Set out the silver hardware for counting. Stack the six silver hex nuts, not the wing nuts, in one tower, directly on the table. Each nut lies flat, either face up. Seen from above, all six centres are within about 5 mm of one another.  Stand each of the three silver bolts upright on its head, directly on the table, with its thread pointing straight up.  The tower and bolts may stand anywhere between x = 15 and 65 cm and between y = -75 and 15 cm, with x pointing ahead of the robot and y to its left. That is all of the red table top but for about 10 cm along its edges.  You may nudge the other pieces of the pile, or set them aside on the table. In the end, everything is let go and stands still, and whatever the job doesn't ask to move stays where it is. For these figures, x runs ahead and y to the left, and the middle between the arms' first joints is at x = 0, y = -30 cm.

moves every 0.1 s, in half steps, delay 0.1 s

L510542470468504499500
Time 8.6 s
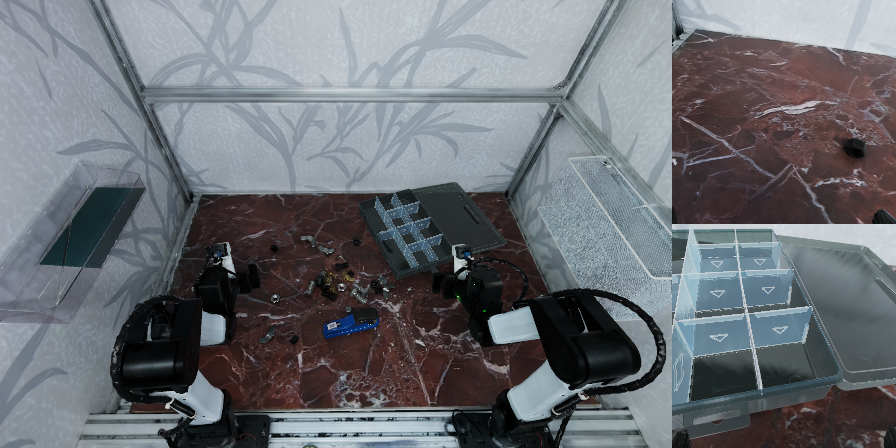C551 R577703376492539592599491512094 L429700377493537593599491511095

L520584440437506498500
L537580413410512498500
L550558398394518499500
L561524403392522502491
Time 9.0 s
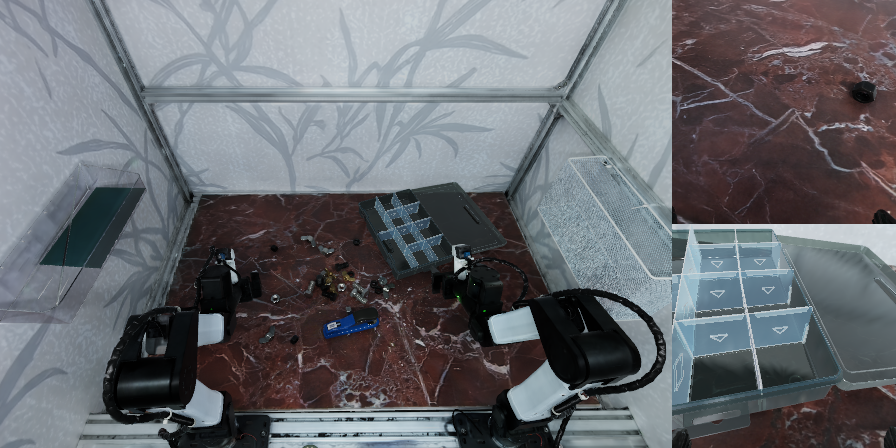C551 R577703376492539592599491512094 L431707370496559580599492511095

L562512399390522504491
L563516395388522507480
L559518390386520510484
L556524400391518514468
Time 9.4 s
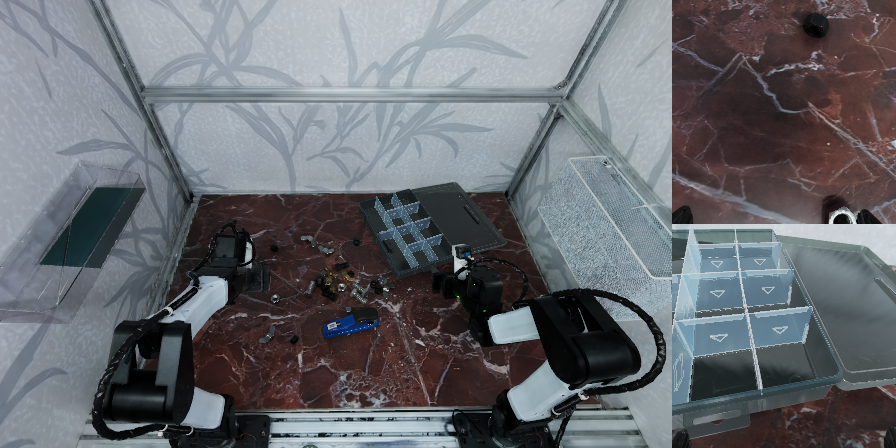C551 R577703376492539592599491512094 L443703366503587550600496501076

L553518415398516514476
L544524443423512513475
L535530466444508511487
L517534473467504508493
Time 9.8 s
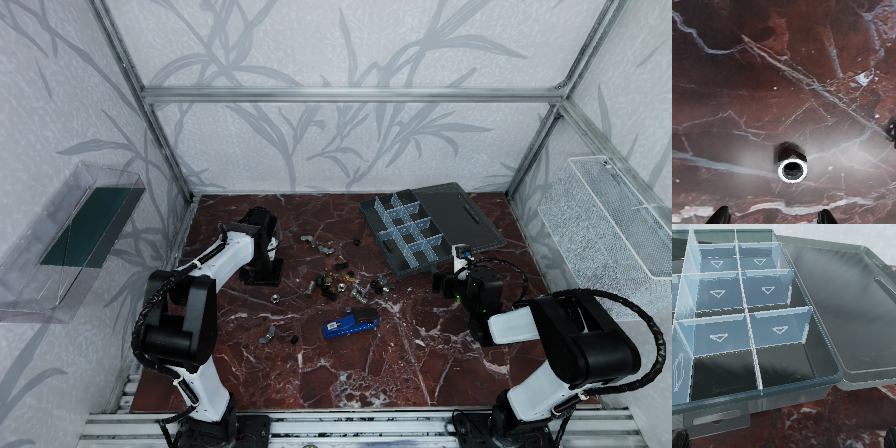C551 R577703376492539592599491512094 L453706362502599511600499491039

L507530483481502506500
L499516484489500504500
L497508483490498503500
L496506485490498503500
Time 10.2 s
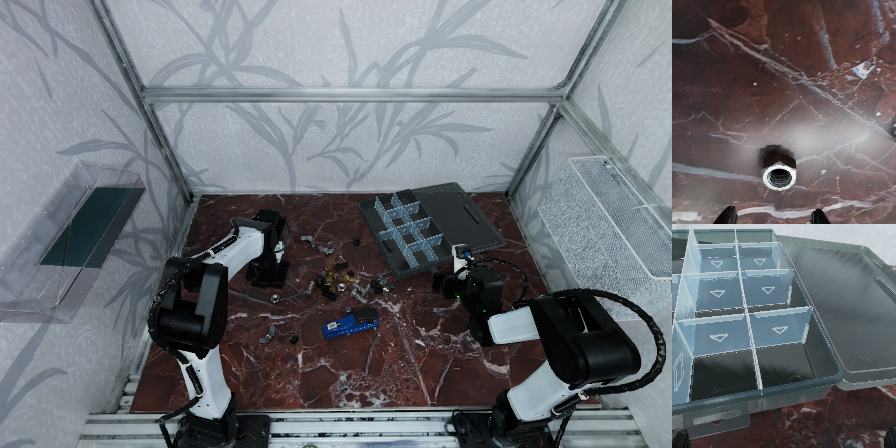C551 R577703376492539592599491512094 L455710362501600504599499489036

L496506485490498503500
L496506485490498503500
L499506484490498503500
L499506484490500503500
L498506486492500504500
L498502489
L499498494
hold
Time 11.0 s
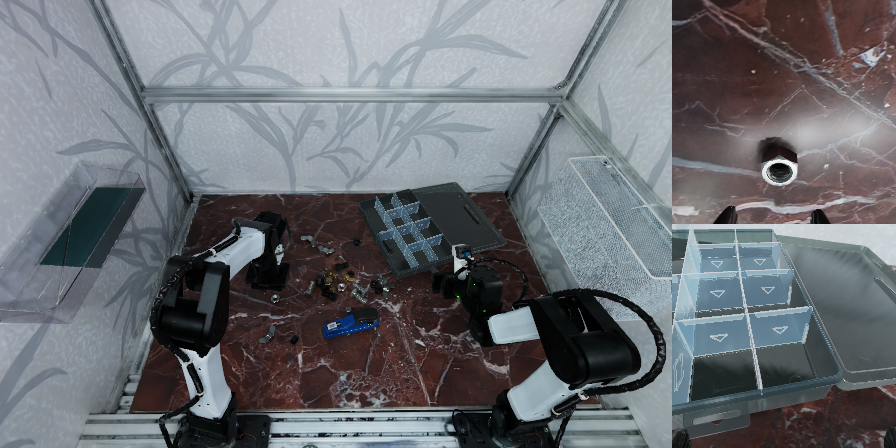C551 R577703376492539592599491512094 L455711360500600500599500490036

hold
L499498504
L499498504
hold
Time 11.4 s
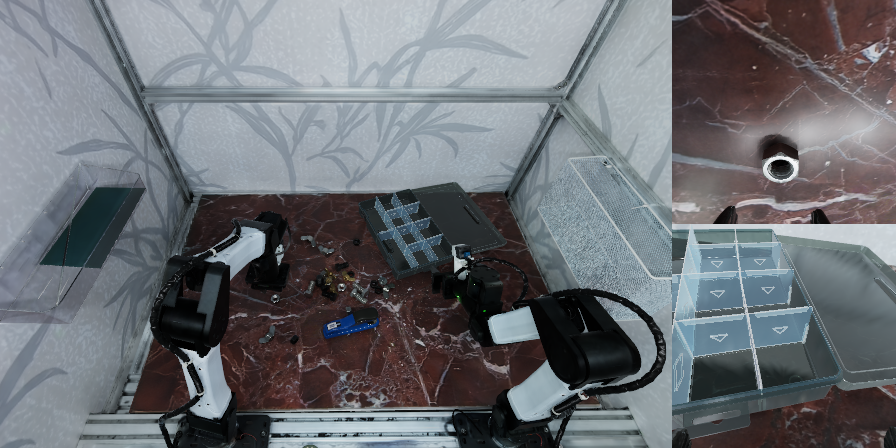C551 R577703376492539592599491512094 L455711359499600500599501489036

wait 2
L504516508504502498500
L509532514507502498500
L511548513507504498500
L506560505
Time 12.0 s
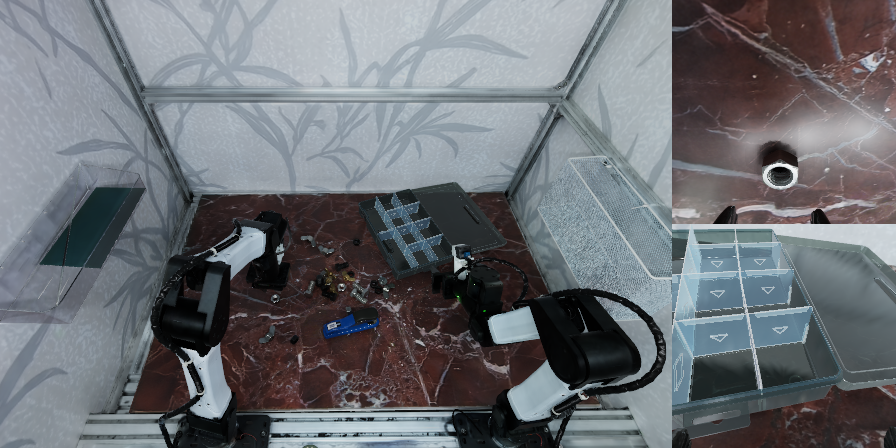C551 R577703376492539592599491512094 L455712361500600501599501489036

L502558497498502499500
L499550494
L499534494498502499500
L499522492
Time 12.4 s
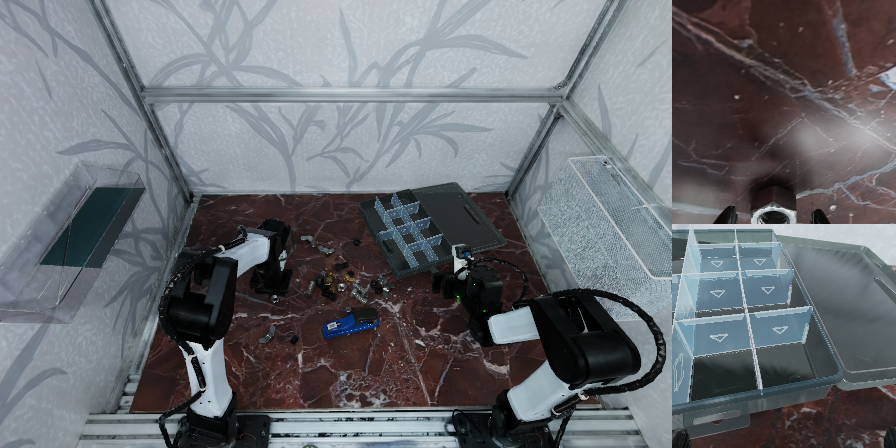C551 R577703376492539592599491512094 L455719360499600500599501489036

L500512493
L500510493
L499510492
L499510492
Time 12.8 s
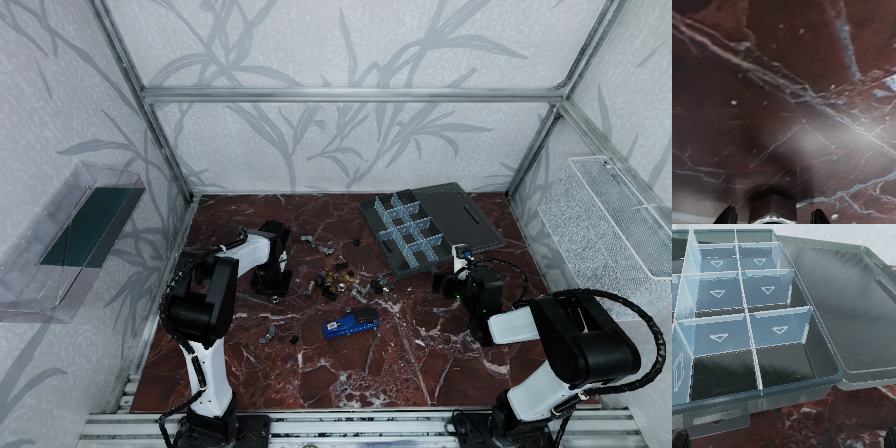C551 R577703376492539592599491512094 L456720361499600501599501489036

L499510492
L499510492
L499508494
hold
hold
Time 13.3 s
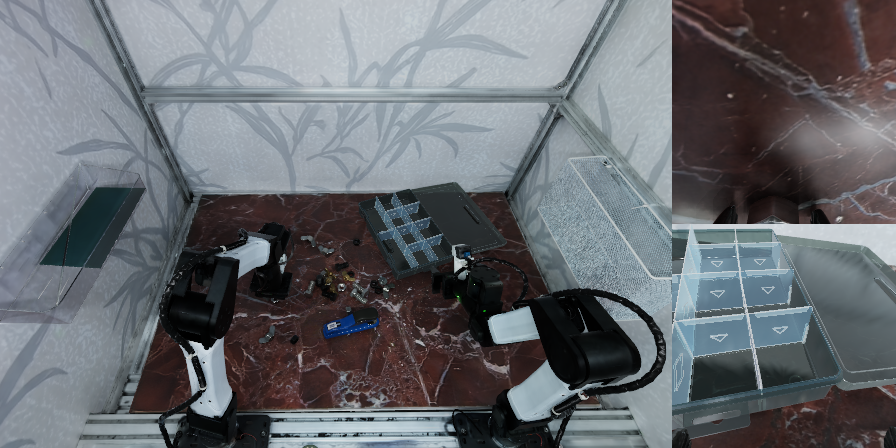C551 R577703376492539592599491512094 L455721359499600500599501489036

hold
hold
hold
L501500498500500500482
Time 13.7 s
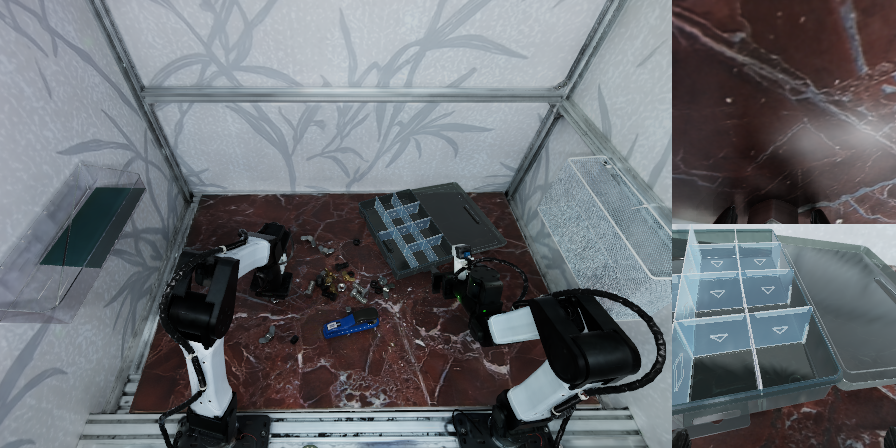C551 R577703376492539592599491512094 L455722360499600500599501488036

L501500498500500500482
L501500498500498500491
L500500500500498500495
L497486488494498501495
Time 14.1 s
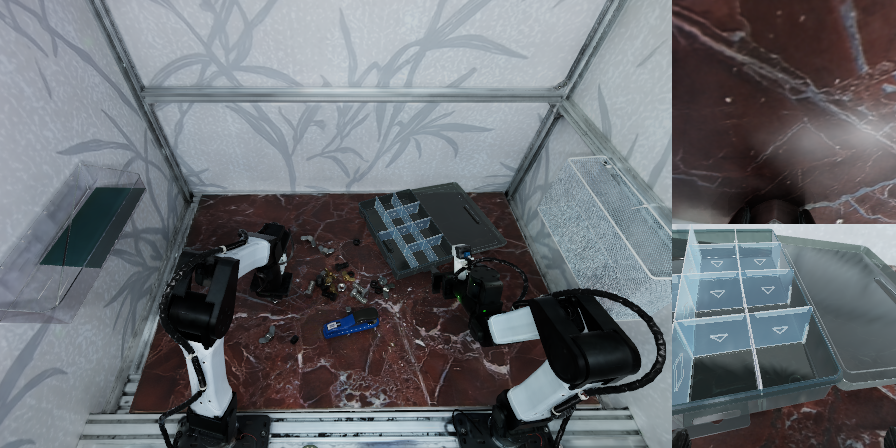C551 R577703376492539592599491512094 L455722360499600500599501488023

L495472479490498503495
L489446487490498503505
L487420501492496501500
L469426559500486500500
L447446602506478499500
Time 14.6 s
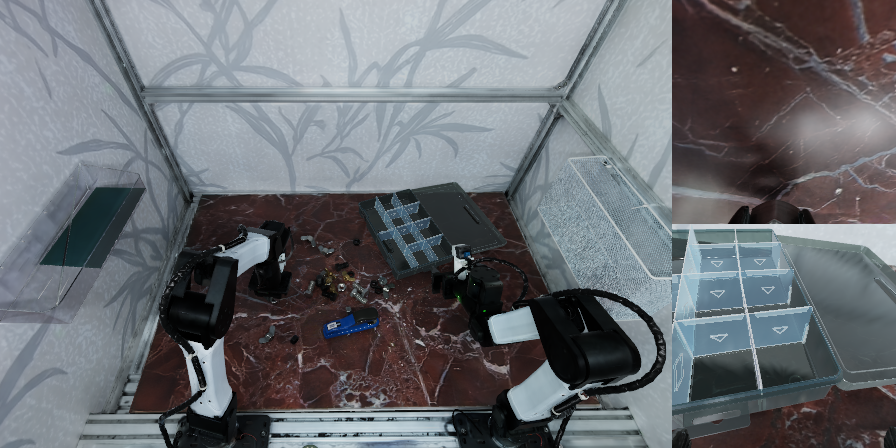C551 R577703376492539592599491512094 L455717359498600496599501488023

L426484627503472500500
L420520625497472500500
L436540600494478501500
L453542580498484499500
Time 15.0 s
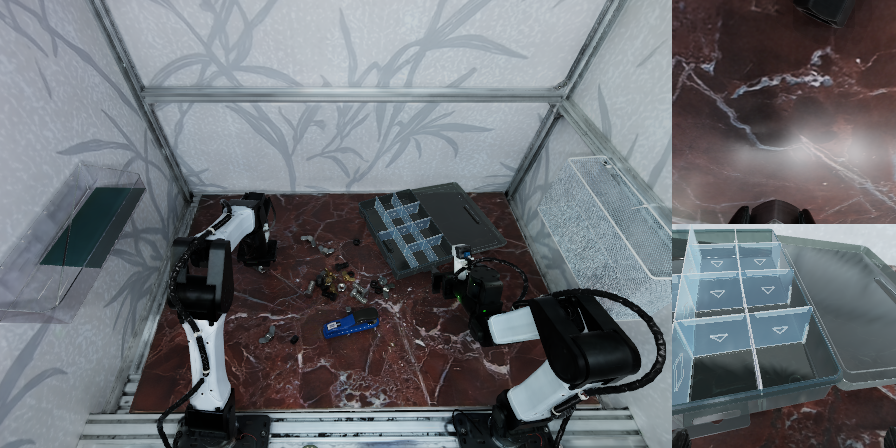C551 R577703376492539592599491512094 L443714381499600501600501503023

L478534543500490500500
L491530518
L498518503
L499510502498498499500
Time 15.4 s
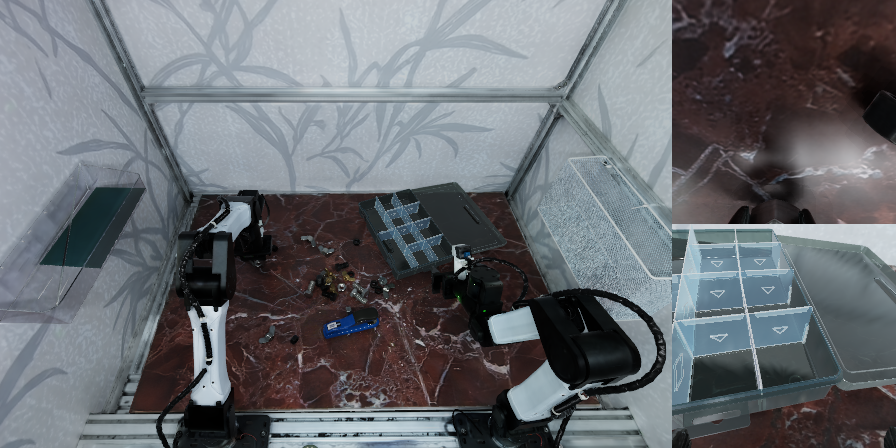C551 R577703376492539592599491512094 L439720388499600500600501507023

L498510499
L498508499
L498508499
L498508499
L498506499
L497506500
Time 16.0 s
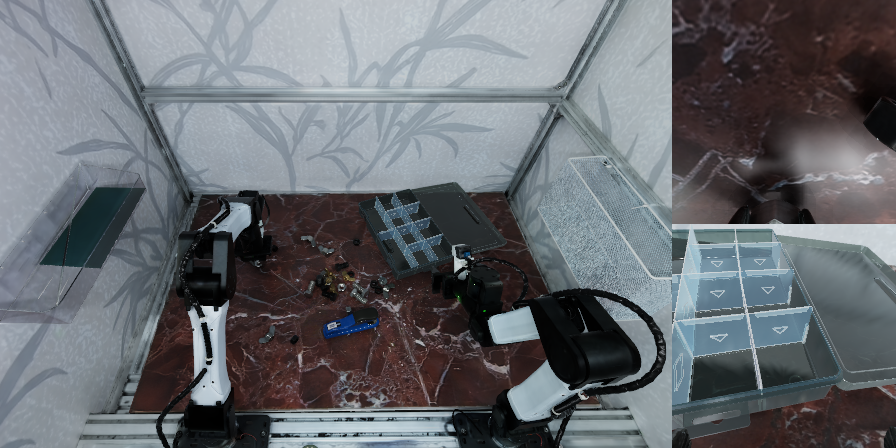C551 R577703376492539592599491512094 L439721388499600501600501507023

hold
L498496503
hold
hold
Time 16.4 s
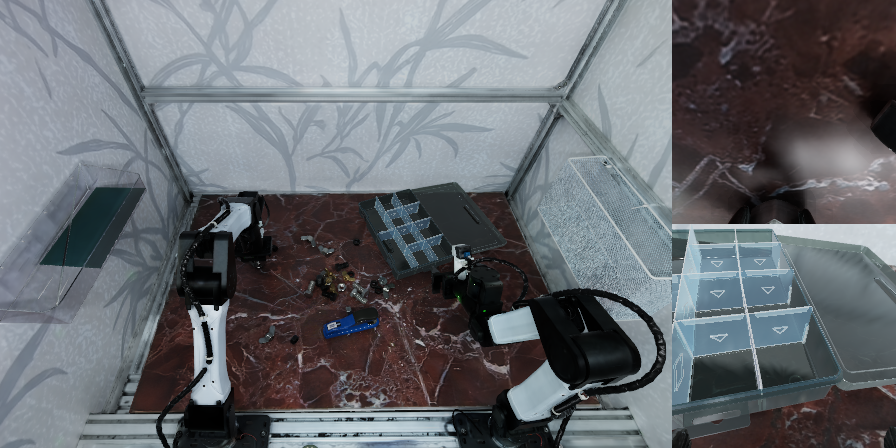C551 R577703376492539592599491512094 L439722388500600500600500508023

hold
hold
hold
hold
L500500497499500502514
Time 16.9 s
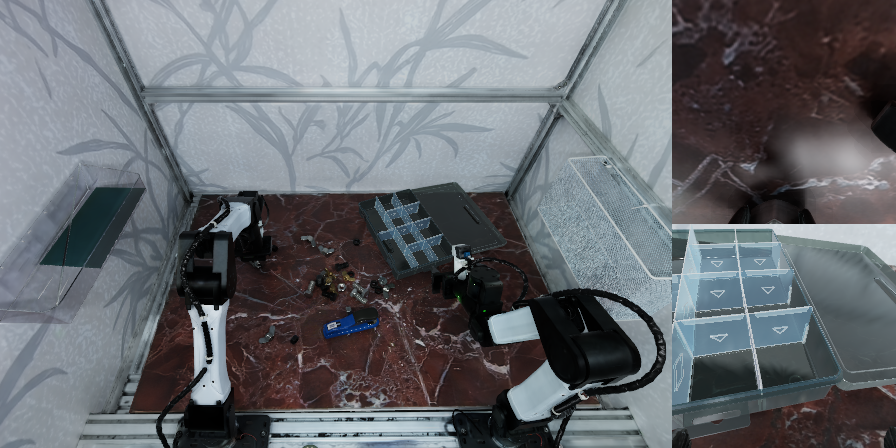C551 R577703376492539592599491512094 L439721388500600499600500508023

L500500493499500502510
L501484488496500502505
L500470483493502502500
L513444482494510501500
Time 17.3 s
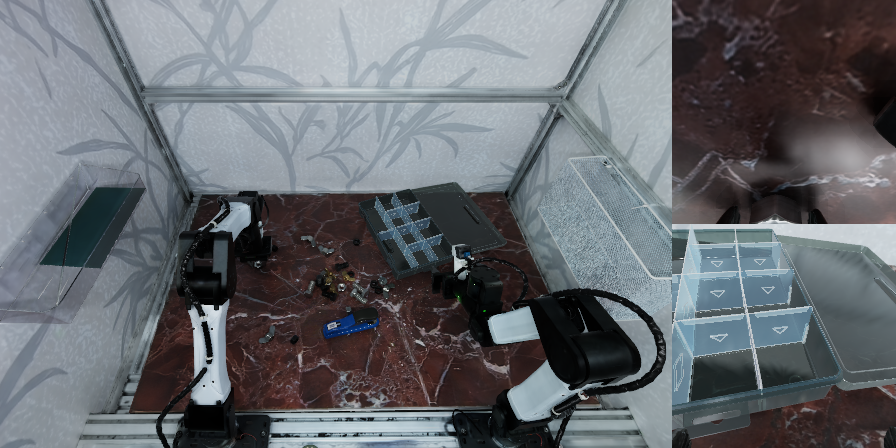C551 R577703376492539592599491512094 L439721387500600498600500508033

L527420487499518502500
L573420479503542500500
L614424470507562500500
L648430455506578499500
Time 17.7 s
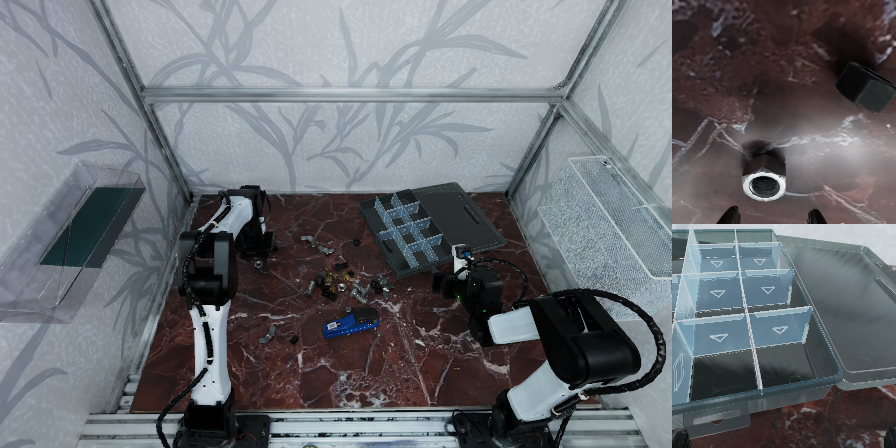C551 R577703376492539592599491512094 L443715386500600496600500501033

L659436446506584499500
L651450440503582500500
L642458438502580501500
L640466442503580500500
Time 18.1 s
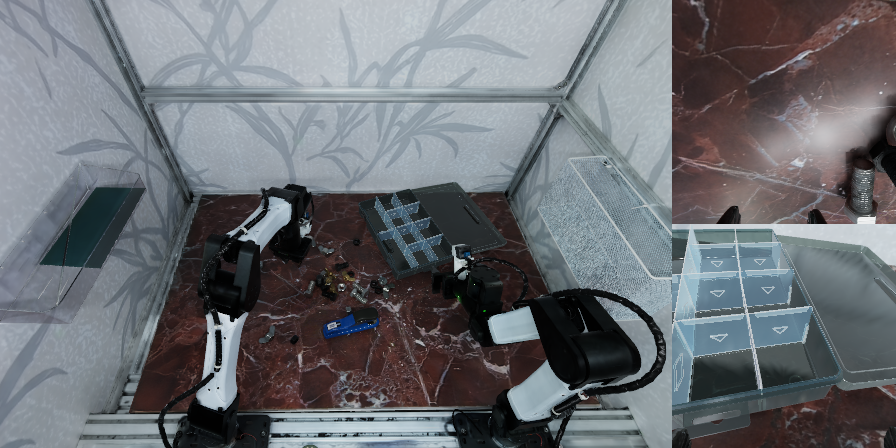C551 R577703376492539592599491512094 L470708379499600497592500461033

L644466450504580498500
L637474462507572498500
L627490469507564498500
L583524479503544500500
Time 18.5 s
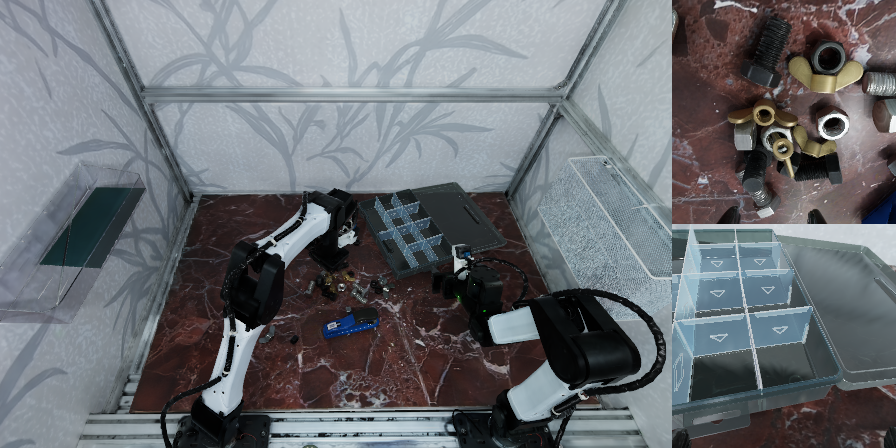C551 R577703376492539592599491512094 L495703372501600501570500429033

L546546489502526501500
L512546497500512503500
L500542500500506503500
L498532499
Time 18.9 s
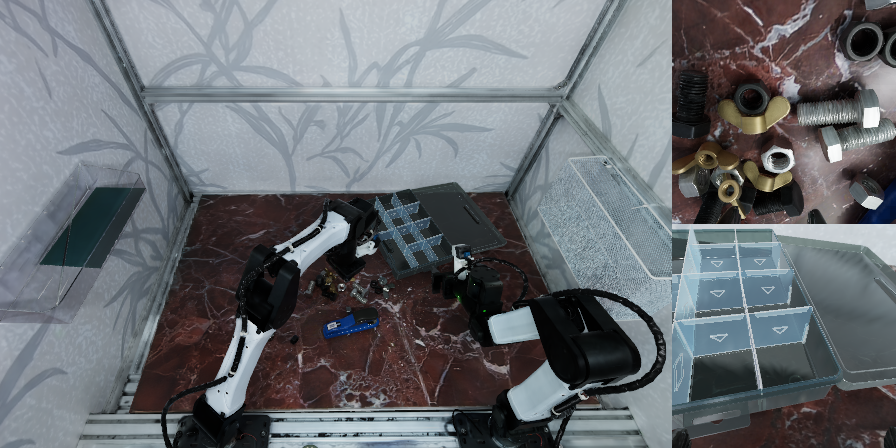C551 R577703376492539592599491512094 L503707369501600500561500421033

L498522496500506503500
L497516498
L498512499
L498512499
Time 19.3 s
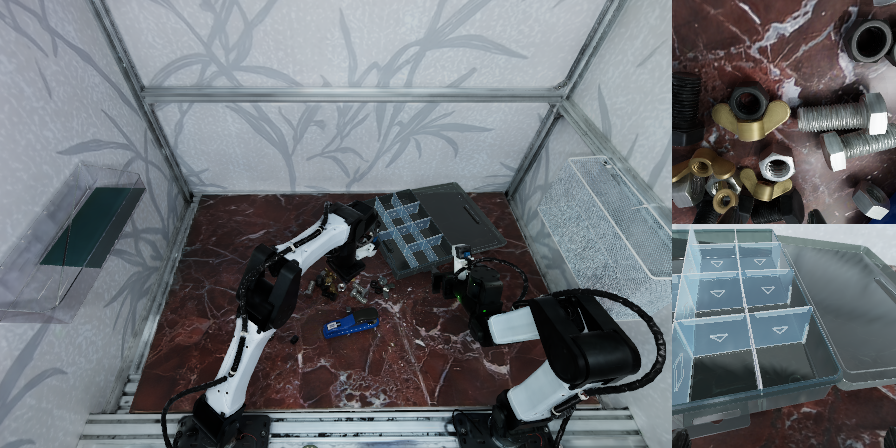C551 R577703376492539592599491512094 L503709369500600500561500421033

L498512499
L498512499
L498510499
L501504498
hold
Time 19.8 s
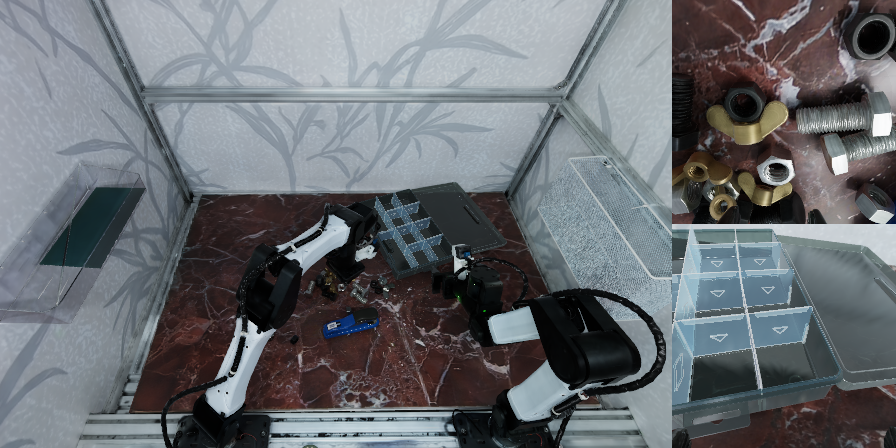C551 R577703376492539592599491512094 L503711368500600500559500420033

hold
hold
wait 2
L502510504501480498500
L504520511504462495500
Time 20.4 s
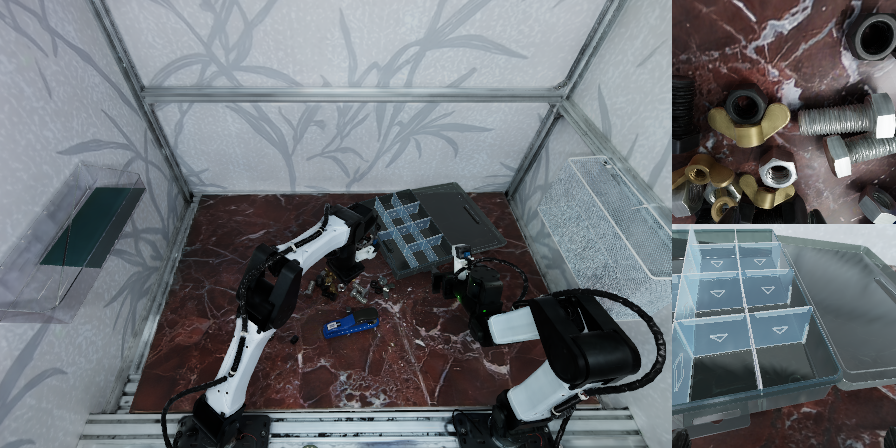C551 R577703376492539592599491512094 L503711369500600500559500419033

L506534509504464495500
L507544508502474497500
L505544504501484498500
L503542502500492500500
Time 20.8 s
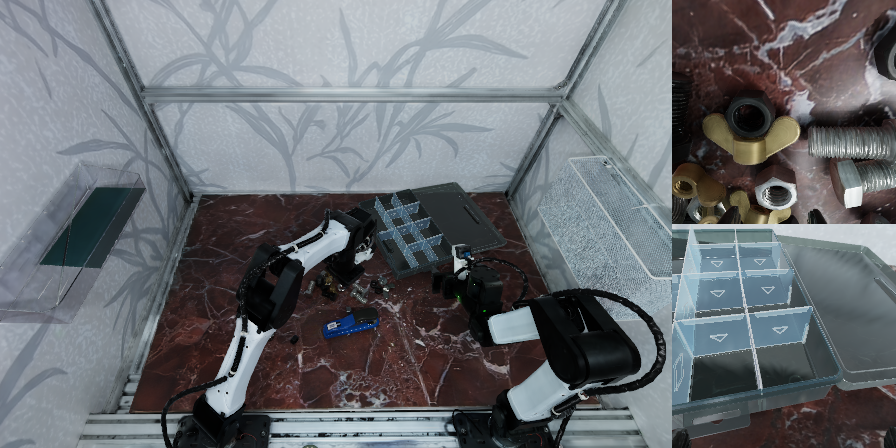C551 R577703376492539592599491512094 L503716369500600501568500427033

L501532498497494500500
L500520497
L500510497
L501506498
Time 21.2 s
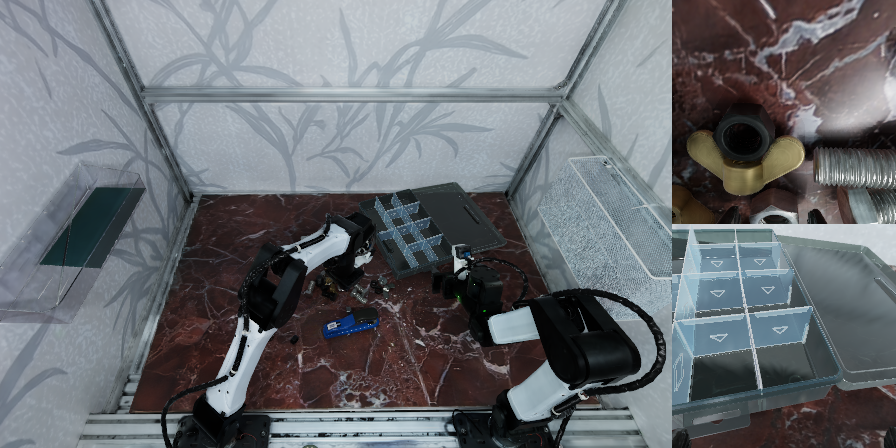C551 R577703376492539592599491512094 L502720368500600500569500428033

L501504498
hold
hold
hold
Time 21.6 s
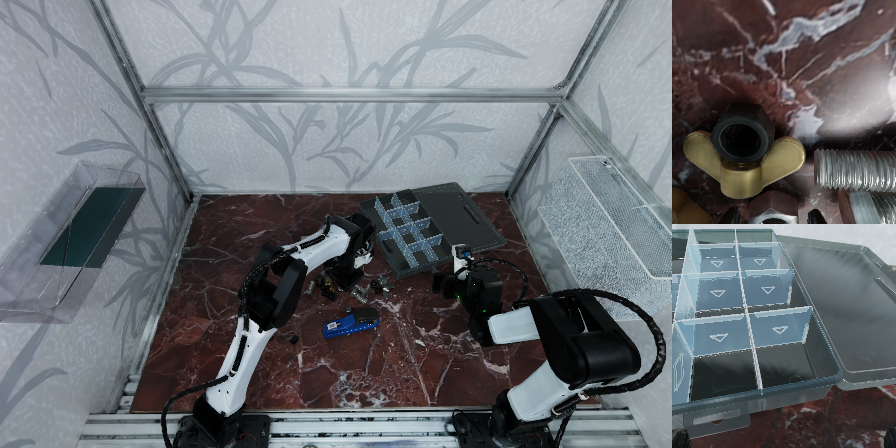C551 R577703376492539592599491512094 L502720368500600500569500428033

hold
L501502498499498502486
L500502500499500502486
L500502500499500502492
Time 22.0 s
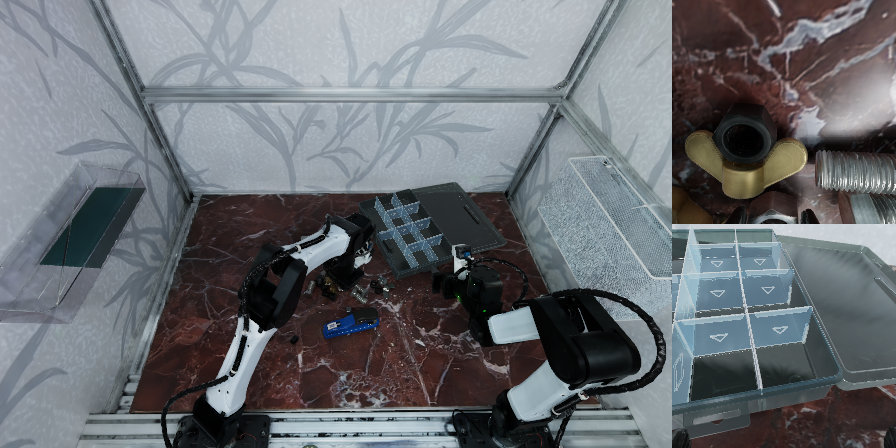C551 R577703376492539592599491512094 L502720368500600500571500429025

L500502500499500502495
L494488491495500504495
L487472483491500506500
L486444482491500506506
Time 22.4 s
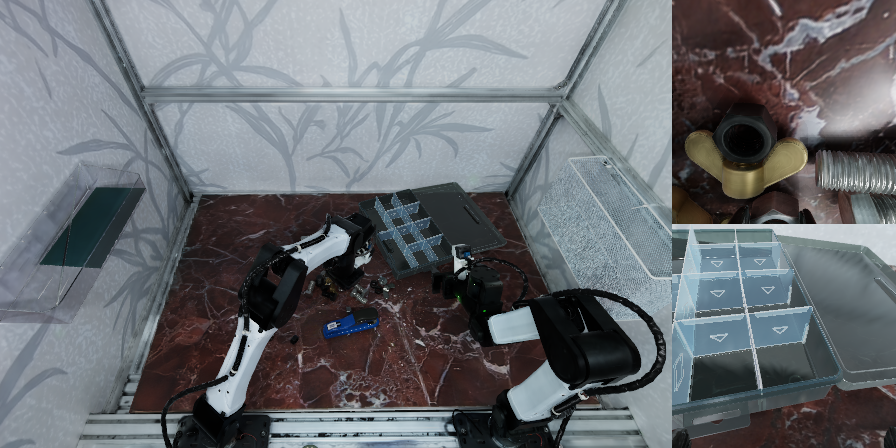C551 R577703376492539592599491512094 L502720368499600499571500429024

L489420487495500504500
L469402505500492500500
L444396518504484498500
L398404534505472496500
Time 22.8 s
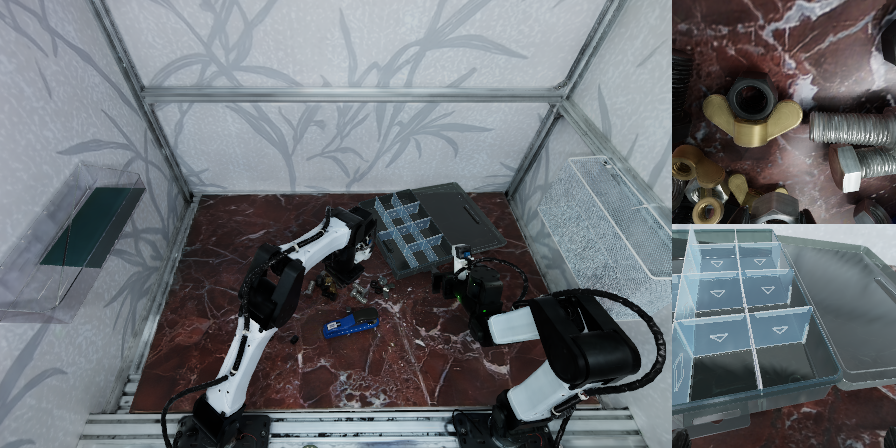C551 R577703376492539592599491512094 L500713367497600496572500430024

L364404549509462494500
L345412555512456494500
L340430546508456496500
L343454538507458498500
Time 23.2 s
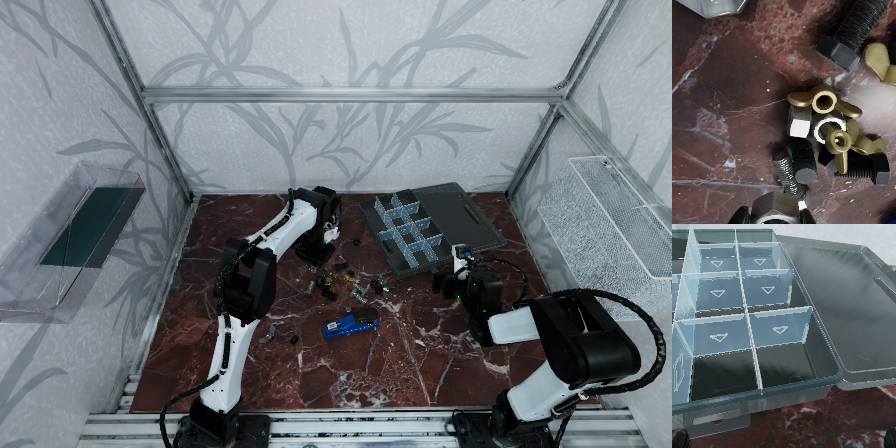C551 R577703376492539592599491512094 L479704377499600498585500447024

L347470536504458498500
L350480541508460499500
L353486551511460498500
L387510546514468498500
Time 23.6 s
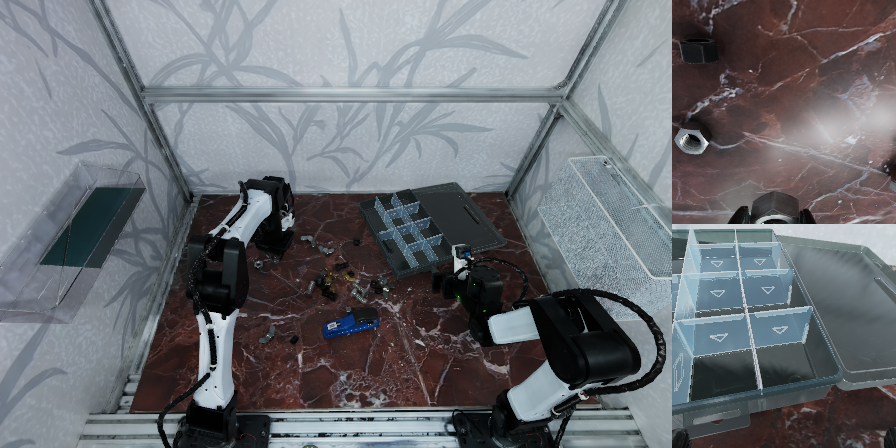C551 R577703376492539592599491512094 L452703383499600497595500470024

L420534545514478498500
L464548525508490499500
L492554507500498500500
L504534498
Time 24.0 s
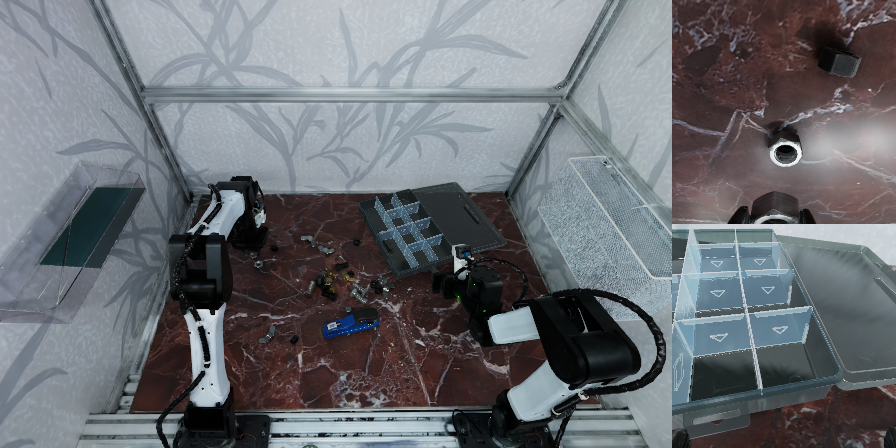C551 R577703376492539592599491512094 L438708387499600501599501484024

L504512498500502500500
L504498501
L505494504
L505494504
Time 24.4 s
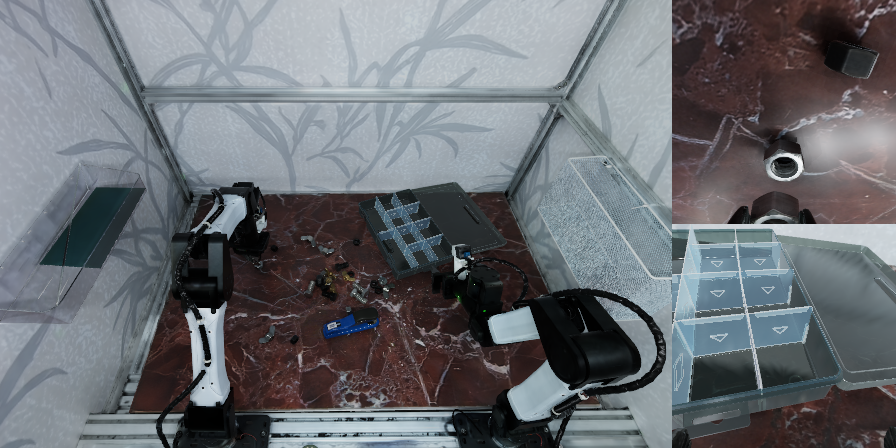C551 R577703376492539592599491512094 L438712386499600499599500484024

L505494504
L505494504
L503494502
L503494502
L500494503
L499496502
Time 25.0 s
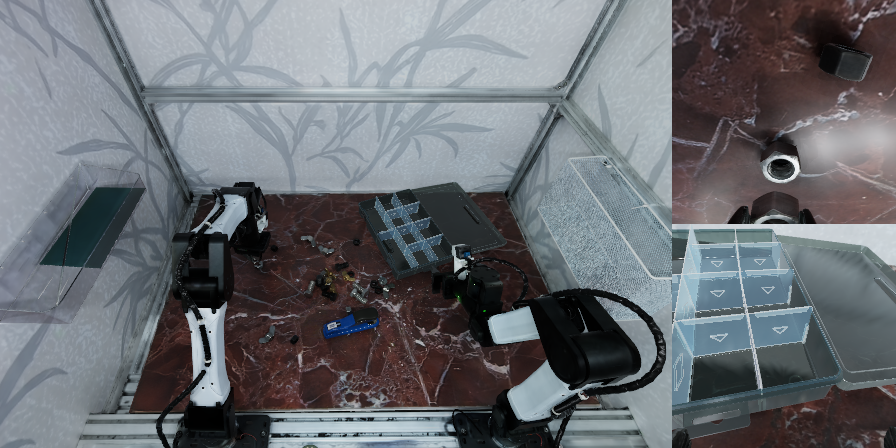C551 R577703376492539592599491512094 L438712387499600499599500483024

L500496500
L500496500
L498496499
L500494500
L500494500
L500494500
L500494500
L500494500
L500496500
L500496500
L500496500
L500496500
L500496500
L500496500
L500496500
hold
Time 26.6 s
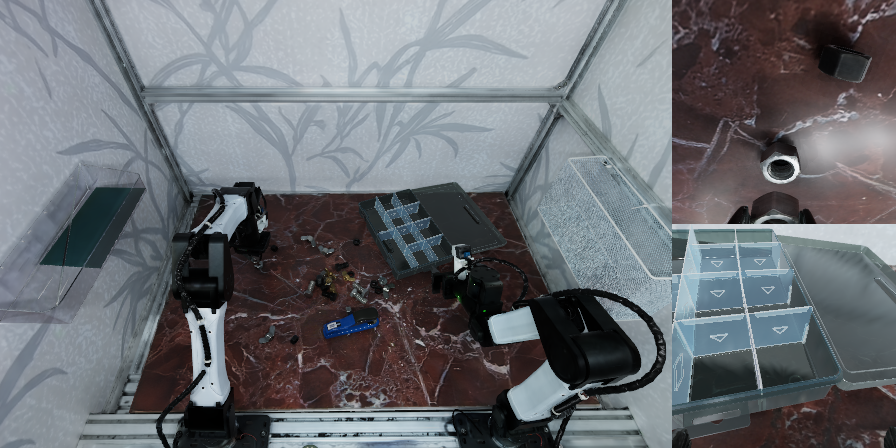C551 R577703376492539592599491512094 L439712387499600500599500483024

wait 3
L500508503
L504514505
L504518508
L506522509
L504528508
L502534507
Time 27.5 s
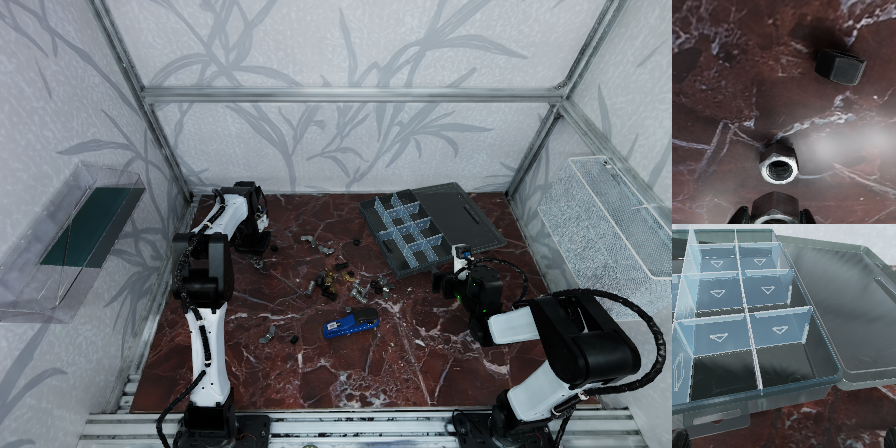C551 R577703376492539592599491512094 L439711387499600501598501483024

L502536504
L502534501
L502530501
L502528501
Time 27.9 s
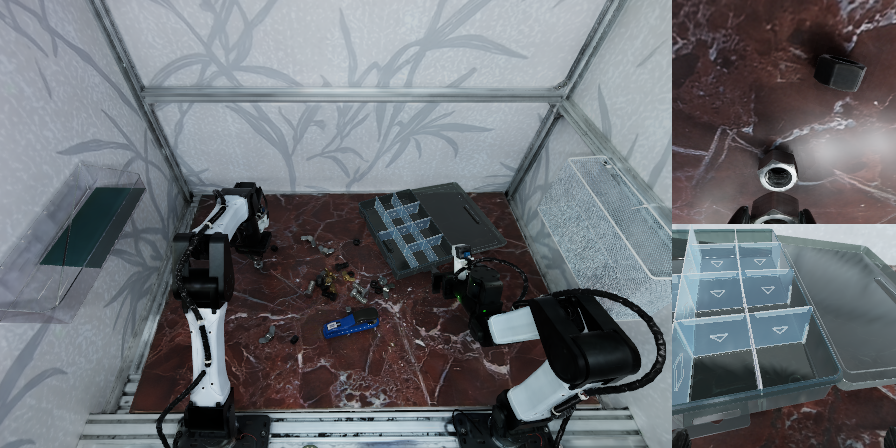C551 R577703376492539592599491512094 L439712388499600501598501483024

L500528500
L500528500
L501528498
L501526498
L501516498
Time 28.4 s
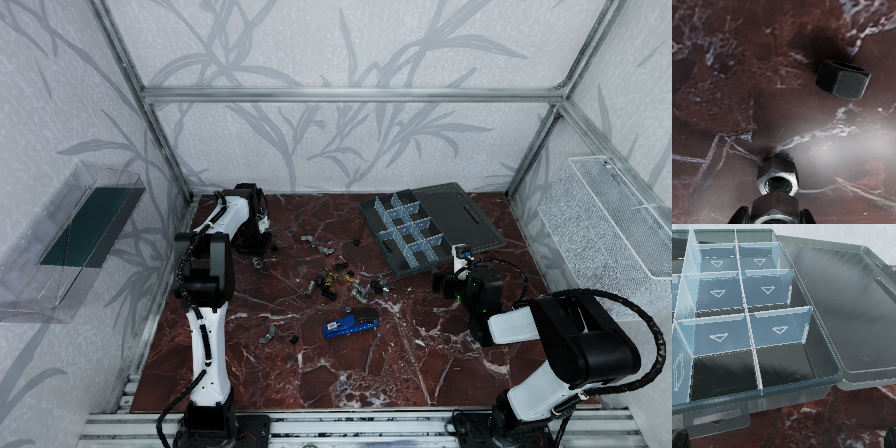C551 R577703376492539592599491512094 L439714388499600501598501483024

L501506498
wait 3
L500500500
L499502502
L500502497500498500514
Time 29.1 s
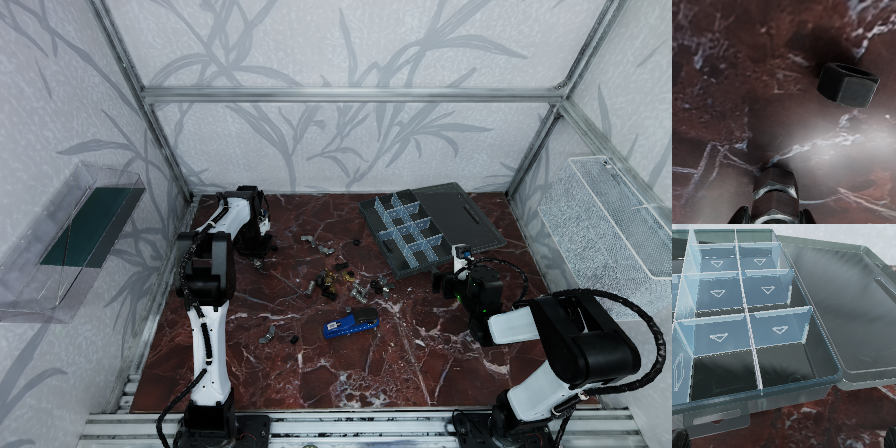C551 R577703376492539592599491512094 L439716388499600500598501482024

L499502492497498500510
L499484484493496500505
L498466479492494501500
L519438474489480502500
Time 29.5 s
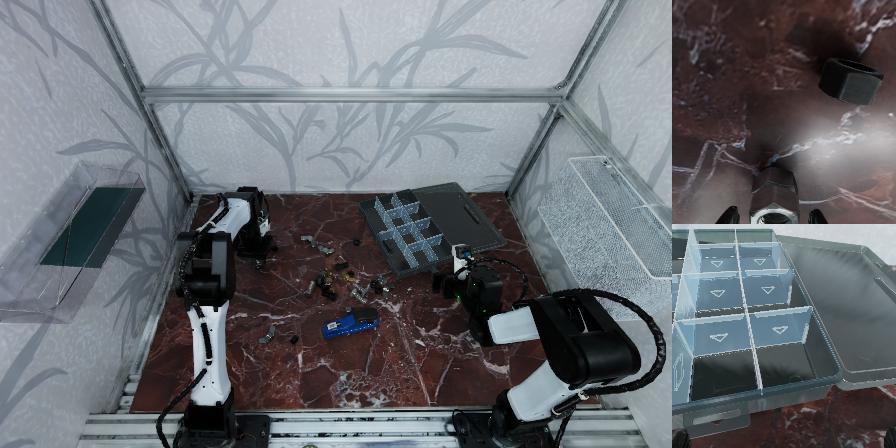C551 R577703376492539592599491512094 L439717387499600498599500483034

L539414474490466503500
L590414469489448502500
L631430457486434502500
L656446444480428503500
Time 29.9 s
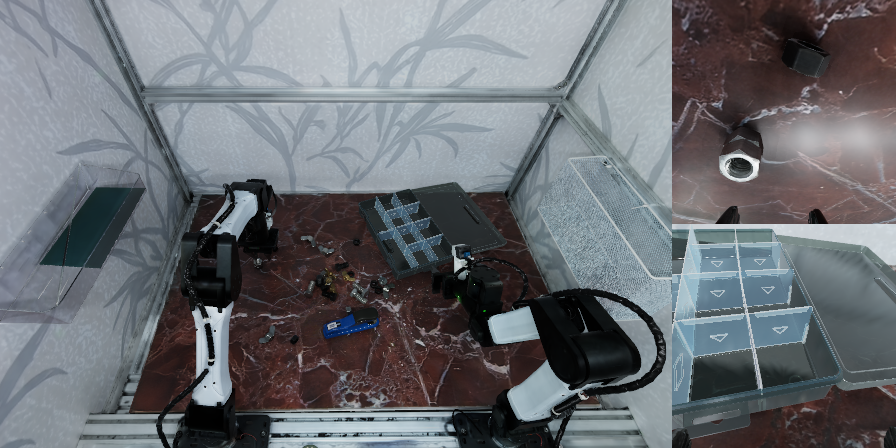C551 R577703376492539592599491512094 L448708385499600495600501498034

L665458438477426501500
L663474444477426498500
L656490446474424495500
L656502454477424491494
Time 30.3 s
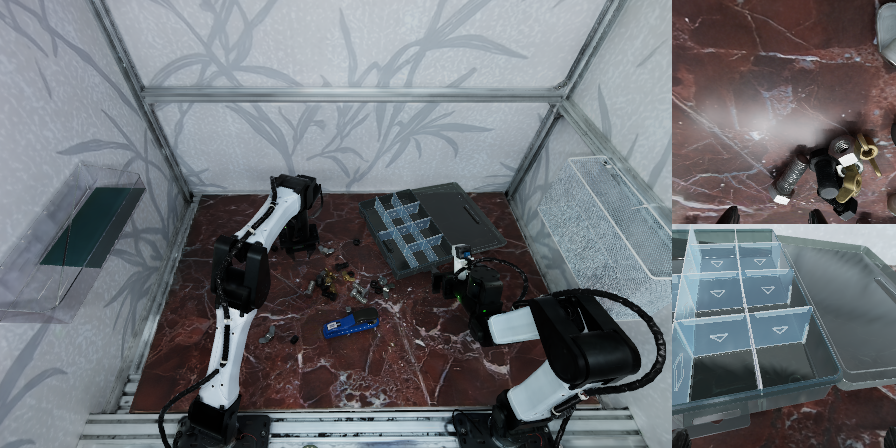C551 R577703376492539592599491512094 L477702380502599490597500526034

L660506459482426487494
L651506457485436487493
L642506458488446486500
L595520473488464493500
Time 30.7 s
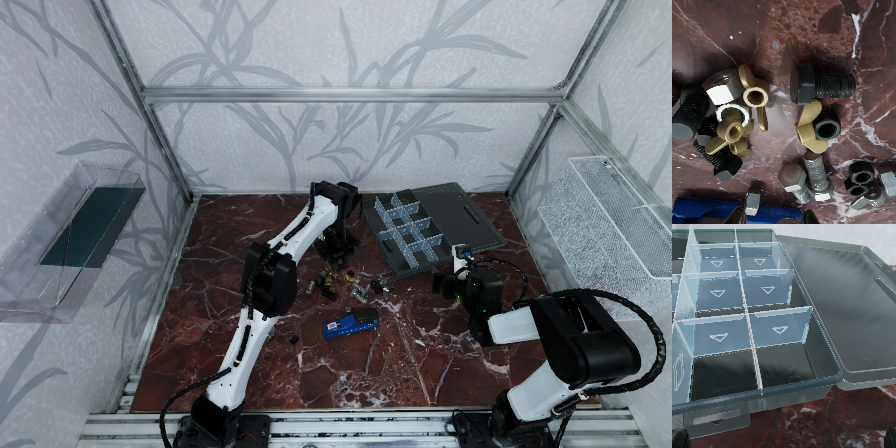C551 R577703376492539592599491512094 L503703373512598486585497552026

L550536482488480499500
L515540493488488503500
L491538498487492508500
L492522504492496504500
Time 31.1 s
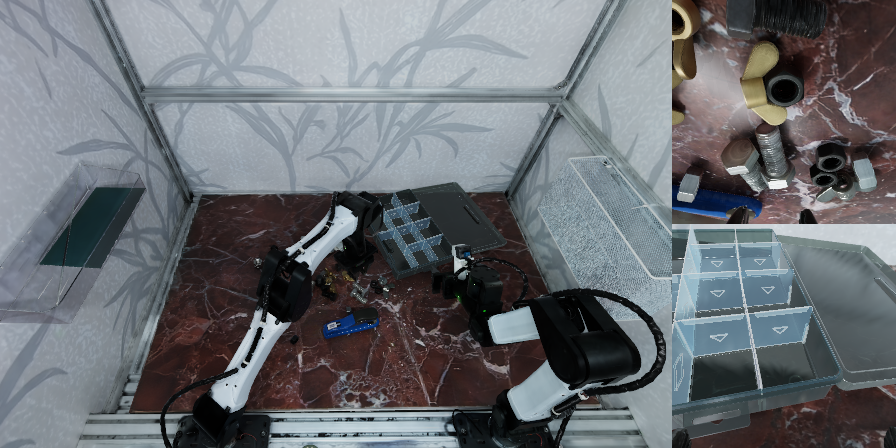C551 R577703376492539592599491512094 L514708370514598483580499559025

L492508504496496502500
L488498499
L488494499
L490494497
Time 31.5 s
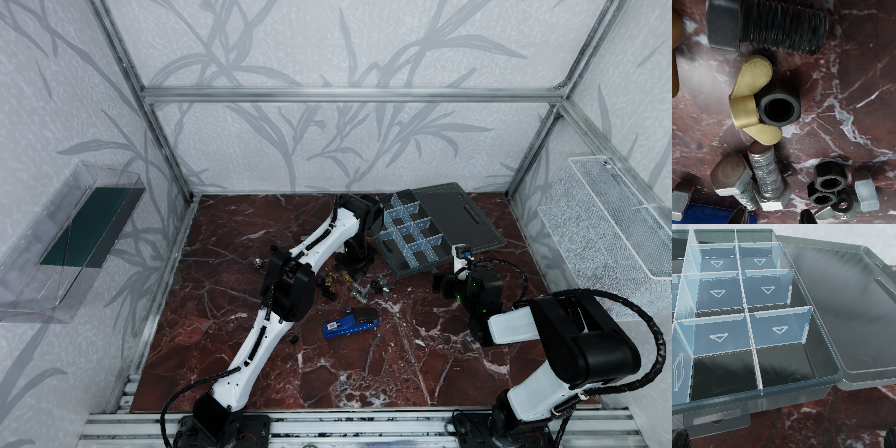C551 R577703376492539592599491512094 L515711371513598482580500560025

L490494497
L490494497
L490494497
L490494497
L492494497
L496494495
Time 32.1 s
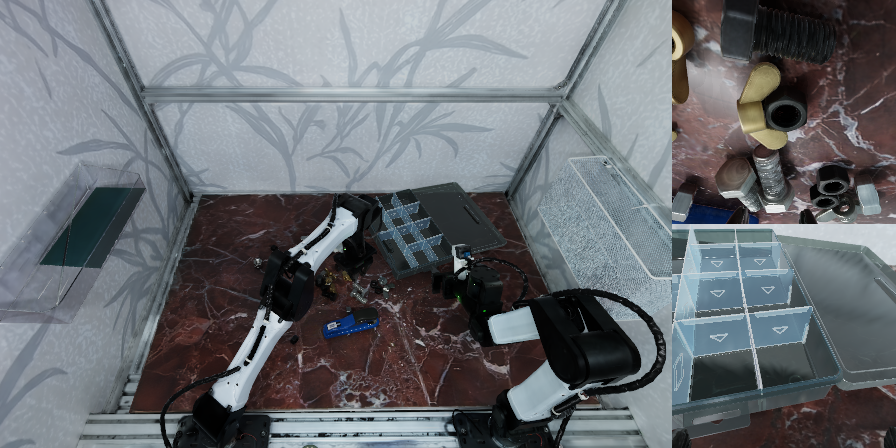C551 R577703376492539592599491512094 L513711371513597482579501561025

L501494496
L501494498
L503490500
L503490502
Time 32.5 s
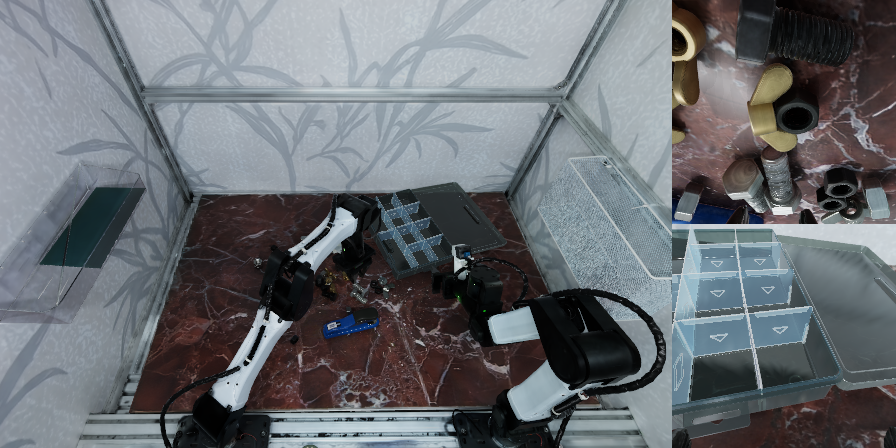C551 R577703376492539592599491512094 L513712370512597480579503561025

L503492502
L503492502
L503492502
L503492502
L503492502
L503492502
L503494502
L503496502
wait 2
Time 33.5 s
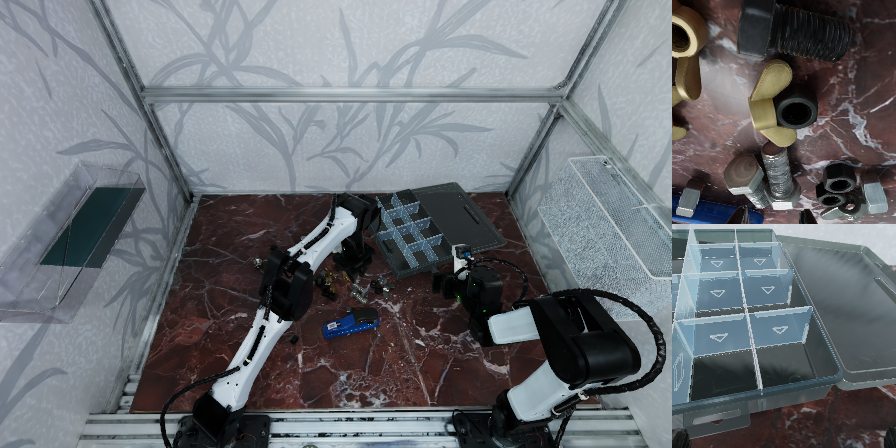C551 R577703376492539592599491512094 L513711370513597481579502561025

hold
hold
hold
hold
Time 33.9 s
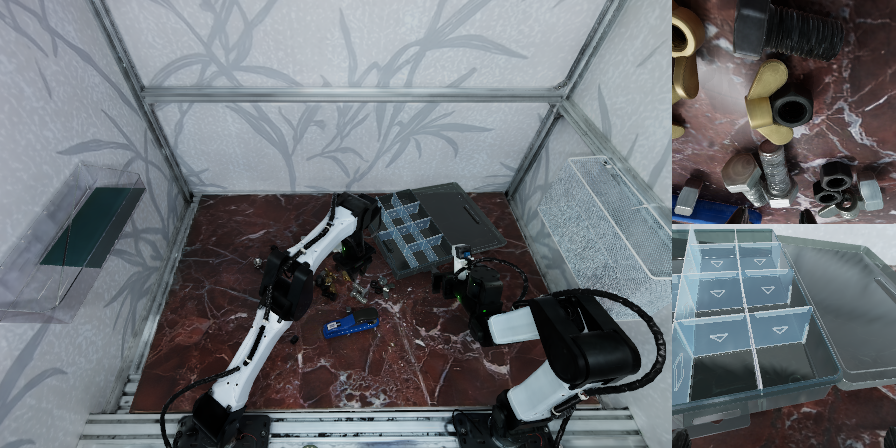C551 R577703376492539592599491512094 L513711370513597481579501561025

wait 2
L502508497494502495505
L505514496490502490505
L502522497492502491500
L496536499492502497500
L492542501
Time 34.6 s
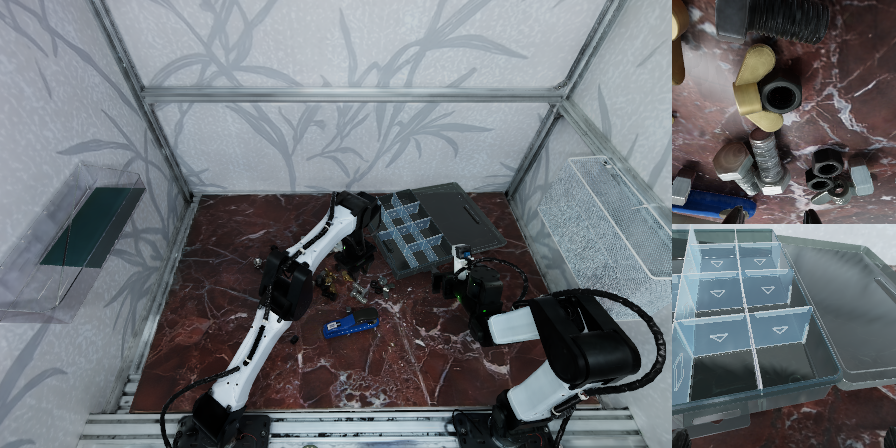C551 R577703376492539592599491512094 L514710370517596480579499561029

L495538504
L496540502
L498536503
L500532507
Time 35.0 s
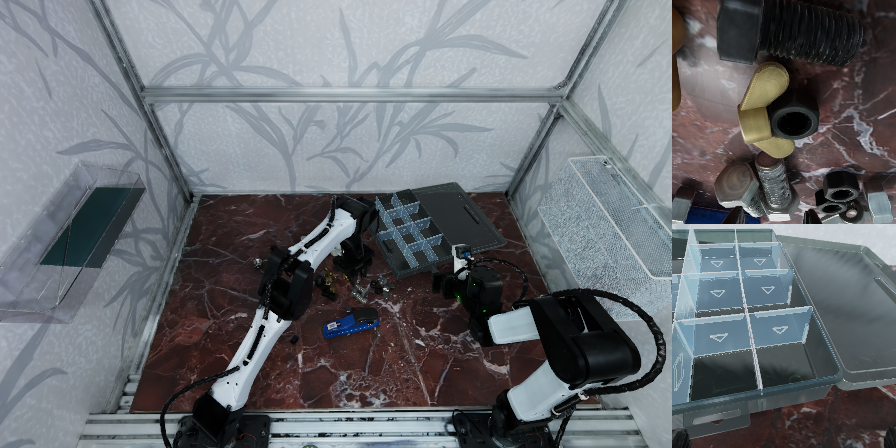C551 R577703376492539592599491512094 L514714369516596477579501561029

L500530510
L496536505
L494542501
L494532498497502500500
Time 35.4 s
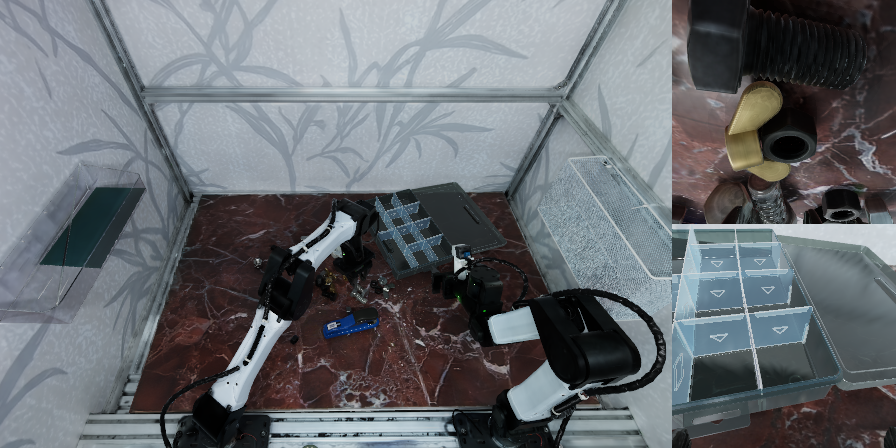C551 R577703376492539592599491512094 L514718370516596477579501561029

L494516501
L495506504
L495506504
L496506502
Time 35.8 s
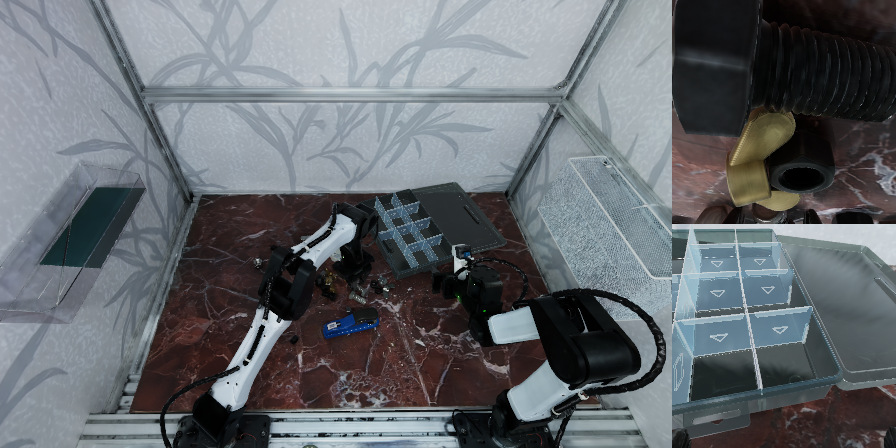C551 R577703376492539592599491512094 L513720369516596477579502561029

L496506502
L496506502
L496506502
L496504502
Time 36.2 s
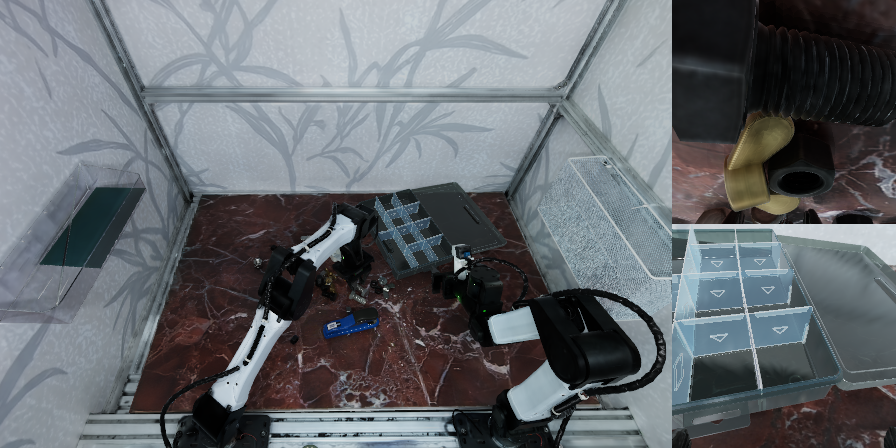C551 R577703376492539592599491512094 L513721369516596477579502561029

L496502502
hold
hold
L500498500500500500480
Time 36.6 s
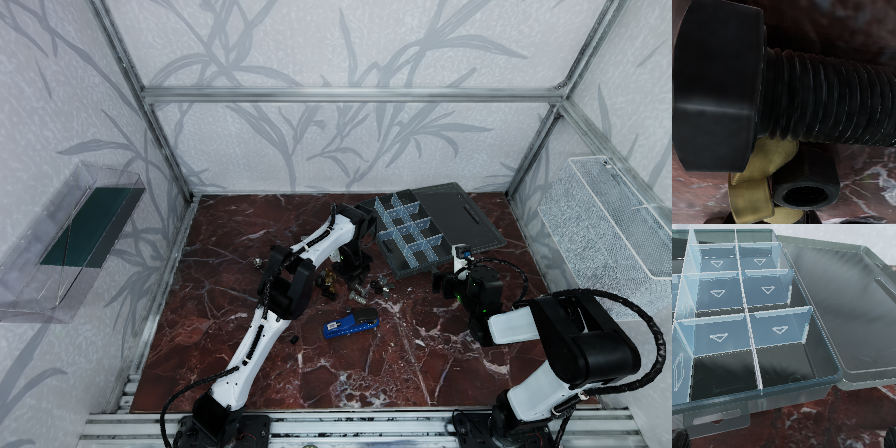C551 R577703376492539592599491512094 L513721369516596477579501561029

L500500500500500500480
L501500498499500502490
L500500500499500502495
L500500500499500502495
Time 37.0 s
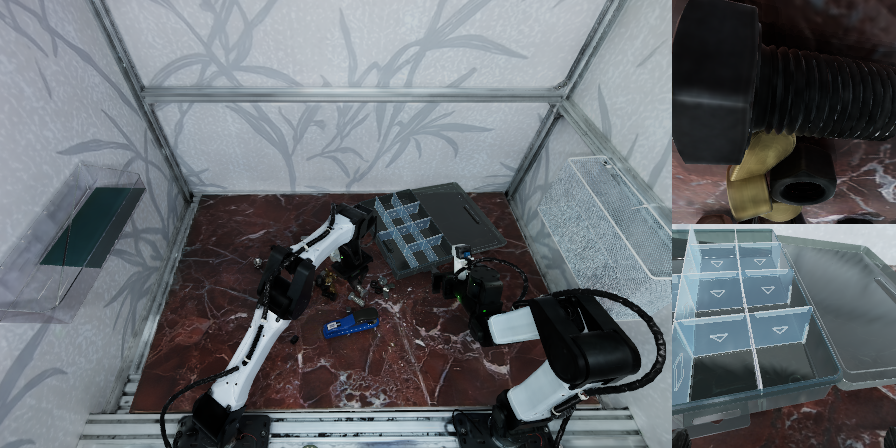C551 R577703376492539592599491512094 L513721370517596477579501561015

L500500500499500502495
L500504497499500502504
L496506495
L496508495
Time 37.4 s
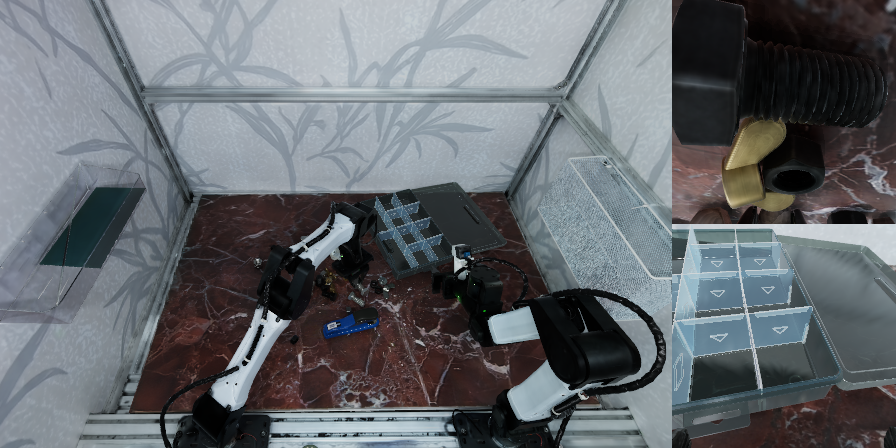C551 R577703376492539592599491512094 L513720370517596478579500561015

L496508495
L496508495
L498508496
L498508496
L498508496
L498508496
L500506497
L500504500
hold
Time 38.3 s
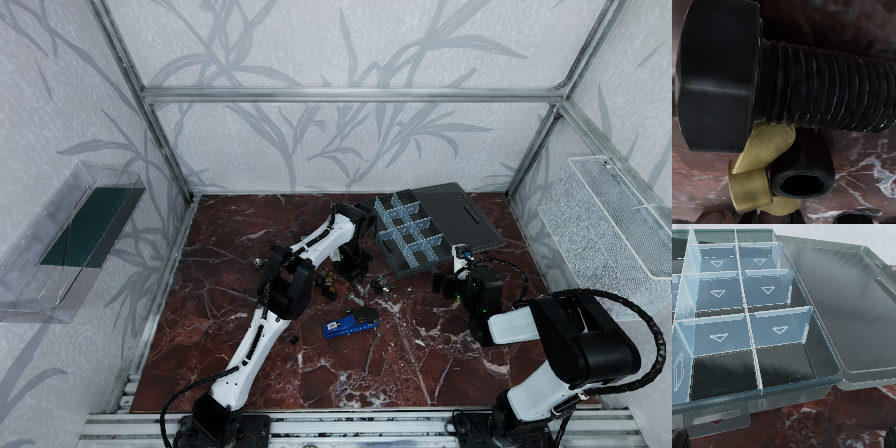C551 R577703376492539592599491512094 L513720370516596477579501561015

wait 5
L493486490495500504500
L485468479490500507500
L490444490496500505500
L496426505503502502500
L480416527522506504500
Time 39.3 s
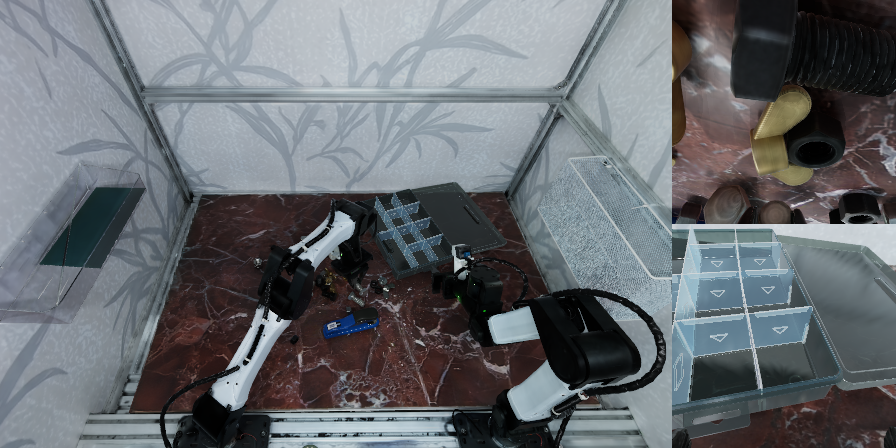C551 R577703376492539592599491512094 L512716369515596475579503561015

L459412539538510508500
L406424553550518530500
L375408589569524541500
L361394624590526539500
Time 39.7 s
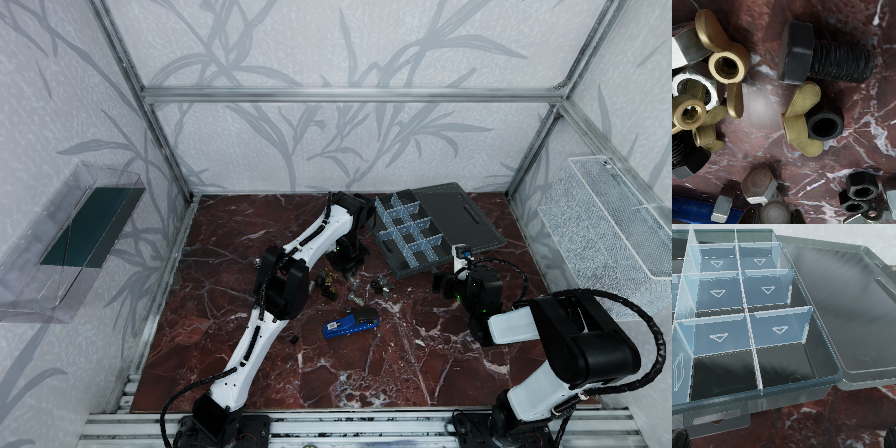C551 R577703376492539592599491512094 L505709371505599485583504556015

L354396638602526538500
L349400630605528536500
L359396634611530535500
L363390635616532531500
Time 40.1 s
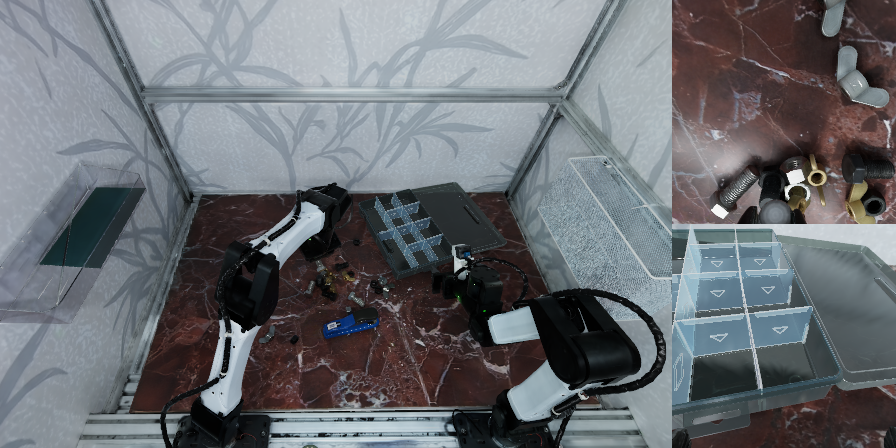C551 R577703376492539592599491512094 L481700382486597520589504546015

L366380638622532530500
L364372634627532529500
L363358632633530529500
L361356618639532528500
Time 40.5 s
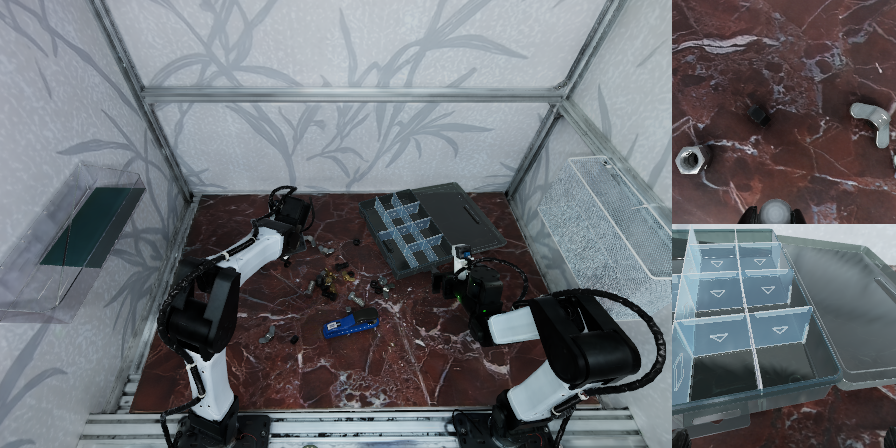C551 R577703376492539592599491512094 L458697391479579557595501533015

L347356603645534530500
L329380583639532530500
L314398567637530529500
L330446551615522525500
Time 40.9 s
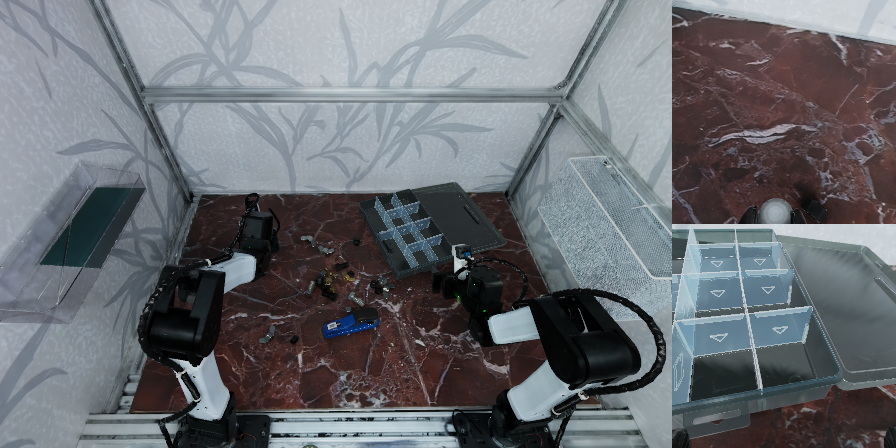C551 R577703376492539592599491512094 L440697400480555581597499525015

L345504535592514523500
L382540515569510518500
L423546503551508515500
L471506506543510512500
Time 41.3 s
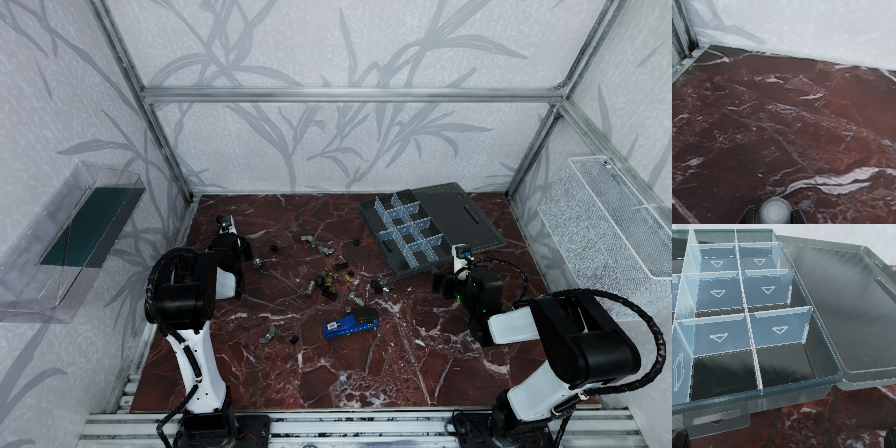C551 R577703376492539592599491512094 L419710403478536591597498524015

L500500500500500500500
L500500500500500500500
L501500496494500498500
L499500494
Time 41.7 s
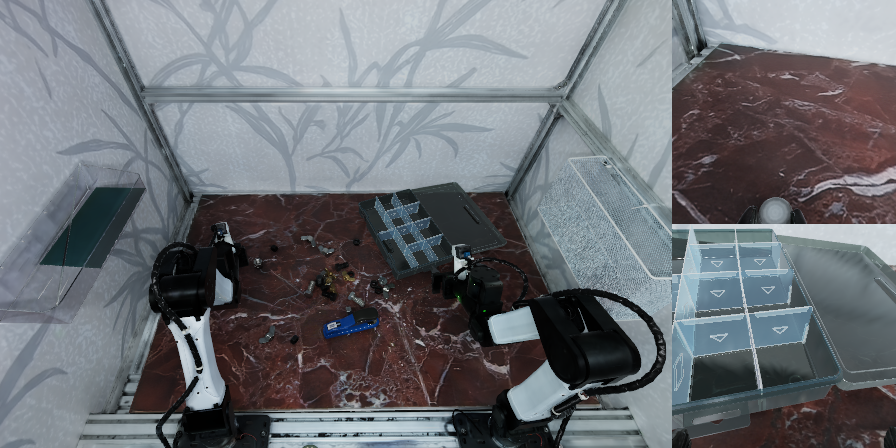C551 R577703376492539592599491512094 L416712404478533592597498524015

L502500494
L502500494
L503502492496500499514
L503502492496500499514
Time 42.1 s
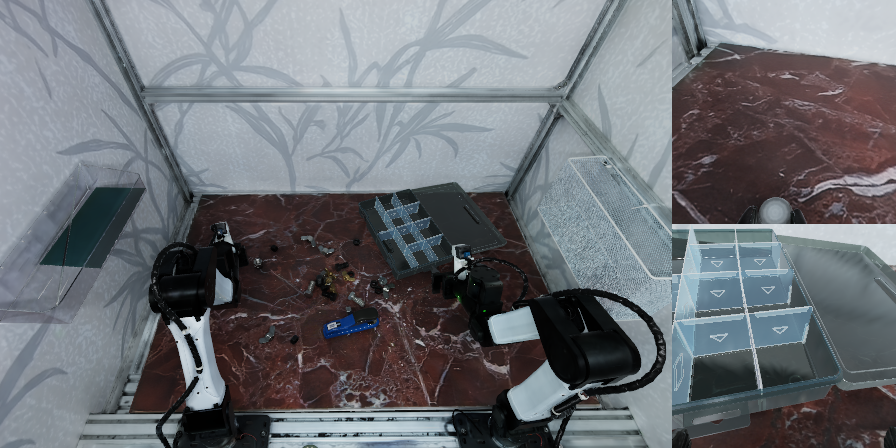C551 R577703376492539592599491512094 L416713404478534592597499524017

L503492485496500499510
L503460485
L512448474503502500500
L518444466498506499500
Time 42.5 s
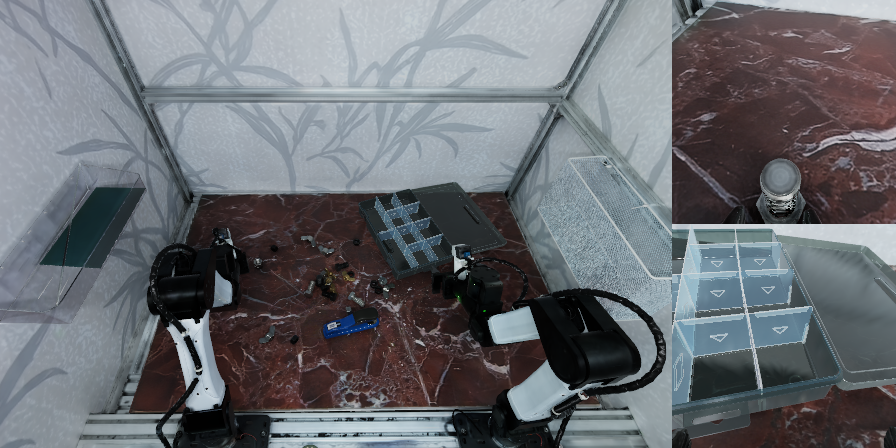C551 R577703376492539592599491512094 L417718399479544587597500524028

L554464443473520493500
L586484424451536489500
L621488413432552487500
L638490403420564491500
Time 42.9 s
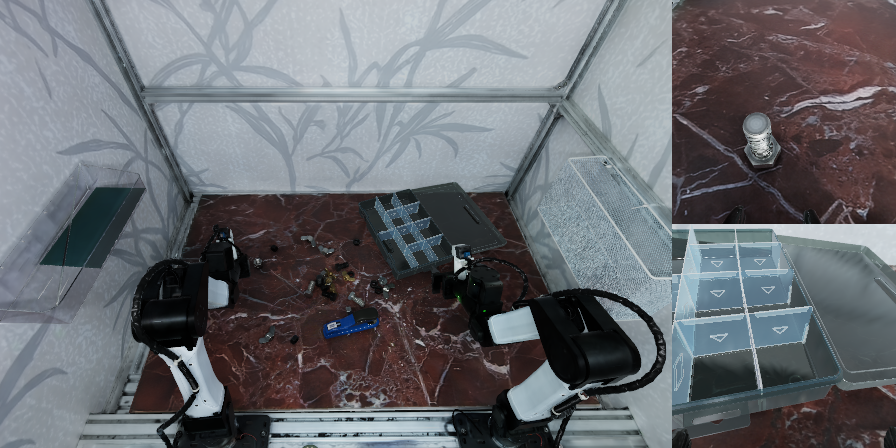C551 R577703376492539592599491512094 L424712389488558581599499516028

L641484410417568498500
L637474415418568504500
L629474416421568513500
L622474416421568519500
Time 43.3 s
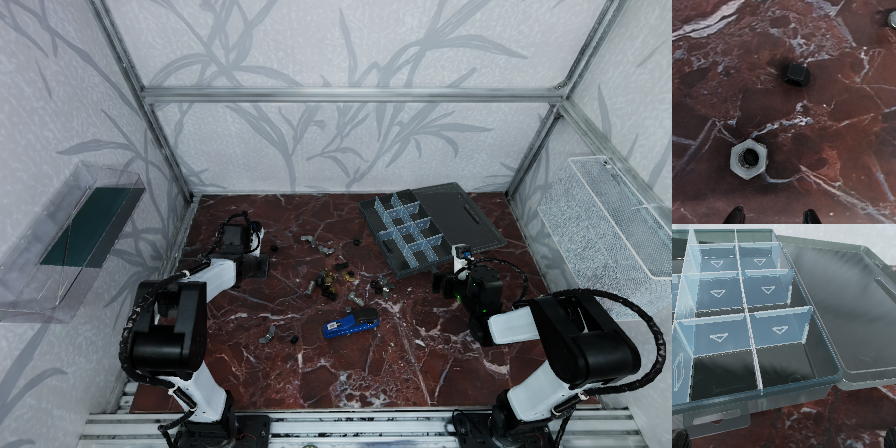C551 R577703376492539592599491512094 L446707380510584553599498484028

L617488419423568527500
L612500419421566533500
L610506435433562537500
L608502455444558538500
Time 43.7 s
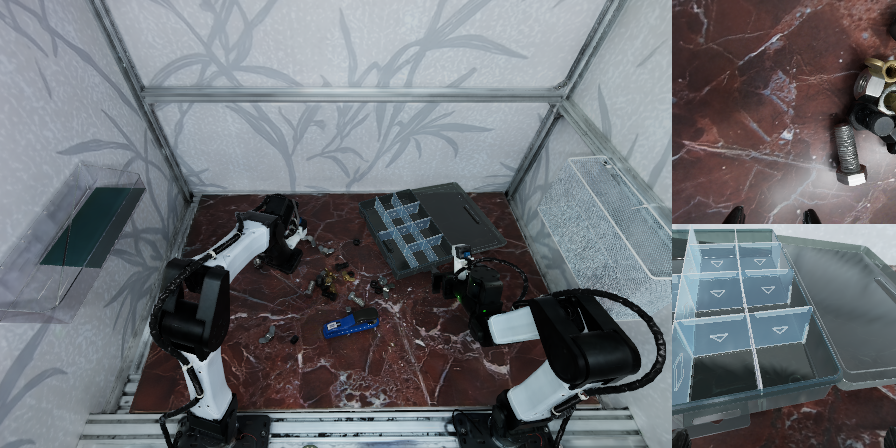C551 R577703376492539592599491512094 L469702372512598516587497451028

L586514481467544528500
L566526504484532518500
L531534505494516511500
L510534517502506504500
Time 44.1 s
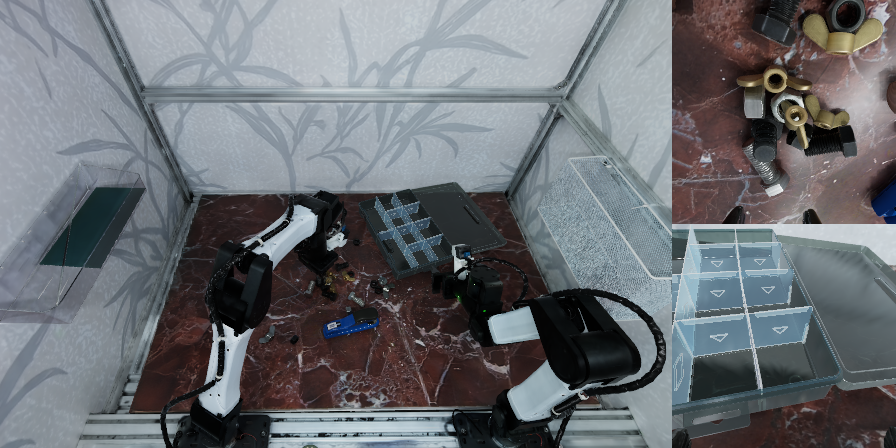C551 R577703376492539592599491512094 L486704369502600498573497432028

L501524518
L503518517504504501500
L503514517
L503512517
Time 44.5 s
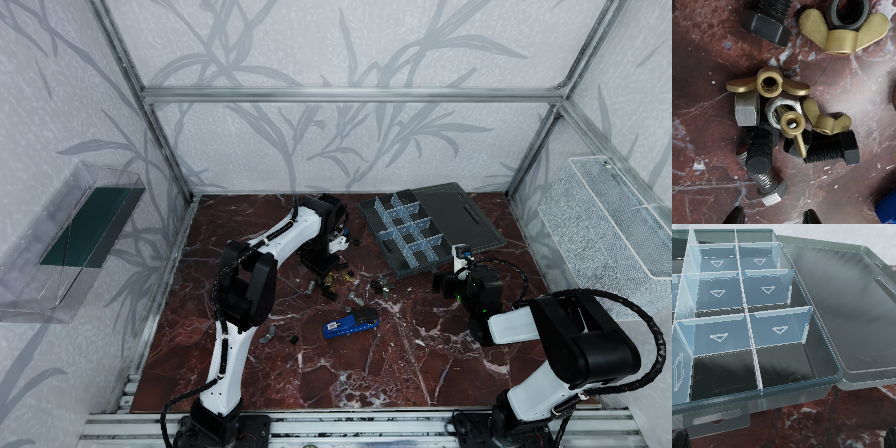C551 R577703376492539592599491512094 L486706369500600496573497432028

L504512518
L504512518
L504512518
L504508515
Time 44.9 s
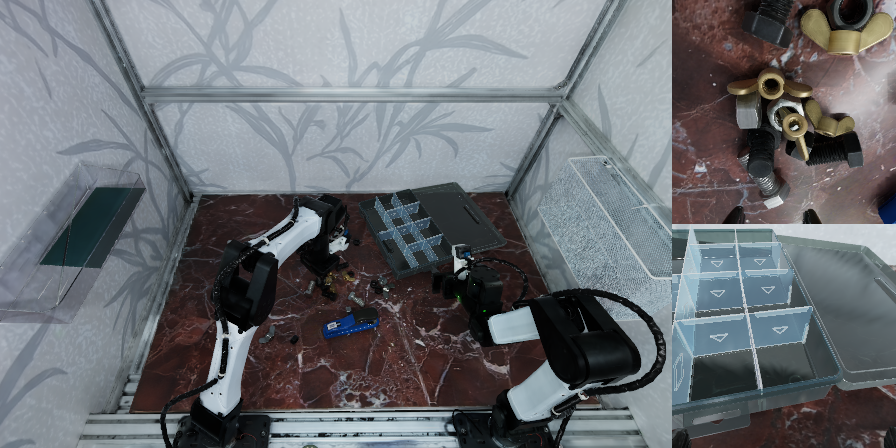C551 R577703376492539592599491512094 L486707369500600496572498431028

L503500512
L503494510
L502494507
L500496503
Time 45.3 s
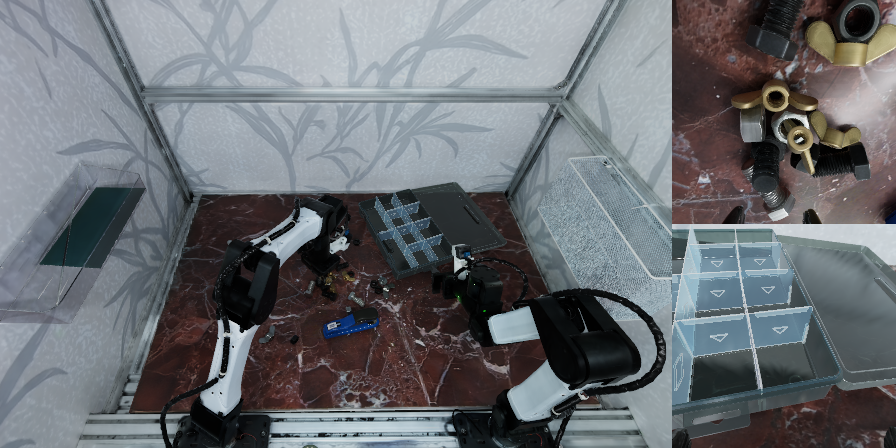C551 R577703376492539592599491512094 L486708371500600498571499430028

hold
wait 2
L496510505503498500500
L496518512504498498500
L496530509
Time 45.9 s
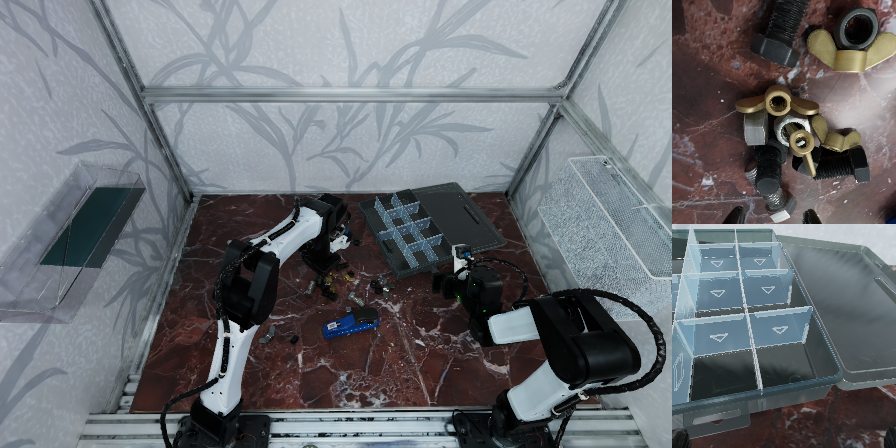C551 R577703376492539592599491512094 L487708372501600499572499430028

L494540501
L495544494
L496544489496500502500
L496532492
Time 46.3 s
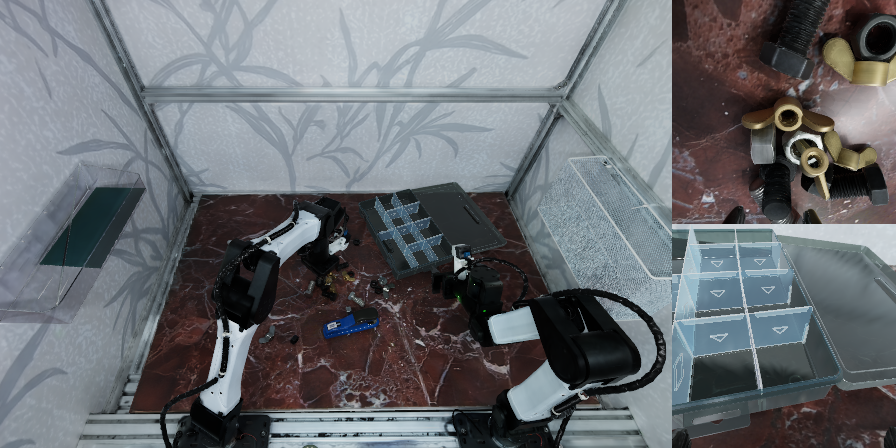C551 R577703376492539592599491512094 L486712373501600501572499431028

L494522491
L496516489
L496514489
L494510491
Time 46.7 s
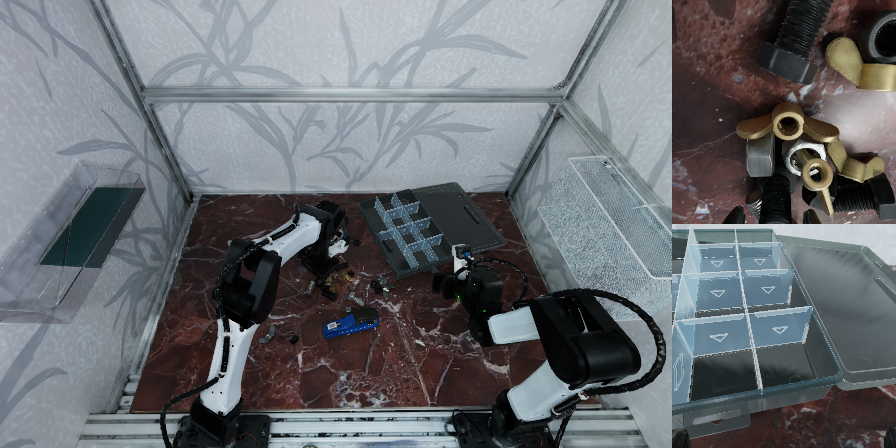C551 R577703376492539592599491512094 L486714372501600501572499431028

L496508492
L496508492
L496508492
L496508492
L498506493
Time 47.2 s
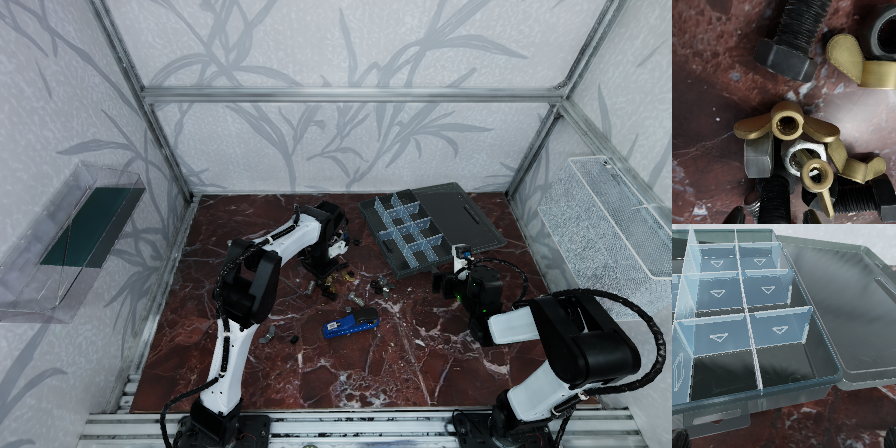C551 R577703376492539592599491512094 L486715372501600500572499431028

L498502496
hold
hold
hold
L500500500499500502481
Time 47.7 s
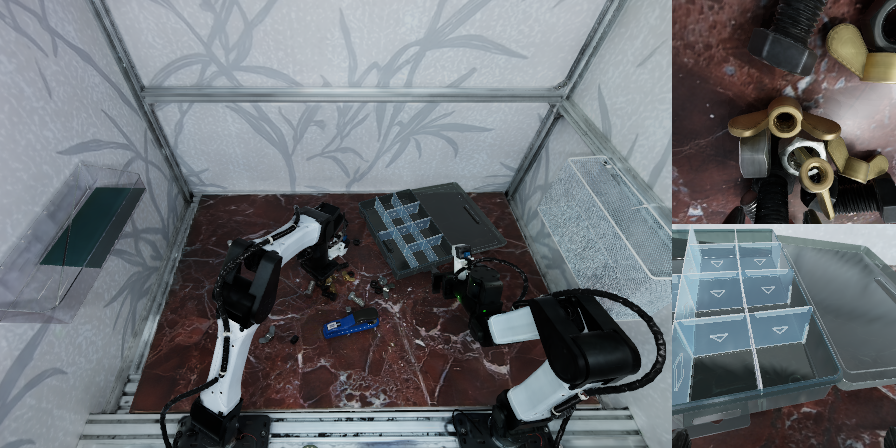C551 R577703376492539592599491512094 L485715371501600499572499431028

L500500500499500502481
L500500500500500500490
L500500500500500500495
L496488492496500502495
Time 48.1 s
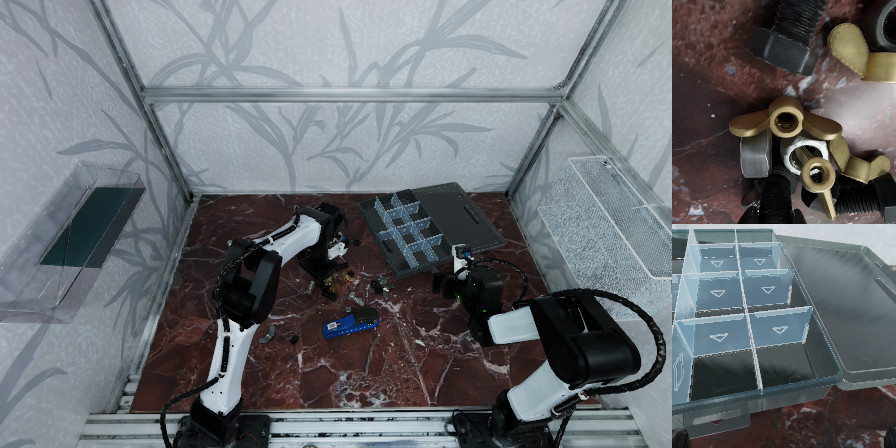C551 R577703376492539592599491512094 L485715371500600499572499431015

L493474485492500504495
L497448488493498502504
L501426496500498500500
L511426471505496496500
L517432440510494493500
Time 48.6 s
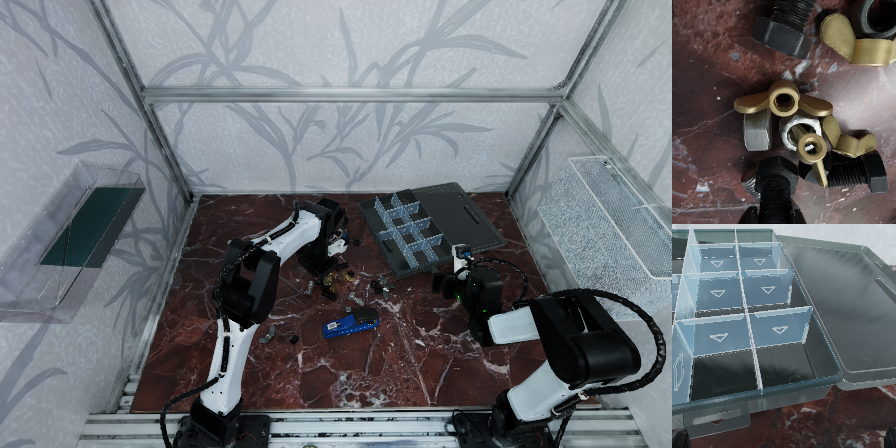C551 R577703376492539592599491512094 L485711371499600497572499431015

L517454403510494493500
L528472391514498491500
L527504426514498491500
L520532463510498493500
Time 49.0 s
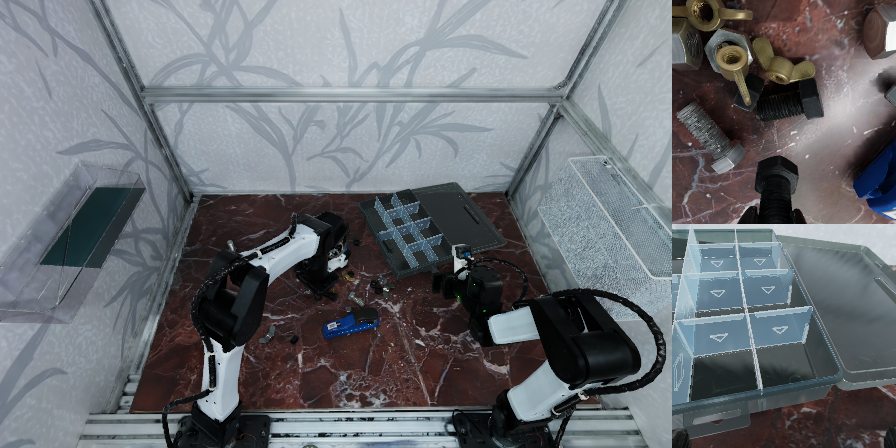C551 R577703376492539592599491512094 L485707354499600497571499430015

L512538494508496493500
L506532505506496495500
L506516505505496496500
L505506504
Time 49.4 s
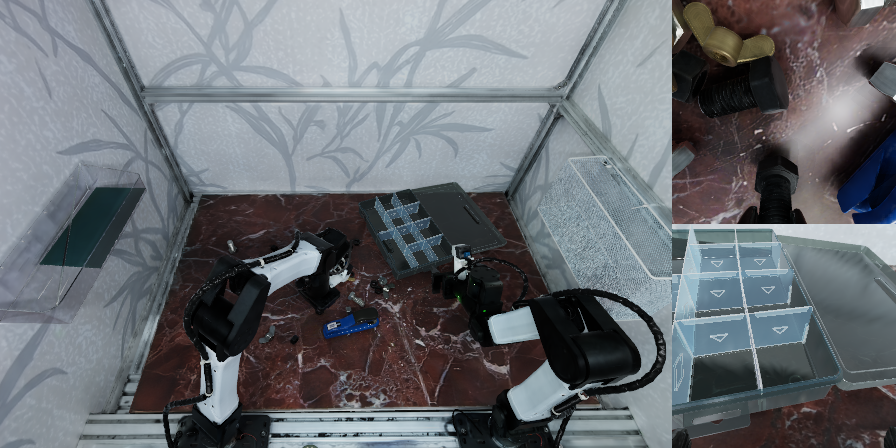C551 R577703376492539592599491512094 L486713349499600498571499429015

L503502502
hold
hold
hold
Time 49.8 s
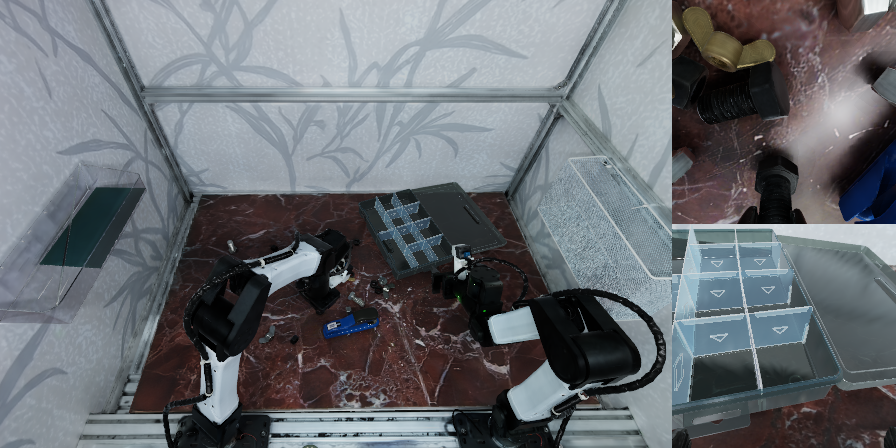C551 R577703376492539592599491512094 L486714349500600499571499429015

hold
hold
hold
L503496500
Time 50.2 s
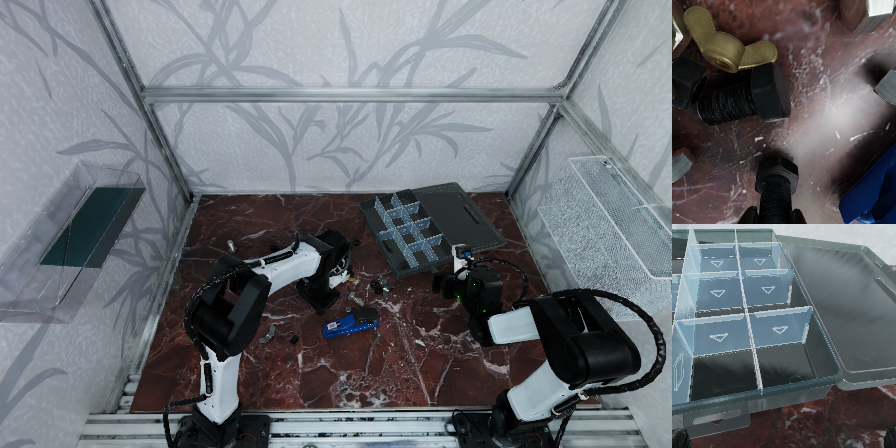C551 R577703376492539592599491512094 L486714349500600499572499430015

L503496500
L503496500
L500496500
L500496500
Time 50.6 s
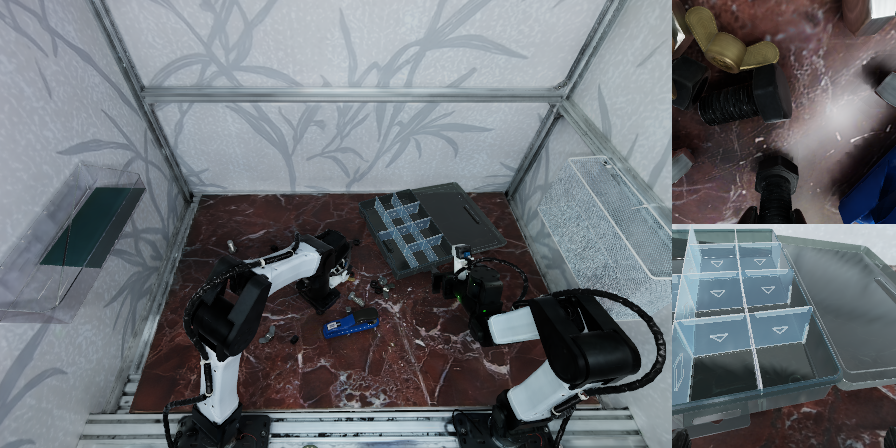C551 R577703376492539592599491512094 L486714349500600499572499431015

L500496500
L502494501
L502494501
L502494501
L502494501
L502496501
L502496501
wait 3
L497498498497500500514
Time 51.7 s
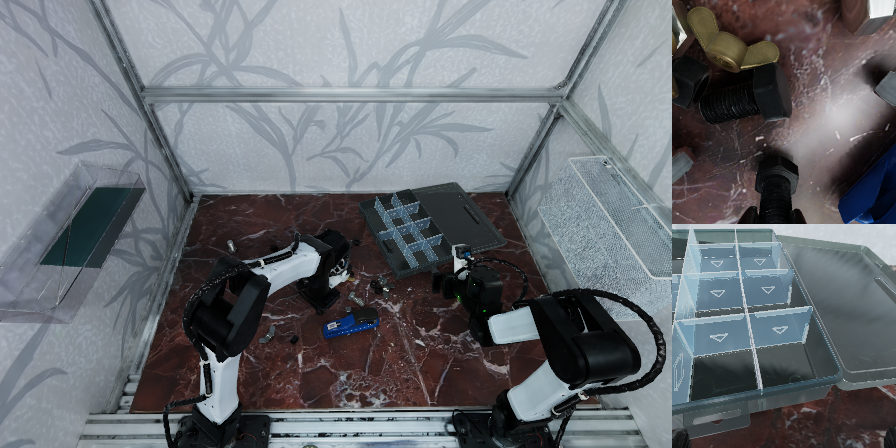C551 R577703376492539592599491512094 L486714350500600499572499431015

L496498495496500502514
L489482484491498506510
L482466474487494511500
L472444487477474518500
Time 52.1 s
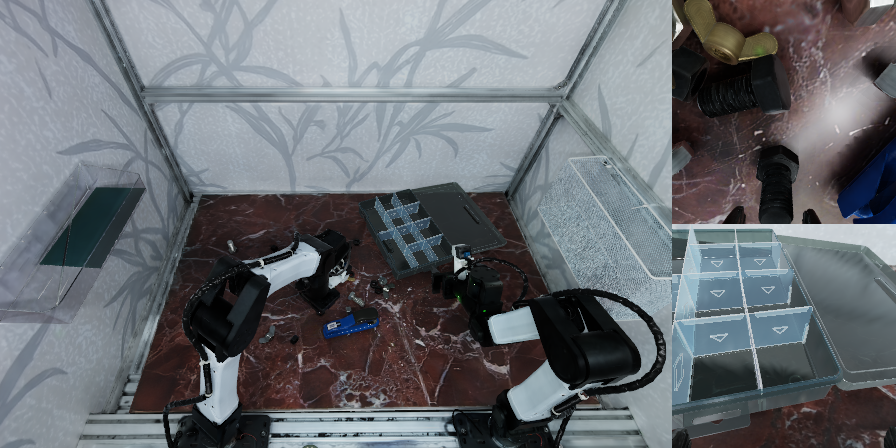C551 R577703376492539592599491512094 L486713349499600498572499431028

L463428503469452525500
L460448550464428528500
L451490576455410531500
L458542574457424525500
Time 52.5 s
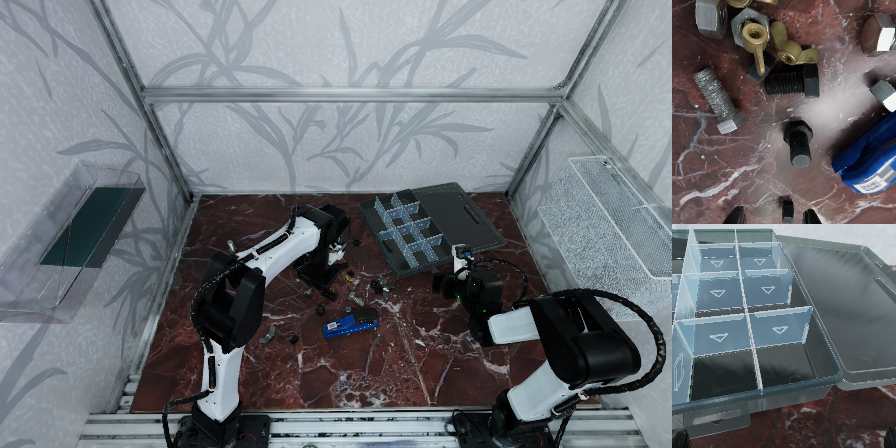C551 R577703376492539592599491512094 L484699358496600493586500449028

L470566557464444515500
L484562515474472508500
L498552499483488503500
L500540483485496504500
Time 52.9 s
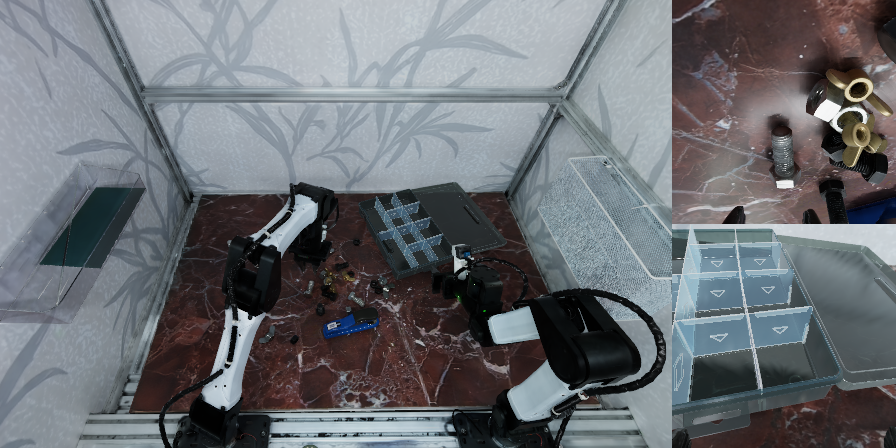C551 R577703376492539592599491512094 L480706372494598483597501474028

L497536480485498504500
L497536480485498504500
L497536480485498504500
L499534482485498504500
L499534482486498505500
L497534483486498505500
L497532483488498503500
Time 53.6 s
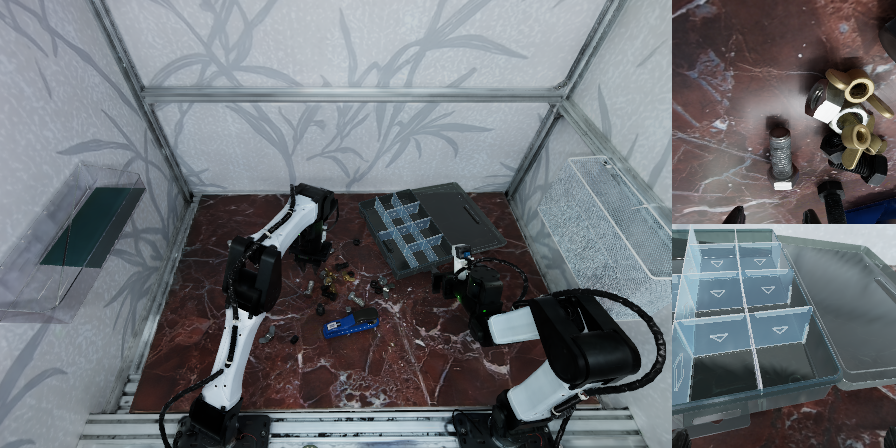C551 R577703376492539592599491512094 L480707372495598481597501475028

L498524486490498503500
L498512489493498502500
hold
L501496498
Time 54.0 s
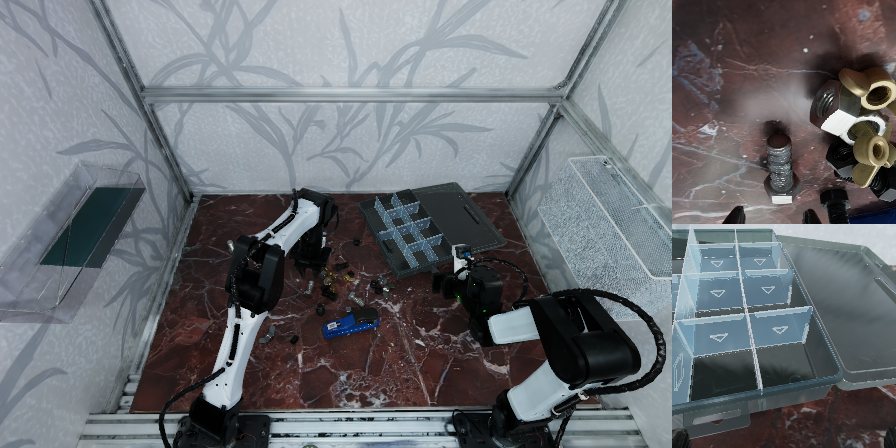C551 R577703376492539592599491512094 L479711370493597476597501476028

L500496500
L502496501
L500496503
L500496503
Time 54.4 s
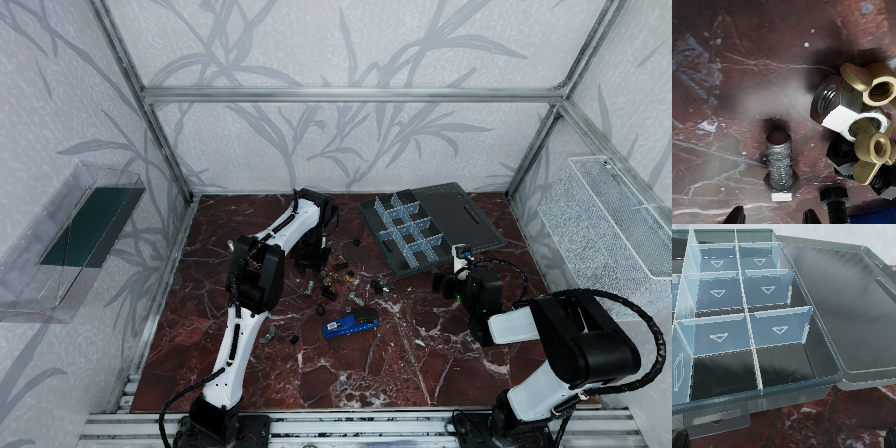C551 R577703376492539592599491512094 L479711369493597475597501476028

L502496504
L502498504
hold
hold
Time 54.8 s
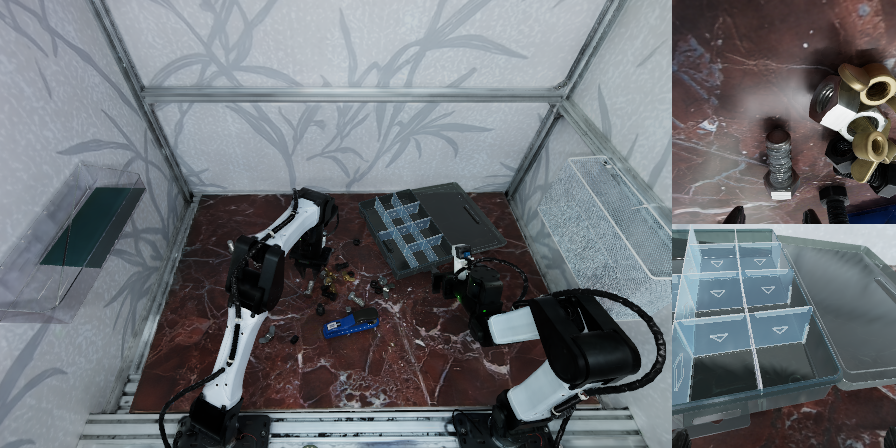C551 R577703376492539592599491512094 L479710370493597476597501476028

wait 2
L502516501496494499500
L503530502492488501500
L504546505493490500500
L501552506496492499500
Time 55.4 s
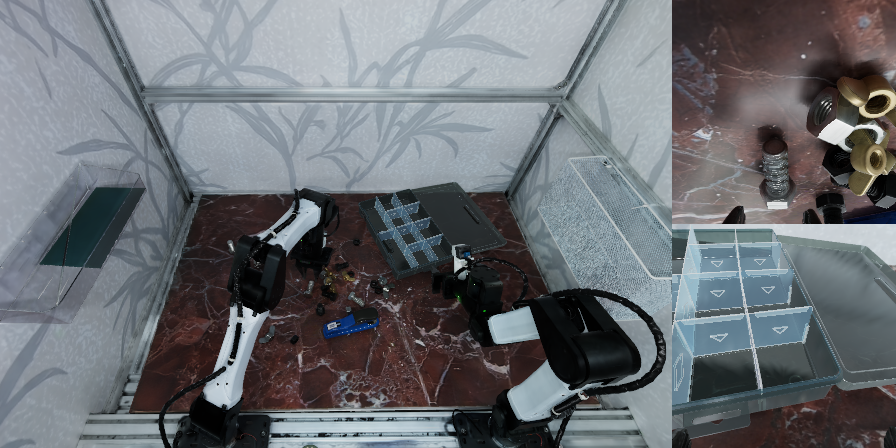C551 R577703376492539592599491512094 L480713370493596474598501478028

L498546503
L499542502500498500500
L497530500
L496520499500498500500
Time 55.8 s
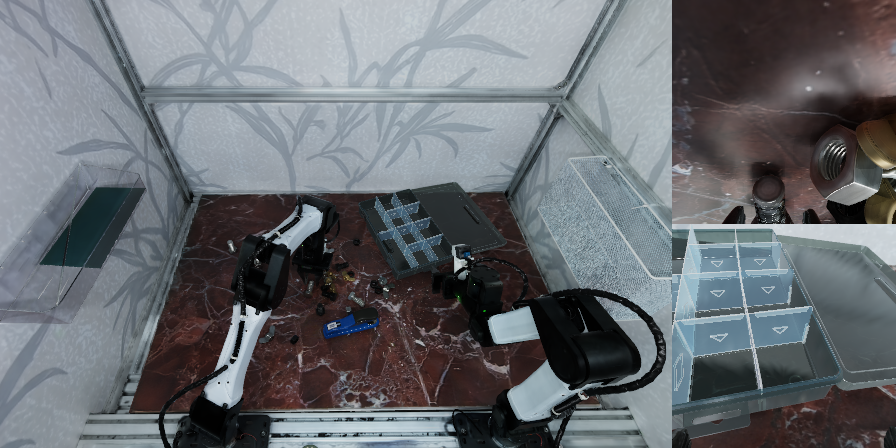C551 R577703376492539592599491512094 L480719370493596472598501480028

L494512498
L496510499
L497506500
L496506502
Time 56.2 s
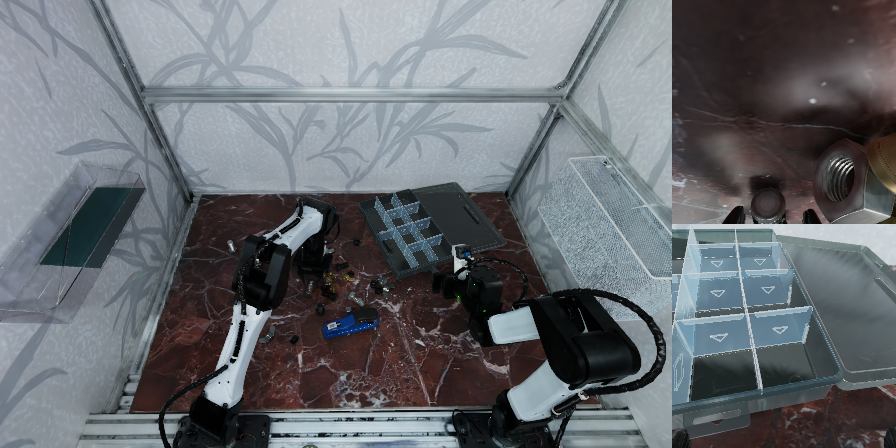C551 R577703376492539592599491512094 L480720369493595471598501480028

L496506502
L497504500
L498500503
L498498503
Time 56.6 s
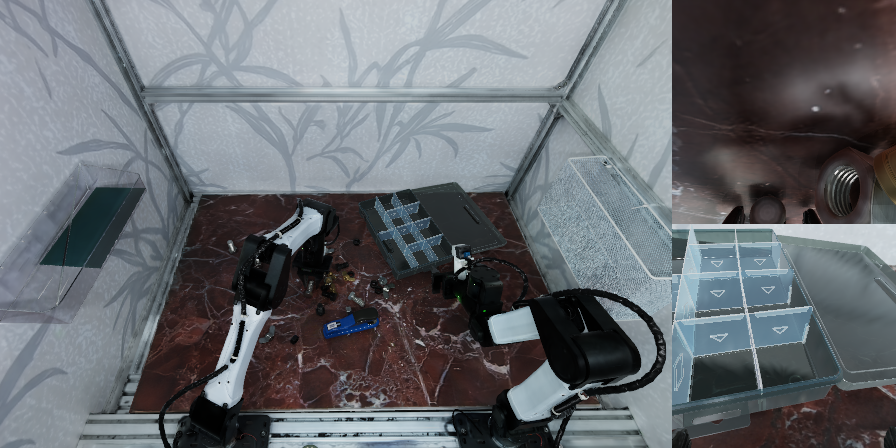C551 R577703376492539592599491512094 L480721369493595471598501480028

L499494504
L498494503
L499494502
L500494503
L502494501
L502494501
L502496501
L502496501
L502496501
L502496501
L502496501
L502496501
L502496501
L502496501
L502496501
L502496501
L502496501
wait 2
L500498500500500500481
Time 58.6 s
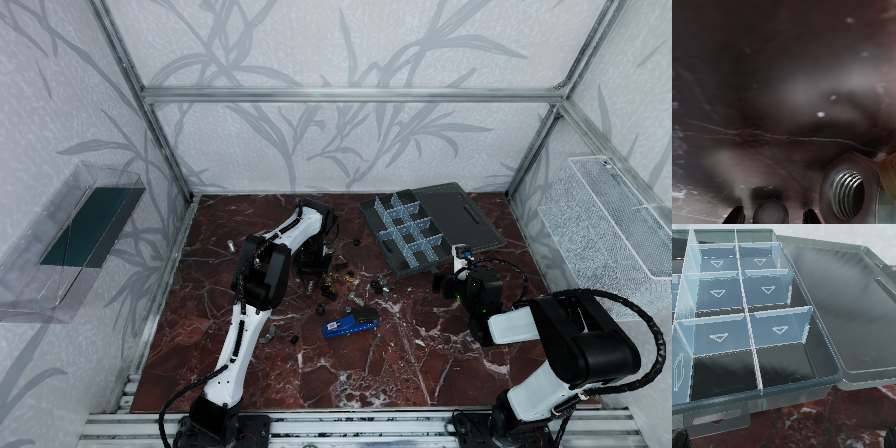C551 R577703376492539592599491512094 L480721369494596471598501481028

L498498499500500500481
L498498499500500500490
L498498499499500502494
L498484496497500500494
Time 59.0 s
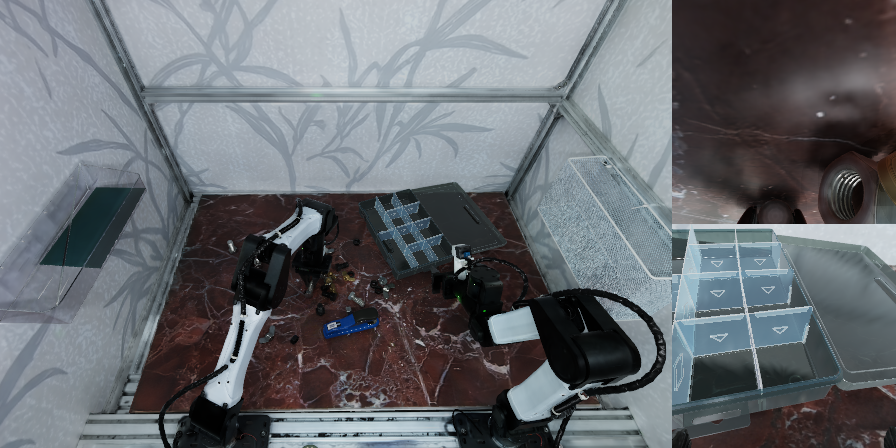C551 R577703376492539592599491512094 L480721369494596471598501481016

L496468492496500502495
L495452514511498498504
L494440535525494496500
L467436565554482490500
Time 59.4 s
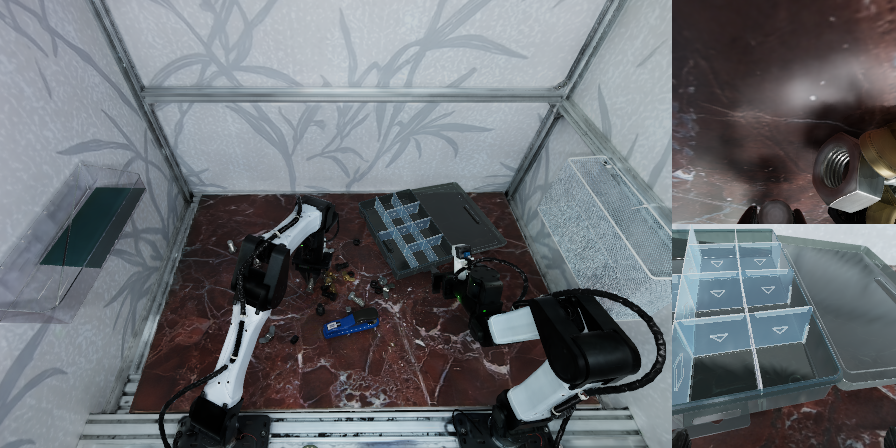C551 R577703376492539592599491512094 L480717371494596473598500481015

L439442589579470487500
L403452585590462492500
L390458595600458496500
L389460597603458502500
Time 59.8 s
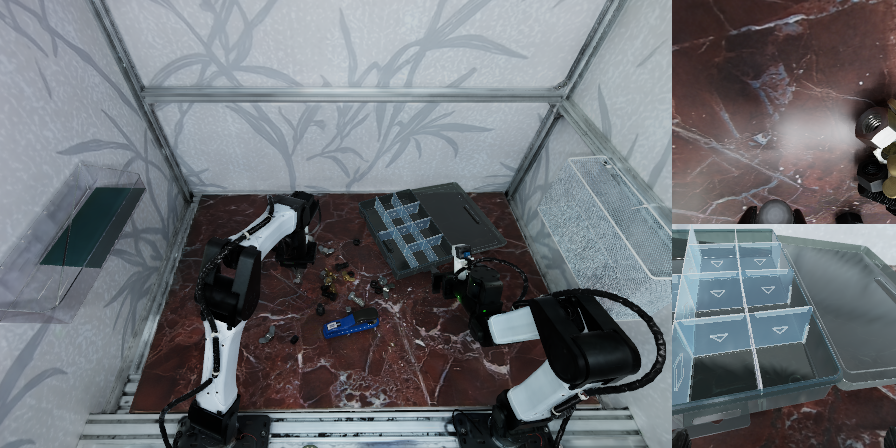C551 R577703376492539592599491512094 L470707374502600502600499495015

L390460595602458506500
L389452597606458511500
L384440596609456514500
L381432591612456520500
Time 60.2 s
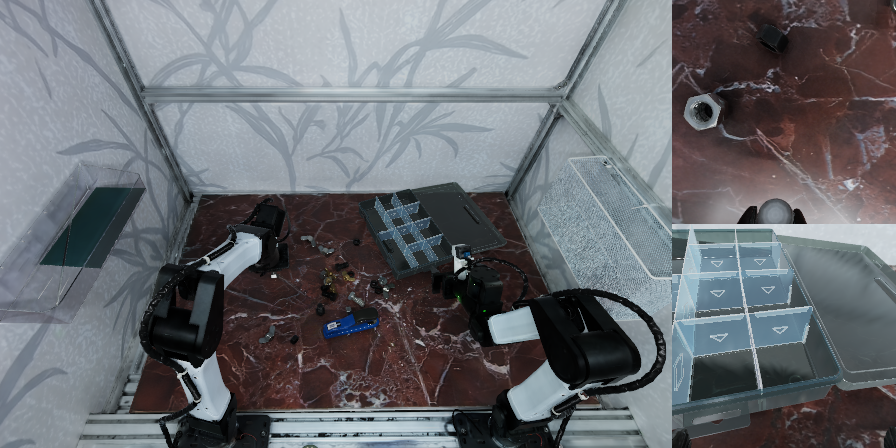C551 R577703376492539592599491512094 L452705378494591540599500515015

L377424586612454523500
L380420578610456526500
L382414569607456530500
L388412557602458533500
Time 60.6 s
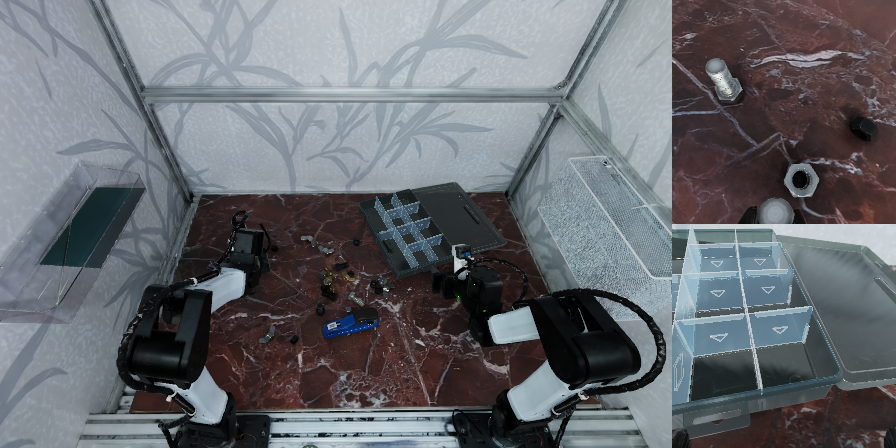C551 R577703376492539592599491512094 L434704383475567570594499534015

L392416549597460534500
L398444534583462536500
L401466519571464535500
L424490509551472528500
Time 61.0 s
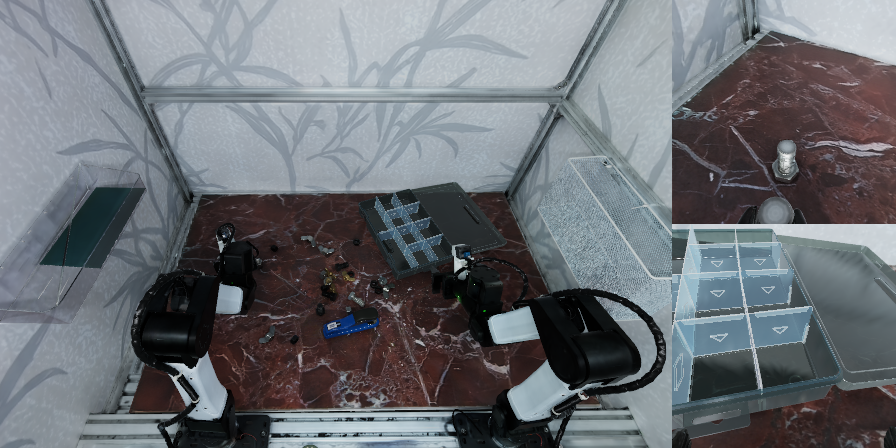C551 R577703376492539592599491512094 L420702388456538581588499548015

L448506504537480520500
L470504500528488513500
L481508499520492510500
L485508497515492506500
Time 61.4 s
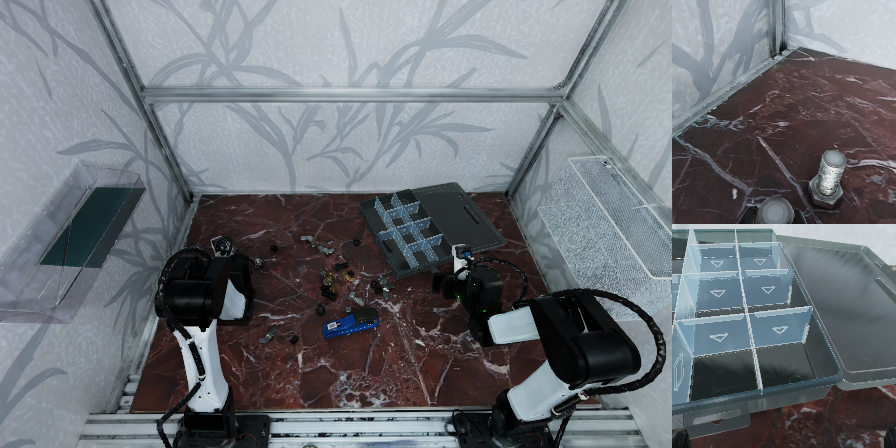C551 R577703376492539592599491512094 L414709389448527581584501554015

L485510497512492507500
L485502497512492507500
L487496498511494506500
L488488499512494507500
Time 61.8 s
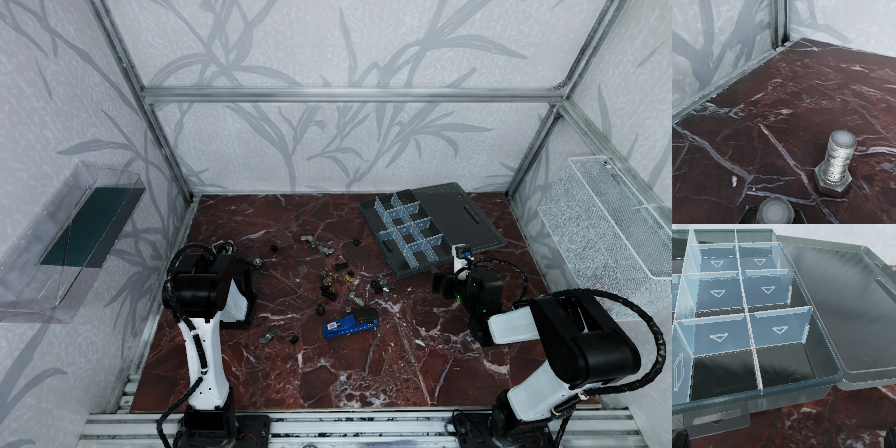C551 R577703376492539592599491512094 L414713388447527581584501555015

L488488499511494506500
L488488499511494506500
L488488499511494506500
L488488499511494506500
L488488499511494506500
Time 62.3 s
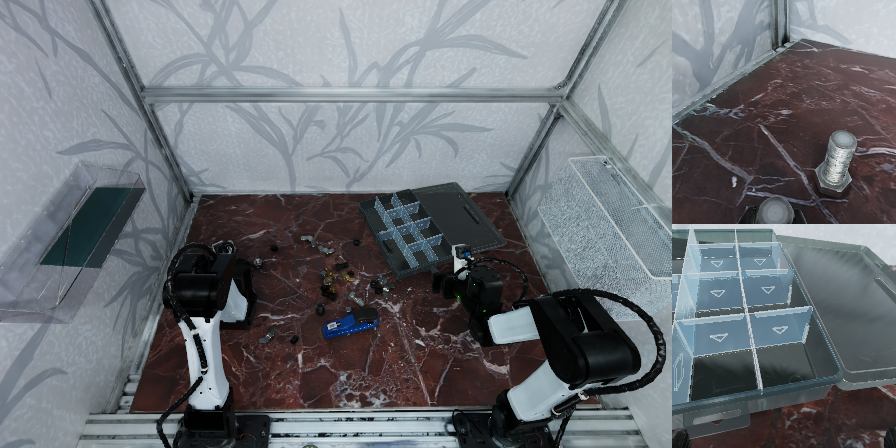C551 R577703376492539592599491512094 L414713388447526581584501555015

L488486499511494506500
L491486498509496504500
L493486500508498503500
L497488500506500502500
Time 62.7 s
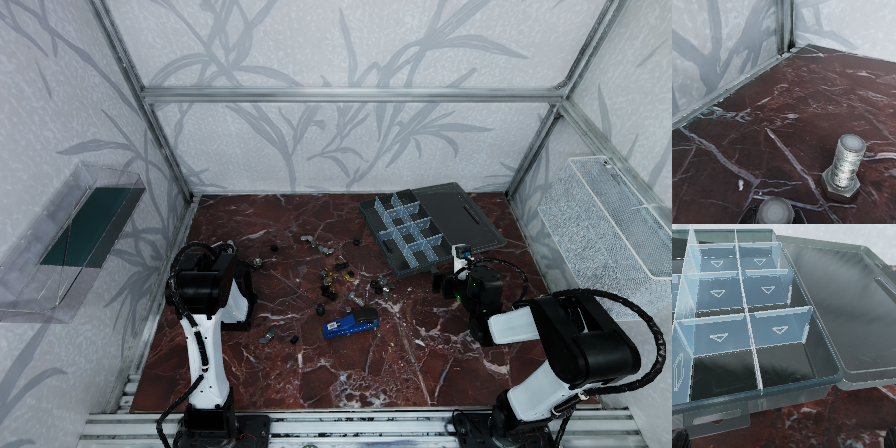C551 R577703376492539592599491512094 L413713388445523580582502557015

L500490500
L503496500
hold
L501504498
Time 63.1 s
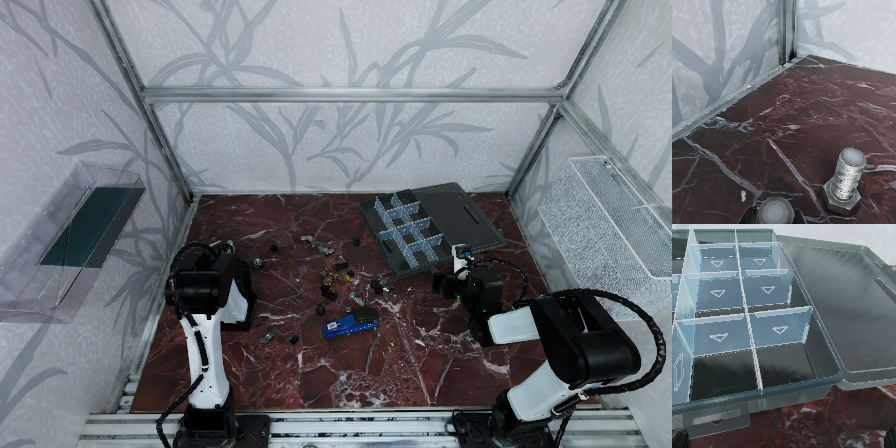C551 R577703376492539592599491512094 L412711389444520580582501557015

L501504498
L501504498
L501504498
L501504498
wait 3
L502506501
L502510501
L502512501498500499514
L500512500498500499514
L503498492498498499510
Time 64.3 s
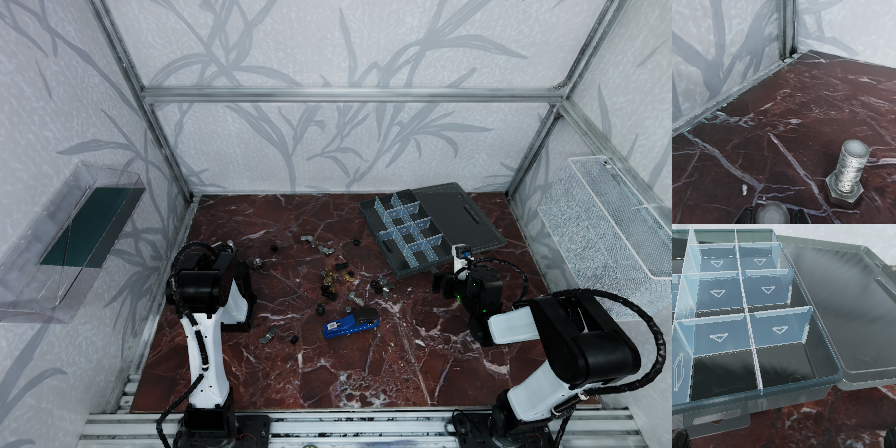C551 R577703376492539592599491512094 L412712388444521580582501557023

L507492483
L521494468488500496500
L531492461481502496500
L566500451461518486500
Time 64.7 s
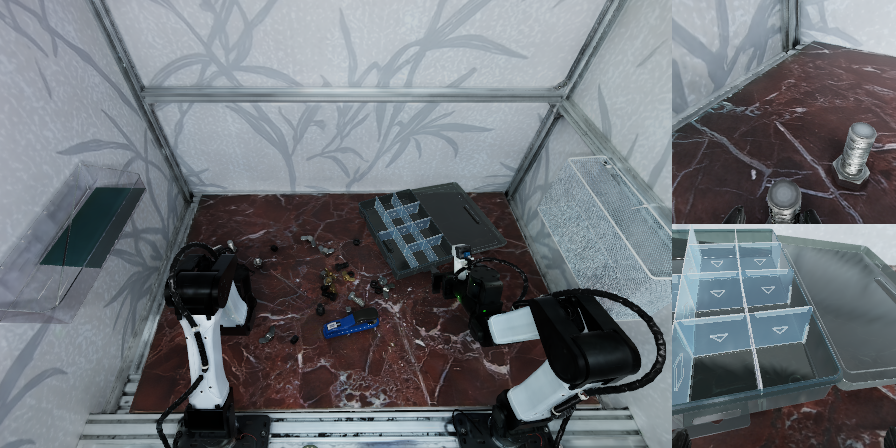C551 R577703376492539592599491512094 L413713385445525579582504556028

L594522443441534476500
L621534433422550467500
L640542424407560464500
L647542422401564469500
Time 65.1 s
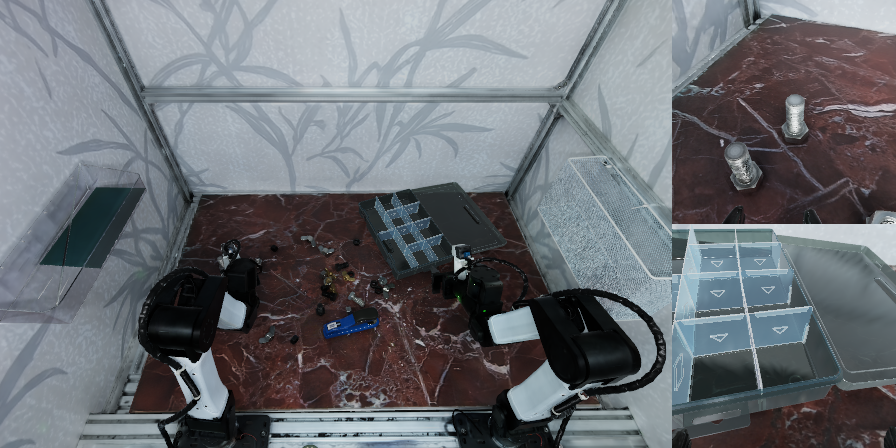C551 R577703376492539592599491512094 L426707380462544582591505540028

L650532424400568474500
L646520424401568482500
L638514418403568490500
L630512415402568502500
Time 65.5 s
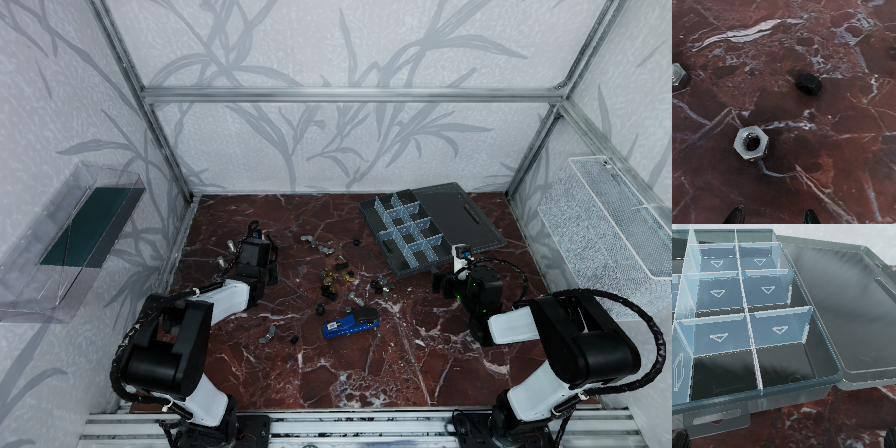C551 R577703376492539592599491512094 L449706377494574567600502507028

L622516411400570511500
L615524408399570520500
L606520404400570528500
L604514420413564533500
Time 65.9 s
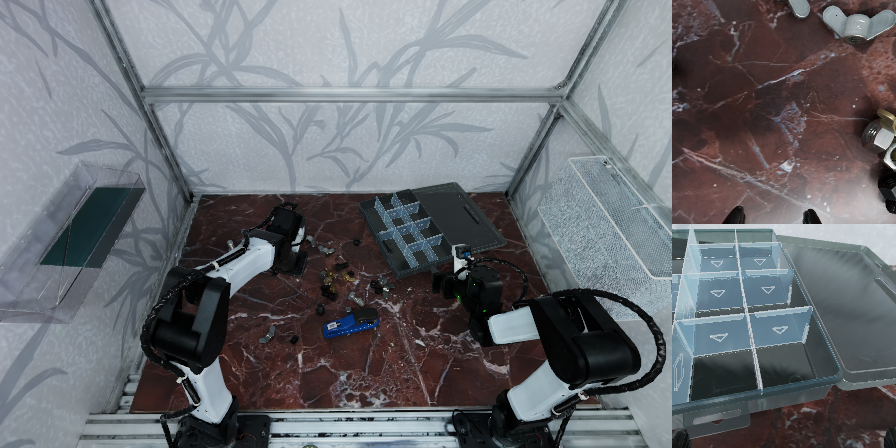C551 R577703376492539592599491512094 L471704375509594534596502472028

L600506435425560534500
L579516454448544526500
L557526470464530518500
L519530467476516512500
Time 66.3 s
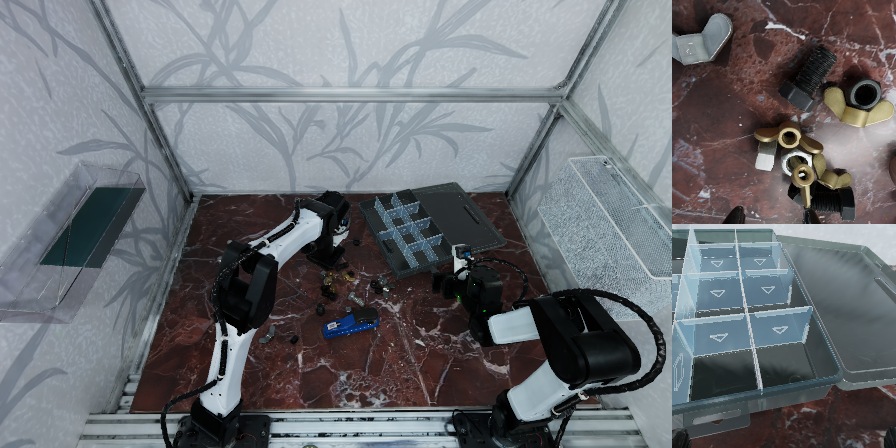C551 R577703376492539592599491512094 L492706376504600509583502444028

L501528476483506510500
L491516471485502507500
L491510471487502508500
L491508471487502508500
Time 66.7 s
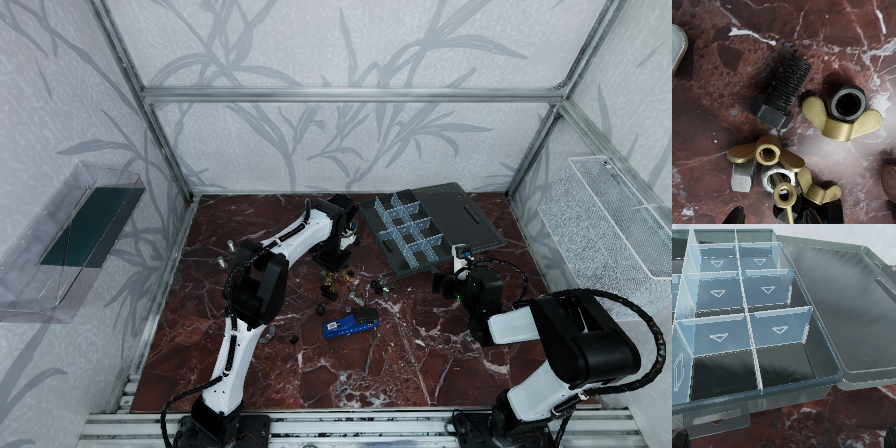C551 R577703376492539592599491512094 L494710376502600505581501441028

L491508471485502507500
L491508471487502508500
L491508471487502508500
L491508471487502508500
L490508473488500506500
L493504480489500504500
L495500486493500502500
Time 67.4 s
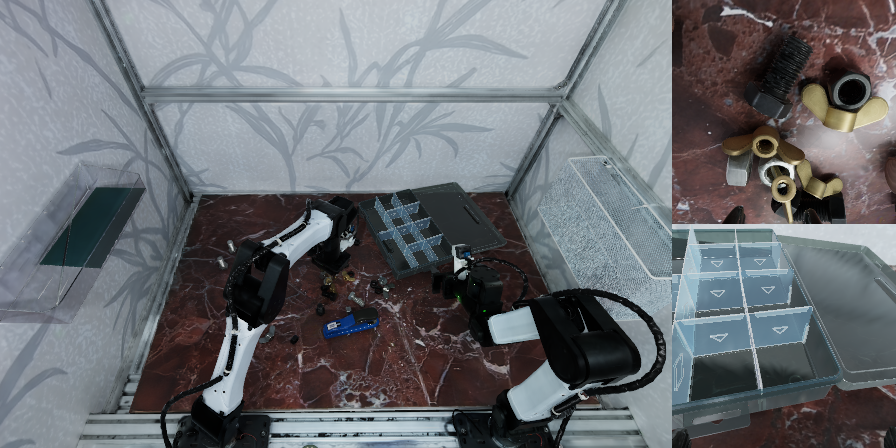C551 R577703376492539592599491512094 L493711374500600502581501441028

L499500492
hold
L503496502
L505496504
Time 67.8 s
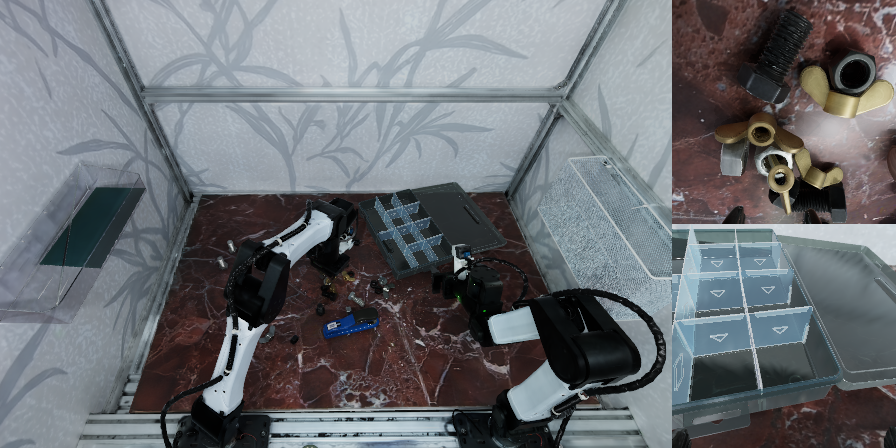C551 R577703376492539592599491512094 L492711372499600499581500441028

L505496504
L503498502
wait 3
L506506502504512498494
L509514502507522498494
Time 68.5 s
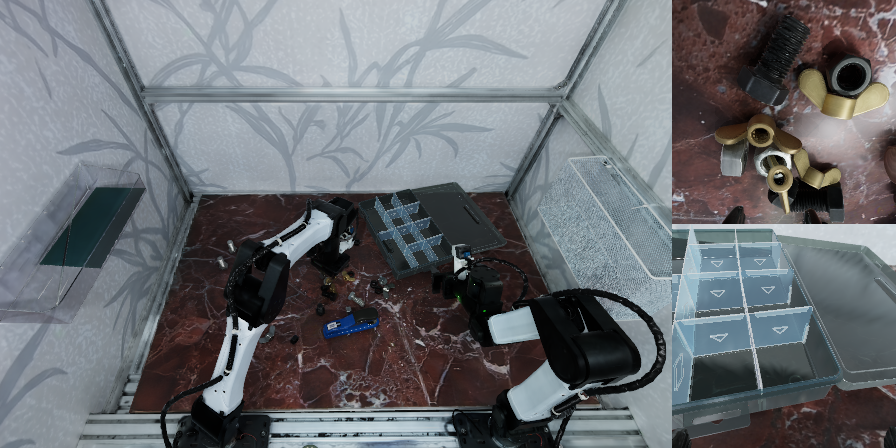C551 R577703376492539592599491512094 L492711372499600499580500441028

L509526502507520498500
L504534498504512498500
L502530501504506498500
L499528502503502500500
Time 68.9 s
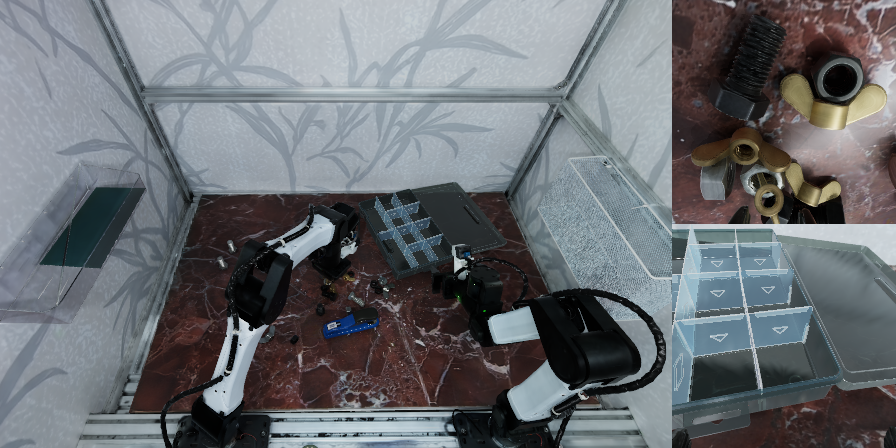C551 R577703376492539592599491512094 L493715371500600499576500435023

L497520500
L494514498
L495510496
L494508498
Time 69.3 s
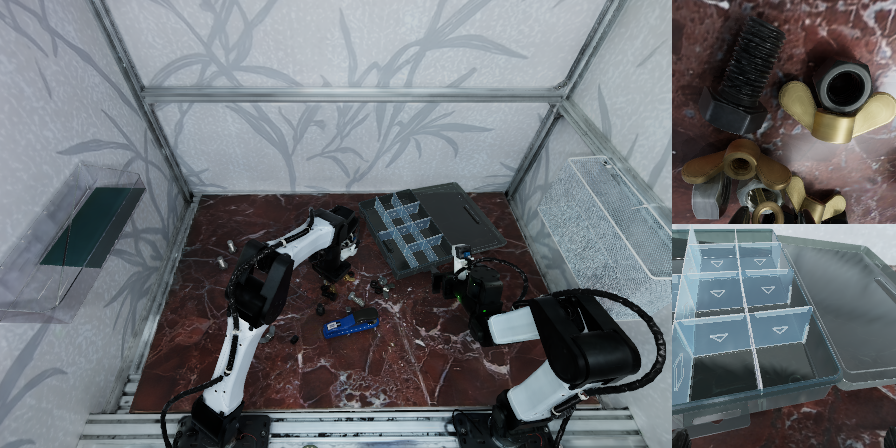C551 R577703376492539592599491512094 L493717371500600500576500435023

L496504499
L496504499
L496504499
hold
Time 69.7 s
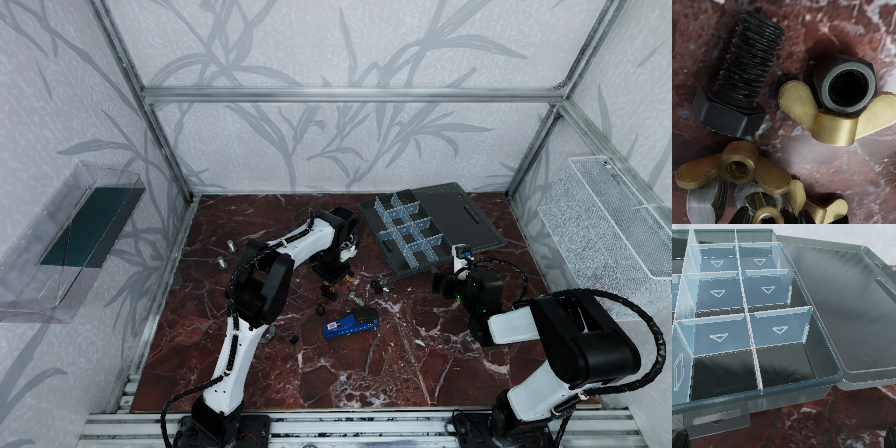C551 R577703376492539592599491512094 L493718371500600500576500434023

L499496502
L498494503
L499494502
L499494502
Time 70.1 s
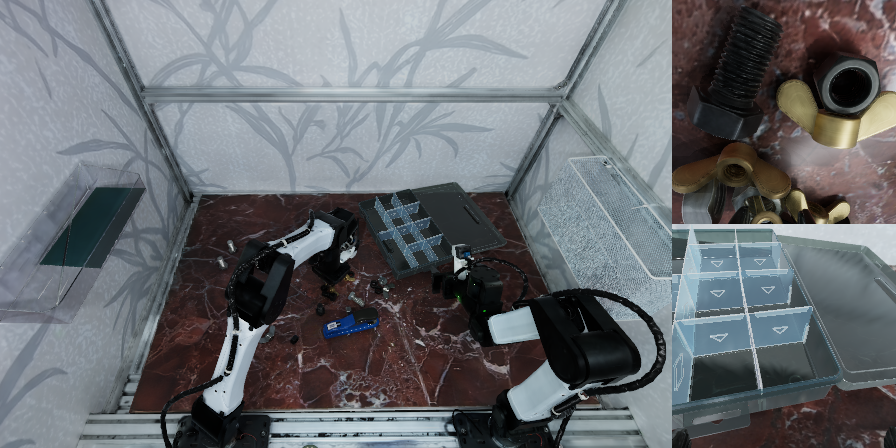C551 R577703376492539592599491512094 L493719371500600500575500434023

L499494502
L499494502
L499494502
L500494500
L500494500
L500494500
L500494500
L500494500
L502496501
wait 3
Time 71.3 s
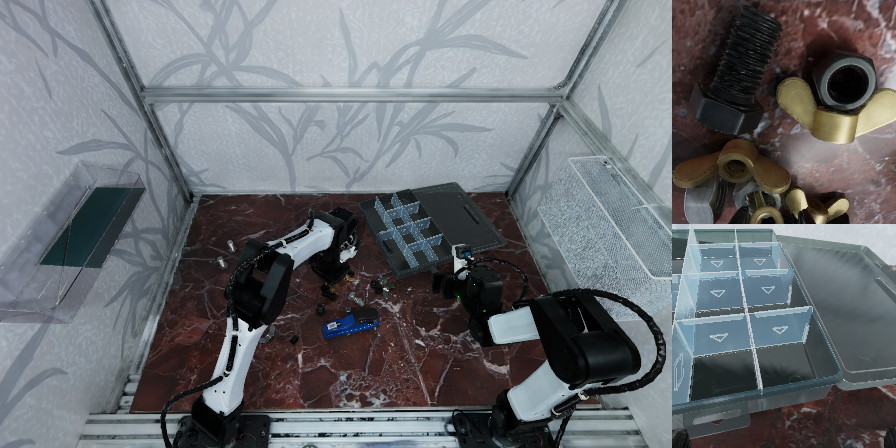C551 R577703376492539592599491512094 L493718371500600500575500434023

L500500500497500500486
L500500500497500500486
L500500500499500502493
L502500501500500500495
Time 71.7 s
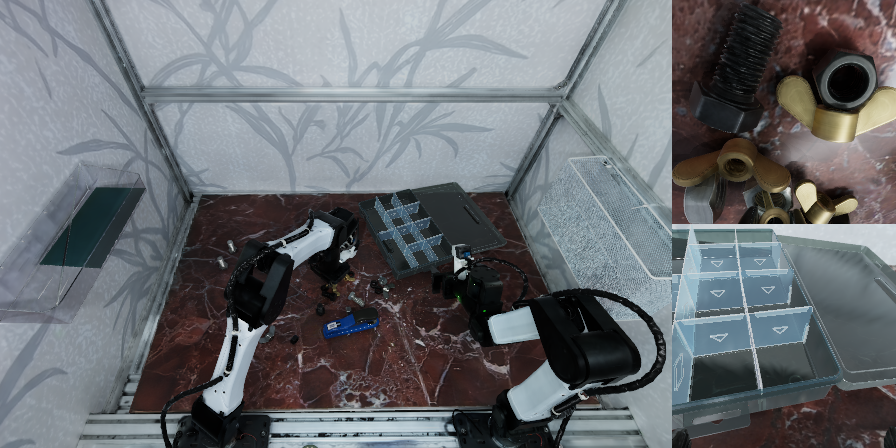C551 R577703376492539592599491512094 L493718370500600500575500434015

L496486495496500502495
L491472486492500504495
L494446491496502502505
L495428496500502500500
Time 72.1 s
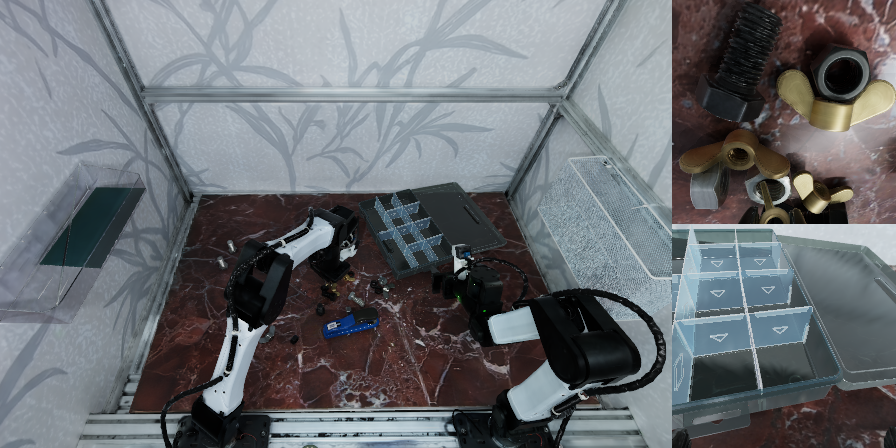C551 R577703376492539592599491512094 L493716370499600499575500434015

L469432475508504496500
L443440453513504492500
L412472420511502496500
L402502420511500496500
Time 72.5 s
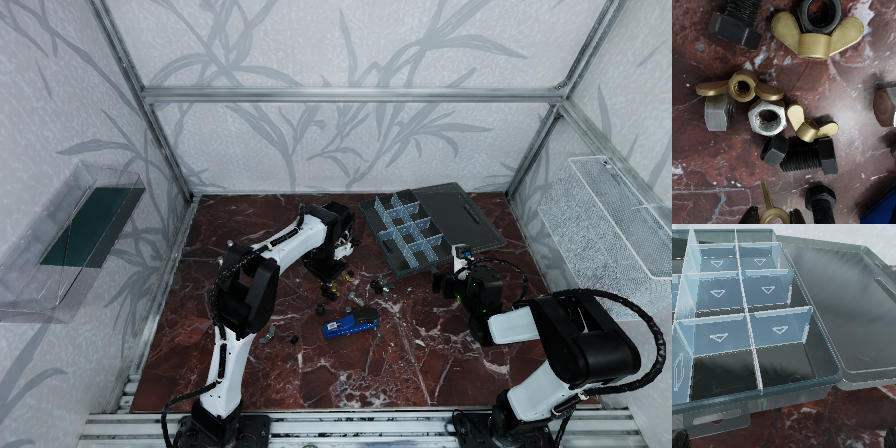C551 R577703376492539592599491512094 L487706363500600500574500433015

L428544447507498498500
L457568471
L486570495504500498500
L494562498501500498500
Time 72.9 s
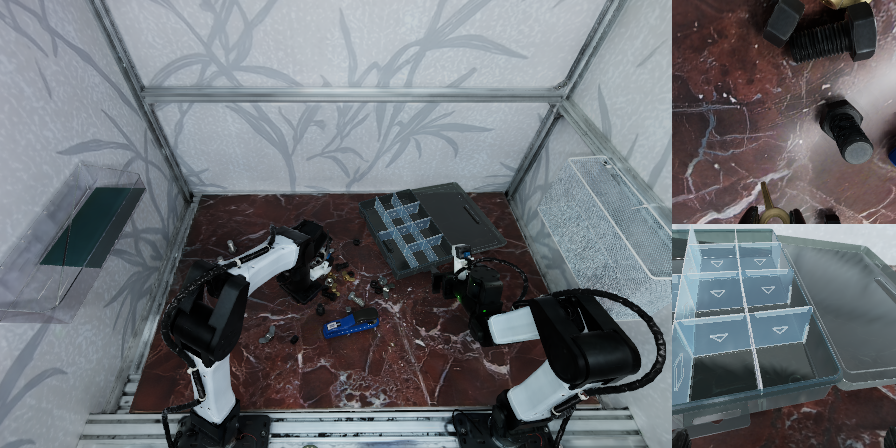C551 R577703376492539592599491512094 L475710351500600500575500433015

L496540502500498500500
L496530499
L492528497
L492528494495498504500
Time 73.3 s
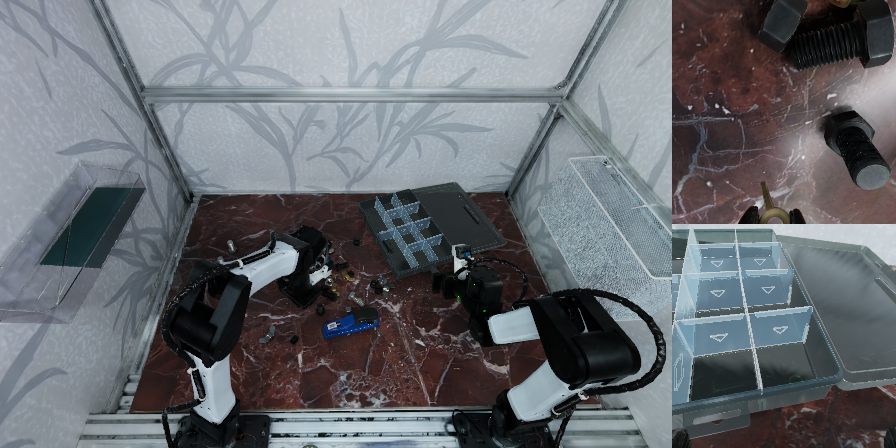C551 R577703376492539592599491512094 L475713352501600502574501433015

L492526494493498502500
L492524494493498502500
L492524494493498502500
L494522495
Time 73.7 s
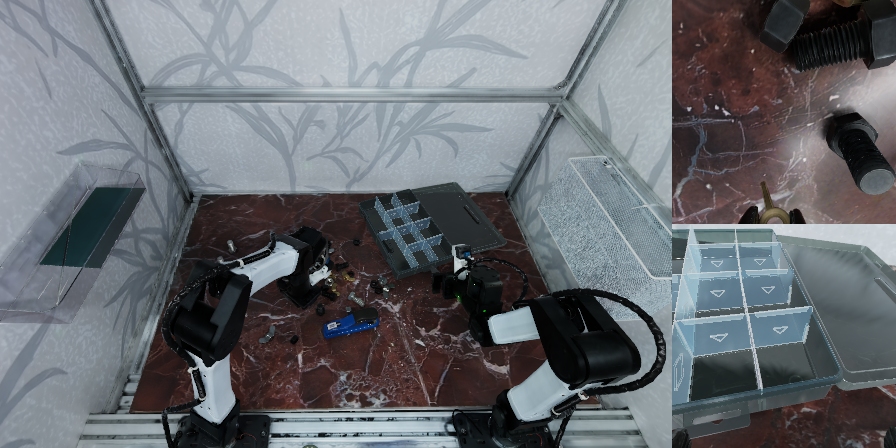C551 R577703376492539592599491512094 L474714351501600501575500433015

L496516495
L498508496
hold
hold
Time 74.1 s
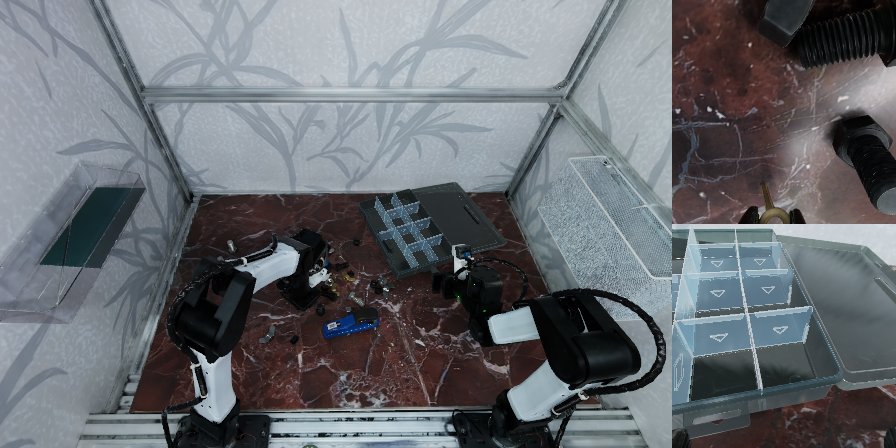C551 R577703376492539592599491512094 L474717351500600500575500434015

hold
hold
L498498496499500502514
L496498492496500502510
L493482485495494504505
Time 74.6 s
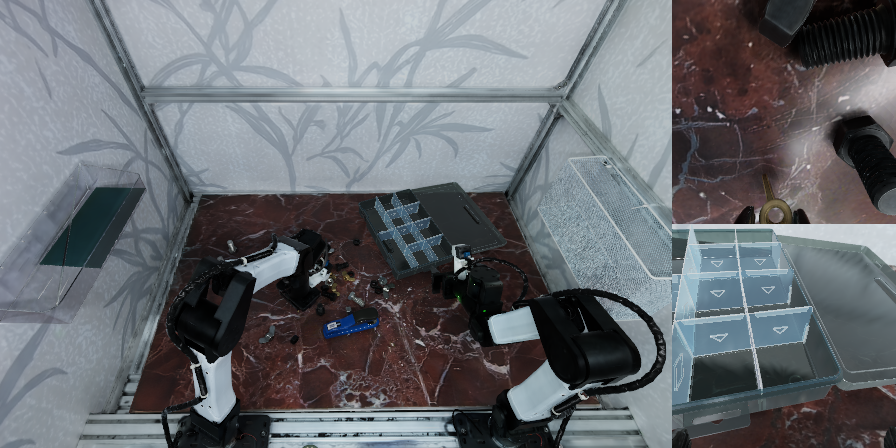C551 R577703376492539592599491512094 L474717351500600500575500434022

L490464480492486504500
L502444501494450505500
L517424527498414506500
L537428564504380505500
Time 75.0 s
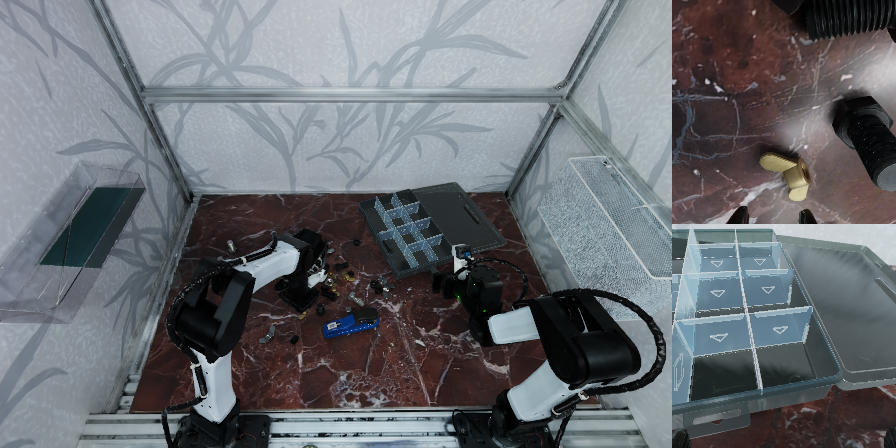C551 R577703376492539592599491512094 L473713350498600496582499442025

L545454573500360507500
L543482566491352508500
L540492560490348510500
L544490562492354507491
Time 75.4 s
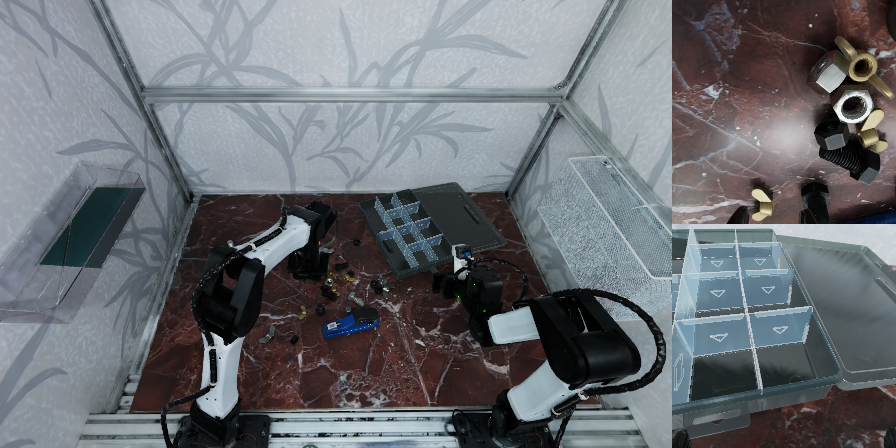C551 R577703376492539592599491512094 L481706366499600499600501502025

L549488568495360506491
L547500562499390502492
L542514551500418500500
L525524516496456502500
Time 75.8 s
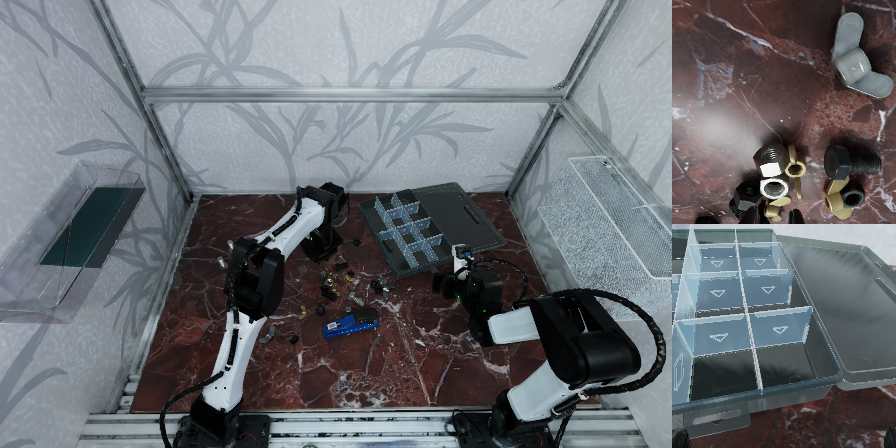C551 R577703376492539592599491512094 L489707382500600501580499559014

L516526502496482502500
L507516488496494502500
L505506486496498502500
L504502488
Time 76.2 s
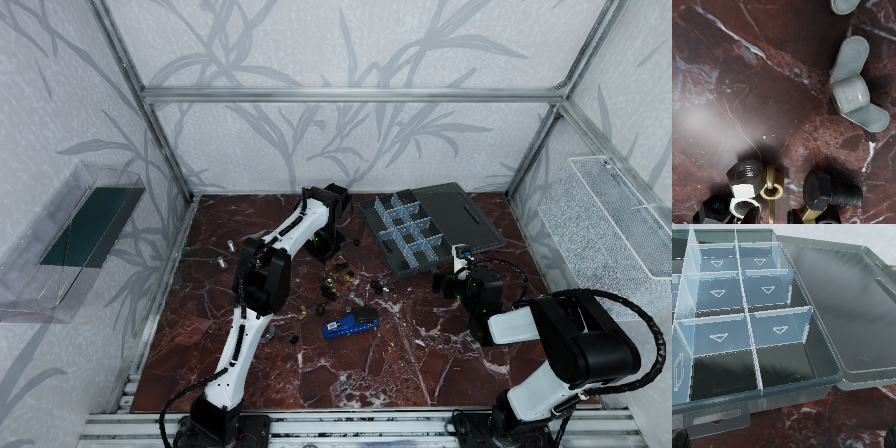C551 R577703376492539592599491512094 L490711384500600500573500569013

L506496492
L508496493
L506496492
L506496492
L506496492
L505496494
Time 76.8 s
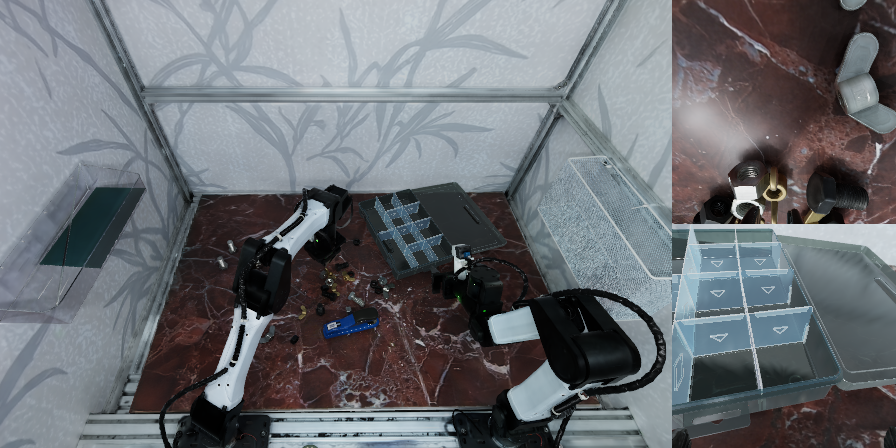C551 R577703376492539592599491512094 L491711383500600500573501569013

L502496494
L500496497
hold
L499496502
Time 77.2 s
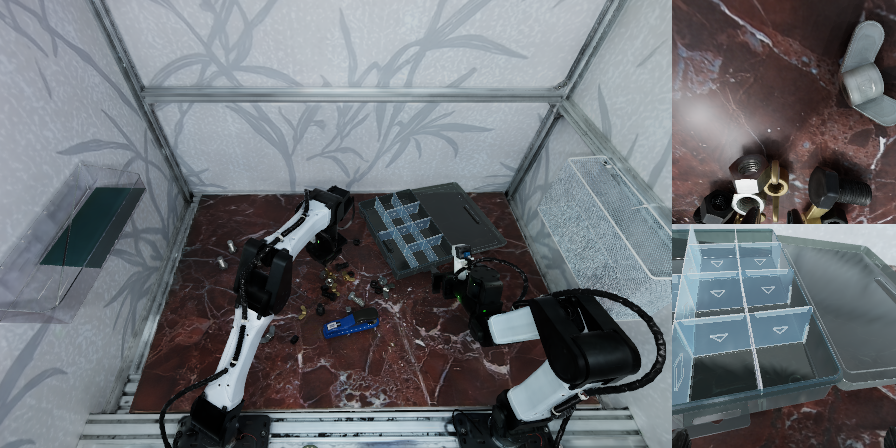C551 R577703376492539592599491512094 L491711382499600499572502569013

L500496503
L500496503
hold
hold
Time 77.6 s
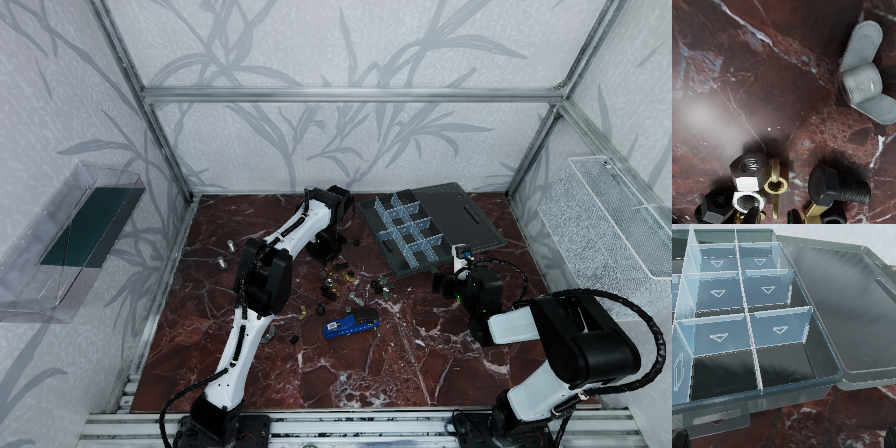C551 R577703376492539592599491512094 L491711382499600499572501569013

hold
L501508506503500500500
L500516510
L500522510
L501528508
L501536506
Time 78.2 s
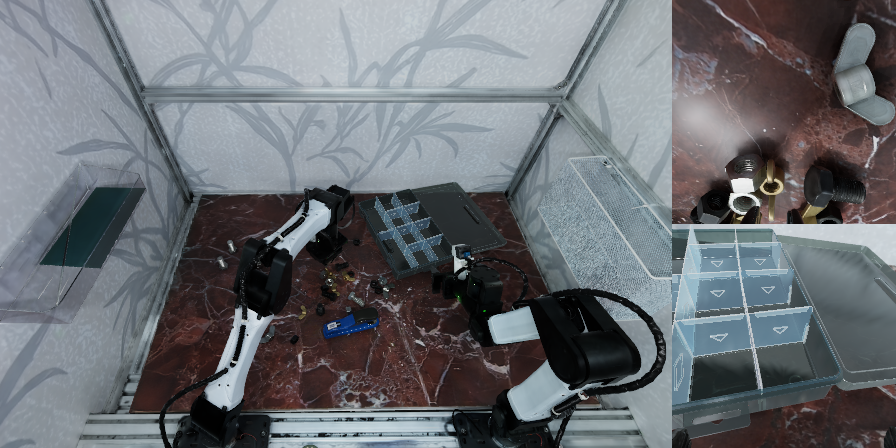C551 R577703376492539592599491512094 L492711383500600500572500569013

L498542503
L497548500
L496552499
L497544498
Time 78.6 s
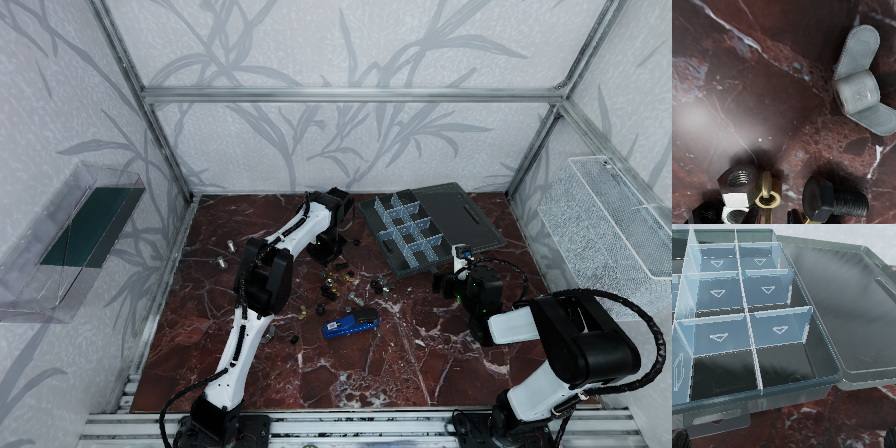C551 R577703376492539592599491512094 L492714383500600500572500569013

L497532498499500502500
L499520502
L497516500
L497518500
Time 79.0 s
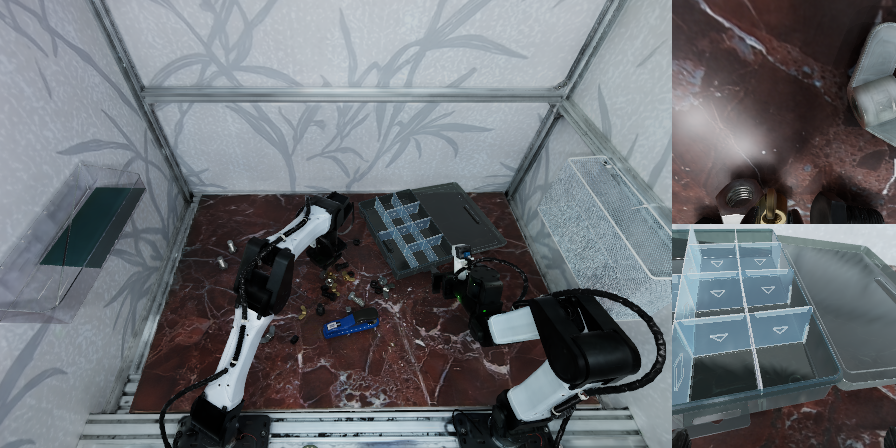C551 R577703376492539592599491512094 L491717383500600500572501569013

L497518500
L497518500
L496518499
L497516498
L498512499
L499508502
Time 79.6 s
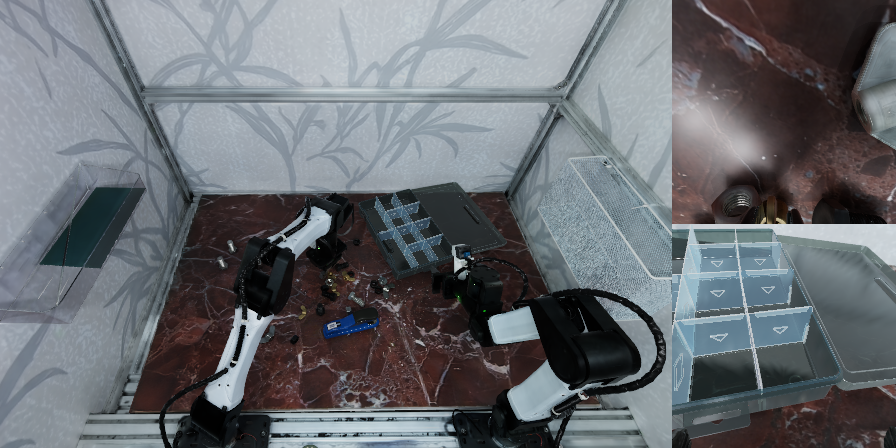C551 R577703376492539592599491512094 L491718382500600499572501569013

L499504502
hold
hold
hold
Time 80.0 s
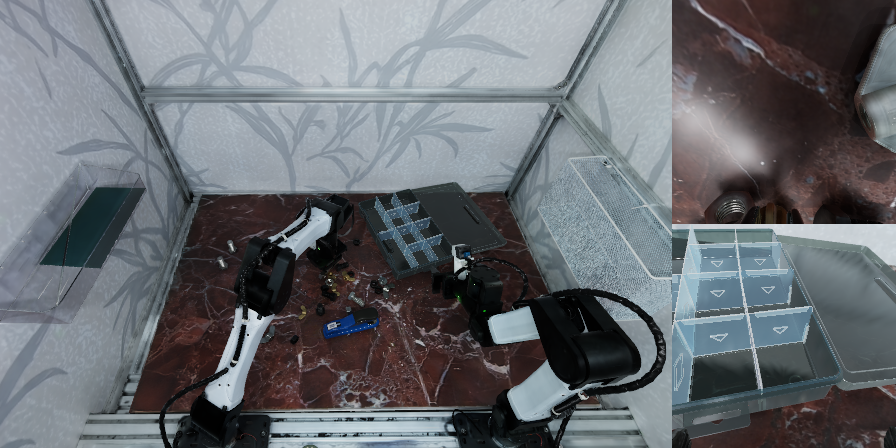C551 R577703376492539592599491512094 L491719382499600499572501569013

hold
L497498500500500500487
L499500502500502500487
L500500500
hold
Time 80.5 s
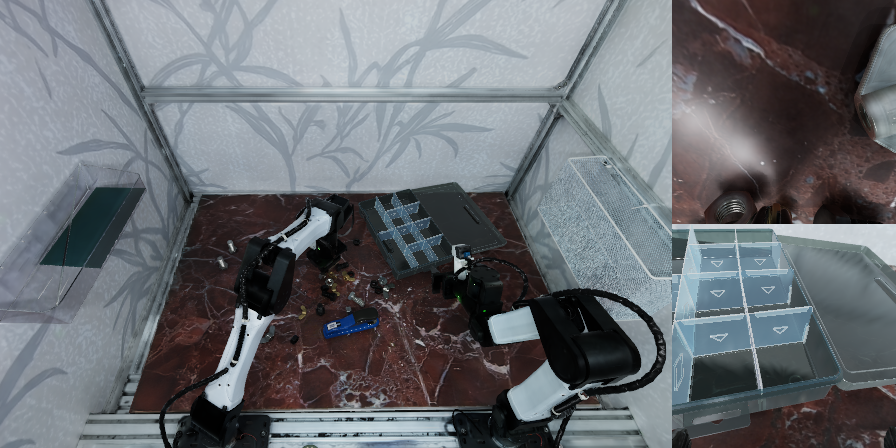C551 R577703376492539592599491512094 L491719382499600499572501569003

L496486492496500502500
L490474483492500504498
L494448491498502503498
L500428503503502500498
L483426490511502496498
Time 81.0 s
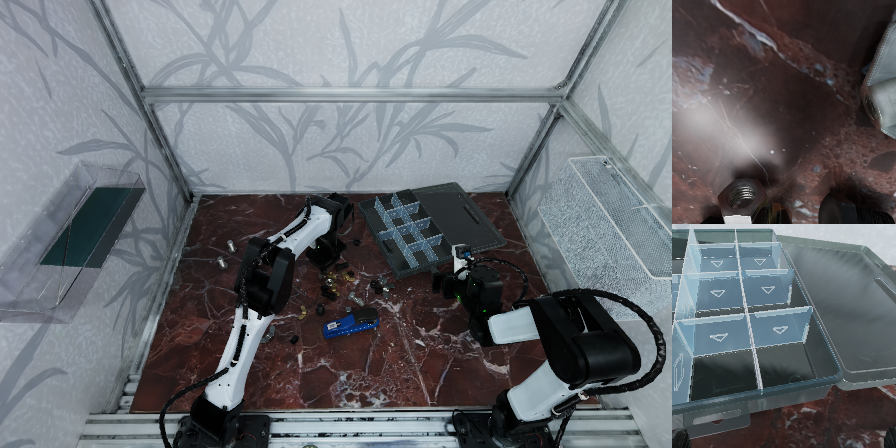C551 R577703376492539592599491512094 L491716382499600498572503569003

L461432469515502493498
L434460431512502494498
L427464434519502491498
L447490464519500491498
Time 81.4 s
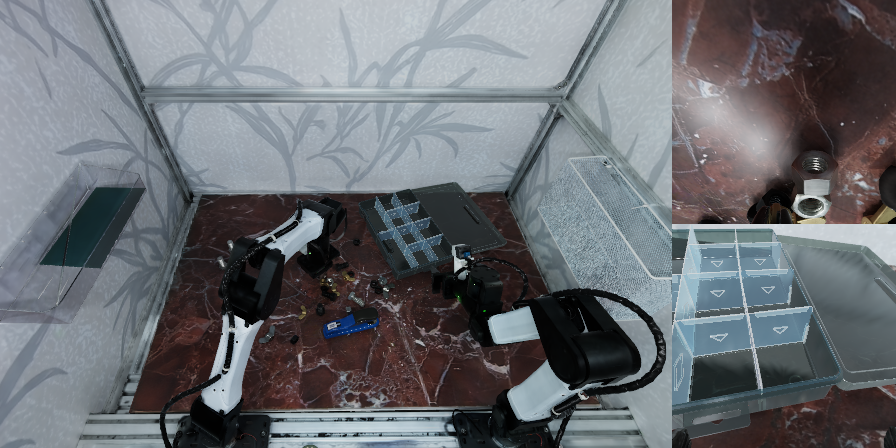C551 R577703376492539592599491512094 L483713371497600495573505568003

L474516488518500493498
L496528509514502495498
L499528504508502496498
L500508507507502498498
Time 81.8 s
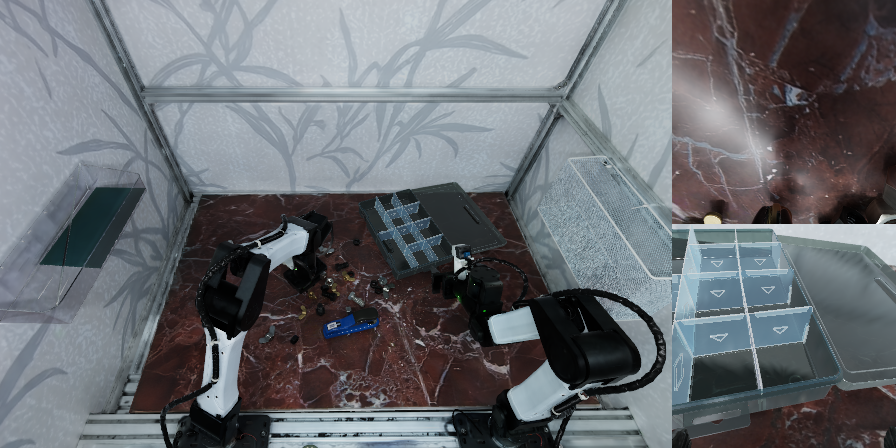C551 R577703376492539592599491512094 L477717365498600497572503569003

L498498506
L498494503
L497494500
L497494500
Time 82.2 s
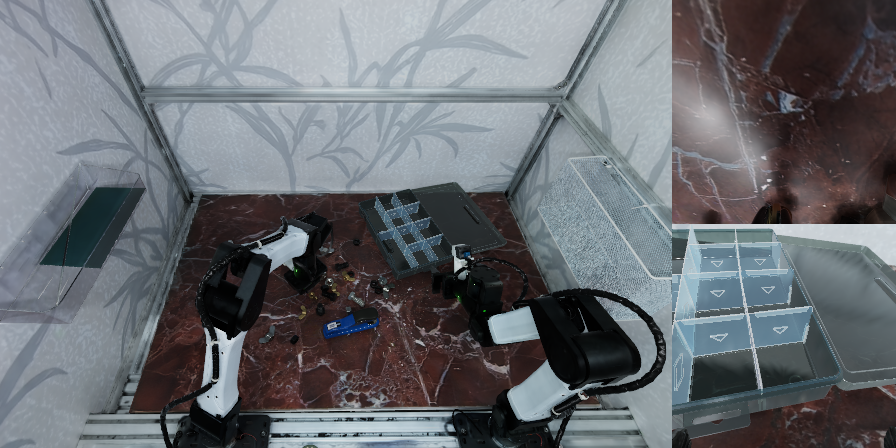C551 R577703376492539592599491512094 L478718365499600498572502569003

L496492502
L498492503
L498492503
L498492503
L498490503
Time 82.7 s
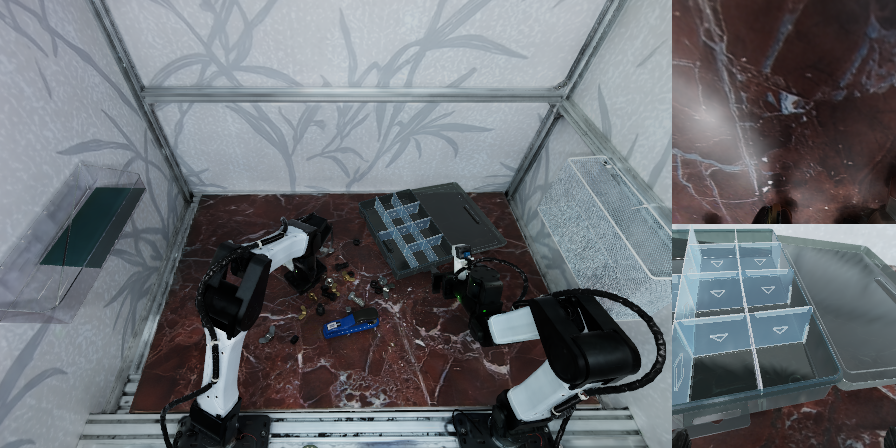C551 R577703376492539592599491512094 L478719365499600498573502569003

L498490503
L498490503
L499492502
L499492502
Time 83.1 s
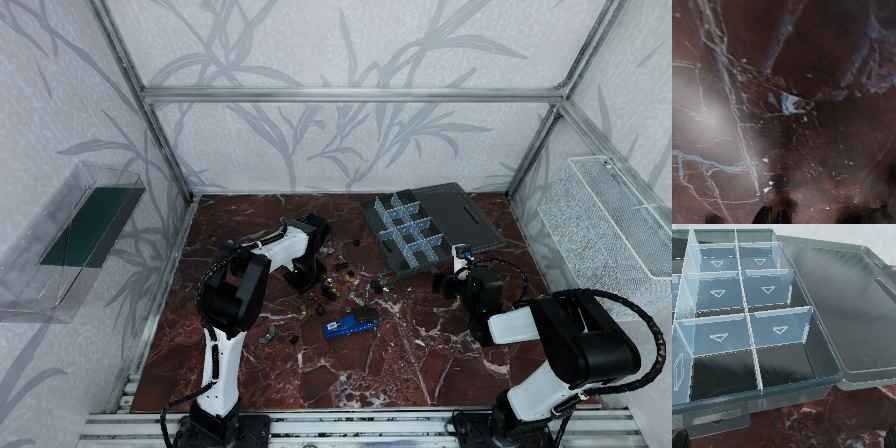C551 R577703376492539592599491512094 L477719365499600499573502568003

L500492503
L500494503
hold
hold
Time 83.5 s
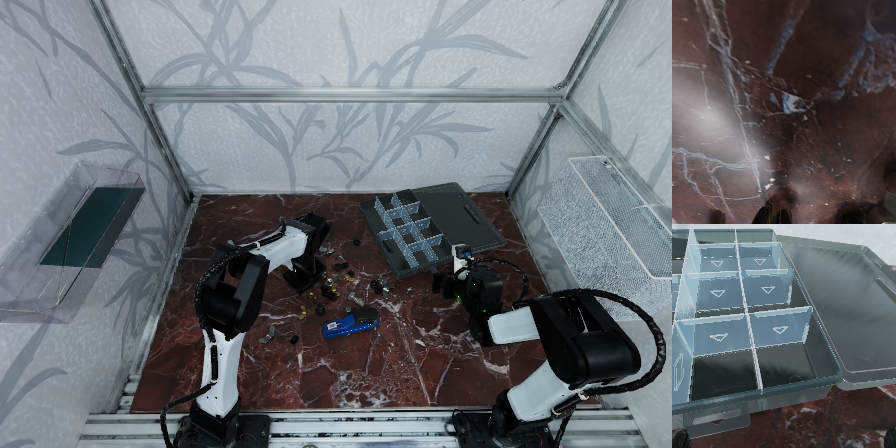C551 R577703376492539592599491512094 L477718365499600500573501569003

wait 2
L501498498497500500514
L499498494496500502510
L497484483492500501507
L497470470484500501500
L513442472472496491500
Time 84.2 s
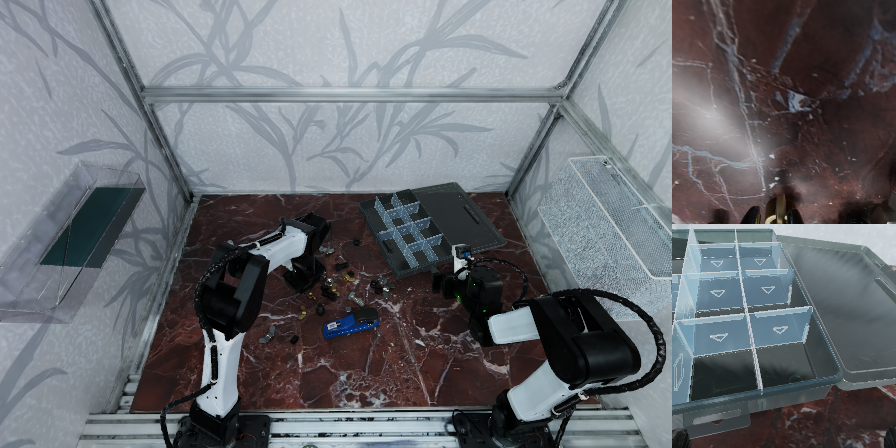C551 R577703376492539592599491512094 L477717364498600498573503569013

L531418478460492480500
L557426517453484466515
L570462539443480456515
L559524541449484465519
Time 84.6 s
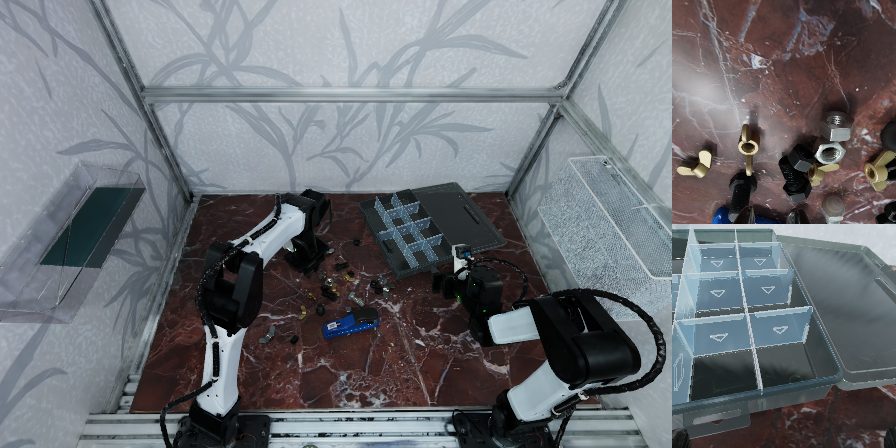C551 R577703376492539592599491512094 L482701371511599493570497571023

L545558530460490473511
L526560499471496486506
L518550493483498493500
L511536486485500497500
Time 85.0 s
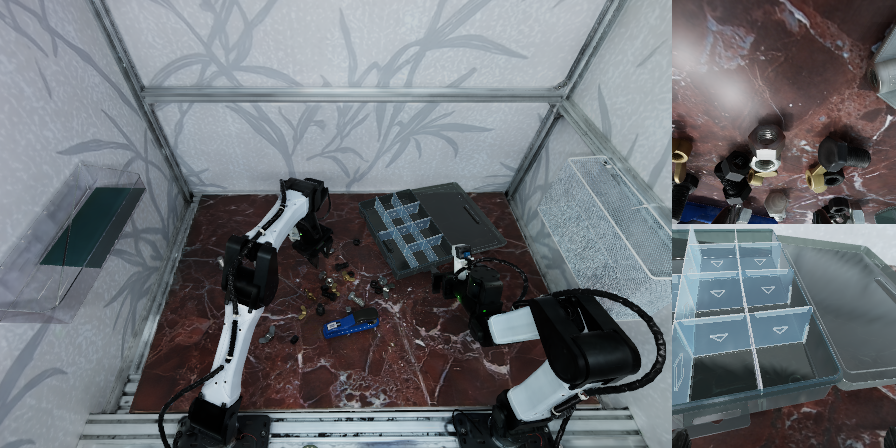C551 R577703376492539592599491512094 L488706381523596483566498575038

L507532483487500498500
L507532483487500498500
L507532483487500498500
L507530483487500498500
L508530486487500498500
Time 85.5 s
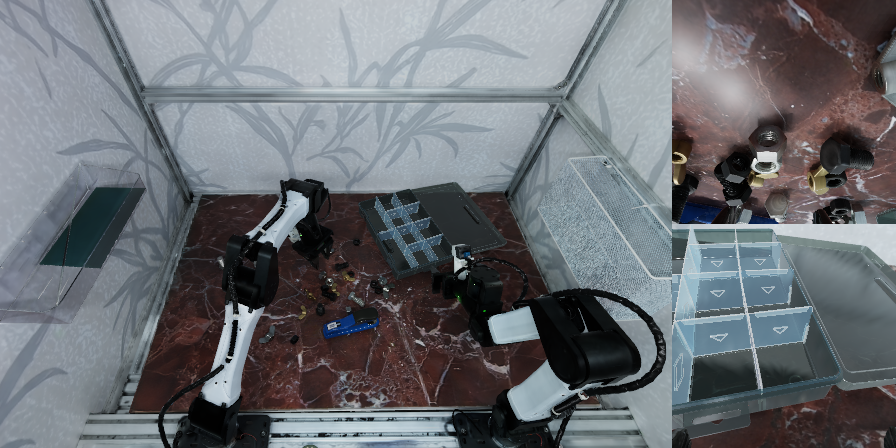C551 R577703376492539592599491512094 L488707380523596482566498575038

L506528485487500498500
L504526488488500499500
L503512490493500500500
L502500494
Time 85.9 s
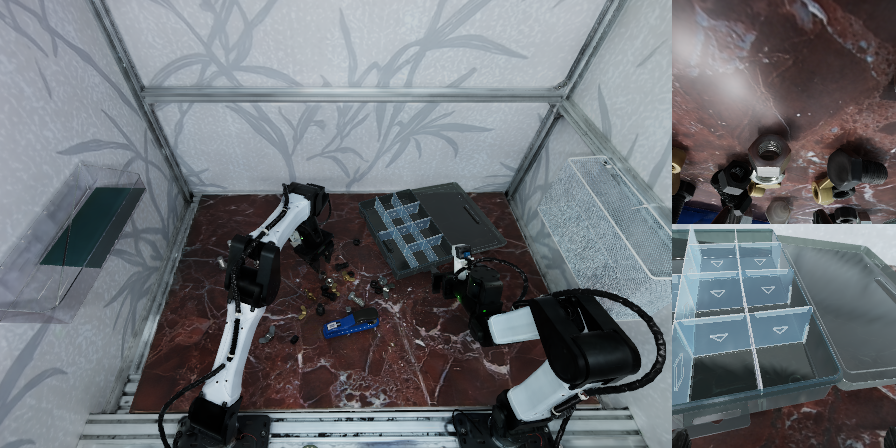C551 R577703376492539592599491512094 L488711379524594478566501575038

L501494496
L500496497
L500496500
L502496501
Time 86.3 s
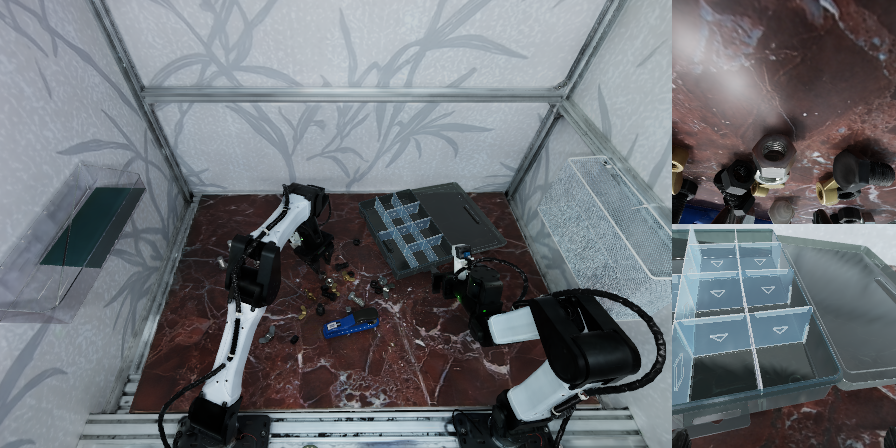C551 R577703376492539592599491512094 L488711378524594476566502575038

L500496503
L500496503
L499496504
L500496503
L500496503
hold
L500498503
L500498503
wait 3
L500498503
hold
L501512508506502499500
L499528514508504499500
L499540512507504498500
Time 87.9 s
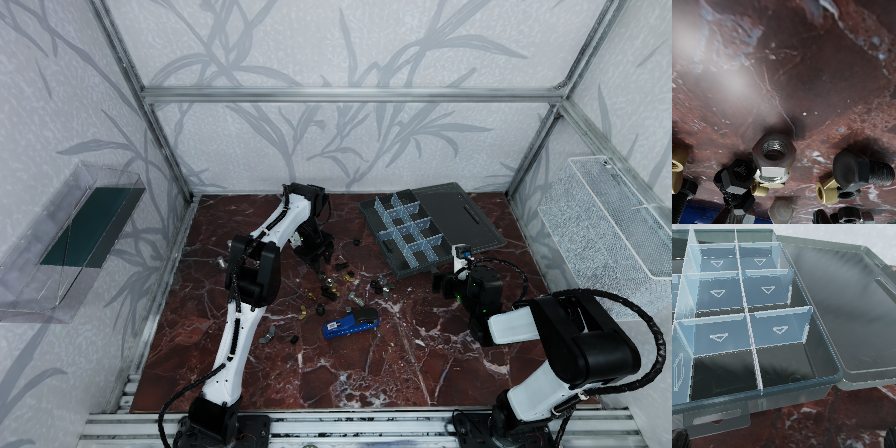C551 R577703376492539592599491512094 L489711379525594477566501575038

L498548506
L497546500502502501500
L497544498
L496532495499502502500
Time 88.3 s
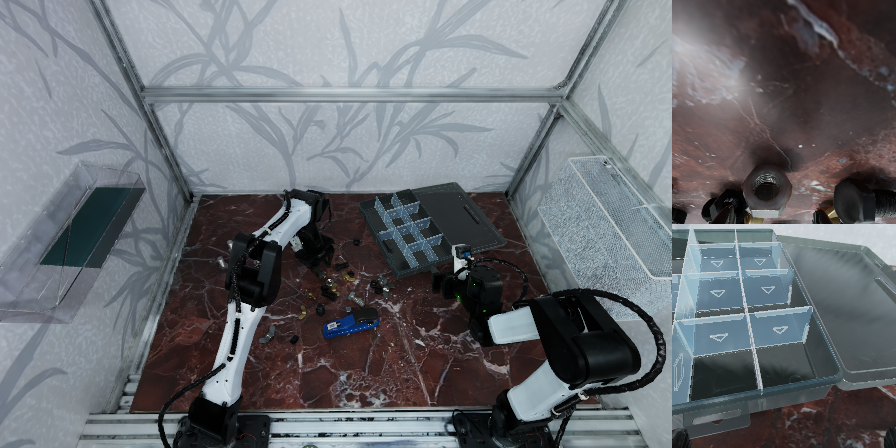C551 R577703376492539592599491512094 L489717379525594478566500575038

L496522495
L497512498
L497512498
L496512495
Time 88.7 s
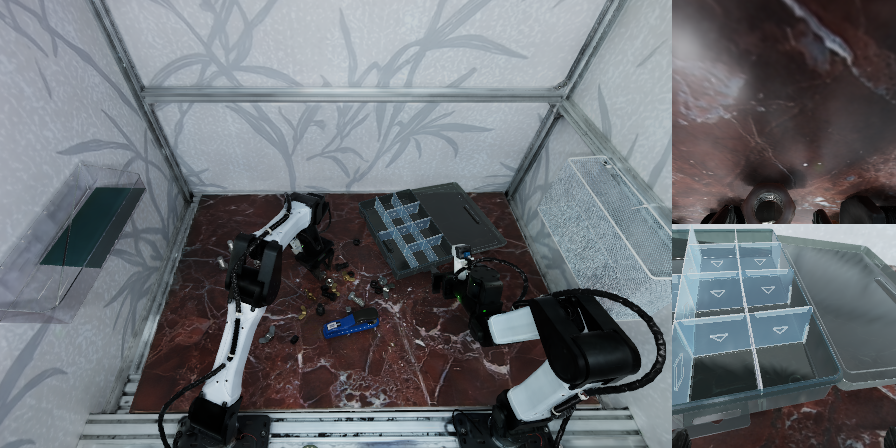C551 R577703376492539592599491512094 L489719379525594477566500575038

L496510495
L496510495
L495508496
L497506498
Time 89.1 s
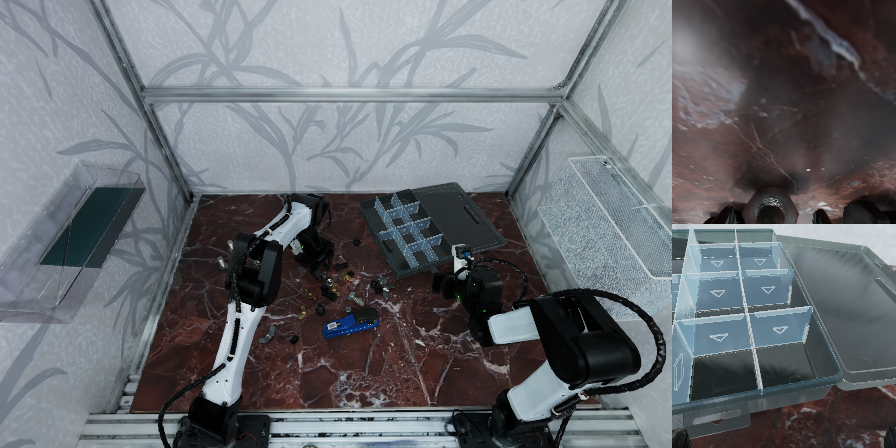C551 R577703376492539592599491512094 L488720378525594477567501575038

L498504499
hold
hold
hold
L500498500500500500482
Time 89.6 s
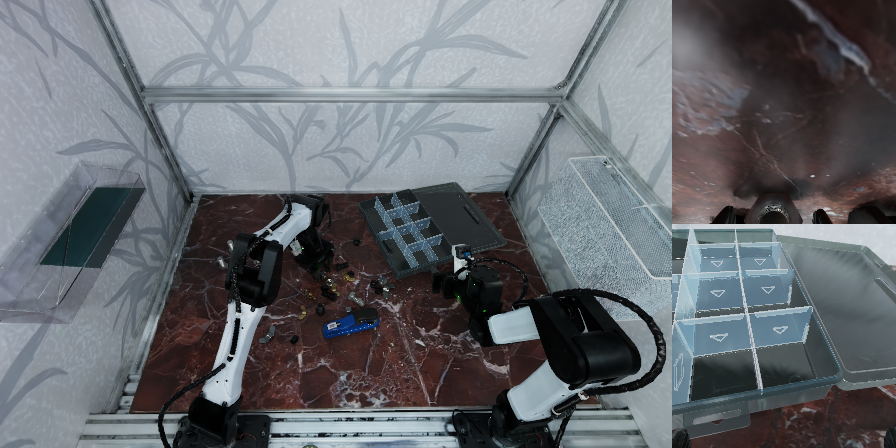C551 R577703376492539592599491512094 L488720378524594477567501574038

L500500500500500500482
L500500500500500500490
L500500500500500500494
L494484495498500503494
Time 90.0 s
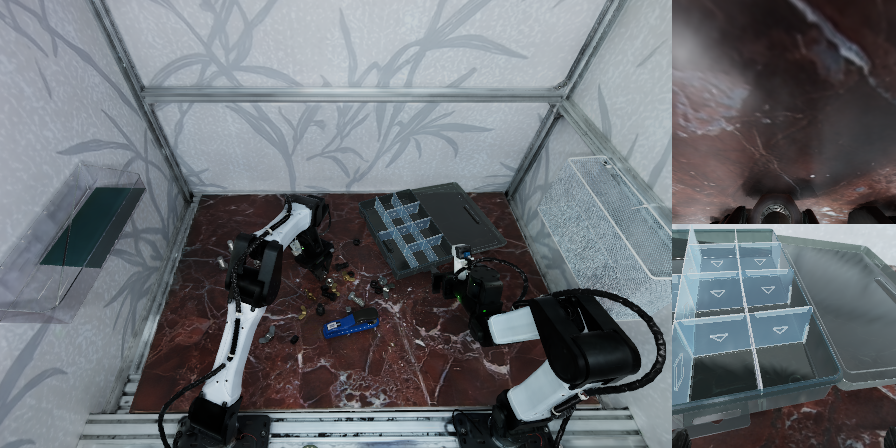C551 R577703376492539592599491512094 L488720378524594477567501574026

L488468489495502506494
L475446507509510514504
L465428527525518523500
L441430546553532539500
L422428559575544550500
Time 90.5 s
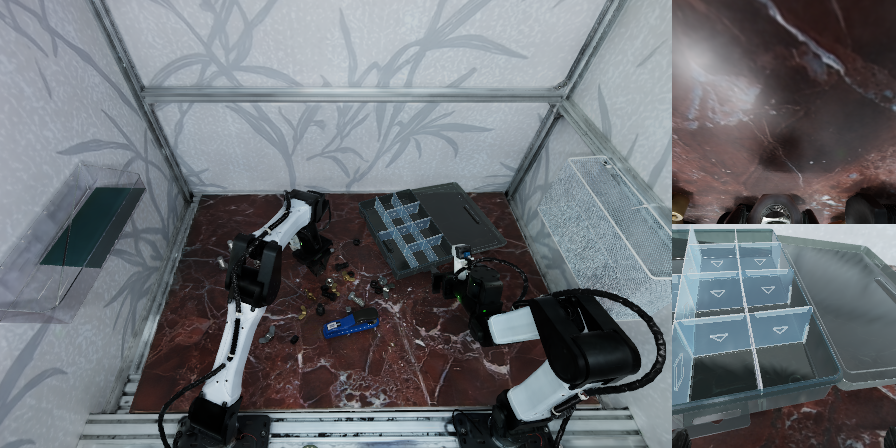C551 R577703376492539592599491512094 L485717380516597481570502571026

L416426557590550554500
L423426565598554550500
L430430568601554545500
L435432571603552539500
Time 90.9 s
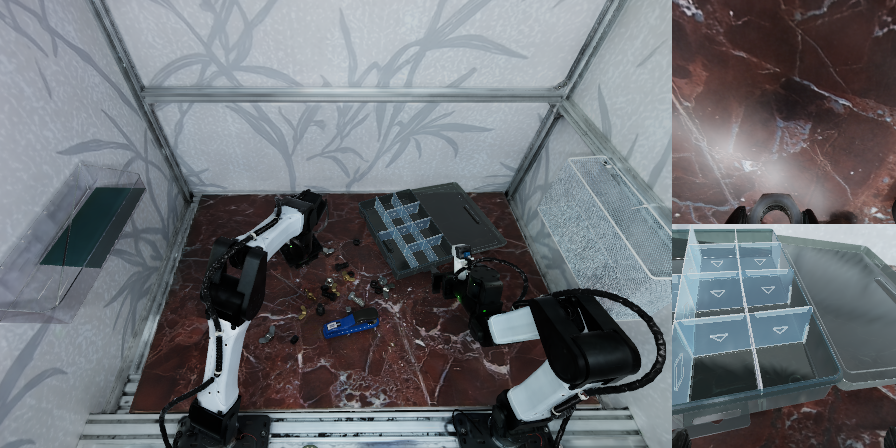C551 R577703376492539592599491512094 L472710380492599513586501551026

L439428569605550533500
L445420568607550527500
L449412566607548520500
L450404565607546514500
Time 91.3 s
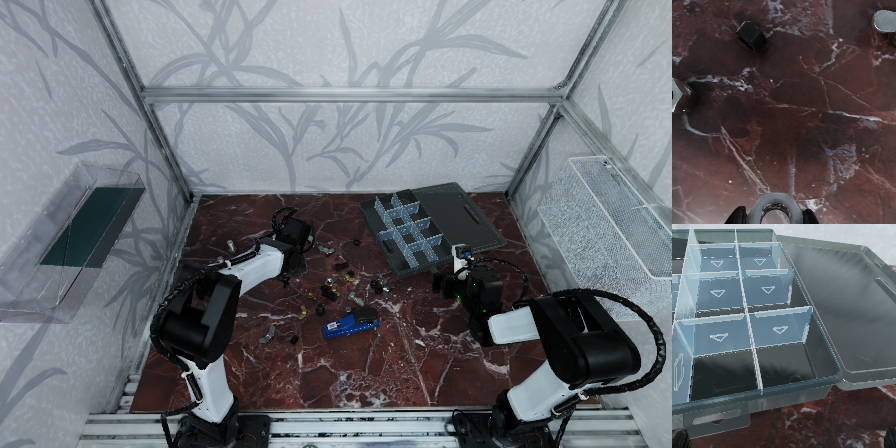C551 R577703376492539592599491512094 L461709378486585550597500525026

L455398561606544508500
L464392555604546504500
L470392547602546503500
L472388539600544502500
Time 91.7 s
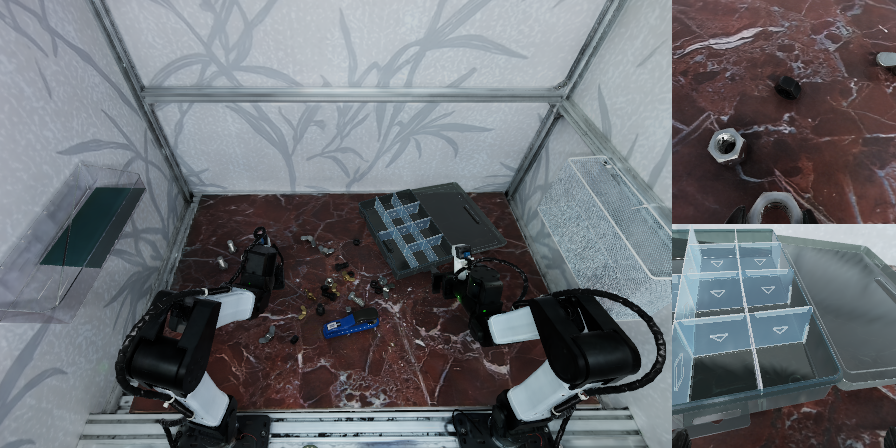C551 R577703376492539592599491512094 L449708378494563578600500507026

L470418530584536500500
L470456520568530498500
L483492513541518498500
L495506506523510499500
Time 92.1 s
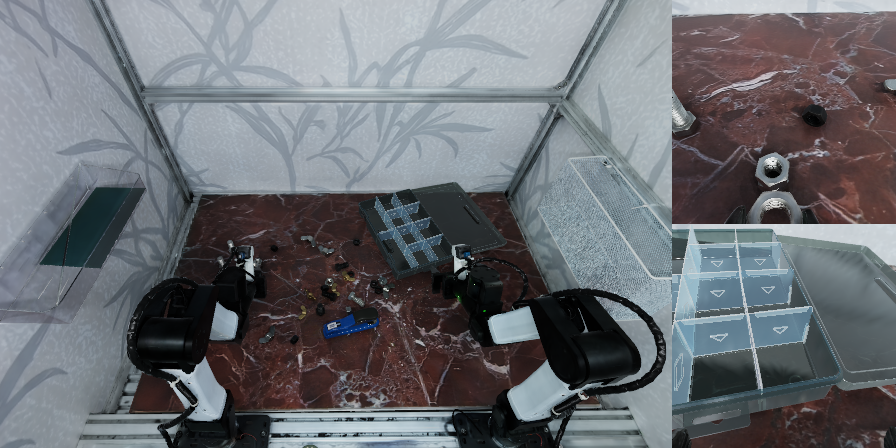C551 R577703376492539592599491512094 L439710377503543590600500497026

L509480514520506500500
L510468517518506499500
L509466514518506499500
L509466514517506497500
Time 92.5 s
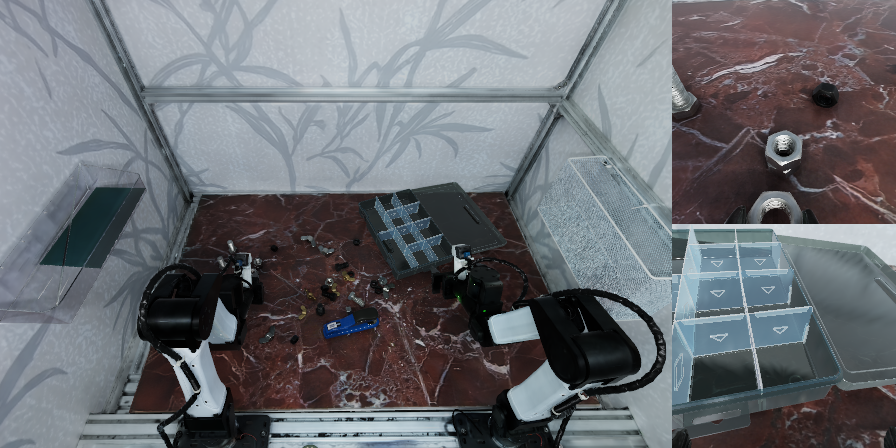C551 R577703376492539592599491512094 L438714377504542591600500496026

L509466514517506497500
L509468514516504499500
L509468514516504499500
L508468513516504499500
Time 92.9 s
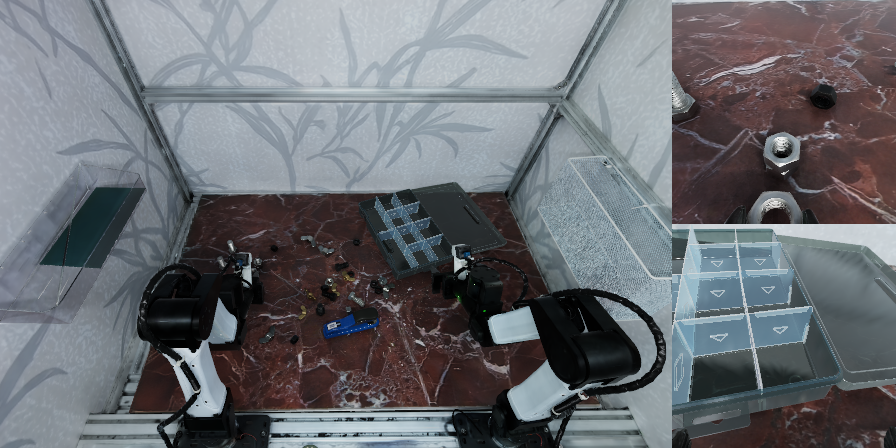C551 R577703376492539592599491512094 L438714377505542591600499495026

L508470513516504499500
L507476510513504499500
L504484508508502499500
L502492504
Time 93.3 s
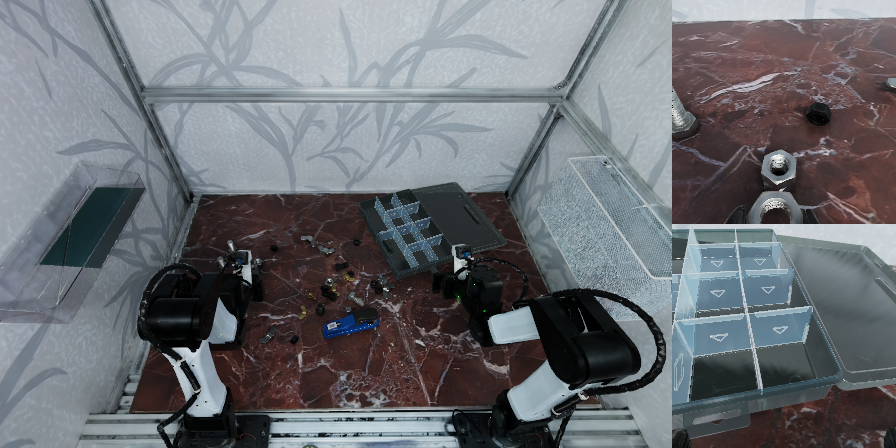C551 R577703376492539592599491512094 L438711378506536593600499494026

hold
hold
hold
hold
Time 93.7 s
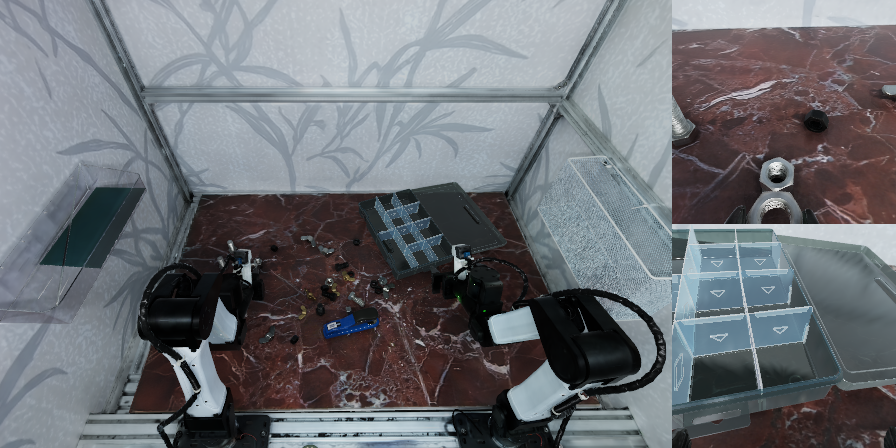C551 R577703376492539592599491512094 L439710379506535594600499494026

L501506518
L502510534
L502510541
L501510536
L499512524
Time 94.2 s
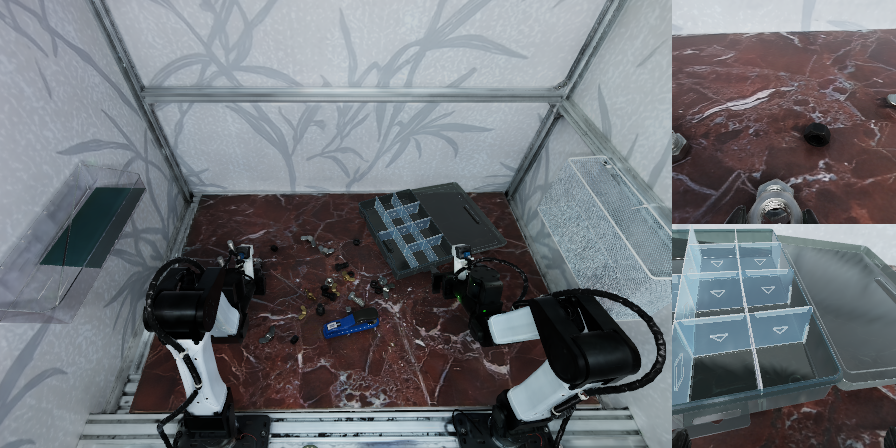C551 R577703376492539592599491512094 L439710384507534594600499493026

L500516520
L498518516494498501500
L498516513494498501500
L497520508494498501500
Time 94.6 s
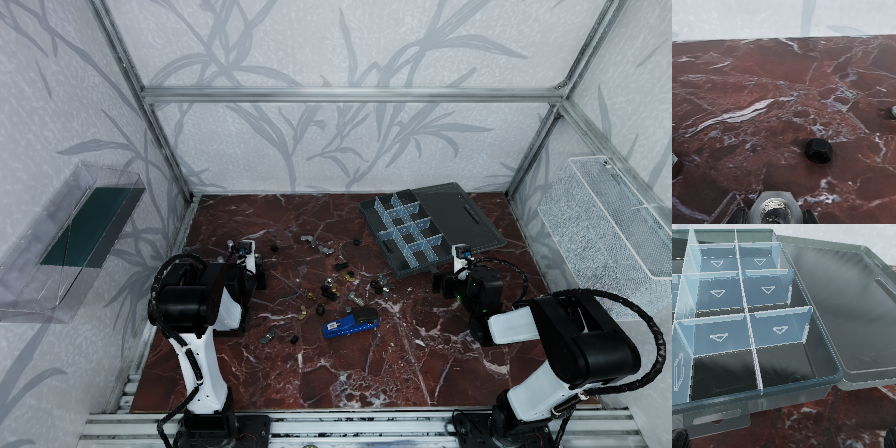C551 R577703376492539592599491512094 L440711388507533594600499492026

L496524502494498501500
L496524499494498501500
L496514499
L496502502
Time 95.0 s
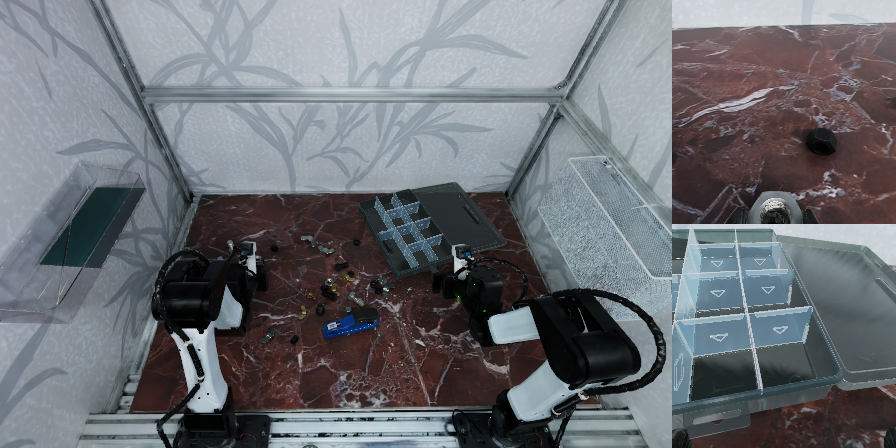C551 R577703376492539592599491512094 L440714388507535593600499493026

L496498505
L496498505
L495498504
L496500502
hold
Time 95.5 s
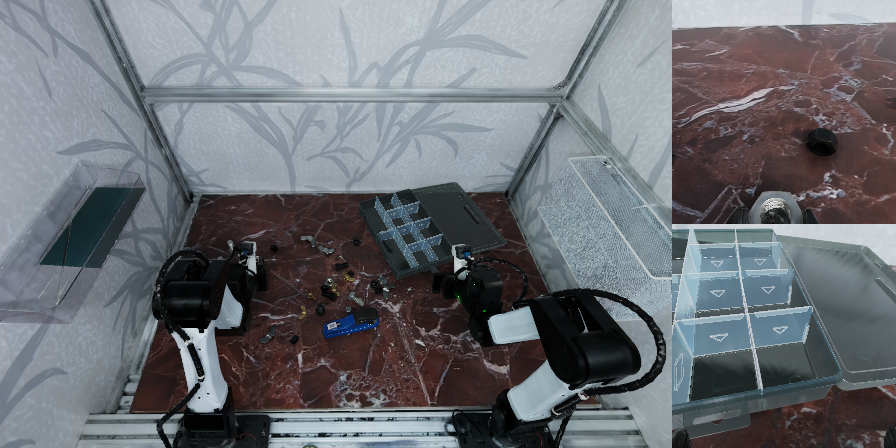C551 R577703376492539592599491512094 L440714388507535593600499493026

hold
hold
hold
L497498500
L494498501
L496500499
hold
hold
hold
L497500500
L494498501
L494498501
L494498501
L496498499
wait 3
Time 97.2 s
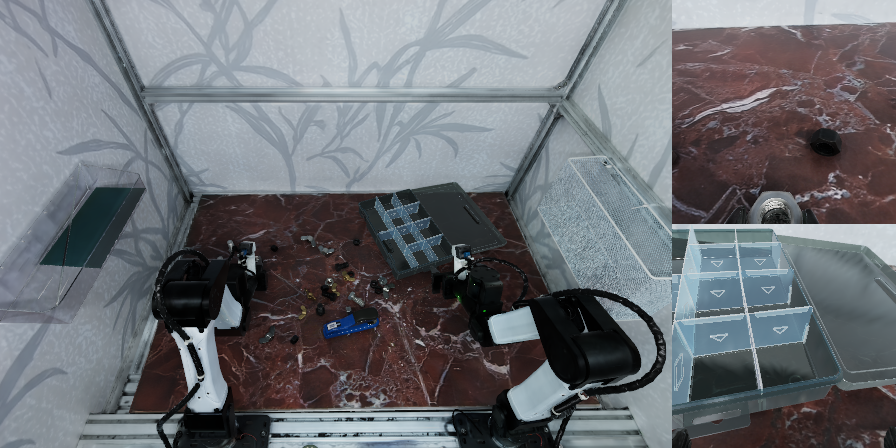C551 R577703376492539592599491512094 L439714388507535593600500493026

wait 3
L500500500
L502502501
L501506498498500499514
L502510497496500499510
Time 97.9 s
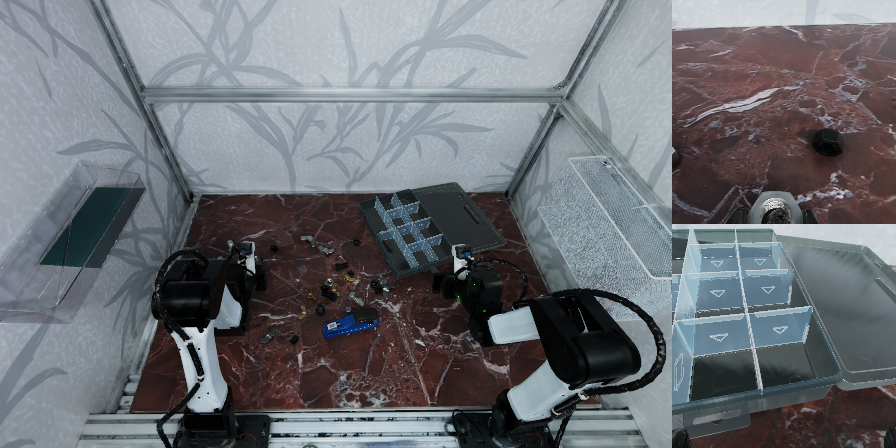C551 R577703376492539592599491512094 L439714388507535593600500493028

L499506487491500498506
L499502477486500499500
L493508452471492499500
L488520429456486500500
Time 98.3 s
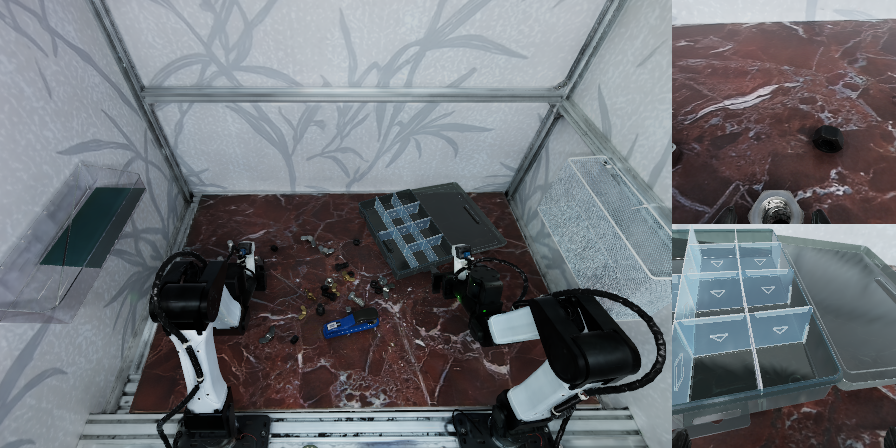C551 R577703376492539592599491512094 L439713387507537593600499493037

L512534399426474505500
L537548378398466510500
L580532385388464510500
L594518393383462511500
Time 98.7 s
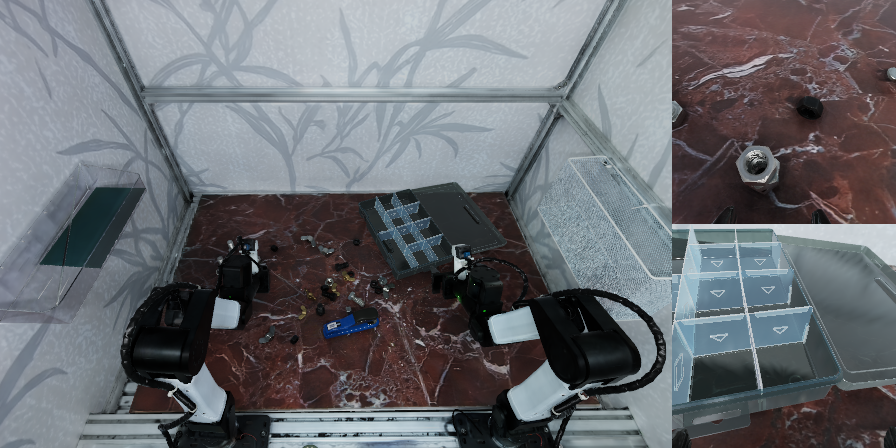C551 R577703376492539592599491512094 L444708379502557582600499498037

L607510392377460509500
L622498389372460508500
L633502390369460505500
L639512389365462505500
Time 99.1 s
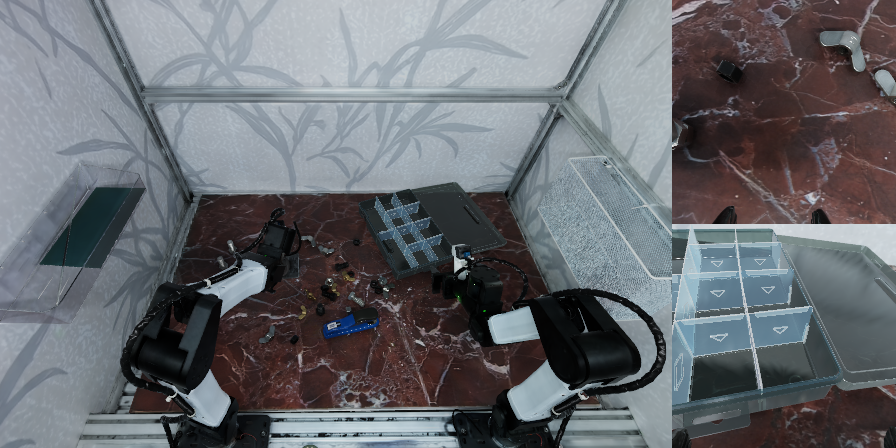C551 R577703376492539592599491512094 L465702378499583555600497506037

L634524405377466501500
L629528423391470499500
L583548445424478501500
L533562455454486506500
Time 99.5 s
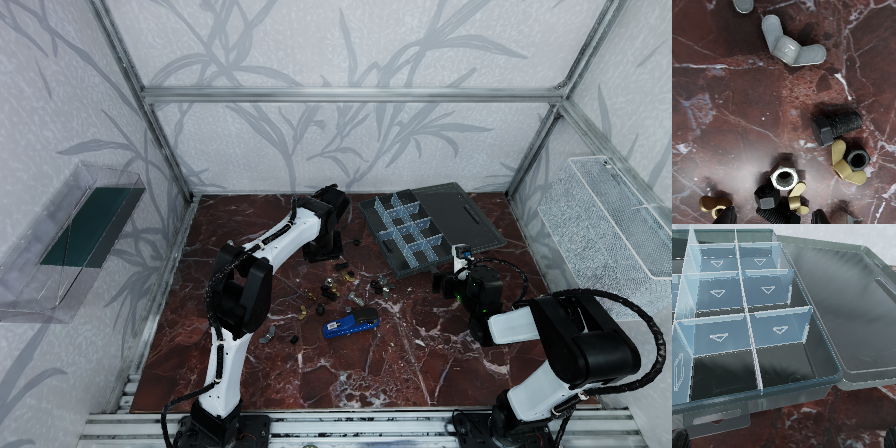C551 R577703376492539592599491512094 L492701379504598517599494515037

L493562452467490511500
L485554467480492510500
L484544471483494510500
L481540469483496513500
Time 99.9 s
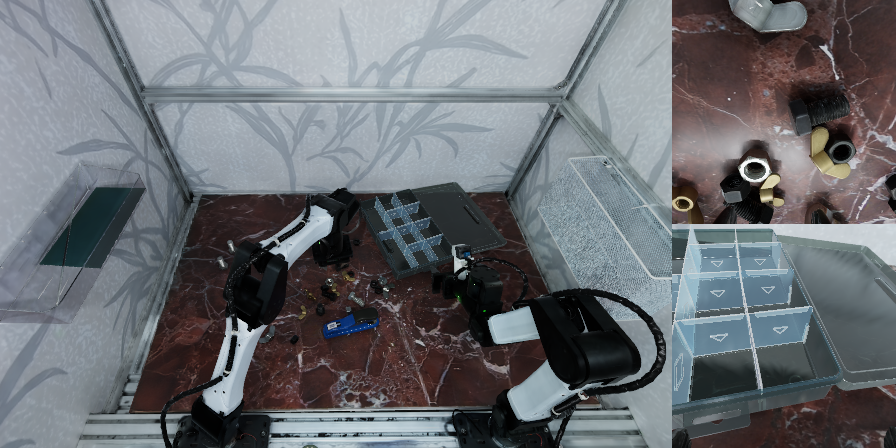C551 R577703376492539592599491512094 L496706377504600506598495518037

L483534473484496511500
L483534473484496511500
L485532474484496511500
L485532474484496511500
L483532475486496512500
L483532475487496511500
L485530477487496511500
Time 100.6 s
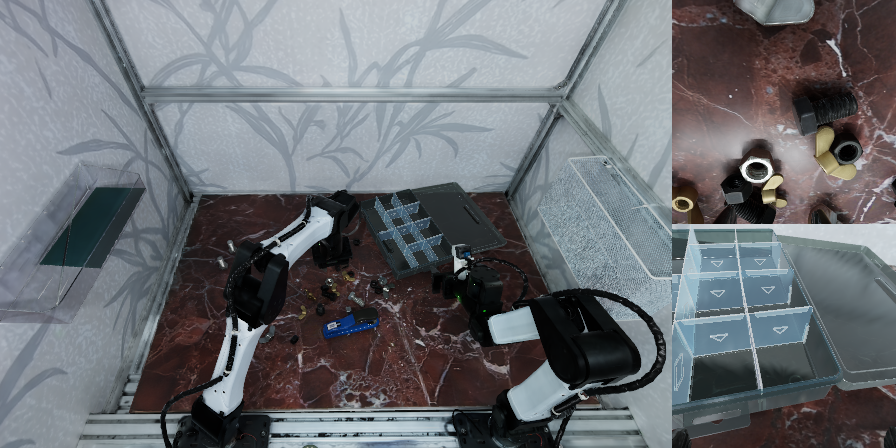C551 R577703376492539592599491512094 L496707376503600505598496519037

L485522479488496509500
L491510488494498505500
L495502494
L498496499
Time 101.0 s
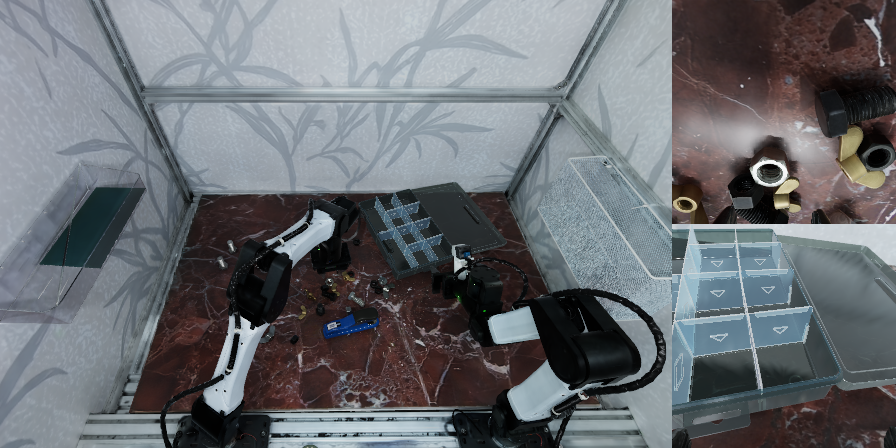C551 R577703376492539592599491512094 L494711373500600499598500521037

L497496500
L497496500
L499496502
L499494502
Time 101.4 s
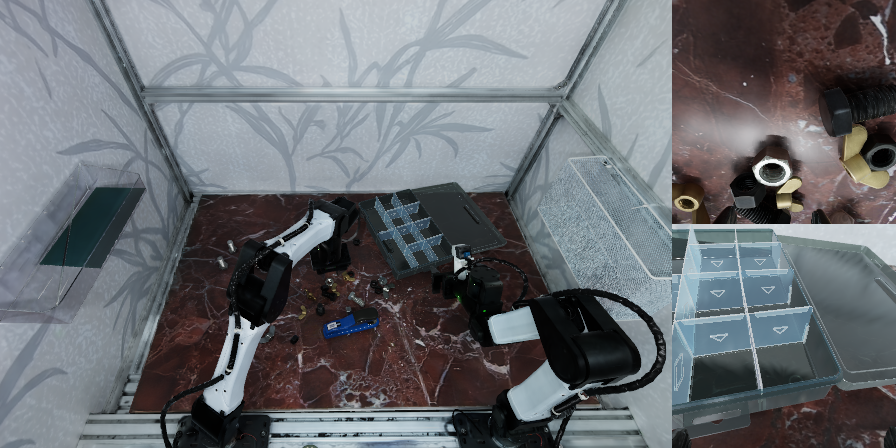C551 R577703376492539592599491512094 L494711373499600499598501521037

L500494503
L502494501
L502494501
L502494501
L502494501
L502494501
L502494501
L500494503
L502494501
L502494501
L501508508504504498500
L503520517508506496500
L504532515507504498500
L504538515507504498500
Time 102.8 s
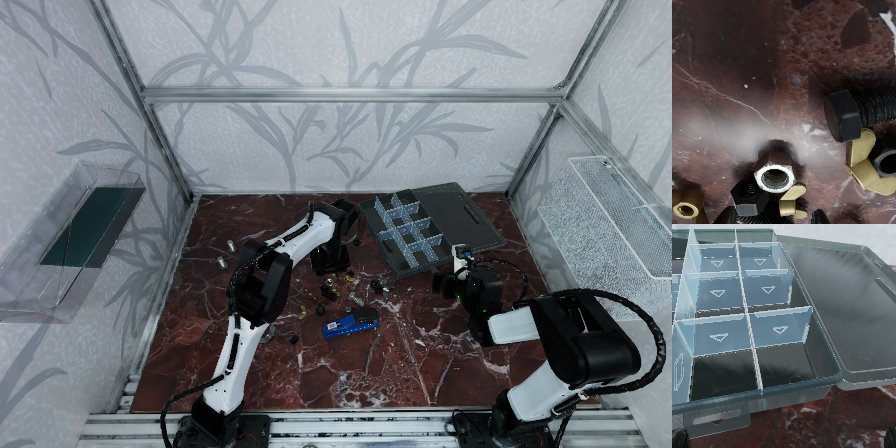C551 R577703376492539592599491512094 L493714372499600499598501520037

L501536513504502498500
L500540507
L498530506
L499522504500502500500
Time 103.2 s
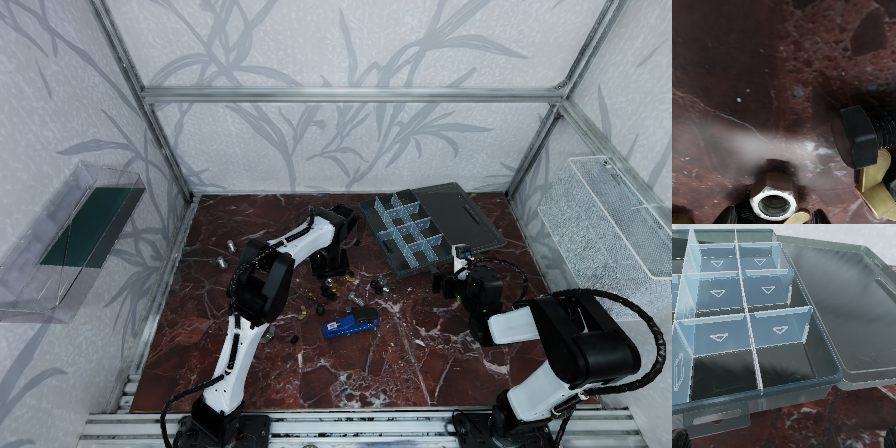C551 R577703376492539592599491512094 L493718372499600500598501520037

L500512507
L500510507
L501510508
L500510507
L500510507
L500510507
L500510507
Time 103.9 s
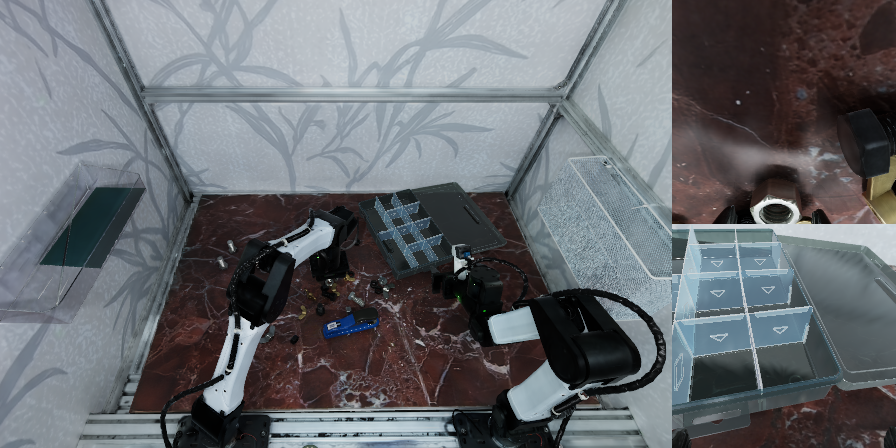C551 R577703376492539592599491512094 L493719372499600500598501519037

L498510506
L499510504
L499508502
L500508500
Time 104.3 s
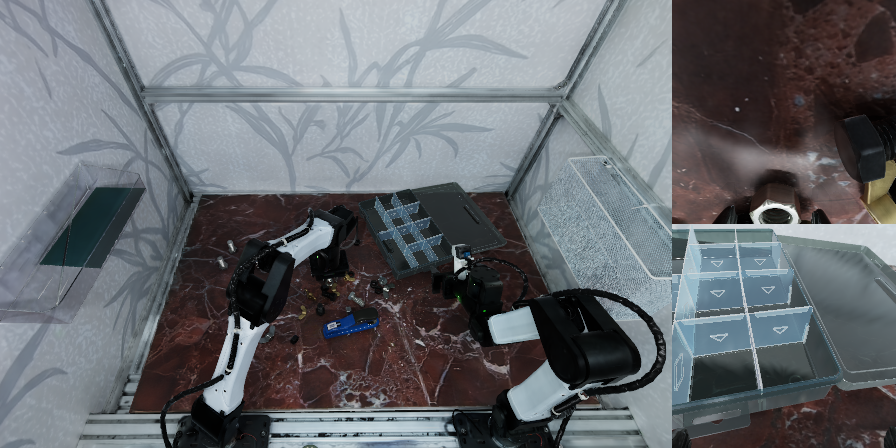C551 R577703376492539592599491512094 L493719373500600500598500519037

L500508500
L502504501
hold
L500498503
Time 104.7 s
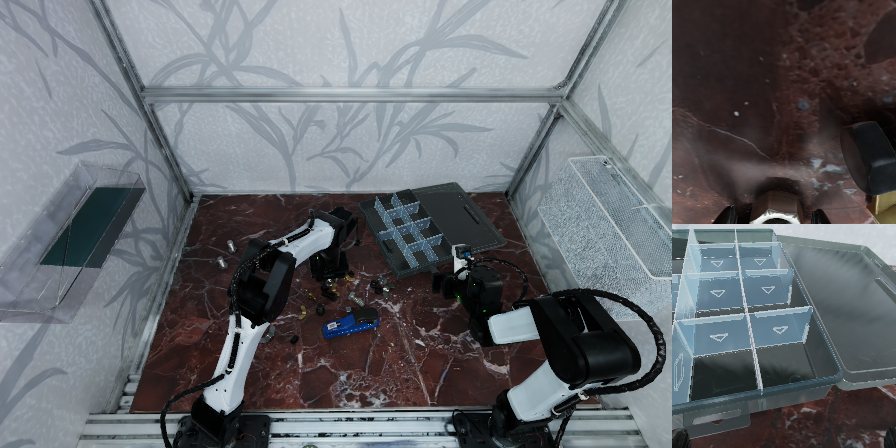C551 R577703376492539592599491512094 L493720373499600499598501519037

L502496501
hold
hold
hold
hold
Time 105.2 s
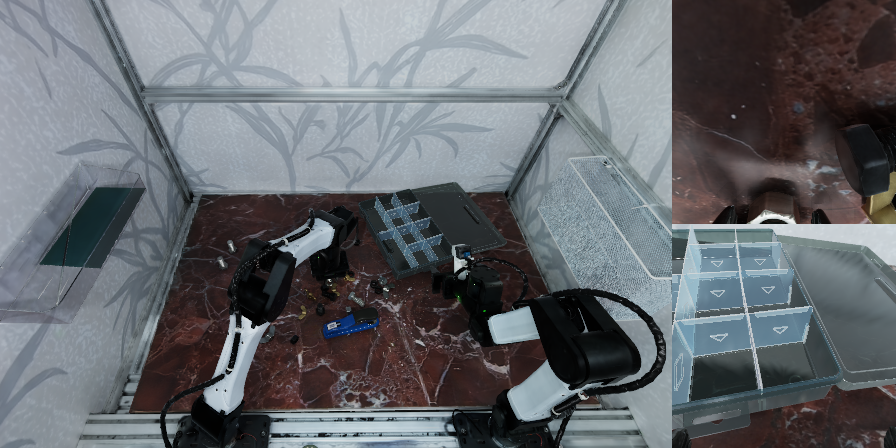C551 R577703376492539592599491512094 L493720373499600500598501519037

hold
L498500499500500500483
L498500499500500500483
L498500499500500500491
L500500497500500500494
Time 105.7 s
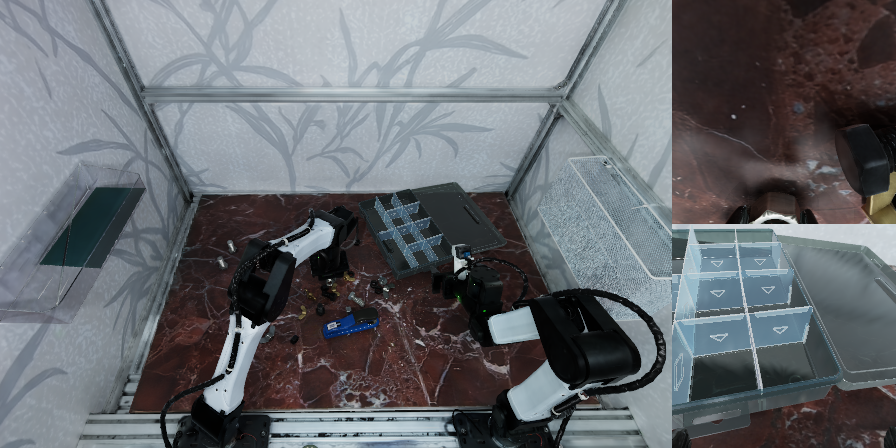C551 R577703376492539592599491512094 L493720373499600500598501519025

L496486489496500502495
L489470482492500504495
L479440487492496504504
L472414497496494502500
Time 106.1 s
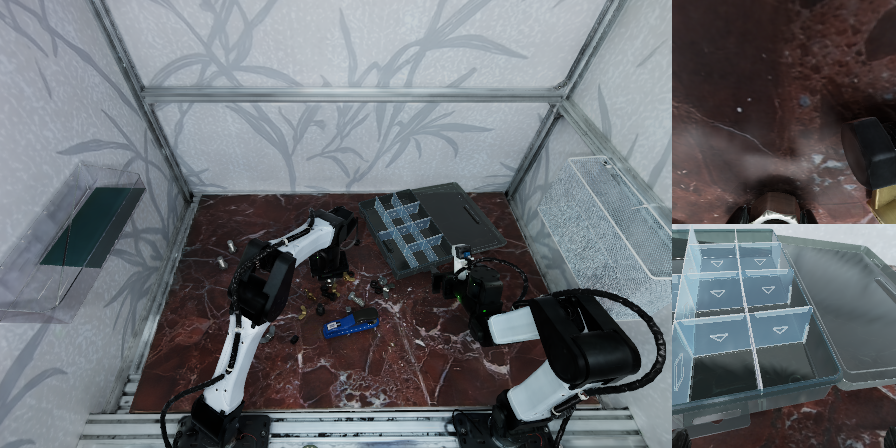C551 R577703376492539592599491512094 L492719372498600498598502519025

L428414517500482500500
L384422529503472500500
L349428533503464500500
L336434533501460498500
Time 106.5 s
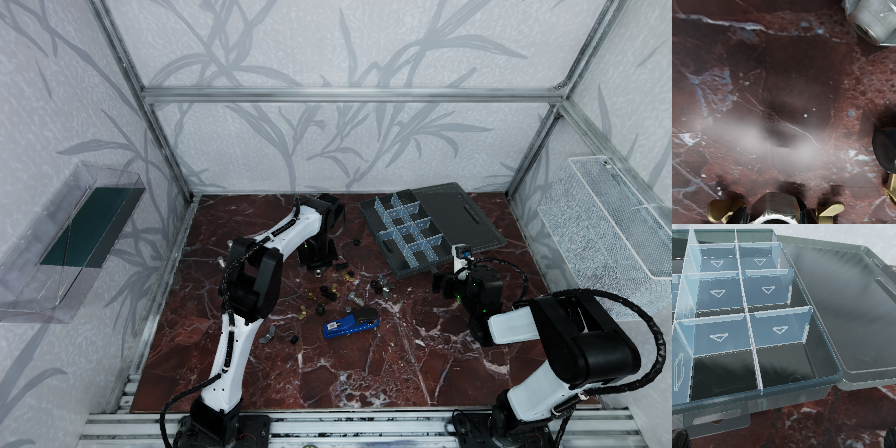C551 R577703376492539592599491512094 L481711377498600498596502529025

L339446526500462500500
L347456522498464499500
L363460531503468500500
L373462541508470499500
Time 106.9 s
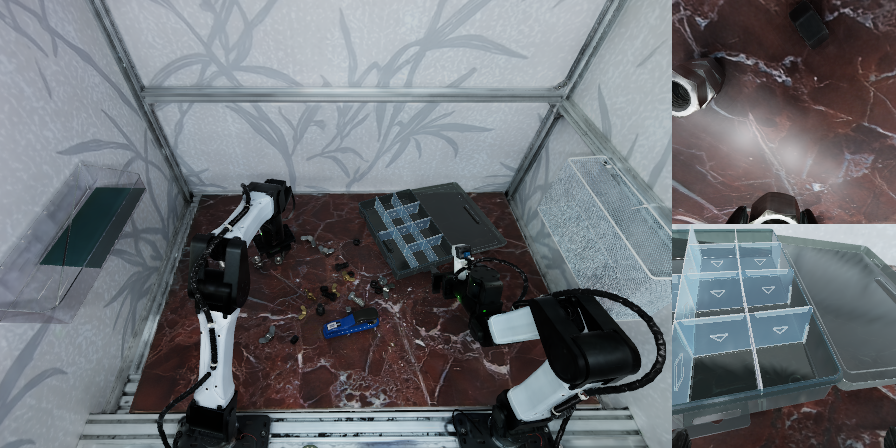C551 R577703376492539592599491512094 L453705384499600497586503552025

L419490529506480499500
L458522514500490500500
L492534497493498500500
L510528493494502498500
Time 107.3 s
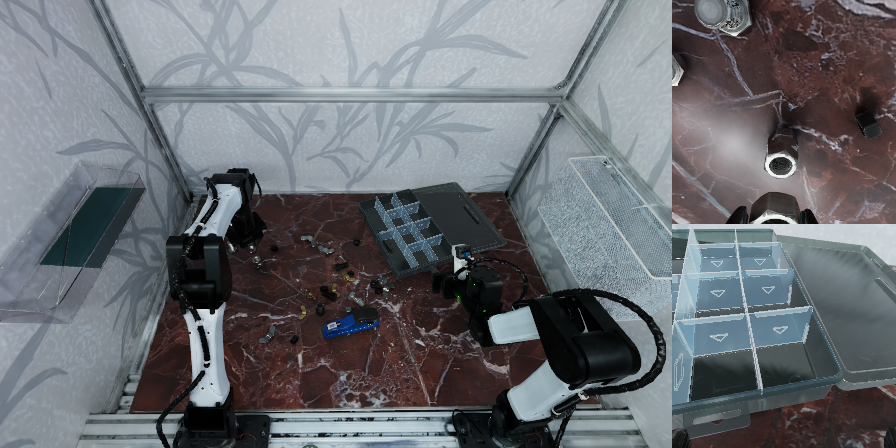C551 R577703376492539592599491512094 L437702389499600502578500563025

L512518491
L510512493
L511508496
L511506498
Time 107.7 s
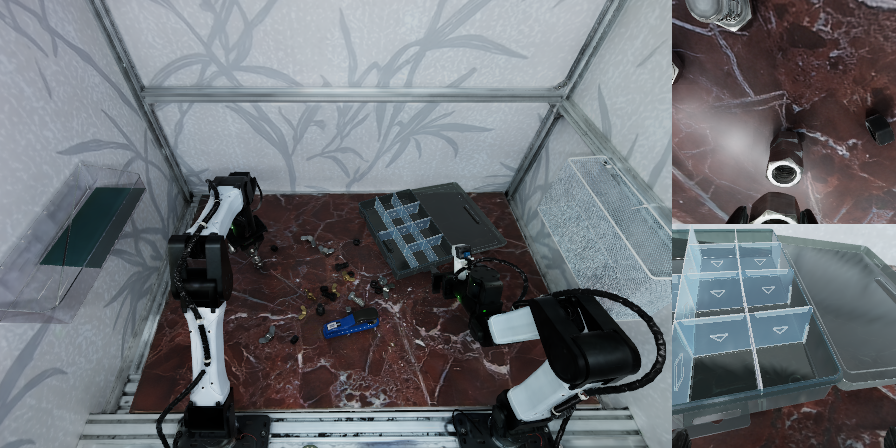C551 R577703376492539592599491512094 L437704388499600500578501563025

L511506498
L511506496
L510504497
L510502497
L506498502
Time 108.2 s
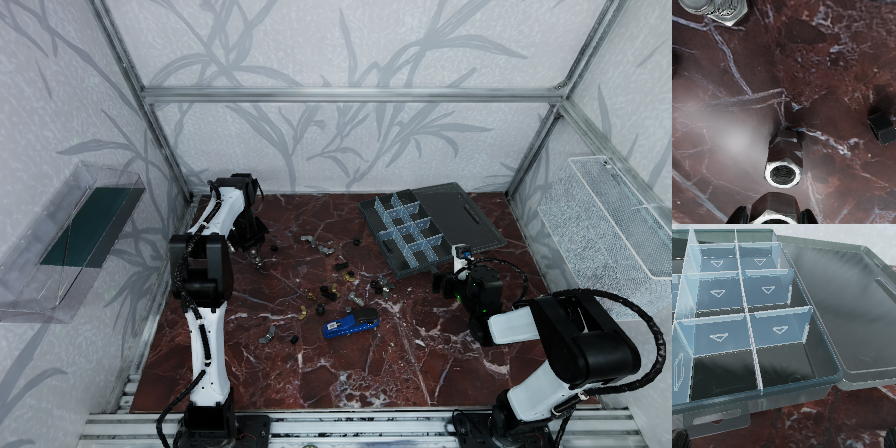C551 R577703376492539592599491512094 L438705388499600499578502562025

L504498501
hold
hold
hold
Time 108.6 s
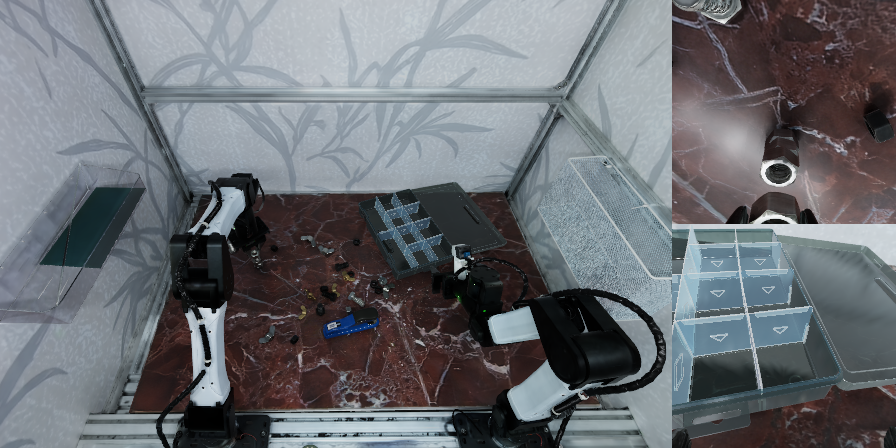C551 R577703376492539592599491512094 L438705388499600499578501562025

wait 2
L500506500
L500512500
L500516503
L502516504
L501516506
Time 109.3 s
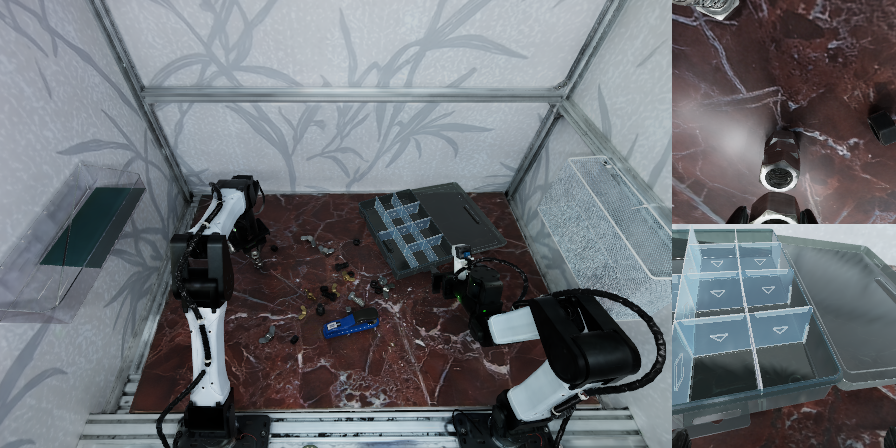C551 R577703376492539592599491512094 L438707388500600499578501562025

L500522503
L500520503
L500514503
L500510503
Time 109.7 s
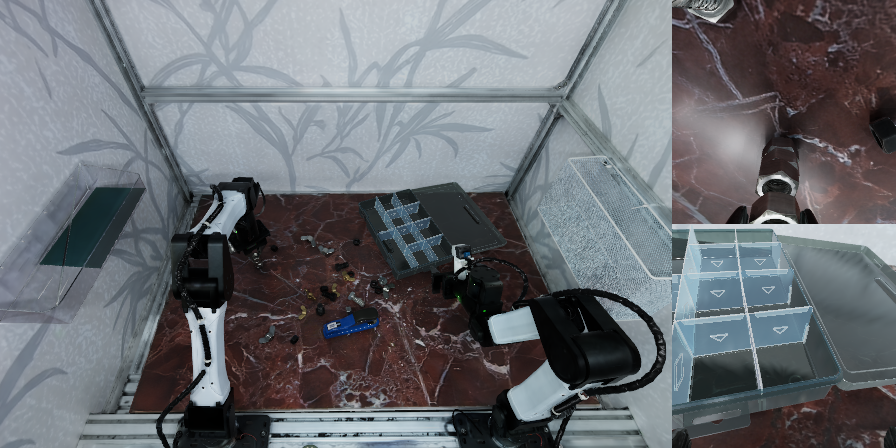C551 R577703376492539592599491512094 L438708388500600499578501562025

L500508500
L500508500
L500508500
L500506500
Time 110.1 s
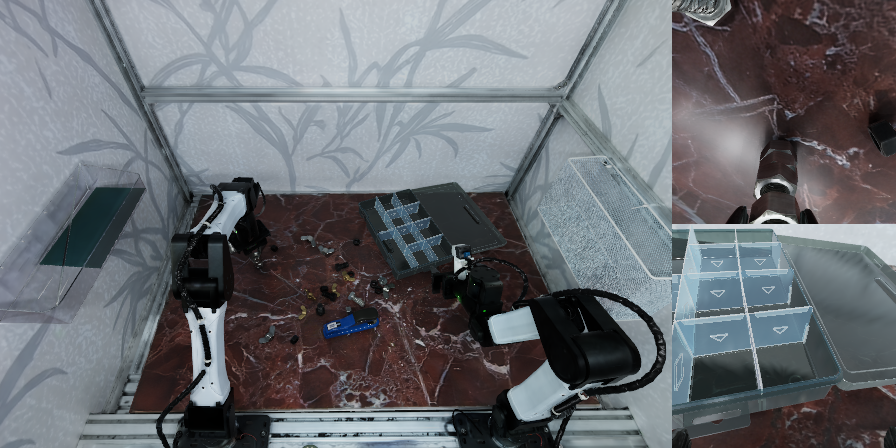C551 R577703376492539592599491512094 L438709388500600500578500562025

L500506500
L500506500
hold
hold
hold
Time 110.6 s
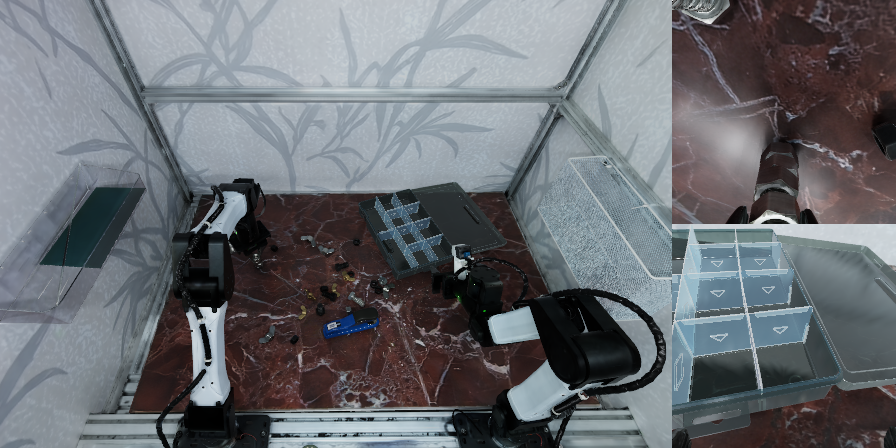C551 R577703376492539592599491512094 L439710388500600499578501562025

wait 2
L499500502
L500504503
L500502497500502500514
L499502492497502500510
L501486486494500501506
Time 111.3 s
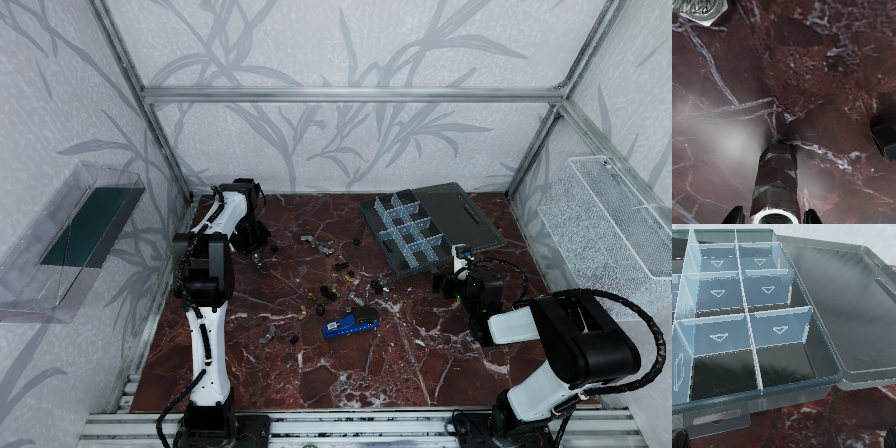C551 R577703376492539592599491512094 L439710389500600499578501562033

L501472481493500500500
L526452472491504498500
L548434468494508495500
L592442449493514492500
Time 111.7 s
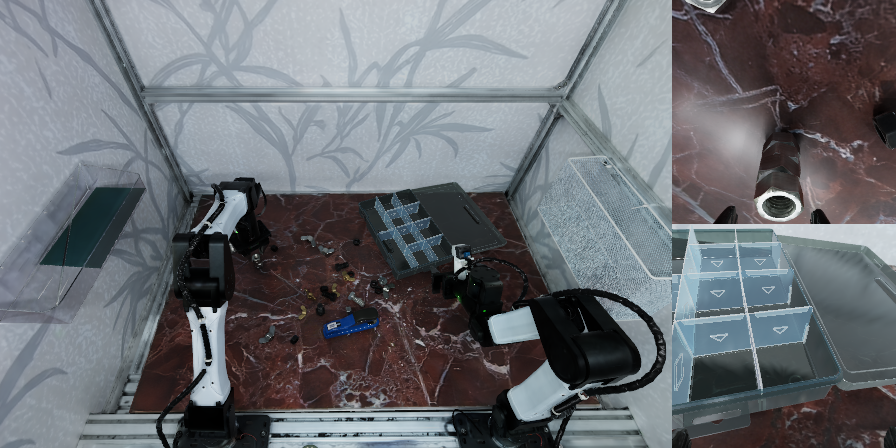C551 R577703376492539592599491512094 L440708387500600497579502561036

L624450430493518490500
L642456411489520487500
L646458404488522489500
L637466405486520489500
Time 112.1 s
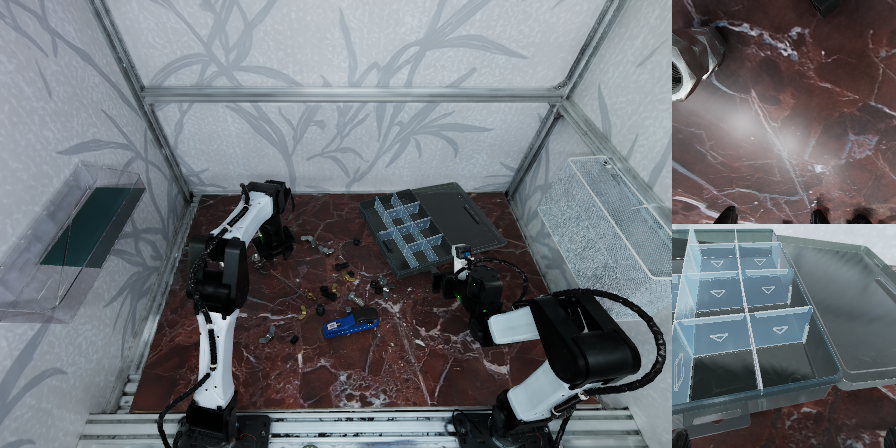C551 R577703376492539592599491512094 L461705378502600491587502549036

L633474404484518491500
L628482403483518493494
L628486401483518493494
L626492407483518493493
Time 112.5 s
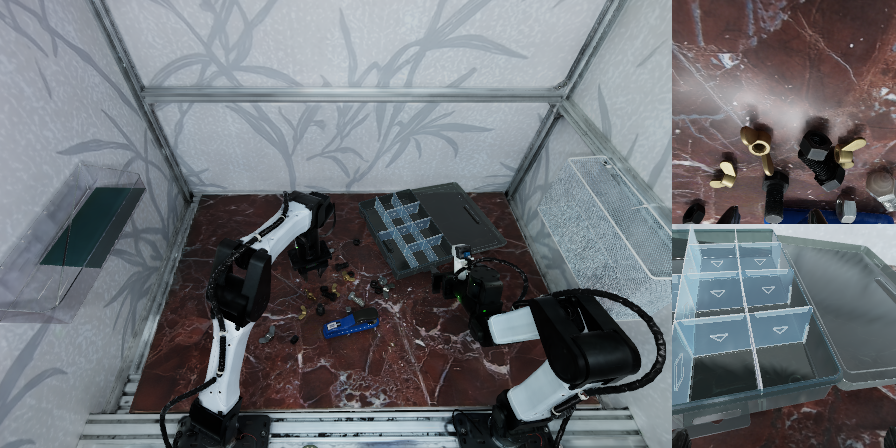C551 R577703376492539592599491512094 L485704365505599484594501535032

L621500413482518494500
L594514440487514498500
L567530460491510498500
L527532477492502501500
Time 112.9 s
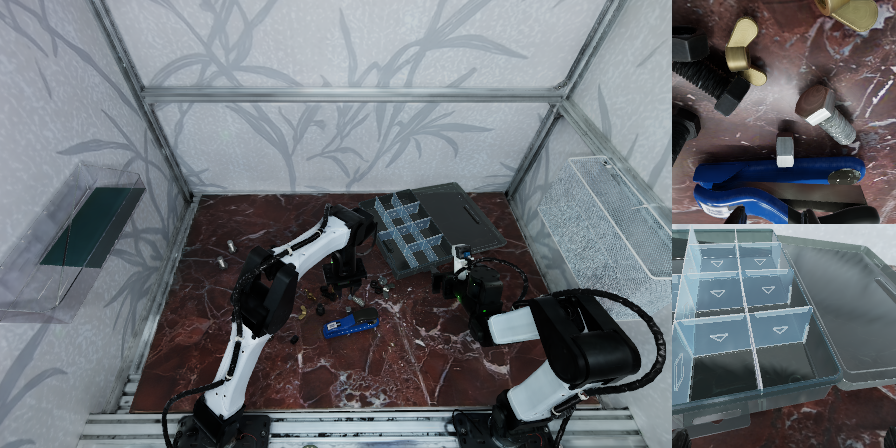C551 R577703376492539592599491512094 L506706352505597478598499521027

L502526494
L491516498496494502500
L489510494495494504500
L489504494496496502500
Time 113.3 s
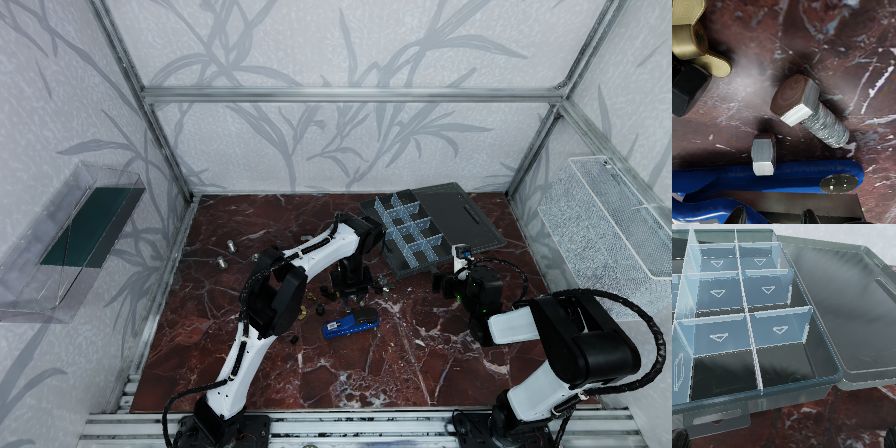C551 R577703376492539592599491512094 L509710350505597477598500519027

L490504497496496502500
L490504497496496502500
L490502497496496502500
L490502497496496502500
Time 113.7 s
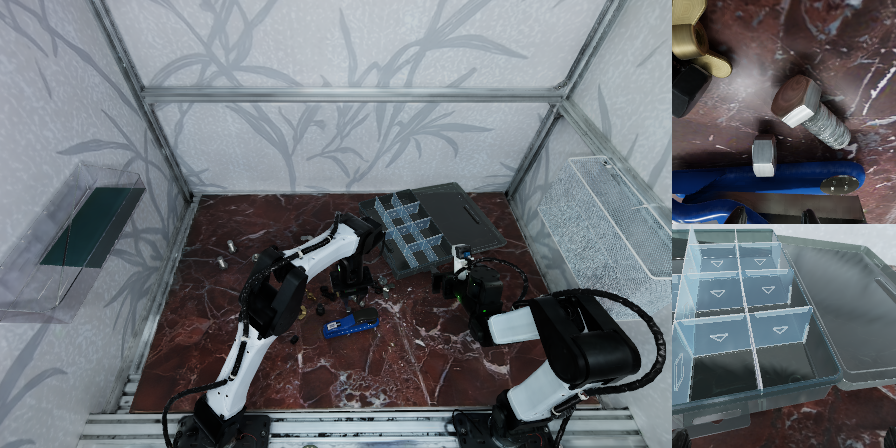C551 R577703376492539592599491512094 L508710350504597477598500519027

L491502496496496502500
L491502496
L495500496
L498498496
hold
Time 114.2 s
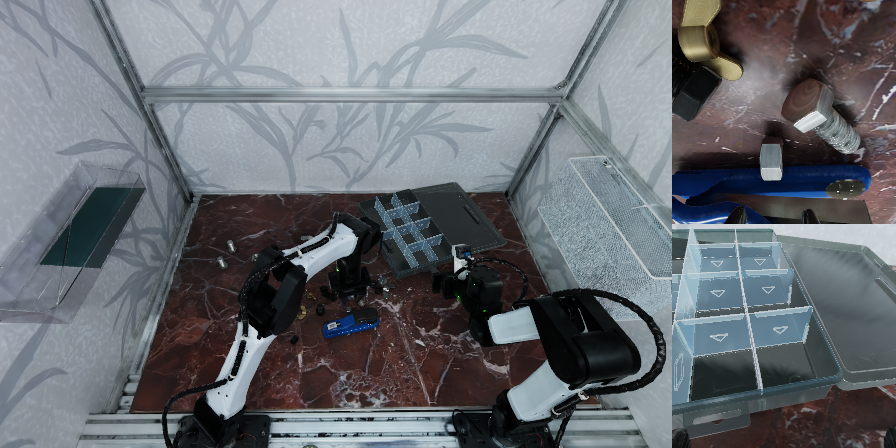C551 R577703376492539592599491512094 L507710350504597476598501521027

hold
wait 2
L499512504501498498500
L502526511504496498500
L503538512505496496500
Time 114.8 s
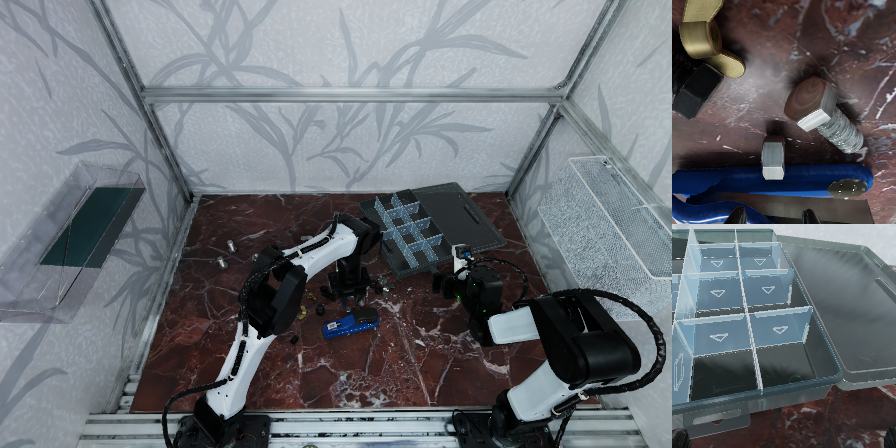C551 R577703376492539592599491512094 L507711349504597475598502521027

L505544516505498496500
L505542514505498496500
L504540511504500498500
L502530507
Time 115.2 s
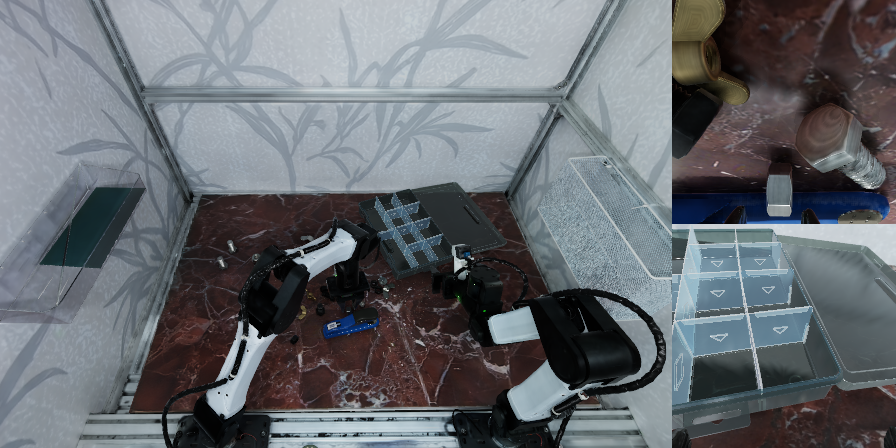C551 R577703376492539592599491512094 L506716349504597474597502522027

L504518508501500498500
L506510509
L506508509
L507504510
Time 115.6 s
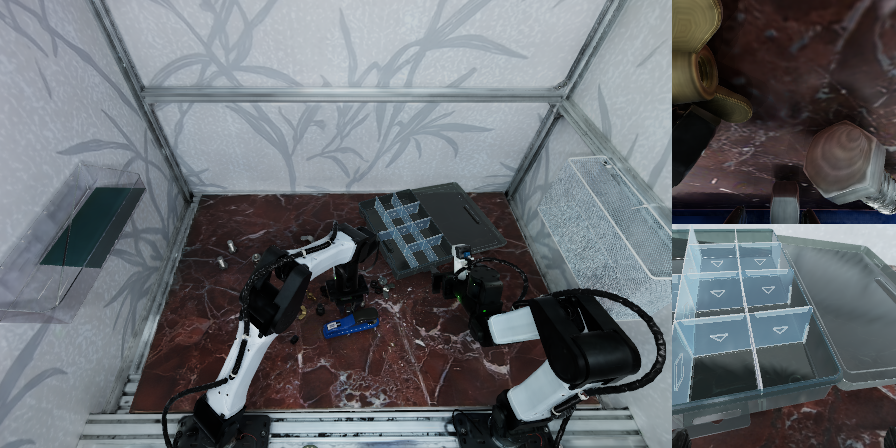C551 R577703376492539592599491512094 L506719349503596473597503522027

L507502510
L506502512
L506502512
L507502510
L506500509
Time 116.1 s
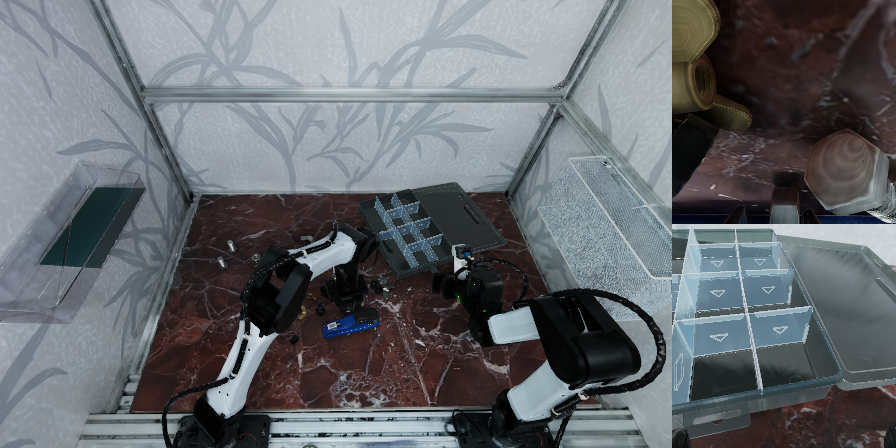C551 R577703376492539592599491512094 L506720349503596473597503523027

L504498505
hold
hold
hold
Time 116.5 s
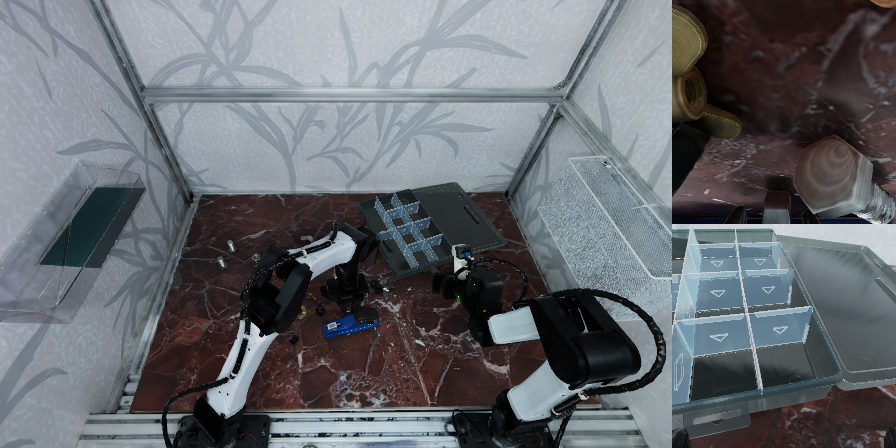C551 R577703376492539592599491512094 L506720350504597474597502523027

L500498500500500500482
L500500500500500500482
L500500500500500500491
hold
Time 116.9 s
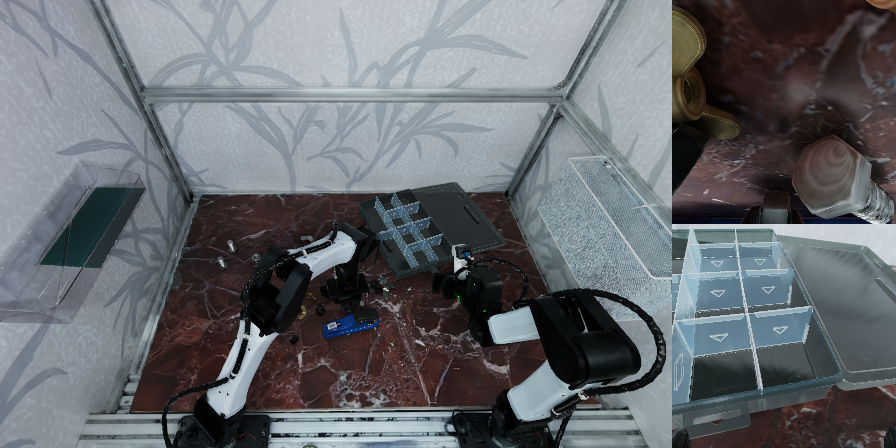C551 R577703376492539592599491512094 L506720350504597475597502523013

L494482491498500503500
L487464483494500505500
L489436487494496505505
L491414488496492505500
L471402506500462500500
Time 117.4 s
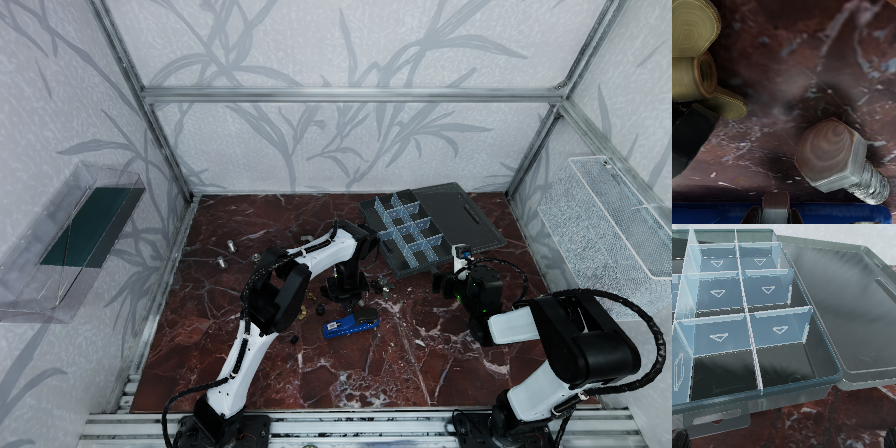C551 R577703376492539592599491512094 L506716350504596474597503523013

L446400520504432498500
L395414534505398496500
L364434546506376495500
L347470546506368495500
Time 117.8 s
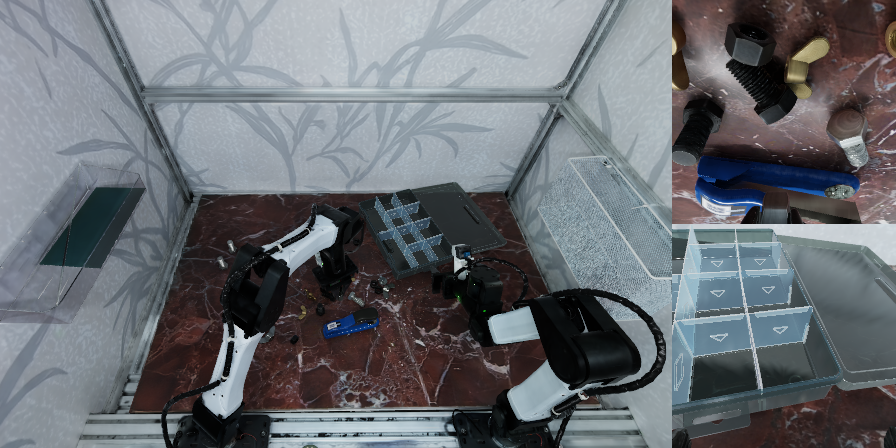C551 R577703376492539592599491512094 L496705355513597478584501554013

L350496548509370494500
L376524540509392494500
L397538536511412496500
L444550526511448496500
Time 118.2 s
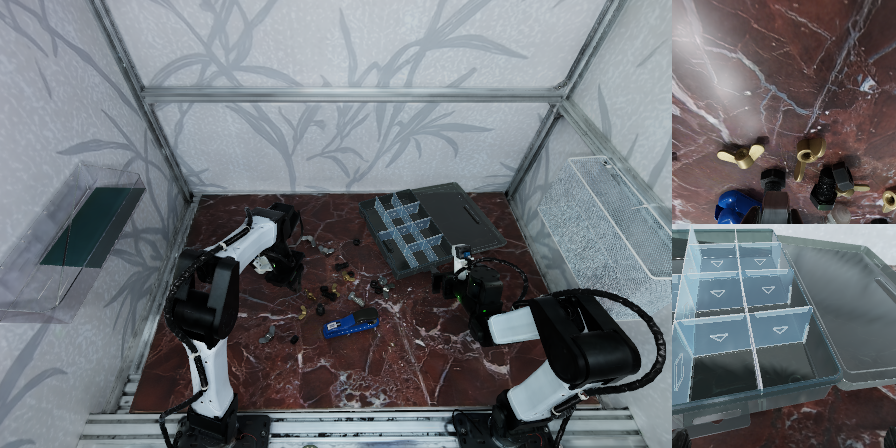C551 R577703376492539592599491512094 L469707360522597490535502594013

L478556513510476497500
L502548504507492498500
L506546495502498497500
L506534489498498499500
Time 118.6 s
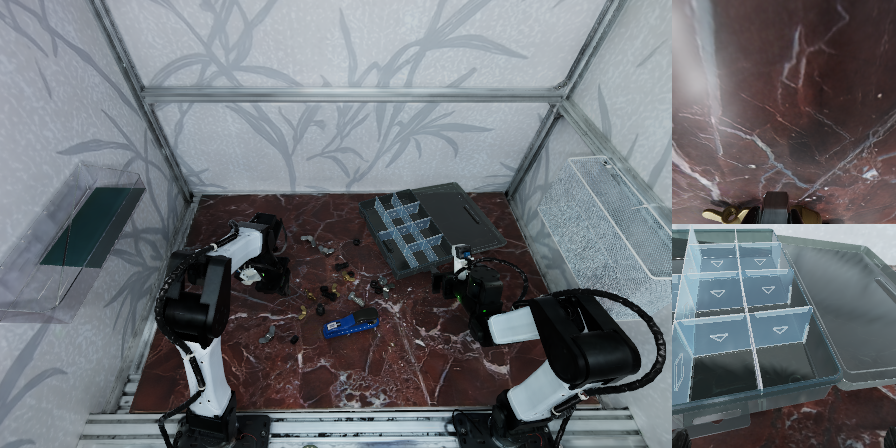C551 R577703376492539592599491512094 L462715361524597496520499598013

L503524482496498499500
L503510485
L504506488
L504506488
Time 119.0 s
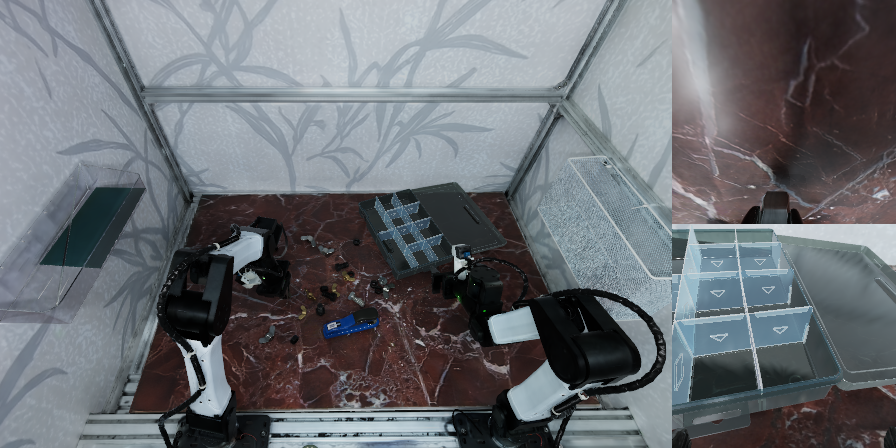C551 R577703376492539592599491512094 L462718361524597496520500598013

L504506488
L504506488
L502506487
L504504488
L503500492
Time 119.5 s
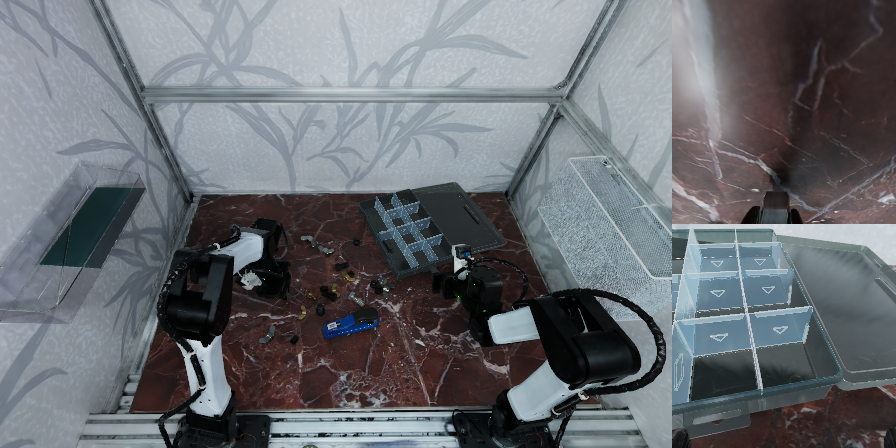C551 R577703376492539592599491512094 L462719360524597495519501598013

L504498498
L503496500
hold
hold
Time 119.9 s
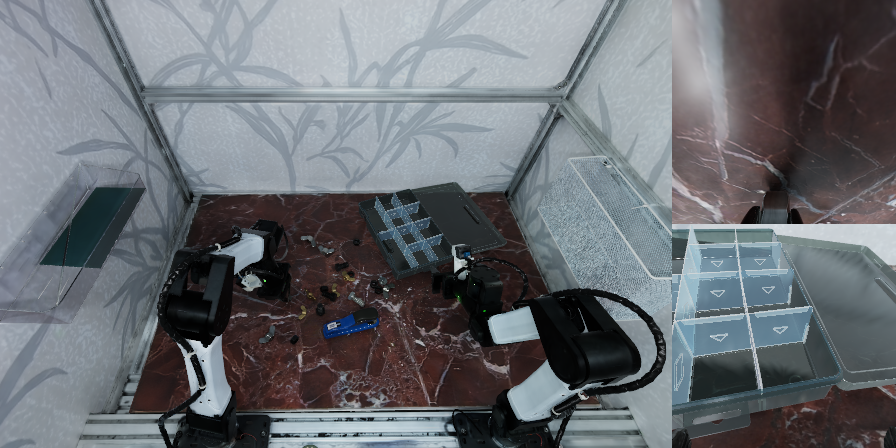C551 R577703376492539592599491512094 L463719359524597494519501598013

L500496500
L500496500
L499496502
L500496503
L500496503
L500496503
L500496503
L500496503
L500496503
L500496503
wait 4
L500498497497500500514
L499498494496500502510
L497482483494508501506
L495466474492516501500
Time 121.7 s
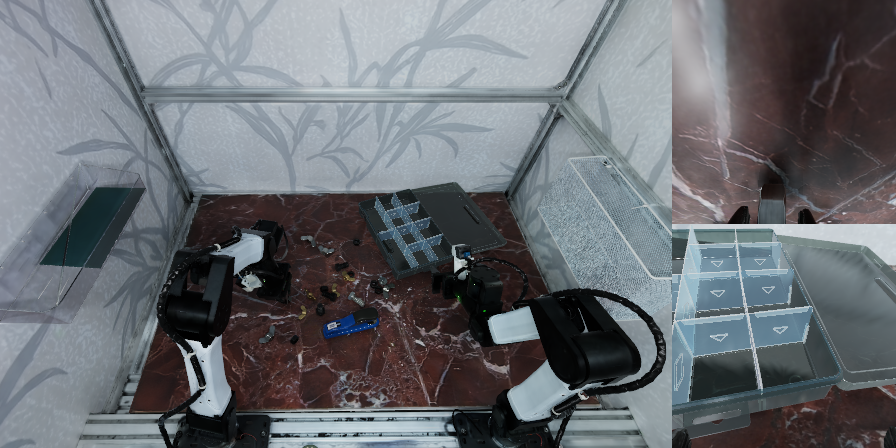C551 R577703376492539592599491512094 L463719359524597494519502598023

L493448470491554498500
L493436470492592494500
L492448477492620491506
L489468474486636492506
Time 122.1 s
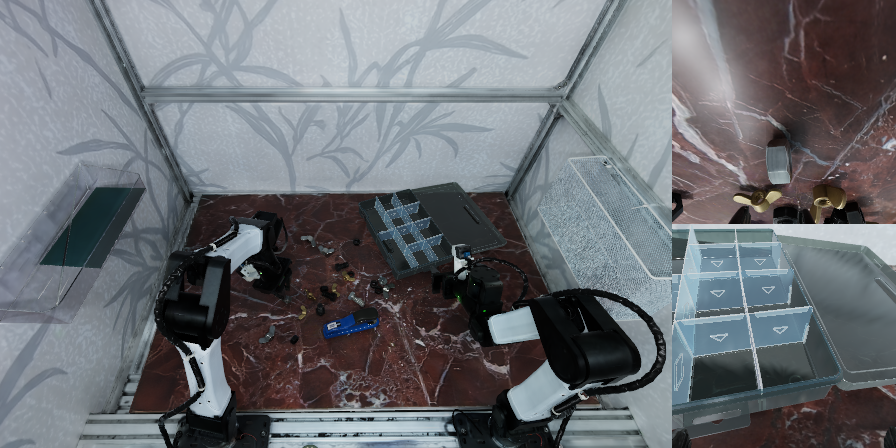C551 R577703376492539592599491512094 L463709359523597490543499590024

L485496469480640497507
L481510466474642501500
L479510472478640503506
L477508483482638504505
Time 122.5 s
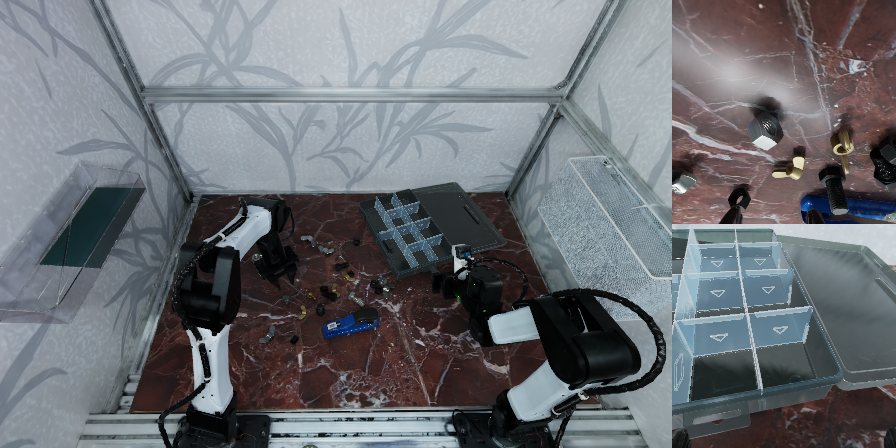C551 R577703376492539592599491512094 L464704360515596476589497546032

L483518490485618507505
L488530496487598508500
L488542493487558508500
L488548493488526509500
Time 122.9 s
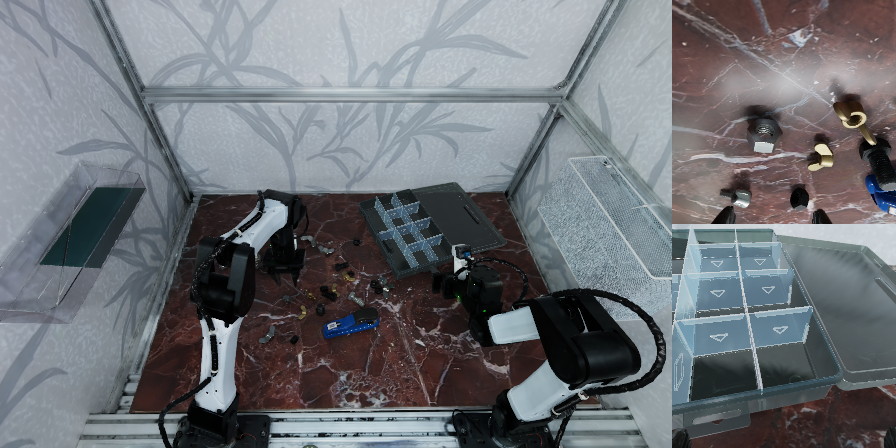C551 R577703376492539592599491512094 L466704361501596472600498494037

L484540491488510509500
L486534489488504509500
L483532490488504509500
L484532491488504506500
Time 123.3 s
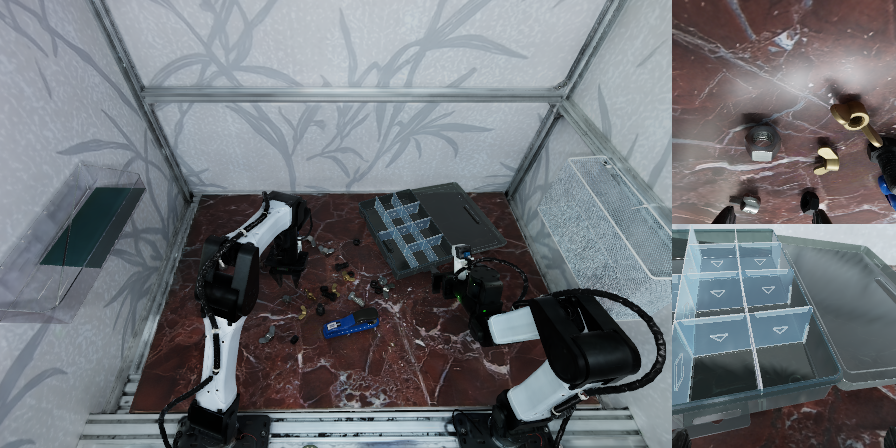C551 R577703376492539592599491512094 L466706361498596471599498487037

L484532491488504506500
L486532489490504507500
L486532489490504507500
L487526491490502507500
L492516494494502505500
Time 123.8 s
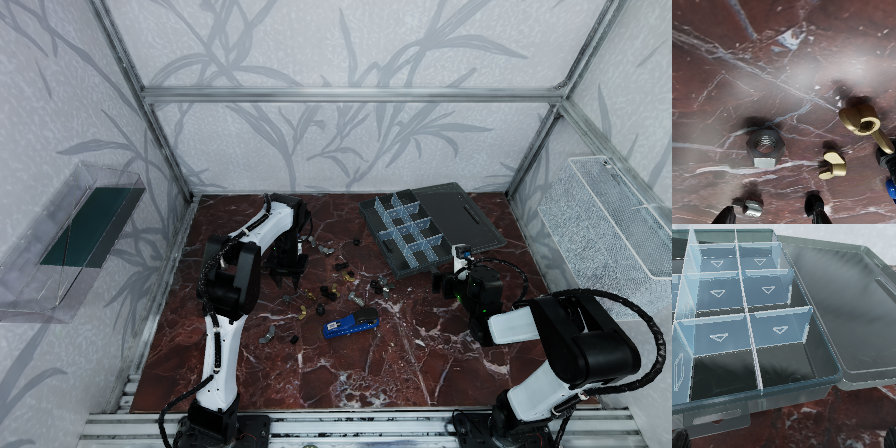C551 R577703376492539592599491512094 L465708360496595468599499486037

L494506498
L496498499
L498496499
L498496499
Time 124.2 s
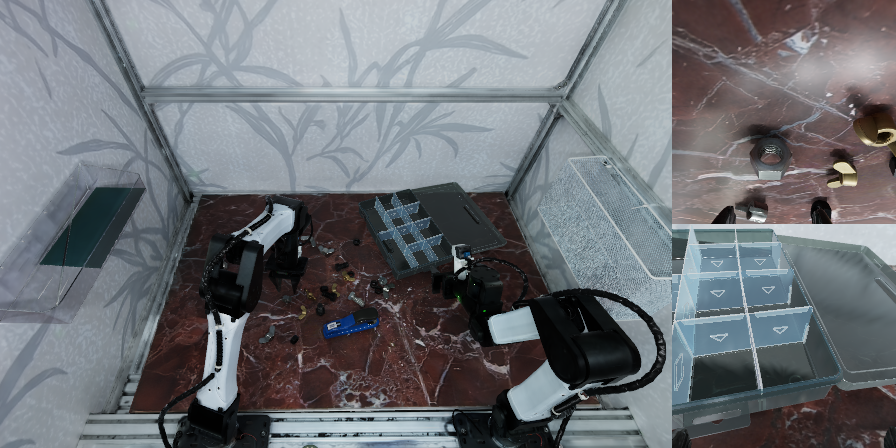C551 R577703376492539592599491512094 L464710360494594466599501485037

L498496499
L498496499
L498496499
L498496499
L498496499
L500496497
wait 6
L502496501
L502496501
L500512507504510498500
L496526512507520498500
L496540512507520498500
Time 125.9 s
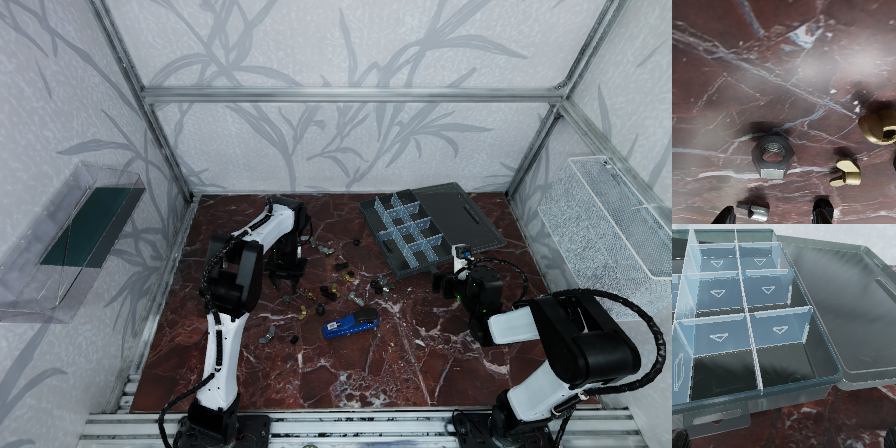C551 R577703376492539592599491512094 L464711359493594465599501484037

L501548516510514497500
L504546515507508498500
L503546512506504499500
L504534511
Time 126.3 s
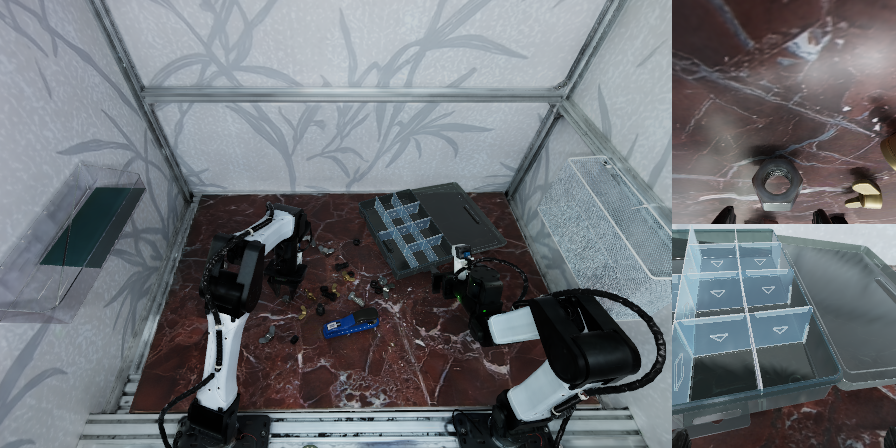C551 R577703376492539592599491512094 L463716358492594466598500479037

L502528507500504500500
L502522507
L504520508
L504520508
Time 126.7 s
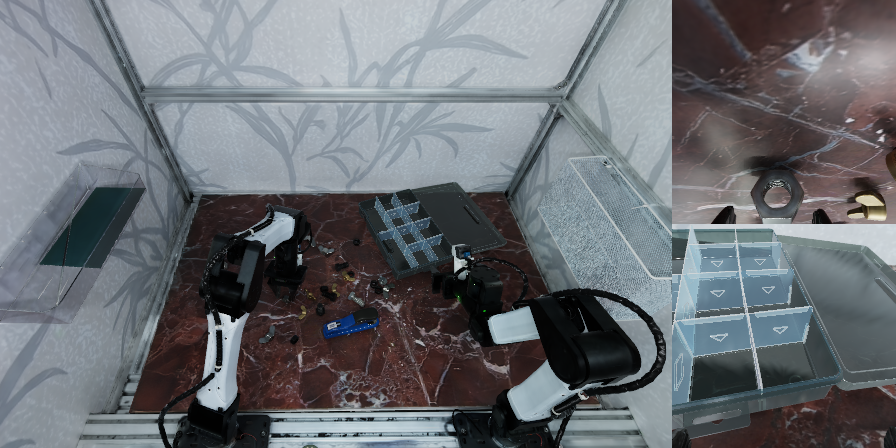C551 R577703376492539592599491512094 L463717358492594466598500478037

L504520508
L504520508
L503518510
L503514510
L503506510
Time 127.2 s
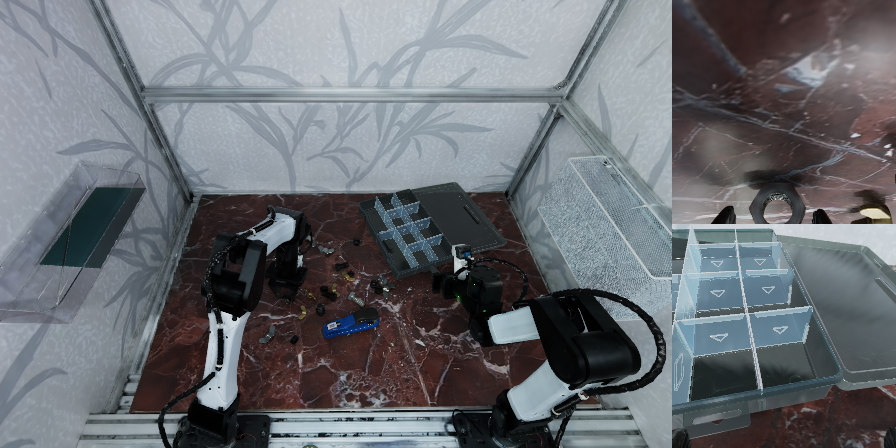C551 R577703376492539592599491512094 L463719358492593465597500478037

L501500508
L501498506
hold
hold
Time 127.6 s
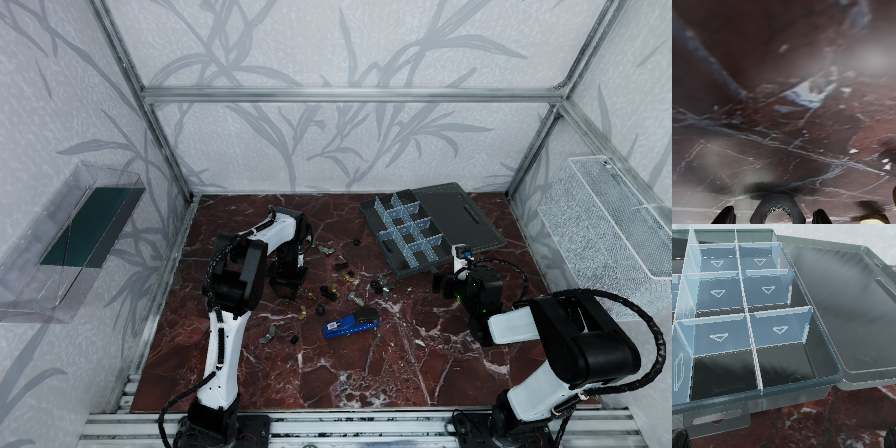C551 R577703376492539592599491512094 L463720359492594466597500477037

hold
hold
L501498498500500500482
L501500498500500500482
L500500497500500500490
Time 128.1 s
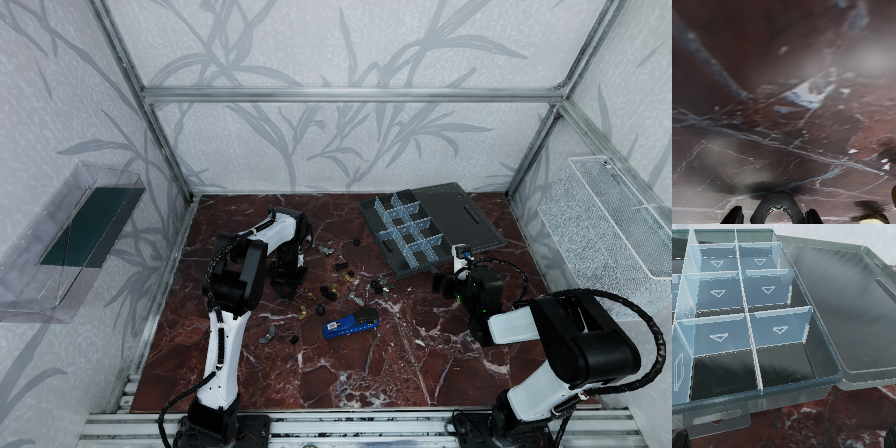C551 R577703376492539592599491512094 L463720359492594467597500477028

L498500499500498500494
L500482497500498500494
L498466496500500500494
L499444524521498495504
L498424550543496489500
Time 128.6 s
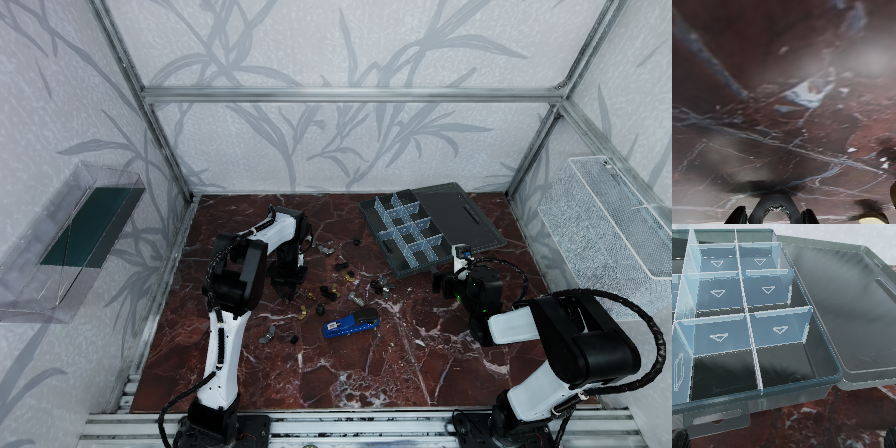C551 R577703376492539592599491512094 L463719359492594467597500477026

L486410579580494482500
L472408601607490477500
L456414597617488477500
L454420600618486478500
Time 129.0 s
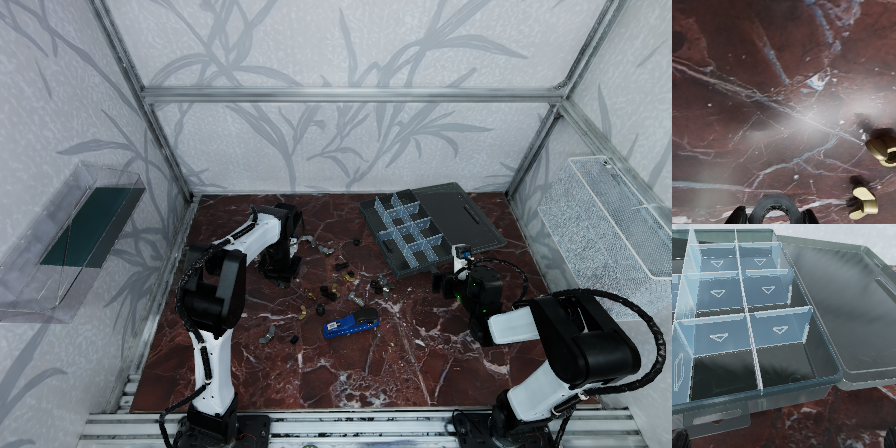C551 R577703376492539592599491512094 L460709365500600498598500481026

L457426595616488481500
L460420595615490483500
L463412594618490485500
L461400590619490486500
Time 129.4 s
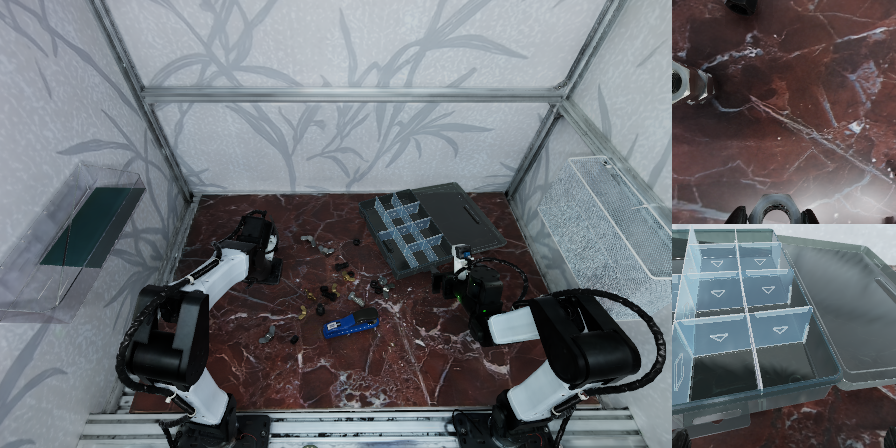C551 R577703376492539592599491512094 L451704370506590543599499488026

L461394583617490489500
L462386579614492490500
L466386569609492494500
L466388559606494494500
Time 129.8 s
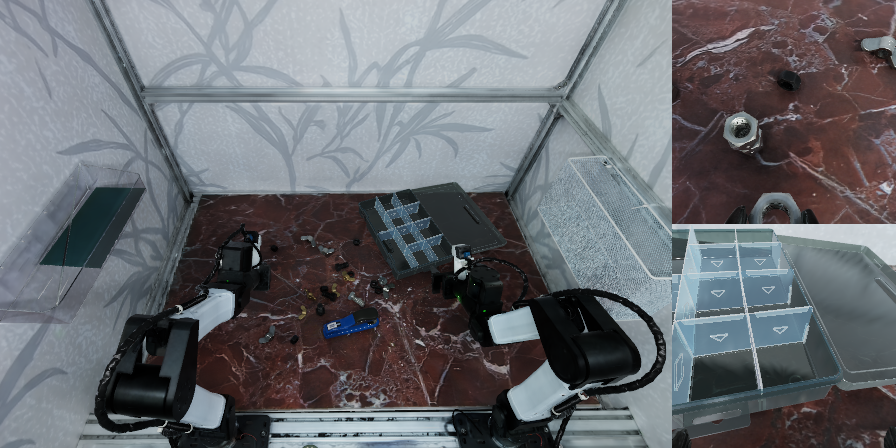C551 R577703376492539592599491512094 L444702375505565575600499494026

L474416545590494496500
L473450533571496498500
L486480519544498500500
L492492511527500500500
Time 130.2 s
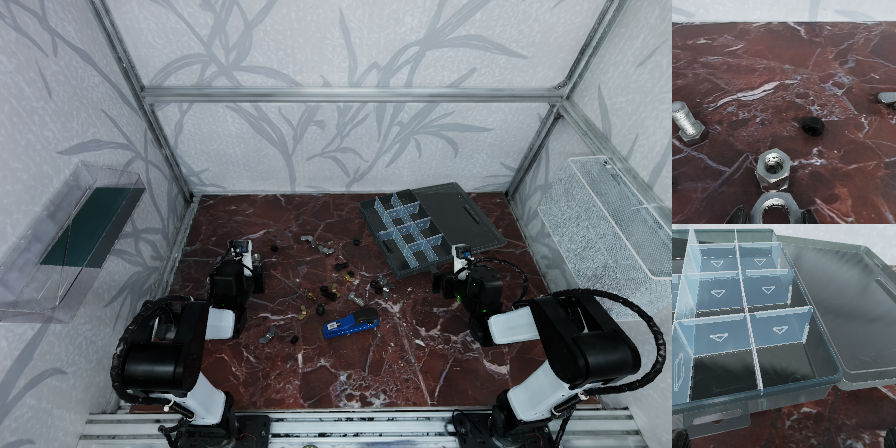C551 R577703376492539592599491512094 L439704378502544590600499499026

L499476512520502500500
L501470508518502499500
L500466507518502499500
L500466507517502500500
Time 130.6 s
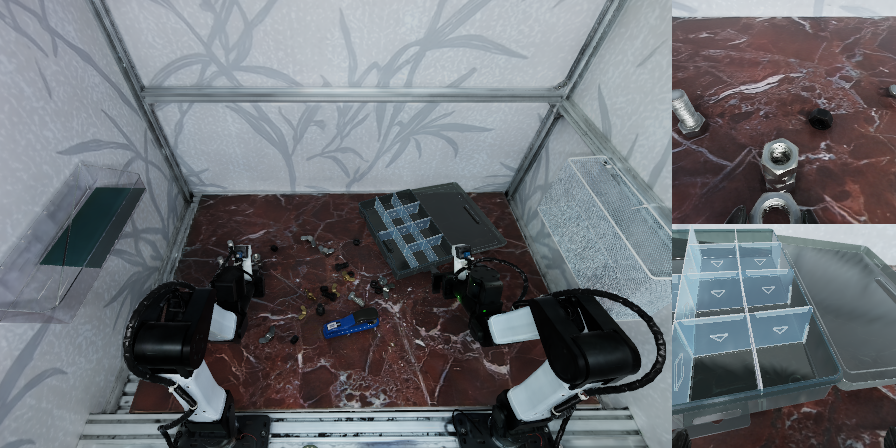C551 R577703376492539592599491512094 L439707378501542591600500499026

L498468506517502500500
L499470504516502499500
L499470504516502499500
L499470504516502499500
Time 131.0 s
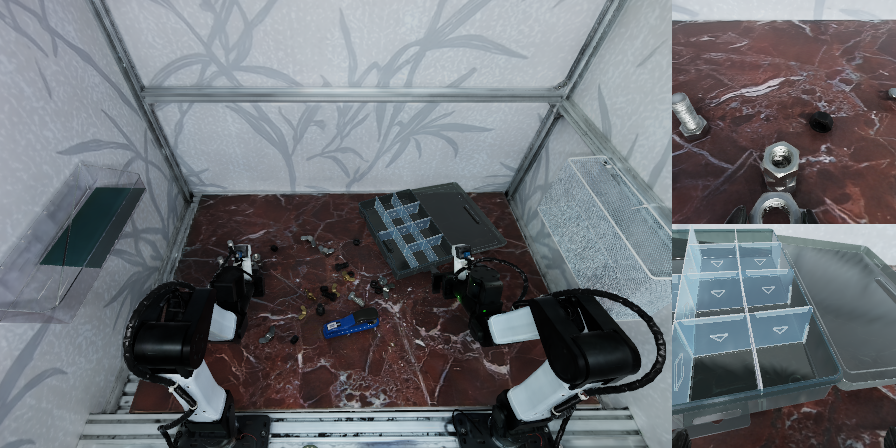C551 R577703376492539592599491512094 L438706378501541591600500499026

L501470506516502499500
L502472507513502499500
L504478508510502500500
L504484505507502500500
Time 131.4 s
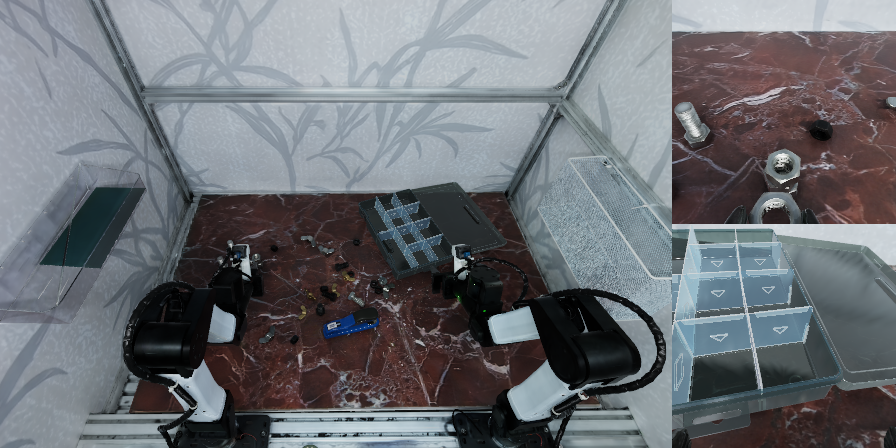C551 R577703376492539592599491512094 L438704378501537593600500499026

L502490504
L502496501
hold
hold
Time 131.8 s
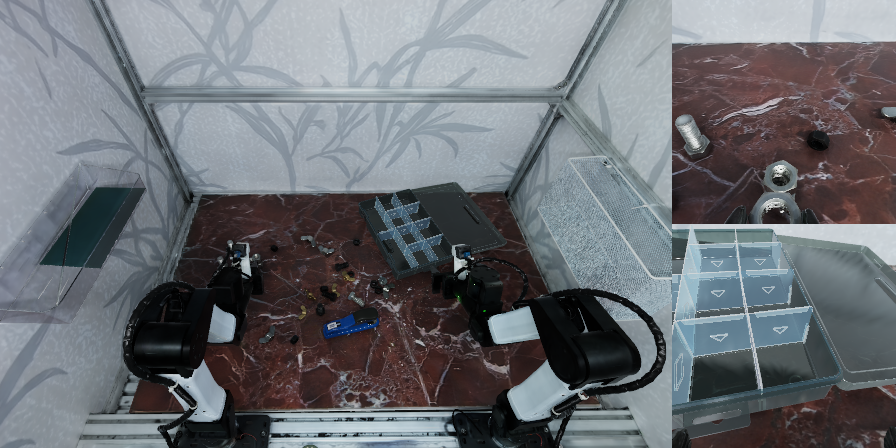C551 R577703376492539592599491512094 L439702379502535594600500498026

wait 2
L501506516
L502508531
L502510541
L502506544
L503502537
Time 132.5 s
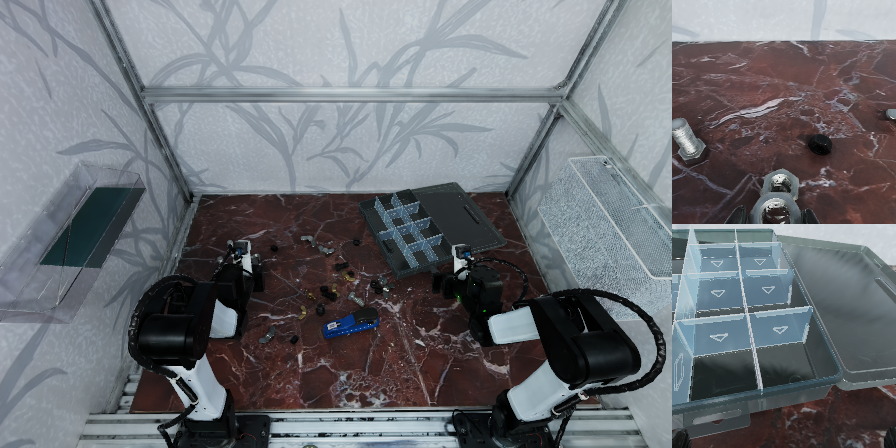C551 R577703376492539592599491512094 L439704382502535594600500498026

L505502531
L504502528
L502504524
L501510518
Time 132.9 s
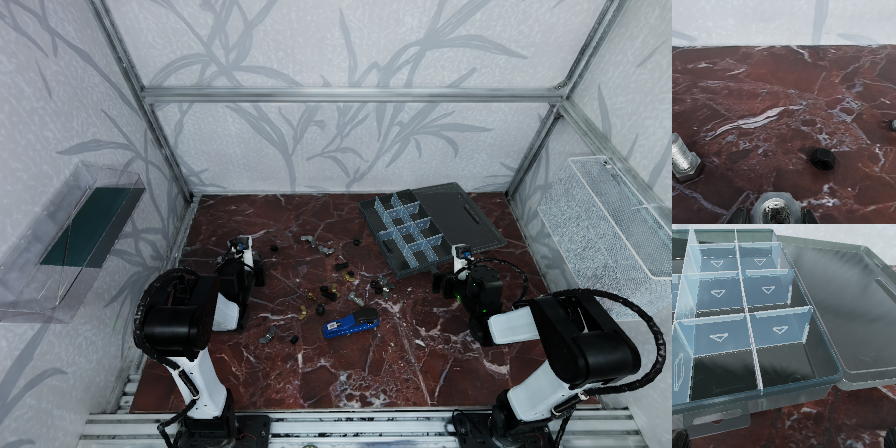C551 R577703376492539592599491512094 L439704386502535594600500498026

L502514511
L503514510
L502506511
L502498511
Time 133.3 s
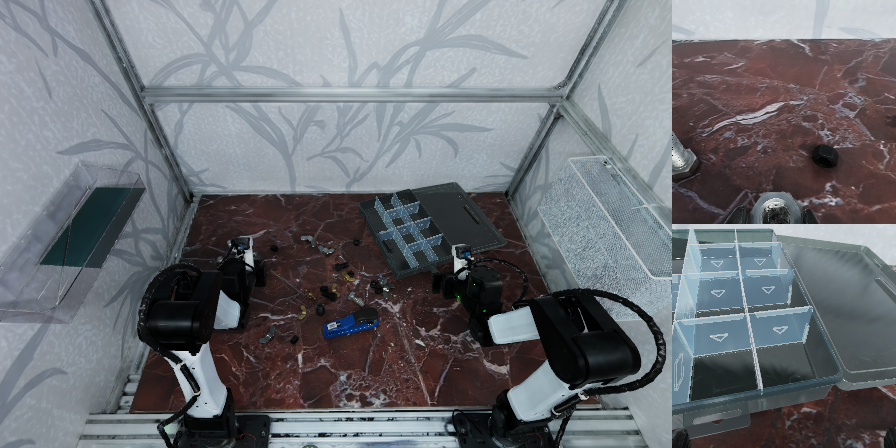C551 R577703376492539592599491512094 L439707386502536593600500498026

L500496510
L500496510
L501496508
L503498510
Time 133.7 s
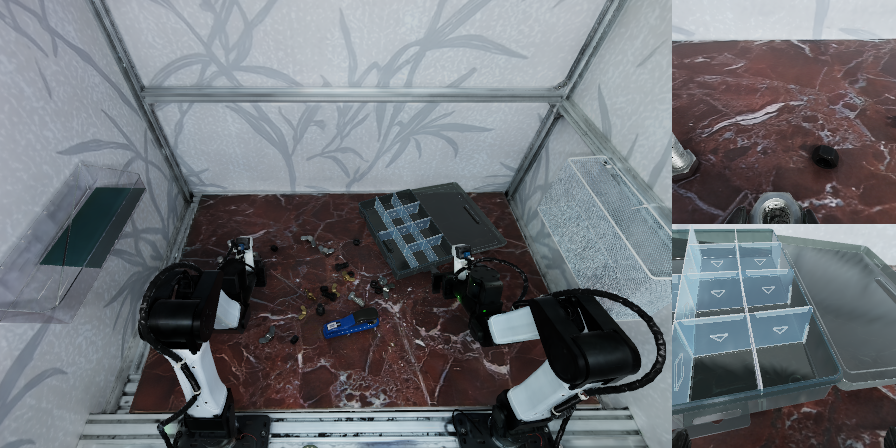C551 R577703376492539592599491512094 L439707387502536593600500498026

L501498506
hold
hold
hold
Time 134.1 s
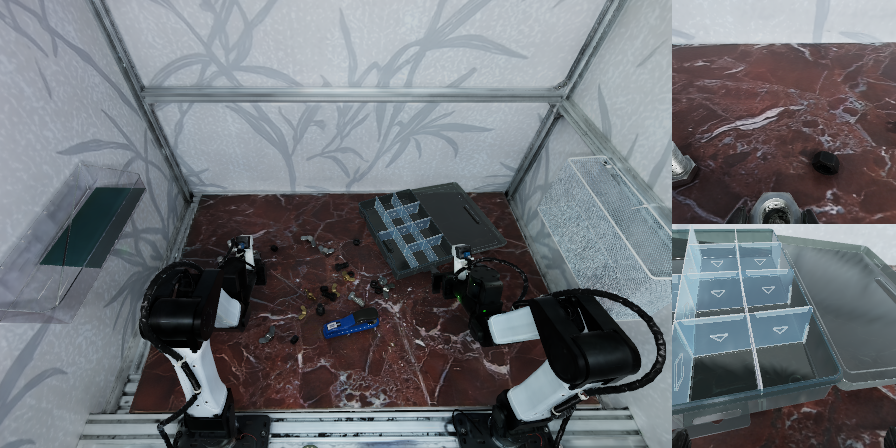C551 R577703376492539592599491512094 L439706388502535594600500498026

L502504501
L500506500
L500510500498498499514
L500512497496498499510
L499506487493498500506
L497502478488498499500
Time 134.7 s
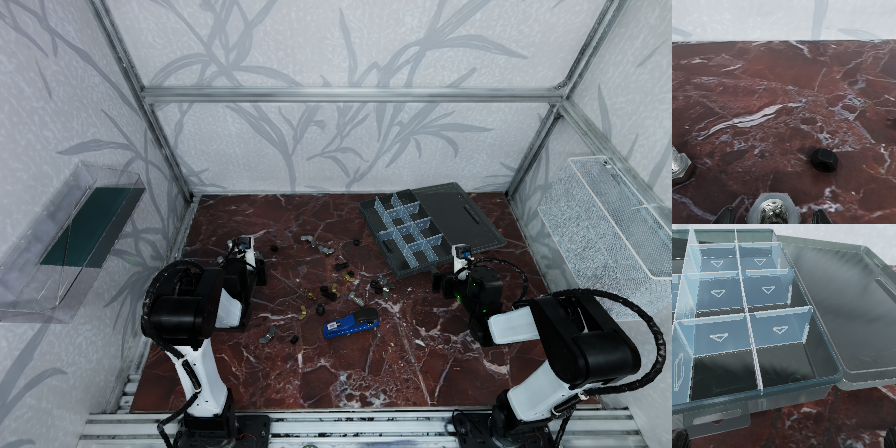C551 R577703376492539592599491512094 L439707388502535594600500498037

L497496460480496500500
L500486443476494499500
L539498437462500502500
L576524434448506504500
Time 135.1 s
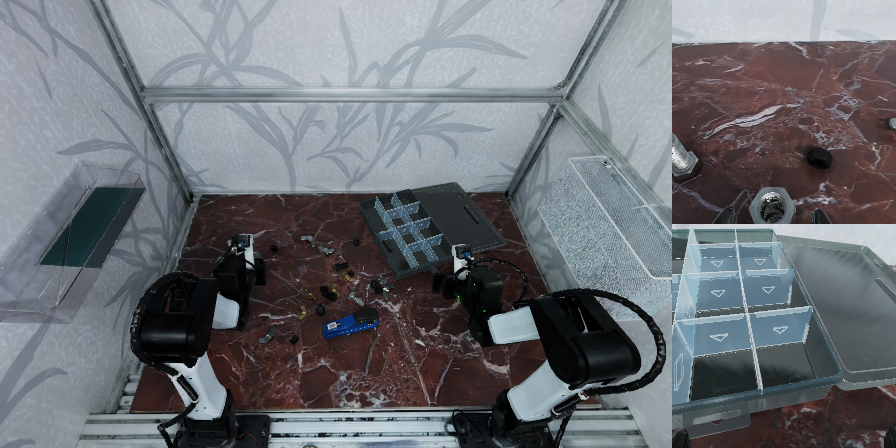C551 R577703376492539592599491512094 L440702385502538592600500498037

L614544440436512505500
L626542447434514509500
L627534449437514511500
L622528449438514514500
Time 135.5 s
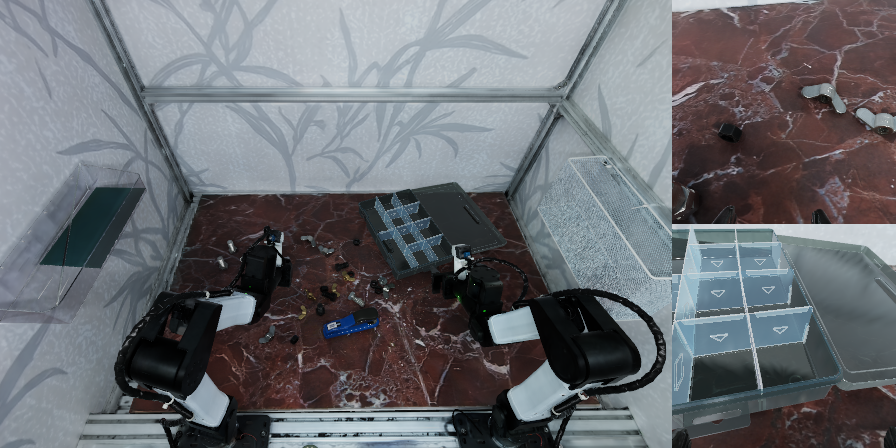C551 R577703376492539592599491512094 L463701381513556582599500484037

L616532447438514517500
L615546445435514521500
L610556439434514526500
L606556437434516529500
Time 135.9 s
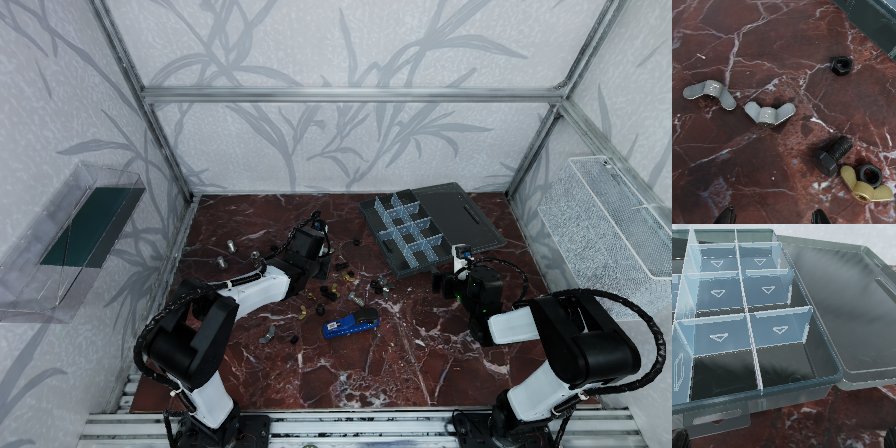C551 R577703376492539592599491512094 L490699379522572566595499470037

L602554436435516531500
L599552436435516534500
L602546443442516532494
L602542449447518531494
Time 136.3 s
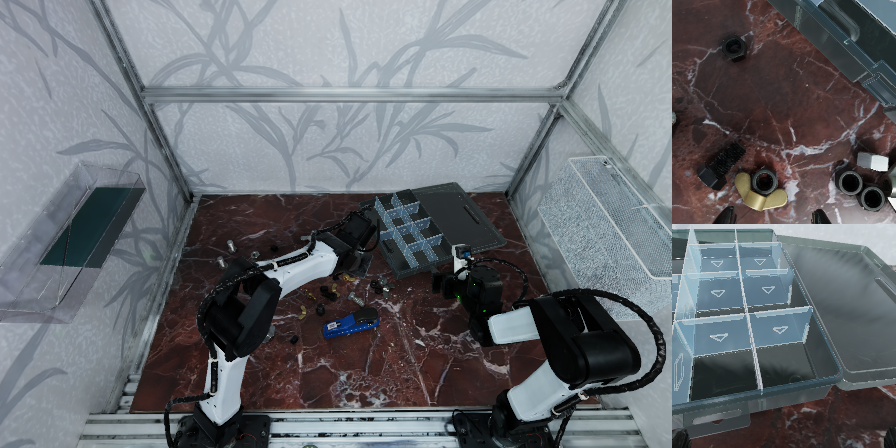C551 R577703376492539592599491512094 L515702377521586546590500457035

L577544463462512522500
L551546475474506515500
L503552475481500513500
L486548482484496511500
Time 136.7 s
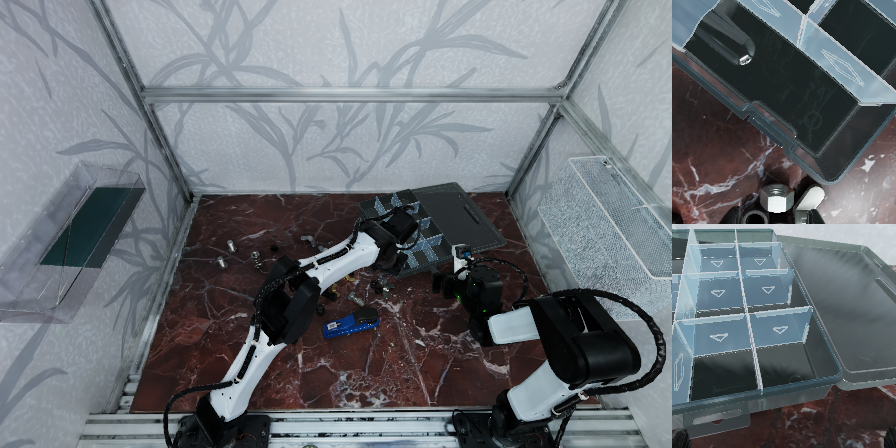C551 R577703376492539592599491512094 L535705377521591535586500448031

L475536484486496509500
L473530483486496509500
L473530483486496509500
L473530483487496511500
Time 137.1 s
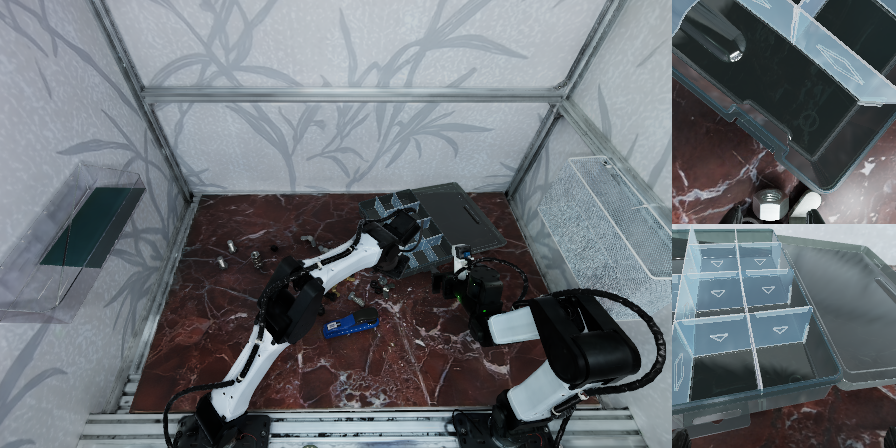C551 R577703376492539592599491512094 L535707376521592534585500448031

L473530483487496511500
L473530483487496511500
L475528484488496509500
L478522486490496507500
L484514491494496505500
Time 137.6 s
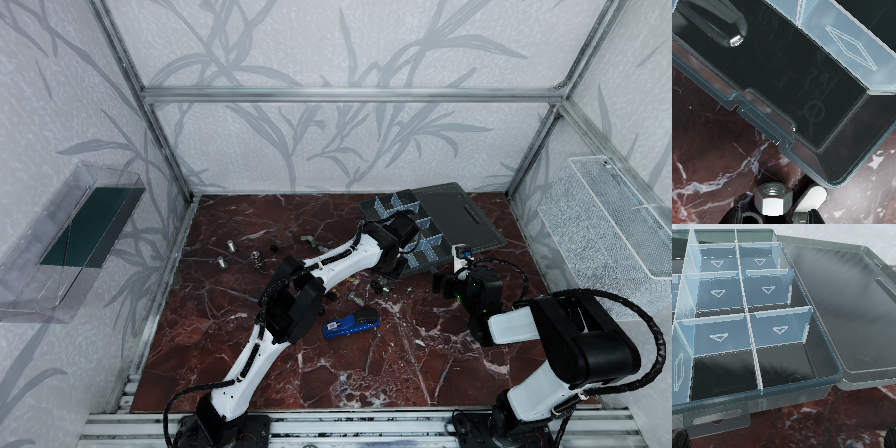C551 R577703376492539592599491512094 L534710375518593531586500449031

L492504497
hold
hold
hold
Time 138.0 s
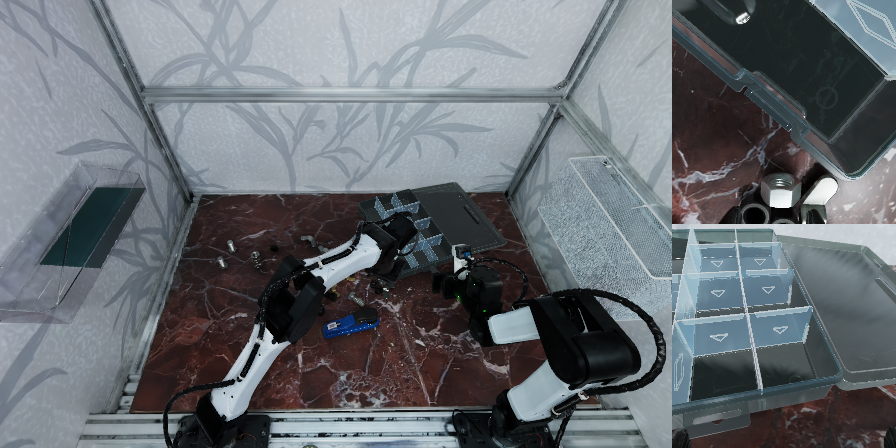C551 R577703376492539592599491512094 L532711374516594529587500450031

hold
L507504500501506498500
L511510498504512498500
L511516498504510498500
L512516501504508498500
L515508506506506495500
L517508507506506495500
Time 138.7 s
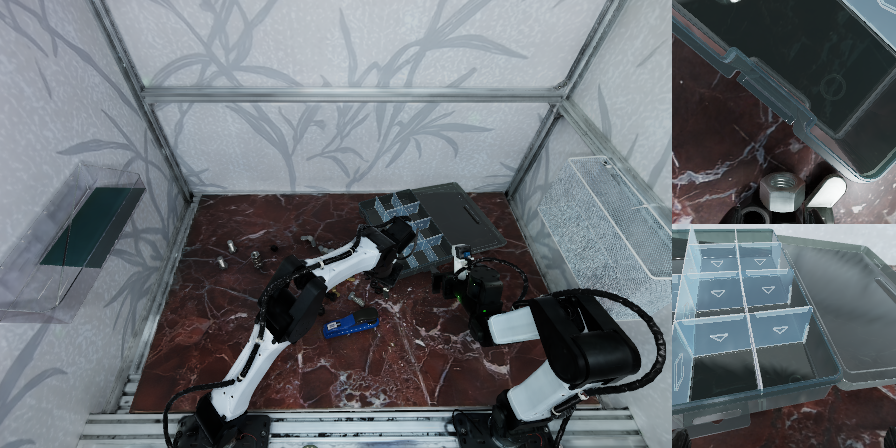C551 R577703376492539592599491512094 L531714373515595527586501449031

L515514506505506496500
L515516506505506496500
L514520505504506495500
L512528501502506497500
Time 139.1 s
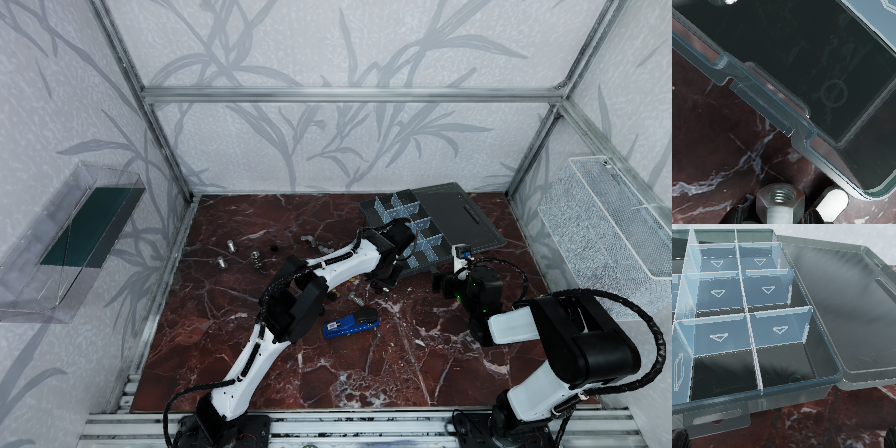C551 R577703376492539592599491512094 L531717373516595528586501449031

L510520503502506497500
L510510503504506498500
L509504502
L509502502
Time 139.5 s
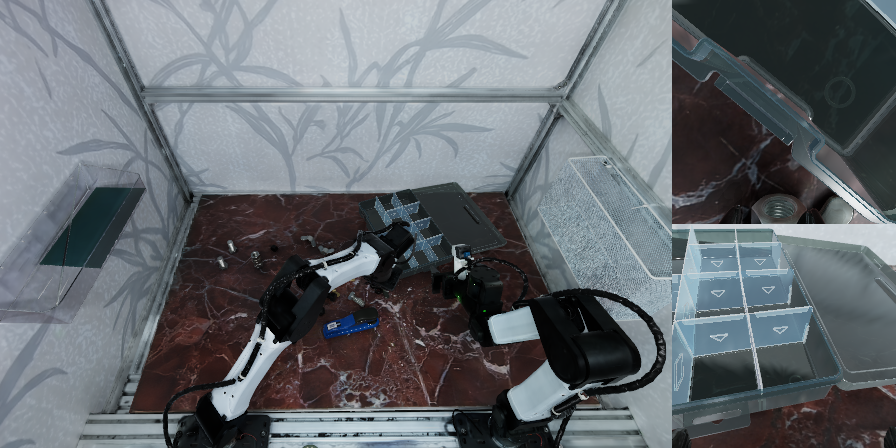C551 R577703376492539592599491512094 L531720373516595528586500449031

L507500500
L509500502
L509500502
L507498500
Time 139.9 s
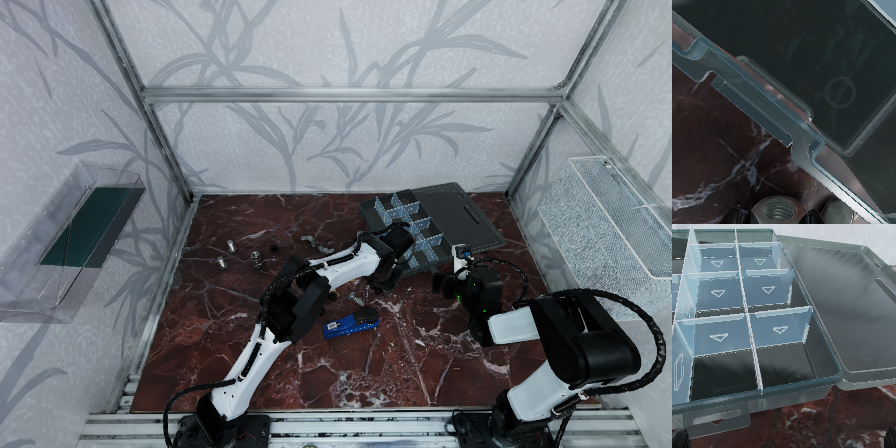C551 R577703376492539592599491512094 L532720373516595528586500448031

L506498502
L504500501
hold
hold
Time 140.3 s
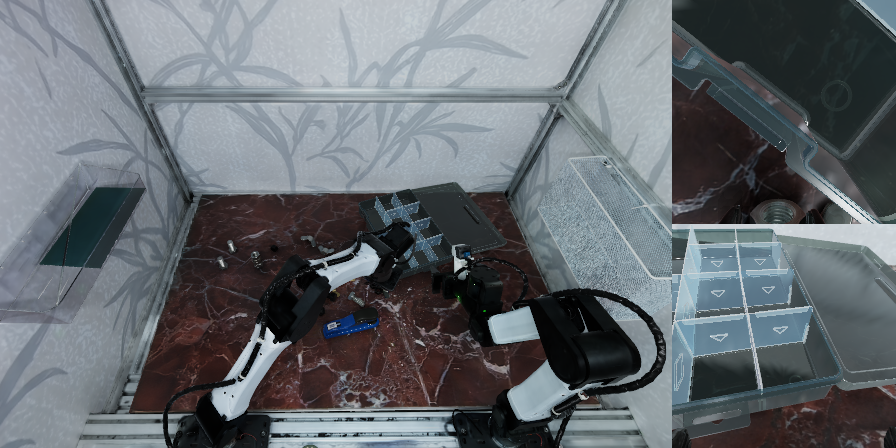C551 R577703376492539592599491512094 L532720374517594529585501447031

hold
hold
L500500500500498500488
L500500500500498500488
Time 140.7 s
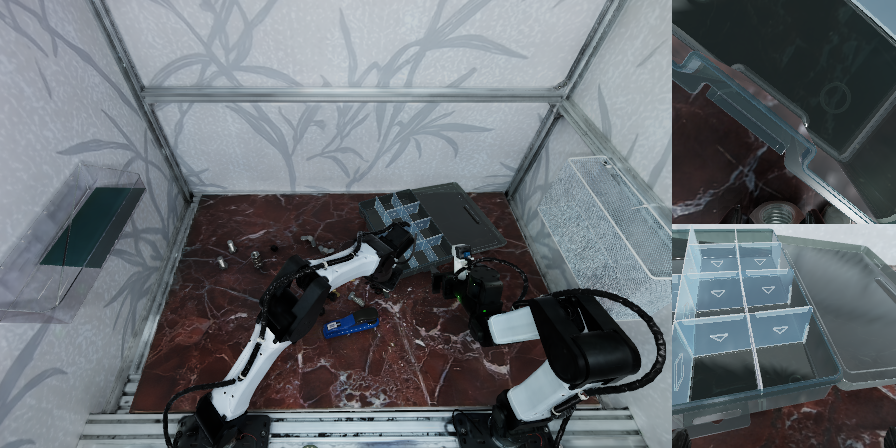C551 R577703376492539592599491512094 L532720374517594529585501447029

L500500500500498500494
L500500500498498499494
L492488494495498504494
L487474488492500507504
L489442492495500504500
L494412501501500498500
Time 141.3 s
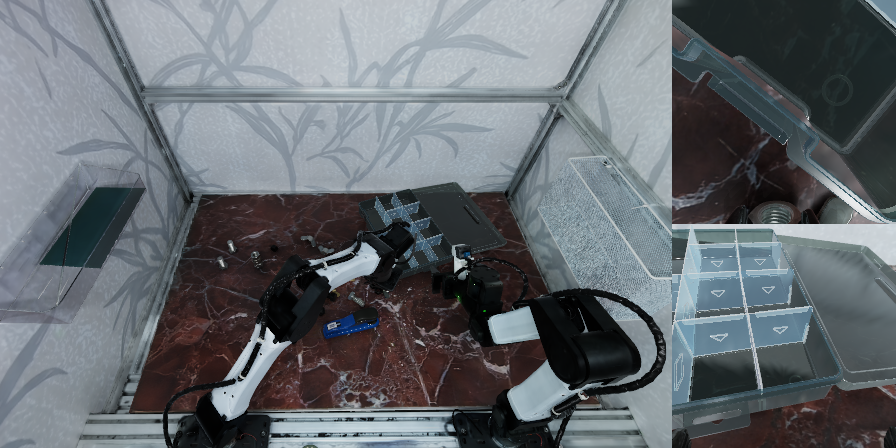C551 R577703376492539592599491512094 L531719373516595527585501447026

L459402505508496493500
L422396502511492488500
L370402494511488488500
L350406501514486488500
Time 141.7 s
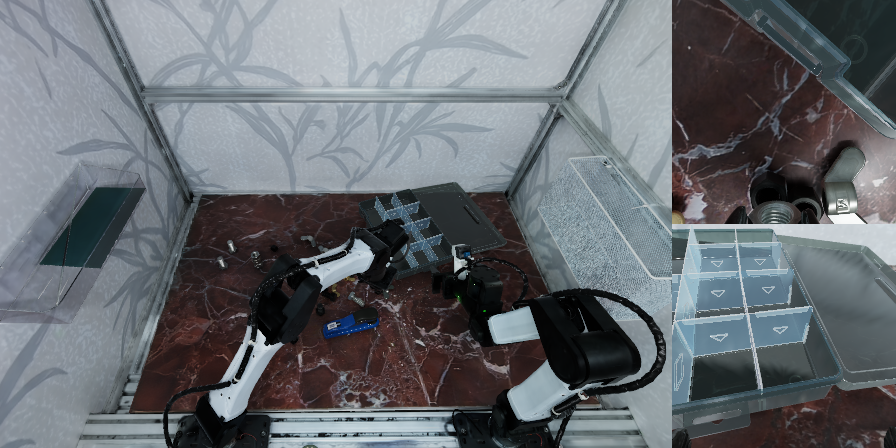C551 R577703376492539592599491512094 L523714369514596525586501449026

L349424503517488487500
L352444498514492491500
L354464492513494492500
L354474492513494492500
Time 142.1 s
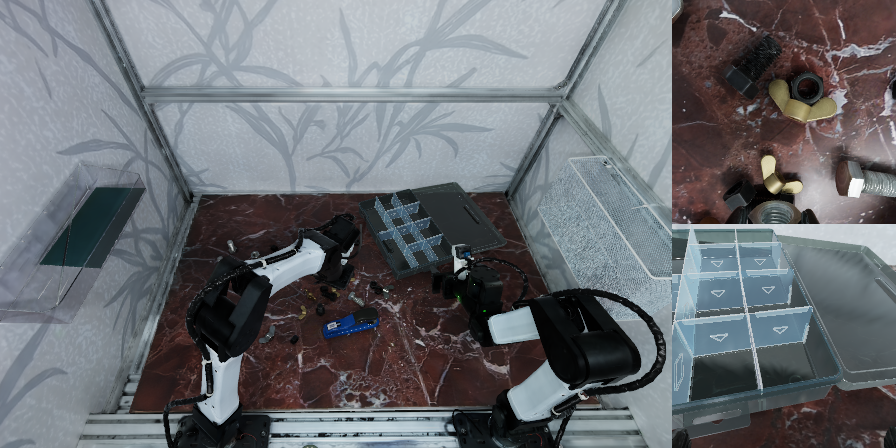C551 R577703376492539592599491512094 L494708366512596527591501458026

L356482496516492492500
L362486502519490491500
L410506511519492491500
L453524517518496493500
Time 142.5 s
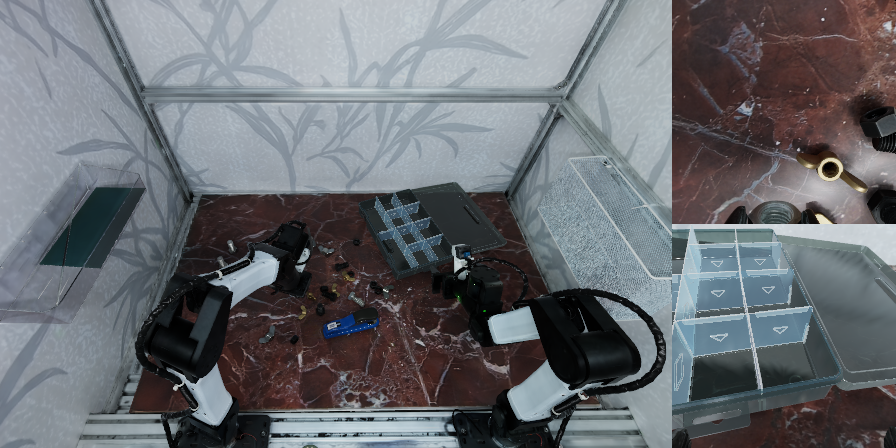C551 R577703376492539592599491512094 L468711362509595528594501467026

L491530516514502495500
L504532511510504497500
L504518508505504496500
L503506502504502498500
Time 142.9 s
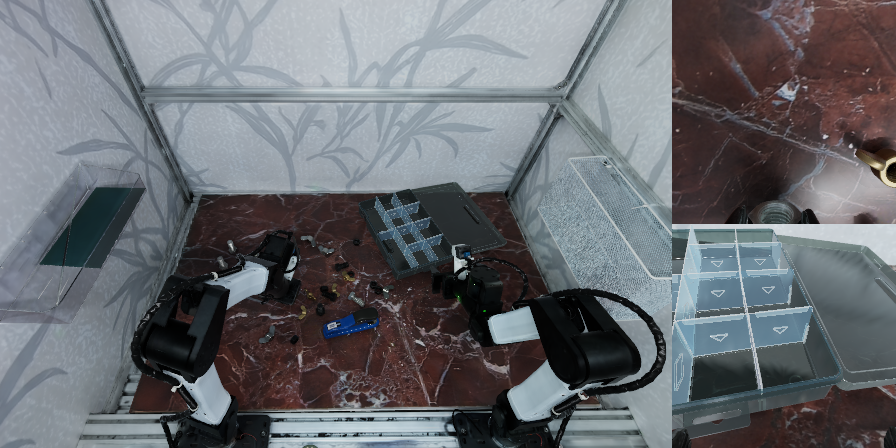C551 R577703376492539592599491512094 L463718361509595530595501469026

L505492506
L504488508
L504488508
L502488507
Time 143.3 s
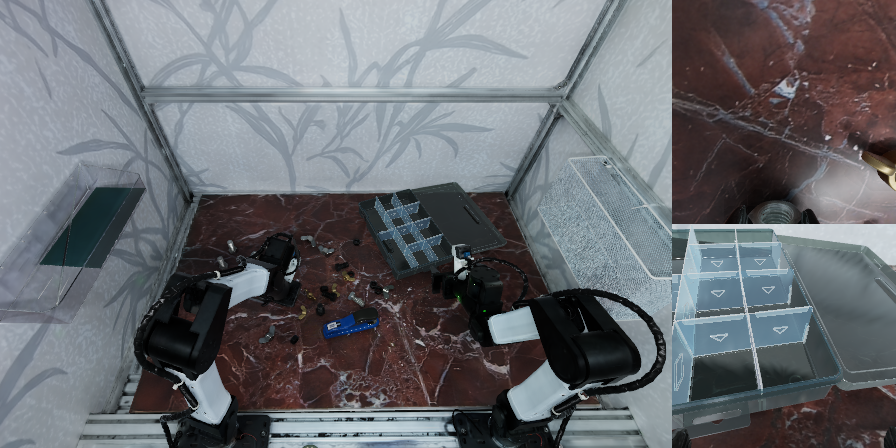C551 R577703376492539592599491512094 L463720361510595530595500469026

L502488507
L502488507
L504488505
L504488505
L502490504
L502490504
L502490504
L500492503
L500494503
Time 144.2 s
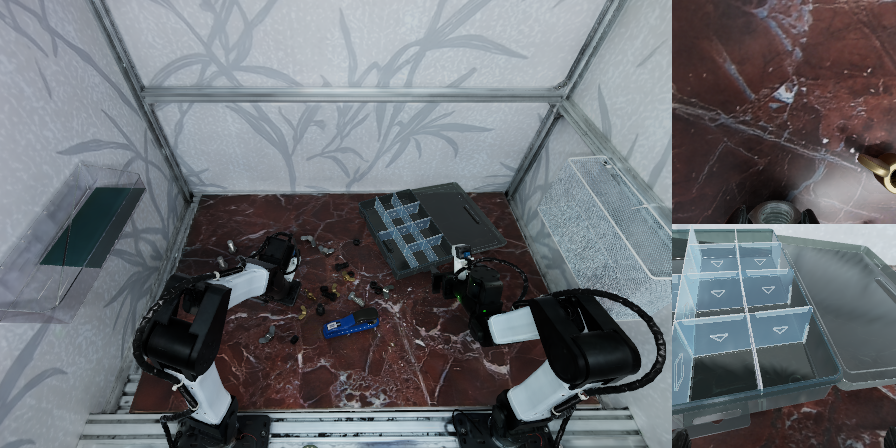C551 R577703376492539592599491512094 L464719362510594532595500468026

hold
hold
hold
L498502496497500500514
L498502493496500502510
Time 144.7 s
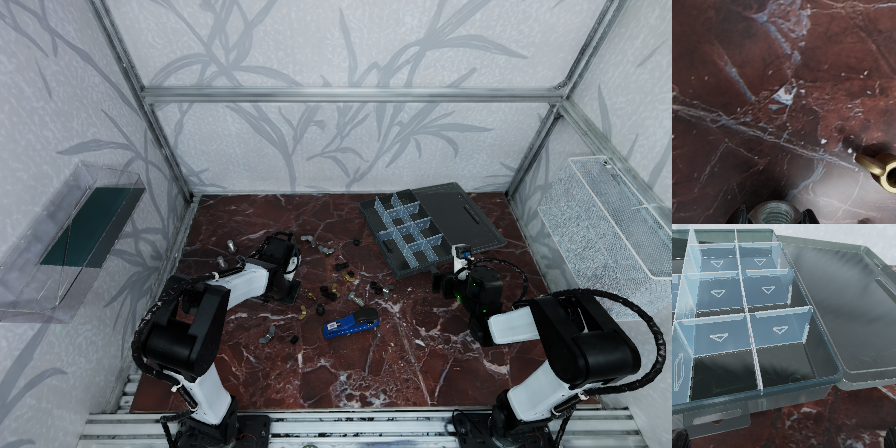C551 R577703376492539592599491512094 L464718362510594532595500468028

L490494470485502504506
L484484448474502508500
L478456432447504518500
L475430427425506527500
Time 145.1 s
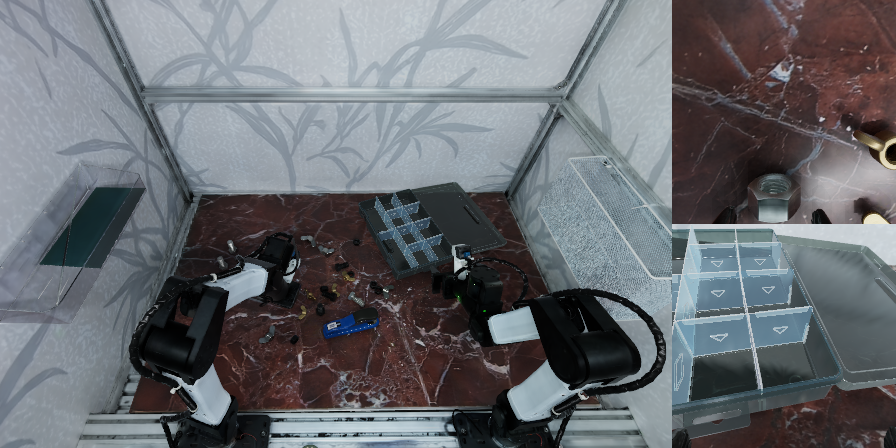C551 R577703376492539592599491512094 L463717358509596526594500467037

L479426447413508533500
L478452446399510540500
L480498456404510539500
L488520469419510535500
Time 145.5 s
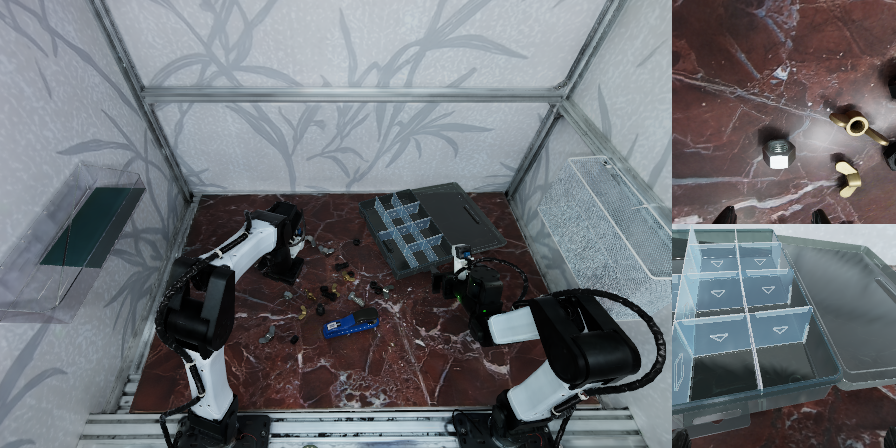C551 R577703376492539592599491512094 L464704363501600500593499464037

L489532474449506525500
L492536484474504515500
L486526475482502511500
L485518474484502511500
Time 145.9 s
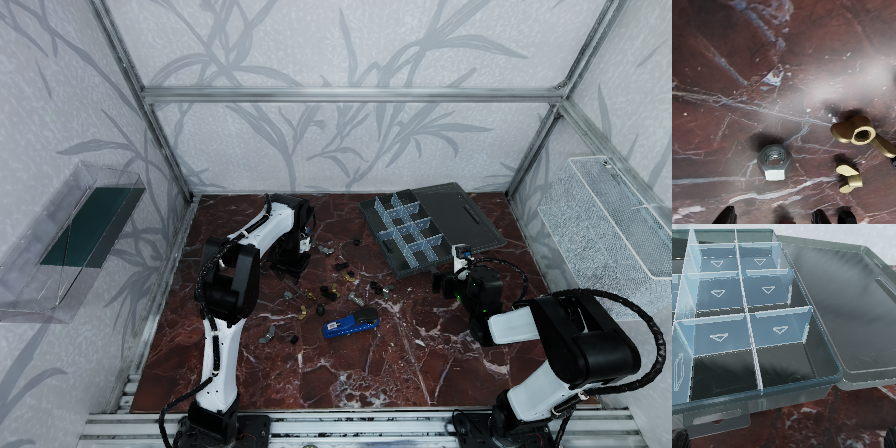C551 R577703376492539592599491512094 L466707365494598481592499462037

L485518474484502511500
L485518474484502511500
L485518474484502511500
L485518474484502511500
L486518475484502508500
L490516480487500508500
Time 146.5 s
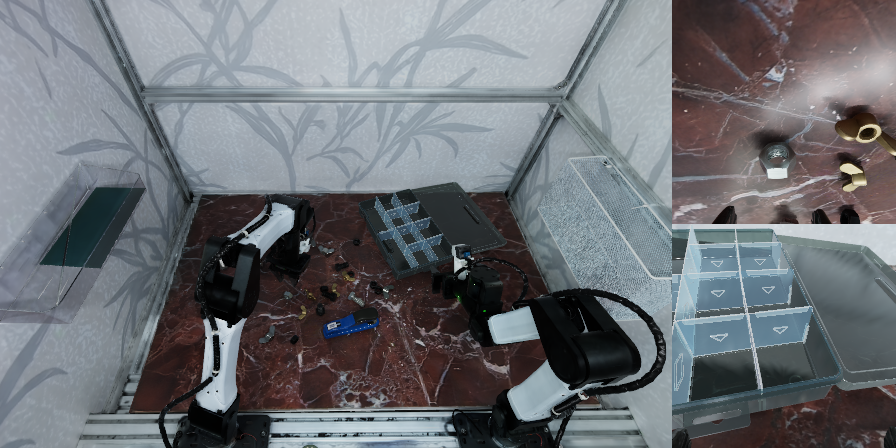C551 R577703376492539592599491512094 L465708364492597479592500461037

L494508488492500504500
L496500495
hold
hold
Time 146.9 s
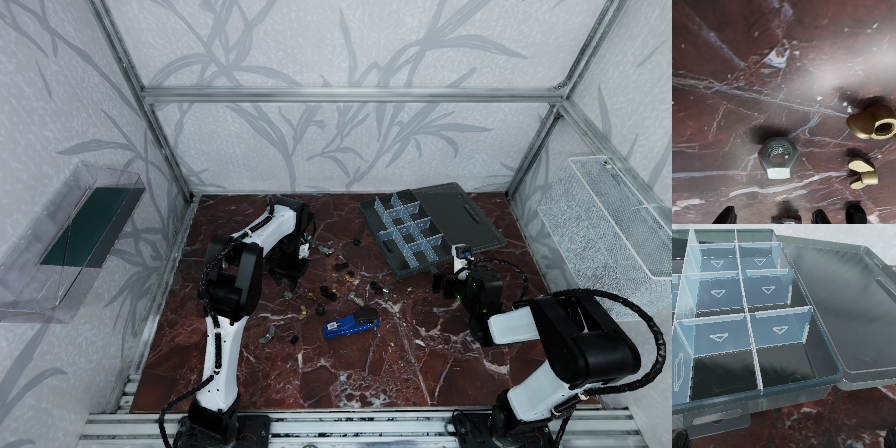C551 R577703376492539592599491512094 L464710362489596474592500461037

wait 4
L505514506504492498500
L508530513507486498500
L506544512507488498500
L507550515507490498500
L506550512504494498500
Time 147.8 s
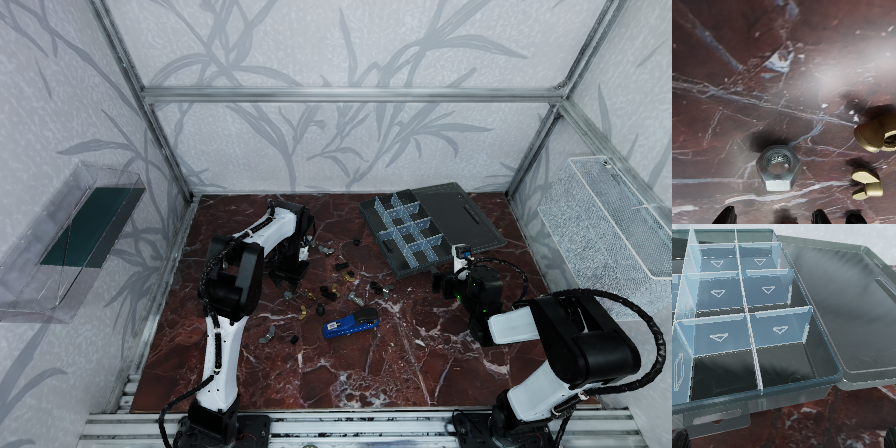C551 R577703376492539592599491512094 L463713361489596474593501463037

L506550509502494497500
L505536506
L504522505501496498500
L507512508
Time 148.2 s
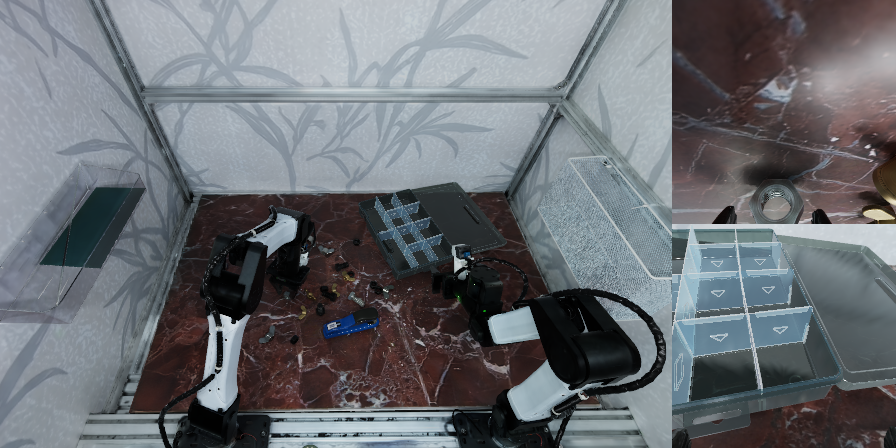C551 R577703376492539592599491512094 L463719360489596473593501464037

L506510509
L506510509502494497500
L506510509502494497500
L506510509502494497500
L504508508
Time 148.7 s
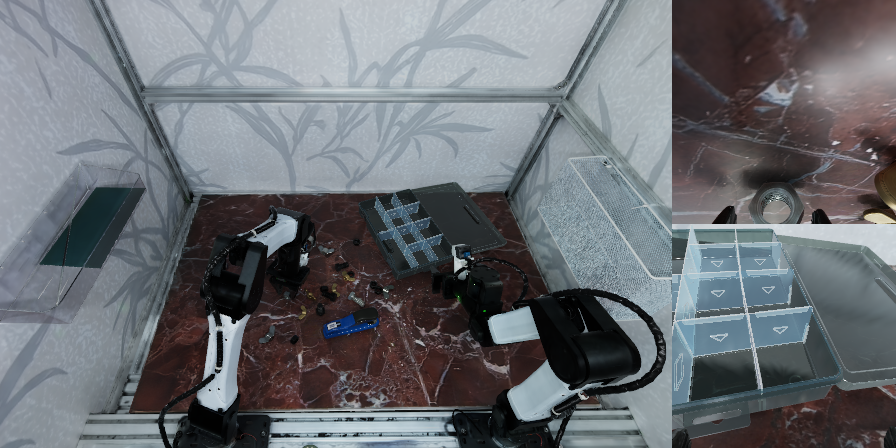C551 R577703376492539592599491512094 L463719361489596473593501464037

L505504506
L504500505
L503500502
hold
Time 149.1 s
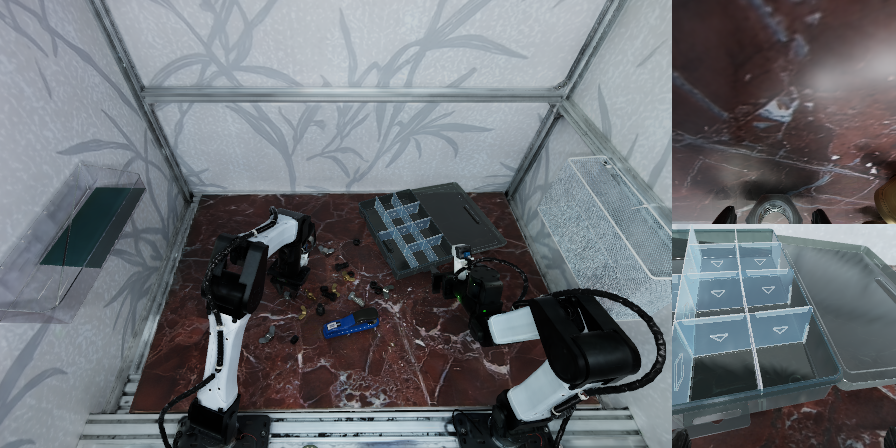C551 R577703376492539592599491512094 L464720361490596474594501466037

hold
hold
hold
L500498500500502500483
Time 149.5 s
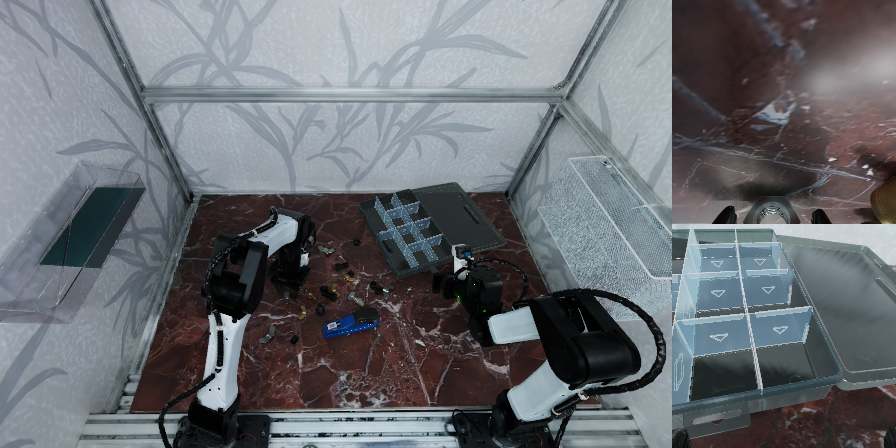C551 R577703376492539592599491512094 L464720361490596474594500466037

L500500500500502500483
L500500500500500500491
L500500500500500500494
L500484497499500502494
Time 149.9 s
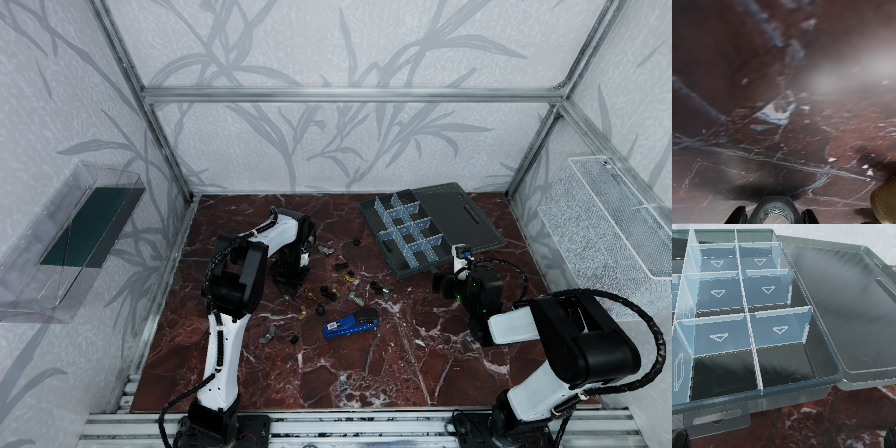C551 R577703376492539592599491512094 L464720361490596474594500466026

L498468493496500502494
L500446517512494497504
L502428538529490491500
L487418562563476482500
L474406585593464474500
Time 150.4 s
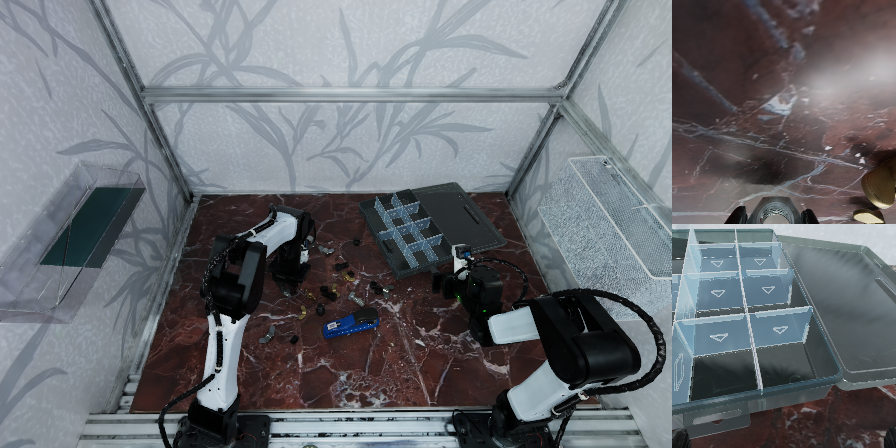C551 R577703376492539592599491512094 L464717363492597479595501468026

L455406584605456476500
L452410592610452479500
L451418590611452485500
L444420586612452490500
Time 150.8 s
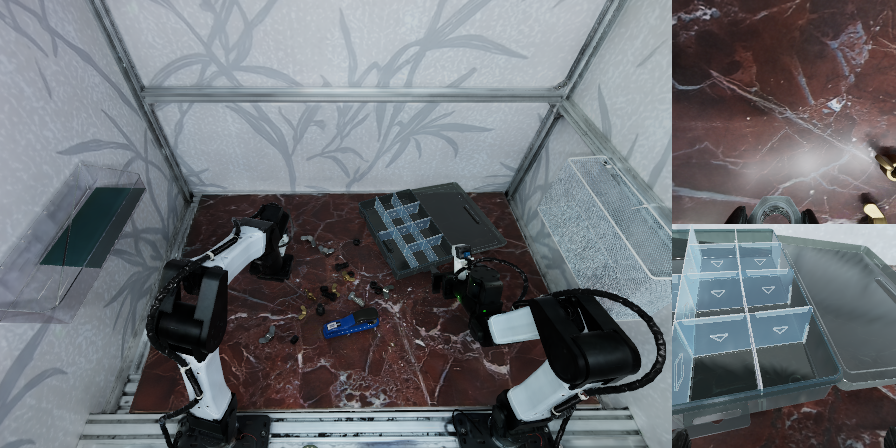C551 R577703376492539592599491512094 L457706368502598519599500488026

L437406585617450497500
L430390588623448501500
L429376582627446507500
L427368575632444510500
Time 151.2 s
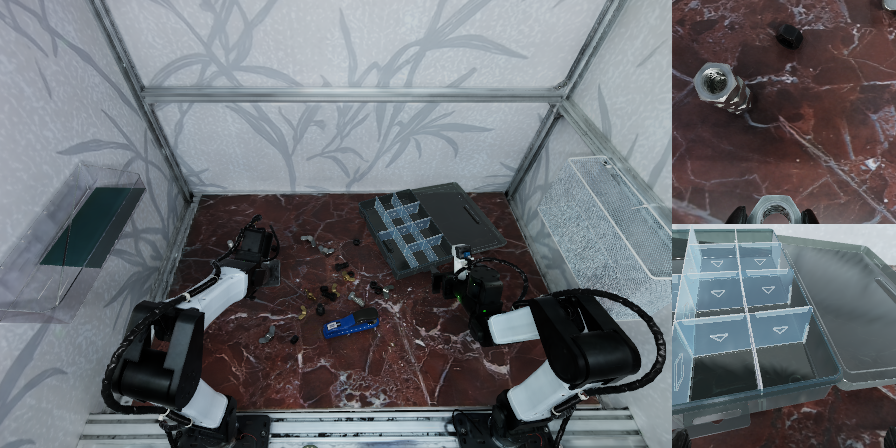C551 R577703376492539592599491512094 L448703371494580559600501509026

L430370561625446513500
L437372548619450513500
L451406536598460512500
L462450524575468513500
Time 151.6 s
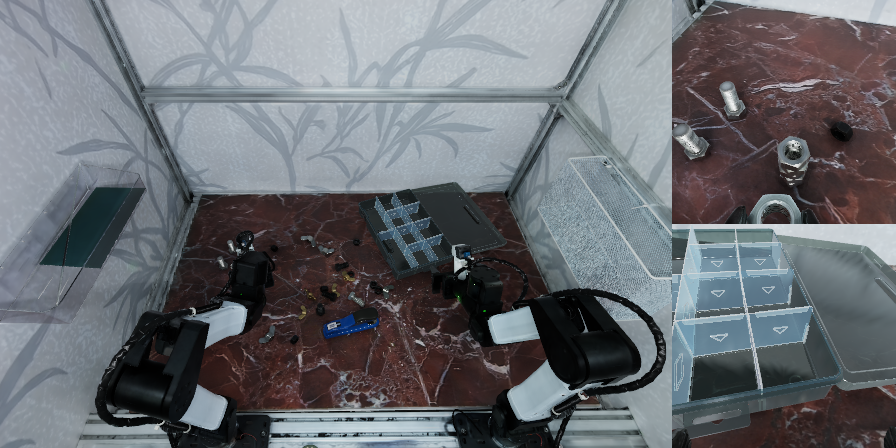C551 R577703376492539592599491512094 L439698376473546585595501530026

L474486511544480510500
L488498503525490506500
L494474505520494503500
L497466508519496501500
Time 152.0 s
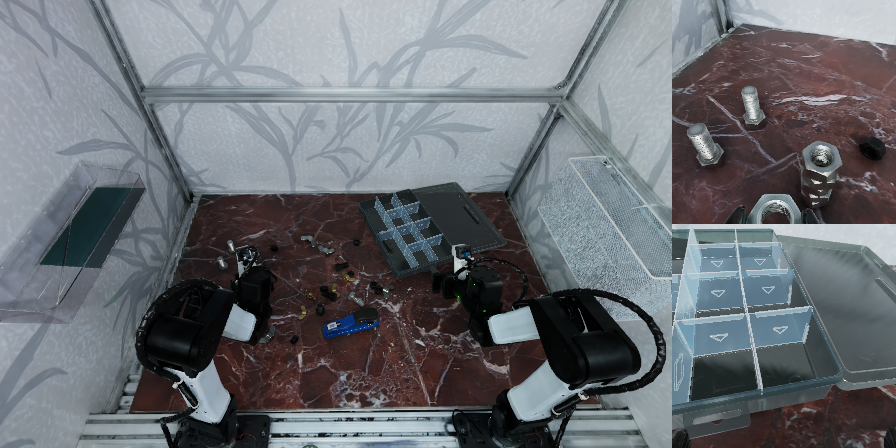C551 R577703376492539592599491512094 L436704376465535587593502537026

L496466505516496502500
L498468503516496502500
L496470502513496502500
L496470502513496502500
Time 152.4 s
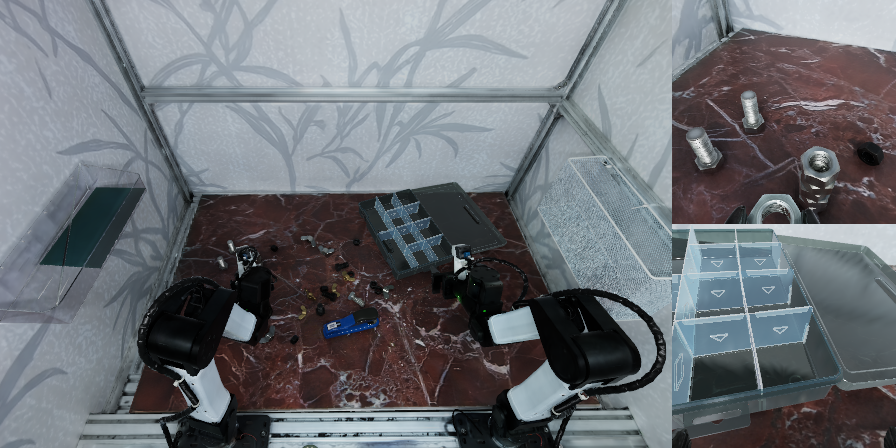C551 R577703376492539592599491512094 L436704377465534587593502537026

L496472502513496502500
L496472502513496502500
L496474502512496501500
L496478502509498502500
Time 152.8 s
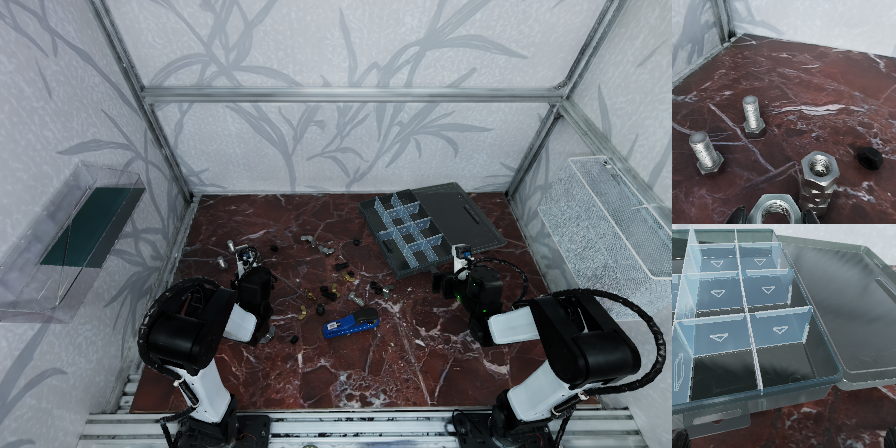C551 R577703376492539592599491512094 L436702377464532588592501538026

L498484503507498500500
L499488502
L502492501
hold
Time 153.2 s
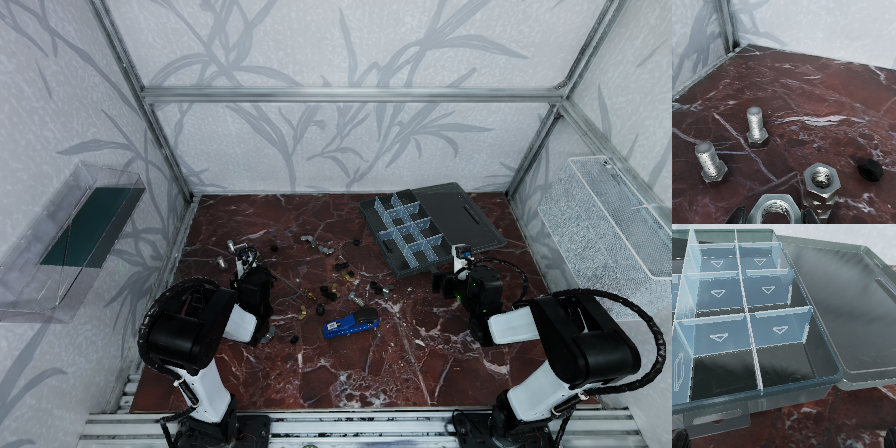C551 R577703376492539592599491512094 L435700377462528588592501539026

hold
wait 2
L507502520
L512504538
L516506549
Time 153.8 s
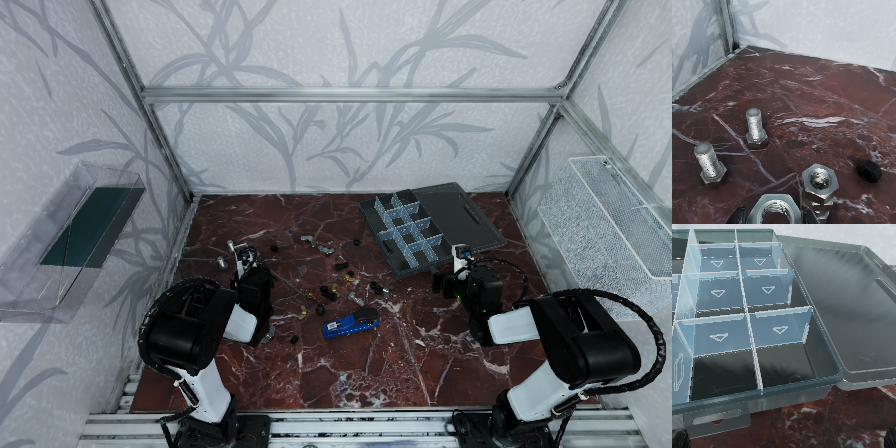C551 R577703376492539592599491512094 L436700378462528588592500539026

L516514549
L514520538
L510522530494500501500
L508520526494500501500
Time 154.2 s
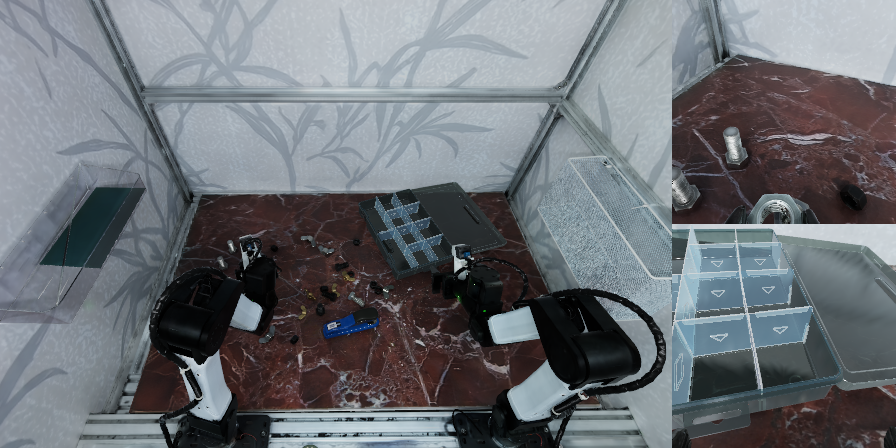C551 R577703376492539592599491512094 L438699385463526589592499539026

L506520522494500501500
L506520519494500501500
L505526514492500501500
L503532510492500501500
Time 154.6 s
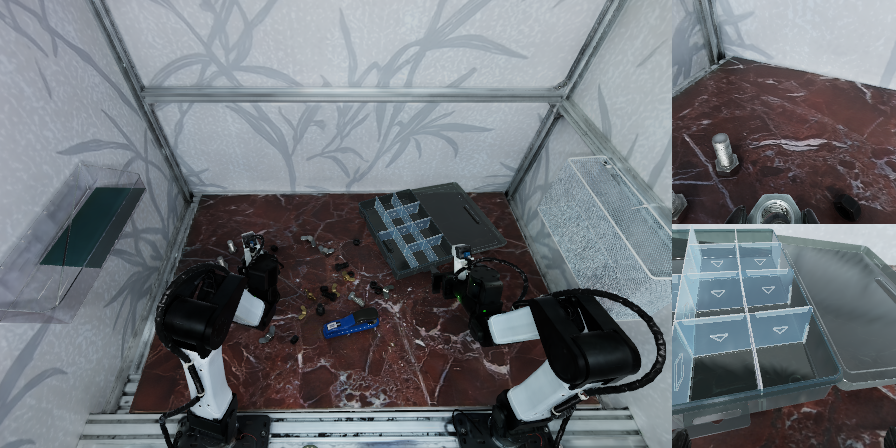C551 R577703376492539592599491512094 L439700387463526589592499539026

L502532507492500501500
L502528507494500501500
L502518507
L501512508
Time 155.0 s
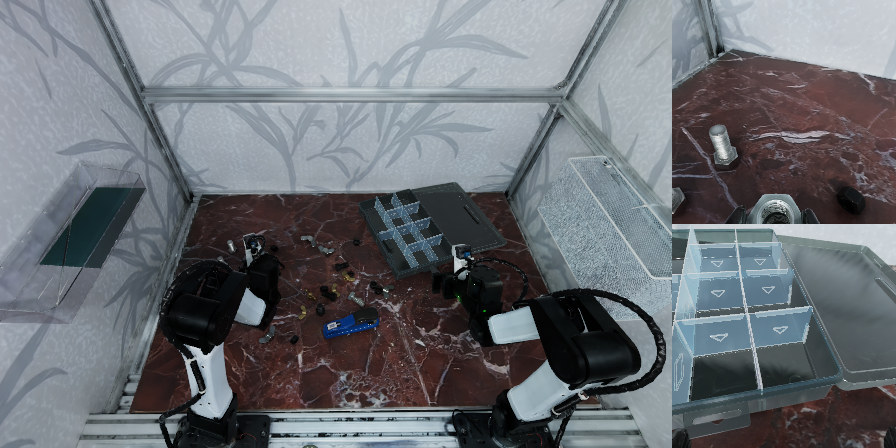C551 R577703376492539592599491512094 L439702387463528589592500539026

L503508510
L503508510
L502508507
L502504504
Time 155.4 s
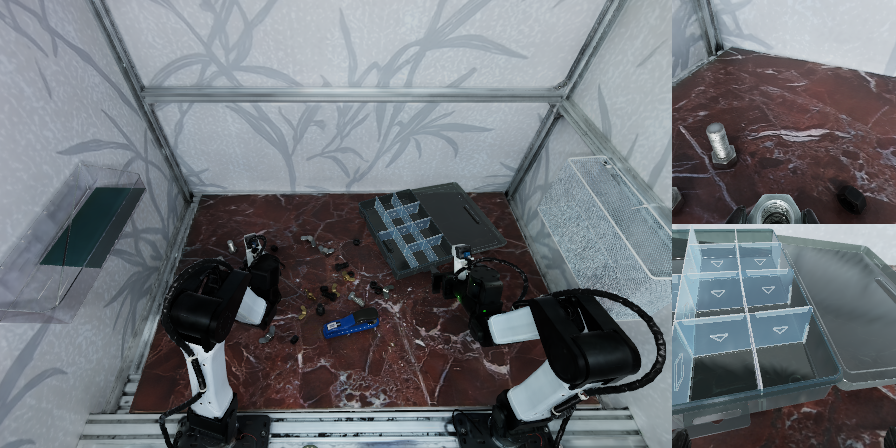C551 R577703376492539592599491512094 L439703388463528588592501539026

hold
hold
hold
hold
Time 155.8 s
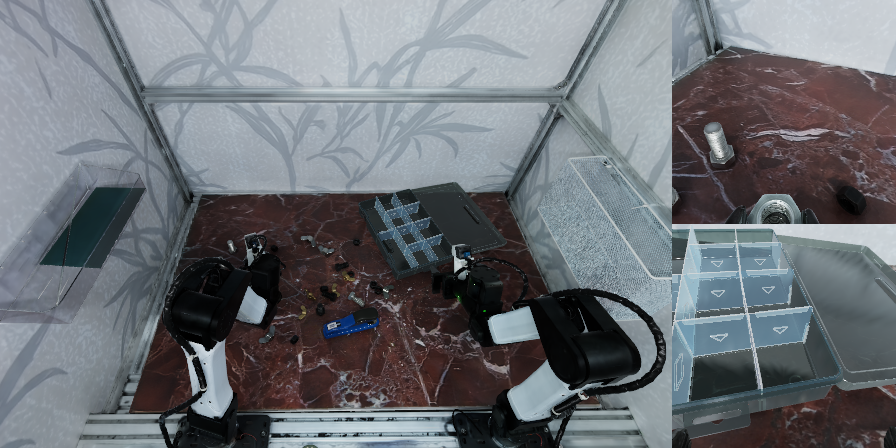C551 R577703376492539592599491512094 L439704388463528588592501539026

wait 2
L500504500
L500506500
L498508499497500500514
L497508498497498500510
L501502488493500502506
L505496479489500502500
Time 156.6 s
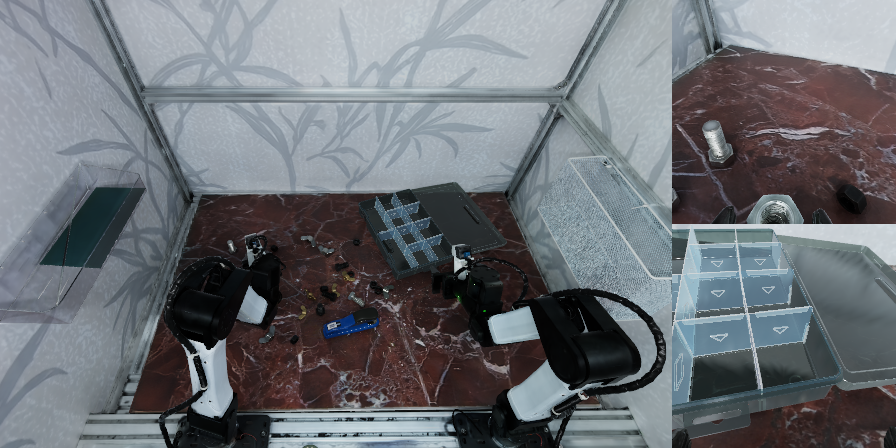C551 R577703376492539592599491512094 L439704388463528588592501539037

L529488467482516501500
L548476458477532498500
L588488441465572494500
L622516426450606493500
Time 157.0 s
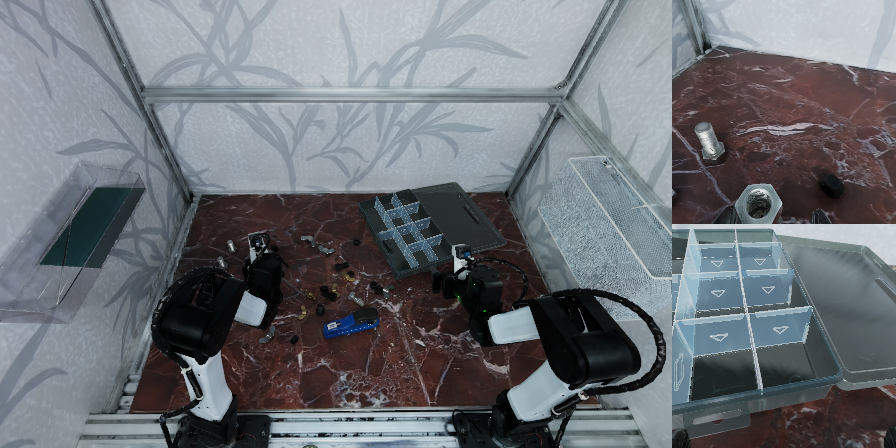C551 R577703376492539592599491512094 L444699386470532590595501531037

L632540411441624499500
L631552403438630504500
L620554397439630512500
L616540397442630514500
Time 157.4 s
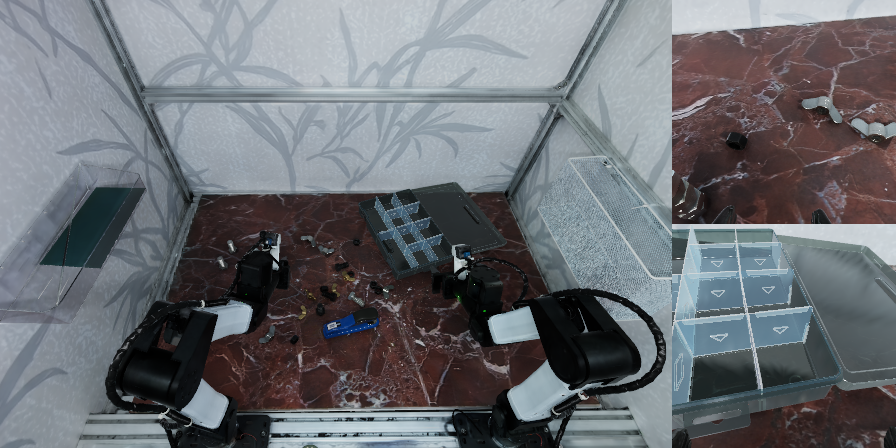C551 R577703376492539592599491512094 L461699378518550585598501479037

L611522400451630519500
L602514399456628520500
L595524398458628526500
L588536394458626534500
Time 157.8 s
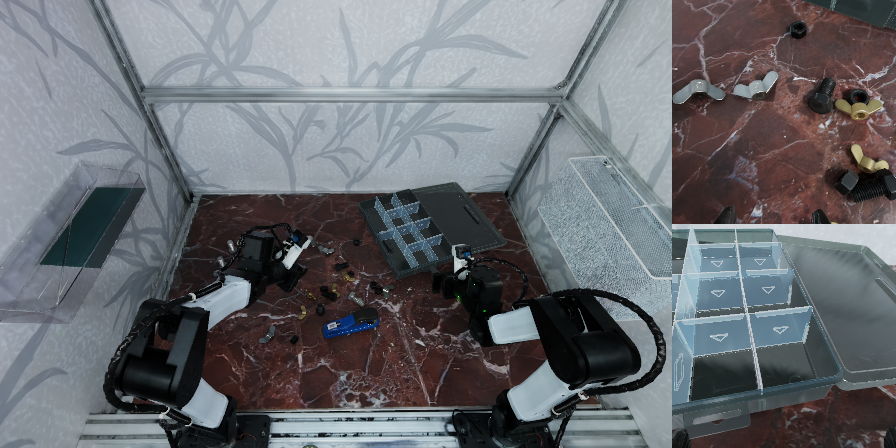C551 R577703376492539592599491512094 L476698372551567553570503429037

L586536390462628539500
L582528389466628539500
L574526396472626541494
L566524400478624543494
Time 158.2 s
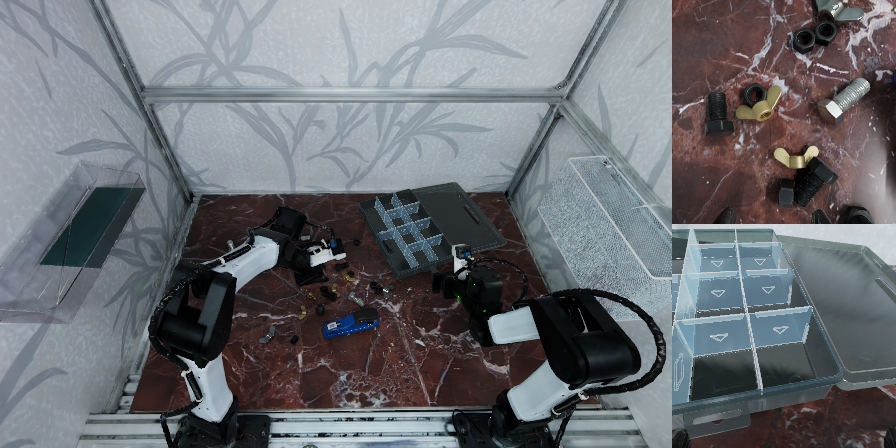C551 R577703376492539592599491512094 L493701367554583512516504401035

L567526413485618544494
L566524424494612542500
L553530442496584532500
L539534454498560523500
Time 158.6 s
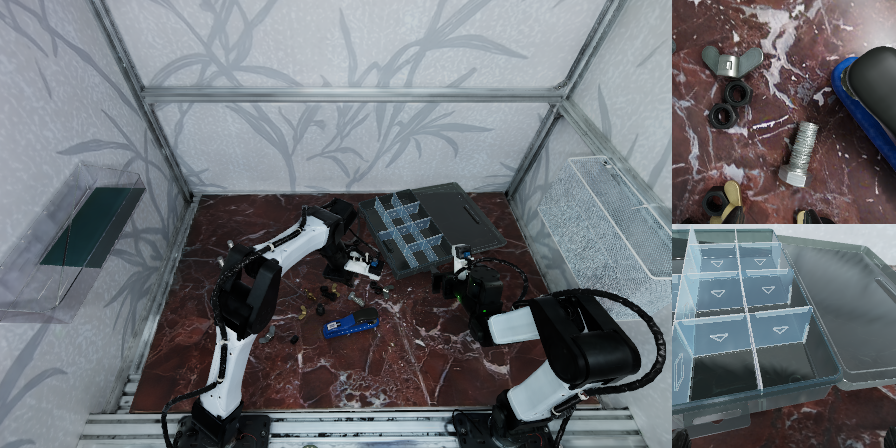C551 R577703376492539592599491512094 L512704362538592489458506409029

L505536459491532516500
L487534471487512511500
L476522472484502508500
L476516472482500507500
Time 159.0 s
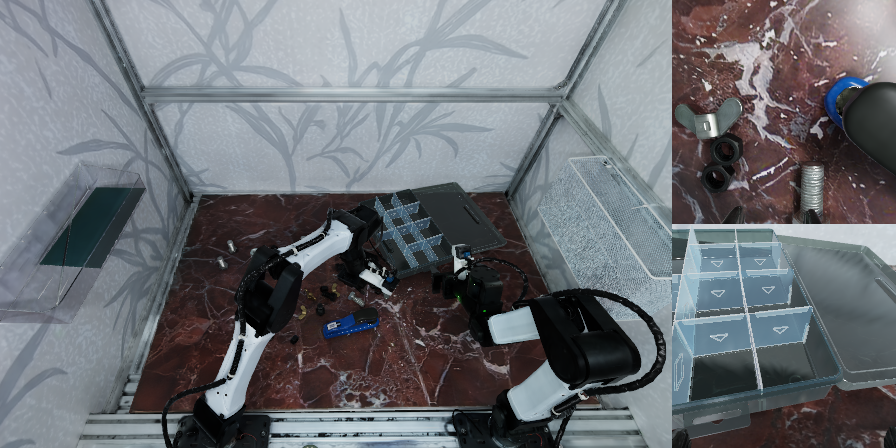C551 R577703376492539592599491512094 L518709360530594486442507419029

L475516469482500507500
L475516469482500507500
L475514469482500507500
L475514469482500507500
L475514469482500507500
L477512471484500505500
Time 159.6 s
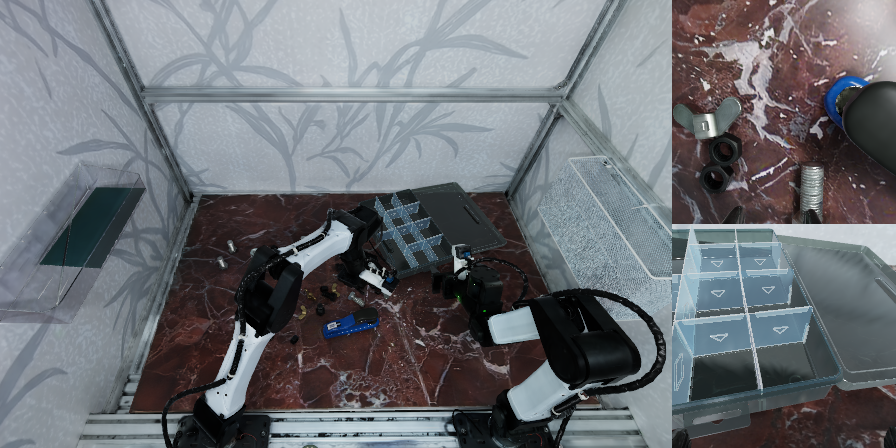C551 R577703376492539592599491512094 L518709360530594486442506419029

L482508477486502505500
L490502483489502502500
L498498489494502498500
L504496495
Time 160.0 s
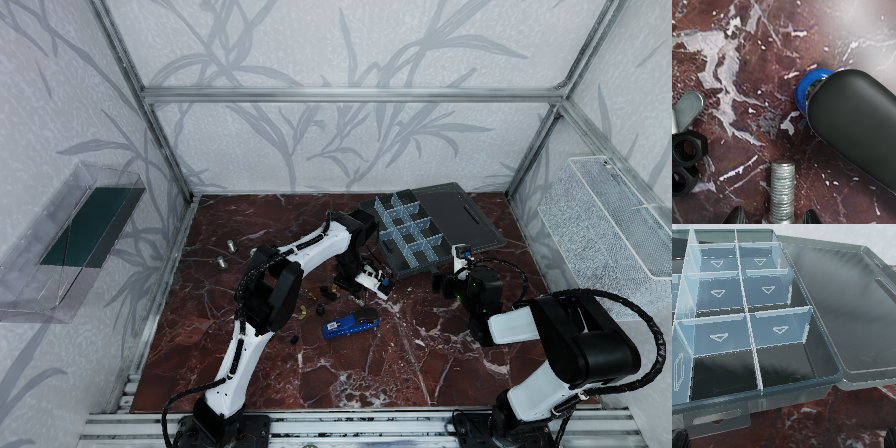C551 R577703376492539592599491512094 L514711357526594480442499419029

L506494499
L504496501
L503496502
L503496502
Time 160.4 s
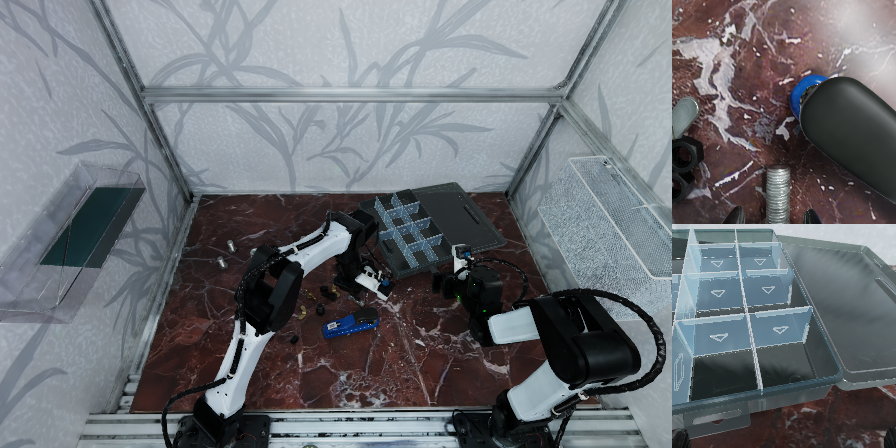C551 R577703376492539592599491512094 L515711356527594478441498419029

L502496504
L502496504
L502496504
L502496504
L502496501
L502496504
L502496504
L500496503
L500498503
L502498501
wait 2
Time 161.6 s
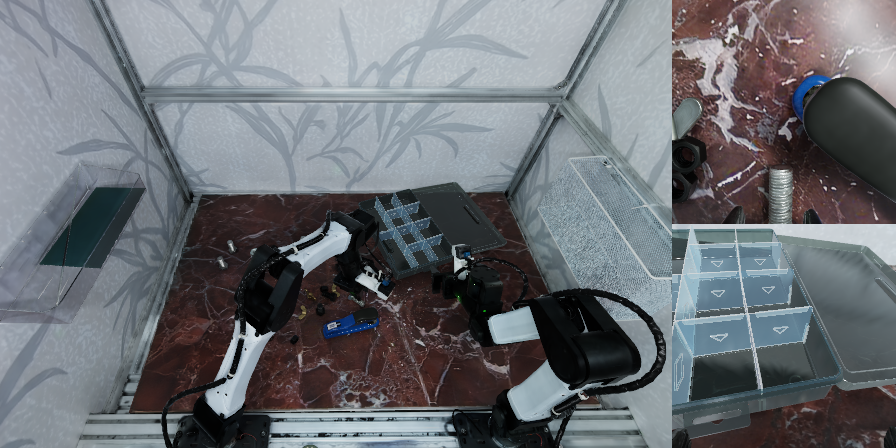C551 R577703376492539592599491512094 L515711356528594479441499419029

hold
L499512504503502500500
L500526510504504498500
L498538509
L498546509
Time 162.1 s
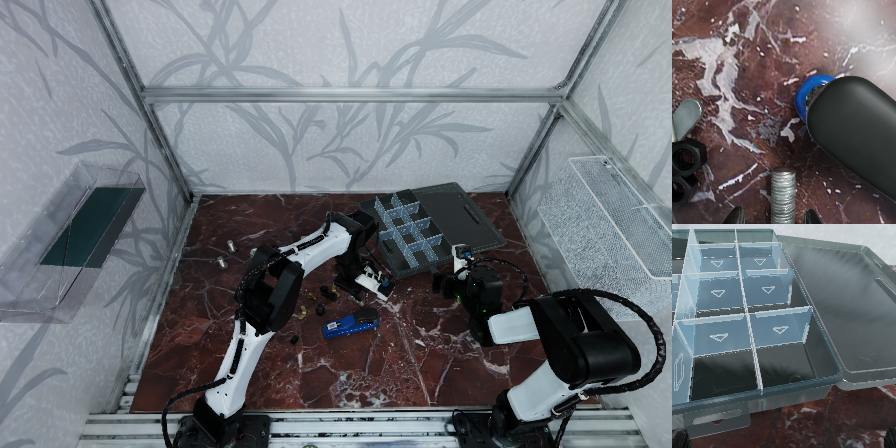C551 R577703376492539592599491512094 L515712357528594480441500420029

L495550504
L494552501498500503500
L494542498
L494532498496500505500
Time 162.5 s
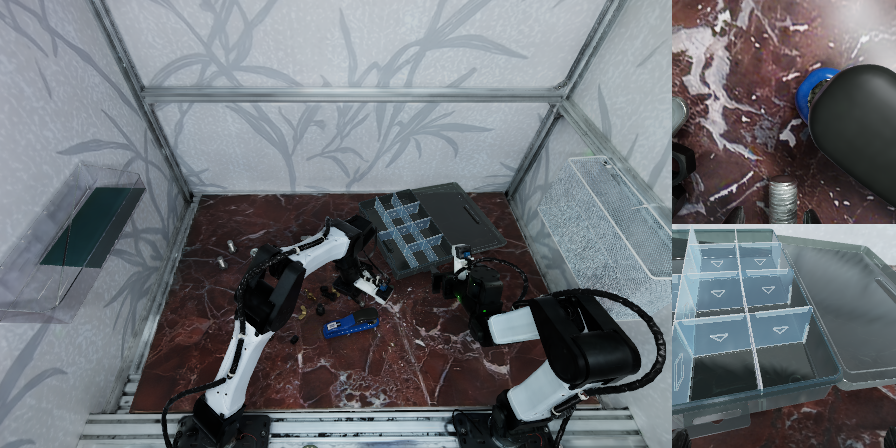C551 R577703376492539592599491512094 L515716357529594481440502420029

L492530497495500506500
L492528497495500506500
L492528497494500505500
L492528497494500505500
L492528497495500506500
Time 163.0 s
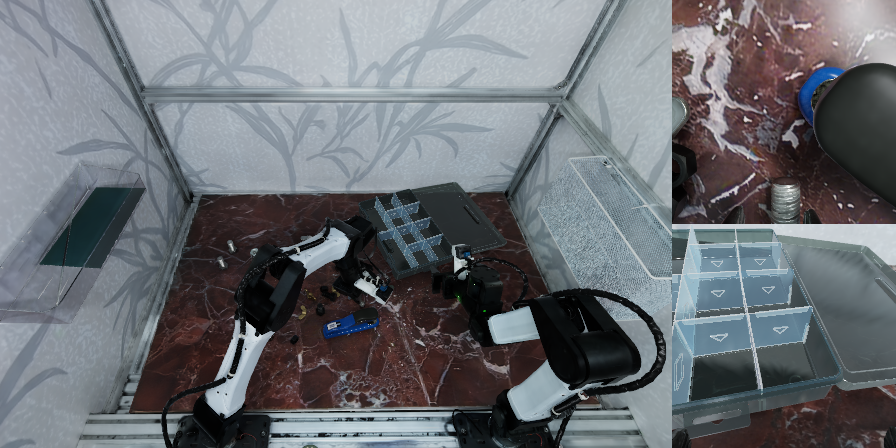C551 R577703376492539592599491512094 L515717357529594481440502420029

L494522498496500505500
L496510499
hold
hold
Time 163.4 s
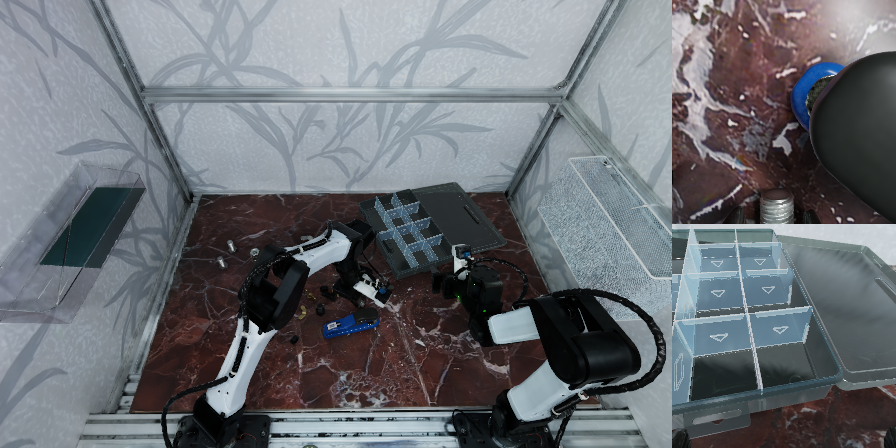C551 R577703376492539592599491512094 L514721356527594478440499420029

hold
L499498502502500501481
L499498502502500501481
L500498500500500500491
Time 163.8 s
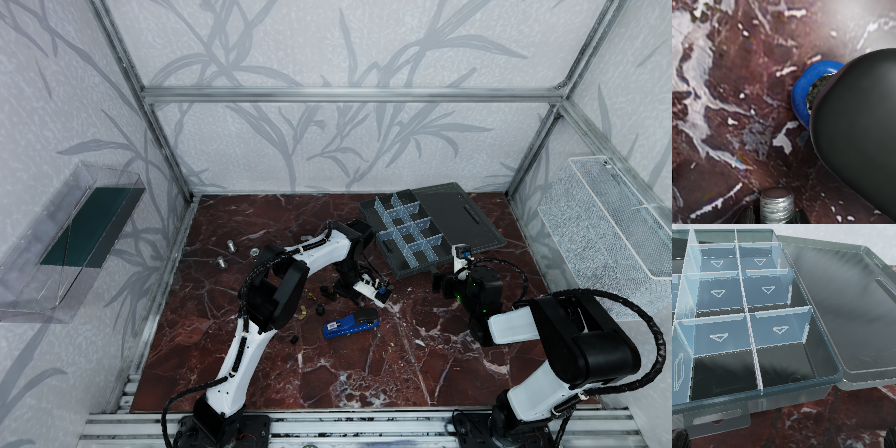C551 R577703376492539592599491512094 L514721356527594478440499420018

L500498500500500500495
L495484494498500503495
L489472487494498505495
L494444495495492504505
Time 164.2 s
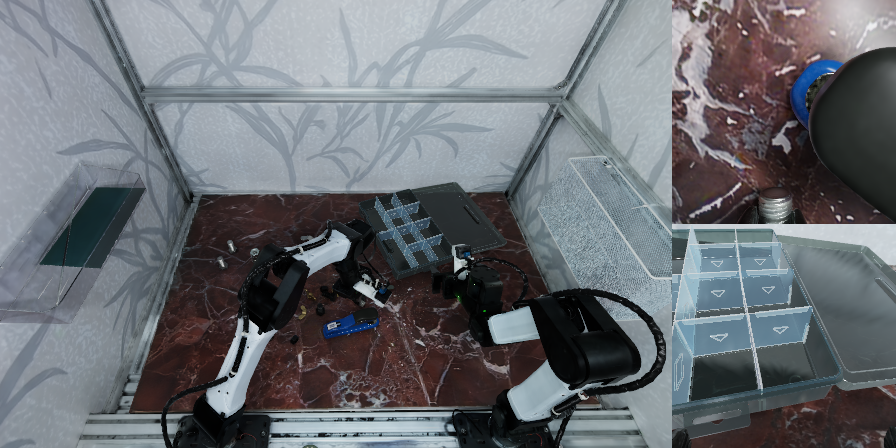C551 R577703376492539592599491512094 L514720356526594478440498420016

L502420507500484500500
L487410531506448495500
L465406544509416492500
L430416548510388490500
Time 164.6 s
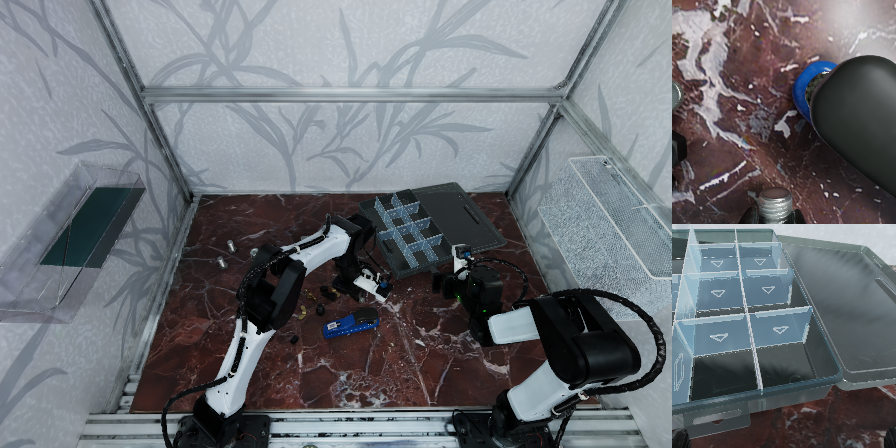C551 R577703376492539592599491512094 L512715357526594479449495414016

L415428554513372489500
L408450551512368491500
L409464550510368493500
L409472552512368491500
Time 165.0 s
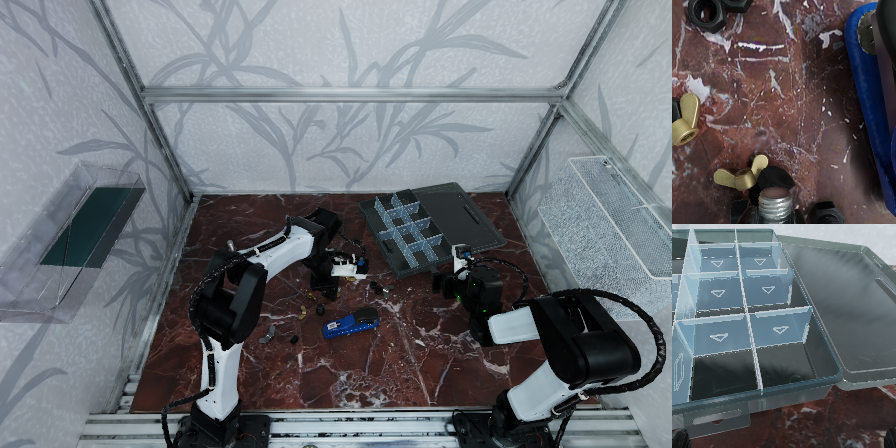C551 R577703376492539592599491512094 L495708360531595498506496400016

L406474553513366492500
L404478553516368492500
L402482552519368491500
L410492551522382491500
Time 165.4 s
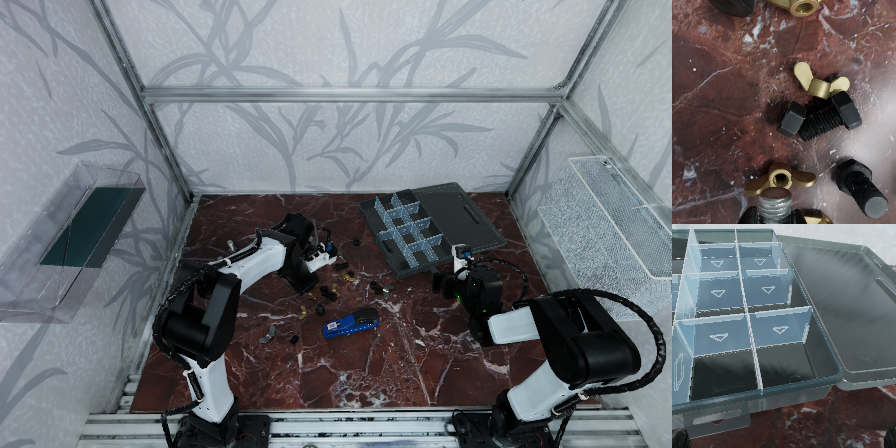C551 R577703376492539592599491512094 L478709363523596516564498424016

L418498551522394491500
L451514546520430493500
L479526539520462493500
L497530528516484495500
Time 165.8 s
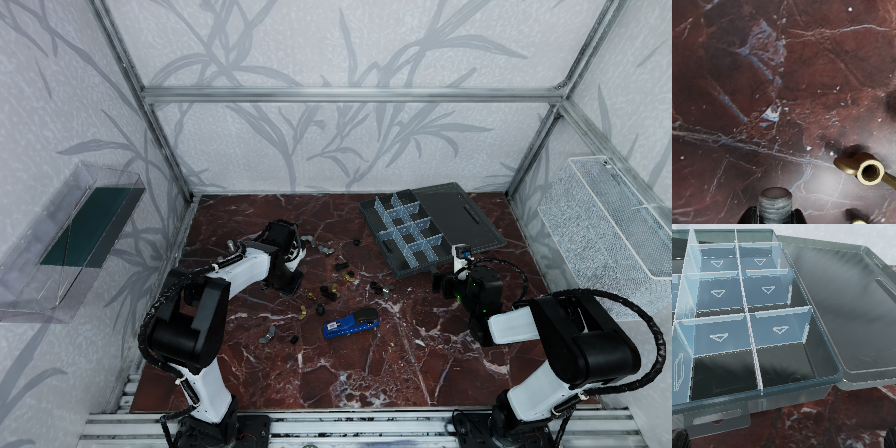C551 R577703376492539592599491513094 L465714365512596527591499460016

L501536518511494496500
L501524516508494499500
L502510514508496499500
L503496517510496497500
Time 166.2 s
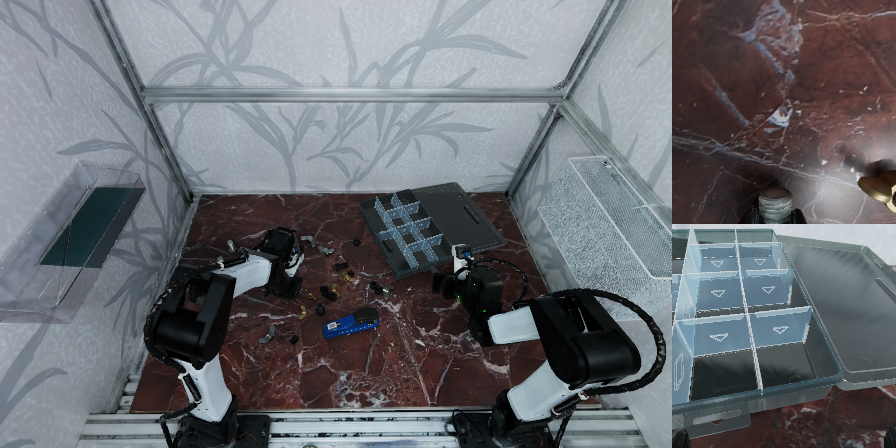C551 R577703376492539592599491513094 L464720364512596527593499462016

L504492518510496497500
L503492517510496497500
L503494517510496497500
L503494517510496497500
L504494515510496497500
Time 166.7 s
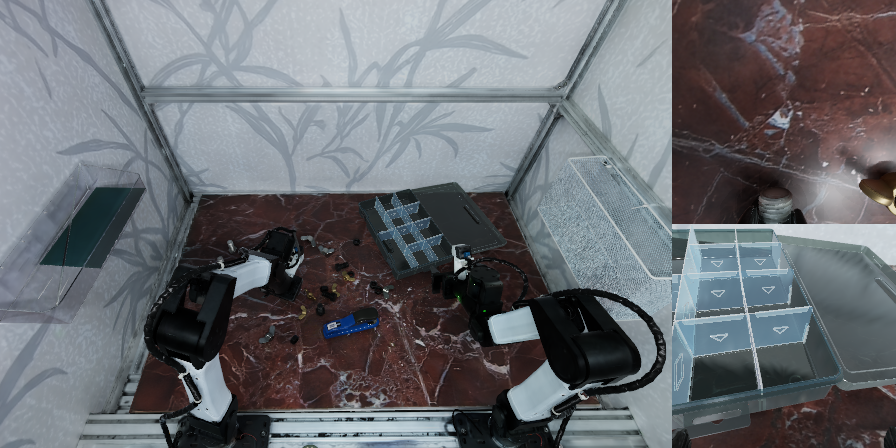C551 R577703376492539592599491513094 L465720365512595528593499462016

L502494514507496498500
L502494511506496499500
L501494508
L501494506
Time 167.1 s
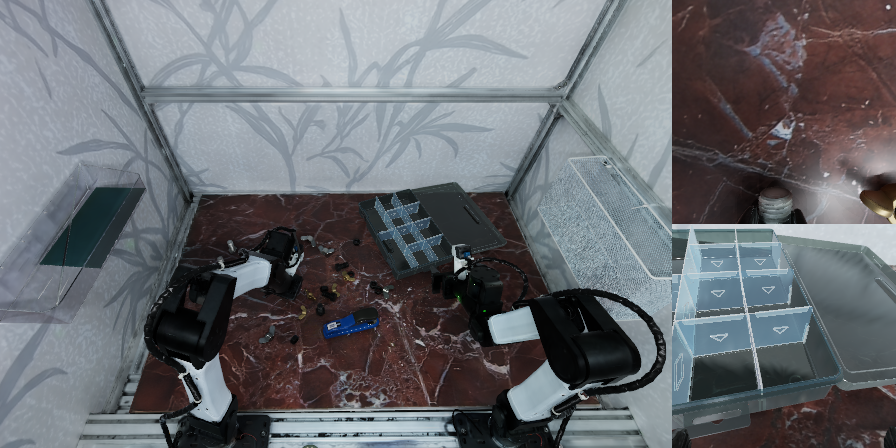C551 R577703376492539592599491513094 L465720366512595530593499464016

L500496503
hold
hold
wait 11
L498498496497500500514
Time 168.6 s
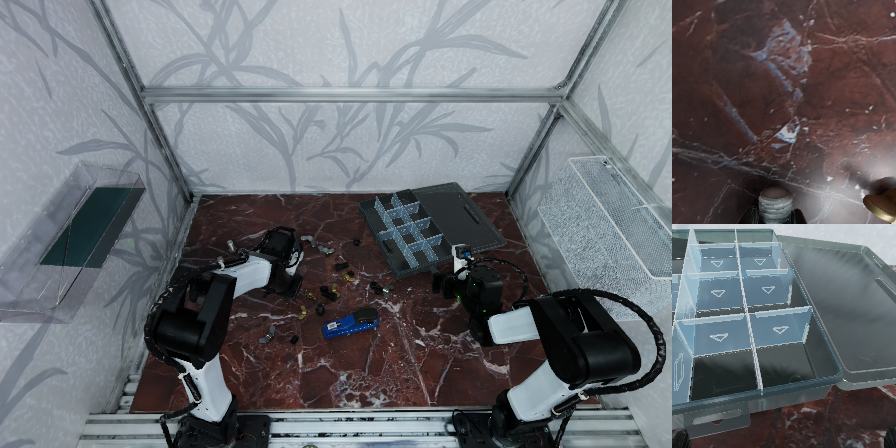C551 R577703376492539592599491513094 L465720367512594531593500464016

L499500492497500500510
L491490468486500505506
L483482445474500508500
L476454428446500520500
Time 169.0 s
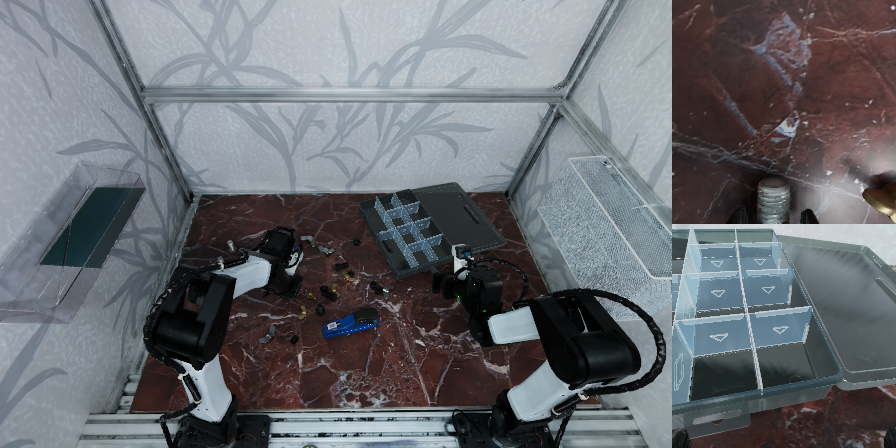C551 R577703376492539592599491513094 L464719365511595529593500464026

L471432419421500529500
L477428436407500536500
L477452436393500540500
L485500447400500538500
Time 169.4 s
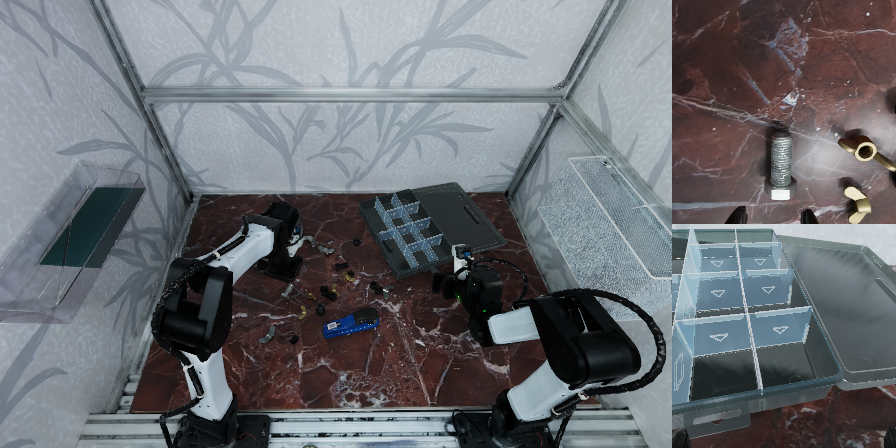C551 R577703376492539592599491513094 L464704367503600508594500465026

L491522461415500534500
L493536470445500521500
L497542480472500511500
L492532467480500507500
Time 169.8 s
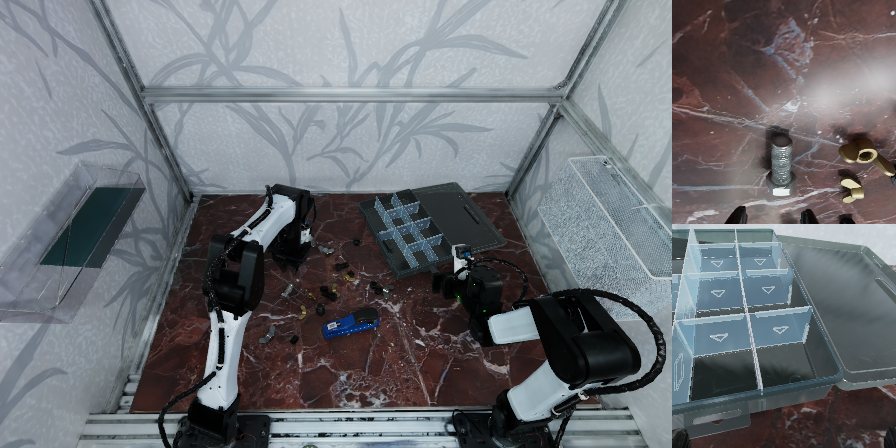C551 R577703376492539592599491513094 L466706371492598481593500464026

L491524468482500507500
L491522468482500507500
L491522471482500507500
L491522471482500507500
L491522471482500507500
L493522470484500505500
L493520472484500505500
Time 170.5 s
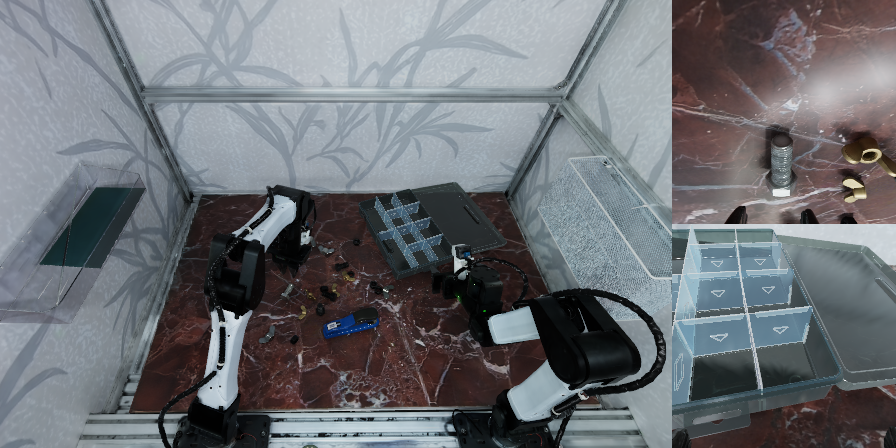C551 R577703376492539592599491513094 L465707371492597479593500464026

L495518476486500505500
L498512486490500503500
L499502492
L500498497
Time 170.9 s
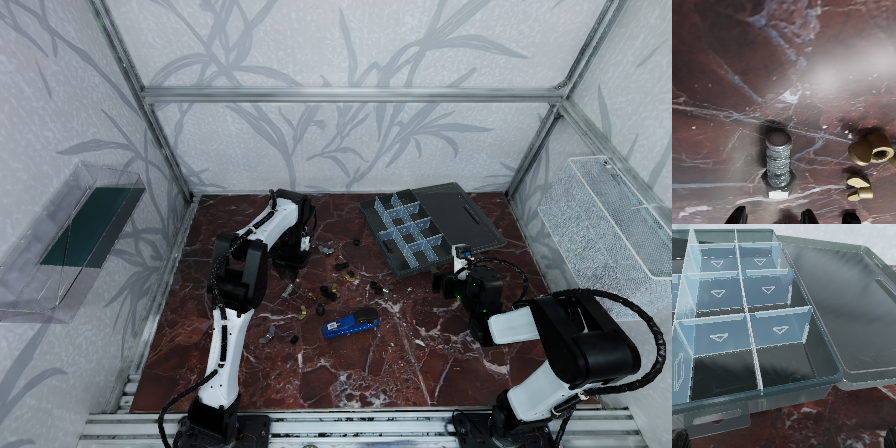C551 R577703376492539592599491513094 L464710367489596473593500464026

hold
hold
hold
L502514507506502499500
L503532512508504499500
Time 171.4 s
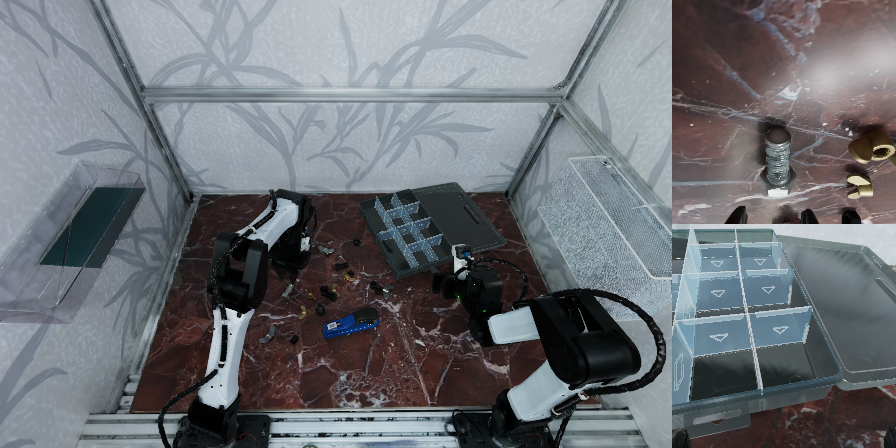C551 R577703376492539592599491513094 L464710367489595472593500464026

L505546514508504499500
L507548518510502497500
L507544518510502497500
L503544512507502498500
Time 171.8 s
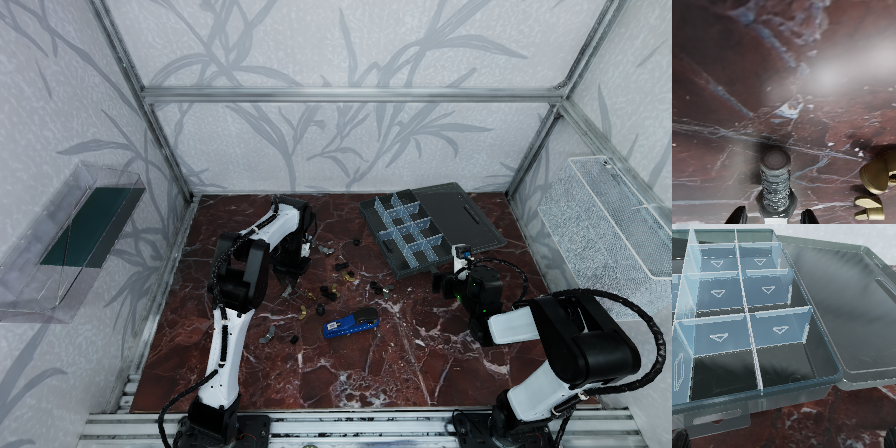C551 R577703376492539592599491513094 L464716366488595472593500463026

L503532510504502498500
L503520510
L503512512
L503508512
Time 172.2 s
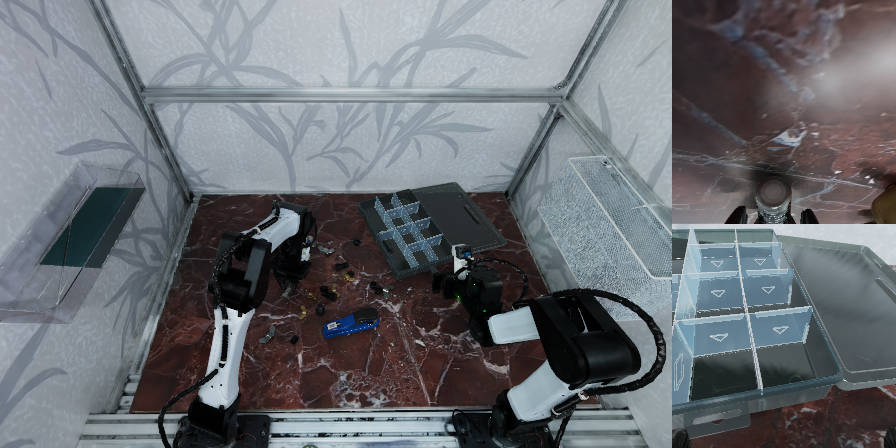C551 R577703376492539592599491513094 L464719365488595471593500463026

L504508511
L504508511
L504508511
L503506510
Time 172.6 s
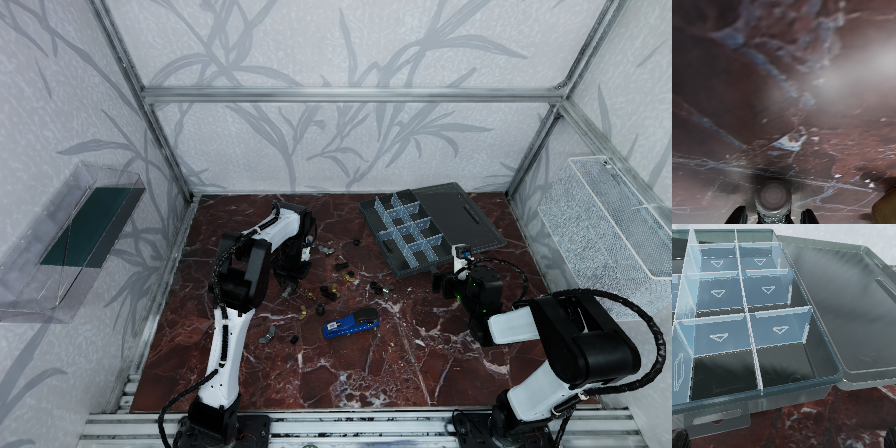C551 R577703376492539592599491513094 L464720366489595472593500463026

L501504506
L500504503
hold
hold
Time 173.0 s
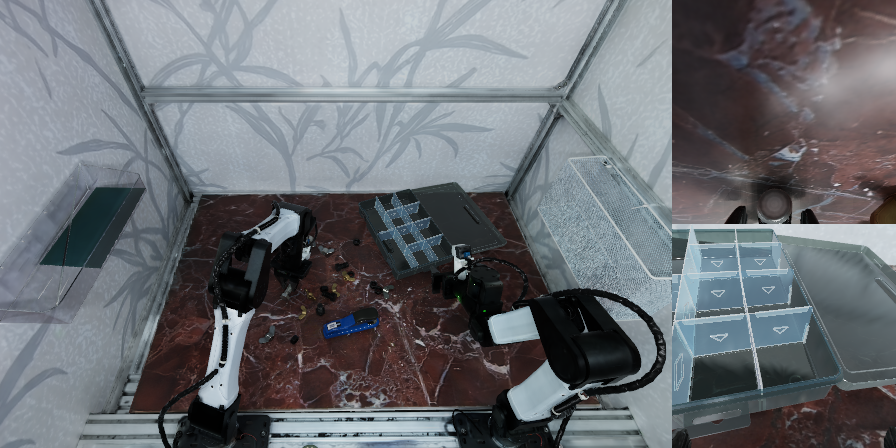C551 R577703376492539592599491513094 L464720367489596474593500463026

hold
hold
hold
L498500499499500502483
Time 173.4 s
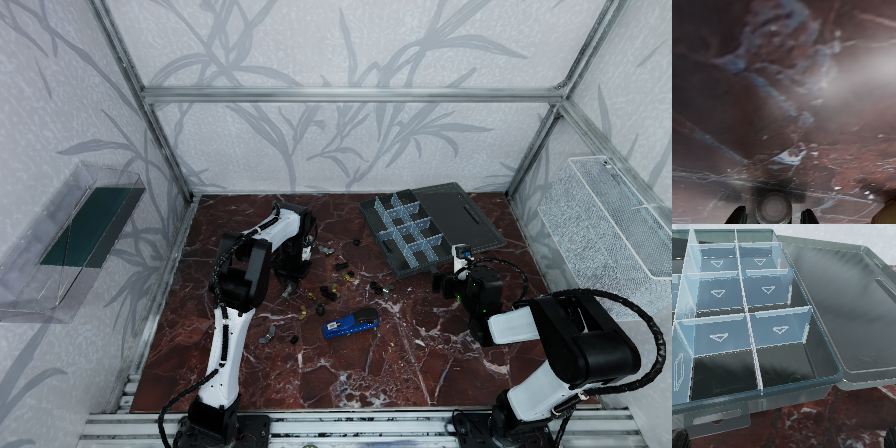C551 R577703376492539592599491513094 L464721367489596474593500463026

L498500499499500502483
L498500499499500502492
L500500500499500502495
L502486501500500500494
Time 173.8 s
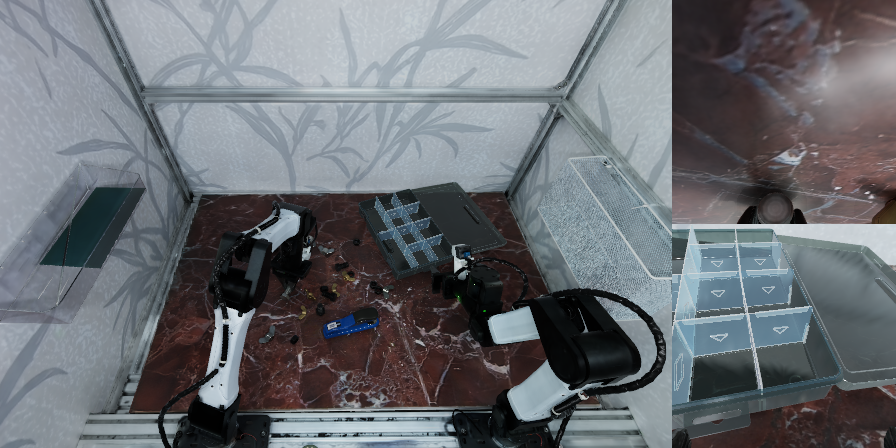C551 R577703376492539592599491513094 L464721367489596474593500463016

L502472504501502498494
L510454527523510489504
L519436549544516480500
L525422561572526466500
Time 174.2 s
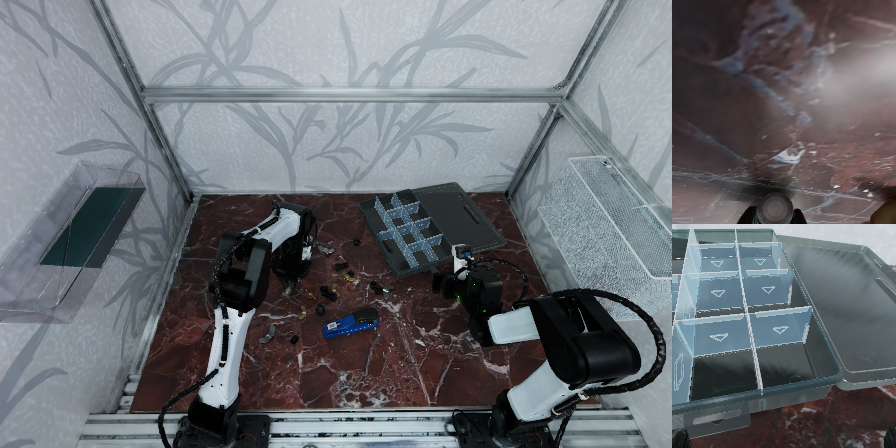C551 R577703376492539592599491513094 L465720367490596475592500461016

L533404574597532452500
L533400569606536444500
L538402573608540438500
L535408571606540434500
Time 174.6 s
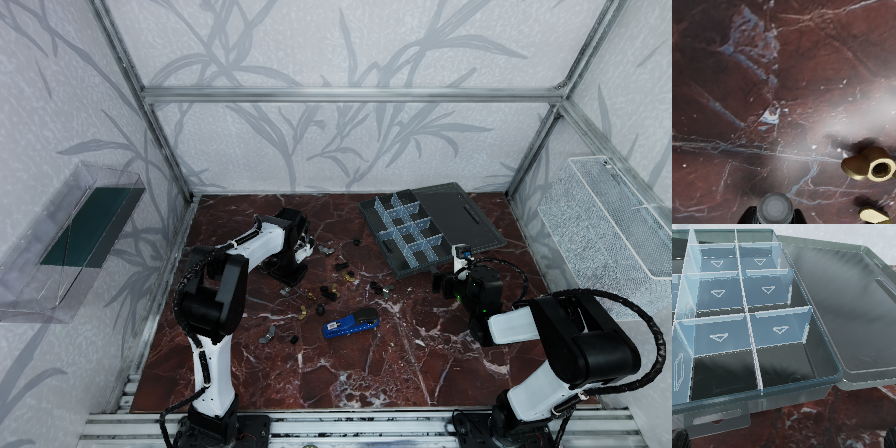C551 R577703376492539592599491513094 L465713366505600508585500448016

L537406564604542430500
L537400557602544429500
L537388554605544426500
L535386551602542429500
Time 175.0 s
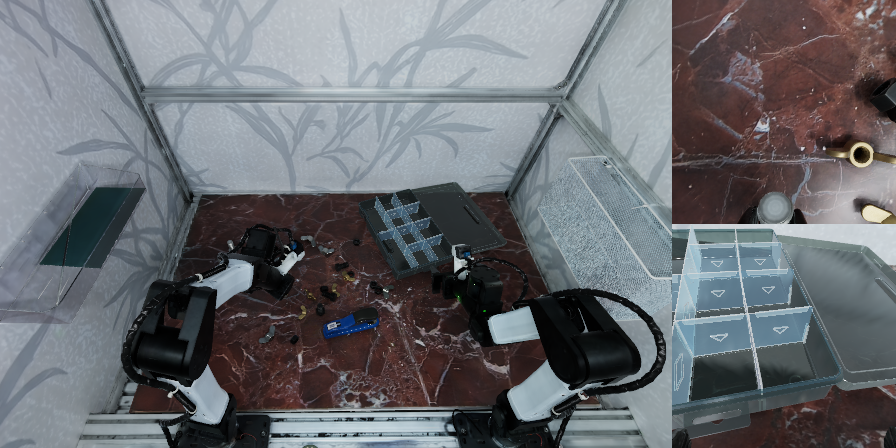C551 R577703376492539592599491513094 L465711365535586537577496436016

L531384543598542431500
L527382537595540436500
L522382534591538438500
L517400525580536445500
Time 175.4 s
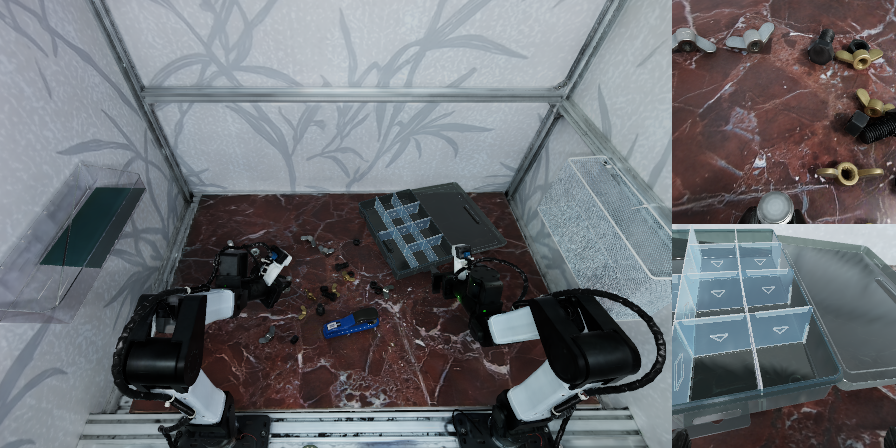C551 R577703376492539592599491513094 L465708367562557554569495427016

L513414512572534449500
L510434507561528458500
L508448503551522465500
L505462504538516478500
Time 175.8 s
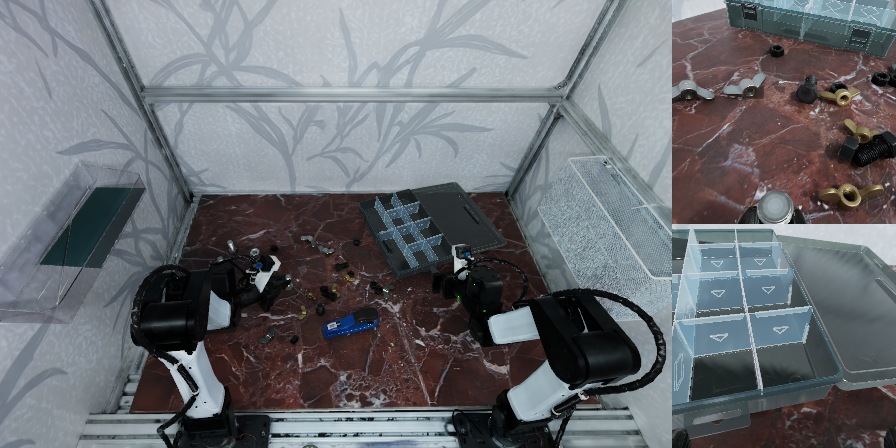C551 R577703376492539592599491513094 L465709368576531557562494422016

L504470505528510489500
L502470507526508495500
L501476506525508496500
L502482504522508497500
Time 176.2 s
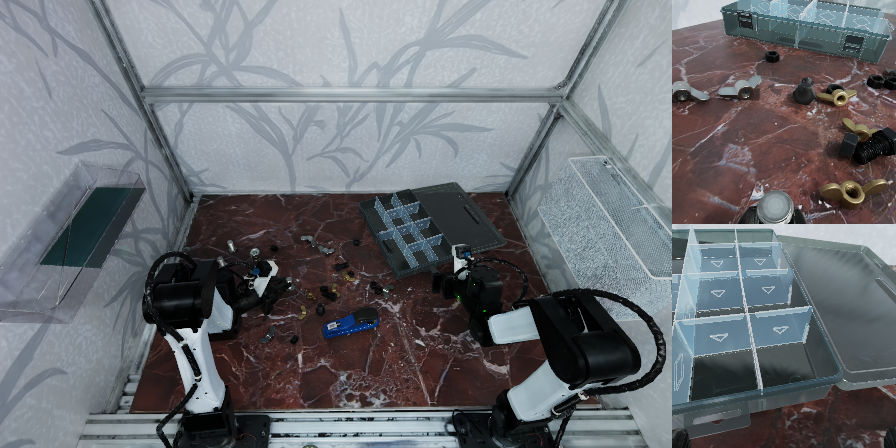C551 R577703376492539592599491513094 L465712368578525557560493420016

L502484504521508495500
L502480504518506496500
L500482503512504497500
L499482504508504496500
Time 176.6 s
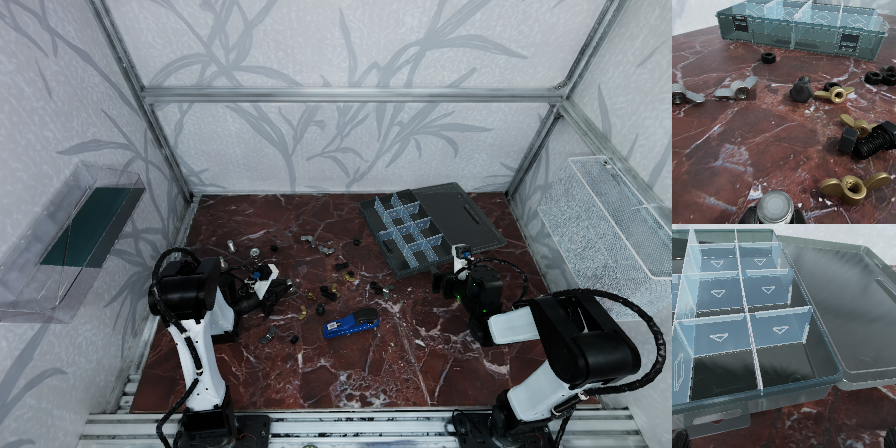C551 R577703376492539592599491513094 L465714368580522556558496419016

L499482504507502498500
L499482504507502498500
L498482503507502498500
L499482504507502498500
L499482504507502498500
L500482503507502498500
L500482503508504499500
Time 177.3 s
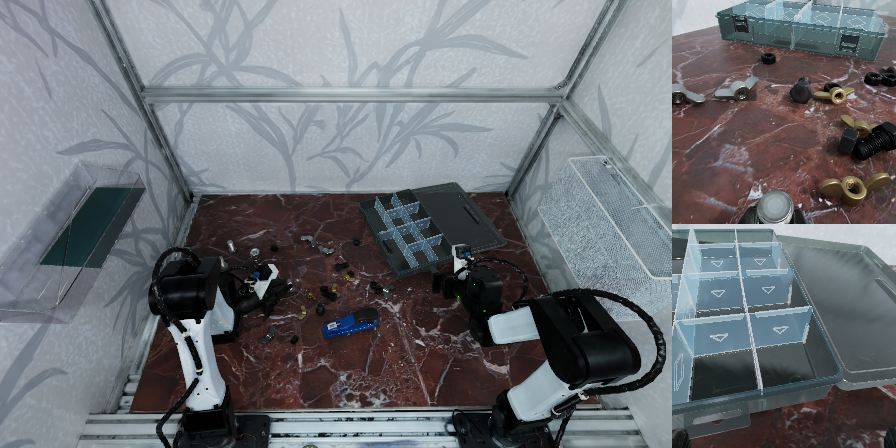C551 R577703376492539592599491513094 L465714368580522556559496419016

L500484503508504499500
L500484503508504499500
L500486503507502500500
L500490503
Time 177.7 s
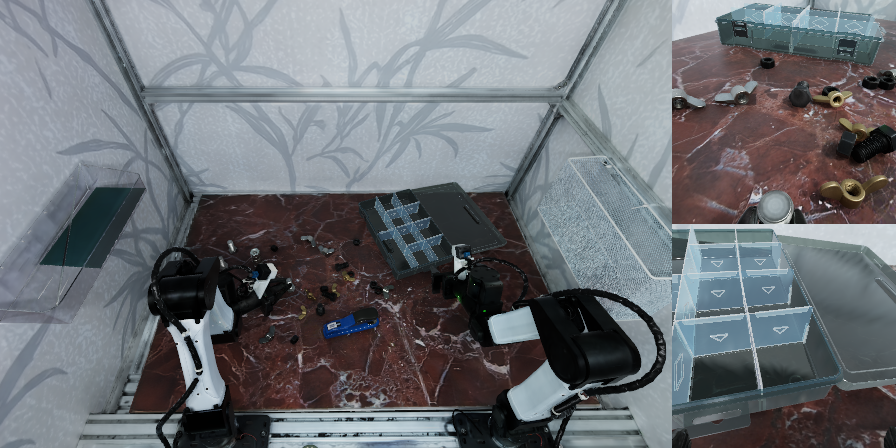C551 R577703376492539592599491513094 L465712368580520556558496418016

L500494503
L502494501
L500496503
L500496503
L499496502
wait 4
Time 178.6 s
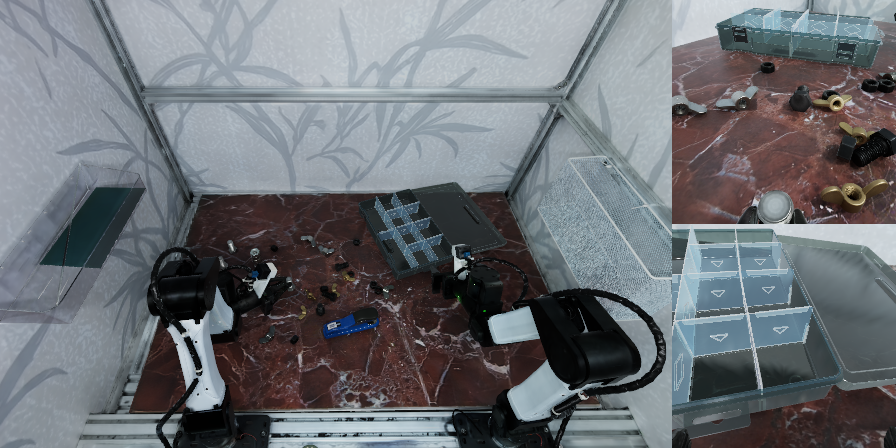C551 R577703376492539592599491513094 L465711368581519556557498418016

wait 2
L498506499
L498512499
L498512499
L498512499
L498512499
L498514499
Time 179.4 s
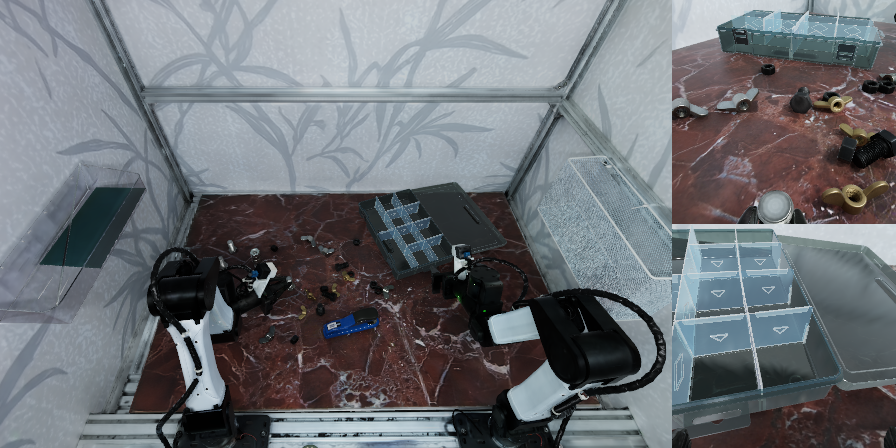C551 R577703376492539592599491513094 L465711368581519556557498418016

L498514496
L500512497
L500506497
hold
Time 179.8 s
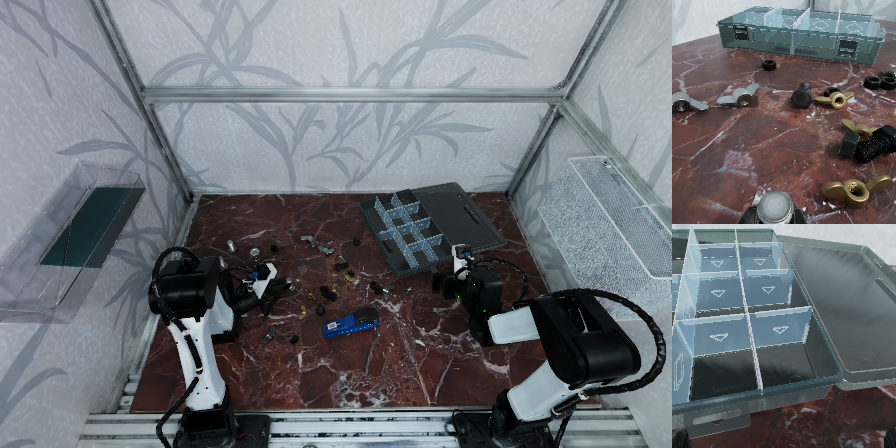C551 R577703376492539592599491513094 L465713368580519556558498418016

hold
L501504498
L501504498
L501506496498502499514
L502506494497502500514
L495498486494502498510
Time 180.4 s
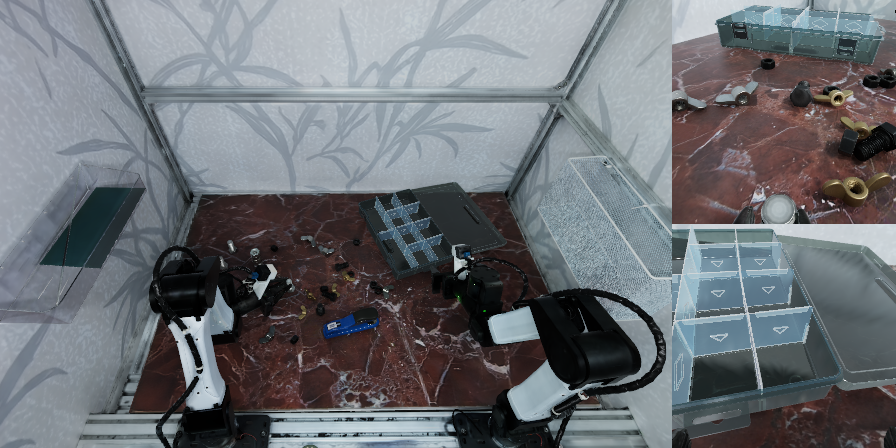C551 R577703376492539592599491513094 L465713368581519556557498418024

L488494479491502498500
L472488474483494500500
L461480472476488502500
L431484462461458513500
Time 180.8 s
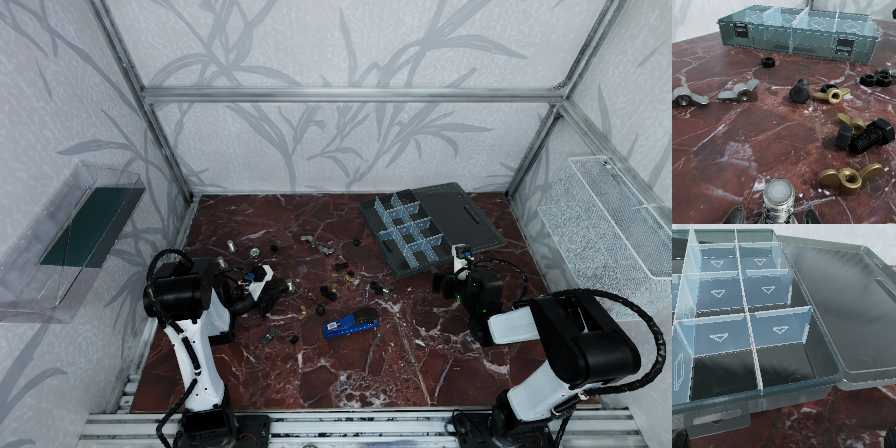C551 R577703376492539592599491513094 L462711366580520556558497419029

L408498450443432523500
L386512426427404531500
L370522414419386535500
L366518406419378529500
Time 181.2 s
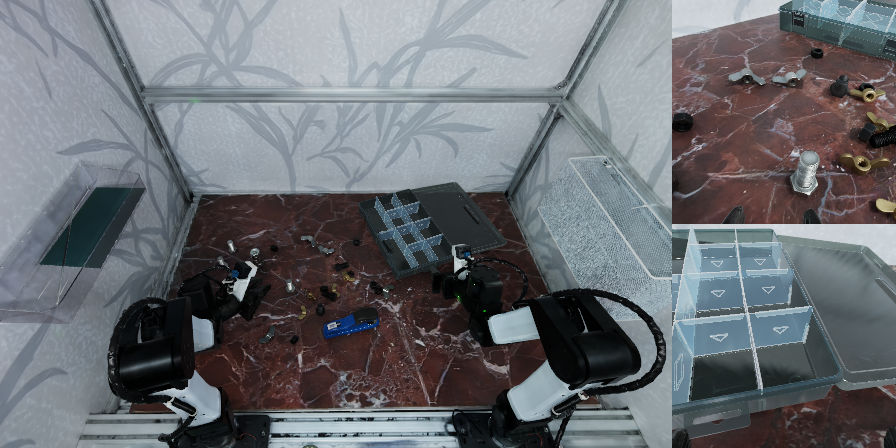C551 R577703376492539592599491513094 L449701361557535575580496441029

L362516401421374523500
L378510413429384512500
L395488430442398507500
L423482453460424503500
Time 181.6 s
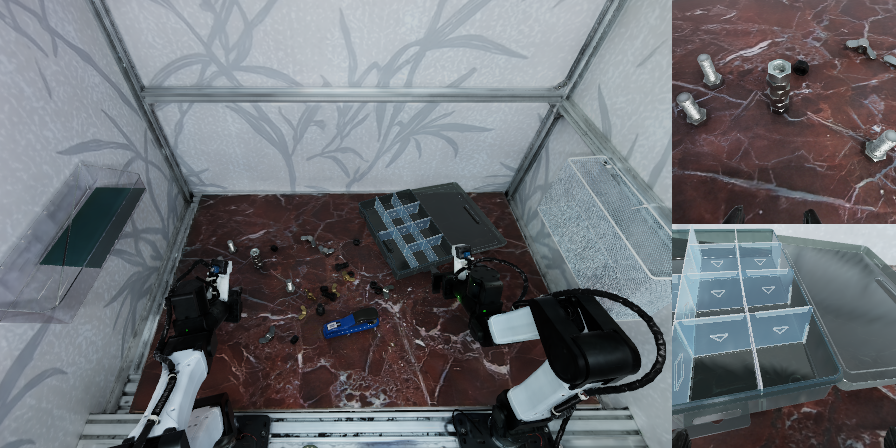C551 R577703376492539592599491513094 L432692353509556582600498490029

L448480469476448502500
L471492479487470501500
L485494487494484501500
L490494490496490502500
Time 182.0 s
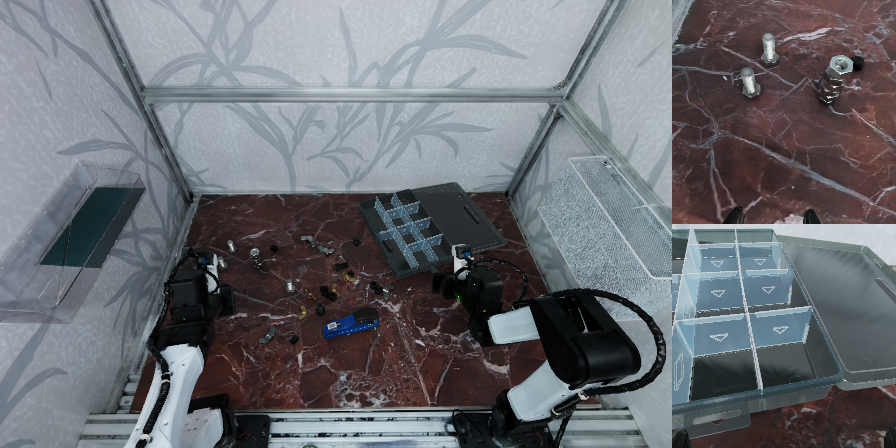C551 R577703376492539592599491513094 L426689351492564577599499512029

L490492493498492503500
L490492493499492502500
L492492494499492502500
L492492494499492502500
L492492494499492502500
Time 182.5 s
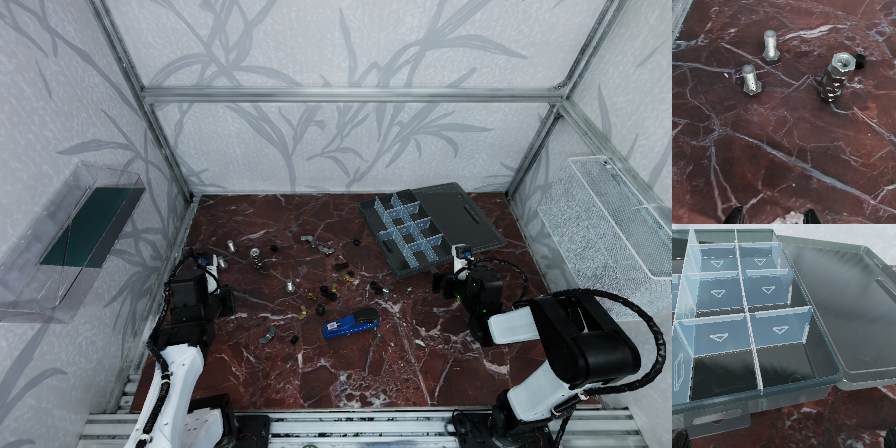C551 R577703376492539592599491513094 L426689351491564576599499512029

L492492494499492502500
L495494496
L498496496
hold
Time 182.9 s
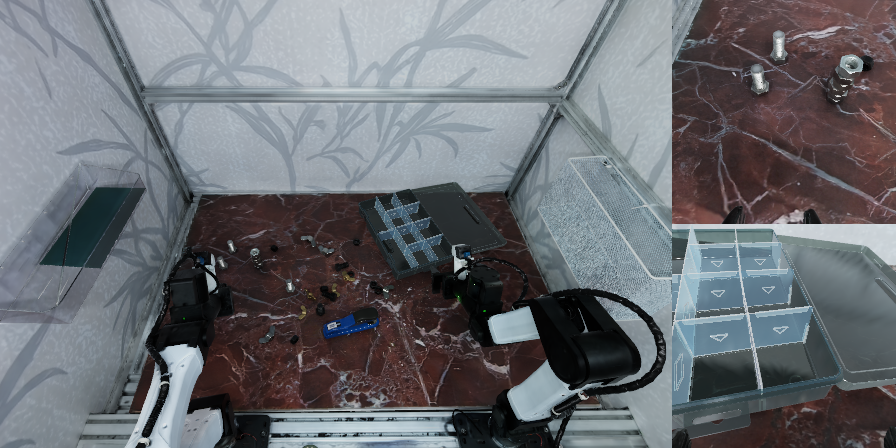C551 R577703376492539592599491513094 L425688350489565575599499515029

hold
hold
hold
hold
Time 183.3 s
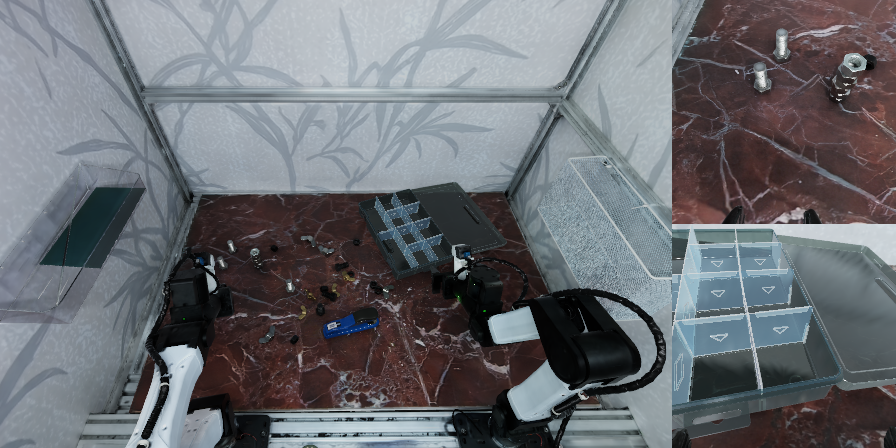C551 R577703376492539592599491513094 L425688350488565575599500516029

hold
hold
hold
hold
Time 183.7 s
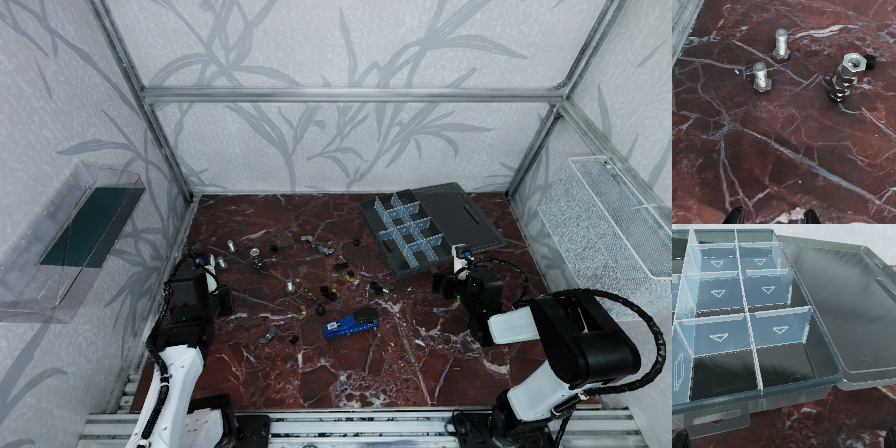C551 R577703376492539592599491513094 L425688350488565575599500516029

hold
hold
hold
hold
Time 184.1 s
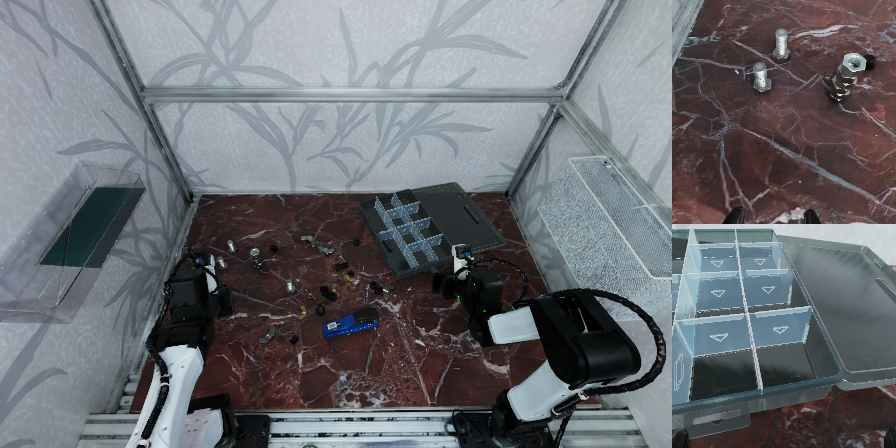C551 R577703376492539592599491513094 L425688350488565575599500516029

hold
hold
hold
hold
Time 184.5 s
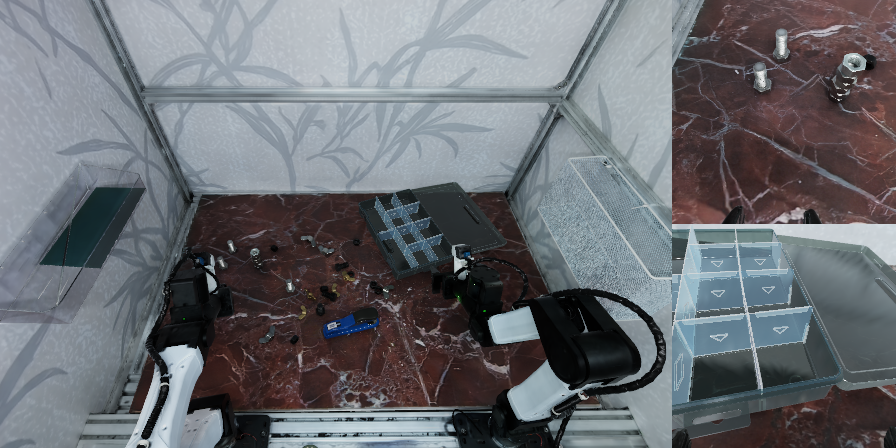C551 R577703376492539592599491513094 L425688350488565575599500516029

done
